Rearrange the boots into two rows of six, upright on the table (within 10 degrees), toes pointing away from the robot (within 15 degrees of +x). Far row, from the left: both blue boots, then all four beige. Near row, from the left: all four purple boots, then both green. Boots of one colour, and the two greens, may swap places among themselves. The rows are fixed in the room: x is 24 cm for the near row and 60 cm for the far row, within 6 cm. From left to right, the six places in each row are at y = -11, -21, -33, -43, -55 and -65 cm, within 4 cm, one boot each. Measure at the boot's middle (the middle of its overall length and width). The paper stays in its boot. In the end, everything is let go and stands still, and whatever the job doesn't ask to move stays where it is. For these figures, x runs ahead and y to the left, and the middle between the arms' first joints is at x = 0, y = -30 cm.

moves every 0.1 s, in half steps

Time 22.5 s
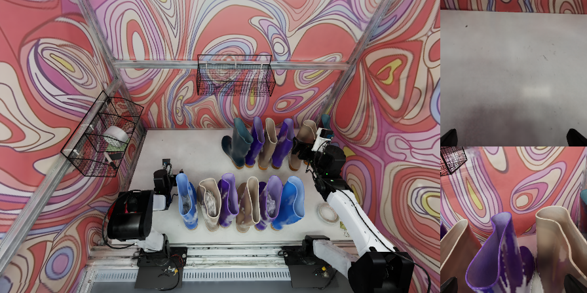C551 R593644377500514599598519498095 L436703372498544590600500503095

R492498482492504504472
R485494465486508508472
R476486442479512511485
R476470425479516511500
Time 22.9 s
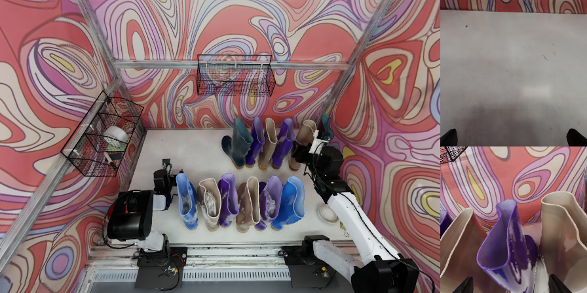C551 R589645372499522598598522496068 L436703372498544590600500503095

R481468414475520510500
R486484410469522508500
R501502434471520504500
R504508431470520500500
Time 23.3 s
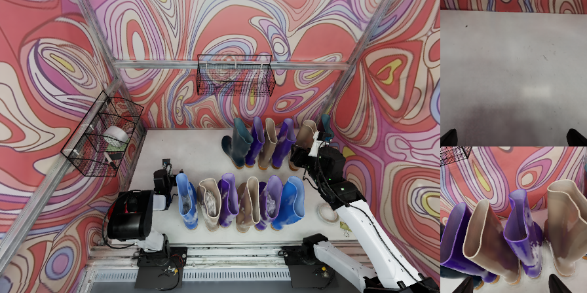C551 R582639362500530595596525492068 L436703372498544590600500503095

R500510423469518497500
R498500431475514497500
R500496423479512492500
R503502418479510488500
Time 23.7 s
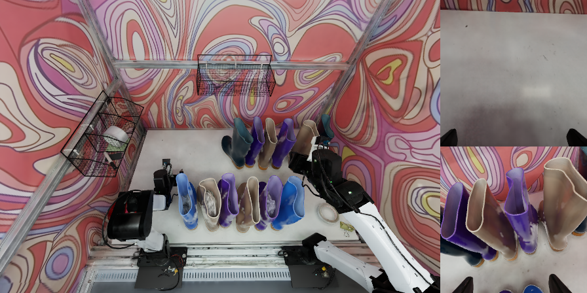C551 R578640351503544590597521487068 L436703372498544590600500503095

R500504423480508486500
R503504422482504485500
R508506426485504484500
R507508428485502484500
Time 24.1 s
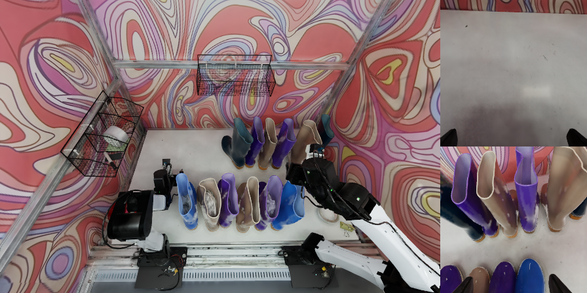C551 R572642340500553585599514491068 L436703372498544590600500503095

R516502446490506486500
R520500456494506487500
R519500465496504488500
R516496468498502489500
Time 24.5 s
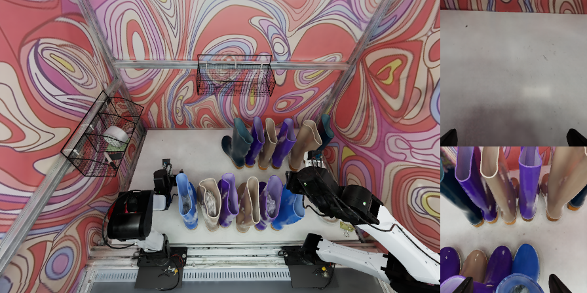C551 R571643333499557582599509494068 L436703372498544590600500503095

R516494474500502489500
R516492478502502490500
R515492482501502492500
R514490484501502492500
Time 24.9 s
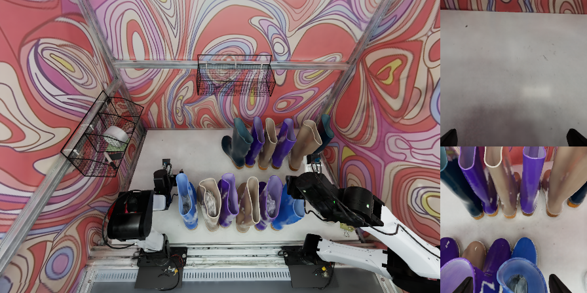C551 R570643329498559581600507498068 L436703372498544590600500503095

R513490483501502492500
R511492487503502492500
R515492493503504492500
R518490498505506493500
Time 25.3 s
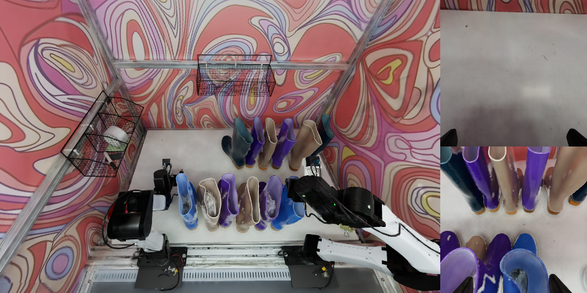C551 R570644327497560580600505500068 L436703372498544590600500503095

R519488501506506496500
R516486502506506496500
R516486502506506496500
R516486502506506496500
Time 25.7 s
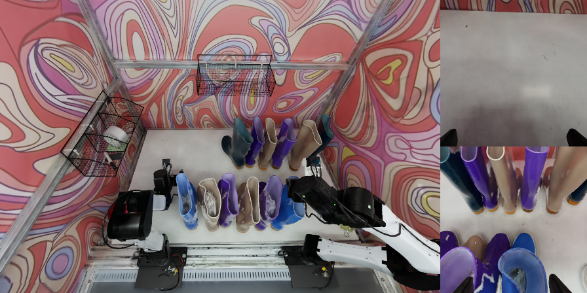C551 R570644327498560580600504499068 L436703372498544590600500503095

R514486503506506496500
R514486503506506496500
R514486503506504496500
R514488503506504496500
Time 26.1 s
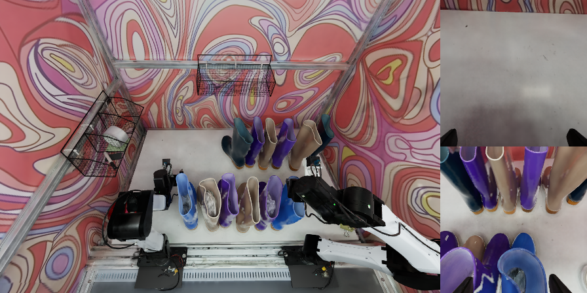C551 R570644327498560580600504499068 L436703372498544590600500503095

R514486503506504496500
R514486503506504496500
R514486503506504496500
R514486503506504496500
R515486501506504496500
R512490502505504498500
R510494502
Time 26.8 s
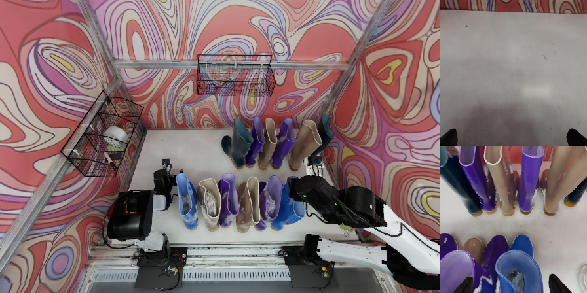C551 R571643327499559581600504498068 L436703372498544590600500503095

R506496500
R506496500
R506496500
R506496500
R506498500
R506498500
R506498500
R506498500
R506516496503498497500
R505534493503494497500
R501550498501494496500
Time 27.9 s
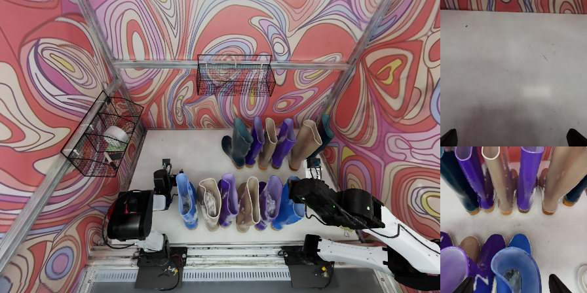C551 R572645326500559581600502498068 L436703372498544590600500503095

R498544506
R491534512
R487530512
R486526510500496504500
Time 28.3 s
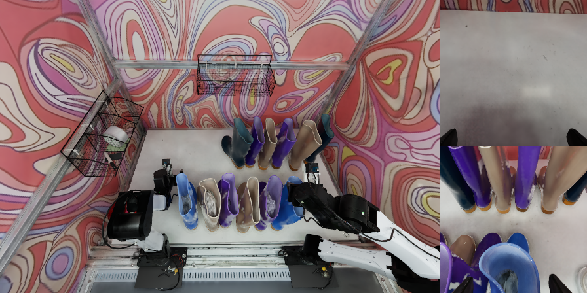C551 R573651327501558582600500499068 L436703372498544590600500503095

R486524508500494506500
R487522506498494506500
R485522505498494506500
R485522505499494504500
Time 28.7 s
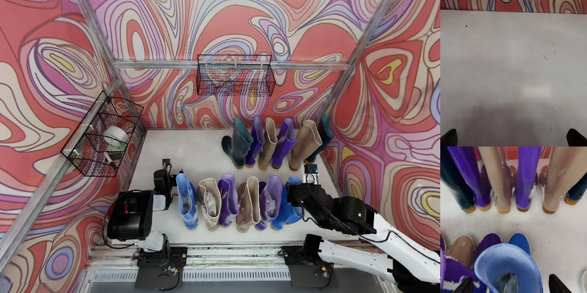C551 R573654328500557582600501499068 L436703372498544590600500503095

R486522503497494503500
R487514501497496503500
R487510501498496506500
R487508501498496506500
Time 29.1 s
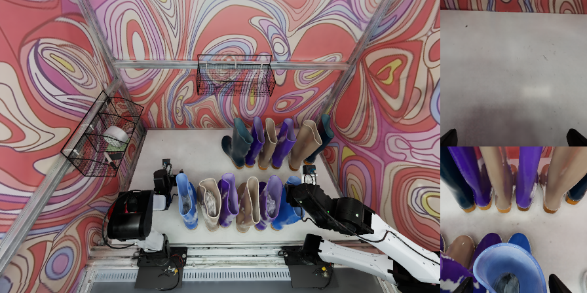C551 R573655328500557582600501499068 L436703372498544590600500503095

R489508500499496504500
R489508500497496503500
R489510500497496503500
R490510498497496503500
R490510498497496503500
R490510498497496503500
R490510498497496503500
R490510498497496503500
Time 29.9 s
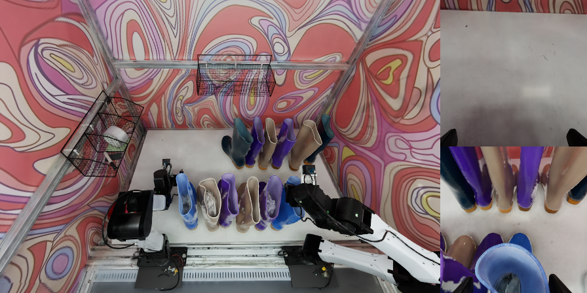C551 R572656328499557582600502500068 L436703372498544590600500503095

R492508499
R494504500
R496502500
hold
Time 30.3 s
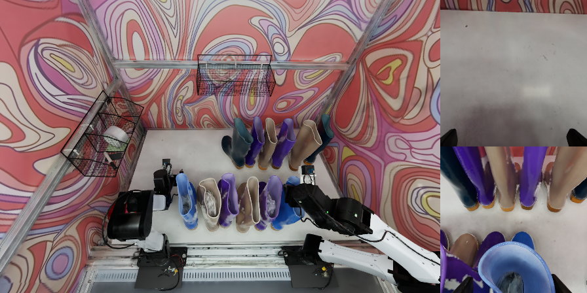C551 R572656328498558581600503501068 L436703372498544590600500503095

hold
R499502502500498500460
R499502502500498500460
R499506497496498499460
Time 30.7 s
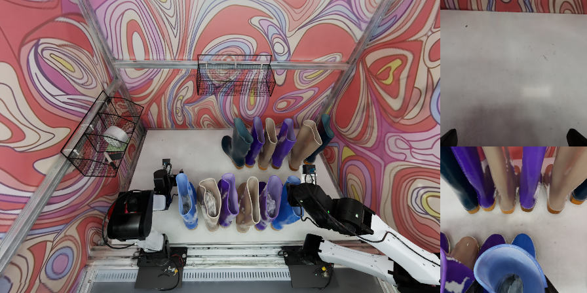C551 R572655329497557582600504500051 L436703372498544590600500503095

R497508497497498497460
R497508497497498497460
R496486505505500504490
R495464513513504511490
R499444515510496502490
R501424513505488491490
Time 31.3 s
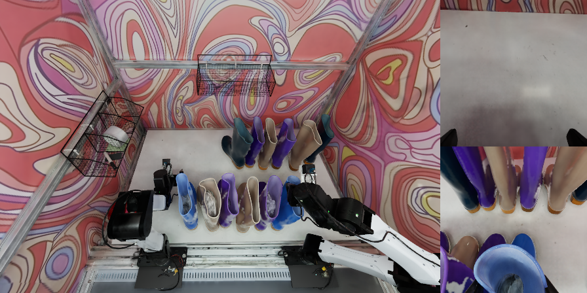C551 R572655329497558582600503502051 L436703372498544590600500503095

R509390522509492493490
R518364532515500499490
R515388529519504505490
R508422518517502506490
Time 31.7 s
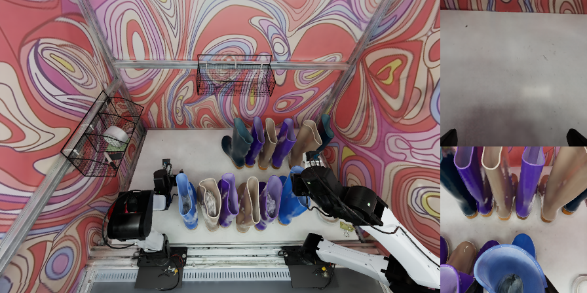C551 R573643332499559581600498502051 L436703372498544590600500503095

R504452508515500506490
R502460507512500507490
R501456509516502508490
R500454511517502511490
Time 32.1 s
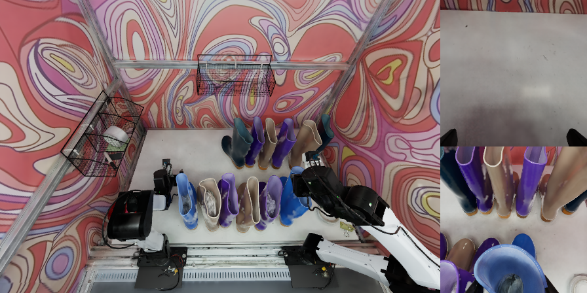C551 R573643332498560580600496505051 L436703372498544590600500503095

R500454511517504511490
R500452511517504511490
R495428519513488505490
R488402526511474500490
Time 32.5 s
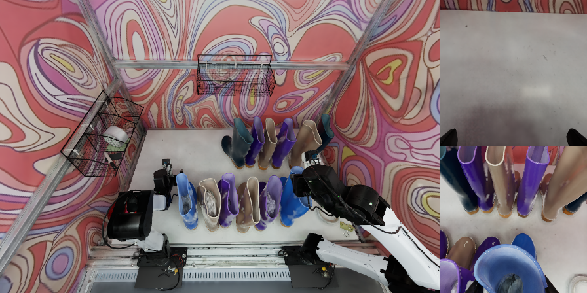C551 R573643332497561579600496506051 L436703372498544590600500503095

R484380537511462500490
R478374543515454501490
R472392541515446501490
R465408536513440499490
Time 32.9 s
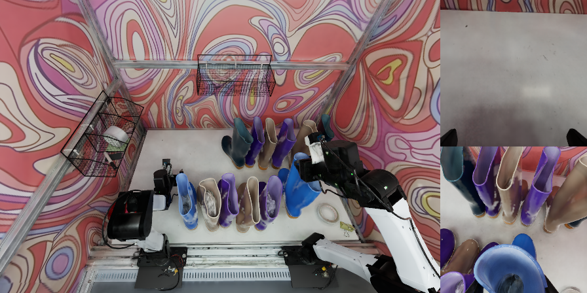C551 R574630339487564576598495521051 L436703372498544590600500503095

R457426531513434500490
R454432526515432501490
R451438523518430504490
R452440521520430503490
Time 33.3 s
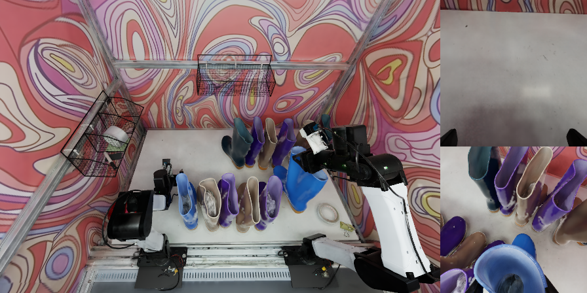C551 R572628344469568566589496545051 L436703372498544590600500503095

R450442520521432506490
R448444519523432506490
R448446519524432509490
R447448517524432511490
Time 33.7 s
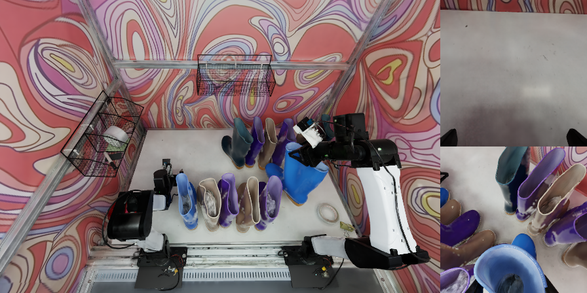C551 R567627348452569555574497567051 L436703372498544590600500503095

R443450515525434513490
R440452512526434516490
R433454509527434519490
R429454508528436521490
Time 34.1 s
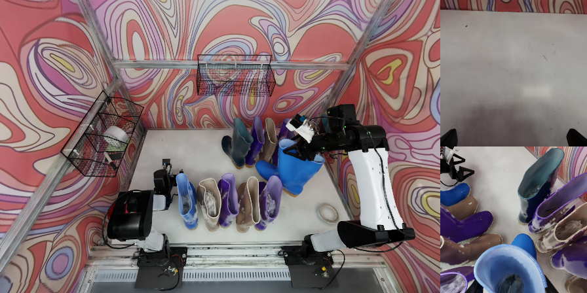C551 R561627353438566542554497584051 L436703372498544590600500503095

R421452507527436525490
R413452504528436527490
R394448506523438530490
R379446504520440533490
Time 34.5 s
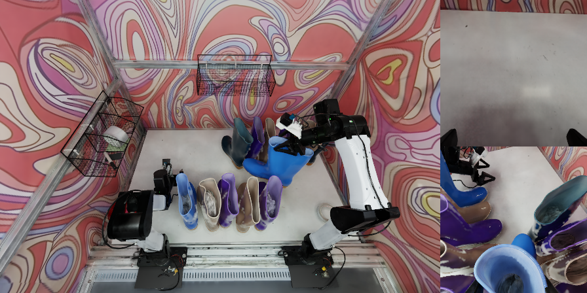C551 R551629357426562527532496595051 L436703372498544590600500503095

R362436517514456533490
R354432527509470533490
R355426540510494531490
R362422549508514531490
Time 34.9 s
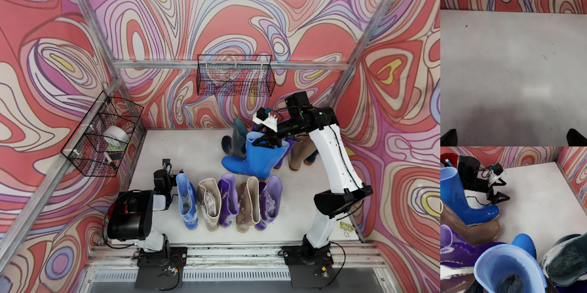C551 R532628362420558516519498598051 L436703372498544590600500503095

R384420555509532529490
R402418564511546528490
R420420573516554527490
R430418579519558528490
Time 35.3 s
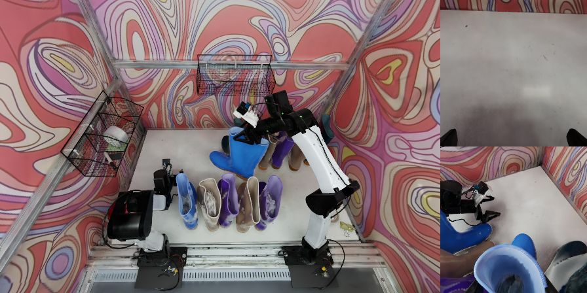C551 R515627369423557530537502593051 L436703372498544590600500503095

R437422585524558528490
R440424593528560529490
R441432602531558531490
R443432609535556532490
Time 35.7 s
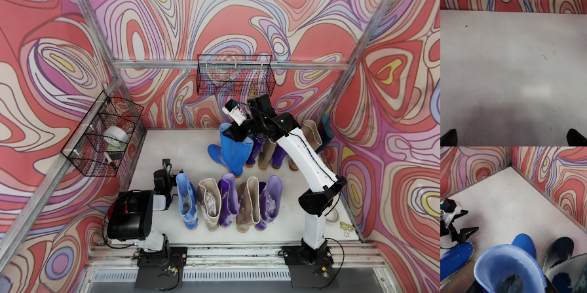C551 R506631379435558549560500580051 L436703372498544590600500503095

R445448614535552532490
R447462615531548533490
R454472602526542533490
R459478589522536534490
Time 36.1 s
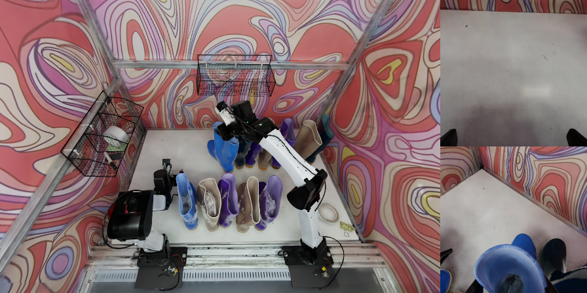C551 R500644393447558562576499566051 L436703372498544590600500503095

R465470572522530534490
R467464560522526534490
R467450550524520532490
R466438541527514531490
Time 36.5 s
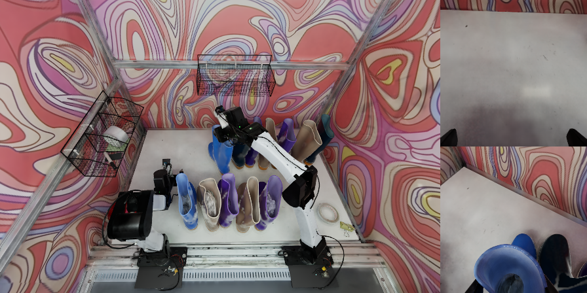C551 R498653398453559565582502557051 L436703372498544590600500503095

R469436533528510529490
R473438526528506527490
R484470515519504518490
R492498505511504510490
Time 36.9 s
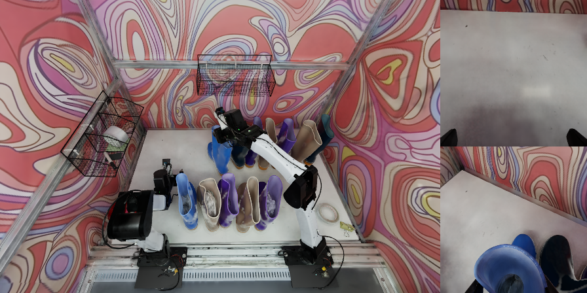C551 R498655399453557568583503555051 L436703372498544590600500503095

R492514504503504503490
R495530502495504496490
R492528504493502495490
R492528504493502495490
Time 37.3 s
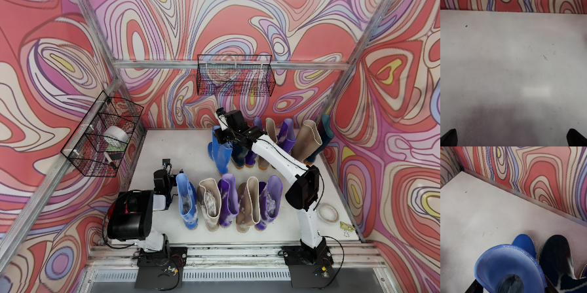C551 R498655399453557568584503555051 L436703372498544590600500503095

R492528504493502495490
R492528504495502496490
R492528504495502496490
R493528502495502496490
R493528502495502496490
R493528502495502496490
R492528504495502496490
R493528502495502496490
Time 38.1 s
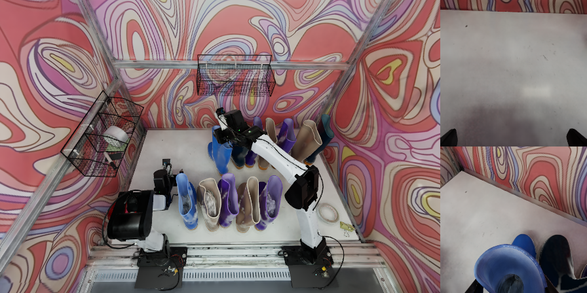C551 R498655399454557568584503555051 L436703372498544590600500503095

R493528502495502496490
R492528504495502496490
R494528504495502496490
R494526504495502496490
R494528504495502496490
R494528504495502496490
R495528502495502496490
R495528502495502496490
R494528504495502496490
R494528504494502498490
R495528502495502496490
R495528502495502496490
R494528504495502496490
R494528504494502498490
R494528504494502498490
R497506501496500499517 L511486504498504495473
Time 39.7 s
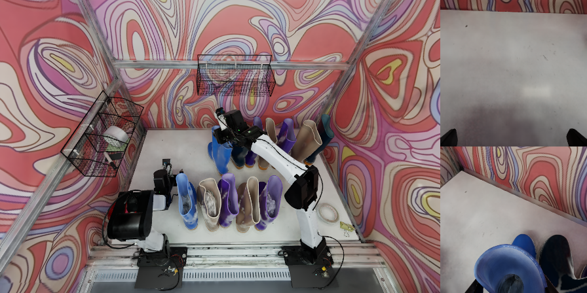C551 R498655399454557568584503554051 L436704372498544590600500503089

R500484500500500500517 L521470506493510489473
R513462483500500500515 L534448511489514483485
R525438467 L543426516489518477500
R556418480504500495500 L551428512482520474500
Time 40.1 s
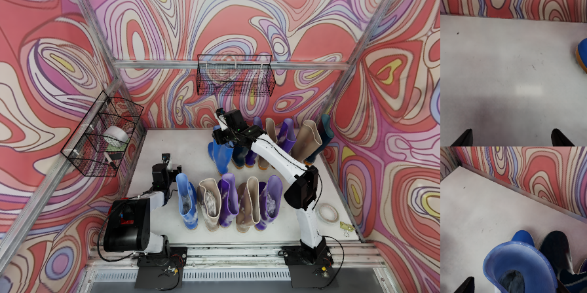C551 R499656397456560566584502554066 L439695375505546589600494498069

R586390498508502490500 L559442501472522471500
R597382510510500491500 L560454492468520471500
R606400518510502491500 L556458487468516471500
R595454514500500487500 L552460485469514474500
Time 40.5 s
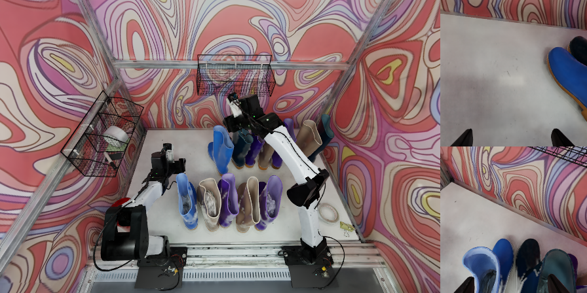C551 R512637400458554573586497551066 L446686377517552584598482491069

R585496506490498486500 L552454485468510476500
R580498504488498491500 L554446488470506476500
R583500507487500495500 L554440488472504477500
R585502508485502499500 L555440488472494479500
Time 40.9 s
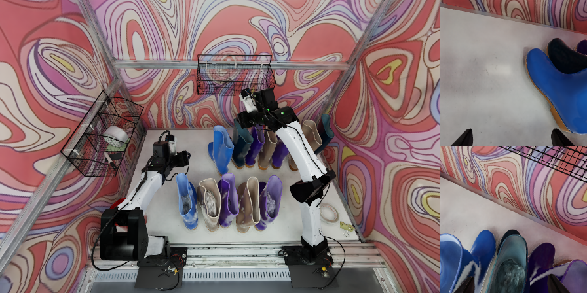C551 R528634403464559572588495548066 L454675378527559576595470490069

R583506507484504503500 L556442487471488481500
R581514504484504503500 L557442489470482483500
R553514500486500503500 L531470490476482489500
R552510498488500504500 L525472494477474492500
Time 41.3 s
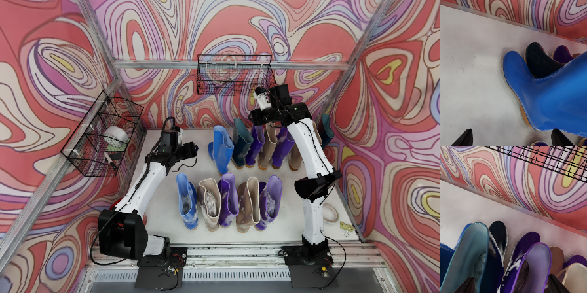C551 R542635406468563570590498543066 L464664377529563572592461496069

R560502494489502507500 L529470496479470494500
R573498497490504509500 L542448503483466494500
R561494497493504508500 L529454502489472496500
R561492491493504506500 L523458502491468495500
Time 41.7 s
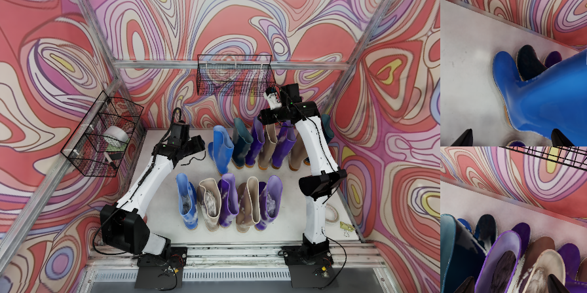C551 R554638408471567568593503537066 L473656377525566571590458508069

R562486487494504504500 L525464503489464494500
R574488485494506504500 L538452508491462495500
R559484485496504505500 L528460504495470496500
R562488487497504503500 L527468501496472500500
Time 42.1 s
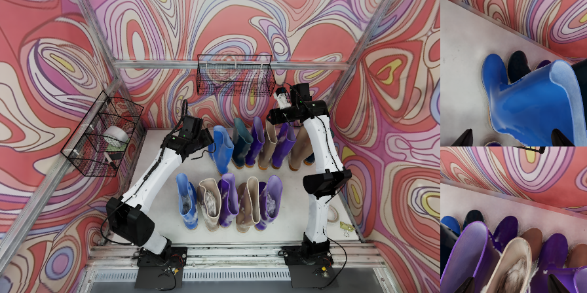C551 R565640409474570567595505532066 L481649378519567572587455519069

R561492484496502500500 L532476499494472504500
R572498484494504498500 L549470505495474507500
R555494484 L538478501497480508500
R559500485496504499500 L529492496496486516500
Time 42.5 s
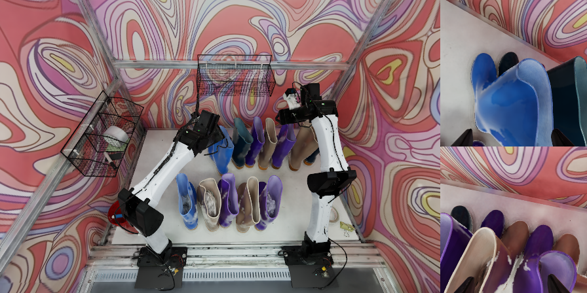C551 R575642409478572566596505527066 L491644379514567573586455524069

R556504487494502498500 L526502493495490524500
R560506488494502498500 L534500495496492528500
R557498489499502497500 L536502494499496527500
R533496491 L513506494496494522500
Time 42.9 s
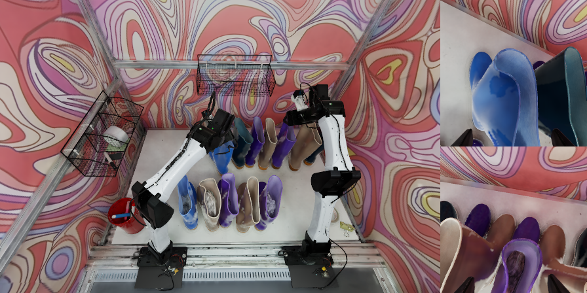C551 R585644409483575564597503523066 L499643379508568572590463525069

R510496491 L502506494498494523500
R496484492504494501500 L505502498499496521500
R495482492504494501500 L511502498501498522500
R493480491503496503500 L514506497499498519500
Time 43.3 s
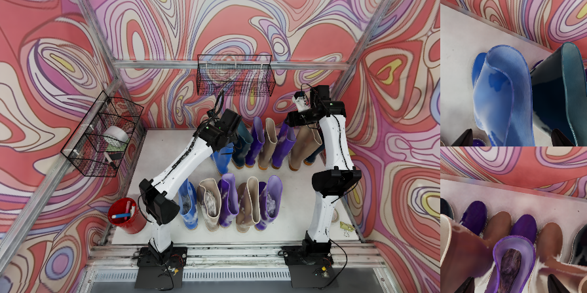C551 R587646409484576563597502522066 L503643378503569572592470525069

R493480491503496503500 L508508496499498521500
R492482493503496503500 L503506499499498519500
R492486493503496503500 L503502499501498520500
R492490493 L505502498501500520500
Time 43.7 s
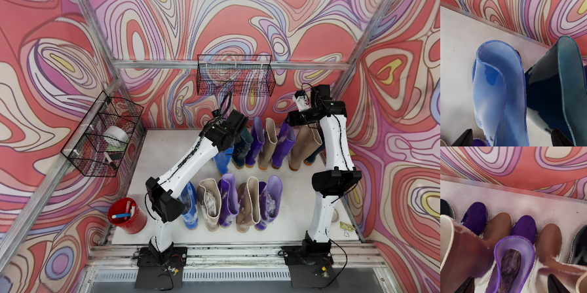C551 R587645409484575564597502523066 L505644378500569572594475524069

R494490493 L503502497500500517500
R494486493503496503500 L497504497499500515500
R494478493505496504500 L492504499500498513500
R494478493505496504500 L489504500500498511500
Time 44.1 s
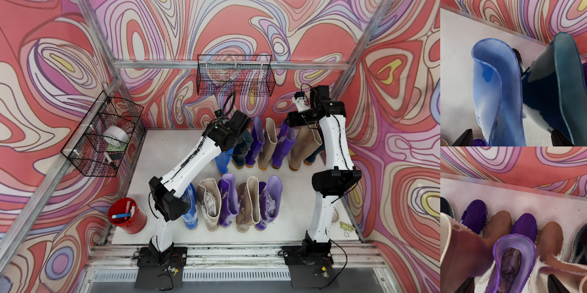C551 R587646408484576563597503522066 L507644378499569572595477524069

R492478493505496504500 L491502501500498511500
R491478495505496504500 L491502501500498511500
R491480495505496504500 L491502501501498509500
R494480493505496504500 L493502502501498509500
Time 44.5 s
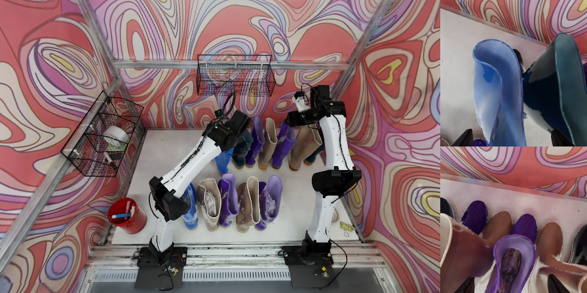C551 R587646408484576563597502523066 L506644378498569572595478524069

R494482493503496503500 L493504502501498509500
R492482493503496503500 L493504502501498509500
R492482493503496503500 L494504500501498509500
R493490495 L494504500501498509500
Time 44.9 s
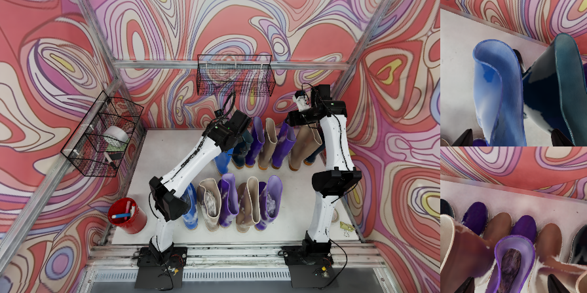C551 R587644408484575564597502523066 L506644378498569572595478524069

R493492495 L494504500501498509500
R493492495 L494504500501498509500
R493494495 L494504500499498508500
R493494495 L494504500499500508500
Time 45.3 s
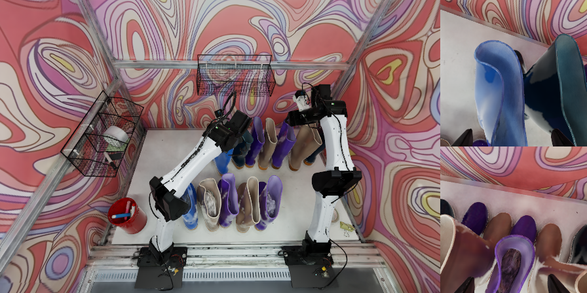C551 R587644408484575564597502523066 L506644378497569572595479524069

R493494495 L496504500500500506500
R493494495 L496502500
R493496495
R493496495
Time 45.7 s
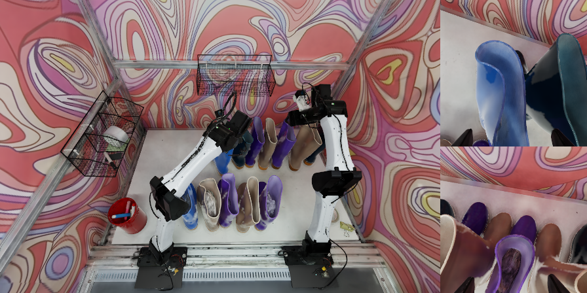C551 R587644408484575564597502523066 L506644378496569573595480524069

R492496497
R492496497
R493496495
R492498497
R492500497
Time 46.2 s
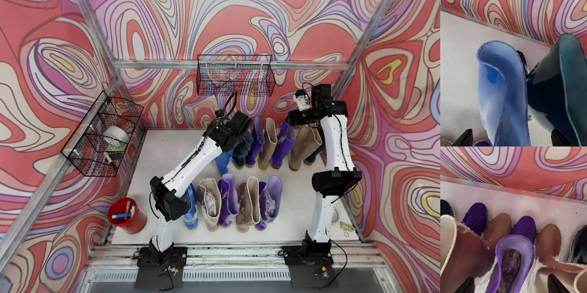C551 R587643408484575564597502523066 L506644378495569573595482524069

R492500497
R492500497
R492500497
R490524511500496504500 L506506507
R486548527500496504500 L511514510
R485556535500494504500 L514520514
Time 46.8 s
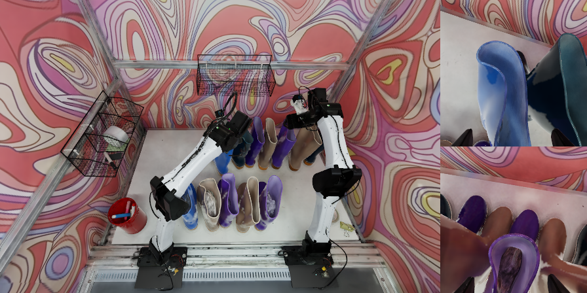C551 R587653409483579559597504522066 L506644378495569573595482524069

R487518536511496504500 L511534523
R487490536518496504500 L507544528
R488494527513498505500 L501542532
R488496521511498504500 L502530530
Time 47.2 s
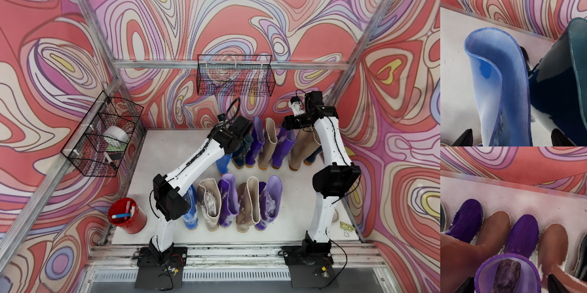C551 R587656413483577561597503523066 L507651380494570571596485524069

R487498519509498503500 L500516530502500494500
R486498514508498503500 L497512526503500492500
R490494509506498502500 L497510525503500492500
R492494510 L499516521500502494500
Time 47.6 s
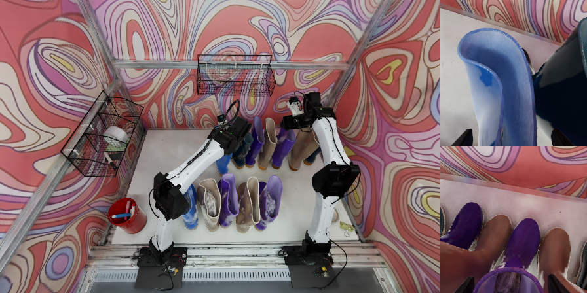C551 R586657415483576563597503523066 L506655383493569572596485524069

R492496510 L499508519500502494500
R492500510 L499506519501502492500
R492500510 L501504515500502494500
R493502508 L500504513500502494500
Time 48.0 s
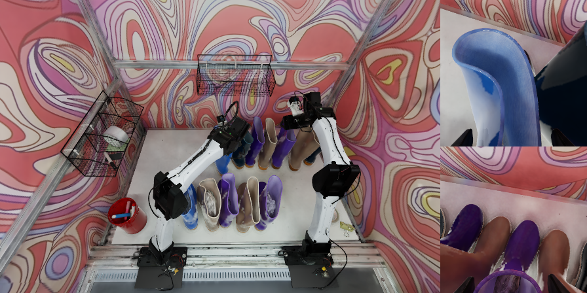C551 R586657416483575564597503523066 L506656384493569572596484524069

R492502505 L501498509500502494500
R492504505 L501498509500500494500
R492504505 L499498508500500494500
R492502505 L500498506500500494500
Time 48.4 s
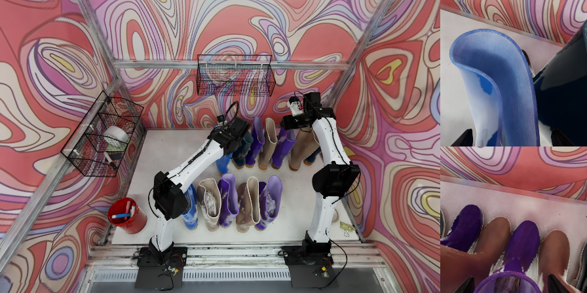C551 R586657416483575564597503523066 L506657385494569572596484523069

R492502505 L500496506500500494500
R492502505 L500498506500500494500
R492502505 L498496506500500494500
R492502505 L498496506500500494500
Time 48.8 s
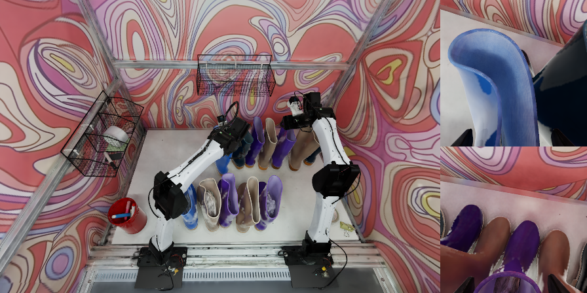C551 R586657416483575564597503523066 L506657385494569573596484523069

R492502505 L498496506498500493500
R492502504 L498494506500500494500
R494502504 L498494506500500494500
R497504503 L498494506500500494500
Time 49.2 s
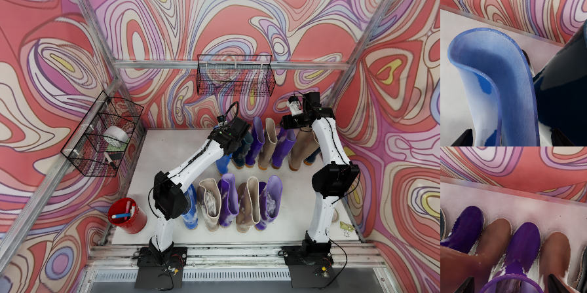C551 R586657416483574564597502524066 L506657385494569572596484523069

R497504501 L498494506500500494500
R497504501 L498494506500500494500
L498494506
L499494504
R497504501 L502494501
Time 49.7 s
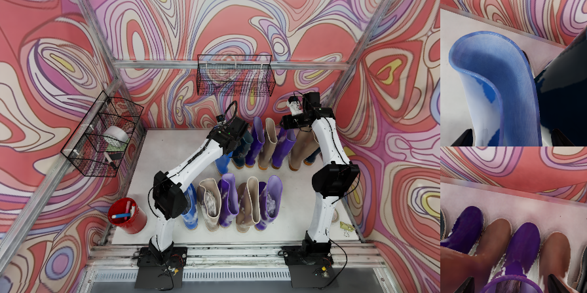C551 R586657417483574565597502524066 L506657386495569572596483523069

L502494501
R498504499 L502494501
L502494501
R498504499 L502494501
L502494501
L502494501
L502494501
L500494500
L500494500
L500494500
R500500500500500500460 L500494500501500498460
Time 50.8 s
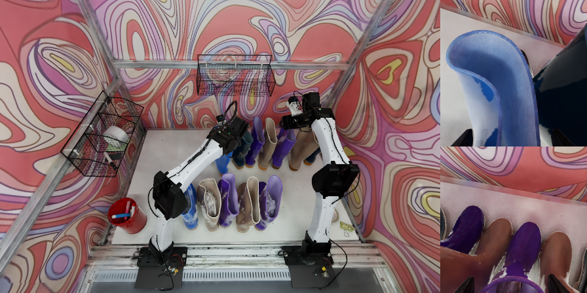C551 R585658417482574564597503523058 L506657386495569572596482523059

R500500500500500500460 L500494500501500498460
R502500501501500498460 L500494500501500498460
R500502500499496497460 L509496499500502496460
R500502500499496497460 L511496500500502496460
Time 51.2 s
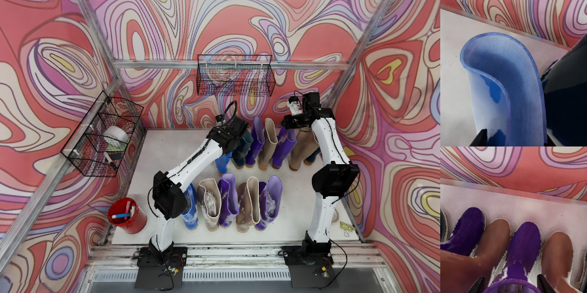C551 R585657417482574565597504522047 L505657386493569572596484525044

R500500500499496497460 L509496499500502496460
R497464508513496499490 L509464510512500492490
R495426513528494500490 L508432520524498486490
R496398500532494499490 L506410519528504487490
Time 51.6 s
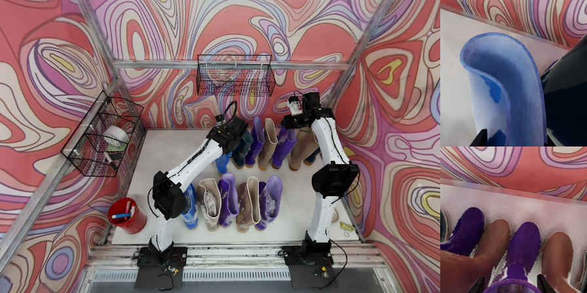C551 R585657417482574564597504522047 L505657386493569572596484525044

R496372488536492500490 L506388519533510486490
R498342476542492501490 L490366522535510485490
R498312465549492501490 L477344521541508481490
R500314466549492501490 L480346518540504478490
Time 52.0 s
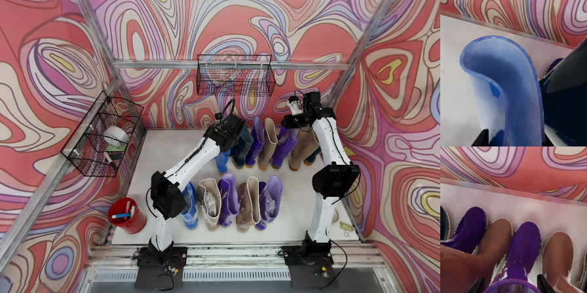C551 R585656416481574565597505523047 L503656387495569572597486520042

R498324471547494500490 L488354515540502478490
R499342480545494500490 L500360511540500478490
R499364487539494497490 L503366510540500478490
R500374487537496499490 L502368511540498478490
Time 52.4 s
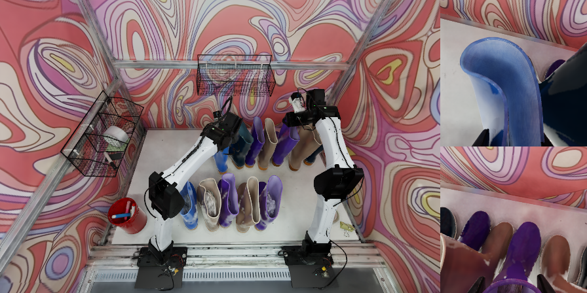C551 R584649414480571567597504525047 L501654387496569572597486518041

R500374489537496499490 L503368510540498478490
R501376492539496499490 L502368511540498478490
R503376492539496499490 L502368511540498478490
R503376492539496499490 L502368511541496477490
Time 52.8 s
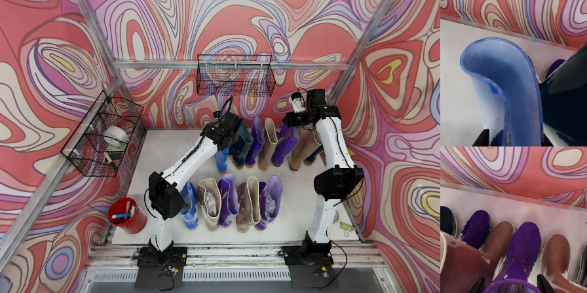C551 R584649413480571567597504525047 L501654387496569572598487518041

R500376494539496499490 L502370511539496476490
R497354469539494499490 L497354514541504477490
R493332444538490501490 L491340518542510477490
R489308419540488500490 L480336527544516478490
R487292402545486500490 L473330533546516479490
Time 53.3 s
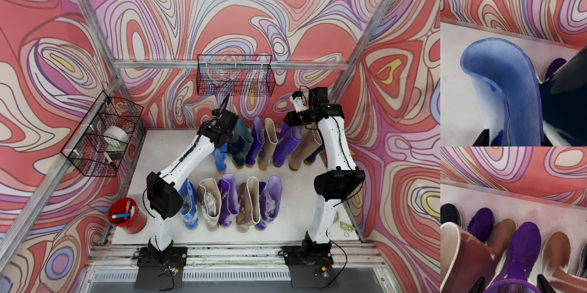C551 R584644409478571567596505527047 L499652389500570572598487513040

R486298388544482495490 L466332541547518477490
R489314381541482492490 L463340548548518479490
R487350374533482491490 L459350553547520483490
R488382370524484492490 L458354555548522486490
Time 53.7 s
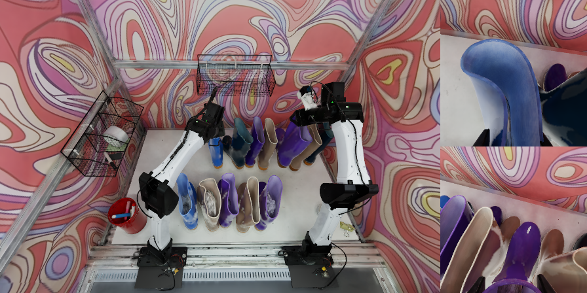C551 R583629394476568570595501532047 L491649395508569572598483505040

R487420363512486496490 L460356558548524486490
R485446362504488501490 L463356561550524486490
R490468366497488508490 L468358565552524487490
R494478372497490509490 L470368570553524490490
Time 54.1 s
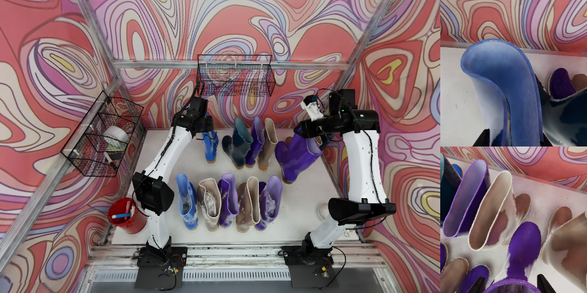C551 R582628377474573563594504535047 L482646401515568572598482497040

R514484388506492507490 L478392571550522491490
R534490402516494502490 L483416568545520493490
R559496420529500496490 L492434563541518494490
R572494439540504491490 L496444556538516495490
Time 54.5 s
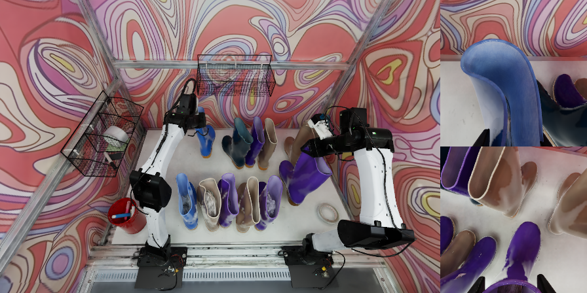C551 R588639357473579555594510532047 L474646408520564574598481489040

R574500461545506489490 L502448552536516494490
R572504478545506487490 L505448551534514493490
R556510493540504489490 L505442549537510492490
R542514503536500490490 L505436549539508493490
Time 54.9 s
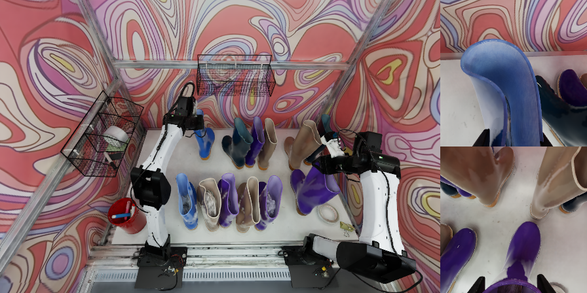C551 R600649350480577561597506524047 L473652410523566572597481486040

R526502512535496492490 L508430543541506492490
R518490515534494493490 L511426540541506492490
R507480515532494493490 L511426538540504491490
R502488518529492491490 L512428536539504493490
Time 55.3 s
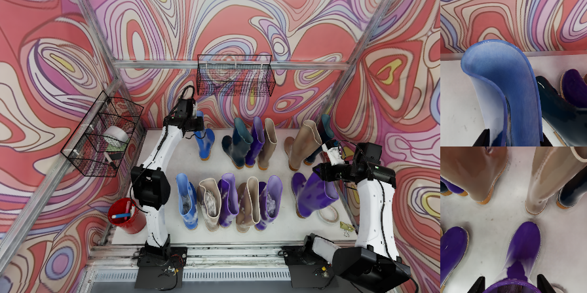C551 R603657348482575564598505522047 L472655411523565572597482485039

R501496509520492492490 L510460519525504494490
R502504501512494496490 L508492503512504496490
R504502501505494498490 L508508495501504496490
R503500499499494497490 L509524488488502498490
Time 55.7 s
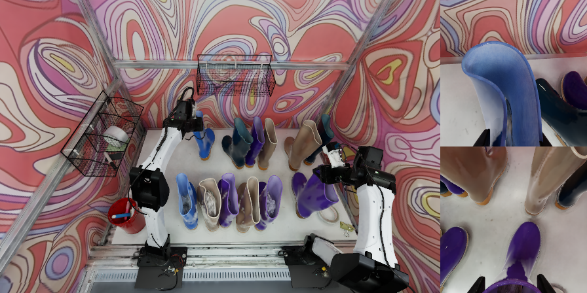C551 R603657347483574566598504521047 L471655411523563574597482484039

R502502501499494497490 L508524490488502498490
R500502500499494497490 L508522490488502498490
R500500496501494496490 L508522490488502498490
R500500496501494496490 L508522490488504498490
R500500496501494496490 L508522490488502498490
R500500496501494496490 L508522490488502498490
R500500496501494496490 L508522490488502498490
R500500496501494496490 L508522490488502498490
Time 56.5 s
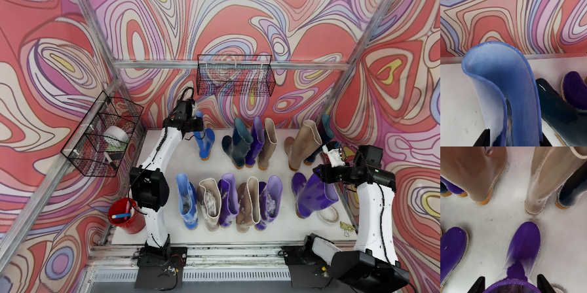C551 R604657347482574565598505521047 L471655411523563574597482484039

R500500496501494496490 L508522490488502498490
R500500496501494496490 L509522488488502498490
R500500496501494496490 L509522488490502498490
R500500496501494496490 L507522488490502498490
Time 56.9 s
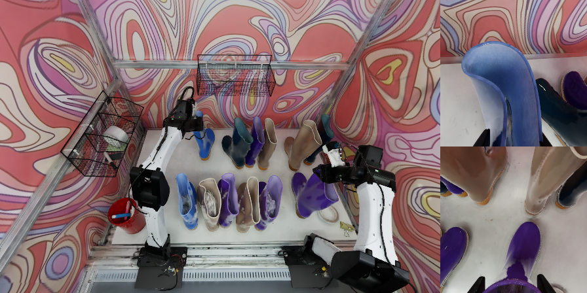C551 R604657347482574565598505521047 L471655412523563574597482484039

R500500496501494496490 L507520488490502498490
R500500496501494496490 L506520489490502498490
R500500496501494496490 L507520488490502498490
R500500496501494496490 L507522488490502498490
R500500496501494496490 L507522488490502498490
R500500496501494496490 L507520488490502498490
R500500496501494496490 L507522488490502498490
R500500496501494496490 L507522488490502498490
R500500496501494496490 L507520488490502498490
R500500496501494496490 L507520488490502498490
R500500496501494496490 L507522488490502498490
R500500496501494496490 L506520489490502498490
R500500496501494496490 L507520488490502498490
R501492498501496498529 L502502494494502498530
R500484500500500500529 L500484500500500500530
R501456492500500500526 L499464480500500500526
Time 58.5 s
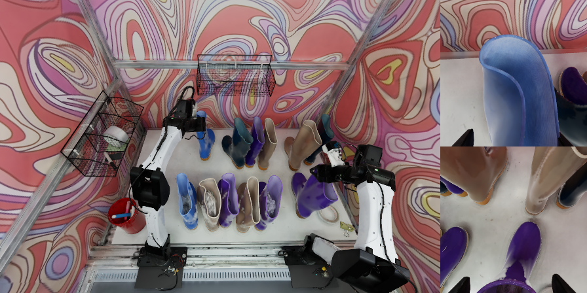C551 R604658348482574564598505521074 L472655410525566571597481484067

R501424481 L492438469506498502500
R478420496504492495500 L481436448503500503500
R453442512502484494500 L470428431501500503500
R438470524496478492500 L464422425501502503500
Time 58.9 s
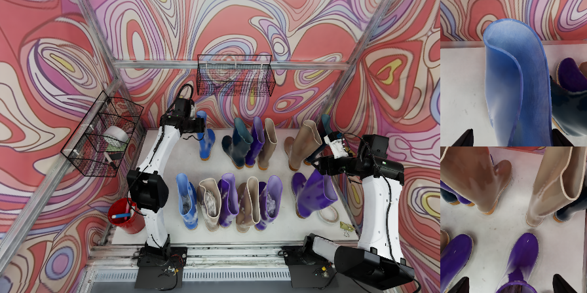C551 R600646351479572566596502528075 L471652403525570567597480485067

R440478531494484493500 L456424422503502503500
R445472533498492493500 L452434423502502505500
R446468536500496494500 L456440422502504505500
R446468538501500496500 L457448420504504506500
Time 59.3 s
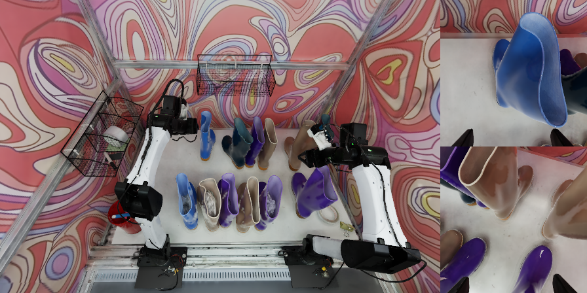C551 R589644357473574562593502538075 L465644393525572565597479485067

R447466545501502496500 L455458420507504509500
R447466546503504499500 L455464420508504512500
R446466548504506500500 L454464421512504515500
R446466548506508500500 L453462425515502516500
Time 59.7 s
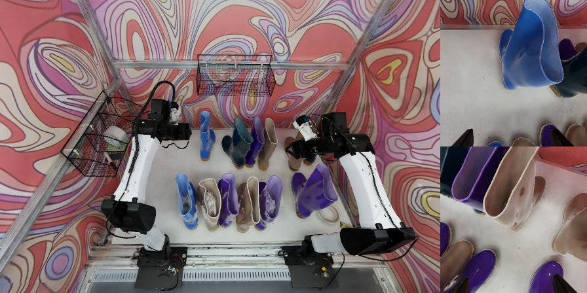C551 R575642365470575559591503542075 L458639379524573565597482484067

R446466548506510500500 L452464427517502517500
R447466551508512501500 L450464428519500518500
R446466553508514501500 L448462432523500519500
R447468551510514502500 L448464434525498520500
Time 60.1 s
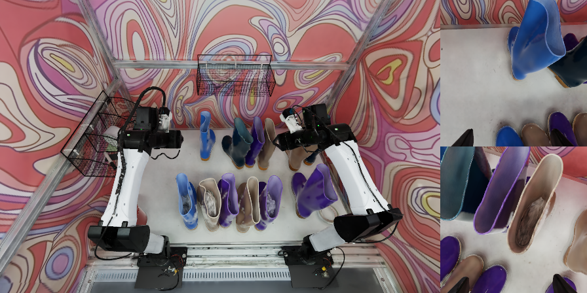C551 R563639373469574560591504542075 L451635367520570569598488484067

R446468555511514500500 L447462436527498520500
R448472555511516498500 L446462438528496521500
R447472557514516497500 L446460439530494522500
R449480558513516494500 L463470463524496517500
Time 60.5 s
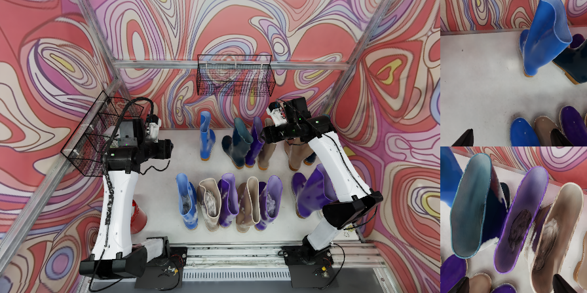C551 R551638381471573562592503540075 L444631355513565575599496486067

R451482559515516495500 L480476486518498515500
R450484560515516493500 L489484507513500511500
R451492559515516495500 L491492514511500510500
R449494558514516497500 L491492514510500508500
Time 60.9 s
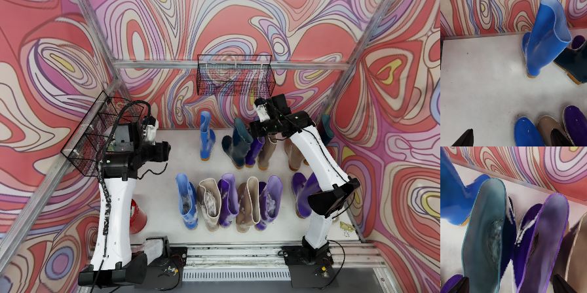C551 R539640390474571565593500537075 L443630353512563577599498486067

R455496552513516499500 L491490514510500508500
R475490540511516500500 L491488512512500509500
R481488534512514502500 L491488514512498509500
R486484531512514502500 L491488514510498508500
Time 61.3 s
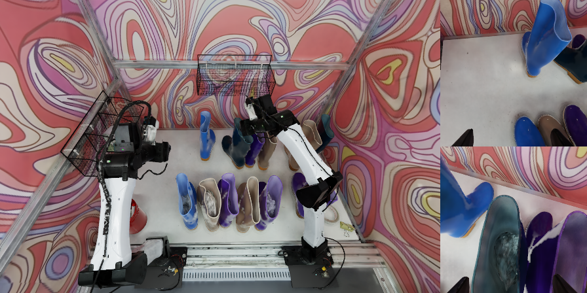C551 R532643396476570567594499534075 L443630353512563577599498486067

R485486529512512502500 L491488512510498508500
R483488528512510502500 L491488512510498508500
R487490523510510502500 L491488512510498508500
R492486521510510502500 L489488513510498508500
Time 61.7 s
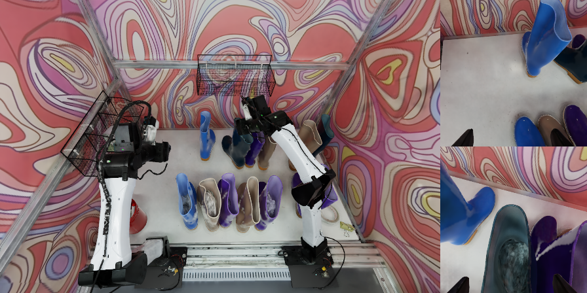C551 R528645399477569569595500532075 L443630353512563577599498486067

R494480521513510500500 L489488513510498508500
R495482519511508500500 L491488512511498506500
R495482519511508500500 L491488512511498506500
R496484518510508502500 L491490512511498506500
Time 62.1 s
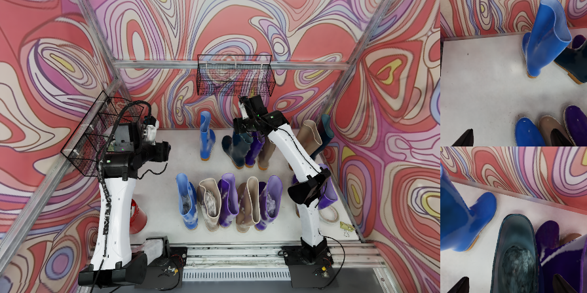C551 R526644401477567570595501531075 L443630353512563577599499485067

R501486513509508499500 L492490510511498506500
R505482510507508498500 L492490510509498505500
R507484509507506498500 L493488508509498505500
R511486506505506498500 L493486508511498506500
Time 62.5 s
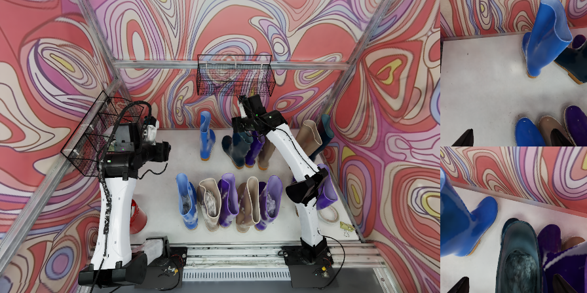C551 R524644402476565572595501530075 L443630353512563577599499485067

R515490501503506497500 L493486508511498506500
R515490501503506497500 L493486508511498506500
R515490501503506497500 L493486508511498506500
R515490501503506497500 L493488508509498505500
R515490501503506497500 L493488506509500505500
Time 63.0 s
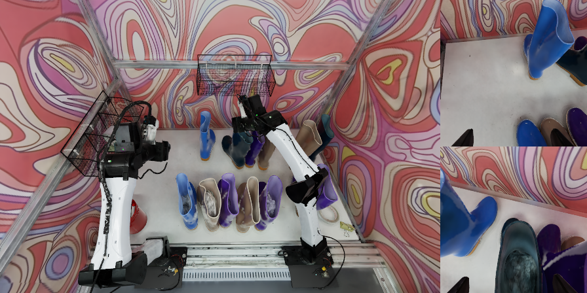C551 R524644402477565572596501530075 L442630354511562578599500486067

R513490500503504497500 L495490502507500505500
R511492500 L497492501
R507492498 L498494499
R507492498 L498494499
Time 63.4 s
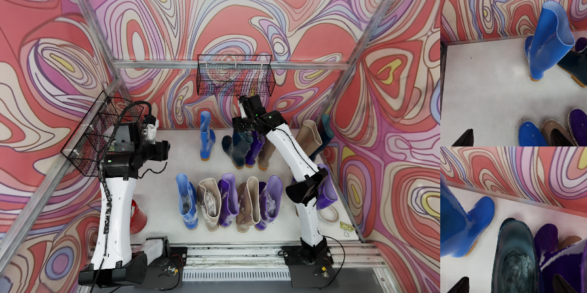C551 R525644403479566572596500528075 L442629355511561579599501486067

R507488498 L498494499
R505488498 L498494499
R505488498 L498494499
R505488498 L498494499
R505488498 L498494499
R505488498 L498496499
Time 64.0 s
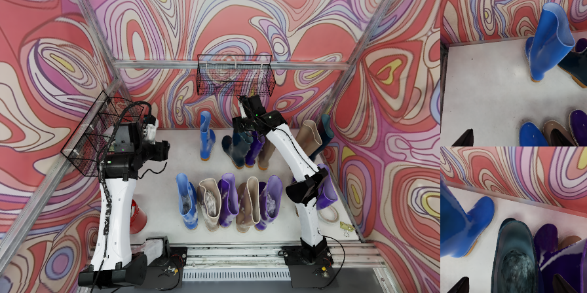C551 R525644403479566572596500528075 L442629354510560579599502486067

R505488498
R505488498
R505490498
R505490498
R505490498
R505488498
R503488497
R503488497
R498508512503500499492
R494524521502500501492
R492536529502498501495
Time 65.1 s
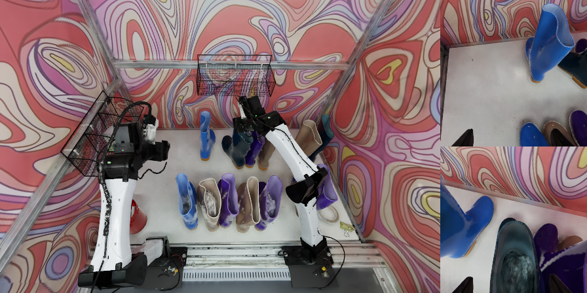C551 R525647403480566572596499528068 L442629354510560580599502486067

R488538532
R487516523506496502500
R488510526508496503500
R489518524
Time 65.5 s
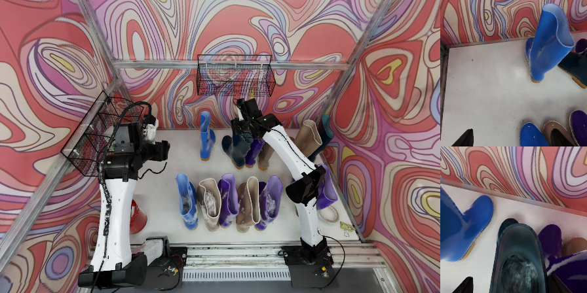C551 R523651406479566572596499528068 L442629354510560580599502486067

R492520523
R494520523
R494520523
R494524523
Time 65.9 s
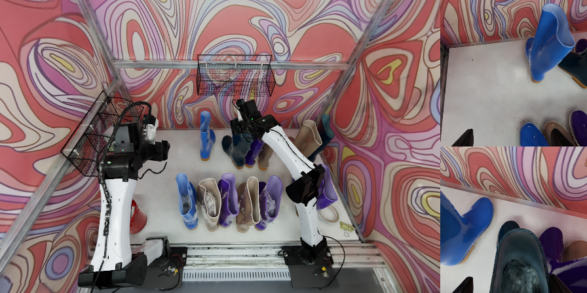C551 R523652407479565573596499528068 L442629354510560580599502486067

R494528523
R492532521
R494532517
R494526515
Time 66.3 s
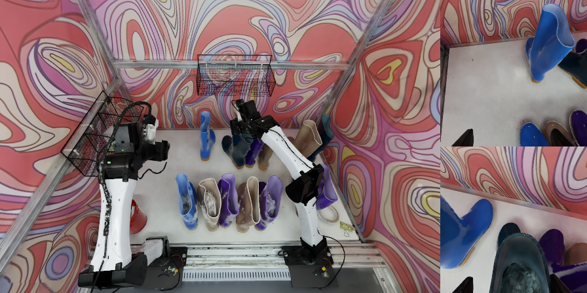C551 R522653409479564574596499528068 L442629354510560580599502486067

R495522513
R496522511
R496520511
R496522511
R496520511
R496520511
R496520511
R496520511
R496520511
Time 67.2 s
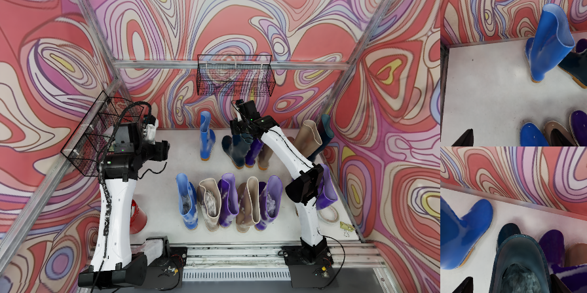C551 R522654409479564574596499528068 L442629354510560580599502486067

R497518509
R496512505
R497504501
hold
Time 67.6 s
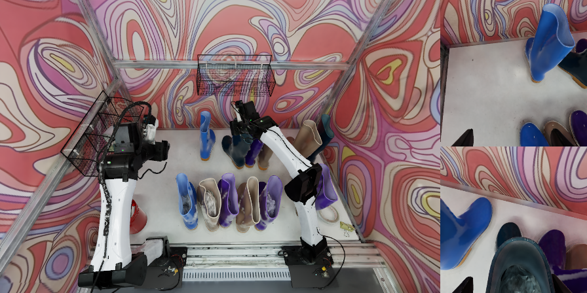C551 R522656410479565573596499529068 L442629354510560580599502486067

hold
R498500499499500502460
R498500499499500502460
R496500499499500502460
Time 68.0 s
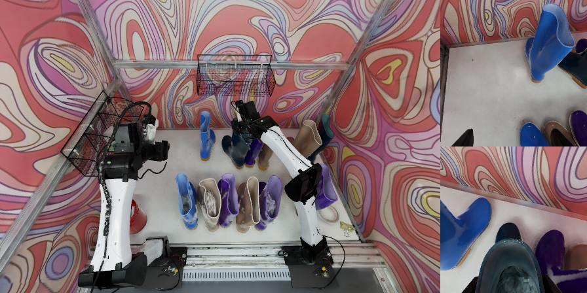C551 R523656410479565573596499529055 L442629354510560580599502486067

R494500498499500502460
R494500498499500502460
R494500498
R492458505514500509490
R489414513526500516490
R490392498526504522490
R491368484526506529490
R491338467531504533490
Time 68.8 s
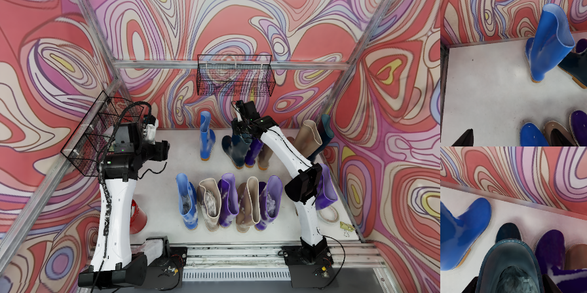C551 R523656410479565573596500528055 L442629354510560580599502486067

R492306452534504536490
R493306455534502534490
R494310459537502533490
R500320472538502531490
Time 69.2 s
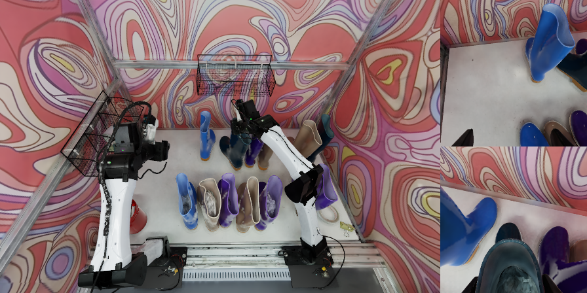C551 R521652407477565572596502528055 L442629354510560580599502486067

R505332481536504528490
R506344485535504528490
R506348485535504528490
R505350487535504526490
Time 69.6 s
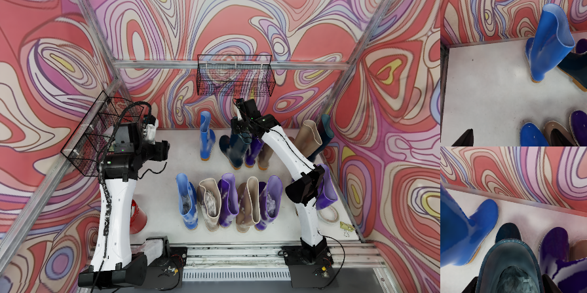C551 R521650406477564573596503528055 L442629354510560580599502486067

R505350487535504526490
R510320455534504530490
R518292421535504532490
R518270383536492530490
R517254355536480528490
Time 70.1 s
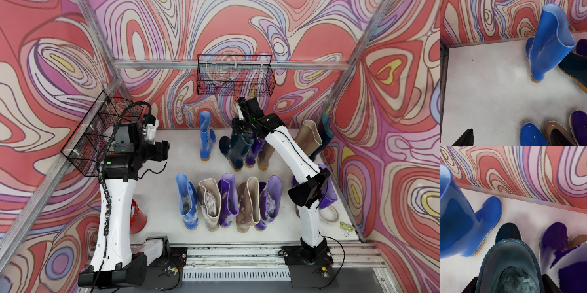C551 R522642398474564572595505530055 L442629354510560580599502486067

R520276354535466526490
R523316362532454518490
R525364386526448510490
R521396401524442505490
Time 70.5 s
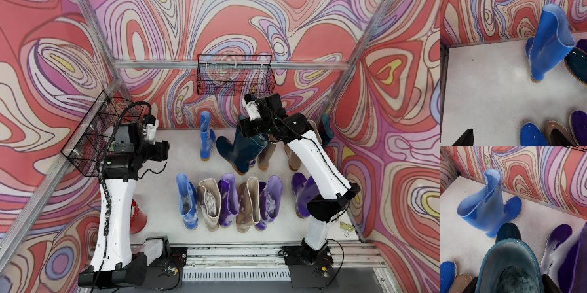C551 R524626379457560567587506550055 L442629354510560580599502486067

R523412419524442505490
R528414423528440506490
R534408419531436507490
R532404412533432510490
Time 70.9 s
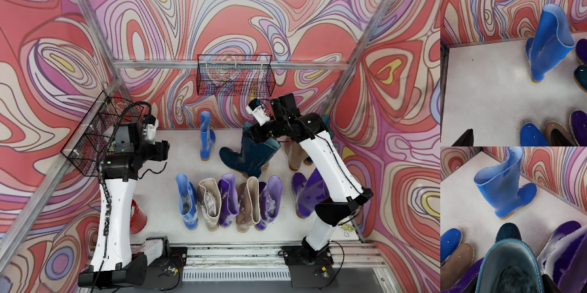C551 R531628372446565553572504569055 L442629354510560580599502486067

R543410405532430512490
R550422399530428511490
R580432410525448507490
R601440422520468503490
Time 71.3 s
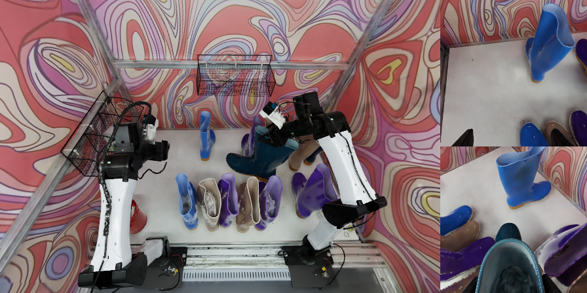C551 R544626366436565541555502584055 L442629354510560580599502486067

R600438437518498504490
R589432443516520504490
R562426442514532507490
R548430445512540509490
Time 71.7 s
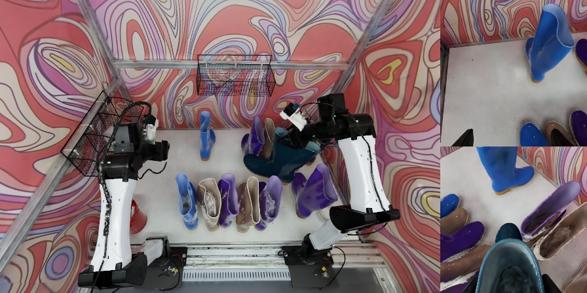C551 R559625363443567547563499578055 L442629354510560580599502486067

R543442454507548509490
R542450460505552510490
R542454467507556511490
R541454468511558510490
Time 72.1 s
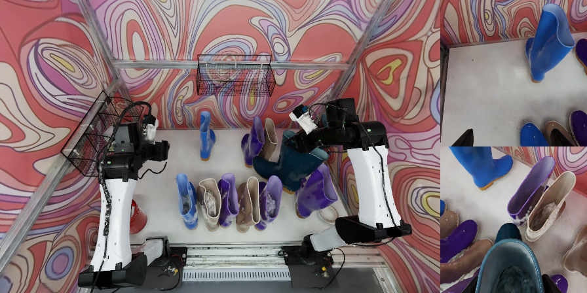C551 R566624358456571555579502561055 L442629354510560580599502486067

R538452467517560513490
R538444473523560513490
R539442480529562513490
R542440490534564512490
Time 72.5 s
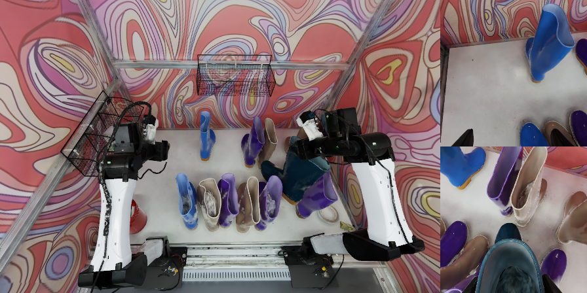C551 R572627352475574563594502535055 L442629354510560580599502486067

R546446496540566513490
R549450501545566512490
R546462502548564514490
R545468506553562513490
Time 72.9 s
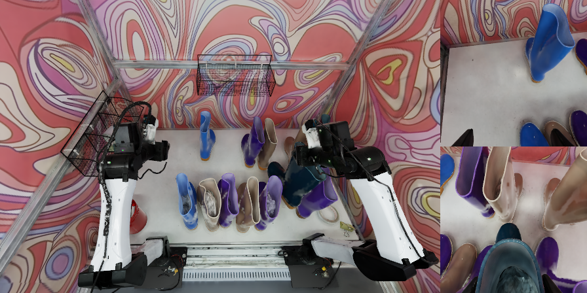C551 R576633349494571570599498511055 L442629354510560580599502486067

R538482506552554515490
R531490507549548516490
R526496510547540517490
R520498509546532519490
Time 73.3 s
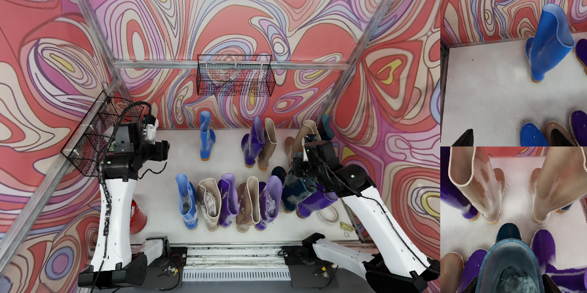C551 R579645347506568573600496495055 L442629354510560580599502486067

R517488513544526518490
R512476515544522518490
R510464519541518517490
R508464520539516515490
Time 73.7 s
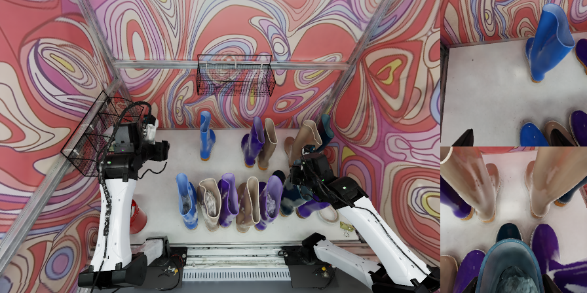C551 R580655345509566575599498490055 L442629354510560580599502486067

R508476512528512510490
R507488505519512507490
R505486504509510503490
R506488500504510501490
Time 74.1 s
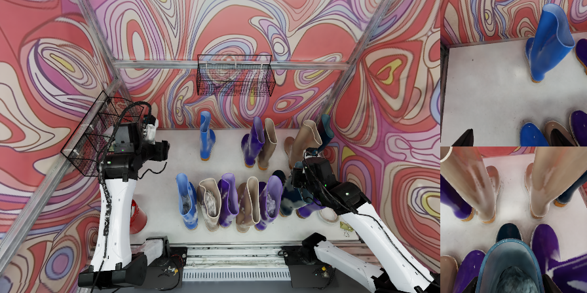C551 R581656343508564577599500489055 L442629354510560580599502486067

R506488500504510501490
R508488501504508501490
R507488498506508502490
R507488498506508502490
R508488496506508502490
R508488496506508502490
R508488496506508502490
R509488499506508502490
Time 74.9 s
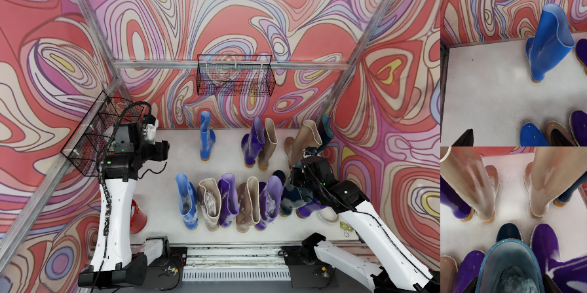C551 R581656344509564576599499489055 L442629354510560580599502486067

R509488499506508502490
R507490498504508501490
R504488500502504501524 L520506520496502500460
R500484500500500500524 L540512542493506502460
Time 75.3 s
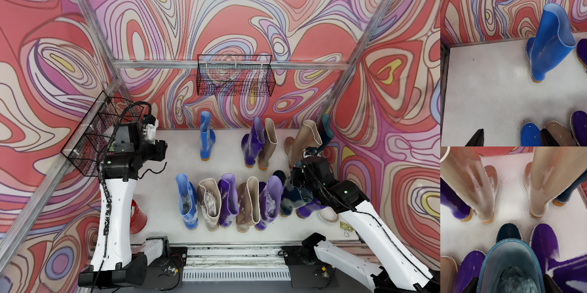C551 R581656344510564576599499488067 L442629355510561579599503486039

R501482498502500501521 L540512547491506501471
R504466495 L547512558493504502492
R506452489 L546504560497500503500
R507438488502502501500 L557502566498500506500
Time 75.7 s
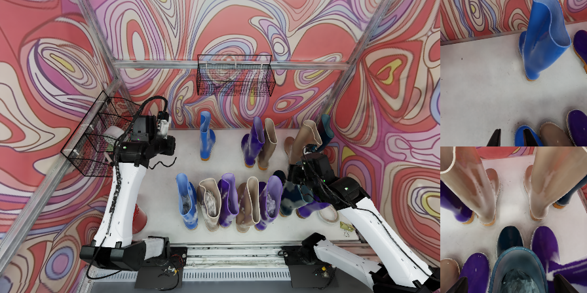C551 R580651345509564577599500488077 L450633364512566574598504480021

R507456488 L541498551
R519468507497506497500 L536500554500496504500
R531474526498508495500 L539500555500494504500
R537466544500510496500 L554500569500496504500
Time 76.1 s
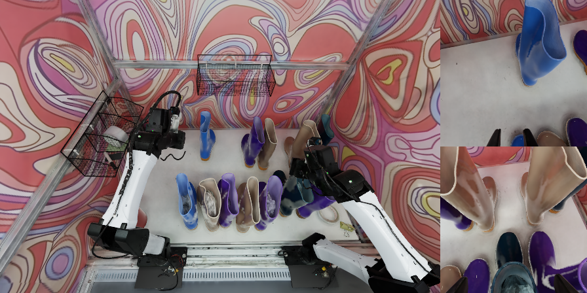C551 R583647349513564576599499483077 L457635372511568573598506480021

R526470533 L545502557
R520464537503500499500 L543506556500494504500
R521458546505498498500 L545506557502494505500
R529452560505498498500 L558504568504494506500
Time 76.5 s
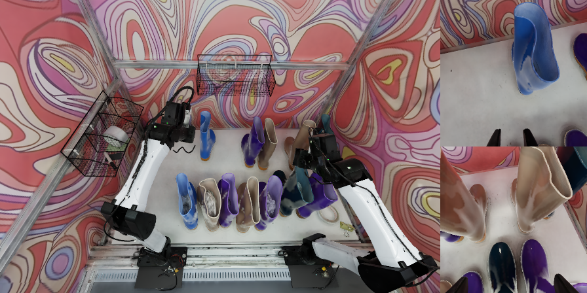C551 R588643356518565574598497478077 L465637381508569572598509480021

R519462546505494498500 L546506555503496503500
R521468546502490494500 L543510556505494504500
R527472548501486492500 L544506559508494503500
R537470561500486489500 L557504570511494504500
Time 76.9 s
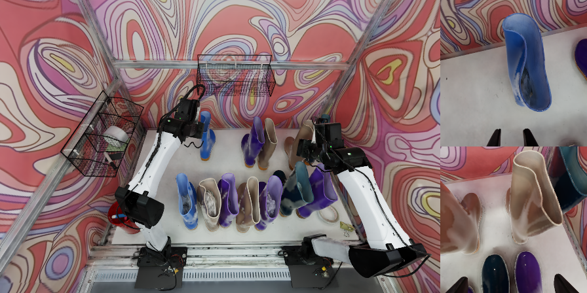C551 R594641365520565573597494478077 L472640389506569573597512481021

R525476548502486490500 L549504557510496502500
R521478546501484492500 L547510558510494502500
R526480550501482492500 L548508560512492502500
R539478563502484494500 L560504573516492502500
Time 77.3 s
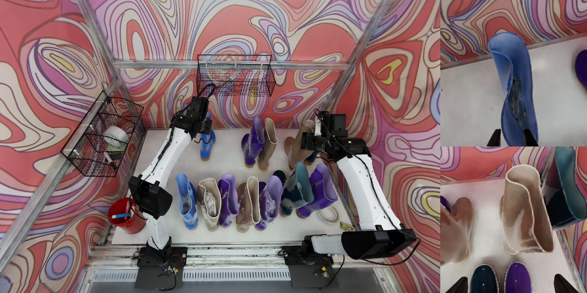C551 R600640374520566572598490482077 L479642398504566575597514483021

R524482549502484494500 L551506557513494500500
R520490550504482501500 L530506534508496501500
R520492554506480507500 L512496515504496500500
R530492562507482509500 L507486509507496498500
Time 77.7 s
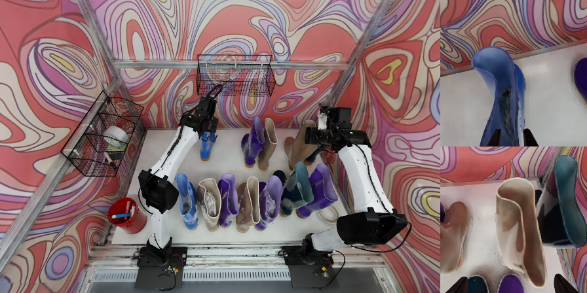C551 R606642382517568572599490486077 L484644403503564577597516484021

R518490549508484507500 L507490509505496498500
R506488543508482507500 L508496507
R502484535510482508500 L507496505
R508480535512484507500 L507498505
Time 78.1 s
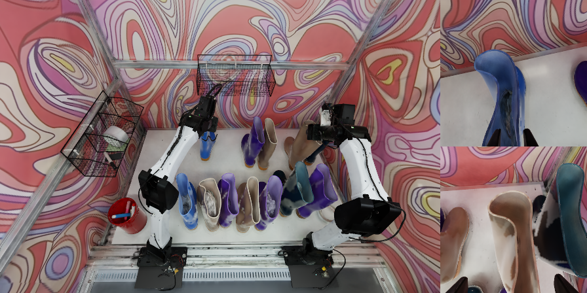C551 R610644389511568573599494490077 L483644403502563578598516485021

R508486531511486506500 L509498505
R503486527509488505500 L509498505
R500482523509488505500 L509498505
R501480522509490503500 L509498505
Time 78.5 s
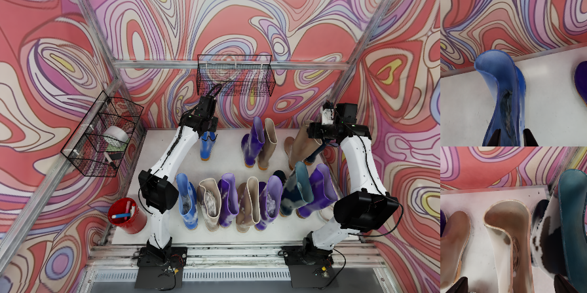C551 R612646393507567574600498493077 L483643403502563578598515485021

R501480520509490503500 L509498505
R504482518508490503500 L509498505
R502482518508490503500 L507500505
R500482513508492503500 L505504504
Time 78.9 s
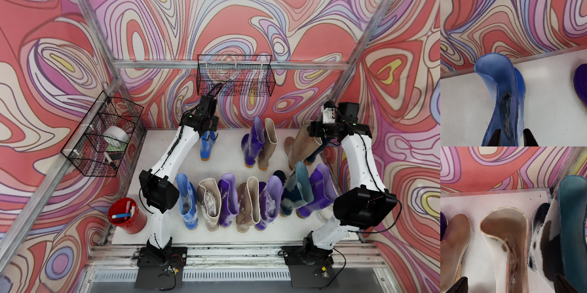C551 R613646395505567574600499495077 L484643404502562578598515486021

R495480507506492502500 L503504503
R494480504506494500500 L504504501
R497480503506494500500 L504504501
R497484501504496500500 L502504501
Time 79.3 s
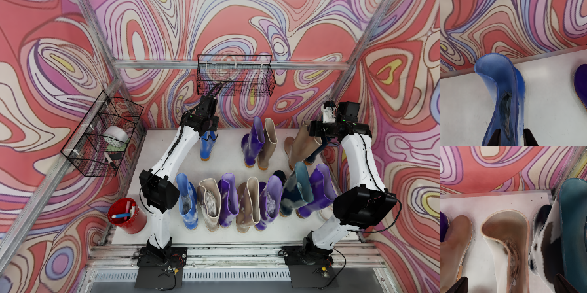C551 R613646396503566575600500496077 L484643404502562578598515486021

R497484501504496500500 L502504501
R497484501504496500500 L504504501
R497484501504496500500 L502504501
R497484501504496500500 L502504501
R497484501504496500500 L502504501
R498486499 L502504501
R498492499 L502504501
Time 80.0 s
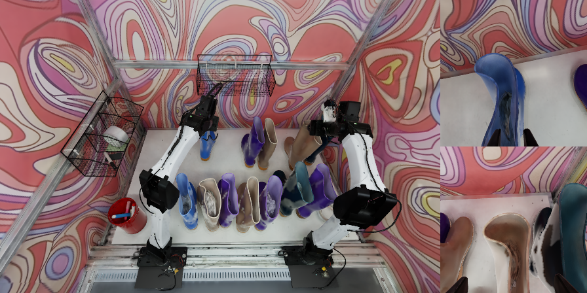C551 R613644396503565576600499497077 L484643404502562579598515486021

R498496499 L502504501
R498496499 L502504501
R498496499 L502504501
R500496500 L502504501
R498496499
R500496500
R501496498
R501496498
R501496498
R500496500
R500496500
R500496500
R500496500
R501510503502496501476 L501526513500502500500
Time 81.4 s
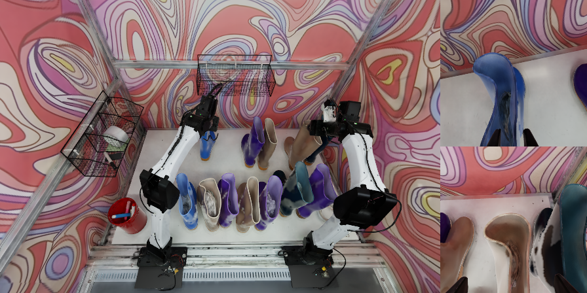C551 R613644396502565576600499498072 L484643404502562579598515486021

R500522506502494501476 L504544525500504500500
R500528506500494500487 L503556527
R497542508 L502548524
R497542508 L502534522
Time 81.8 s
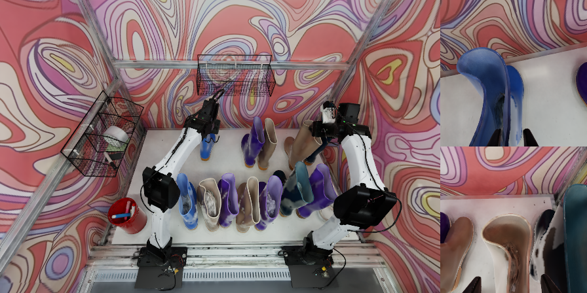C551 R613647398501564577600499500054 L486650407502562578598515485021

R497546508 L499522519
R498540506 L496520518
R498530506 L494522515
R496524505 L493524512
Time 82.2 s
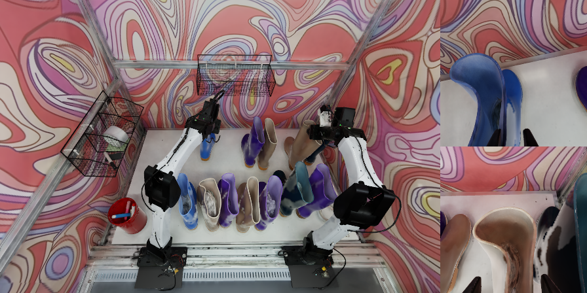C551 R613653399500565576600500500054 L487651409503561579598515485021

R497522503 L492526510
R497524503 L490526509496504500500
R495526502 L490526509496504500500
R496524500 L491524507
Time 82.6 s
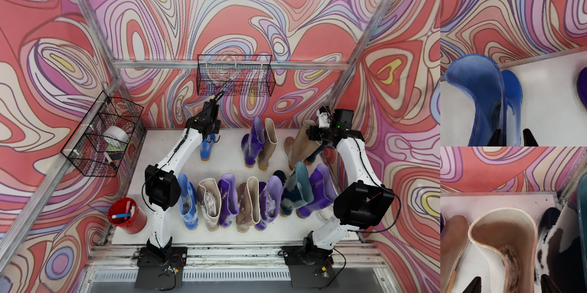C551 R613655400500564577600499500054 L487653410503561579598514485021

R494520498 L492522505
R494516498 L493518502
R495514496 L493516502
R495514496 L493516502
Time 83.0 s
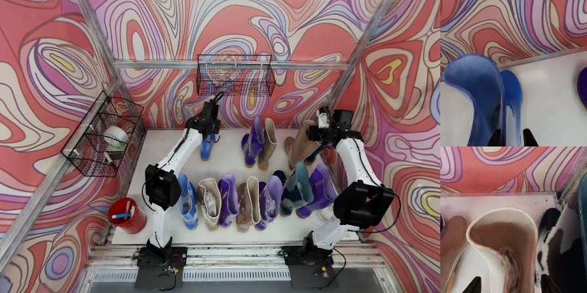C551 R613655400501563577600499500054 L487653411504561579598514485021

R493516495 L491516501
R493514495 L491516501
R493516495 L491516501
R493516495 L491516501
R493516495 L491516501
R494516493 L493514502
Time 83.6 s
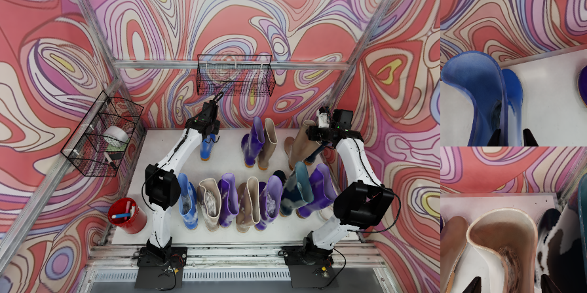C551 R613655400501563577600499500054 L486655411504561579598514484021

R494516493 L496508500
R496512494 L498506499
R495506496 L498506499
R495506496 L498506499
R495506496 L498506499
R497506497 L498506499
R497506497 L498506499
R498506495 L498506499
R497506497 L498506499
R497506497 L498506499
R497506497 L498506499
R498506495 L498506499
R498506495 L498506499
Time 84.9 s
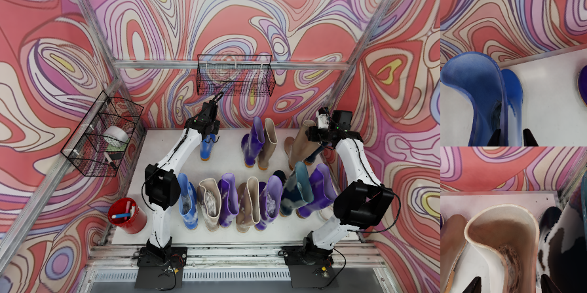C551 R613657400500564577600499500054 L486655411504561579597515483021

R498506495 L498506499
R499504497 L498506499
R499502497 L498506499
L498506499
R497502497 L498506499
R499502497499500502460 L498500499499500502479
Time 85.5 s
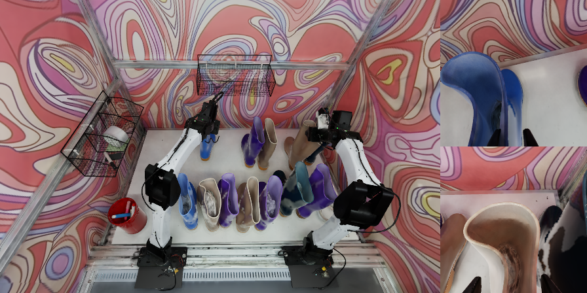C551 R613657400500564577600499500045 L486655411504561579597515483014

R499502497499500502460 L500494500499500502479
R499502497499500502465 L503494499497500501493
R493506495499500504472 L510494497
R493504495499500504472 L510494497
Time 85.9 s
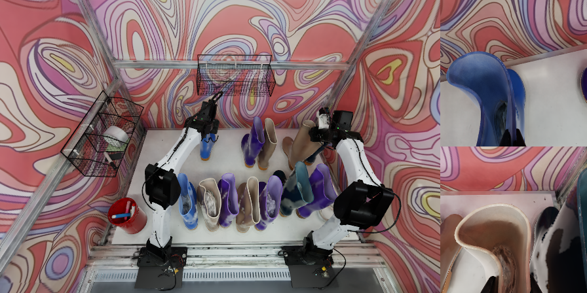C551 R614657400501564577600498500029 L485654412503562579597515484004

R493506495499500504472 L508496496
R493506495 L508496495
R493506495 L508496495
R494468511514498503490 L509464505512500496497
R494430523530498500490 L508430514524498494497
R491414518530498500490 L510410512528500493497
R489398513532496501490 L511390510533502491497
R487358525539496499490 L495362509538500490497
R485318535547494500490 L478332509542498490497
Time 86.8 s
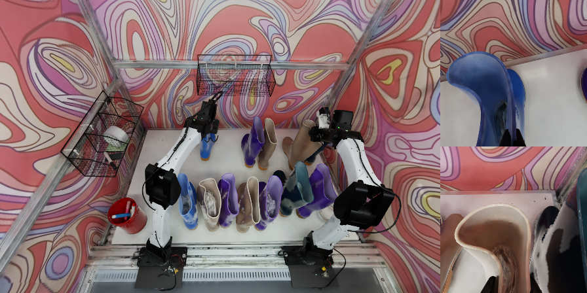C551 R614655400501564577600499500029 L484654412504562578597515483004

R486322538548496498490 L480334508542498490497
R489346536546496498490 L484338509544498491497
R492386527539496497490 L496350511544498491497
R494410521532498499490 L504354508544500491497
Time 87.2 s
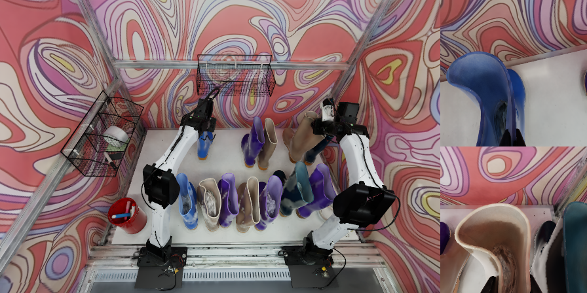C551 R613645402500559581600499501029 L481652412503563578597516484004

R496412522530498498490 L505352508545500489497
R496412522533498497490 L507350511547500489497
R496410522533498497490 L507350511547498489497
R497404525535498498490 L505350510547498489497
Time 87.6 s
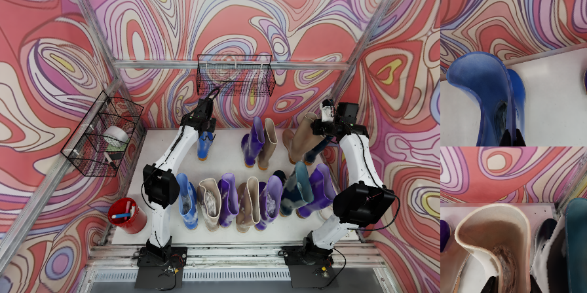C551 R613646401500560580600499501029 L481652412503563577597516483004

R497404525536498496490 L505350510547498489497
R492398538533494497490 L494344515549496488497
R487390553533490497490 L484336520551494489497
R484400579536488496490 L478352526549492488497
R480412595543486492490 L474368529549492488497
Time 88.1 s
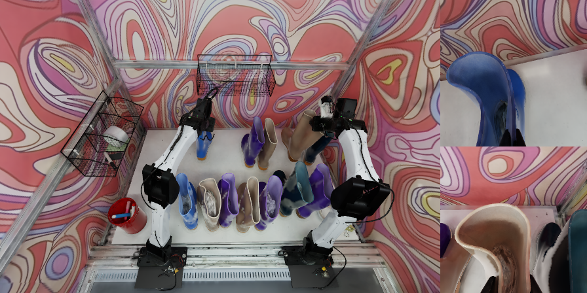C551 R612646407498561579600500503029 L479652412502563577598516485004

R478440582539484493490 L478382526547492489497
R483454570536486494490 L485396522545494489497
R489444558539488493490 L494390517547494489497
R493432555541490492490 L495396519547494489497
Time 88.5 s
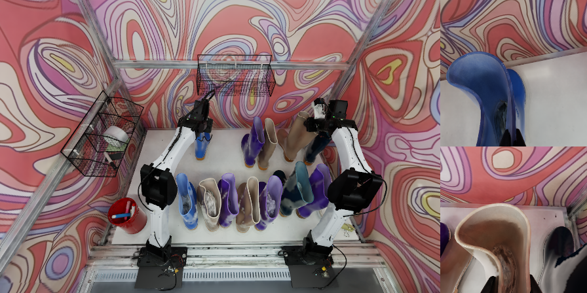C551 R611654413494563578600501507029 L477654413501562578598515487004

R493434548541492494490 L496404522542496490497
R493438542538494495490 L497412525540496491497
R493462525527494495490 L497444514528496493497
R493482508516496497490 L497474501518496496497
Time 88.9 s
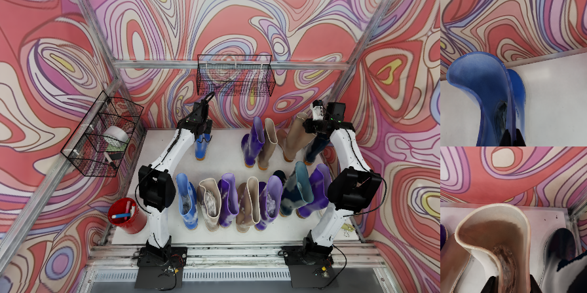C551 R611656414494561579600500508029 L477654412502560580598515487004

R493498502505496498490 L499490497507498498497
R494514500494496500490 L500508496496498500497
R495514502494496500490 L501508498495498502497
R495514502494496500490 L500506500
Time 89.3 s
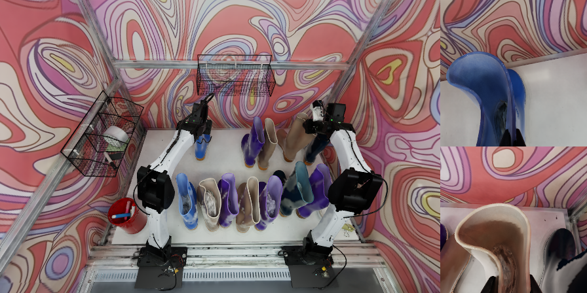C551 R610656413494561579600500508029 L476654411502560580598515487004

R496514500494498500490 L499506497
R496514500494498500490 L499506497
R496514500494498500490 L499506497
R496514500494498500490 L499506497
R496514500494498500490 L499506497
R496514500494498500490 L499506497
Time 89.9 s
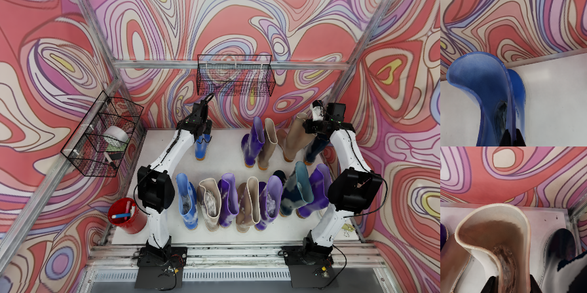C551 R610656414494561579600500508029 L476654411502560580598515487004

R496512500 L499506497
R496512499 L499506497
R499512497 L500506496
R499512497 L500506496
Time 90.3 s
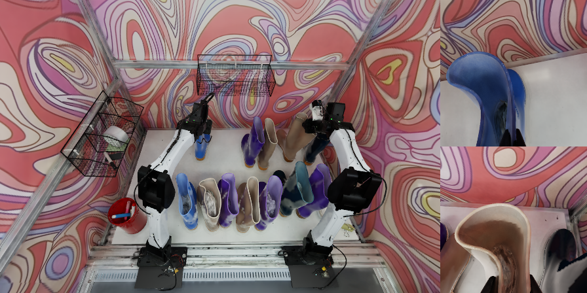C551 R610656414494562579600499509029 L477654411502560580598515487004

R499512497 L500506496
R499512497 L500506496
R499512497 L500506496
R499512497 L500506496
R499512497 L497506497
R499512497 L500506496
R499510497 L500506496
R499510497 L498506495
R499510497 L498506495
R499510497 L498506495
R500510496 L498506495
R500510496 L498506495
R500510496 L498506495
R501496498498500499525 L499494497498500499517
R500484500500500500525 L500484500500500500517
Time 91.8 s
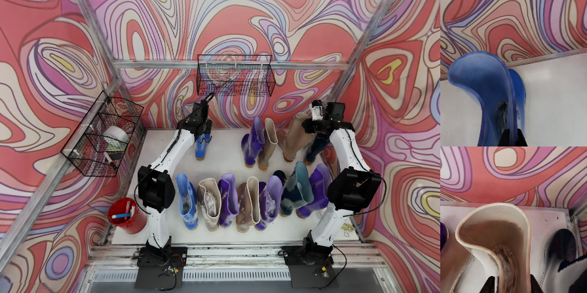C551 R610656414493562578600499509031 L477654411501560580598515487007

R503462480500500500522 L502458484498498499514
R508432460 L507430469501496498500
R496416447505506491500 L506420443502492494500
R482398440508510484500 L502414426505488493500
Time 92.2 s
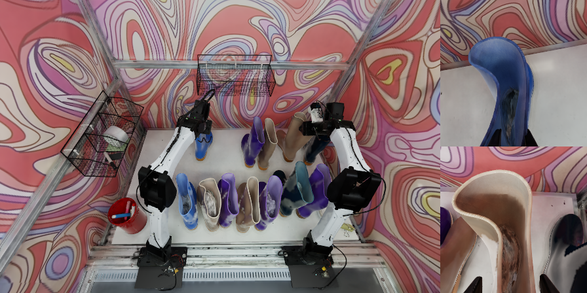C551 R609659410491569572600503510052 L475653408497566575598517489020

R475376435513514477500 L498410414507484492500
R481380453516512478500 L495402432514488490500
R486388452518516481500 L491404426517486489500
R488402446515520482500 L490414424515484488500
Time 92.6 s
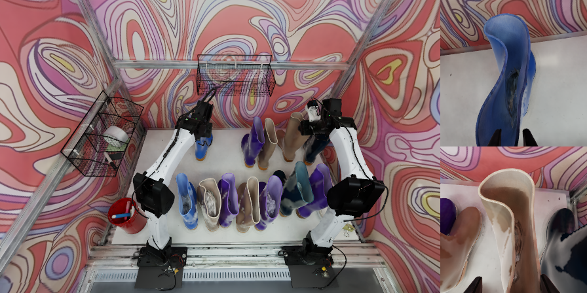C551 R603651402498572570599494509053 L475649397491569572598518495020

R479406435513524481500 L490422411513482488500
R482408444516520487500 L494424430515486488500
R485414441514524490500 L489432426515484488500
R489424438515528495500 L486440422515482488500
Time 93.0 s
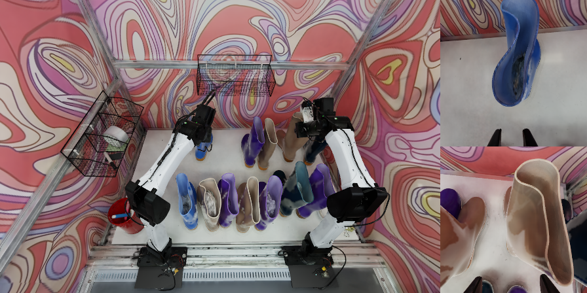C551 R595647393506575566599487505053 L474645383484571569598519504020

R483426432514532497500 L484448409513480488500
R487428442516526497500 L488444428516484487500
R489434438515528499500 L486444429518484485500
R491442437515530501500 L483450425518482485500
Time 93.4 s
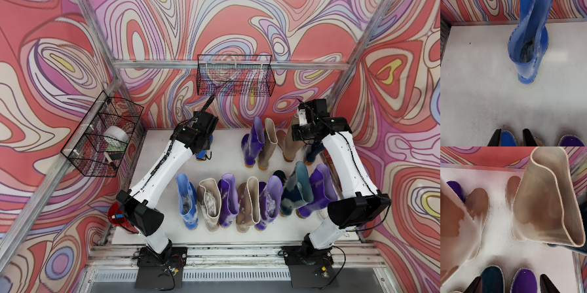C551 R589644386511576564599486500053 L472644373479571567598519511020

R483446430514532503500 L482460410517482487500
R488446440516528504500 L486456429517484487500
R491450439518528504500 L481456429520484486500
R491454437518530504500 L480460427521482484500
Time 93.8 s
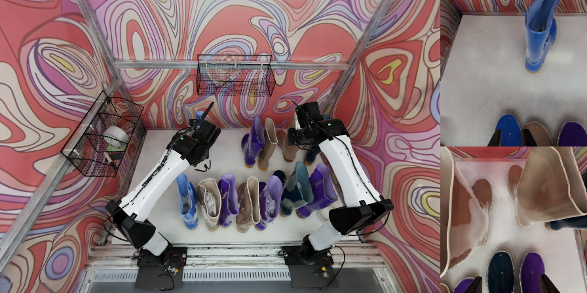C551 R583642377515578561599487492053 L470643360474571566597518518020

R481456431518530504500 L481468412518484485500
R488454445518526504500 L484464432519486484500
R495458445519526505500 L480466433519488484500
R494460442519528505500 L478474428520488482500
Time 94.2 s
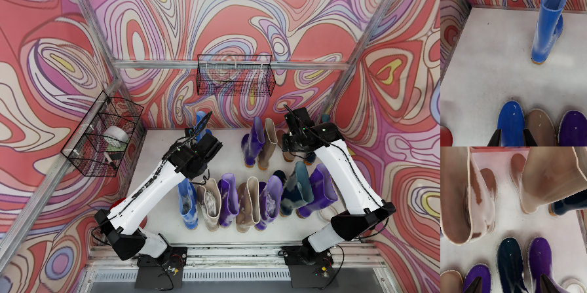C551 R575642367519579559598487486053 L469643347471569566596517524020

R484460432521526508500 L479478413520490482500
R492458448521524508500 L483474432520492482500
R497466450520526509500 L478474432520494482500
R497472450519526511500 L478480428518496481500
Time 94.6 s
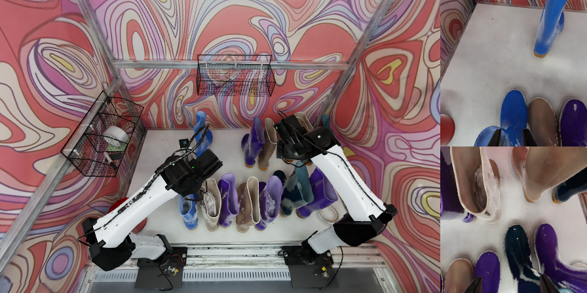C551 R568642358520579558598489481053 L467642335473567569596513525020

R487474442520526514500 L478484415516502478500
R496470454520522514500 L477480434516500478500
R496474454520526516500 L477480464513494481500
R496480454518526520500 L481484487509492488500
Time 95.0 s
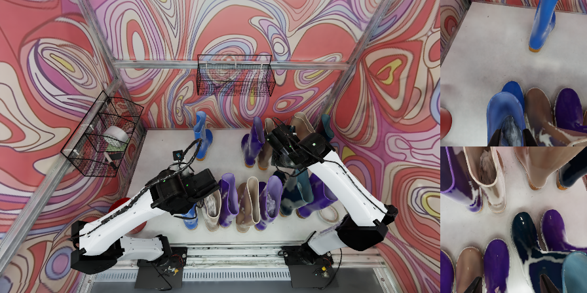C551 R562644349519580556597493477053 L466642325479566573597506523020

R490484452516526519500 L485490494507494492500
R500480466517522517500 L487490495507498494500
R505476476520522516500 L489490496504498495500
R508476479520520516500 L489488496504500495500
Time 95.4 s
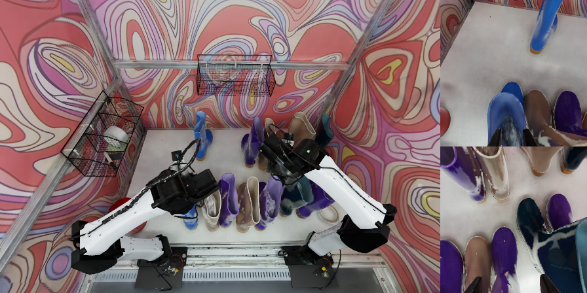C551 R558646343518582554596497472053 L466642326478565573597504525020

R505476481518518515500 L489488496504500495500
R508474484519518513500 L489488496504500495500
R510474489519516513500 L489488496504500495500
R510476491519514511500 L489488496504500495500
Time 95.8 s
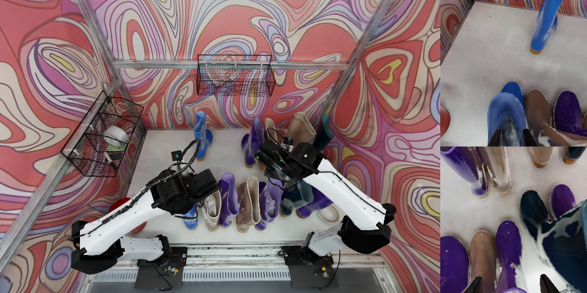C551 R556647339518583553595500468053 L466642326478565573597504525020

R511476493519514511500 L489488496504500495500
R511474493519512511500 L491488497504500495500
R511472493519512511500 L491488495504502495500
R513470499517512511500 L491488495504502495500
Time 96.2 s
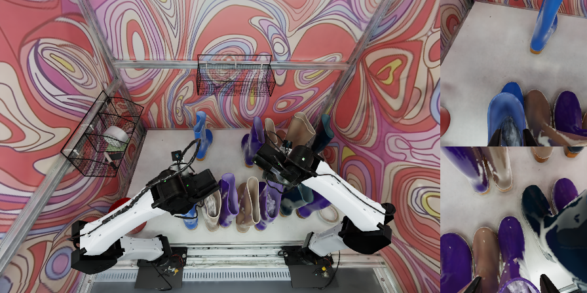C551 R554648337517583553594502466053 L466642326478565573597504525020

R518468502518510509500 L491488495504500495500
R521470506517510506500 L489488496504500495500
R521468506517508506500 L489488496504500495500
R521468506518508504500 L489488496
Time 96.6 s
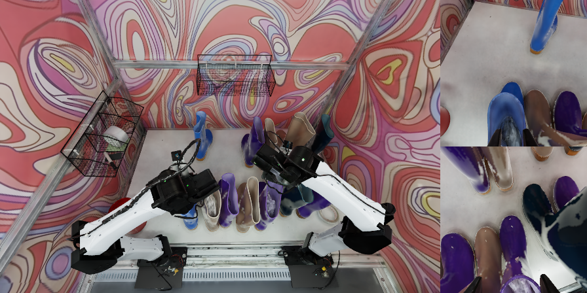C551 R554648336516583553594504465053 L466642326478565573597504526020

R521468506518506504500 L491488497
R521468506518506504500 L489488496
R521468506518506504500 L491488497
R521470506518506504500 L492490497
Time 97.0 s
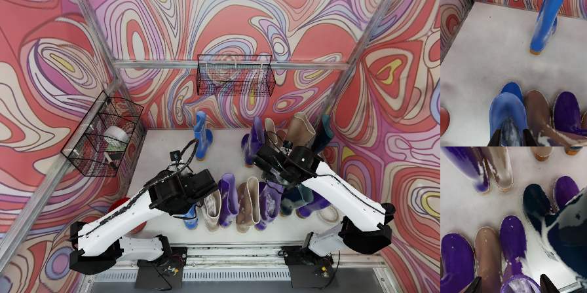C551 R554648336516583553594504465053 L465641325479565573597503526020

R521468506518506504500 L494492498
R521468506518506504500 L494492498
R521468506518506504500 L495492496
R521468506518506504500 L495492496
R521470506518506504500 L494492498
R519472505516506504500 L492492497
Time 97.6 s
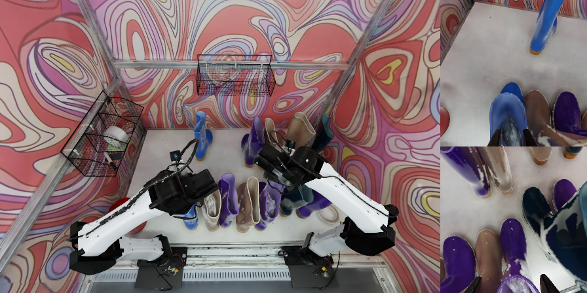C551 R555646336516581556593506464053 L465641325479565573597503526020

R512482507512504502500 L494492498
R506490507508504501500 L494492498
R504494508506502502500 L494492498
R502494505506502502500 L494492498
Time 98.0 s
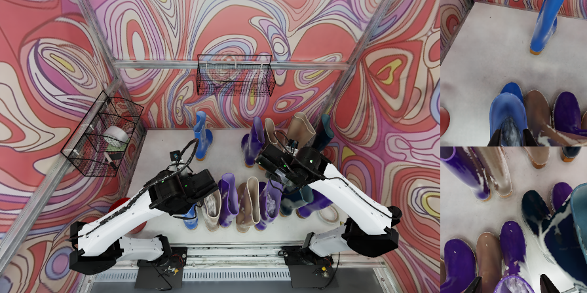C551 R556645336516581557593507464053 L465641325479565573597503526020

R502494505 L494492498
R502494505506502502500 L494492498
R502494505506502502500 L494492498
R502492507506502502500 L494492498
R502492507506502502500 L494492498
R502492507506502502500 L495492496
R496506500506502502520 L493502495503500499540
R491520497506500502520 L491510495500496500540
R487548489506500502511 L487516495500496500533
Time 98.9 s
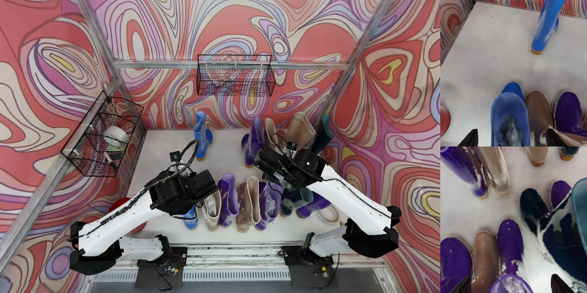C551 R556647335518581556593505464072 L465642325478565573596504526059

R485556488507502505500 L488514493501496498512
R486550493510502508500 L488510493503496499507
R484530503510504512500 L493518491504498495500
R485514507512504513500 L498526489
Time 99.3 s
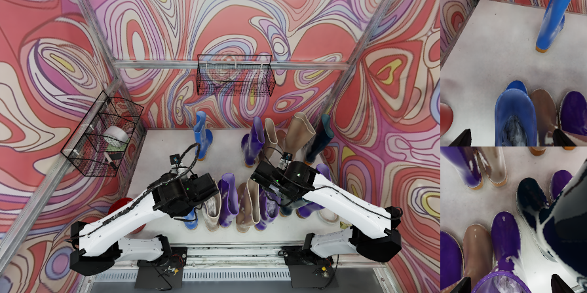C551 R556658332519581556594503465072 L463646324475565572596506528071

R486506508510504512500 L500530487
R487504506509502510500 L505522493505498493500
R491502507508502507500 L508518496505498491500
R492502505506502507500 L509514499506498489500
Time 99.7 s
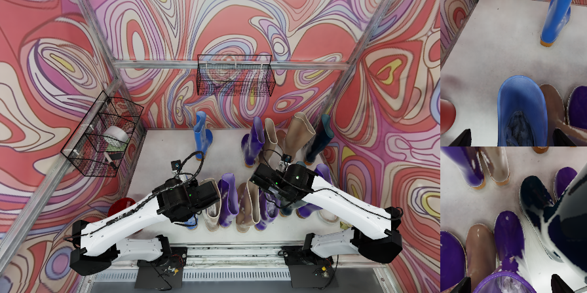C551 R555659332517581557593505465072 L463651322473565571596509528071

R493502506507502505500 L510512497506500489500
R494502504507502505500 L511510500507500488500
R494506504505502504500 L511510500507500488500
R494506504 L513508500507500488500
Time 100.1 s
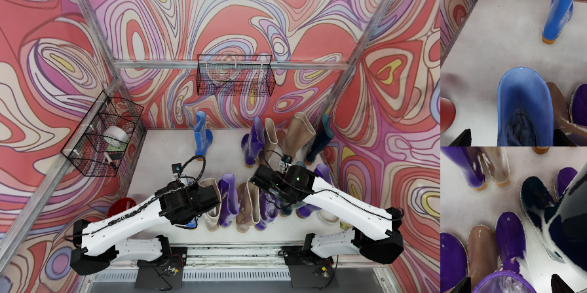C551 R554660332517580558593507464072 L463654321472565571595510528071

R494506504 L514502503507500488500
R494506504 L514496503507500488500
R494506504 L511494504507500488500
R494506504 L511494504506500489500
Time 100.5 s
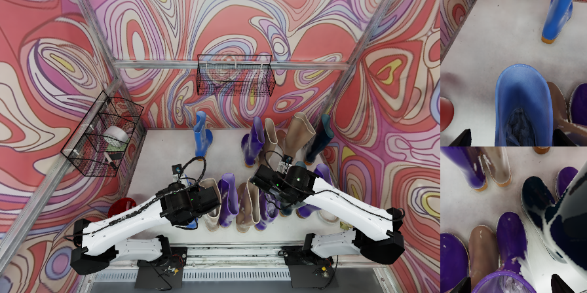C551 R554660332516580558593508464072 L463654321473565571595509529071

R494504504 L509496503506500489500
R495504502 L509496503506500489500
R497504503 L509496503506500489500
R499504502 L509496503504502489500
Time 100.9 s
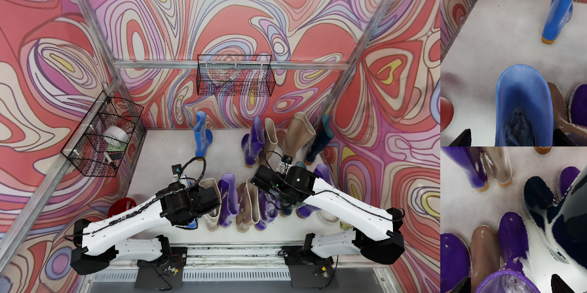C551 R554660332515579559593509464072 L463654321472565571595508529071

R499504502 L511496504504502489500
R499504502 L511496504503502491500
R499504502 L509496503503502491500
R499504502 L509496503503502491500
R499504502 L509496503503502491500
R499504502 L510496502503502491500
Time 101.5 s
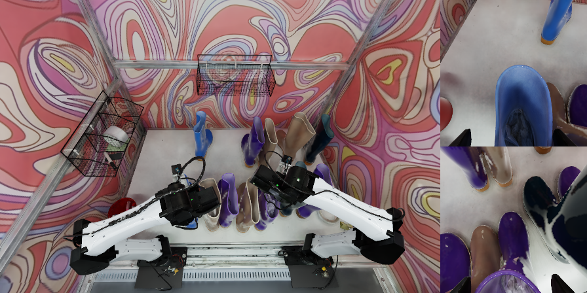C551 R554660332515579559593509464072 L463654321473565571595507529071

R499504502 L510496502503502491500
R499504502 L508498503503502492500
R499504502 L508498503503502492500
R499504502 L508498503502502494500
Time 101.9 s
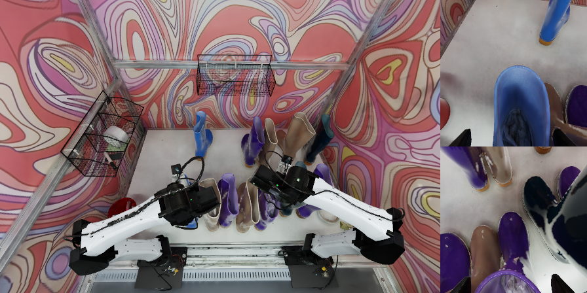C551 R554660332515579559593509464072 L463654321474565572595506529071

R499504502 L508498501
R499504502 L506498500
R499504502 L506498502
R499504502 L506498502
R499504502 L506498502
R499504502 L506498500
R499504502 L508498501
R499500502501500498460 L506498502502500494460
R500494500501500498460 L506498502501500496460
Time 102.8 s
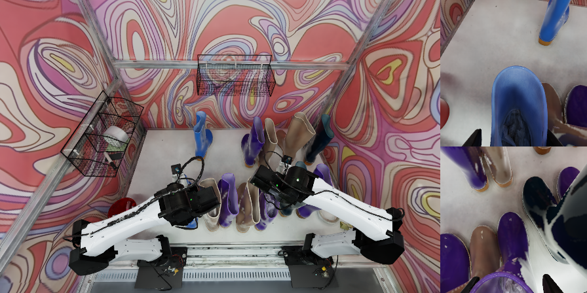C551 R554660332516579559593509464057 L463654321474564572596505529053

R498494499500500500460 L506498502501500496460
R498494499500500500460 L504500500501500496460
R498494499500500500460 L504500500501500496460
R498494499 L504500500501500496460
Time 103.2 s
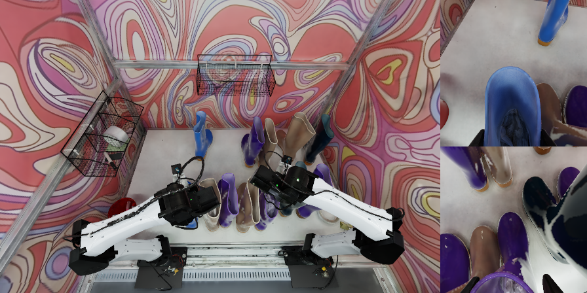C551 R554660332516579559593509464057 L464654322475564572596505529045

R498494499
R500494500
R508468503503492497490 L498472512507506505490
R518440504507486492490 L492444523515510512490
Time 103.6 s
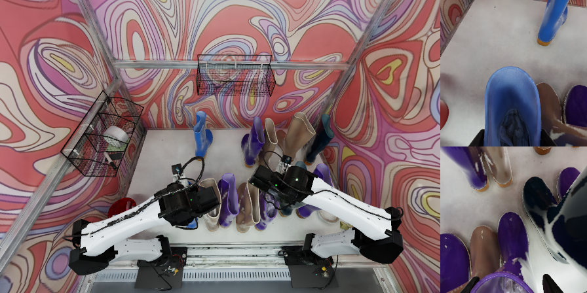C551 R554660332516579559593508464057 L464654322475564572596505528045

R519402511515484501490 L487412536516506508490
R522368515521484512490 L482380549522498499490
R518390515522488515490 L482396542522496498490
R517422513519494513490 L489430530519498501490
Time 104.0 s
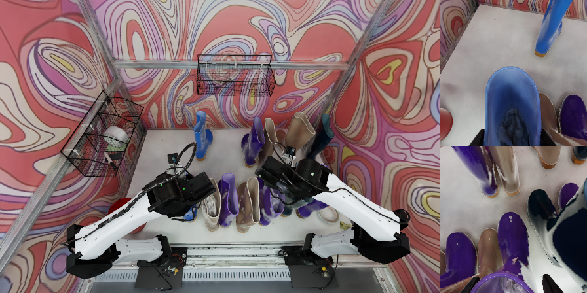C551 R554648333511577562596509472057 L462643325476563574596504527045

R517456506514498507490 L493462519515500506490
R517464506512500507490 L492468516513498505490
R514464507512500509490 L492466516515498501490
R512462509514500509490 L492466516515496501490
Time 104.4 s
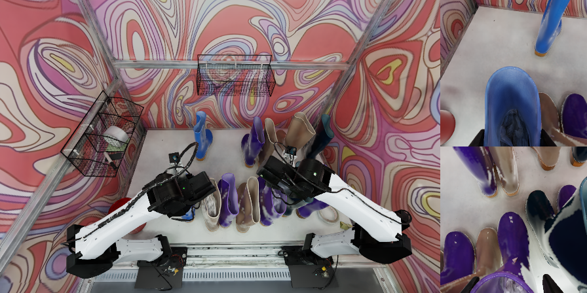C551 R555647332511577562596508473057 L462643326476563574597507525045

R509462510513500511490 L492466516515496499490
R509462510513502511490 L494466517515496499490
R509462510515502512490 L494466517515496499490
R512452509516496510490 L498444529515504501490
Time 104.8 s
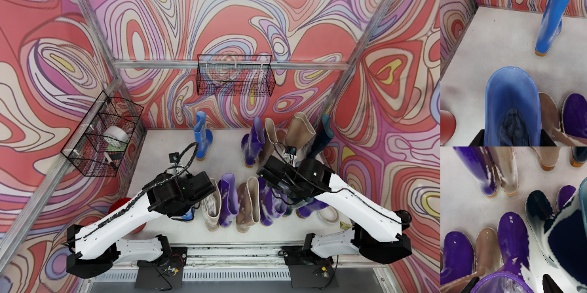C551 R555647332511578562596507474057 L462643326476563574597508525045

R514440509516490510490 L501424543511512504490
R514428509517488511490 L508404558513520500490
R516418510520488516490 L517394568515526495490
R512416509521486518490 L529400572516536491490
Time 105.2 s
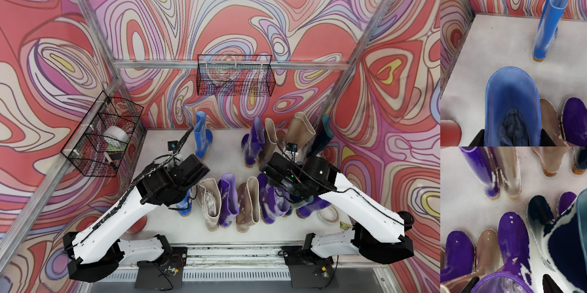C551 R555643333508576564598507479057 L461635332480564574598510518045

R512418509523484519490 L539406574516546491490
R507416509523482519490 L549412576515554493490
R502412511524480522490 L557410576517560494490
R500416523526484522490 L567412578520562492490
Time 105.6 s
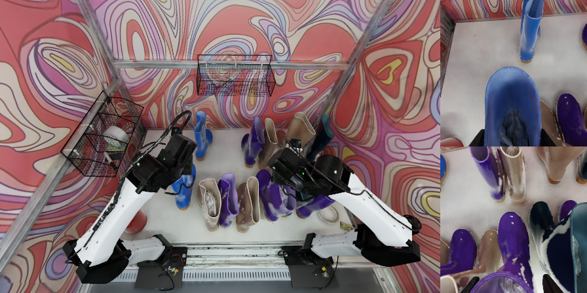C551 R556638333503575566599508487057 L463630341494568573599511498045

R499424532528488523490 L574410576523564489490
R495442543526492522490 L581410581524564486490
R490456552525494520490 L588408586525562484490
R487472553521496518490 L594414603525546479490
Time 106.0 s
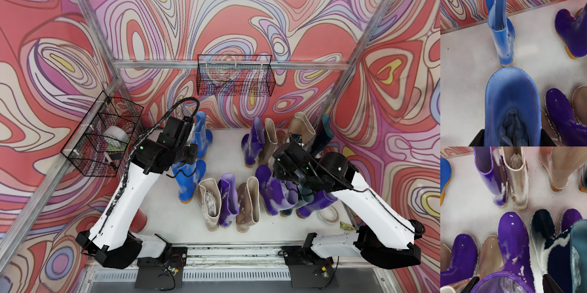C551 R557638338501574568599508490057 L471629350511573567596510473045

R483484551520496516490 L600418616525530477490
R483488545517496517490 L599440626521510478490
R483490541516498519490 L593458628518496479490
R483488534516502519490 L584478625519482484490
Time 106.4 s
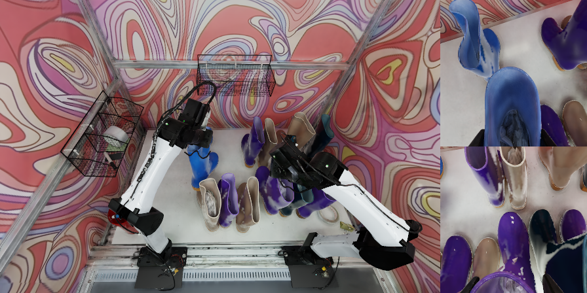C551 R557645342503576565599505489057 L484631368515576564595507469045

R484488532518504521490 L575490619517474487490
R483488530518506521490 L559494624521470489490
R484488531515508523490 L545494632527468491490
R486484527515508523490 L525500635531470492490
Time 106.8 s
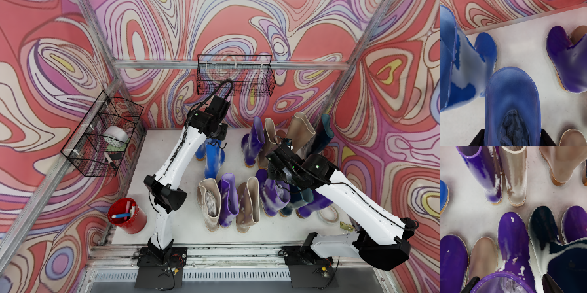C551 R557650343505577564599504488057 L494641383507578562597508478045

R486484527515510523490 L513506633532472493490
R484488526515508523490 L501512630532474493490
R484488526515508523490 L497512635534474489490
R486486527515508523490 L491530633531474490490
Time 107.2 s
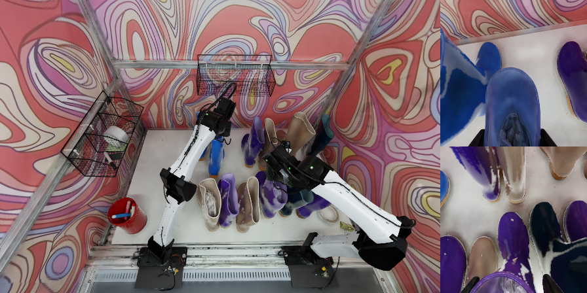C551 R557655344506579562599504485057 L497649398499575567599511489045

R486480527515508523490 L489562634524474494490
R484476526517508523490 L490576626520476497490
R484476526517508523490 L491592629518478498490
R500500500500500500490 L500500500500500500490
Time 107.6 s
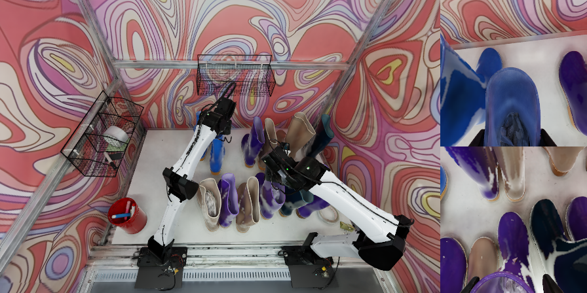C551 R557658344507579561598506482057 L497650401498573568599510493045

R500500500 L500500500500500500490
R502494501 L496502494
R503486503505502504490 L491502501
R503486503505502504490 L494502500
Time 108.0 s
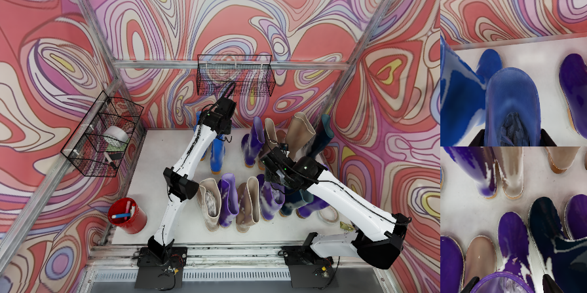C551 R557659344508580559598504482057 L497650401497572569599509494045

R508492501504500506490 L494502498
R516502497503500510490 L494502498
R520508492502498511490 L494502500
R513506494502498511490 L494502500
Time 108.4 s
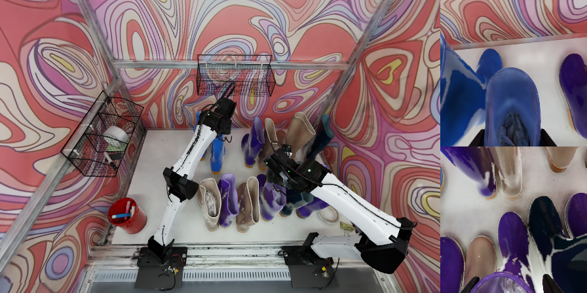C551 R558660343507579560598506481057 L497650401497572569599509494045

R505504498500496506490 L496502500
L496502499
L496502499
L496502500
L494502500
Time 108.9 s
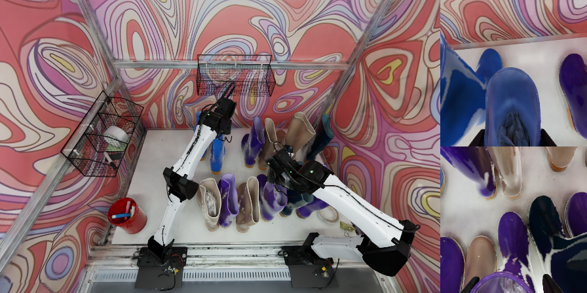C551 R559660343505579561598508481057 L497650401497572569599509494045

L494502500
L494502500
L496502500
R496502499 L496502500
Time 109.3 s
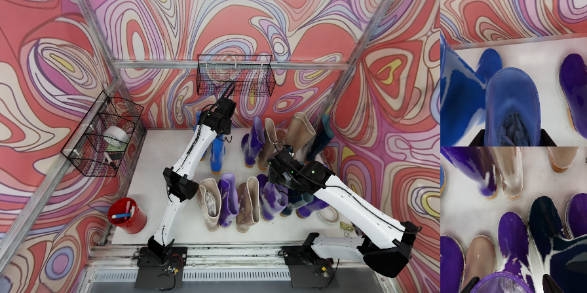C551 R559660343504579561598508482057 L497650401497572569599509494045

R496502499 L496502500
R496502499 L496502500
R496502499 L496500500
R496502499 L496500500
L496500500
L496500500
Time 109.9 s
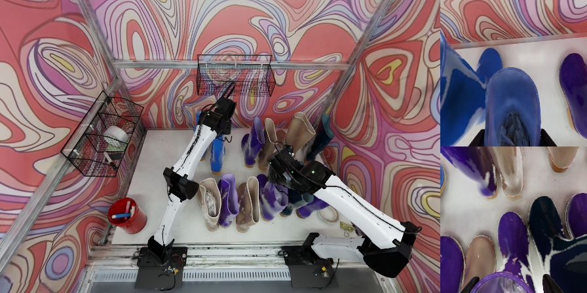C551 R559660343504579561598508482057 L497650401497573569599509495045

L496500500
L495500502
hold
L499496502502502501490
L500482504507502498490
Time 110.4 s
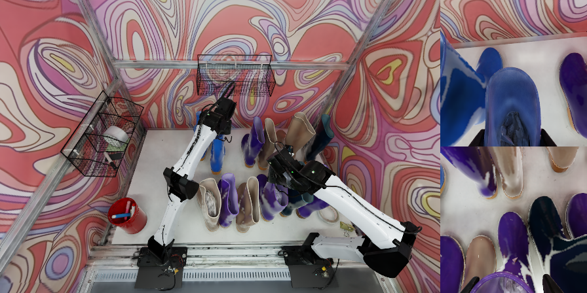C551 R559660343504579561598508482057 L497650401497573568599509495045

L500464506515502495490
L498444510523500489490
L497424509532500484490
L497406509539500480490
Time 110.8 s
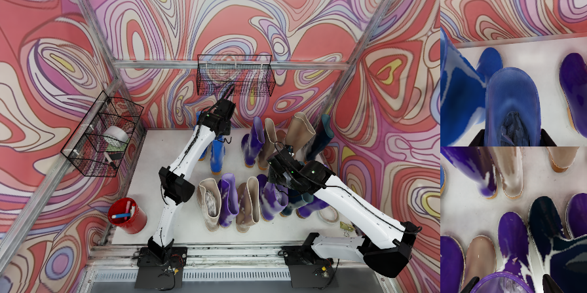C551 R559660343504579561598508482057 L497651400498572569600508495045

L495390507547498477490
L497380508549498476490
L498374512549498476490
L499374519547498477490
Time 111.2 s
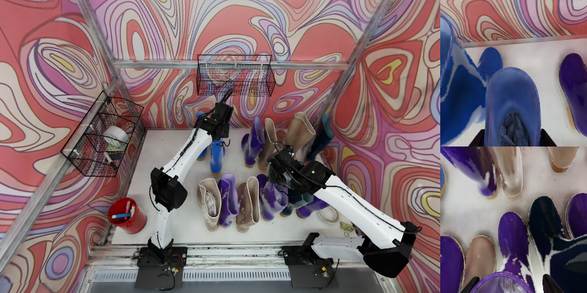C551 R559660343504579561598508482057 L495652398499570572600506495045

L501372522544498478490
L501372522544498478490
L501374520544498478490
L502374518542498479490
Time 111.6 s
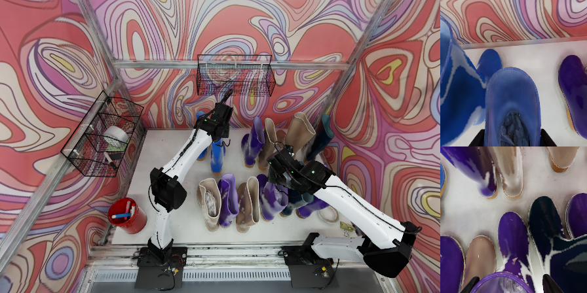C551 R559660343504579561598508482057 L496652398500569572600506495045

L502374518542498479490
L500372517542498479490
L500372517542498479490
L500372517542498479490
L503358539547498477490
L503358539547498477490
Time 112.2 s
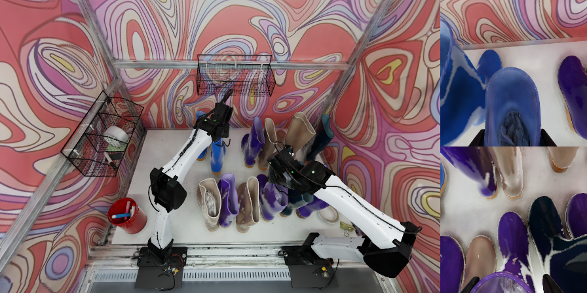C551 R559660343504579561598508482057 L496651398500569573600506495045

L506350560549498476490
L506368577544498478490
L506390594541498481490
L507420590536500483490
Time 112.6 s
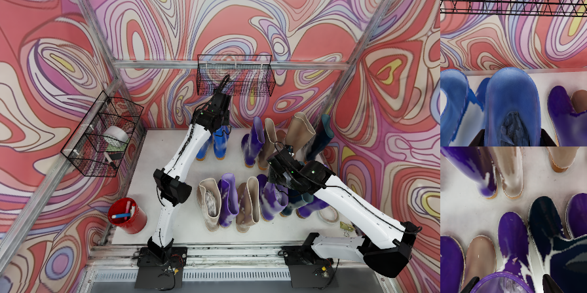C551 R559660343504579561598508482057 L497635407503556583600499496045

L508444576533504486490
L508468552523506489490
L511476540519506490490
L515480535517504489490
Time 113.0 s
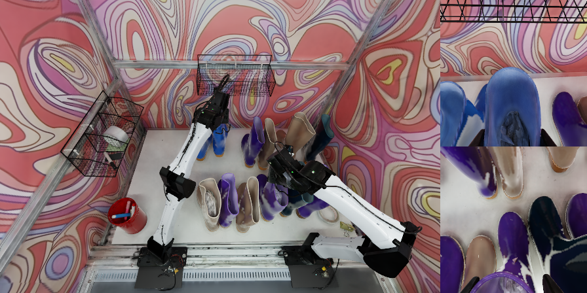C551 R559660343504579561598508482057 L496640412502557582600501496045

L517482536515502488490
L517482536517502487490
L515488533518502485490
L514488531520502486490
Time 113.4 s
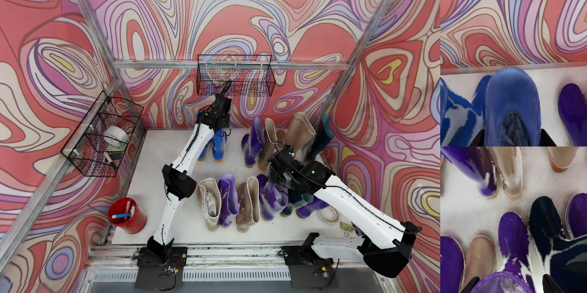C551 R559660343504579561598508482057 L497648414501561579600504496045

L510462525526502482490
L507440522527500480490
L509458522521502484490
L509466522516502485490
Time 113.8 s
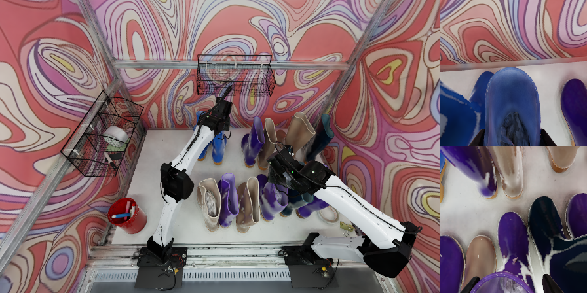C551 R559660343504579561598508482057 L497653413500563578600505495045

L509474521514502486490
L509480521511502487490
L509482521511502487490
L510488519506502489490
L509494516503502491490
L508498514499502491490
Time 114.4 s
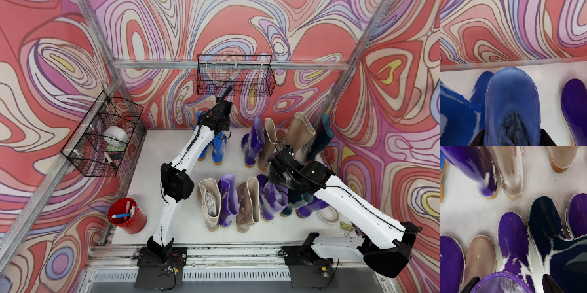C551 R559660343504579561598508482057 L497653413500563578600506495045

L508504512496504494490
L507508511496504494490
L507508509496504494490
L505508508498502493490
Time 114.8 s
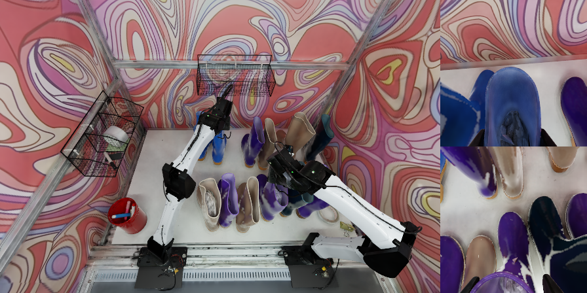C551 R559660343504579561598508482057 L497653413500564576600506495045

L507506511498502493490
L507506511500502494490
L506506513500502494490
L506506513501502492490
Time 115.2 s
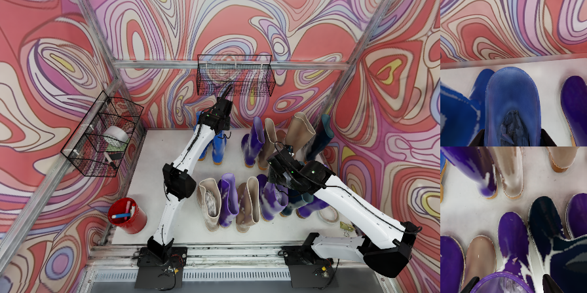C551 R559660343504579561598508482057 L497653413500565576600506495045

L506506513501502492490
L506506513501502492490
L506506513501502492490
L506506513501502492490
L506506513500502494490
L504506512500502494490
L504504512502502494490
L507506511
L508506512
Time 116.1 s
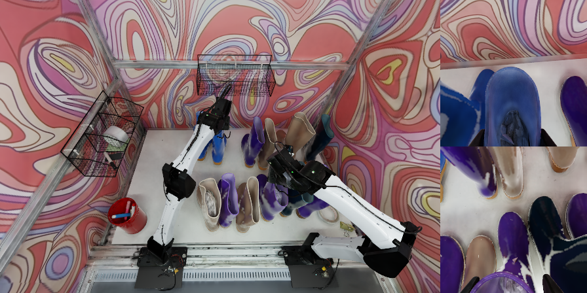C551 R559660343504579561598508482057 L497653413501565576600505495045

L509506510
L509506510
L509506510
L509506510
L508506512
L508506512
L509506510
L509506510
L509506510
L509506510
R500492500500500500517 L503496503501500498535
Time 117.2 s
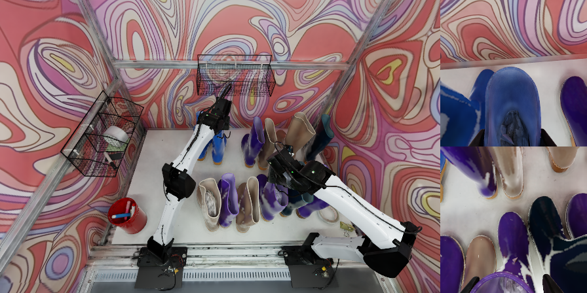C551 R559660343504579561598508482057 L497653413501565576600505494046

R500484500500500500517 L499486497500500500535
R498456493500500500515 L498464476500500500531
R499426485 L495458451
R523414496505502493500 L491478426488492504500
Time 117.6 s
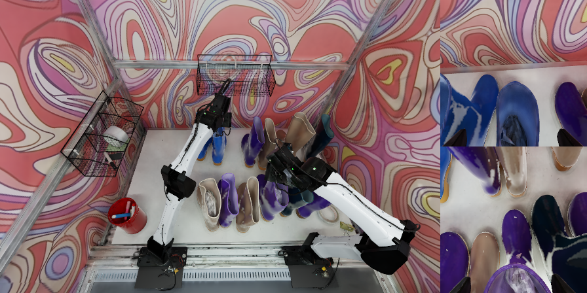C551 R557655342502580559598510484072 L496647412502563578600503495079

R545418504506502489500 L488474406486486503500
R564436513504502482500 L487460397489482502500
R573444521505498476500 L486454393491480501500
R578446526503494474500 L481468395491478501500
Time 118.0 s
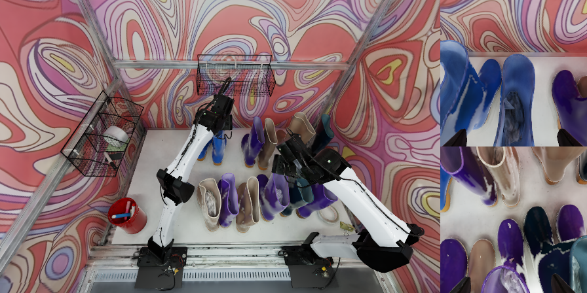C551 R564646345505579561599506484072 L496641399498566575600501502079

R581446530505492474500 L475478395490476503500
R580448532508492477500 L471488393490474505500
R578452531509492482500 L473492394492474505500
R575452534511492487500 L471502393489474507500
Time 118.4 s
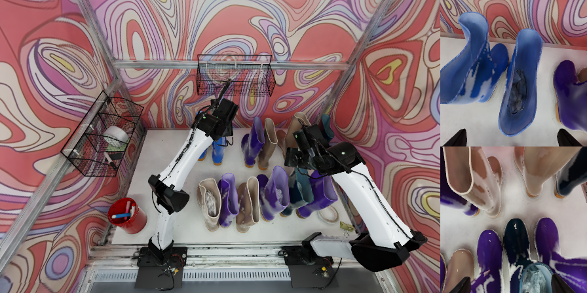C551 R577641351511578561599498485072 L495638384492569572599499512079

R571448539517490494500 L469510393491476507500
R567446544520490497500 L467512394495476509500
R564446545523488500500 L464516395496476511500
R540450530521488501500 L471504428499480508500
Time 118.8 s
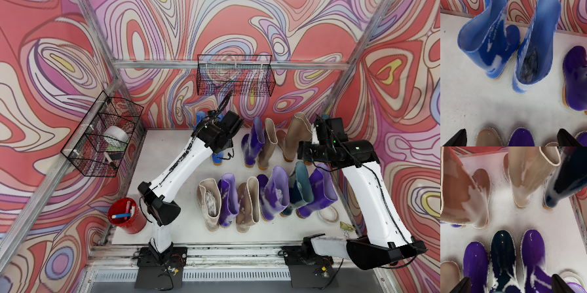C551 R589639357511576564599499485072 L493640368485572568598501520079

R540450532523486500500 L471504429501482509500
R544450536526486499500 L469510422502482511500
R563448542530488498500 L462514405501482513500
R545454534524490498500 L470502425502486511500
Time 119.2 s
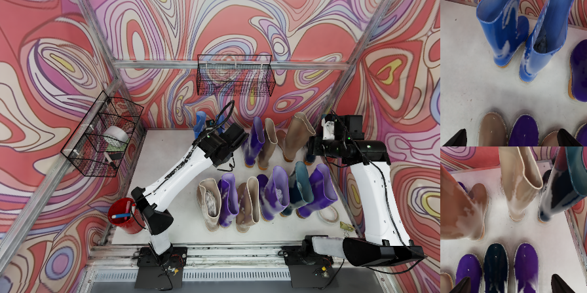C551 R598636362508571570599501488072 L492642357481572567596501526079

R541458534525484496500 L465498427507486511500
R545456540527480495500 L462504424508488512500
R558458545530482494500 L460512413508490514500
R543466539524484494500 L469502429507492511500
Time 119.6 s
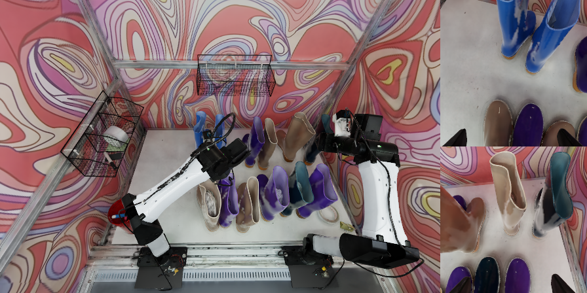C551 R607633366503564577600502494072 L490643346479570568595500530079

R515472529517486494500 L468498443509492510500
R500472517513490494500 L467502452508494512500
R500474511510494495500 L467506452508496514500
R502476507508498495500 L471500457506498513500
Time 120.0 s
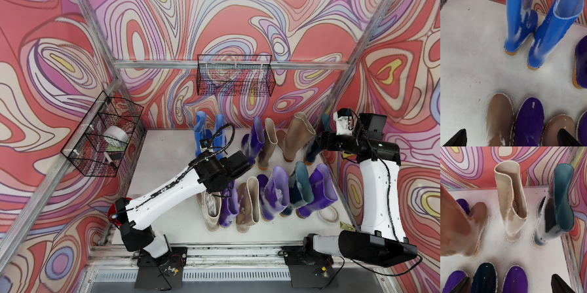C551 R607632369499562579600502500072 L489644338479568570595497532079

R504478506508500496500 L470498466506498513500
R506478507508502496500 L471500470505498515500
R507478505508502496500 L472500473505498515500
R507478505508502496500 L473500475505500515500
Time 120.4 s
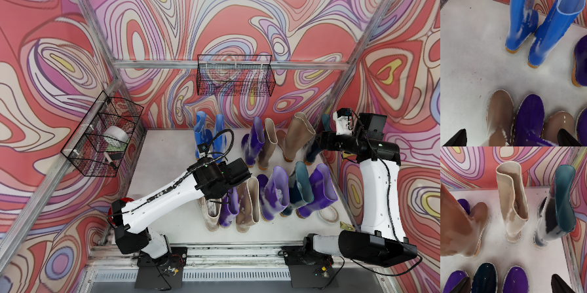C551 R607632369499561579600502500072 L488644335480567571594495532079

R507480505508502496500 L473498475505500515500
R507480505508502496500 L473498475505500517500
R507480505508502496500 L475496480505500517500
R508480503506502496500 L475498487504500518500
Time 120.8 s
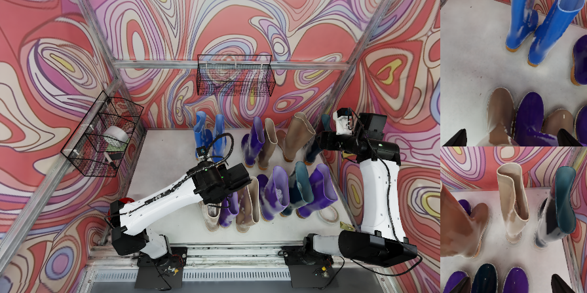C551 R607632369498561579600502501072 L488644332480567572594493532079

R508482503506504496500 L473498492504500518500
R508482503506504496500 L475498493504500518500
R508482503506504496500 L475498493502502518500
R509482503506504496500 L477496494502502518500
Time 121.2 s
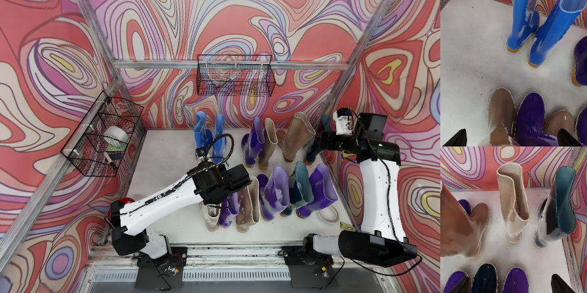C551 R607632369498561579600502501072 L488644332479566572594493533079

R509482503506504496500 L477496494502502518500
R509482503506504496500 L477496494502502518500
R508482503506504496500 L477496494502502518500
R508482503506504496500 L477496494502502518500
R508482503506504496500 L477496494502502518500
R509482503506504496500 L477496494502502518500
R508482501506504496500 L481498493503502516500
R508484501505504498500 L485498494502502511500
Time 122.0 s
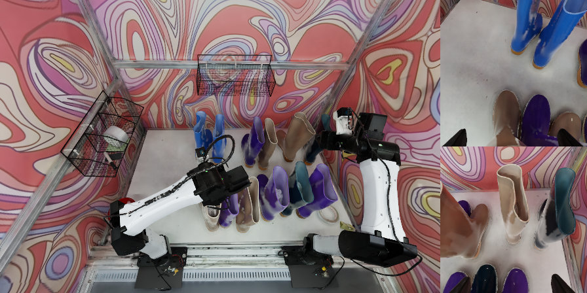C551 R607631369498560580600502501072 L486644331476564573594498533079

R506484500505502498500 L491498497500502506500
R506484500505502498500 L494498498
R508484501503504497500
R508486501503504497500
R508484501503504497500
R506484500503504497500
R506484500503504497500
R506486500503502497500
R506486500505502498500
R506484500
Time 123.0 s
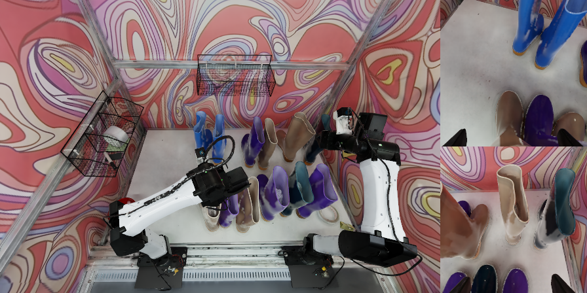C551 R607631369498560580600502501072 L485644331476564573595499532079

R506486500503504497500
R506486500503504497500
R506486500503504497500
R506486500 L500518494499496504500
R506486500 L502534490499494504500
R506486500 L502544488498494506500
R506486500 L502544490499492504500
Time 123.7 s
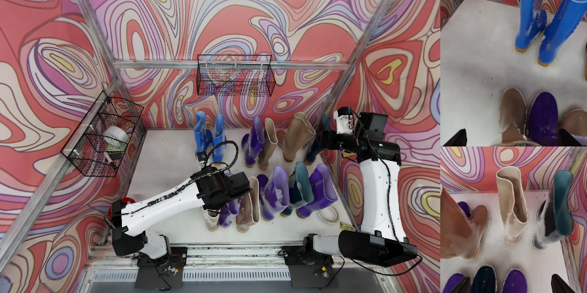C551 R607630369499560580600501500072 L485648330474564572595502533079

R504490500 L505536493499492502500
R503496499 L506530496500492500500
L508528496500492500500
L508528496500492500500
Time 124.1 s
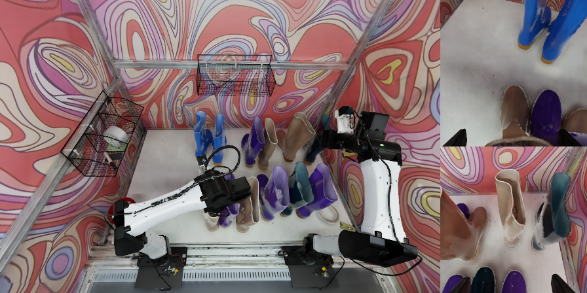C551 R607629369500559581600501500072 L485651328472564571594502535079

L510530497499494502500
L508532496499494502500
L509528499
L508522501
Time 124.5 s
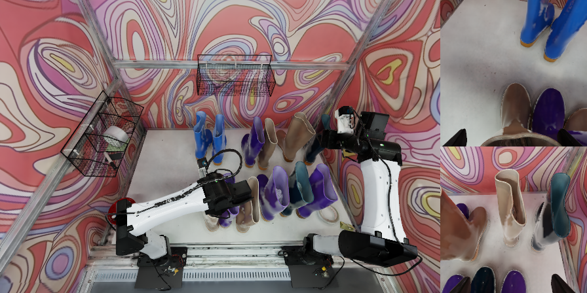C551 R607629369500559581600500500072 L485653327470564571593503536079

L509516503
L509516503
L509514503
L509514503
L511514504
L511514504
L511514504
L511514504
L511514504
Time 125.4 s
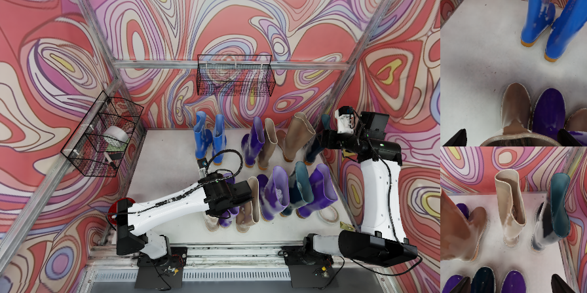C551 R607629369500559581600500500072 L485654327470564570593504537079

L509512503
L506508502
L504504501
hold
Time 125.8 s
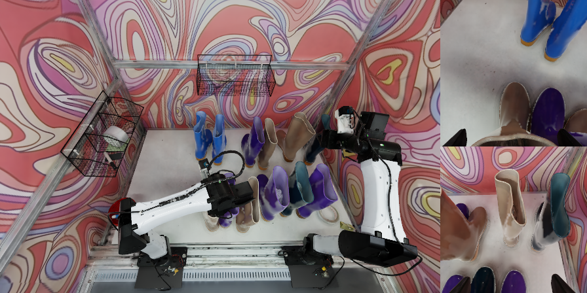C551 R607629369500559581600500500072 L486655328469564570593503537079

hold
hold
hold
L500500500500500500460
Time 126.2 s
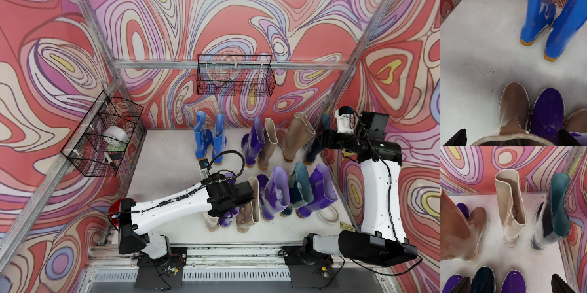C551 R607629369500559581600500500072 L486655328469564570593503538070

L500500500499500502460
L500500500499500502460
L496502499498502506460
L496502499499502504460
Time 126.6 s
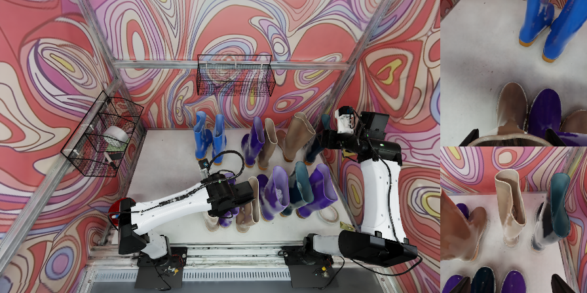C551 R607629369500559581600500500072 L486655328470564571592501538058

L496502499498502506460
L494480504503510510490
L491456512508518514490
L486440514507526515490
L480424514505530515490
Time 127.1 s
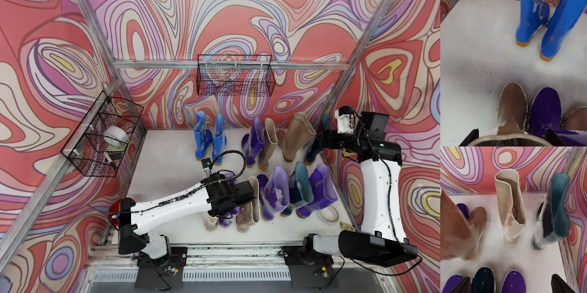C551 R607629369500559581600500500072 L487654329472564572595506532058

L468406512508528507490
L461392513511522498490
L466410511513514494490
L476434508511508493490
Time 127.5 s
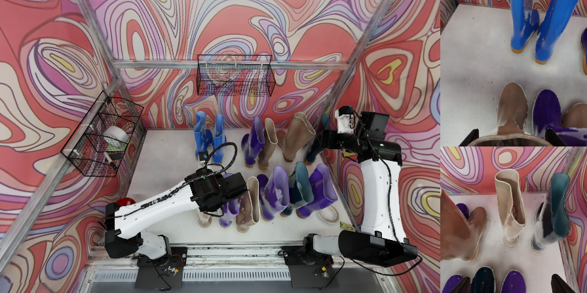C551 R607629369500559581600500500072 L484646330479563575597507522058

L483456506510506497490
L486462508508502496490
L485462507508502495490
L487462506509500493490
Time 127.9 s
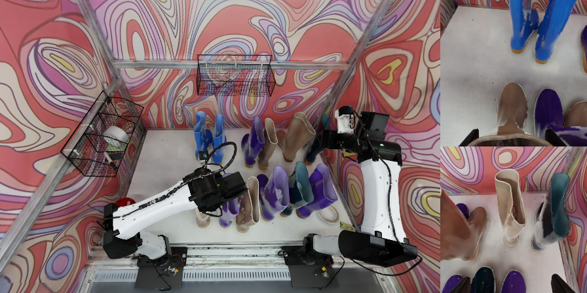C551 R607629369500559581600500500072 L484646330479563575598509520058

L487460506511500493490
L487460506511500493490
L485442507507516498490
L483424511502532505490
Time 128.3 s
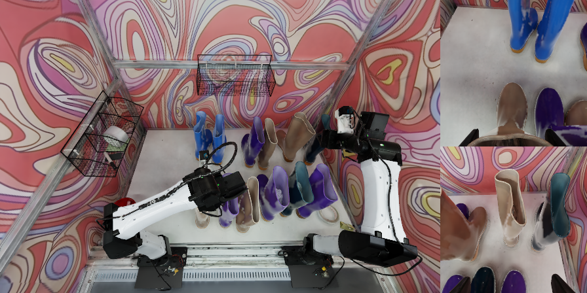C551 R607629369500559581600500500072 L484645330480564574598511517058

L480398514501542503490
L477376515503548497490
L483368517505552491490
L491368520506558489490
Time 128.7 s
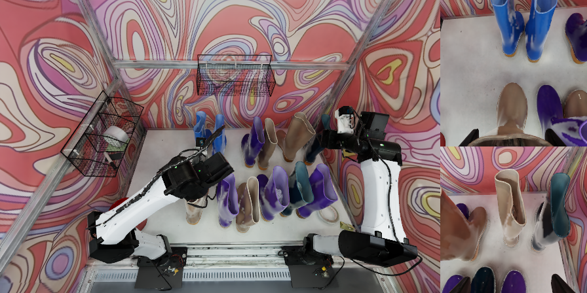C551 R607629369500559581600500500072 L481632333494568573599512498058

L503372520508568490490
L515374518510576489490
L519370530520568486490
L522368544529556485490
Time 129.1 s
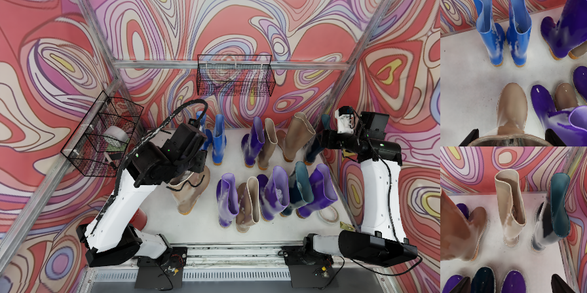C551 R607629369500559581600500500072 L477618338514569571596508473058

L541396549528558489490
L557422549524564492490
L568444540521570495490
L575450534522572493490
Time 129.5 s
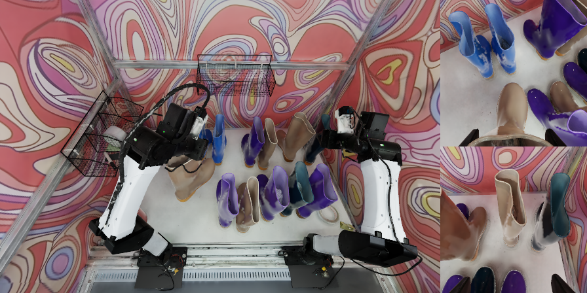C551 R607629369500559581600500500072 L480616346526571566589510455058

L581444530525574490490
L583438529527576484490
L589428548532566476490
L592426564533556469490
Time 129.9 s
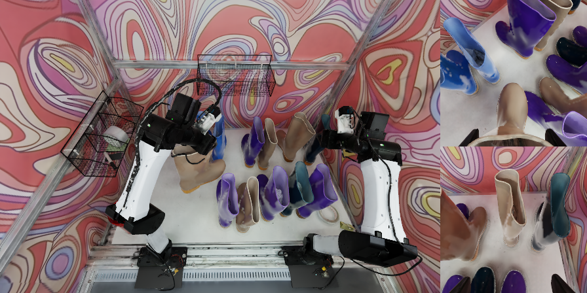C551 R607629369500559581600500500072 L489618352542573553573508432058

L595432578531524467490
L595432588530498466490
L581434577528474465490
L566426565528460465490
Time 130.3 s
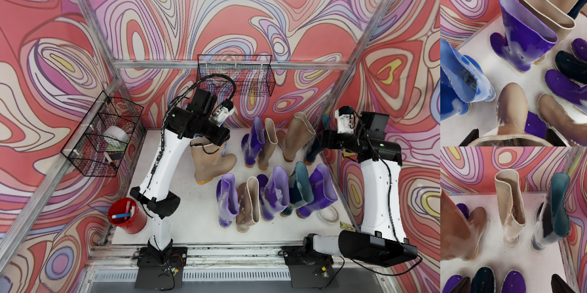C551 R607629369500559581600500500072 L503623366545572553573505432058

L547426551528452465490
L534424551528448464490
L528424557532446465490
L527428561533446463490
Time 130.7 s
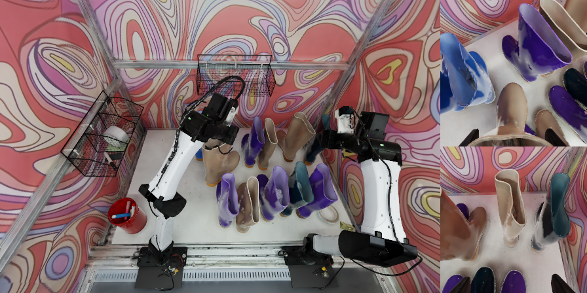C551 R607629369500559581600500500072 L507626369533571562587503451058

L529434566533448463490
L528436564533450461490
L526438563535452462490
L524438562535454462490
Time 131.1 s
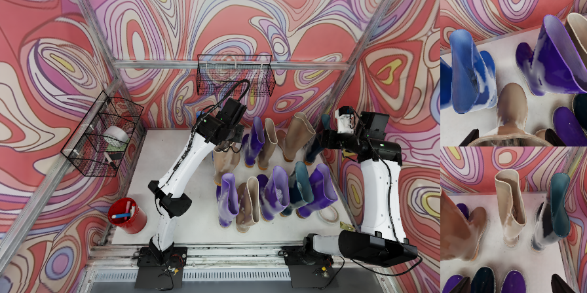C551 R607629369500559581600500500072 L511630375519569570596502472058

L523444566535458462490
L524450573535458462490
L523460577536464466490
L526470580535466468490
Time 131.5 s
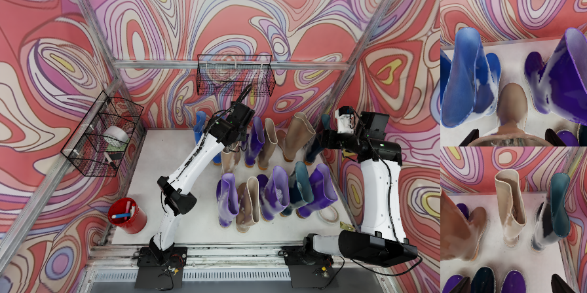C551 R607629369500559581600500500072 L513638382507566575599500490058

L526478580533476474490
L523484581532482478490
L520484580530492483490
L518484577531498486490
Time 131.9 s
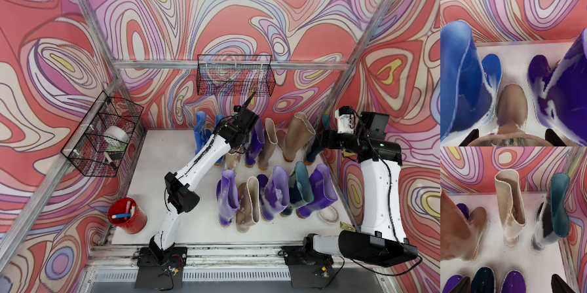C551 R607629369500559581600500500072 L517646388503565576600501495058

L515490576529498485490
L510494572526496486490
L507498562522496487490
L505482544521498489490
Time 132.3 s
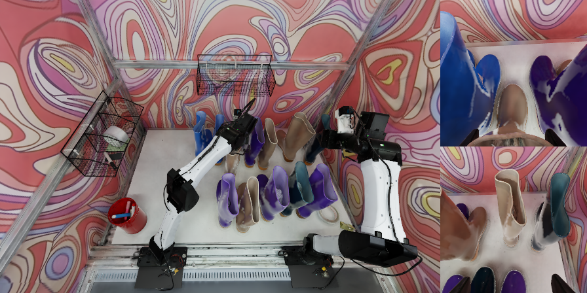C551 R607629369500559581600500500073 L517654393502564576600503496058

L501484526516500491490
L494506515508500495490
L495514513503500499490
L498522512494502504490
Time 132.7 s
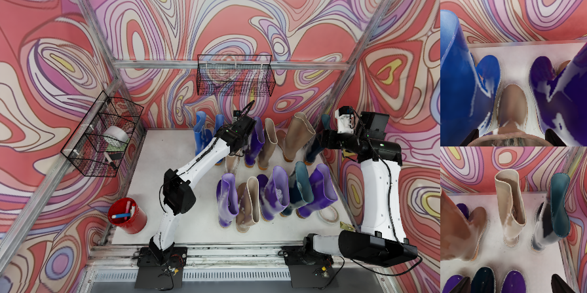C551 R607629369500559581600500500073 L517655392503563577600502495058

L497522514494502504490
L497520514494502504490
L495522513494502504490
L498522512494502504490
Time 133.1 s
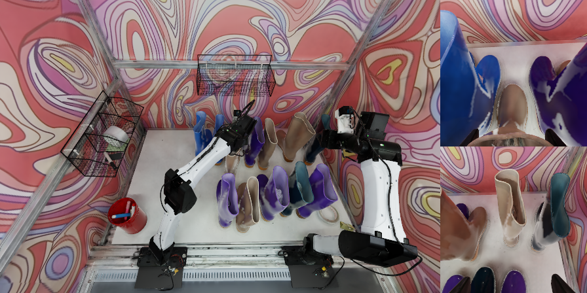C551 R607629369500559581600500500073 L517655392502564577600502495058

L498522512494502504490
L496522511494502504490
L496522511494502504490
L496522511494502504490
L496522511494502504490
L496520511494502504490
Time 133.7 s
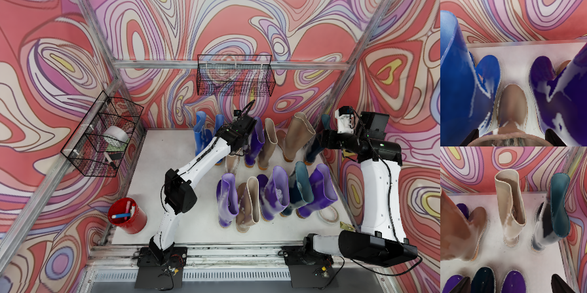C551 R607629369500559581600500500073 L517655393502564577600502495058

L496522511494502504490
L496522511
L496522511
L496522511
L496522511
L496522511
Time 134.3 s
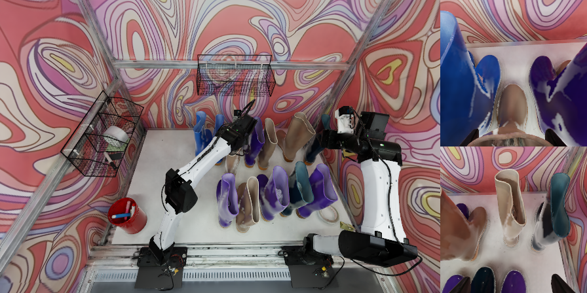C551 R607629369500559581600500500073 L517655393502564577600502495058

L496522511
L497520509
L499502504499502502520
L500484500500500500520
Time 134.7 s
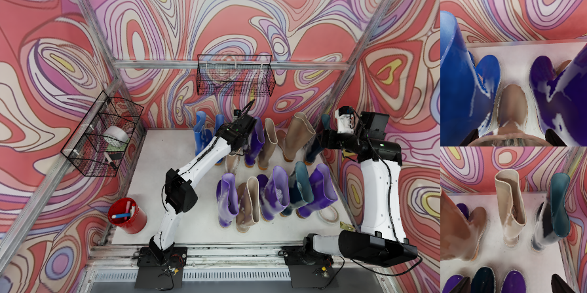C551 R607629369500559581600500500073 L517655393502565576600503495067

L498460478500500500518
L500428455
L506428436501514498500
L512432426498526499500
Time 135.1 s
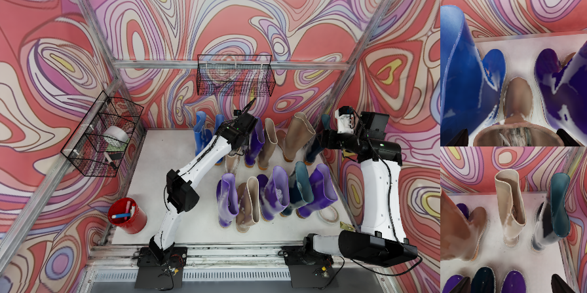C551 R607629369500559581600500500073 L515654389499568573600508494076

L515436437500526496500
L515432435502532490500
L518434440502534488500
L522438440503536486500
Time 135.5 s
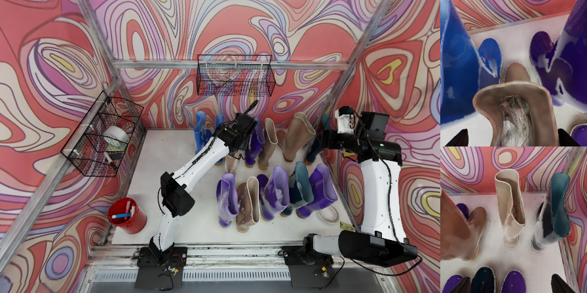C551 R607629369500559581600500500073 L515652382505572569598510482076

L528434453508532484500
L530436458511530483500
L530436464511528481500
L529436468514526480500
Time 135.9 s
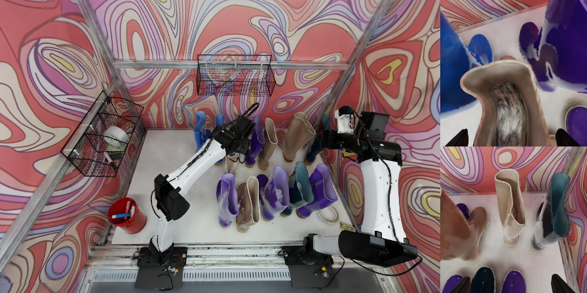C551 R607629369500559581600500500073 L516652377512574566595510471076

L528434470514524480500
L528432470514524480500
L528428470515524478500
L528432470514522480500
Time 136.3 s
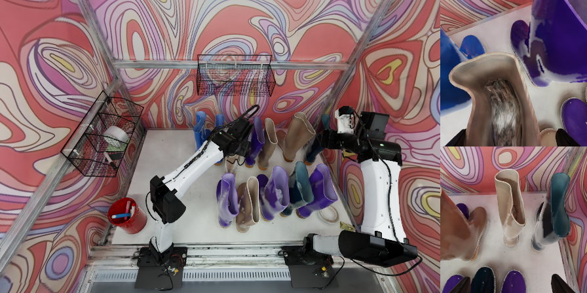C551 R607629369500559581600500500073 L517652375517574565593509464076

L524432475514518480500
L524434481514514480500
L523436483514512480500
L523436483514510480500
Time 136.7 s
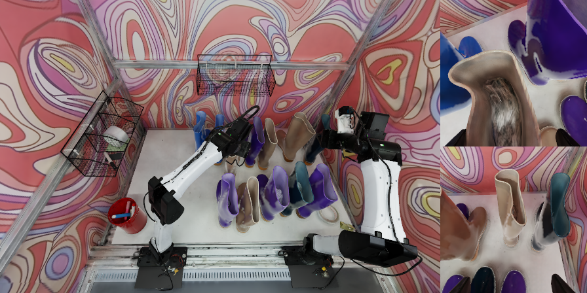C551 R607629369500559581600500500073 L517652374519574564592509462076

L523436483514510480500
L523436483512510479500
L523436483512510479500
L523436483512510479500
L523436485514510480500
L521436484514510480500
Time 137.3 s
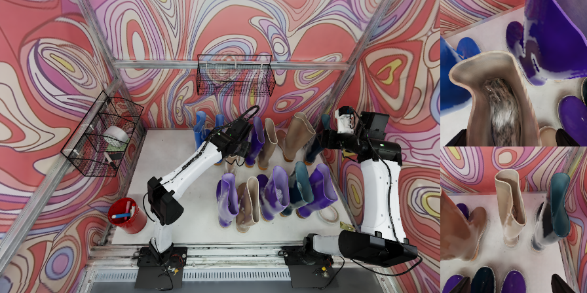C551 R607629369500559581600500500073 L518651374522573565592508460076

L518440485513508481500
L515450488510506484500
L516458491509506486500
L512460492509504488500
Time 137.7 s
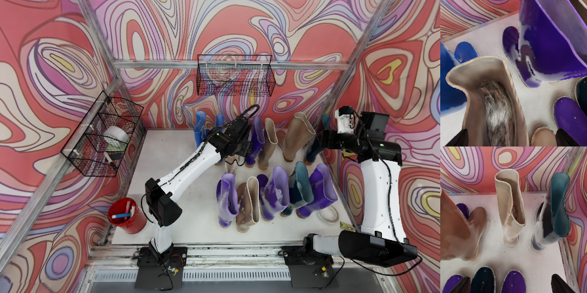C551 R607629369500559581600500500073 L519649373524572565591506459076

L511460493509504488500
L511460493509504488500
L509462493509504488500
L509460493509504488500
L509462493509504488500
L509462493509504488500
L509462493509504488500
L509462493508504490500
L509462493508504490500
L507464494508502490500
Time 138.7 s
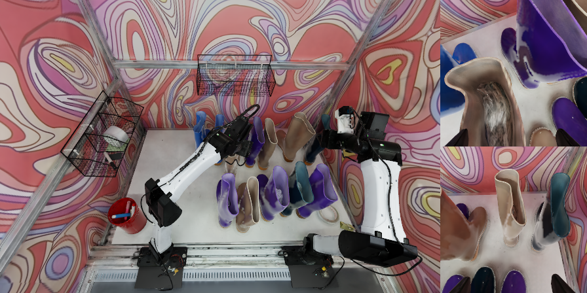C551 R607629369500559581600500500073 L519648373525571565591505459076

L506466496508502490500
L506466496507502492500
L506468496507502492500
L504470495505502491500
L504470495505502491500
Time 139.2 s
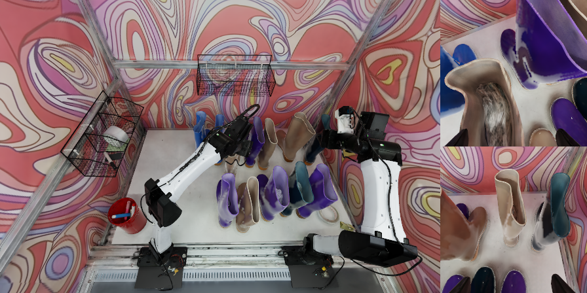C551 R607629369500559581600500500073 L519648373526571566591505459076

L494478498507492492514
L483486500507482494514
L476482502510474491508
L473474503513468488500
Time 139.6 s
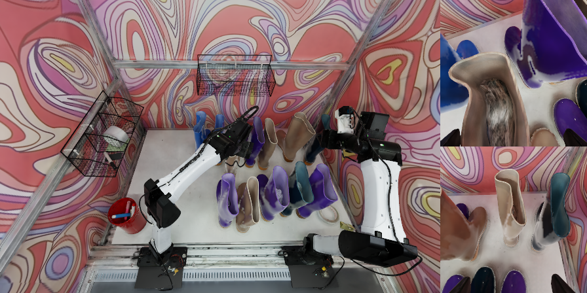C551 R607629369500559581600500500073 L518649372522571567593505464090

L473466505514464486500
L473458505516464485500
L479478509514472486500
L485498512513480488500
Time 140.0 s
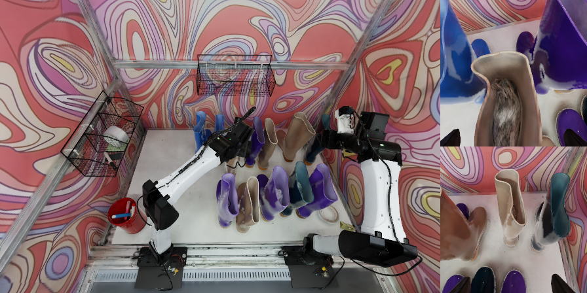C551 R607629369500559581600500500073 L515649372515568572597504476090

L491510514510486491500
L496504516510490491500
L499494515510492491500
L500492513509494493500
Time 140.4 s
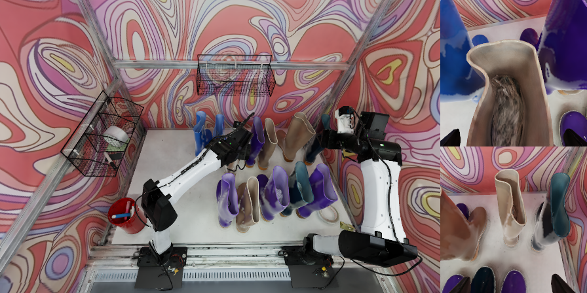C551 R607629369500559581600500500073 L515654373513568572598503479090

L498492510508494495500
L497492509508494495500
L497496509507496494500
L497498509506496496500
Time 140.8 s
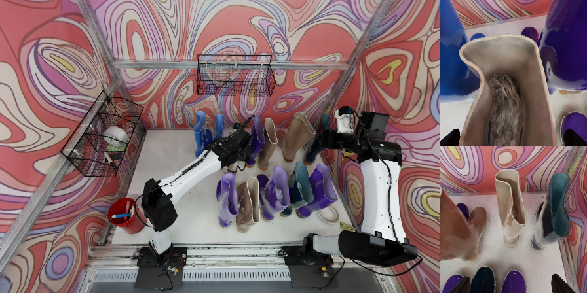C551 R607629369500559581600500500073 L515657373513568572598504479090

L497490508507496494500
L497484508507496494500
L497482508507496494500
L496482505506496496500
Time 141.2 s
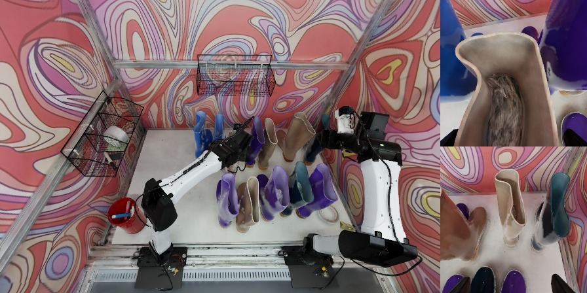C551 R607629369500559581600500500073 L516658374513568573598503479090

L496482505506496496500
L496482505506496496500
L496482505506496496500
L496482505506496496500
L496482505506496496500
L496482505506496496500
L496484505506496496500
L495486502
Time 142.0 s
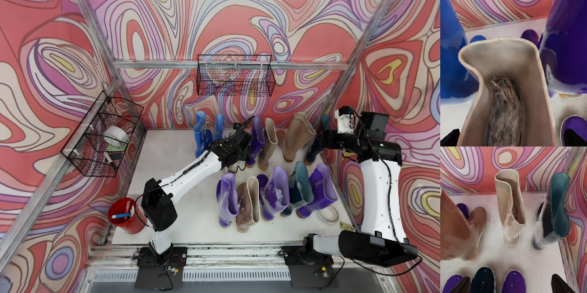C551 R607629369500559581600500500073 L516657374513566574598503480090

L496488500
L496492500
L496494500
L496496499
L496496499
L496496499
L496496499
L496496499
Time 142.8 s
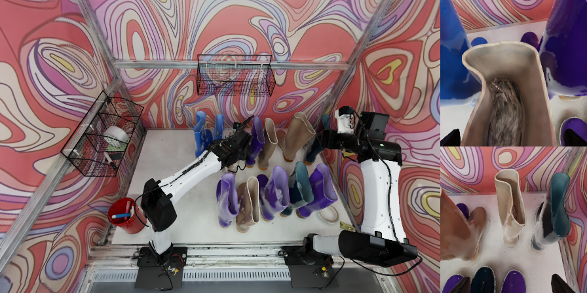C551 R607629369500559581600500500073 L515656374513565574598502480090

L496496499
L498496499
hold
hold
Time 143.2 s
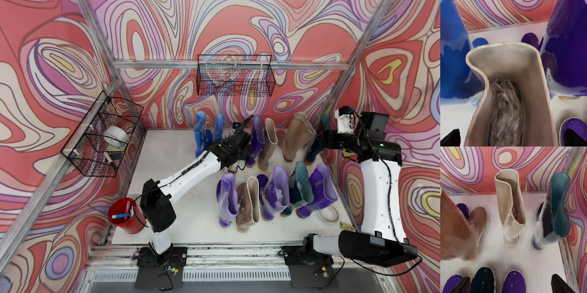C551 R607629369500559581600500500073 L515656374513565575598502481090

hold
L499500502500500500460
L500500500500500500460
L500500500500500500460
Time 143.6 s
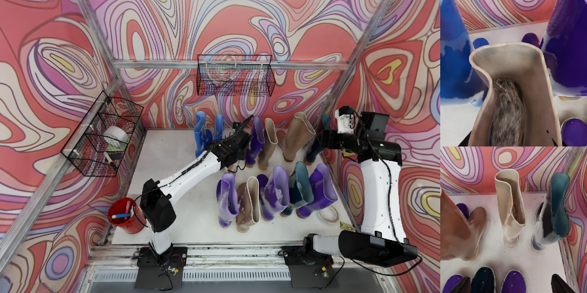C551 R607629369500559581600500500073 L515656374513565575598502481059

L500500500498500499460
L500500500498500499460
L500500500498500499460
L504466512512498492490
L509432522523496483490
L504412523527494480490
L502392522530494477490
L501362526535492475490
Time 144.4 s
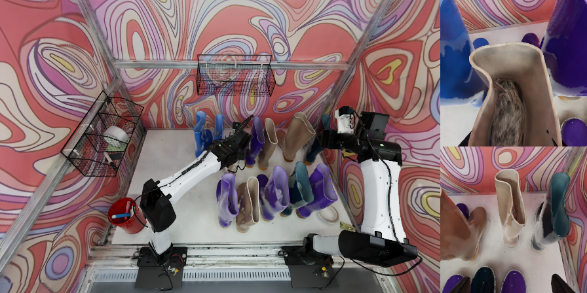C551 R607629369500559581600500500073 L515655374513565575598502481059

L502332530539492470490
L502336530539492470490
L502360530536492473490
L499398525529494479490
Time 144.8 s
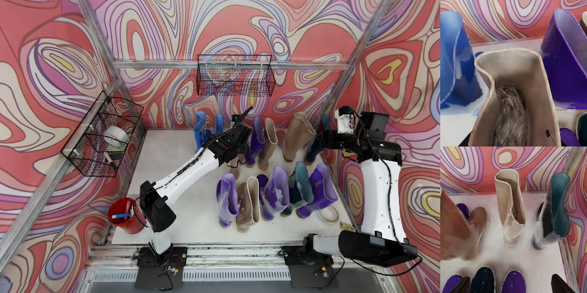C551 R607629369500559581600500500073 L516645375516560579598498482058

L498414523526494482490
L501414522526494482490
L501412522526494482490
L501412522527494480490
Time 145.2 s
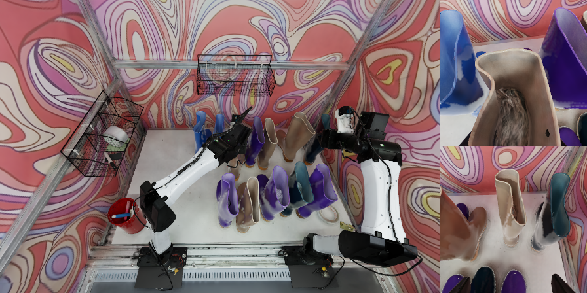C551 R607629369500559581600500500073 L515646375516560578598498482058

L501412522527494480490
L497382531532496482490
L494354538538498484490
L500334558543496486490
L510336572545496487490
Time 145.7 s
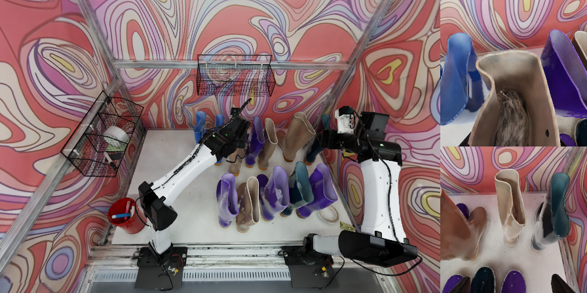C551 R607629369500559581600500500073 L515635378517555582598498481058

L518378579537494492490
L517420576527494497490
L514448567516496497490
L511458557511498493490
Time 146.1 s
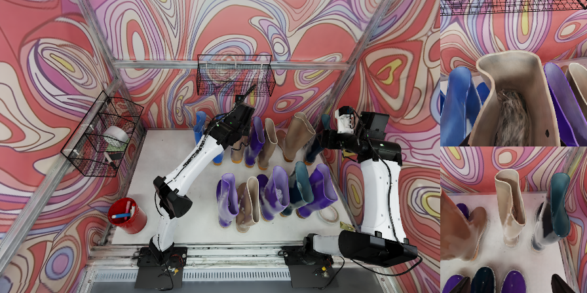C551 R607629369500559581600500500073 L518629388515551585598500482058

L499448568519500490490
L488436579526500486490
L502468571524496492490
L521500563522492499490
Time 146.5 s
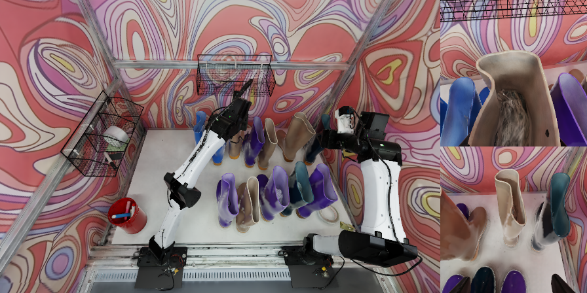C551 R607629369500559581600500500073 L516631397513552585599501484058

L537538550511492504490
L542560548505492504490
L538538548508496490490
L527504548512498479490
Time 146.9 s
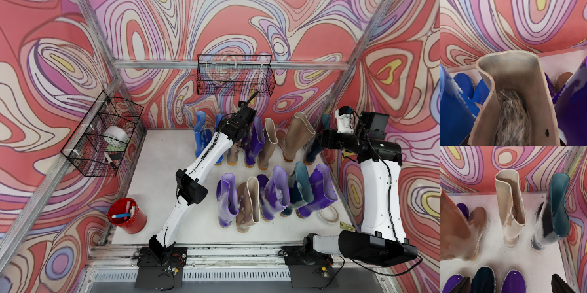C551 R607629369500559581600500500073 L520650403506559580599509486058

L511446547523500468490
L507420550527502461490
L509426550526502463490
L516434550528502465490
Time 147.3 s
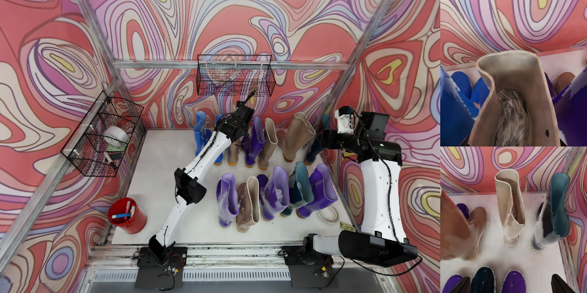C551 R607629369500559581600500500073 L519651404508561579599506486058

L522446544526500469490
L526456539525502473490
L521490523516502478490
L516526504506504485490
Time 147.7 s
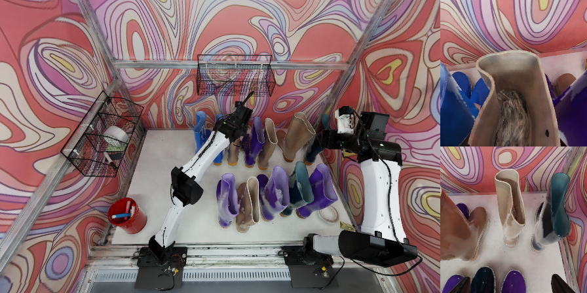C551 R607629369500559581600500500073 L518651404508560580599505486058

L516542502495504492490
L519556501484506498490
L520554503483504500490
L518554502485504501490
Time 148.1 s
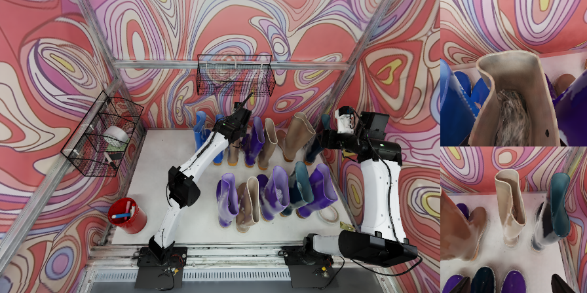C551 R607629369500559581600500500073 L517651404509559580599504486058

L516554502485506499490
L516554502485506499490
L516554502485506499490
L516554502485506499490
L516554502485506499490
L516554502485506499490
R477508511496498500460 L510524502492502499519
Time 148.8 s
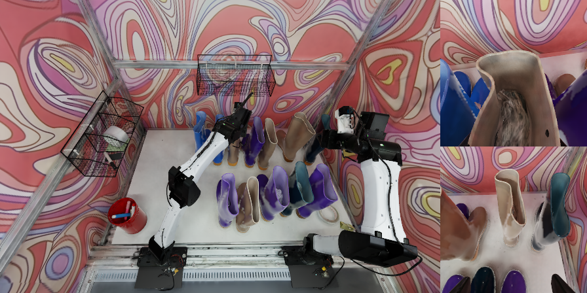C551 R607629369500559581600500499064 L517651404509559580599504486058

R454514519489498500460 L502492501498500499519
R452516521487498500464 L500482500500500500517
R447522527485502499485 L486464486504496506500
R447528529484508498492 L483446472507496505500
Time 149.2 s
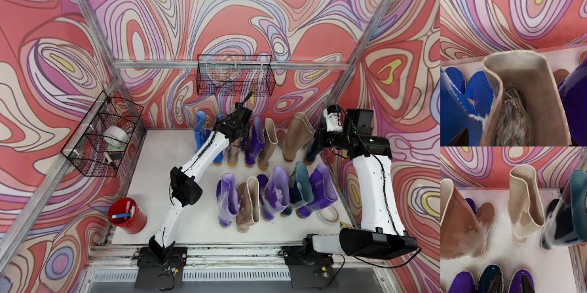C551 R600631372498563578600500503020 L519652403512562577599501484075

R444526531484508496500 L481436465509496503500
R441526534484510496500 L479428447508496507500
R444526535486512493500 L474418433507496511500
R443526534488512493500 L471416423503496514500
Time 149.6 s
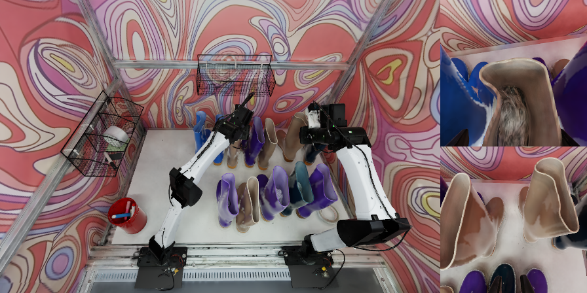C551 R586636378499569572600497504019 L518652397509567574599504484075

R440528535490512492500 L472416409503496516500
R442528536491514490500 L466422402502494518500
R442526536493514491500 L459444402499492521500
R441526538497514490500 L460448400500490517500
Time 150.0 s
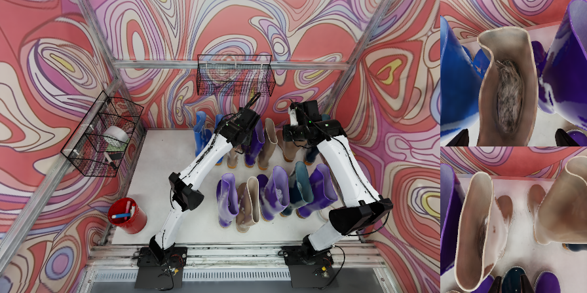C551 R575640382502572569600494504019 L519648386507571570598508482075

R441526538499516491500 L461444398500488513500
R443524539502514490500 L460444400501486509500
R466514530503514492500 L462450401502484507500
R491508518502512494500 L462456401504484506500
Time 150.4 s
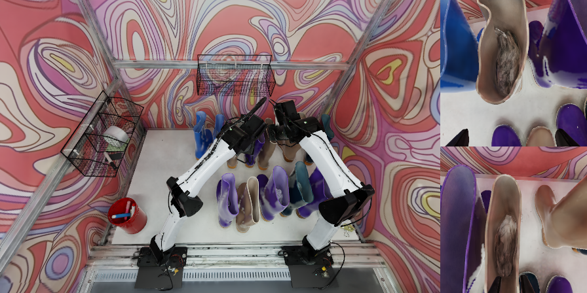C551 R564644387506573568599490501019 L518646371503575566598510484075

R507498511503510497500 L459458402504484506500
R507494509503508497500 L459458404509482503500
R505496508503506499500 L457456408514482503500
R505498508 L453460412516482504500
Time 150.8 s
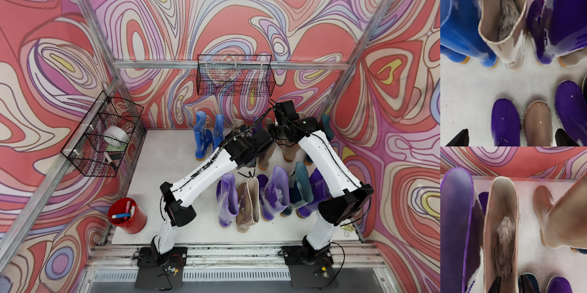C551 R564644388508572569599489499019 L517647353498578562599512489075

R504500506 L453458414519482501500
R504500506 L451460418522482499500
R504500508 L451462424522484499500
R504500508 L456458452522486499500
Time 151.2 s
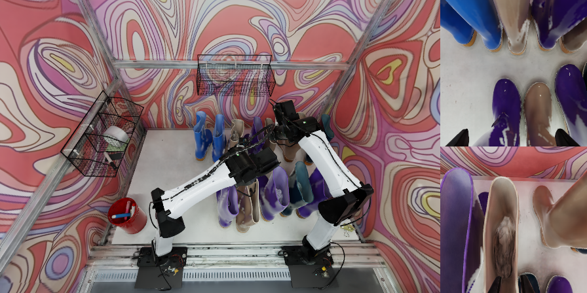C551 R564644388508572569599490499019 L515647340495578563599511494075

R502500507 L456458463522488499500
R502500507 L458462470522490499500
R504500506 L459466468521494501500
R504500506 L462462469521496501500
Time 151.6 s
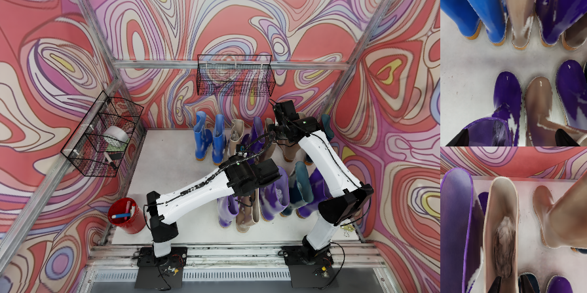C551 R564644388508572569599490499019 L514647332494576564600509498075

R504500508 L463458478521496501500
R504500508 L465460485521496501500
R504500506 L464462487520498503500
R504500508 L464462487520498503500
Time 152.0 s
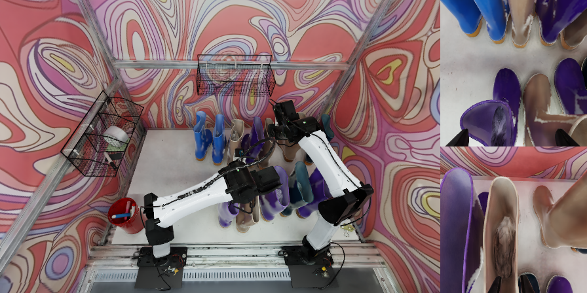C551 R564644388508572569599490499019 L513647329494575566600508499075

R504500508 L466462488518498502500
R504500506 L466460489518498502500
R502500507 L467462496518500504500
R502500507 L468462501518500504500
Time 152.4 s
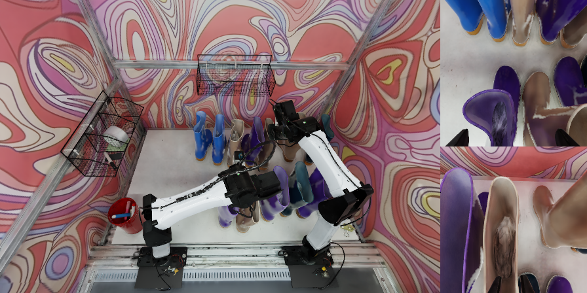C551 R564644388508572569599490499019 L513647326495575566600507501075

R504500508 L469462503517500506500
R504500506 L468460505517502506500
R504500506 L471460504517502506500
R504500508 L471460504518502504500
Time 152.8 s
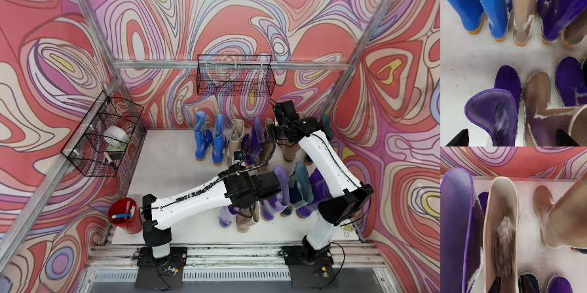C551 R564644388508572569599490499019 L512647326494575566600507501075

R504500508 L471460504518502504500
R502500507 L473460505518502504500
R502500507 L473460505518502504500
R504500506 L473462505517502506500
R504500506 L473462505517502506500
R504500508 L473462505517502506500
R504500508 L473462505518502504500
R504500508 L473462505518502504500
R504500508 L475464506516502504500
R502500507 L476470506513502505500
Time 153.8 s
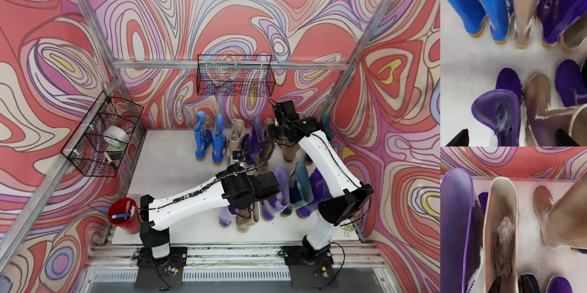C551 R564644388509572569599490498019 L511646326495573568600506501075

R502500507 L478474507512502507500
R502502505 L481474506512502507500
R502504505 L481474506512502507500
R500504504 L481474506512502507500
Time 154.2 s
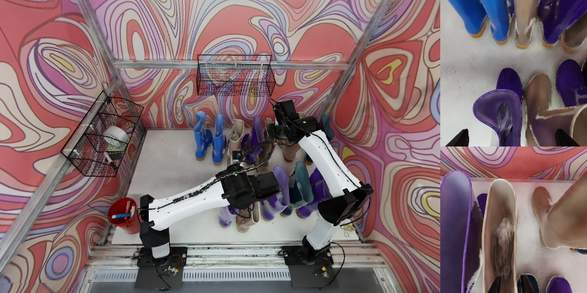C551 R564643388509572569599489498019 L511646326494573568600507501075

R500504504 L483474506513502505500
R500504504 L483474506513502505500
R500504504 L483474506513502505500
R500504504 L483474506513502505500
R501504503 L483474506511502504500
L483476506511502504500
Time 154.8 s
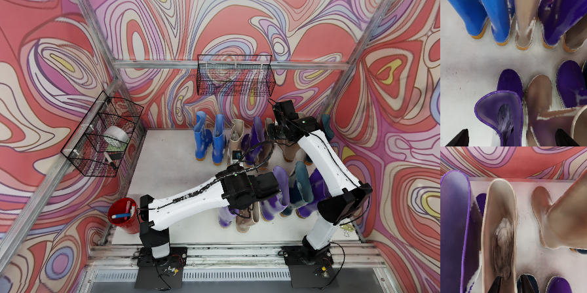C551 R564644388510572569599489497019 L511645326494573568600507501075

L483478505511502504500
L485480505509502503500
L485482505509502505500
L488482504509502505500
L488482504509502505500
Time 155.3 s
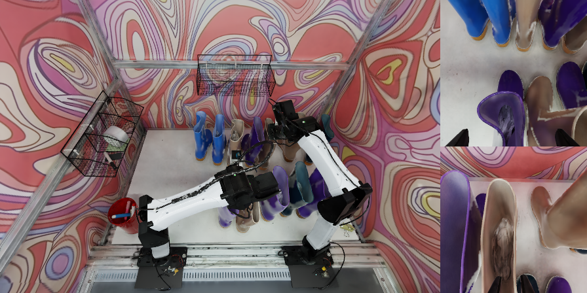C551 R565644388510572569599489497019 L510645326494572569600507501075

R502524518 L484490503513502505490
R504546536500502500500 L483496500515502506490
R505558544 L484498498518502504494
R506560547 L491508497516502502500
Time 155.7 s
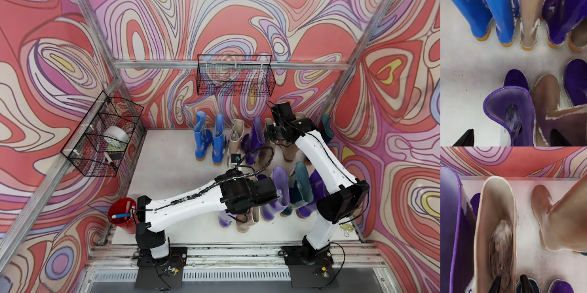C551 R565650392512572568599488495019 L508647325492570571599512500066

R503550544 L495518496513500499500
R500538536 L497524497512498496500
R496526528 L500512500511498493500
R495518519 L502504501509498493500
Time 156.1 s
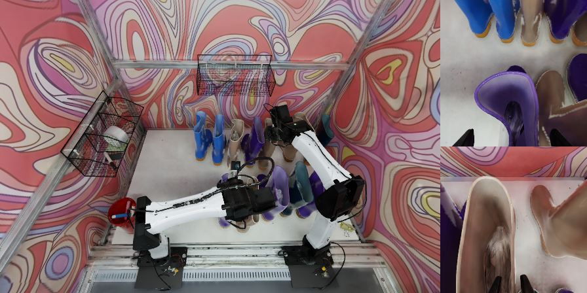C551 R566655396513572569599488493019 L508654323491569571599513500066

R493512512 L503498499507500492500
R495512507 L501500498507500494500
R496512505497494501500 L499502497504500495500
R497514503497494501500 L501502498
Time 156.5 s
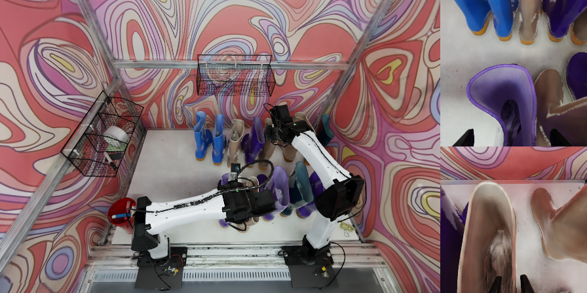C551 R566655397513571570599489493019 L509656323492569571599511500066

R497514503496494500500 L501502496
R495514502496494499500 L500504494501500496500
R495512502496494499500 L500500496
R495512502498494499500 L497496497
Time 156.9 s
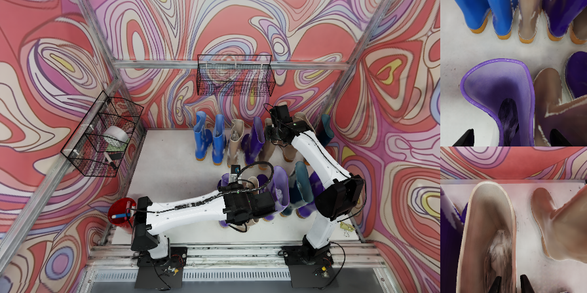C551 R566655397513571569599489493019 L509657322492570571599510501066

R496510500497494501500 L497496497
R496510500 L497496497
R496510500497494501500 L497496497
R496510500497494501500 L497496497
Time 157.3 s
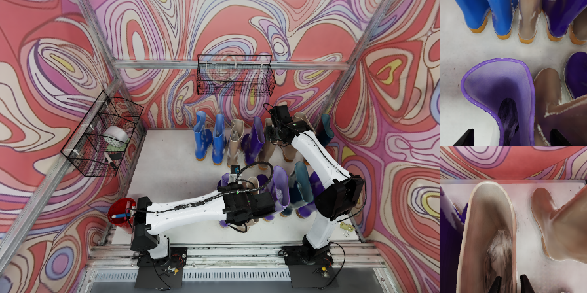C551 R566655398513571569599489494019 L509657322493569572600510501066

R496510500 L496496499
R496510500 L498496499
R496510500 L497496501
R497508501 L499496502
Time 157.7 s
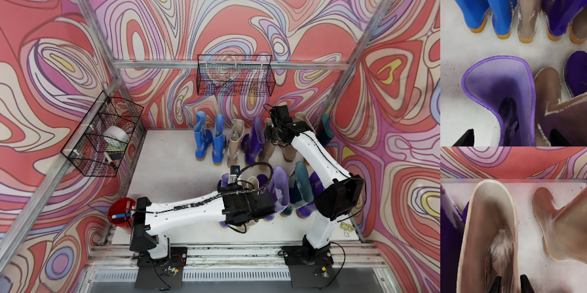C551 R566656398512571569599489495019 L509657322493569572600510501066

R497506501 L499496502
R498506499 L499496502
R498504499 L499496502
R499504497 L499496502
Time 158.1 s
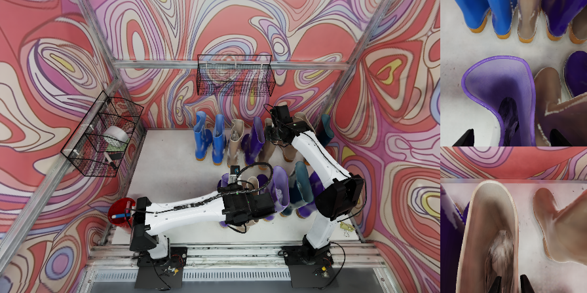C551 R566656398511571570599489496019 L509657322493569572600510501066

R497504497 L499496502
R497504497 L499496502
R497504497 L497496501
R499504497 L499496502
R497504497 L499496502
R499504497 L499496502
R499504497 L499496502
R499504497 L499496502
R499504497 L499496502
R499504497 L499496502
R499504497
R499504497 L499496502
R499500497498500499481 L499498502501500498460
R500494500498500499481 L499496502501500498460
R500494500498500499495 L497500501500500500460
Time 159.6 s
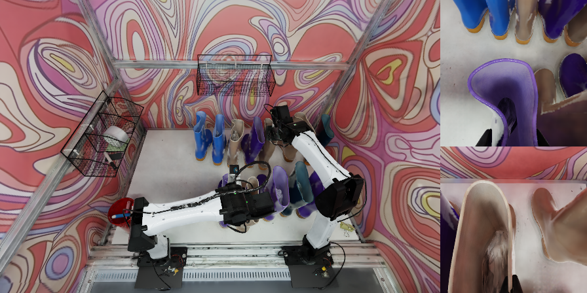C551 R567656398512571569599489495004 L510656321496570572600505501036

R498492499 L496508500499502508465
R496494500 L496508500499502508465
R496492500 L497508501499502508465
R496492500 L497508501499502508490
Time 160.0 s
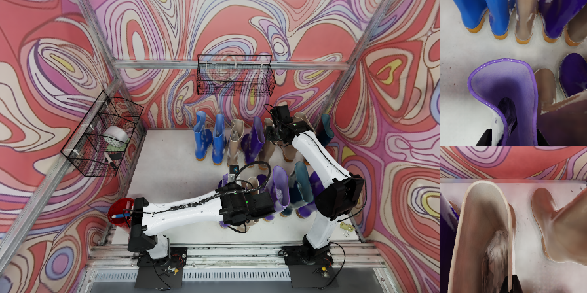C551 R567656398512571569599489495004 L510656321496570572600505501036

R496492500 L497508501501502509490
R493456512514500503498 L490486509510502508490
R492420527529502508498 L482466519520502509490
R505406517528502506498 L476446519524504511490
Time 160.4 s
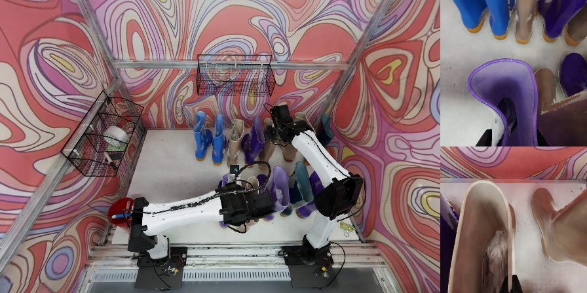C551 R567656398512571569599488495004 L510656321496570572600506500036

R516392508526500505498 L468426518526506512490
R527354512535502509498 L461408518528504506490
R542320524545506510498 L457394518530504498490
R535334532547508511498 L465408519530502494490
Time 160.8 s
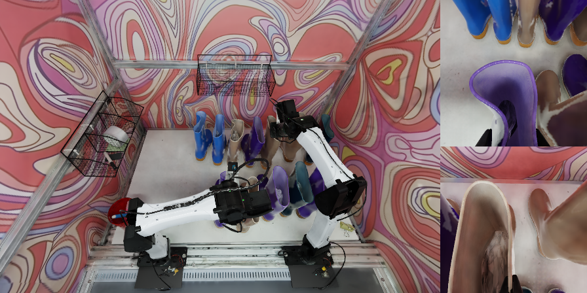C551 R569650397510573568599489497004 L507651321496569573600509497036

R522362532546508508498 L475426521527500495490
R508400524538506506498 L486446520524498498490
R503420520532504505498 L493458519522498499490
R503420520532506505498 L495460519522498499490
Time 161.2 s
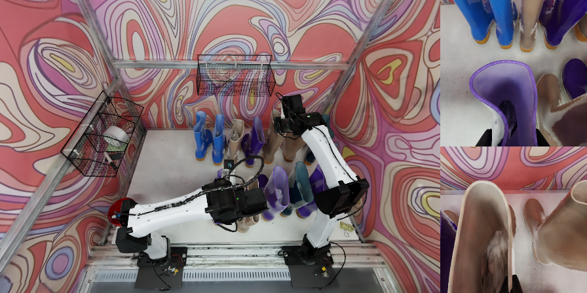C551 R572643398510569571599490495003 L504647321497567574600508497036

R502418522534506506498 L497460520522498499490
R500416523536506507498 L497460520522496498490
R502416524536506507498 L497460520522496498490
R502414524536506507498 L497460520522496498490
R508390535542498507498 L478444524522500498490
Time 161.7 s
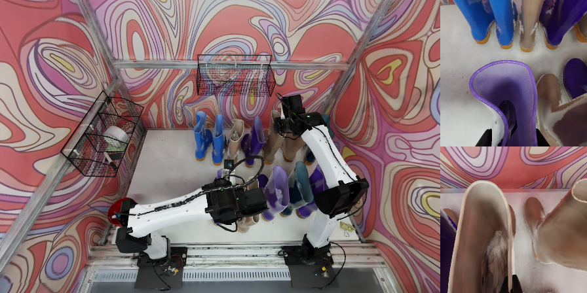C551 R572644398510570571599490496003 L504647321497567574600509496036

R514364543546490508498 L460428528524504498490
R528380570548480507498 L429428538523502496490
R541402592548478507498 L404436548522500491490
R541440592544482503498 L382466559520492492490
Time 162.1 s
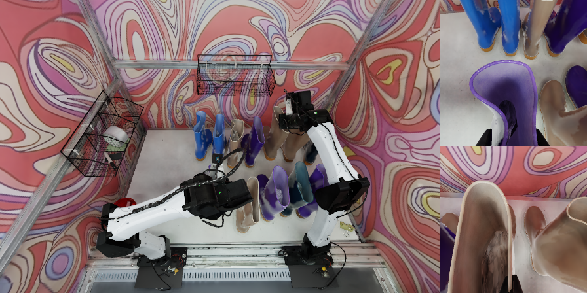C551 R576641402503568573600492503003 L496641324501565576600505494036

R528468587539484499498 L381492563518488498490
R508474576534488500498 L413524551513486499490
R501462566533492502498 L449542541512488496490
R494436564541494504498 L484544532514492492490
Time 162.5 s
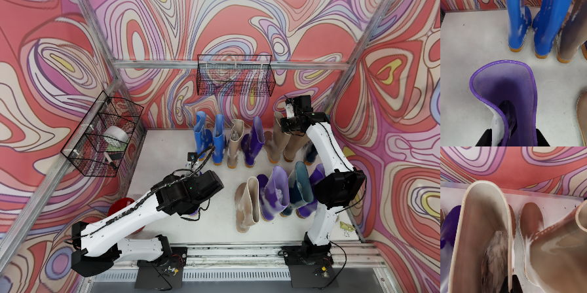C551 R582654410502573569599489509003 L474649329490564576599511504036

R494418562547496507498 L502536530514494486490
R493416553547498507498 L510518529516494485490
R495426547545500506498 L512508526518496485490
R500452528531502503498 L509504510512498490490
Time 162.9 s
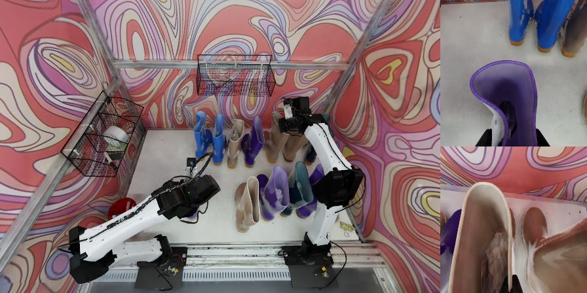C551 R581655412500570571599489510004 L472655329492565576600509503036

R504484508516502502498 L509518499506498496490
R504498500504502500498 L512516496498498499490
R505512493494502498498 L512516496493498502490
R504510495492502499498 L511516498491498501490
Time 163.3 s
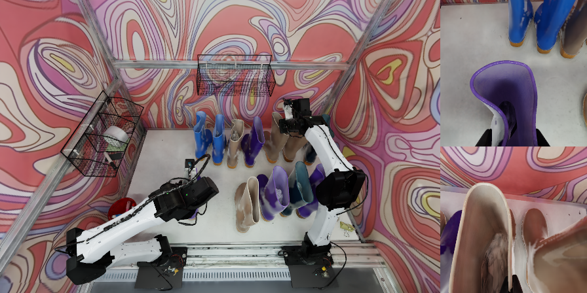C551 R581656411500569572599489510004 L472655329492564576600509503036

R506510496494502500498 L511516498493498502490
R504510495494502500498 L510516497494500500490
R504510495494502500498 L510516497494500500490
R504510495494502500498 L510516497494500500490
R506510496494502500498 L510516497494500500490
R506510496494502500498 L510516497494500500490
R506510496494502500498 L510516497494500500490
R504510495494502500498 L510516497494500500490
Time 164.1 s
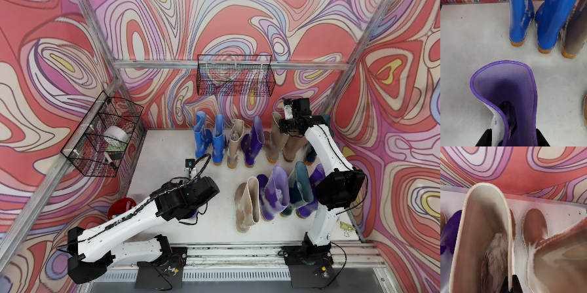C551 R581656412500569572599489511004 L472655329491564576600509504036

R506510496494502500498 L510514497494500500490
R505510493494502500498 L510514497494500500490
R505510493 L508514496494500500490
R505510493 L508514496494500500490
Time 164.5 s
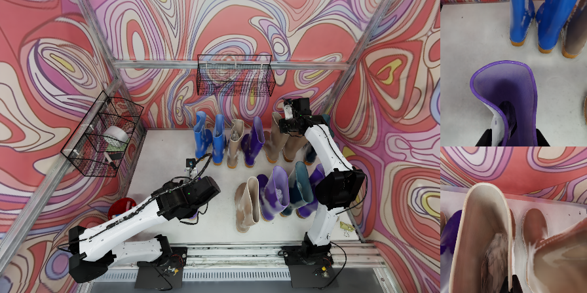C551 R581656412500570572599489511003 L472655329490564576599509505036

R505510493 L508514496
R505510493 L508514496
R505510493494502500498 L506514496
R505510493 L506514496
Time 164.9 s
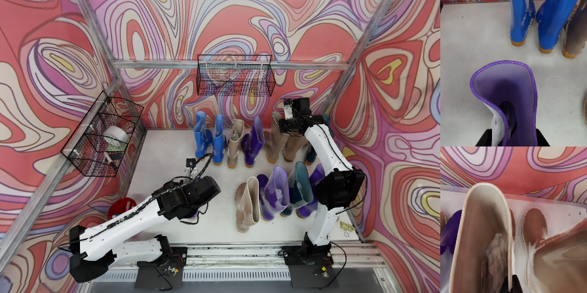C551 R581656412500570572599489511003 L472655329490564576599510505036

R505510493 L506514496
R505510493 L506514496
R505510493 L506514496
R505510493 L506514496
R505510493 L508514496
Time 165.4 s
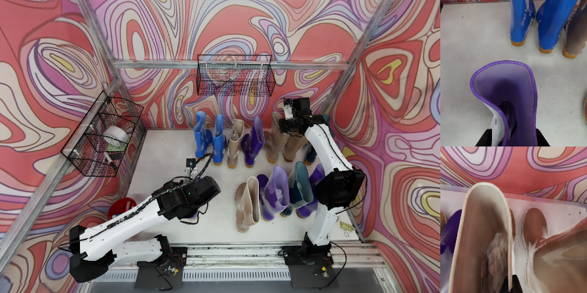C551 R581656412500570571599489511003 L472655329490564576599510505036

R502508494 L506514496
R501508496 L506514496
R501506496 L506514496
R500496500500500500516 L503498497498500499534
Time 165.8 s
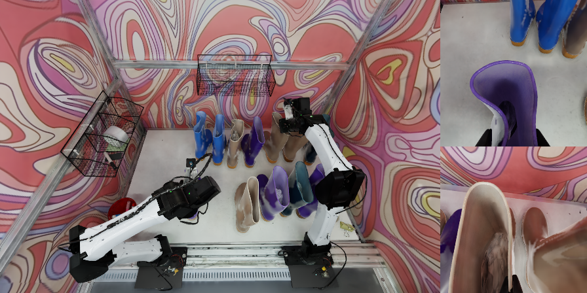C551 R582656411500571570599489511005 L472655329490565576599510505037

R500484500500500500516 L500484500500500500534
R499462487504500501512 L498456495498500499530
R494434475508500501500 L495426492
R467420473518500502500 L476422508497498490500
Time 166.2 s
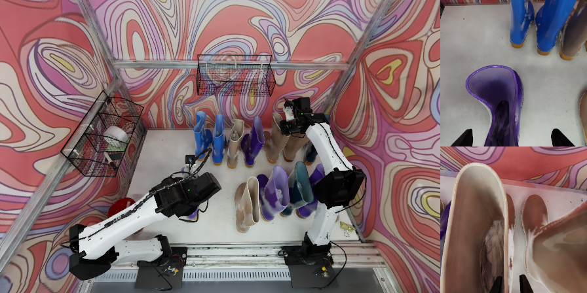C551 R583658407501576564599490511018 L473648328491565575600507505069

R441404474526500505500 L452438525492494488500
R439400482530500505500 L448464530490496492500
R425400485534500506500 L454464532493504491500
R421404488535502509500 L465460532498512489500
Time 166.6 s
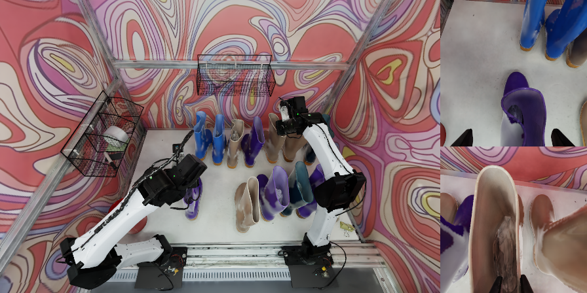C551 R574653403500575566599489512018 L464643333489570570599503512069

R424406493534504511500 L469454538501512485500
R416412490535506515500 L471450543509518488500
R414420490535510519500 L472450547511524493500
R421424490535512519500 L476452547514526497500
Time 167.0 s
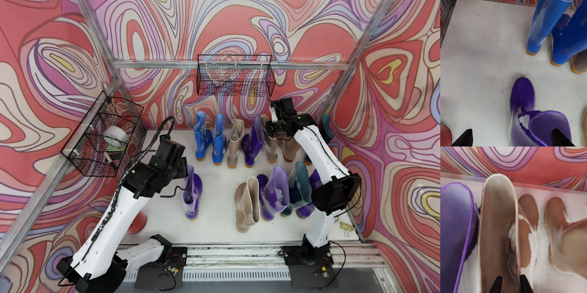C551 R562651400499573568599491511018 L455639339492572569599499513069

R416430490537514522500 L475446550518530498500
R417434493538514525500 L478446554521534501500
R425436496538514525500 L476450555522534504500
R446434501534512523500 L493456547520530503500
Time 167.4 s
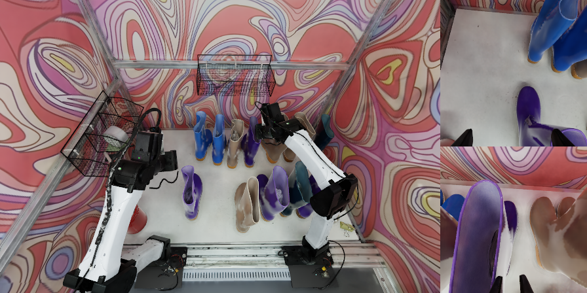C551 R550651397498569572600495507018 L447636344497571571600498506069

R468434507531508520500 L497458544522530504500
R481436510528506517500 L496456541524528505500
R486438510527504514500 L487454540524524505500
R486438510527504514500 L490456539523522506500
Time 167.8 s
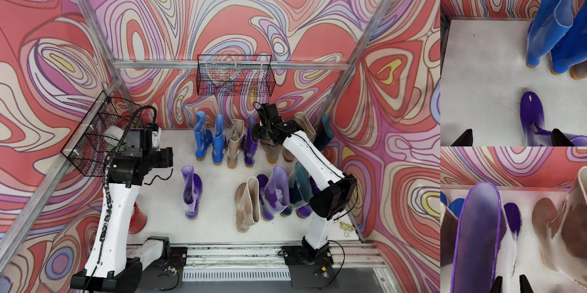C551 R549650396499568573600497504018 L444635348503569573600498498069

R486438510527502512500 L495458537521520506500
R484438509526502512500 L495458532521518506500
R484436509526500512500 L493456530522516504500
R484436509526500512500 L492456529524516505500
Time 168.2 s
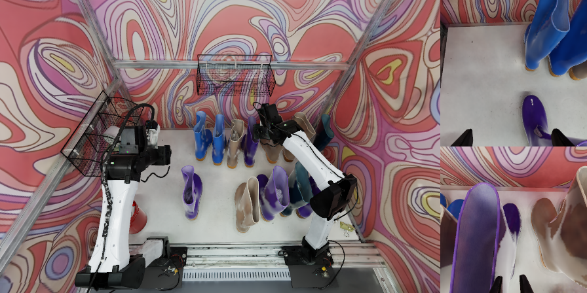C551 R549650396499568573600498503018 L443634350506567574600499493069

R482438508526500512500 L491458531524514505500
R482436508526500512500 L494460528521512506500
R482436508526500512500 L498464523518510504500
R484436509526500512500 L501466520518510504500
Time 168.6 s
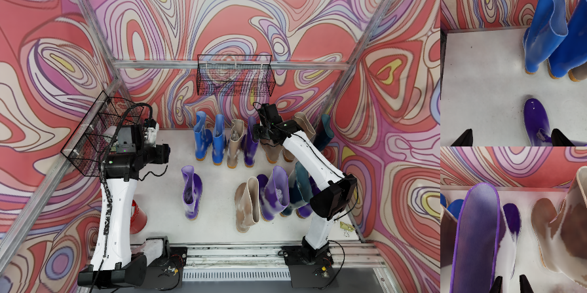C551 R549650396499568573600498503018 L442633352509565575599500489069

R484438509526500512500 L500466517518508504500
R484436509526500512500 L498466516518506504500
R482436508526500512500 L498466516516504504500
R482436508526500512500 L496466516516504504500
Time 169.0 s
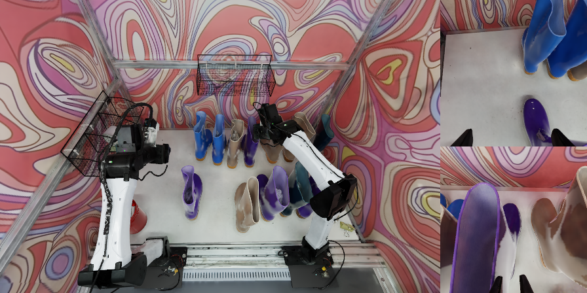C551 R549650396499568573600498503018 L442632352509565575599500488069

R484438509526500512500 L496466516516504502500
R484436509526500512500 L496468516516504504500
R482436508526500512500 L496470516516504504500
R482438508526500512500 L499470515516504504500
R482436508526500512500 L498470516516504504500
R484438509526500512500 L499470515516504504500
R484436509526500512500 L498470516516504504500
R482436508526500512500 L498470516516504504500
R482436508526500512500 L499470515516504504500
R484436509526500512500 L498470516516504504500
R484436509526500512500 L498470516516504504500
R482436508526500512500 L498470516516504504500
R482438508526500512500 L499470515516504504500
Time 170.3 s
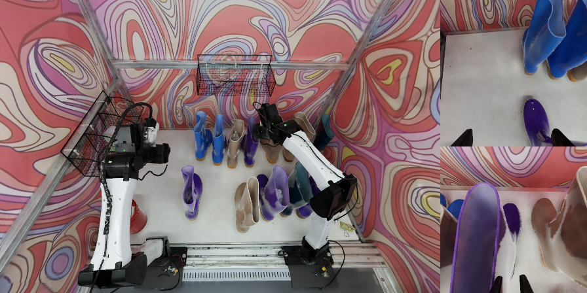C551 R549650396499568573600498503018 L442632353509565576599500488069

R484436509526500512500 L498470516516504504500
R484438509526500512500 L497472514514504503500
R482438508526500512500 L498474512512504502500
R482438508526500512500 L498476510512502502500
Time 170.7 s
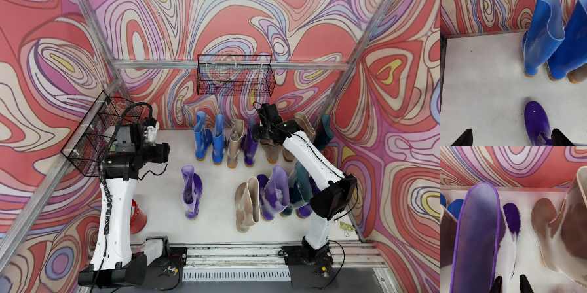C551 R549650396499568573600498503018 L442631353509564576599501487069

R484436509526500512500 L498476510512502502500
R484438509526500512500 L498478510512502502500
R482438508526500512500 L498478510512502502500
R497432509526500512500 L498478510512502502500
R512430509526500512500 L498478510510502502500
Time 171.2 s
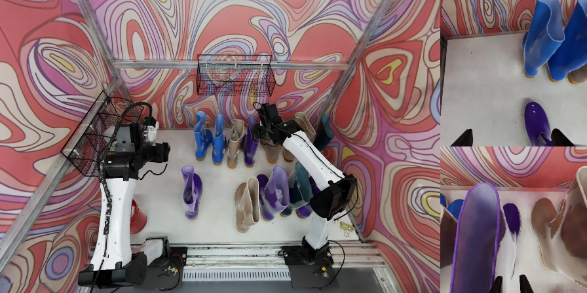C551 R549650396499568573600498503018 L442631353509563577599501487069

R519416507526500512500 L499480508510502502500
R522406504526498512500 L499482508510502502500
R504398500526496512500 L498482506508502501500
R484392496526494512500 L498484506508502501500
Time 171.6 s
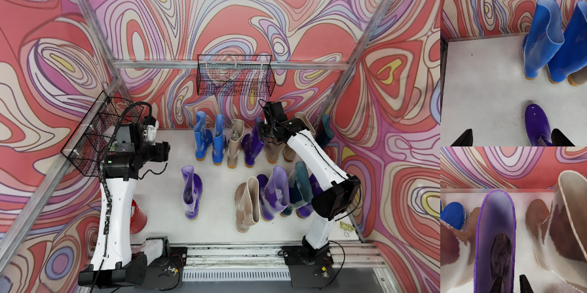C551 R553647397500567574600499501018 L442630354509562578599501487069

R474404497526494512500 L499486504508502501500
R472430500522496510500 L499484504508502503500
R466456500517496506500 L499486504508502503500
R465460502517498506500 L499486504506502502500
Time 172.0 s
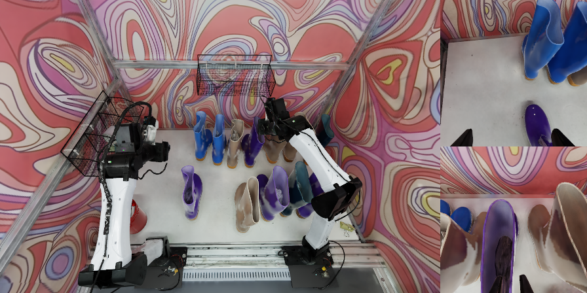C551 R552642395498566575600500503018 L442630354510562578599501487069

R466460507519498507500 L499486504506502500500
R474460512519500507500 L499486504506502500500
R482460515519502507500 L499486504506502500500
R484460515519504507500 L499486504506502502500
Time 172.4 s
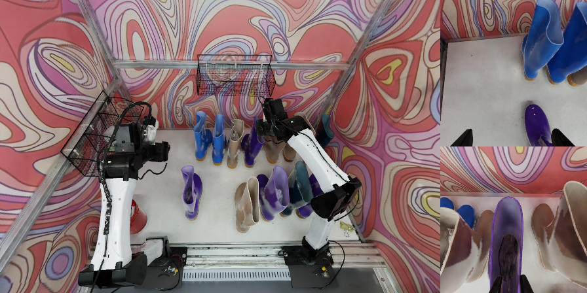C551 R550642395497566575600500504018 L442630354510562578599501487069

R486458516519504507500 L499486504506502502500
R486458516521502508500 L499486504506502502500
R486458514521502508500 L499488504
R486458514521502508500 L499490504
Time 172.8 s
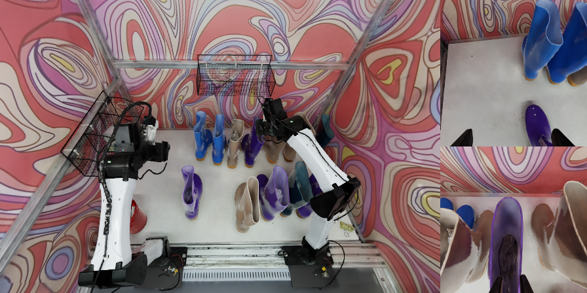C551 R550642395498566575600500504018 L442630354510562578599502486069

R484458513519502507500 L499490504
R484458513521502508500 L499490504
R484458513521502508500 L499490504
R486458514521502508500 L499490504
R484458513521502508500 L499490504
R484458513521502508500 L499492502
R484458513521502508500 L499494502
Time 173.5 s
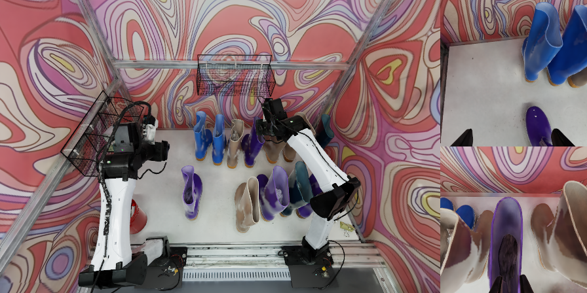C551 R550642395498566575600500504018 L441629354510560579599502486069

R484458513521502508500
R484458513521502508500
R486460514519502507500
R493464514516502508500
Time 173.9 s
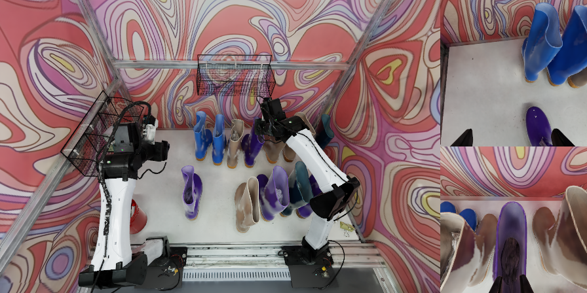C551 R548641395498564577600500503018 L441629354510560579599502486069

R498470512512502507500
R497472509512500507500
R499472508511500506500
R499474508511500506500
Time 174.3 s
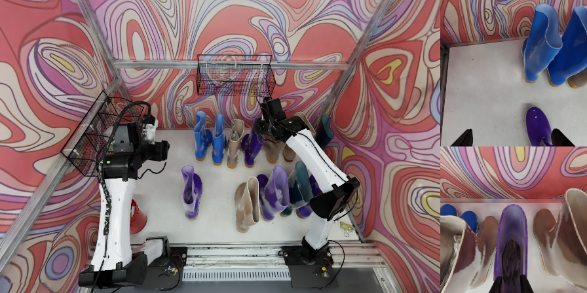C551 R548640396497563578600501503018 L441629354510560579599502486069

R500474506511500506500
R500474506511500506500
R500476506509500505500
R500476506509500505500
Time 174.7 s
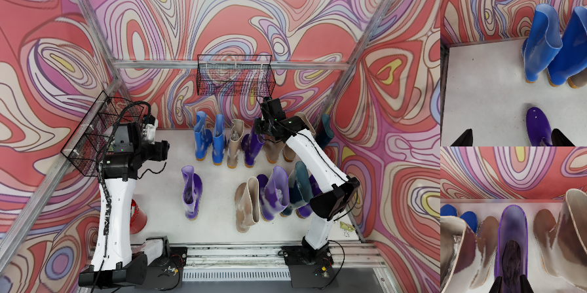C551 R548640396497563578600501503018 L441628354510560579599502486069

R500474506509500505500
R495496513509502505540
R490516522509502505540
R488526527511502506536
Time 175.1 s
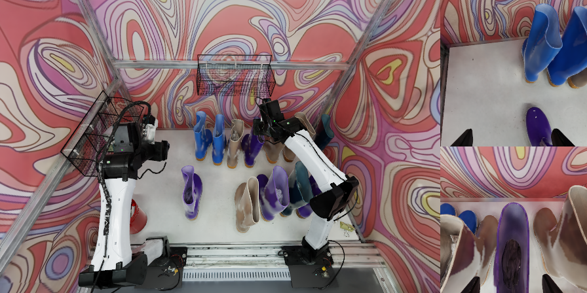C551 R547644397498564577600500503060 L441628354510560579599502486069

R486520531514504507516
R488508538518502509509
R490502543518502509500
R493502542516502508500
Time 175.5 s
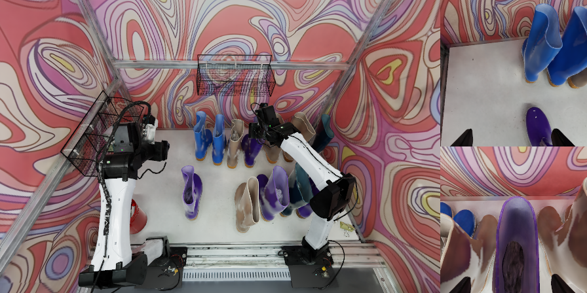C551 R546650400498562578600501502072 L441628354510560579599502486069

R494504540514500507500
R494510534511500504500
R497516531508500503500
R498514529
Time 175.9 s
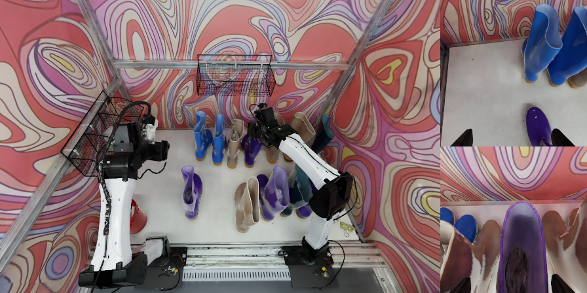C551 R545652402497560580600502502072 L441628354510560579599502486069

R500514528504500501500
R501516526
R504518525
R502516524
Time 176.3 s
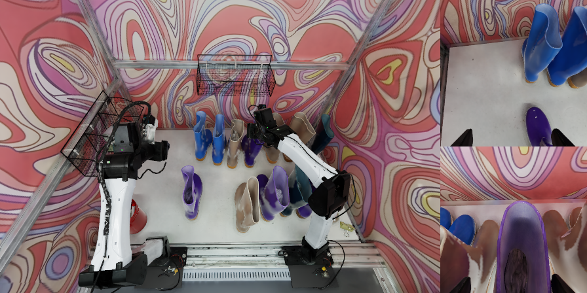C551 R545655404498560580600502501072 L441628354510560579599502486069

R501510522
R499504519
R498502518
R498502516
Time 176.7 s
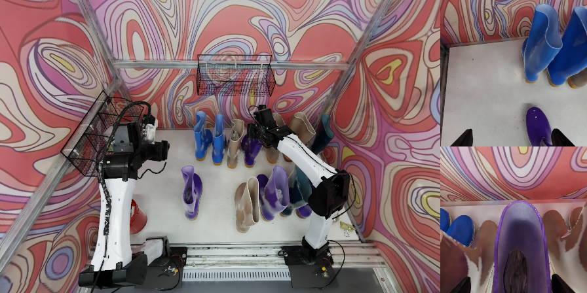C551 R545655404498560580600502501072 L441628354510560579599502486069

R498502516
R498502516
R498502516
R498502516
R498502516
R499502515
R500502513
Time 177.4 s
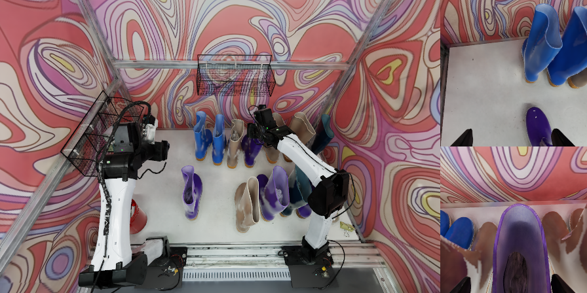C551 R546655405498559580600503500072 L441628354510560579599502486069

R497502508
R496500505
R496502505
R497502503
R497502503
R497502503
R497502503
R497502503
R497502503
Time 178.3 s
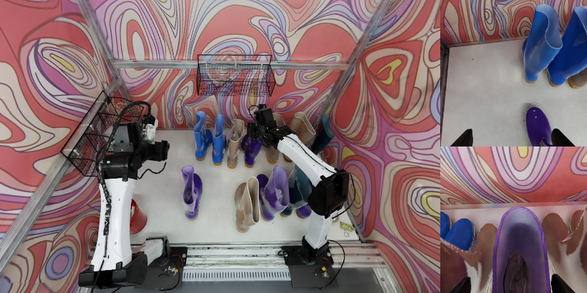C551 R546655406498559581600503501072 L441628354510560579599502486069

R497502503
R499504502
hold
hold
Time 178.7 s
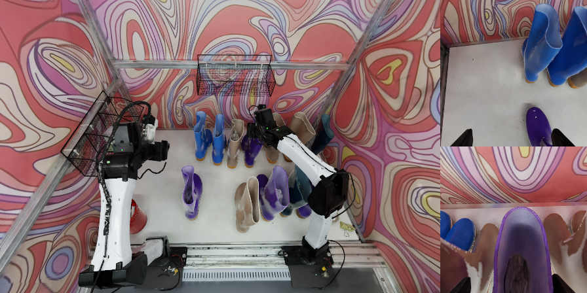C551 R545656406497559581600503502072 L441628354510560579599502486069

hold
hold
R500500500498500499460
R500500500498500499460
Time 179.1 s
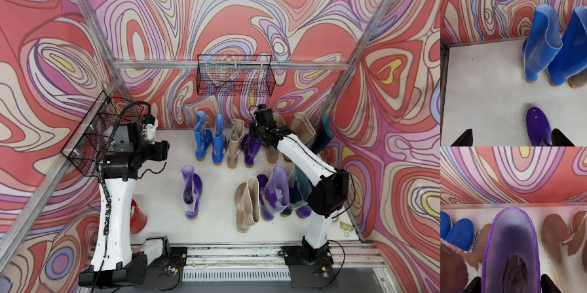C551 R545655406497559581600503502050 L441628354510560579599502486069

R500500500498500499460
R500502500498502499460
R500502500498502499460
R500502500498502499460
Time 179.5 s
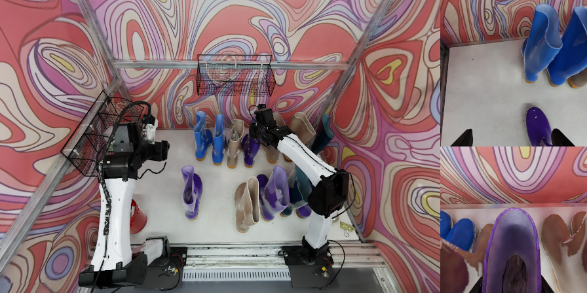C551 R545655406497559581600503502045 L441628354510560579599502486069

R498458510514502507490
R494412521531504516490
R504390506532506512490
R512366490533510510490
R511332470539508510490
R513298454545508512490
R515302459546508515490
R514306469547506517490
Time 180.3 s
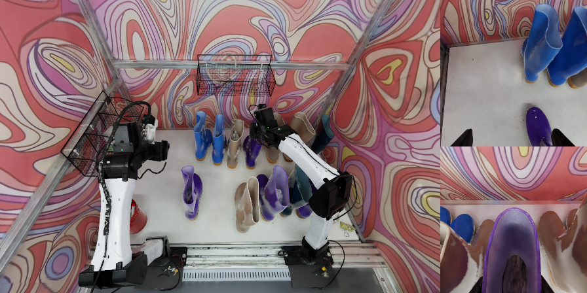C551 R545652402498560580600500502045 L441628354510560579599502486069

R514320484549508518490
R515336493547508517490
R514346492543508516490
R513348494543508516490
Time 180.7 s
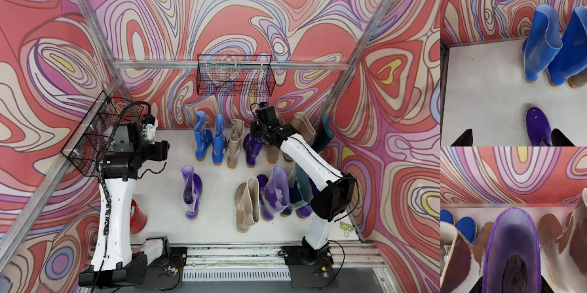C551 R546649401498558581600501502045 L441628354510560579599502486069

R513348494543508516490
R513346494542508518490
R513346494544508518490
R520318469546506515490
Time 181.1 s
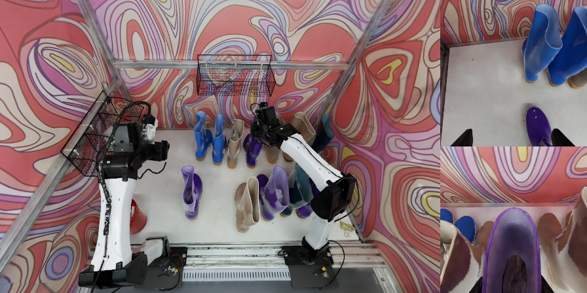C551 R546649401498559581600500502045 L441628354510560579599502486069

R528294442547506511490
R533260416553506511490
R535234400559506513490
R541224396565510515490
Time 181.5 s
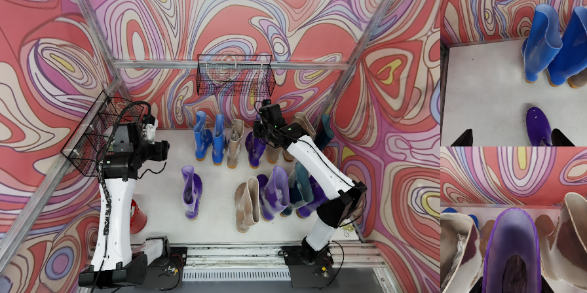C551 R546636391497555584600498505045 L441628354510560579599502486069

R546230393565514515490
R553250390564520513490
R560270384559526509490
R563288374555530507490
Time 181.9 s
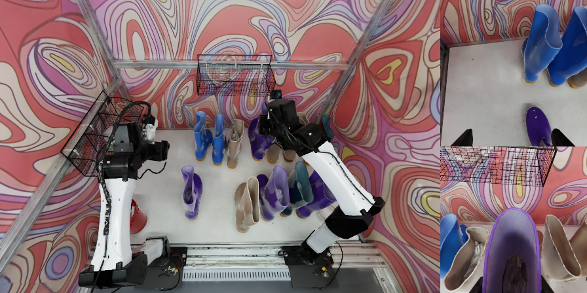C551 R546615379497542591600497504045 L441628354510560579599502486069

R566298367553536507490
R563304359552536510490
R560312354553536513490
R540330361551530523490
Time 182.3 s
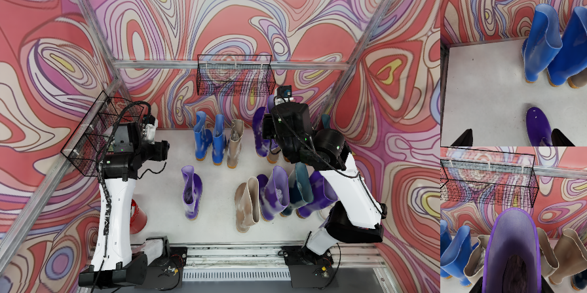C551 R543591357500525597600493501045 L441628354510560579599502486069

R513362377547524528490
R483402391534510534490
R463428399525500543490
R468450407514492554490
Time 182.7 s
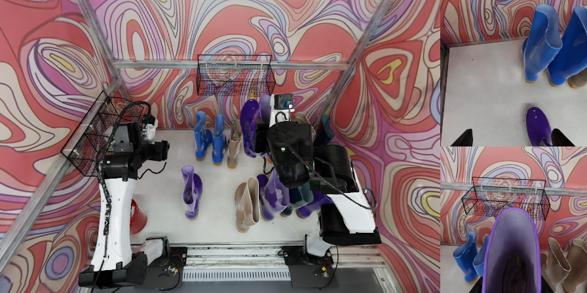C551 R530582339490513599600499510045 L441628354510560579599502486069

R481466414503490561490
R497484427493488559490
R507494434486488556490
R502512449479484539490
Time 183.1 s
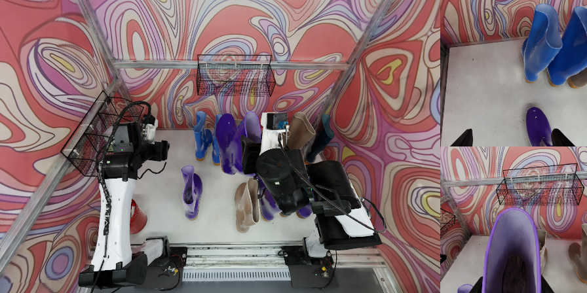C551 R520587326474518595596514524045 L441628354510560579599502486069

R492526459474478524490
R482536480475480510490
R468542499477484498490
R456552522480494497490
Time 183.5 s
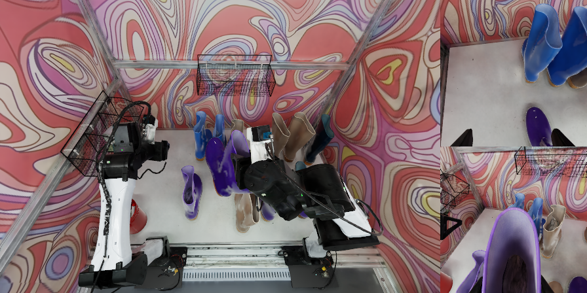C551 R512599322463535586593512535045 L441628354510560579599502486069

R449560539480504497490
R457560552483518505490
R464558557487526512490
R472556558494534521490
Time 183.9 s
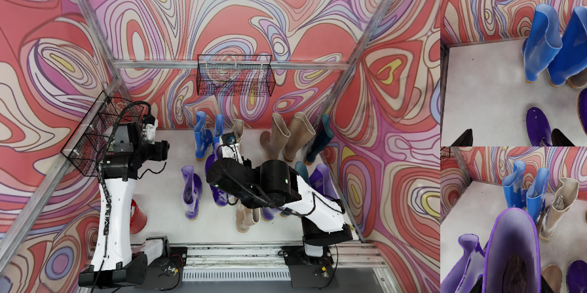C551 R502619329473552581595503530045 L441628354510560579599502486069

R475556557499540525490
R478554549506538530490
R479548539511536534490
R487536529515530533490
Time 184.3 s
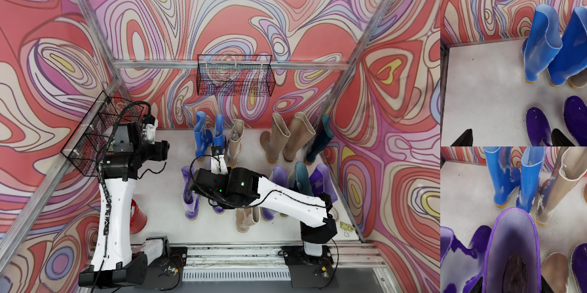C551 R497643334488560579599498517045 L441628354510560579599502486069

R501510526519524535490
R508478524523520536490
R514456524525518537490
R517448523524518534490
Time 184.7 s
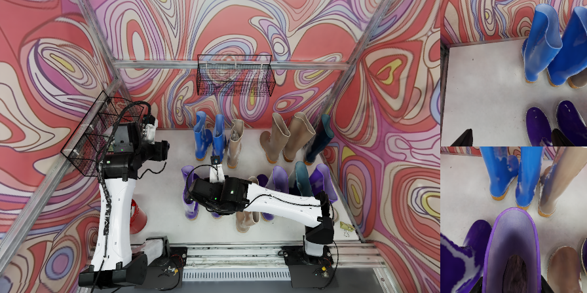C551 R496654335489560579599500513045 L441628354510560579599502486069

R516460521523516525490
R520474497517512517490
R525492473512510509490
R520492473506508502490
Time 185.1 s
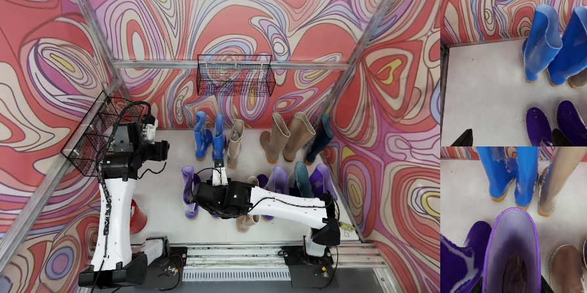C551 R498655333489558581599504511045 L441628354510560579599502486069

R522494480500504496490
R516494485498502493490
R514494484498500493490
R512494485498500493490
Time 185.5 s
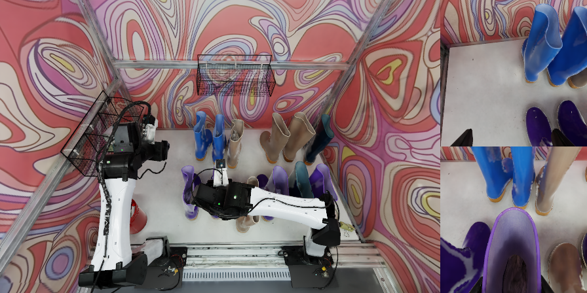C551 R499655333490558581600505509045 L441628354510560579599502486069

R514494486498498493490
R512494485498498493490
R512494485500498494490
R512494485500498494490
R512494485498498493490
R512494485500498494490
R512494485500498494490
R512494485498498493490
R512494485498498493490
R512494485500498494490
R512494485500498494490
R512494485500498494490
R512494485500498494490
R512494485498498493490
R512494485498498493490
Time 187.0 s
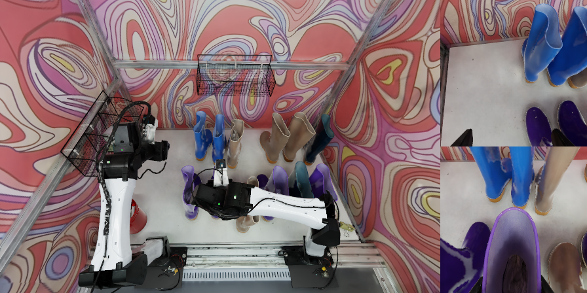C551 R499655333491558581600505508045 L441628354510560579599502486069

R509494486500498494490
R507492486500496494490
R507492486500496494490
R509492486500496494490
R509492486500496494490
R509492486500496494490
R509492488500498494490
R505488493499498497529
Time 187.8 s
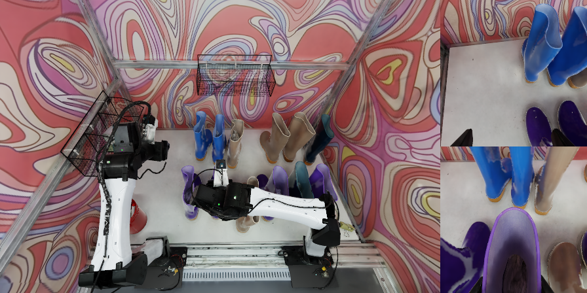C551 R499655332491558581600505508046 L441628354510560579599502486069

R499484502500500500529
R502460494499502502525
R504442489
R534442478502512507500
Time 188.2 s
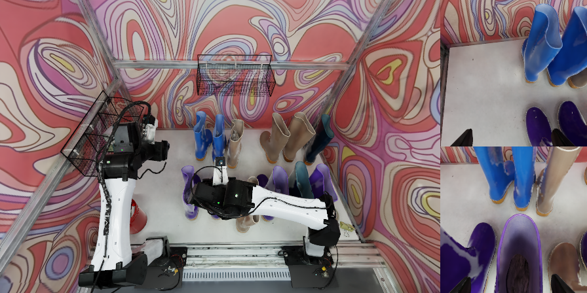C551 R498649331489558581599507509072 L441628354510560579599502486069

R565452473502520511500
R584464475502526511500
R600460477504524512500
R611460477507520509500
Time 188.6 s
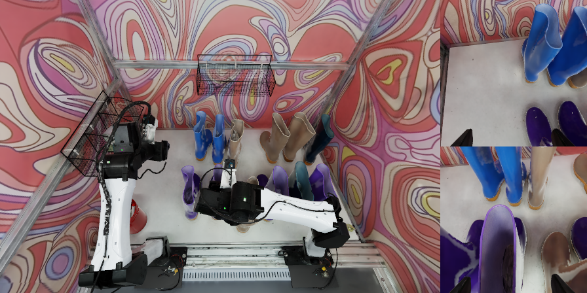C551 R505646326492560580599510502072 L441628354510560579599502486069

R613468478507516505500
R586472487508512503500
R574484491507508498500
R562494493507504492500
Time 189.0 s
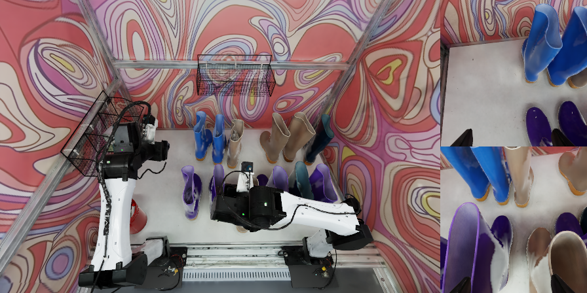C551 R518644321494560580599511499072 L441628354510560579599502486069

R560496492508502490500
R555490495507502492500
R549488499508502495500
R544486501508502495500
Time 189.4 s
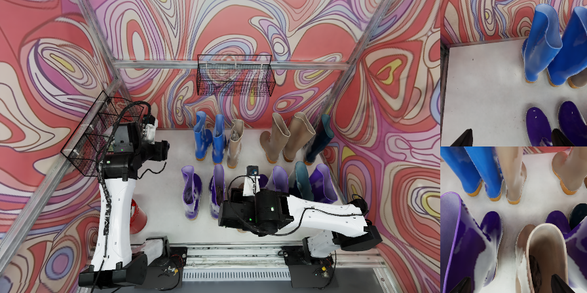C551 R523646319496561579600507500072 L441628354510560579599502486069

R542488503508502495500
R540488502508502495500
R540488502508502496500
R538486501508502496500
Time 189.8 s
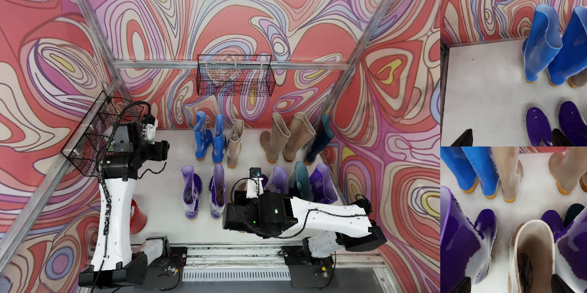C551 R526647318497561579600503501072 L441628354510560579599502486069

R533484504507502498500
R528484506509504499500
R523486506509504499500
R523486508509504499500
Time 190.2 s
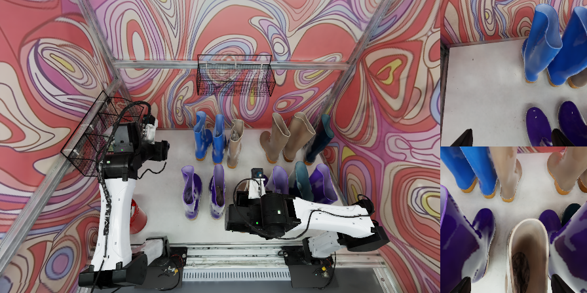C551 R527647317497561579600503502072 L441628354510560579599502486069

R521486508509504499500
R521486508509504499500
R520486509509504499500
R520486509509504499500
R520486509509504499500
R520486509509504499500
R520484509508504501500
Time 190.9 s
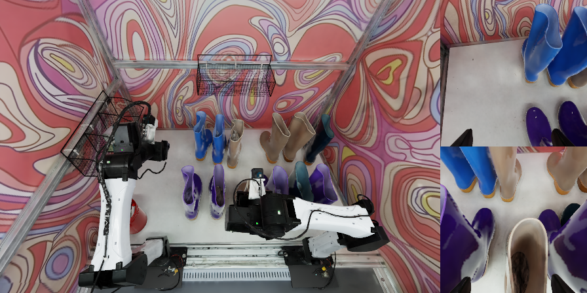C551 R527647317497561579600502502072 L441628354510560579599502486069

R520486509508504501500
R518486509506502500500
R516488508506502500500
R514488507506502500500
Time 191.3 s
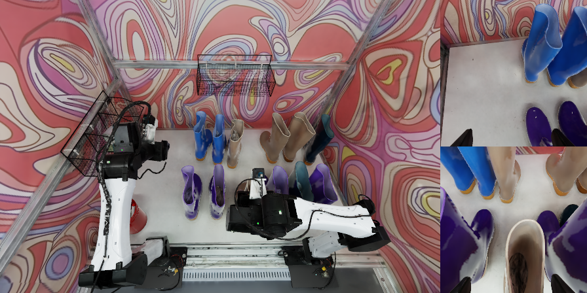C551 R528646317498560580600502501072 L441628354510560579599502486069

R514488507506502500500
R514488507506502500500
R514488507506502500500
R514488507506502500500
R512488507506502500500
R512488507506502500500
R511490506
R511492506
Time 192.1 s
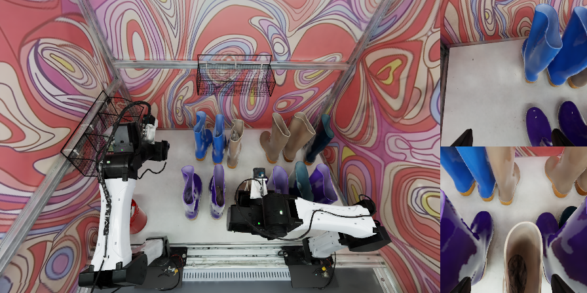C551 R529646318498559580600502501072 L441628354510560579599502486069

R511492506
R509492503
R509492505
R511506500504500501494
R510518495504496501494
R507530492
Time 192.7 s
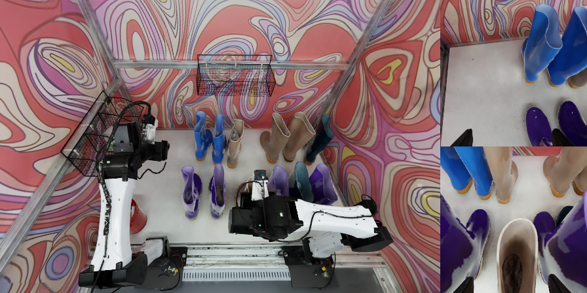C551 R530648317499559581600500502067 L441628354510560579599502486069

R499528491502498505500
R495526492502500505500
R494522493504500508500
R496518494504502508500
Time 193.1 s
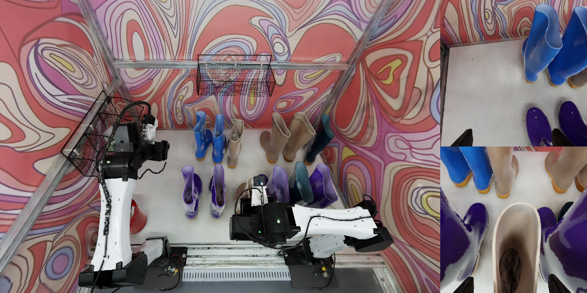C551 R531654315498559580600498504067 L441628354510560579599502486069

R497512497503502510500
R496508499503502510500
R498508499504502508500
R499508497504502508500
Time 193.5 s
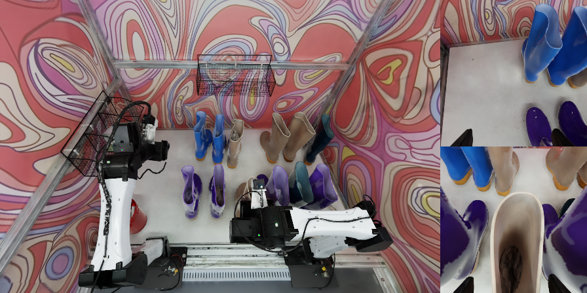C551 R531657314498559580600499504067 L441628354510560579599502486069

R499506497504502508500
R500500500504502508500
hold
hold
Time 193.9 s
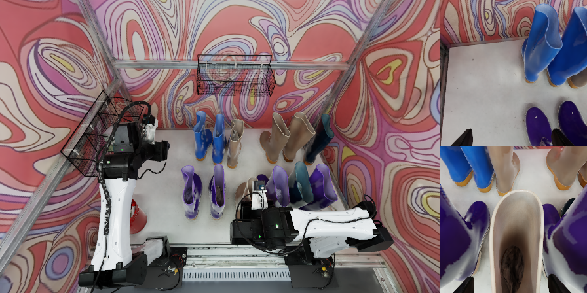C551 R531657314497558581600501503067 L441628354510560579599502486069

hold
R500498500501500503460
R500494500499500502460
R498496499500500500460
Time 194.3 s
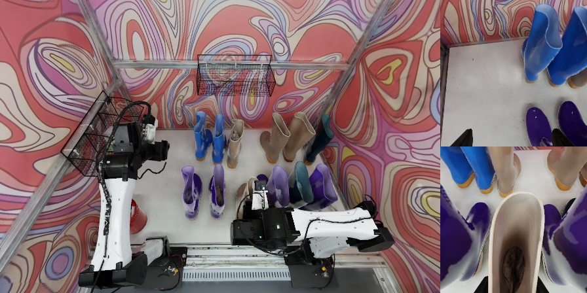C551 R530657314496558581600503503038 L441628354510560579599502486069

R500498500499500497463
R502498501499500497463
R500498500499500497463
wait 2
R500476511509502503490
R499454519520504509490
R500432528522502510490
R500410534524500509490
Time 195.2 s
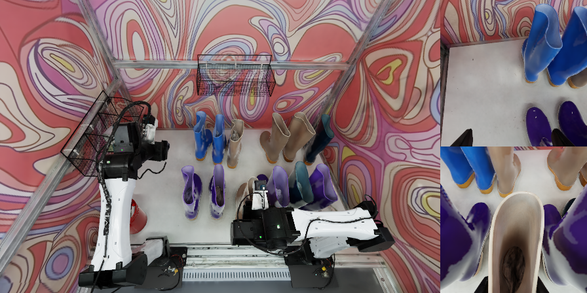C551 R530656314495558581600503503038 L441628354510560579599502486069

R501390543527502514490
R505378551527506520490
R509398546526506516490
R510418536526506512490
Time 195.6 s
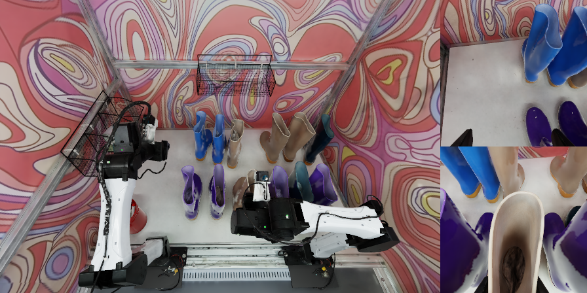C551 R529648317493557582600508503038 L441628354510560579599502486069

R511436528525504507490
R512442526525506507490
R510440525524506511490
R508440524526506512490
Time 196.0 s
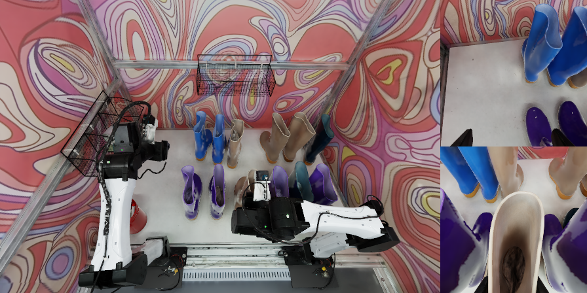C551 R530647318493557582600506504038 L441628354510560579599502486069

R508440524525506513490
R508440524525506513490
R512412543528508510490
R515386559531508509490
R525362588532520512490
R533360606531528514490
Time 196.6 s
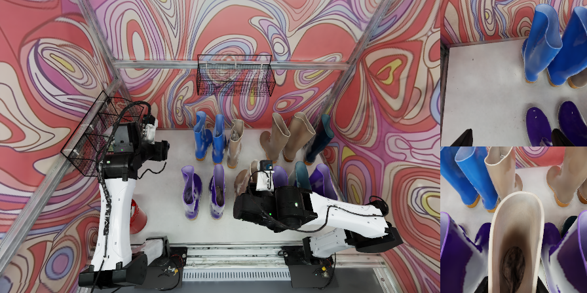C551 R532638324495555583600510500038 L441628354510560579599502486069

R542374624529536508490
R547390632526538503490
R544404636524528498490
R540412634522518498490
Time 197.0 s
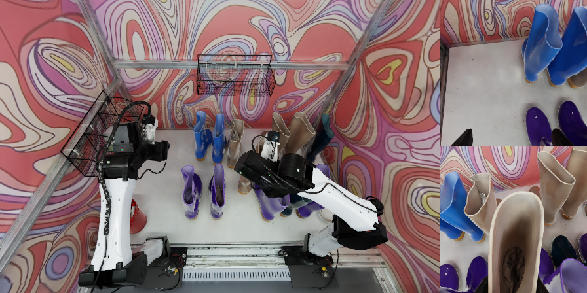C551 R539627344511552585598509482038 L441628354510560579599502486069

R529416619520496499490
R513414609520480503490
R498408599525464507490
R488396596532454512490
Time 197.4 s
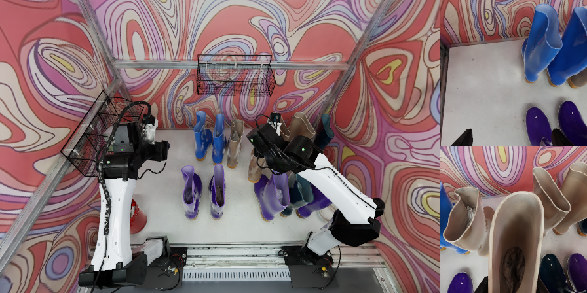C551 R545626360510555583599499488038 L441628354510560579599502486069

R491386599542448513490
R497374601549444516490
R507378615555450518490
R510382629560456522490
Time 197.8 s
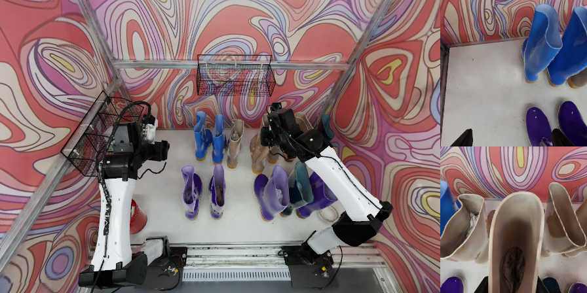C551 R549627373496556583600498506038 L441628354510560579599502486069

R505402638557468523490
R497416642555476524490
R480438646549482522490
R474456646543486522490
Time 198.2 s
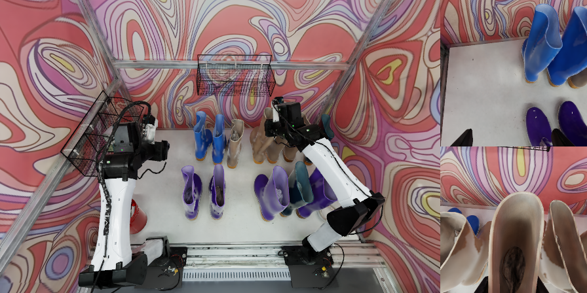C551 R554636393489555583599500513038 L441628354510560579599502486069

R472462633542490520490
R475456619542492520490
R476438604544492520490
R479426597547492522490
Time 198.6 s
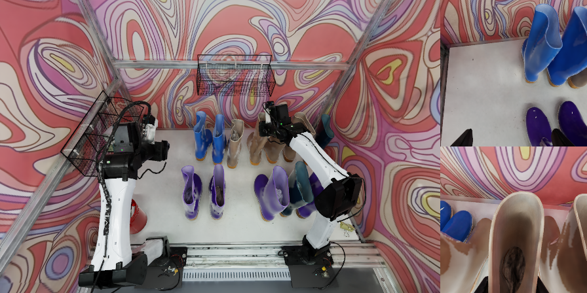C551 R553652405488561578599501514038 L441628354510560579599502486069

R480412589550492521490
R482402585554494522490
R483406570553494519490
R484424562547494517490
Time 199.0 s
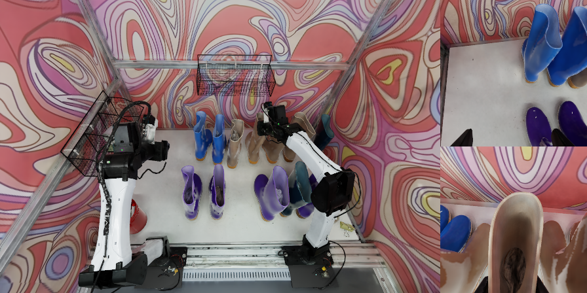C551 R553656410487559579599503514038 L441628354510560579599502486069

R489454536534494512490
R494488523521494508490
R496506518509494503490
R497524514496494499490
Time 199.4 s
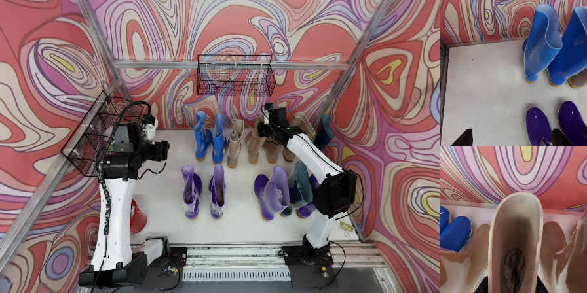C551 R553656410486558580599503515038 L441628354510560579599502486069

R496522516496494499490
R496520516496494499490
R496520516496494499490
R496520516496494499490
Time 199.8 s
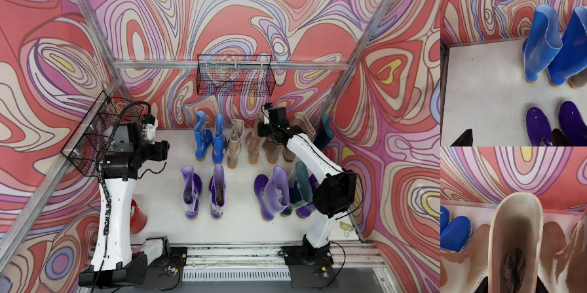C551 R553656410486558580599503515038 L441628354510560579599502486069

R496520516498494499490
R496522516498494499490
R496522516498494499490
R496522516498494499490
R496522516498494499490
R496520516498494499490
R495520513498494499490
R495520513
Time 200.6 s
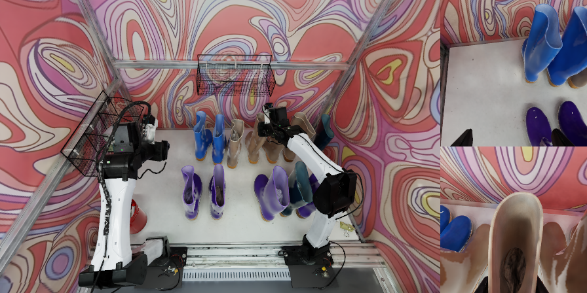C551 R553656410486558580599503516038 L441628354510560579599502486069

R493520512
R498502506498498499527
R500484500500500500527
R506462479500500500524
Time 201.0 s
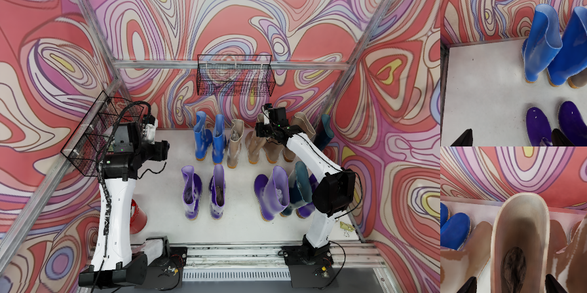C551 R553658410486560579599502516062 L441628354510560579599502486069

R510430457
R530410436503500492500
R551384421504500484500
R562374418509500482500
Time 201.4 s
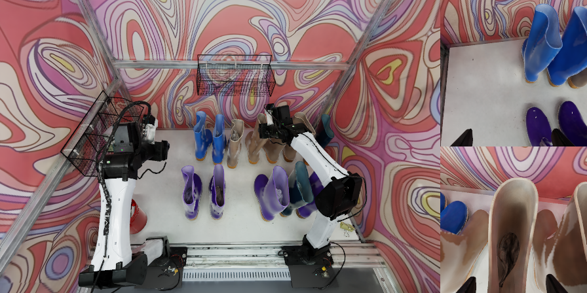C551 R557653403489564576599498517063 L441628354510560579599502486069

R566384418509500482500
R566410424504502482500
R562434425500502487500
R559446421498504493500
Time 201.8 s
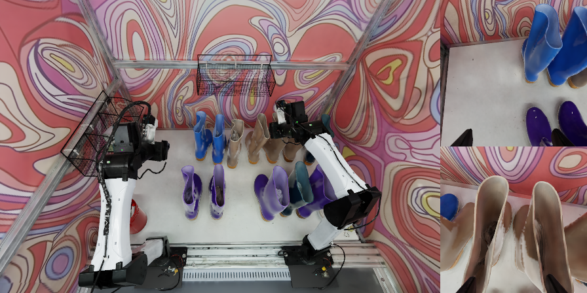C551 R566643393494566575598490516063 L441628354510560579599502486069

R558450419499504497500
R558458413499506504500
R555470409495506509500
R549480414493506512500
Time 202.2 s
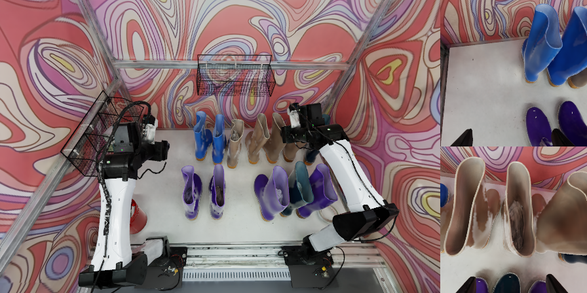C551 R576639381499568573599489512063 L441628354510560579599502486069

R543482413494506515500
R541486413496508518500
R540486410498508518500
R541484411499510519500
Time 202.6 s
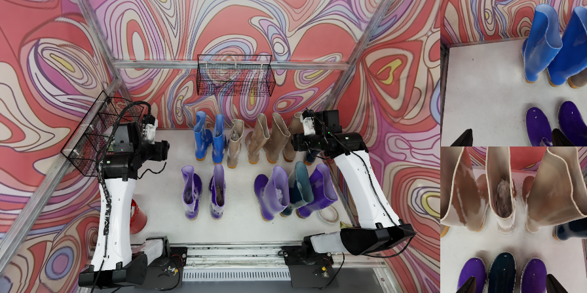C551 R585639369499572570600494507063 L441628354510560579599502486069

R540486410500510517500
R538490414501510515500
R536498413500508511500
R536502415500508506500
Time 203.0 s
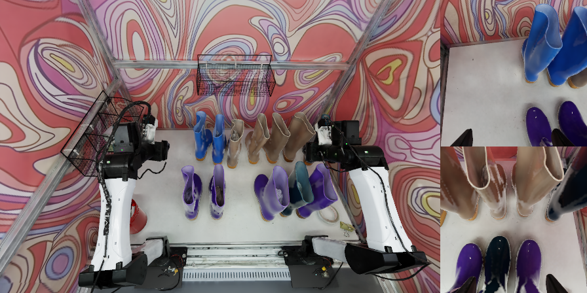C551 R594640357502573568600499499063 L441628354510560579599502486069

R533504421499506502500
R520498441
R515500452503500499500
R511500457503500497500
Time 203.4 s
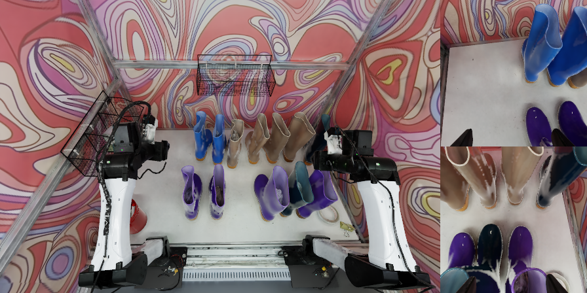C551 R599642348505575566600498495063 L441628354510560579599502486069

R513502458503500497500
R512496462503500497500
R510492467
R503494474504500500500
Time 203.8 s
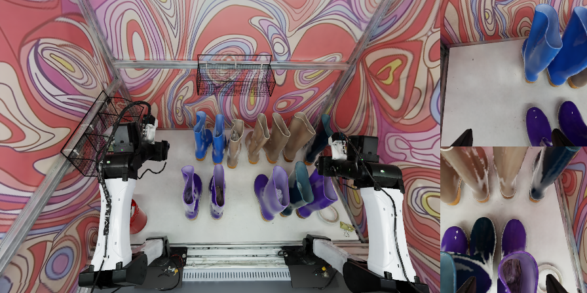C551 R602643343509575565600495492063 L441628354510560579599502486069

R503496475
R501494475504498500500
R503492475505500498500
R499492478
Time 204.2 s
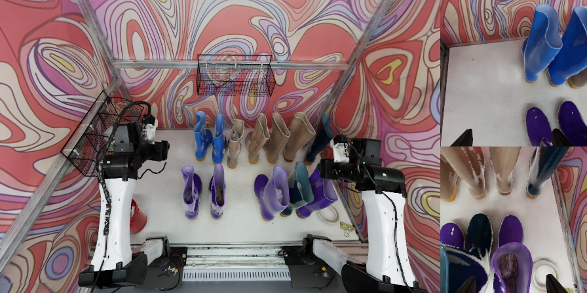C551 R603644341510576565599494492063 L441628354510560579599502486069

R500492483
R499492487506498500500
R496490492506498500500
R495490492506498502500
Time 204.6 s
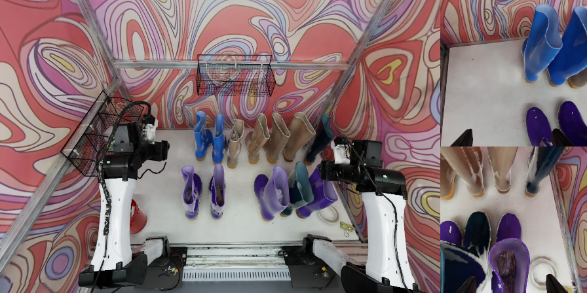C551 R604644340511576564599493491063 L441628354510560579599502486069

R494488493508498503500
R494488493508498503500
R494488493508498501500
R492488493508498501500
R492488493508498501500
R494486493508498501500
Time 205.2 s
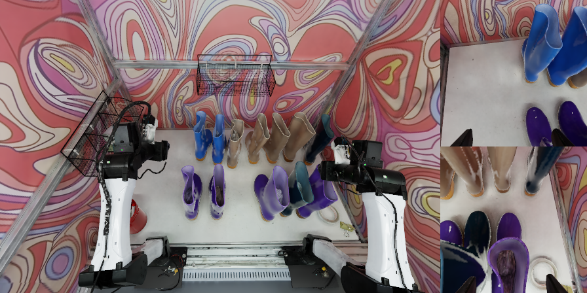C551 R604644340511576564599493491063 L441628354510560579599502486069

R494486493508498503500
R493486495508498503500
R493486495508498501500
R493486495508498501500
R493486495508498501500
R493486495508498501500
R493486495508498501500
R495488496508498503500
R496490499
R495494502
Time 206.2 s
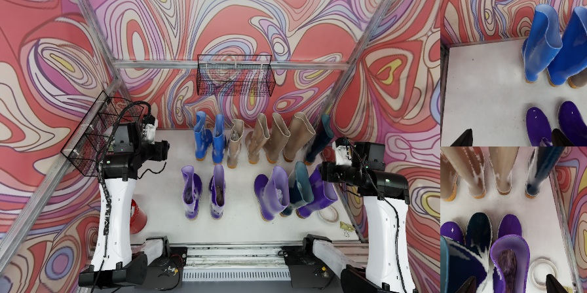C551 R604643339510575566599494492063 L441628354510560579599502486069

R497498503
R499498504
R499498504
R499498504
R499498504
R497506501509504499495
R498514499516510497494
R498518499524516494500
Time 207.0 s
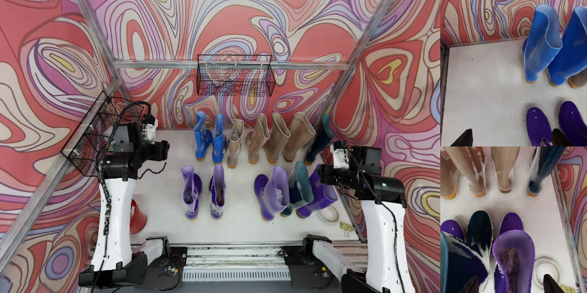C551 R602646337510574567599494492058 L441628354510560579599502486069

R502508507532520495500
R508510518527520495500
R516512525520518497500
R516510527515514499500
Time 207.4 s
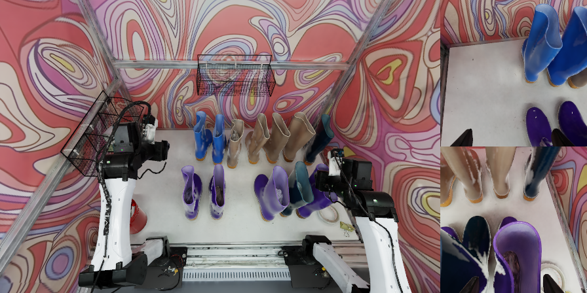C551 R601650336515567572599492487058 L441628354510560579599502486069

R512510526513510500500
R509506521511506500500
R508504520511506500500
R506500517511504500500
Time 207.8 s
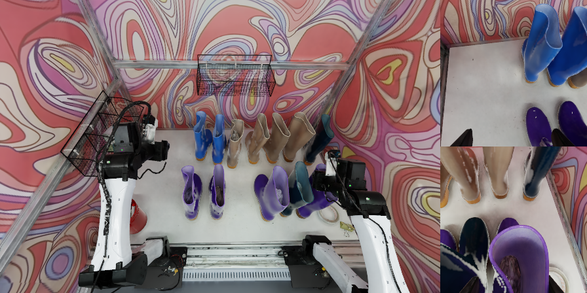C551 R602655339516567573599492485058 L441628354510560579599502486069

R507502515508504501500
R508502514508504501500
R506500513508504501500
R504496512508504501500
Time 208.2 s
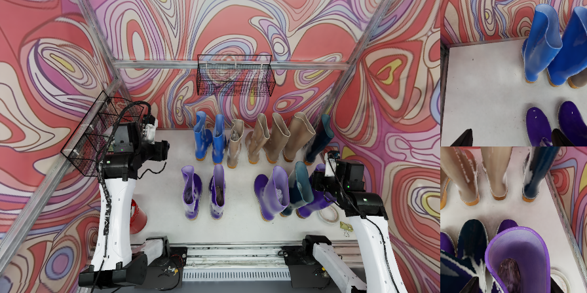C551 R602657339517566573598492484058 L441628354510560579599502486069

R503496510
R503498510
R504498508
R504498508
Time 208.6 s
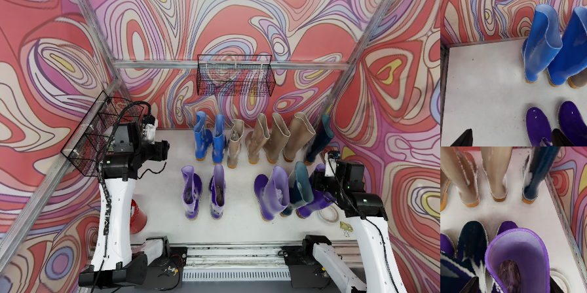C551 R603656340517565574598492484058 L441628354510560579599502486069

R502498507
R502498507
R504498508
R504498508
R504498508
R504498508
R504498508
R504498508
R502498507
R504498508
R504498508
R504498508
R502498507
R502498507
R504498508
R504498508
R504498508
R502498507
R504498508
R504498508
R503496503502504501460
R498494499502502501460
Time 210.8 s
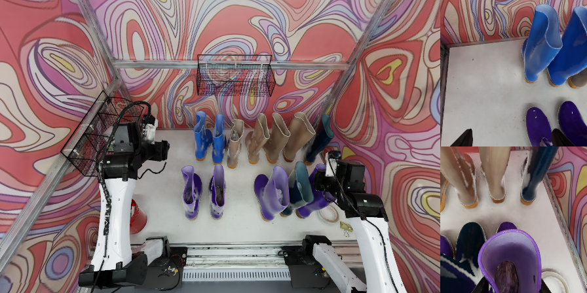C551 R603656340518564575598492483041 L441628354510560579599502486069

R496496500501502503460
R497496501501502503460
R497498501501502503460
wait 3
R496468511515498501490
R492438523526494499490
R491414531523482496490
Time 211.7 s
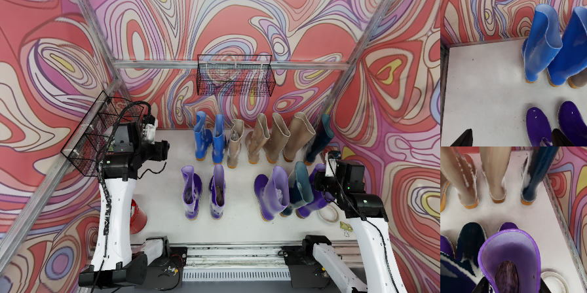C551 R602655340518564575598491484041 L441628354510560579599502486069

R491392541515472493490
R495364549515462488490
R499350555518456485490
R498358552521450484490
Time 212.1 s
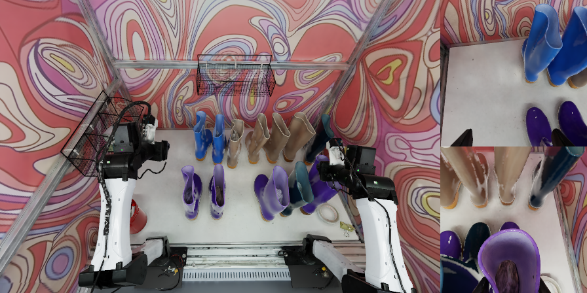C551 R602647344509569572600491496041 L441628354510560579599502486069

R494368545519444484490
R488388538519440484490
R483402534516436485490
R479412528520436486490
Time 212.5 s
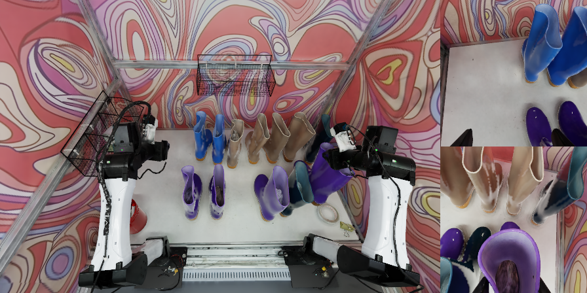C551 R604634350496570572598488517041 L441628354510560579599502486069

R476414525522436487490
R468418524528438487490
R460422522530440488490
R449430524530440488490
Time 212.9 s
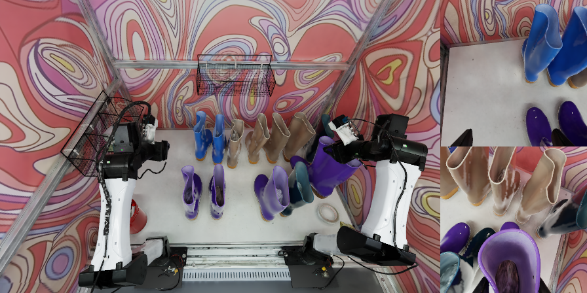C551 R602628354479570569589484543041 L441628354510560579599502486069

R441436527532440488490
R434446533529442490490
R429454538529442491490
R443454528527456495490
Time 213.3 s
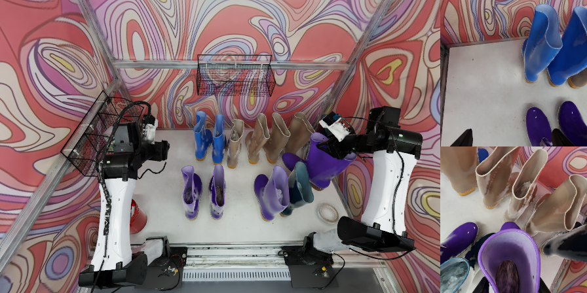C551 R595627358466569564576481562041 L441628354510560579599502486069

R463454518528470500490
R479450509528482500490
R485450507528486500490
R486450508528486500490
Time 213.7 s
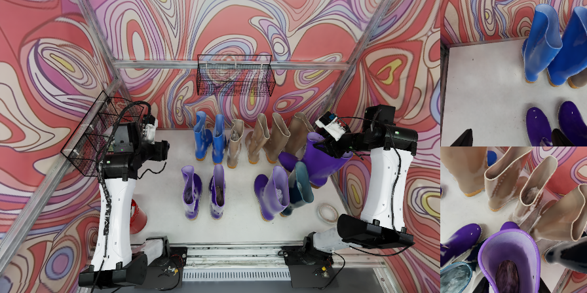C551 R593627358463569562573480565041 L441628354510560579599502486069

R486450508528488500490
R486450508527488501490
R486450510525488501490
R465450515530474500490
R443452522532460499490
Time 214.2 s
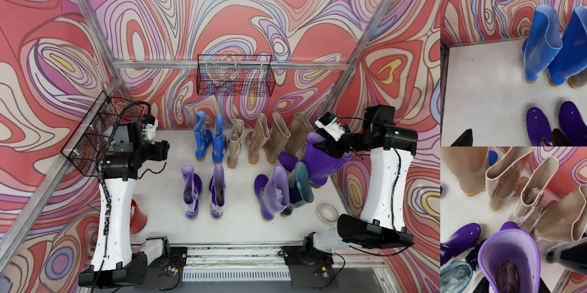C551 R592627358462569561571479567041 L441628354510560579599502486069

R425454530533448497490
R415456535534444500490
R409456533533444502490
R407456527533444502490
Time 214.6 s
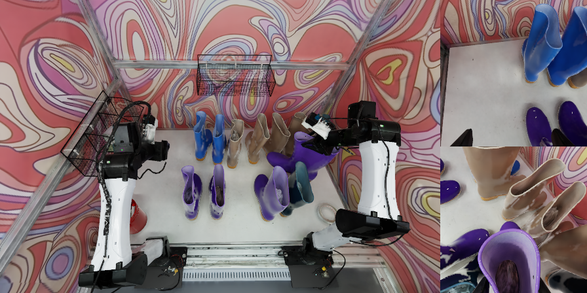C551 R581629362450569552554478581040 L441628354510560579599502486069

R400452523535444504490
R396452517534444506490
R389454506530446511490
R384450502529446515490
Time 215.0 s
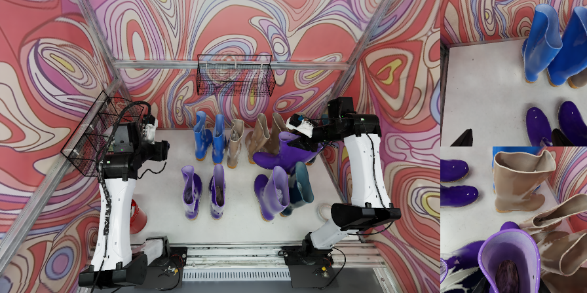C551 R566630364440569541534475591040 L441628354510560579599502486069

R377446493527448519490
R368442488524450522490
R359436482521456525490
R355428483517464528490
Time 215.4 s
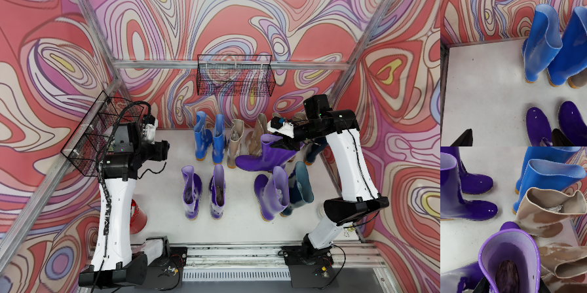C551 R550630361432567529516475596040 L441628354510560579599502486069

R357416490514484533490
R358408499510500536490
R379402511508520535490
R400402523509536533490
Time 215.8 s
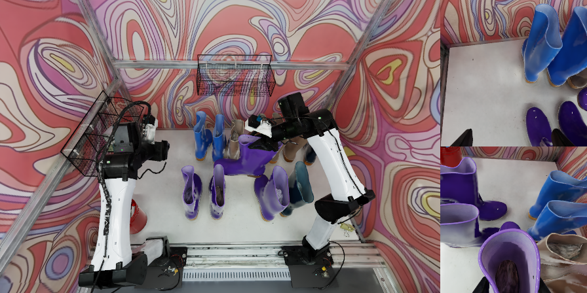C551 R526626356426563522514482597040 L441628354510560579599502486069

R429408531510550531490
R450412533510556529490
R466414530512560530490
R476414523515560529490
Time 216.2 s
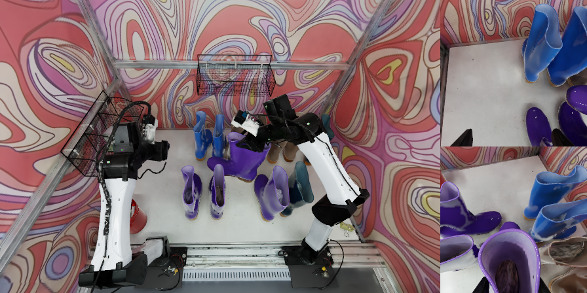C551 R518625357431564533534488593040 L441628354510560579599502486069

R488412515517560530490
R499402508520562533490
R509396505523562536490
R515396506525564537490
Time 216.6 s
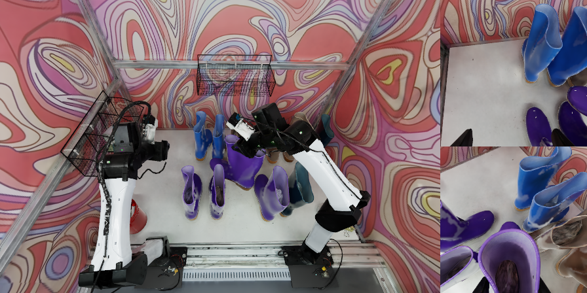C551 R515627355445568549559491580040 L441628354510560579599502486069

R519402505525564537490
R521410506525566537490
R528422506524568534490
R532428505524568532490
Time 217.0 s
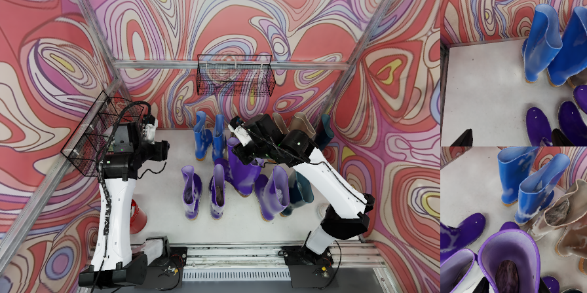C551 R516628352457568560576491564040 L441628354510560579599502486069

R535436502525570531490
R540446500524570528490
R544460495523570525490
R548474492521570523490
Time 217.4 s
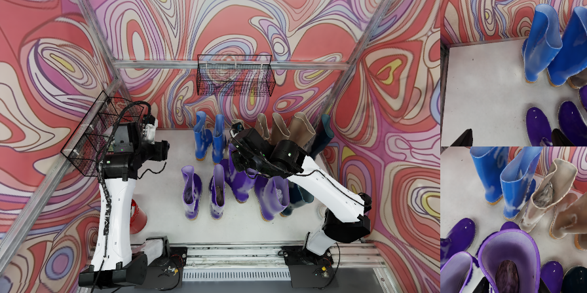C551 R517632347476567571591491539040 L441628354510560579599502486069

R547490488522568521490
R545500487523566519490
R541510487525562520490
R539516487525558518490
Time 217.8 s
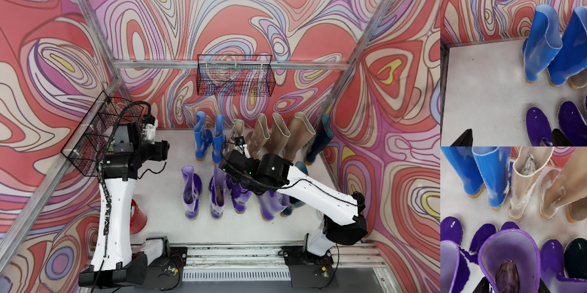C551 R519641342492567574598491519040 L441628354510560579599502486069

R535518492525550518490
R532516493524544515490
R525506501527536514490
R517494506527528512490
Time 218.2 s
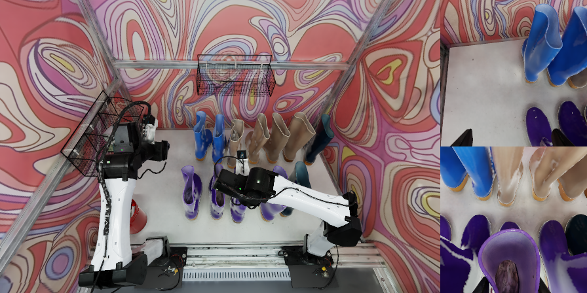C551 R521653336504568573600492502040 L441628354510560579599502486069

R518490515529520508490
R518496520526516505490
R523506513516512502490
R523514506508510496490
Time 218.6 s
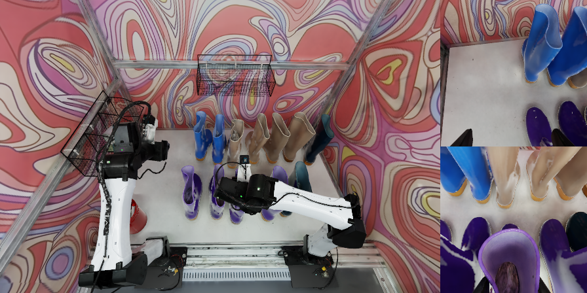C551 R523655334504564577600496498040 L441628354510560579599502486069

R519514505503508492490
R516512504498506489490
R515510506496506488490
R515510506496506488490
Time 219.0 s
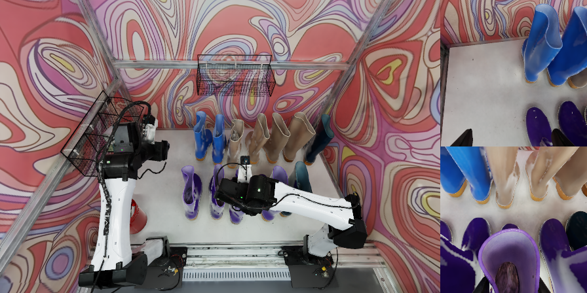C551 R523655334504564577600496497040 L441628354510560579599502486069

R512510507497506490490
R515510506497504490490
R515510506497504490490
R515510506497504490490
R515510506497504490490
R515510506497504490490
R515510506497504490490
R515510506497504490490
R513510505497504490490
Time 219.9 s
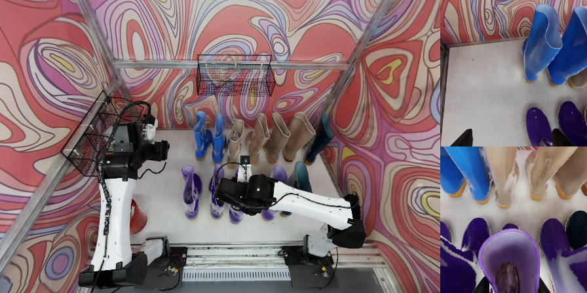C551 R523655334505564577600497496040 L441628354510560579599502486069

R513510505497504490490
R512510502498502489490
R512510502498502489490
R508498501498500493534 L527504514496504499460
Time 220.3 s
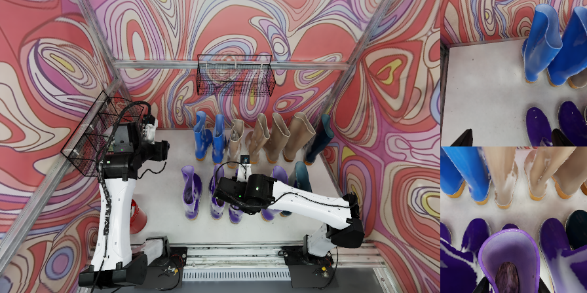C551 R523655334506564576600497495041 L441629354510560579599502486060

R502488501501500498534 L554510528492508497460
R500484500500498500529 L555510529492508499470
R495462507504498506500 L560508535494504500491
R496446516505498508500 L557502536496500500495
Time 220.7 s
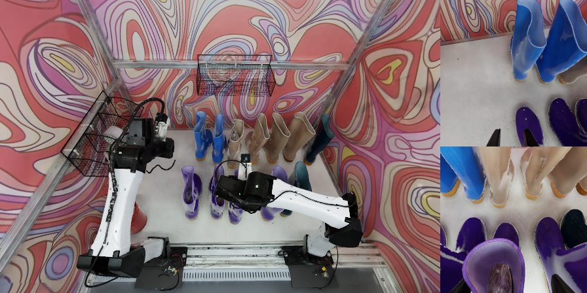C551 R524654335508566575600495494072 L451632359516564575598501479022

R498436523505500508500 L568500540496502500500
R500450517505498504500 L546498532
R519456524505500504500 L543502535497496501500
R538460531505504504500 L551500536497494501500
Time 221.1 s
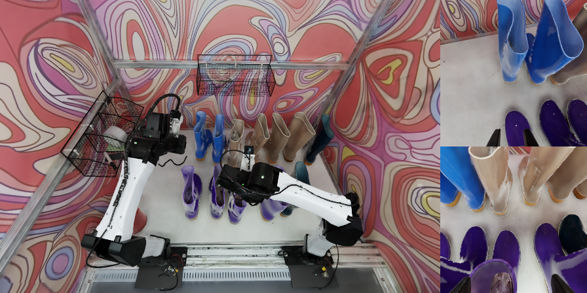C551 R526648339510565575599496490072 L461633364518567572597500475021

R549450541505508508500 L566500546497496501500
R538448529506504513500 L555504535
R542440526507502515500 L548506537499492502500
R549440529506502513500 L552502538501492503500
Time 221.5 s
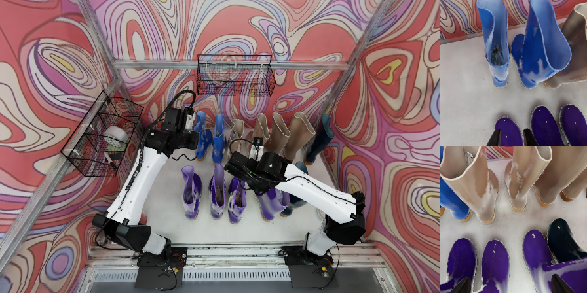C551 R535645346515566573598496483072 L471635370518570569597501474021

R558438539506504513500 L568500546501494503500
R542444530507500511500 L553502536501494503500
R542452526505498508500 L550508538501492503500
R547456528502496507500 L552506538504490501500
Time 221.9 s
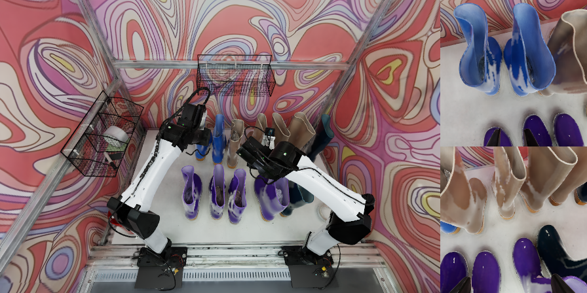C551 R545642352519568571597497477072 L481637376517570569597502474021

R560458535500498504500 L568504546506490502500
R545458527504496508500 L555506537506492502500
R542460524504492506500 L554510539506490502500
R545464527502492507500 L553510541508490501500
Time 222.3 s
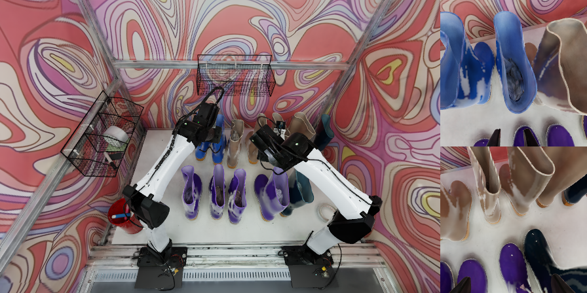C551 R555641358523571566596494473072 L491639381516570570597503475021

R557464536500494506500 L567506548511490498500
R540462530504494508500 L556508538509492499500
R534462530506490507500 L556510540511492500500
R535470532504490506500 L556508544513490499500
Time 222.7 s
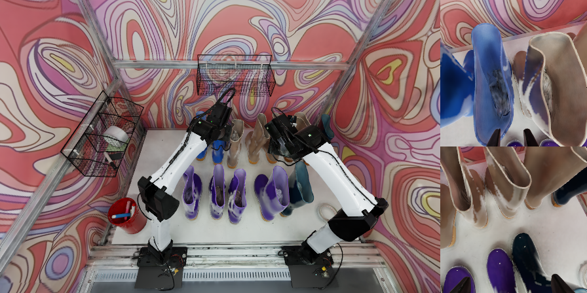C551 R566640362525575562595493470072 L501642387515568572597503477021

R547472541504490506500 L569508551517490495500
R535468538508490507500 L558510540514492497500
R529468543510488508500 L533506527510492497500
R531470550511486506500 L512494515507492498500
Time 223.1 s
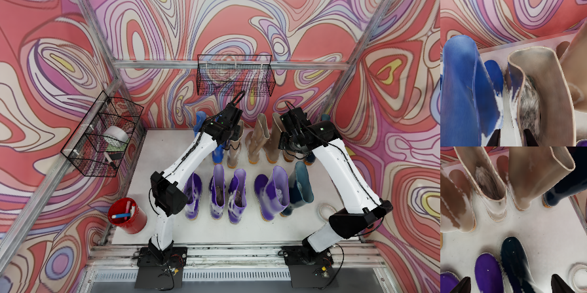C551 R577640366526578558594493468072 L509645392515565574597503478021

R542470558509488505500 L503486510507492498500
R526474550511488504500 L504488508507494498500
R523476553511486504500 L502498505
R531476554511484504500 L504502506
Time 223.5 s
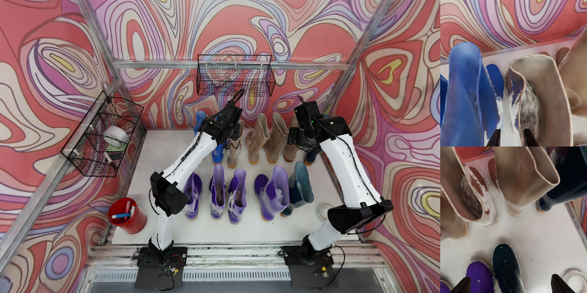C551 R586640371525579555594493467072 L509643392515563576598503479021

R544474565511486504500 L503504503
R531472556514486503500 L503504503
R526472556516482504500 L503504503
R532472559516482502500 L503506503
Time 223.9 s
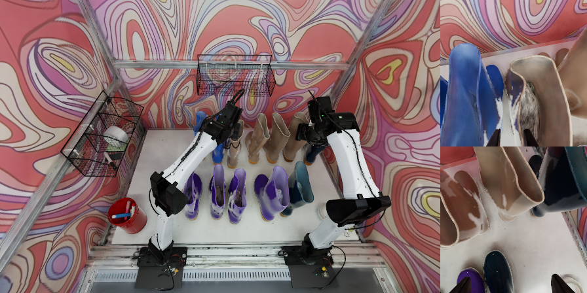C551 R595641376524581553594494467072 L509643393515563576598502479021

R545470570518482502500 L501506503
R531470560519486501500 L503506503
R529474560519482501500 L501506503
R535472562520482499500 L502506501
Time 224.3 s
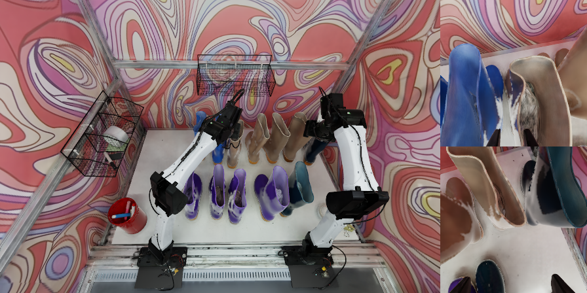C551 R606642382521582553595496469072 L509643393515563576598502479021

R548470573522482499500 L501506503
R537470563522484499500 L502506501
R532476563520482497500 L502506501
R537478563520480497500 L501506503
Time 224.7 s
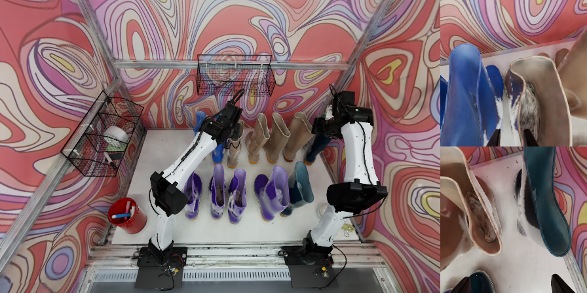C551 R615643388519582554595498470072 L509643393515563576598502479021

R545476570523482496500 L502506501
R539476563521484495500 L502506501
R528476557522484493500 L502506501
R519472554522482493500 L501506503
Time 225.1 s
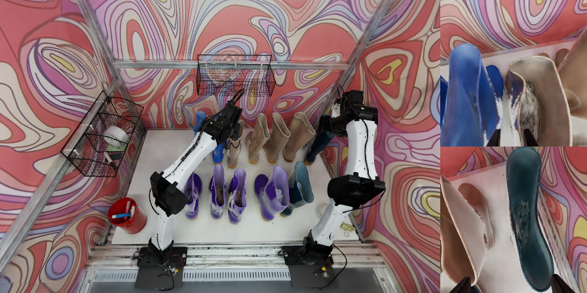C551 R624646393518581555596498472072 L509643393515563577598502479021

R517472551522484493500 L502506501
R520472550522486493500 L502506501
R514472548522486493500 L504506501
R509470544522486493500 L504508501
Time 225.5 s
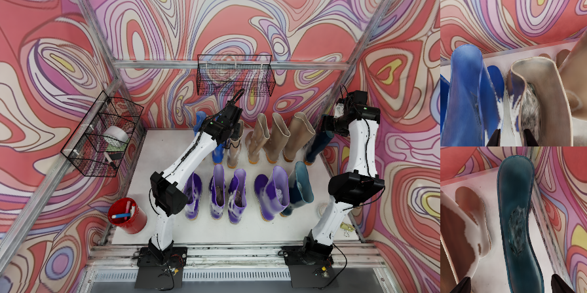C551 R628647395517581556596499473072 L509643393514562577598503480021

R506468543522488493500 L504508501
R506466543522488493500 L504508501
R506468543520488492500 L504508501
R508468543520488492500 L504508500
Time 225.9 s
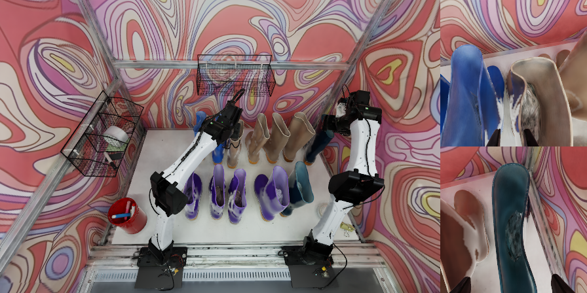C551 R631647398516580558597499475072 L509643393514562577598503480021

R503470537518490492500 L504508501
R496470533517490494500 L502508501
R492468529517490494500 L501508503
R492468529517490494500 L501508503
R492468529517490494500 L501508503
R492468529517490494500 L501508503
R492468527517490494500 L501508503
R492468527517490494500 L501508503
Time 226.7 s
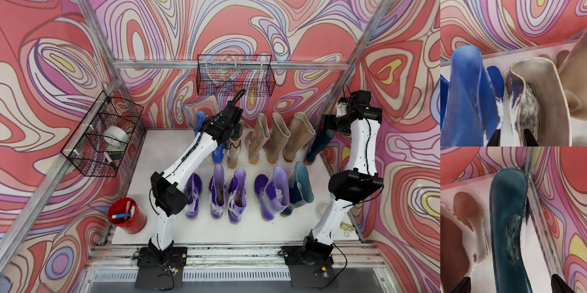C551 R631647399515580558597499476072 L510643393514562577598503481021

R494468528517492494500 L501508503
R494468528517492494500 L502508501
R494468528517492494500 L500506500
R494468528517492494500
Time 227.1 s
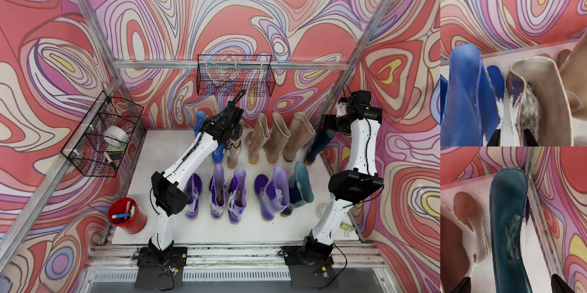C551 R631647399515580558597499476072 L510644393513562577598503481021

R494468528517492494500
R492468527517492494500
R493470525515492493500
R494474521513494494500
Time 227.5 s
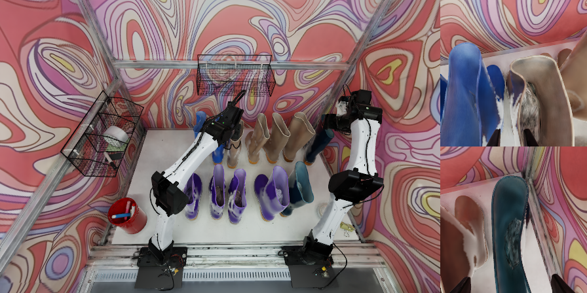C551 R632646400515578561597499477072 L510644393513563577598503481021

R494476517512494496500
R494478515510496495500
R494480515510496495500
R493482514510496497500
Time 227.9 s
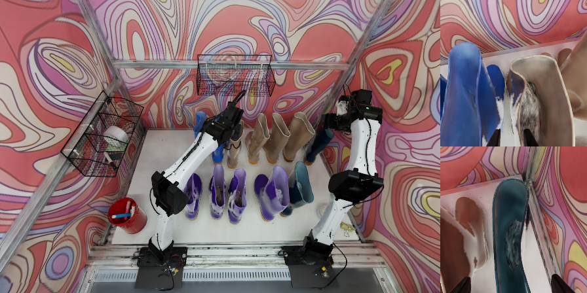C551 R632646400515577562597499477072 L510644393513563577598503481021

R495482513510496497500
R493482512508496496500
R493484512508496496500
R493484512508496496500
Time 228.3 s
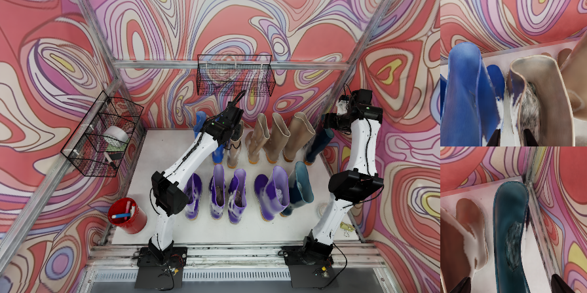C551 R632645401515577562597499477072 L510644393513563577598503481021

R494486511508496496500
R494486511508496496500
R494496521510496497493 L507504498500496500500
R496504533512496496493 L513512499500490500500
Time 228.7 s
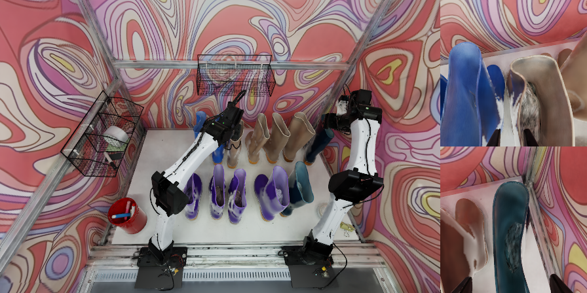C551 R632647401515577562597499478068 L510644393512562577598503482021

R497518542512496496500 L514536514500490500500
R499514544513496494500 L512554530499494502500
R499506542515496495500 L506566543
R499500542515496495500 L506562541
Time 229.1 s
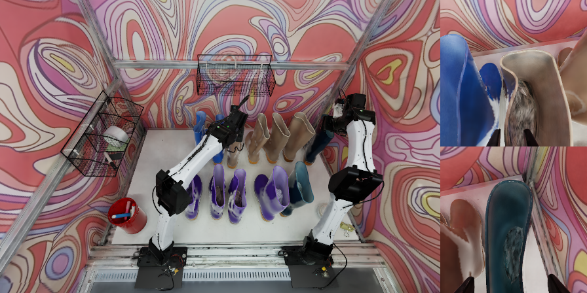C551 R633653405515577562597498478066 L513650394511563577599504483021

R497504537512496496500 L503550539
R495504532510496495500 L496530533
R493514530507496498500 L495520524
R494516528505496498500 L496520518
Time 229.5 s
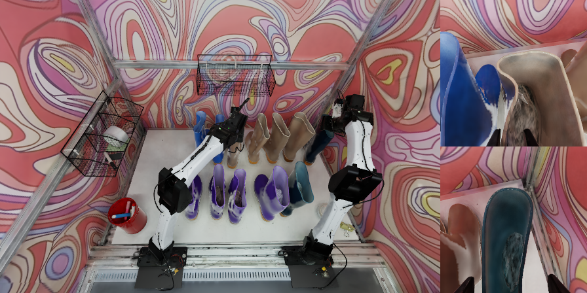C551 R634654407516575564597498478066 L514653397511562578599503484021

R492516527505496498500 L495518513
R493518525 L495518513
R493520525503496499500 L496520511
R493518525 L494520511
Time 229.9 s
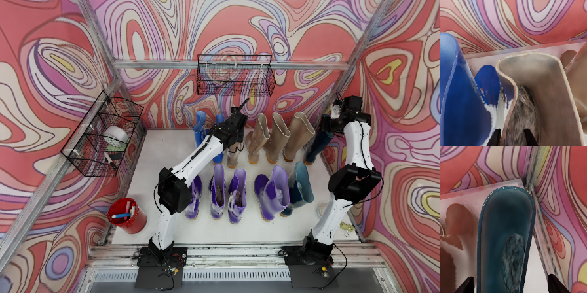C551 R634657409516576563597498478066 L514653397511561578599503484021

R494514523 L494518511
R491506520 L494518511
R491502518 L494518511
R490500516 L494518511
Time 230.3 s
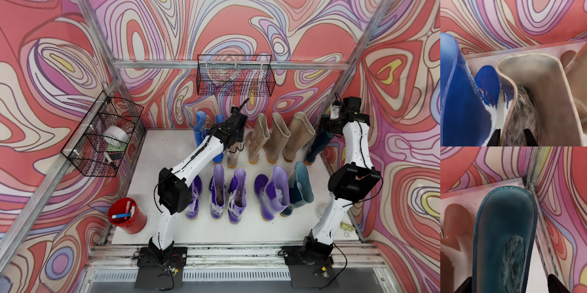C551 R634658409516576563597498478066 L514653397511561578599503484021

R490500516 L494518511
R490500516 L494518511
R490498516 L494518511
R490498516 L494518511
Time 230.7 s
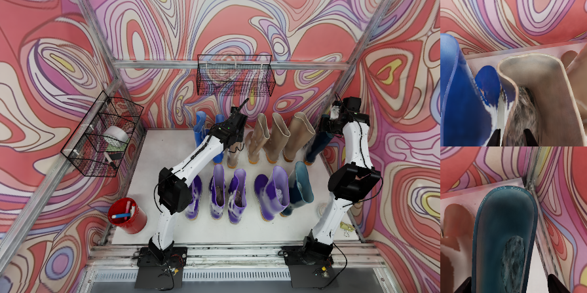C551 R635659410516576563597498478066 L514654398511561578599503485021

R490498516 L495516507
R490498516 L498516506
R490498516 L499516504
R490498516 L499516504
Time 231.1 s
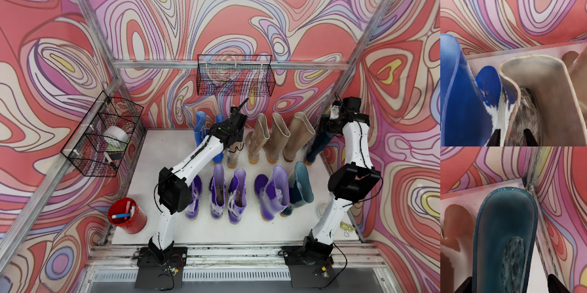C551 R634658410516575564597498478066 L513654398510561578599503485021

R491500514 L499516504
R492502510 L499516504
R496504505 L499516504
R499504502 L499514504
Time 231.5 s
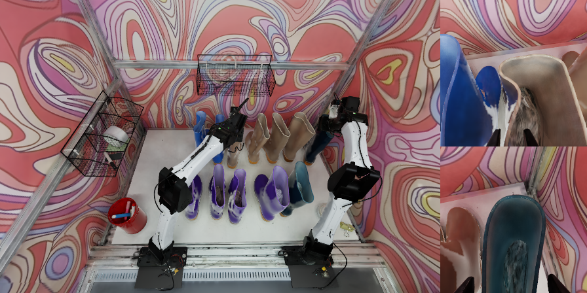C551 R633658411516574565598498479066 L513654398510561579599503485021

R497504501 L499514504
R497504501 L499514502
R497504501 L499514502
R497504501 L499514502
R497504501 L500514500
R497504501 L500514500
R497504501 L500512500
R497504501 L500512500
R497504501 L500512500
R497504501 L498514499
R497504501 L498504499
R497504501 L498494499
L499494497
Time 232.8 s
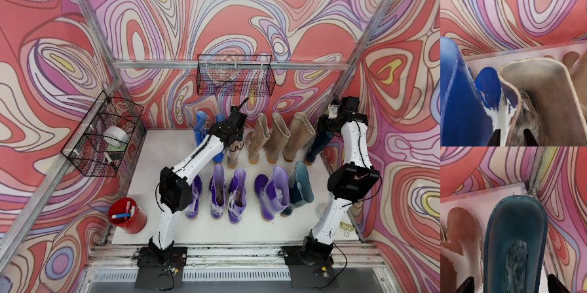C551 R633658412515574565598498479066 L514654400510561578599503484021

L498494495
L496494492
L496494492
L496492492
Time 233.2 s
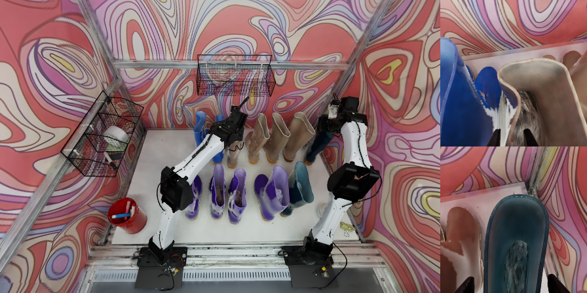C551 R633658412515574565598498479066 L514654400510562578599504484021

L496492492
L497492490
L496492492
L496494492
L496492492
L496492492
L496492492
L496492492
L496492492
L496494492
L498492493
L498492493
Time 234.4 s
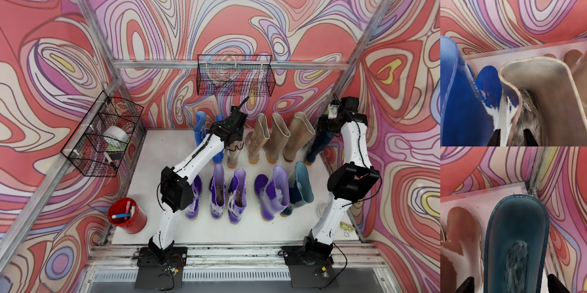C551 R633658412515574565598498479066 L513654399510562577599504484021

L498492493
L500492496
L500492496
L500492496
L500492496
L500492496
L500492496
L500492496
R501500498500502500460 L500492496501500498479
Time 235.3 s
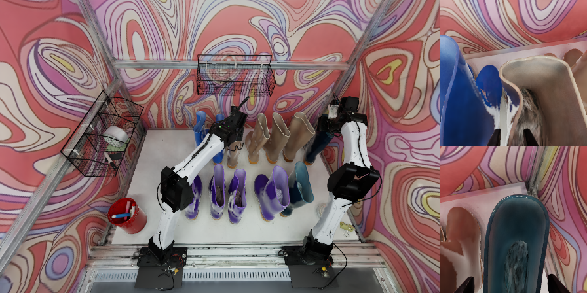C551 R633659412515574565598498479057 L513655399509563577599505484014

R501500498500502500460 L500492496501500498479
R503498499500500500460 L501490498501500496493
R501500498497502501462 L505488498
R501500498497502501461 L505488498
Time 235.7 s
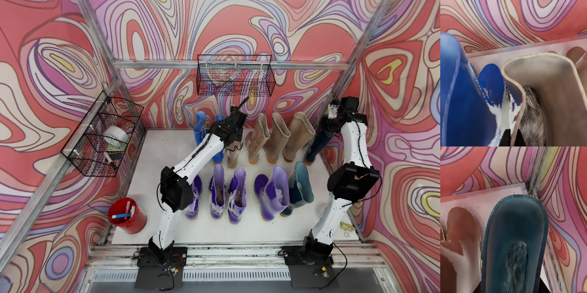C551 R633658412515574565598498480040 L512655399509564577599506484005

R501500498499502502461 L505488498
R505462510514502497490 L509460503511498487496
R509424522529502491490 L513432511522496480496
R504406506527502491490 L515402518531496475496
R502388490527502491490 L515372523540494468496
R497354473532502488490 L513362517543496469496
R492320457537502486490 L509352510546496468496
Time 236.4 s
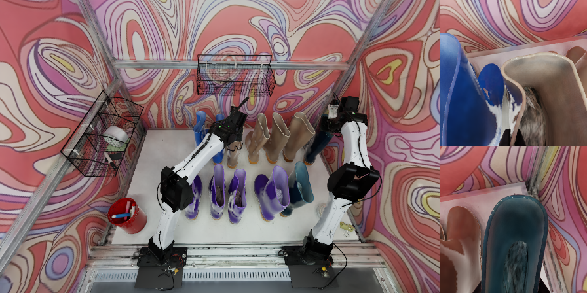C551 R633658411515575565598498480040 L512655399509564577599506484005

R494322459537502486490 L509354510544496467496
R497326469539502487490 L510356512544496467496
R500338483542502485490 L510354512544496467496
R503352492542502485490 L510354512544496467496
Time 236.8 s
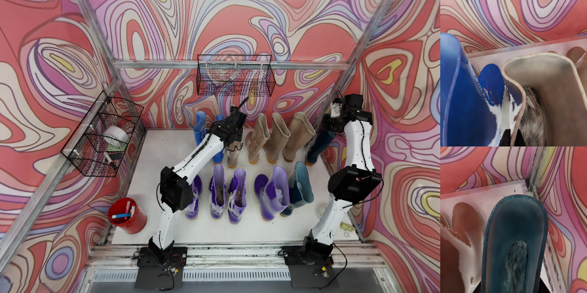C551 R632653407515575564598498480040 L512655399509563577599506484005

R504360495540502485490 L510354512544496467496
R504362495540502485490 L510356512544496467496
R504360495542502485490 L510356512544496467496
R504360495542502485490 L510356512544496467496
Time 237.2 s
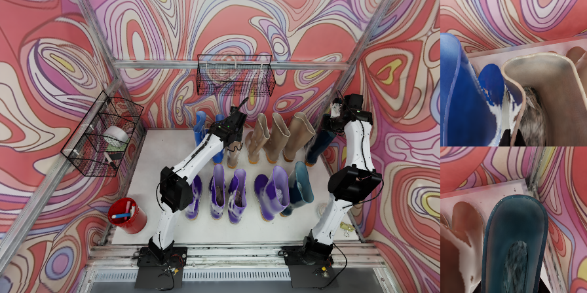C551 R632653407515576564598498480040 L512655399509563577599506484005

R504360495542502485490 L510356512543496469496
R504360495542502485490 L510356512543496469496
R504360495542502485490 L510356512543496469496
R506360496542502485490 L510356512543496469496
R505366498540502485490 L510356512543496469496
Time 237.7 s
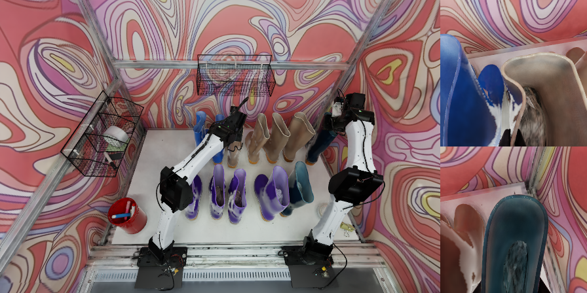C551 R631649406515573566598498480040 L513654399509562578599505484005

R506384502536502488490 L506360513541494468496
R507404509532502488490 L503370514538494471496
R507420509527502491490 L505394515532494476496
R507424509527502491490 L508422518527496480496
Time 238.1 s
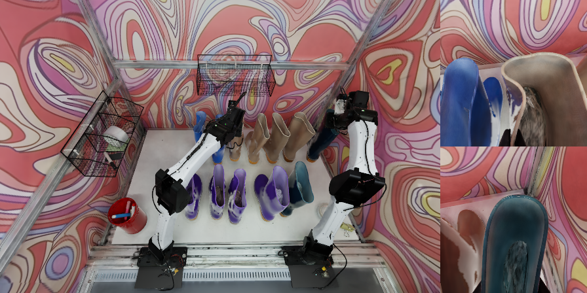C551 R631645406516571569598497480040 L512645399511555582599501486005

R505424508527502491490 L511438517523496483496
R505424508527502491490 L511440517521498482496
R505424508527502491490 L511442517521498482496
R499412480524500492490 L514430520528500481496
R490400452522500493490 L515420523535500481496
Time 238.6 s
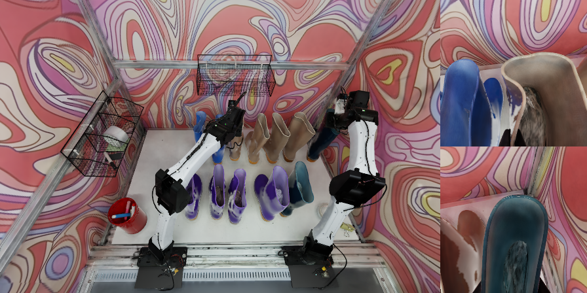C551 R631643405517570570598497480040 L512645399511555583599501486005

R482398417517500494490 L515428529532502482496
R476412391512500496490 L511434534530502483496
R472444374505500498490 L511440540527502484496
R469472371501498498490 L516448544523504485496
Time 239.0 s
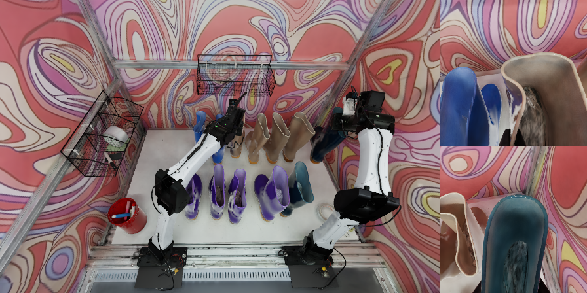C551 R625631387517566573598497480040 L513643401513551585599501485005

R463492375499496497490 L514456548520504486496
R460496383501492496490 L517464553516502487496
R450494392506486496490 L521478553513502488496
R442492398510480495490 L526496550509504488496
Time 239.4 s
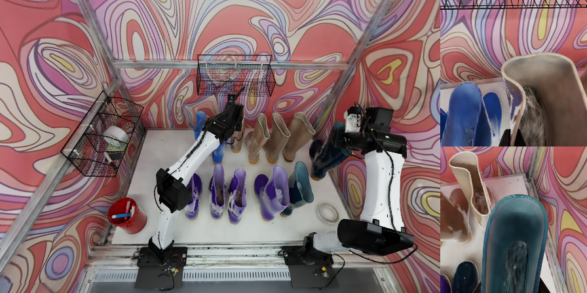C551 R618632365515568572598496483040 L512639404513548587599499485005

R433498405514474497490 L526510546505506491496
R431508409514470497490 L523514542503506492496
R438536426510468497490 L521506542505504491496
R445558441506468496490 L519496541509504488496
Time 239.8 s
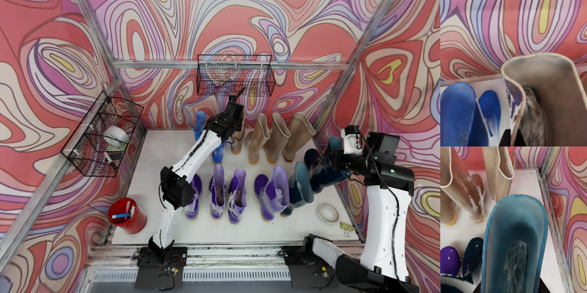C551 R608636346508565575600495494040 L513643407513552585599500484005

R461572467503474497490 L518490537511504487496
R474570488503478497490 L520490533513504488496
R488548510508484496490 L522492532513502488496
R494528521512486496490 L522496532513502488496
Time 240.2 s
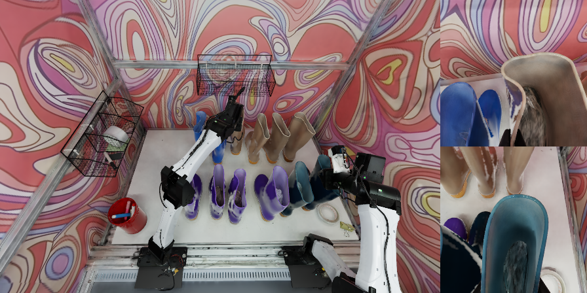C551 R603650338501570571600496503040 L512644407513552584599500484005

R499516527514490497490 L522502532513502488496
R500514528516492497490 L522508532512502490496
R500520513506494500490 L515536516504504495496
R497526497497496503490 L509556503496504500496
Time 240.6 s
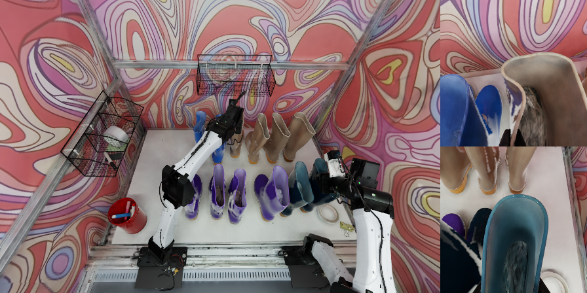C551 R602657338500570571600495506040 L513652408512556582599502484005

R497518490489498507490 L506556496490506505496
R494514487484498509490 L503536491487506506496
R495510492486498508490 L506536496487506506496
R493508495488498508490 L507532498488506504496
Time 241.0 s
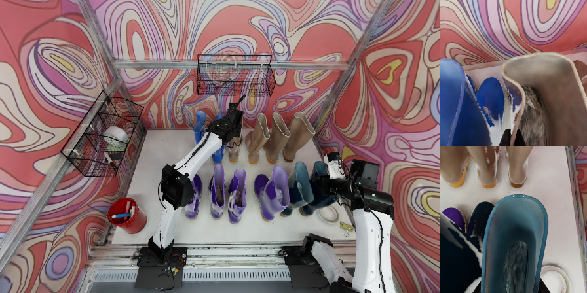C551 R602658336499573569600496505040 L512654406511559580599504484005

R494506498491498507490 L509530499490506503496
R496506500492498505490 L512530502491506501496
R496506500493498506490 L513528505493506502496
R495504502493498506490 L513528505493506502496
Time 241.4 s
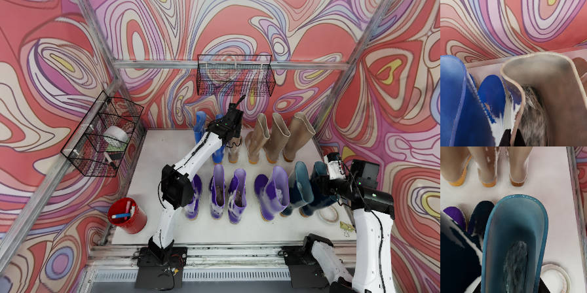C551 R602658336499573568600496505040 L511654406510560579599504484005

R495504502493498506490 L512528507494506500496
R495504502493498506490 L512528507494506500496
R497504501493498506490 L514528507494506500496
R497504501493498506490 L514528507494506500496
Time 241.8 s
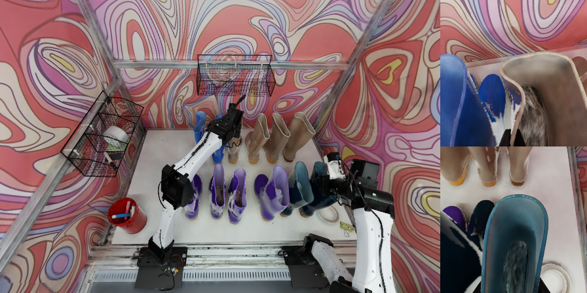C551 R602658336499574568600496505040 L511654405510560579599505484005

R495504502493498506490 L514528507494506500496
R496504500496498505490 L514528507494506500496
R496504500496498505490 L514528509496506500496
R496504500496498505490 L514528509496504500496
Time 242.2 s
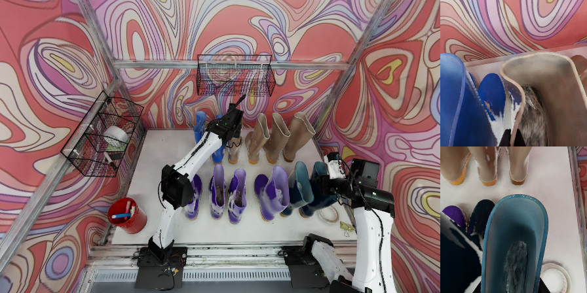C551 R602658336499574567600497505040 L511654405511561579598505483005

R496504500496498505490 L511528510
R496504500496498505490 L513526511
R496504500496498505490 L511528510
R496504500496498505490 L511526510
R496504500496498505490 L513528511
R494504500 L511528510
R494504500 L511528510
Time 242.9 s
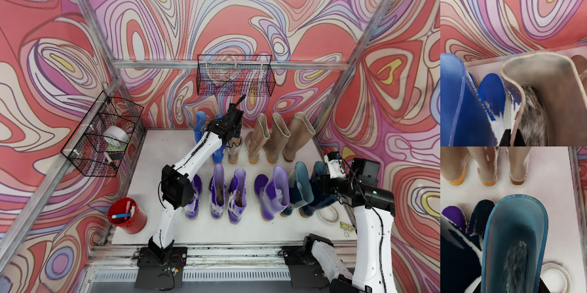C551 R602658336499574567600497505040 L511654405511561579598505483005

R492504497 L511526510
R492504497 L511528510
R492504497 L513528511
R492504497 L513528511
R496494499499498502530 L507506505498502499517
R500484500500500500531 L500484500500500500517
R501458492500500500527 L495466479500500500513
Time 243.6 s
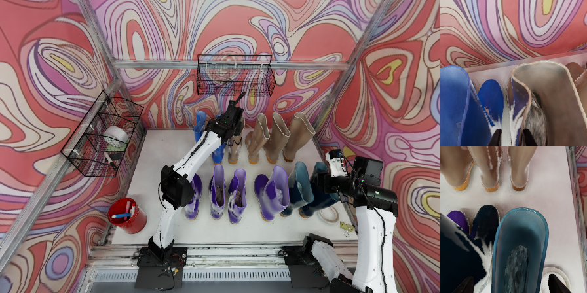C551 R602653337498571571600497506068 L512648406513556582598502483020

R506454479494502500500 L489474455492500505500
R508466496487504501500 L465496438481504510500
R508488518481504506500 L446504438477508511500
R508512531476504508500 L445518441472510511500
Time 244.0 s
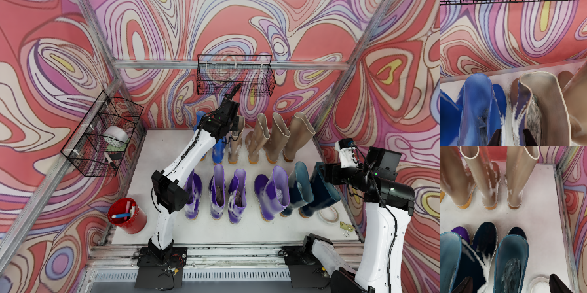C551 R603639340499566575600494506069 L507635399515553583599500483020

R510516542478506509500 L442534443468512512500
R512508549484508509500 L438550449465512515500
R511500551489510507500 L440562450462512516500
R515494559496510505500 L440564444462512516500
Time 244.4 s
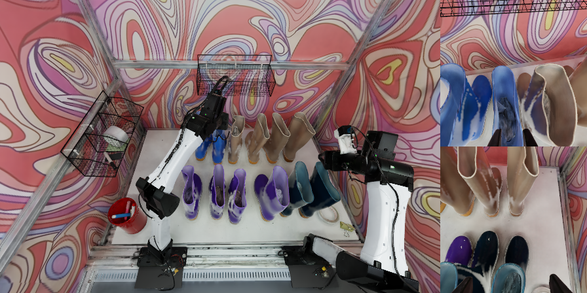C551 R604635350496567574600498507069 L496629393516556581598499481020

R518494566500512504500 L437562439465514515500
R522496568503514503500 L439564439465514515500
R522492572508514503500 L437562439468512512500
R523490577510516502500 L439562441471512510500
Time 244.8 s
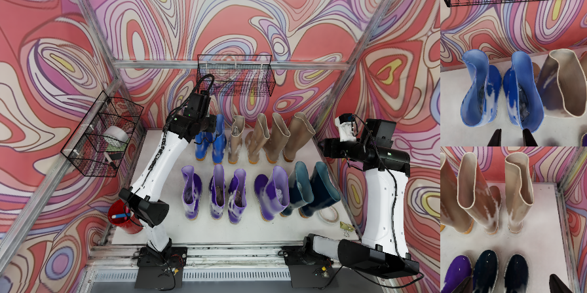C551 R605631360496562578600500506069 L486626386516559579598500480020

R524488575510516502500 L442568443471512510500
R521502553504514501500 L442564444473512509500
R519514528497514501500 L442562444476512508500
R516524510493512502500 L442564444476510506500
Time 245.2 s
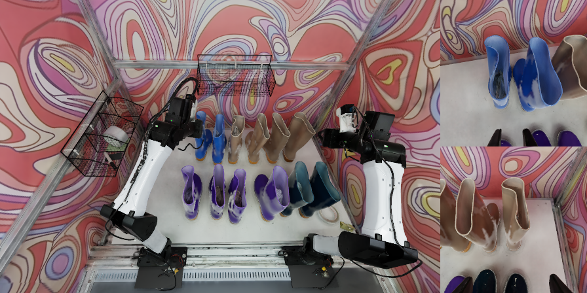C551 R606626369496555583600500504069 L472625376516561578598501480020

R513528505491512501500 L440560444479510505500
R514530503489510500500 L441558446480508503500
R512532502489510500500 L444558450482508504500
R512532502487510500500 L445556452483508505500
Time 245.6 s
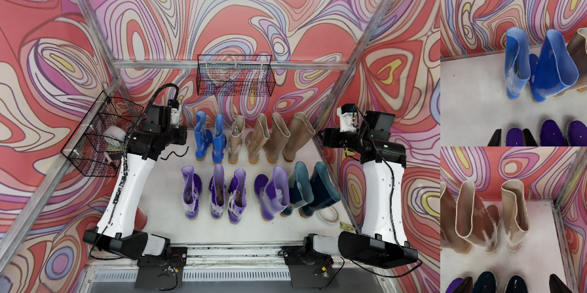C551 R606625369497555584600501504069 L459623367514559580598501482020

R512534502487510500500 L447556453484506503500
R513534500487510500500 L451556459484506503500
R513536500487510500500 L472556473482508502500
R513536500487510500500 L482558480482508502500
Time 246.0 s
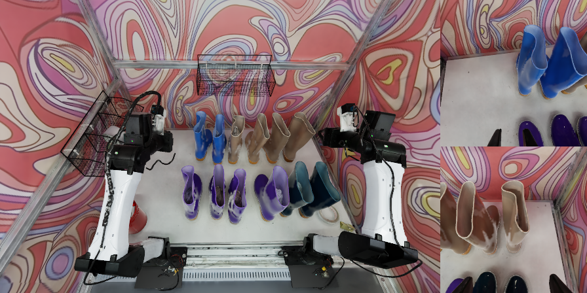C551 R606625369497554584600500504069 L449621360511555583599503485020

R513536500487510500500 L484562486481508499500
R513536500487510500500 L481564487481504499500
R513536500487510500500 L485558488481504499500
R510536502487508500500 L492554493484506498500
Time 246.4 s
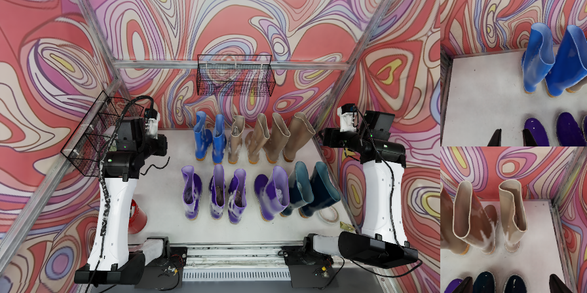C551 R607625369498555584600500502069 L445622356508554583599504488020

R508532501489506500500 L494556498482506498500
R506526502491504501500 L494560500482506498500
R503520499493502502500 L497558501482506498500
R501518498493502502500 L496558500482506498500
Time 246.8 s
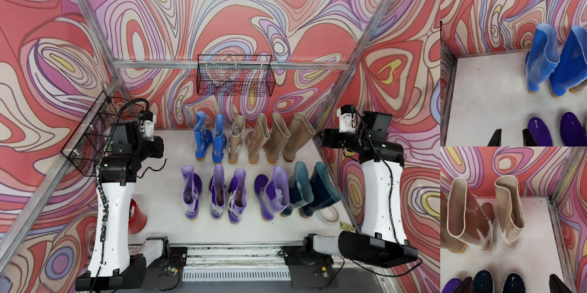C551 R608627369501556583600499500069 L442622354507553584599504489020

R500518500493502502500 L497556501482506498500
R500518500493500502500 L500558504480508497500
R500518500493500502500 L507558509480508497500
R501516498495500502500 L511560510478508496500
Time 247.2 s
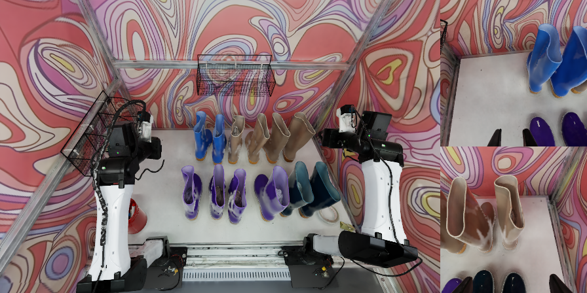C551 R608627370501557582600499499069 L440621353506552585599505490020

R501516498 L511560510478508496500
R501516498 L510560512478508496500
R501514498 L510560512478508496500
R501512498 L511560510478508496500
R503512499 L511560510478508496500
R501512498 L511560510478508496500
R501512498 L510560512478508496500
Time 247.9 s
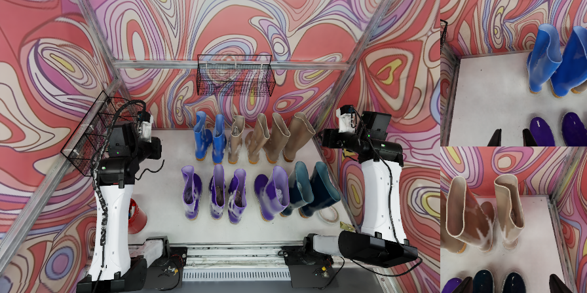C551 R608628370501557582600500499069 L440621353506552585599505490020

R501512498 L511560510478508496500
R501512498 L509556510480508497500
R501512498 L507550509482506498500
R501512498 L507550509482506498500
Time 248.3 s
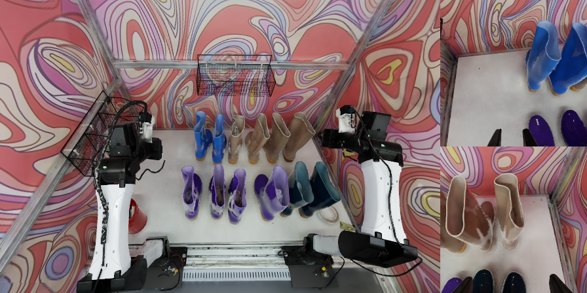C551 R608628370501557582600500499069 L441623353507553584599505489020

R501510498 L507548509482506496500
R501508498 L505548508482506496500
R501506498 L505546508482504498500
R501504498 L505546508482504498500
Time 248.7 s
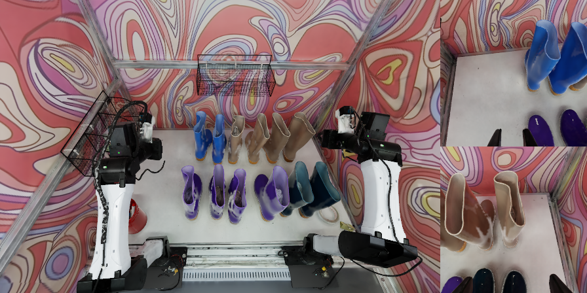C551 R608629370500558581600500499069 L441623353508554584599504488020

L505546508482504498500
L505546510482504498500
L505546510482504498500
L505546508482504498500
L505544508482504498500
L505544508484504498500
L505544508484504498500
L505544508484504498500
L505544508484504498500
L505544508484504498500
L504540508484504496500
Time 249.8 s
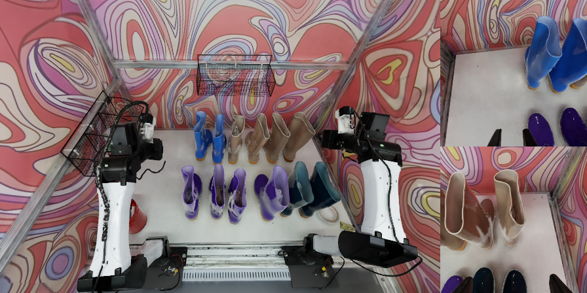C551 R608629369500559581600500499069 L441625354508555583599504488020

L505530504488504498500
L504516500492502497500
L501508496
L501506496
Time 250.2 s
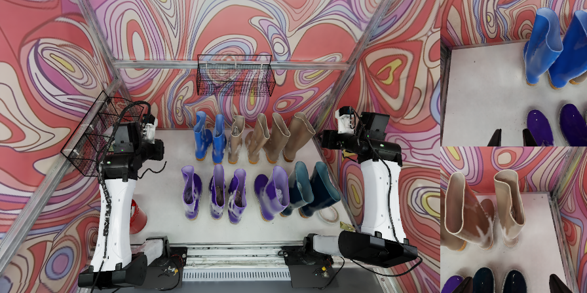C551 R608629369500559581600500499069 L441628355509559581599503487020

L501506496
L501506496
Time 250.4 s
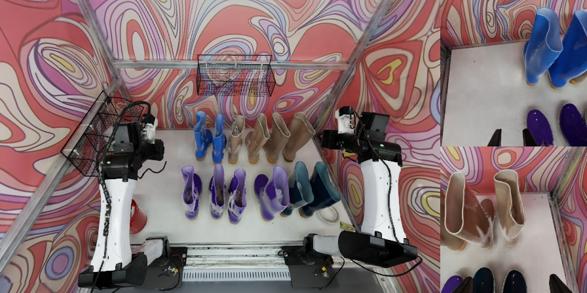C551 R608629369500559581600500499069 L441628355509559581599503487020

done
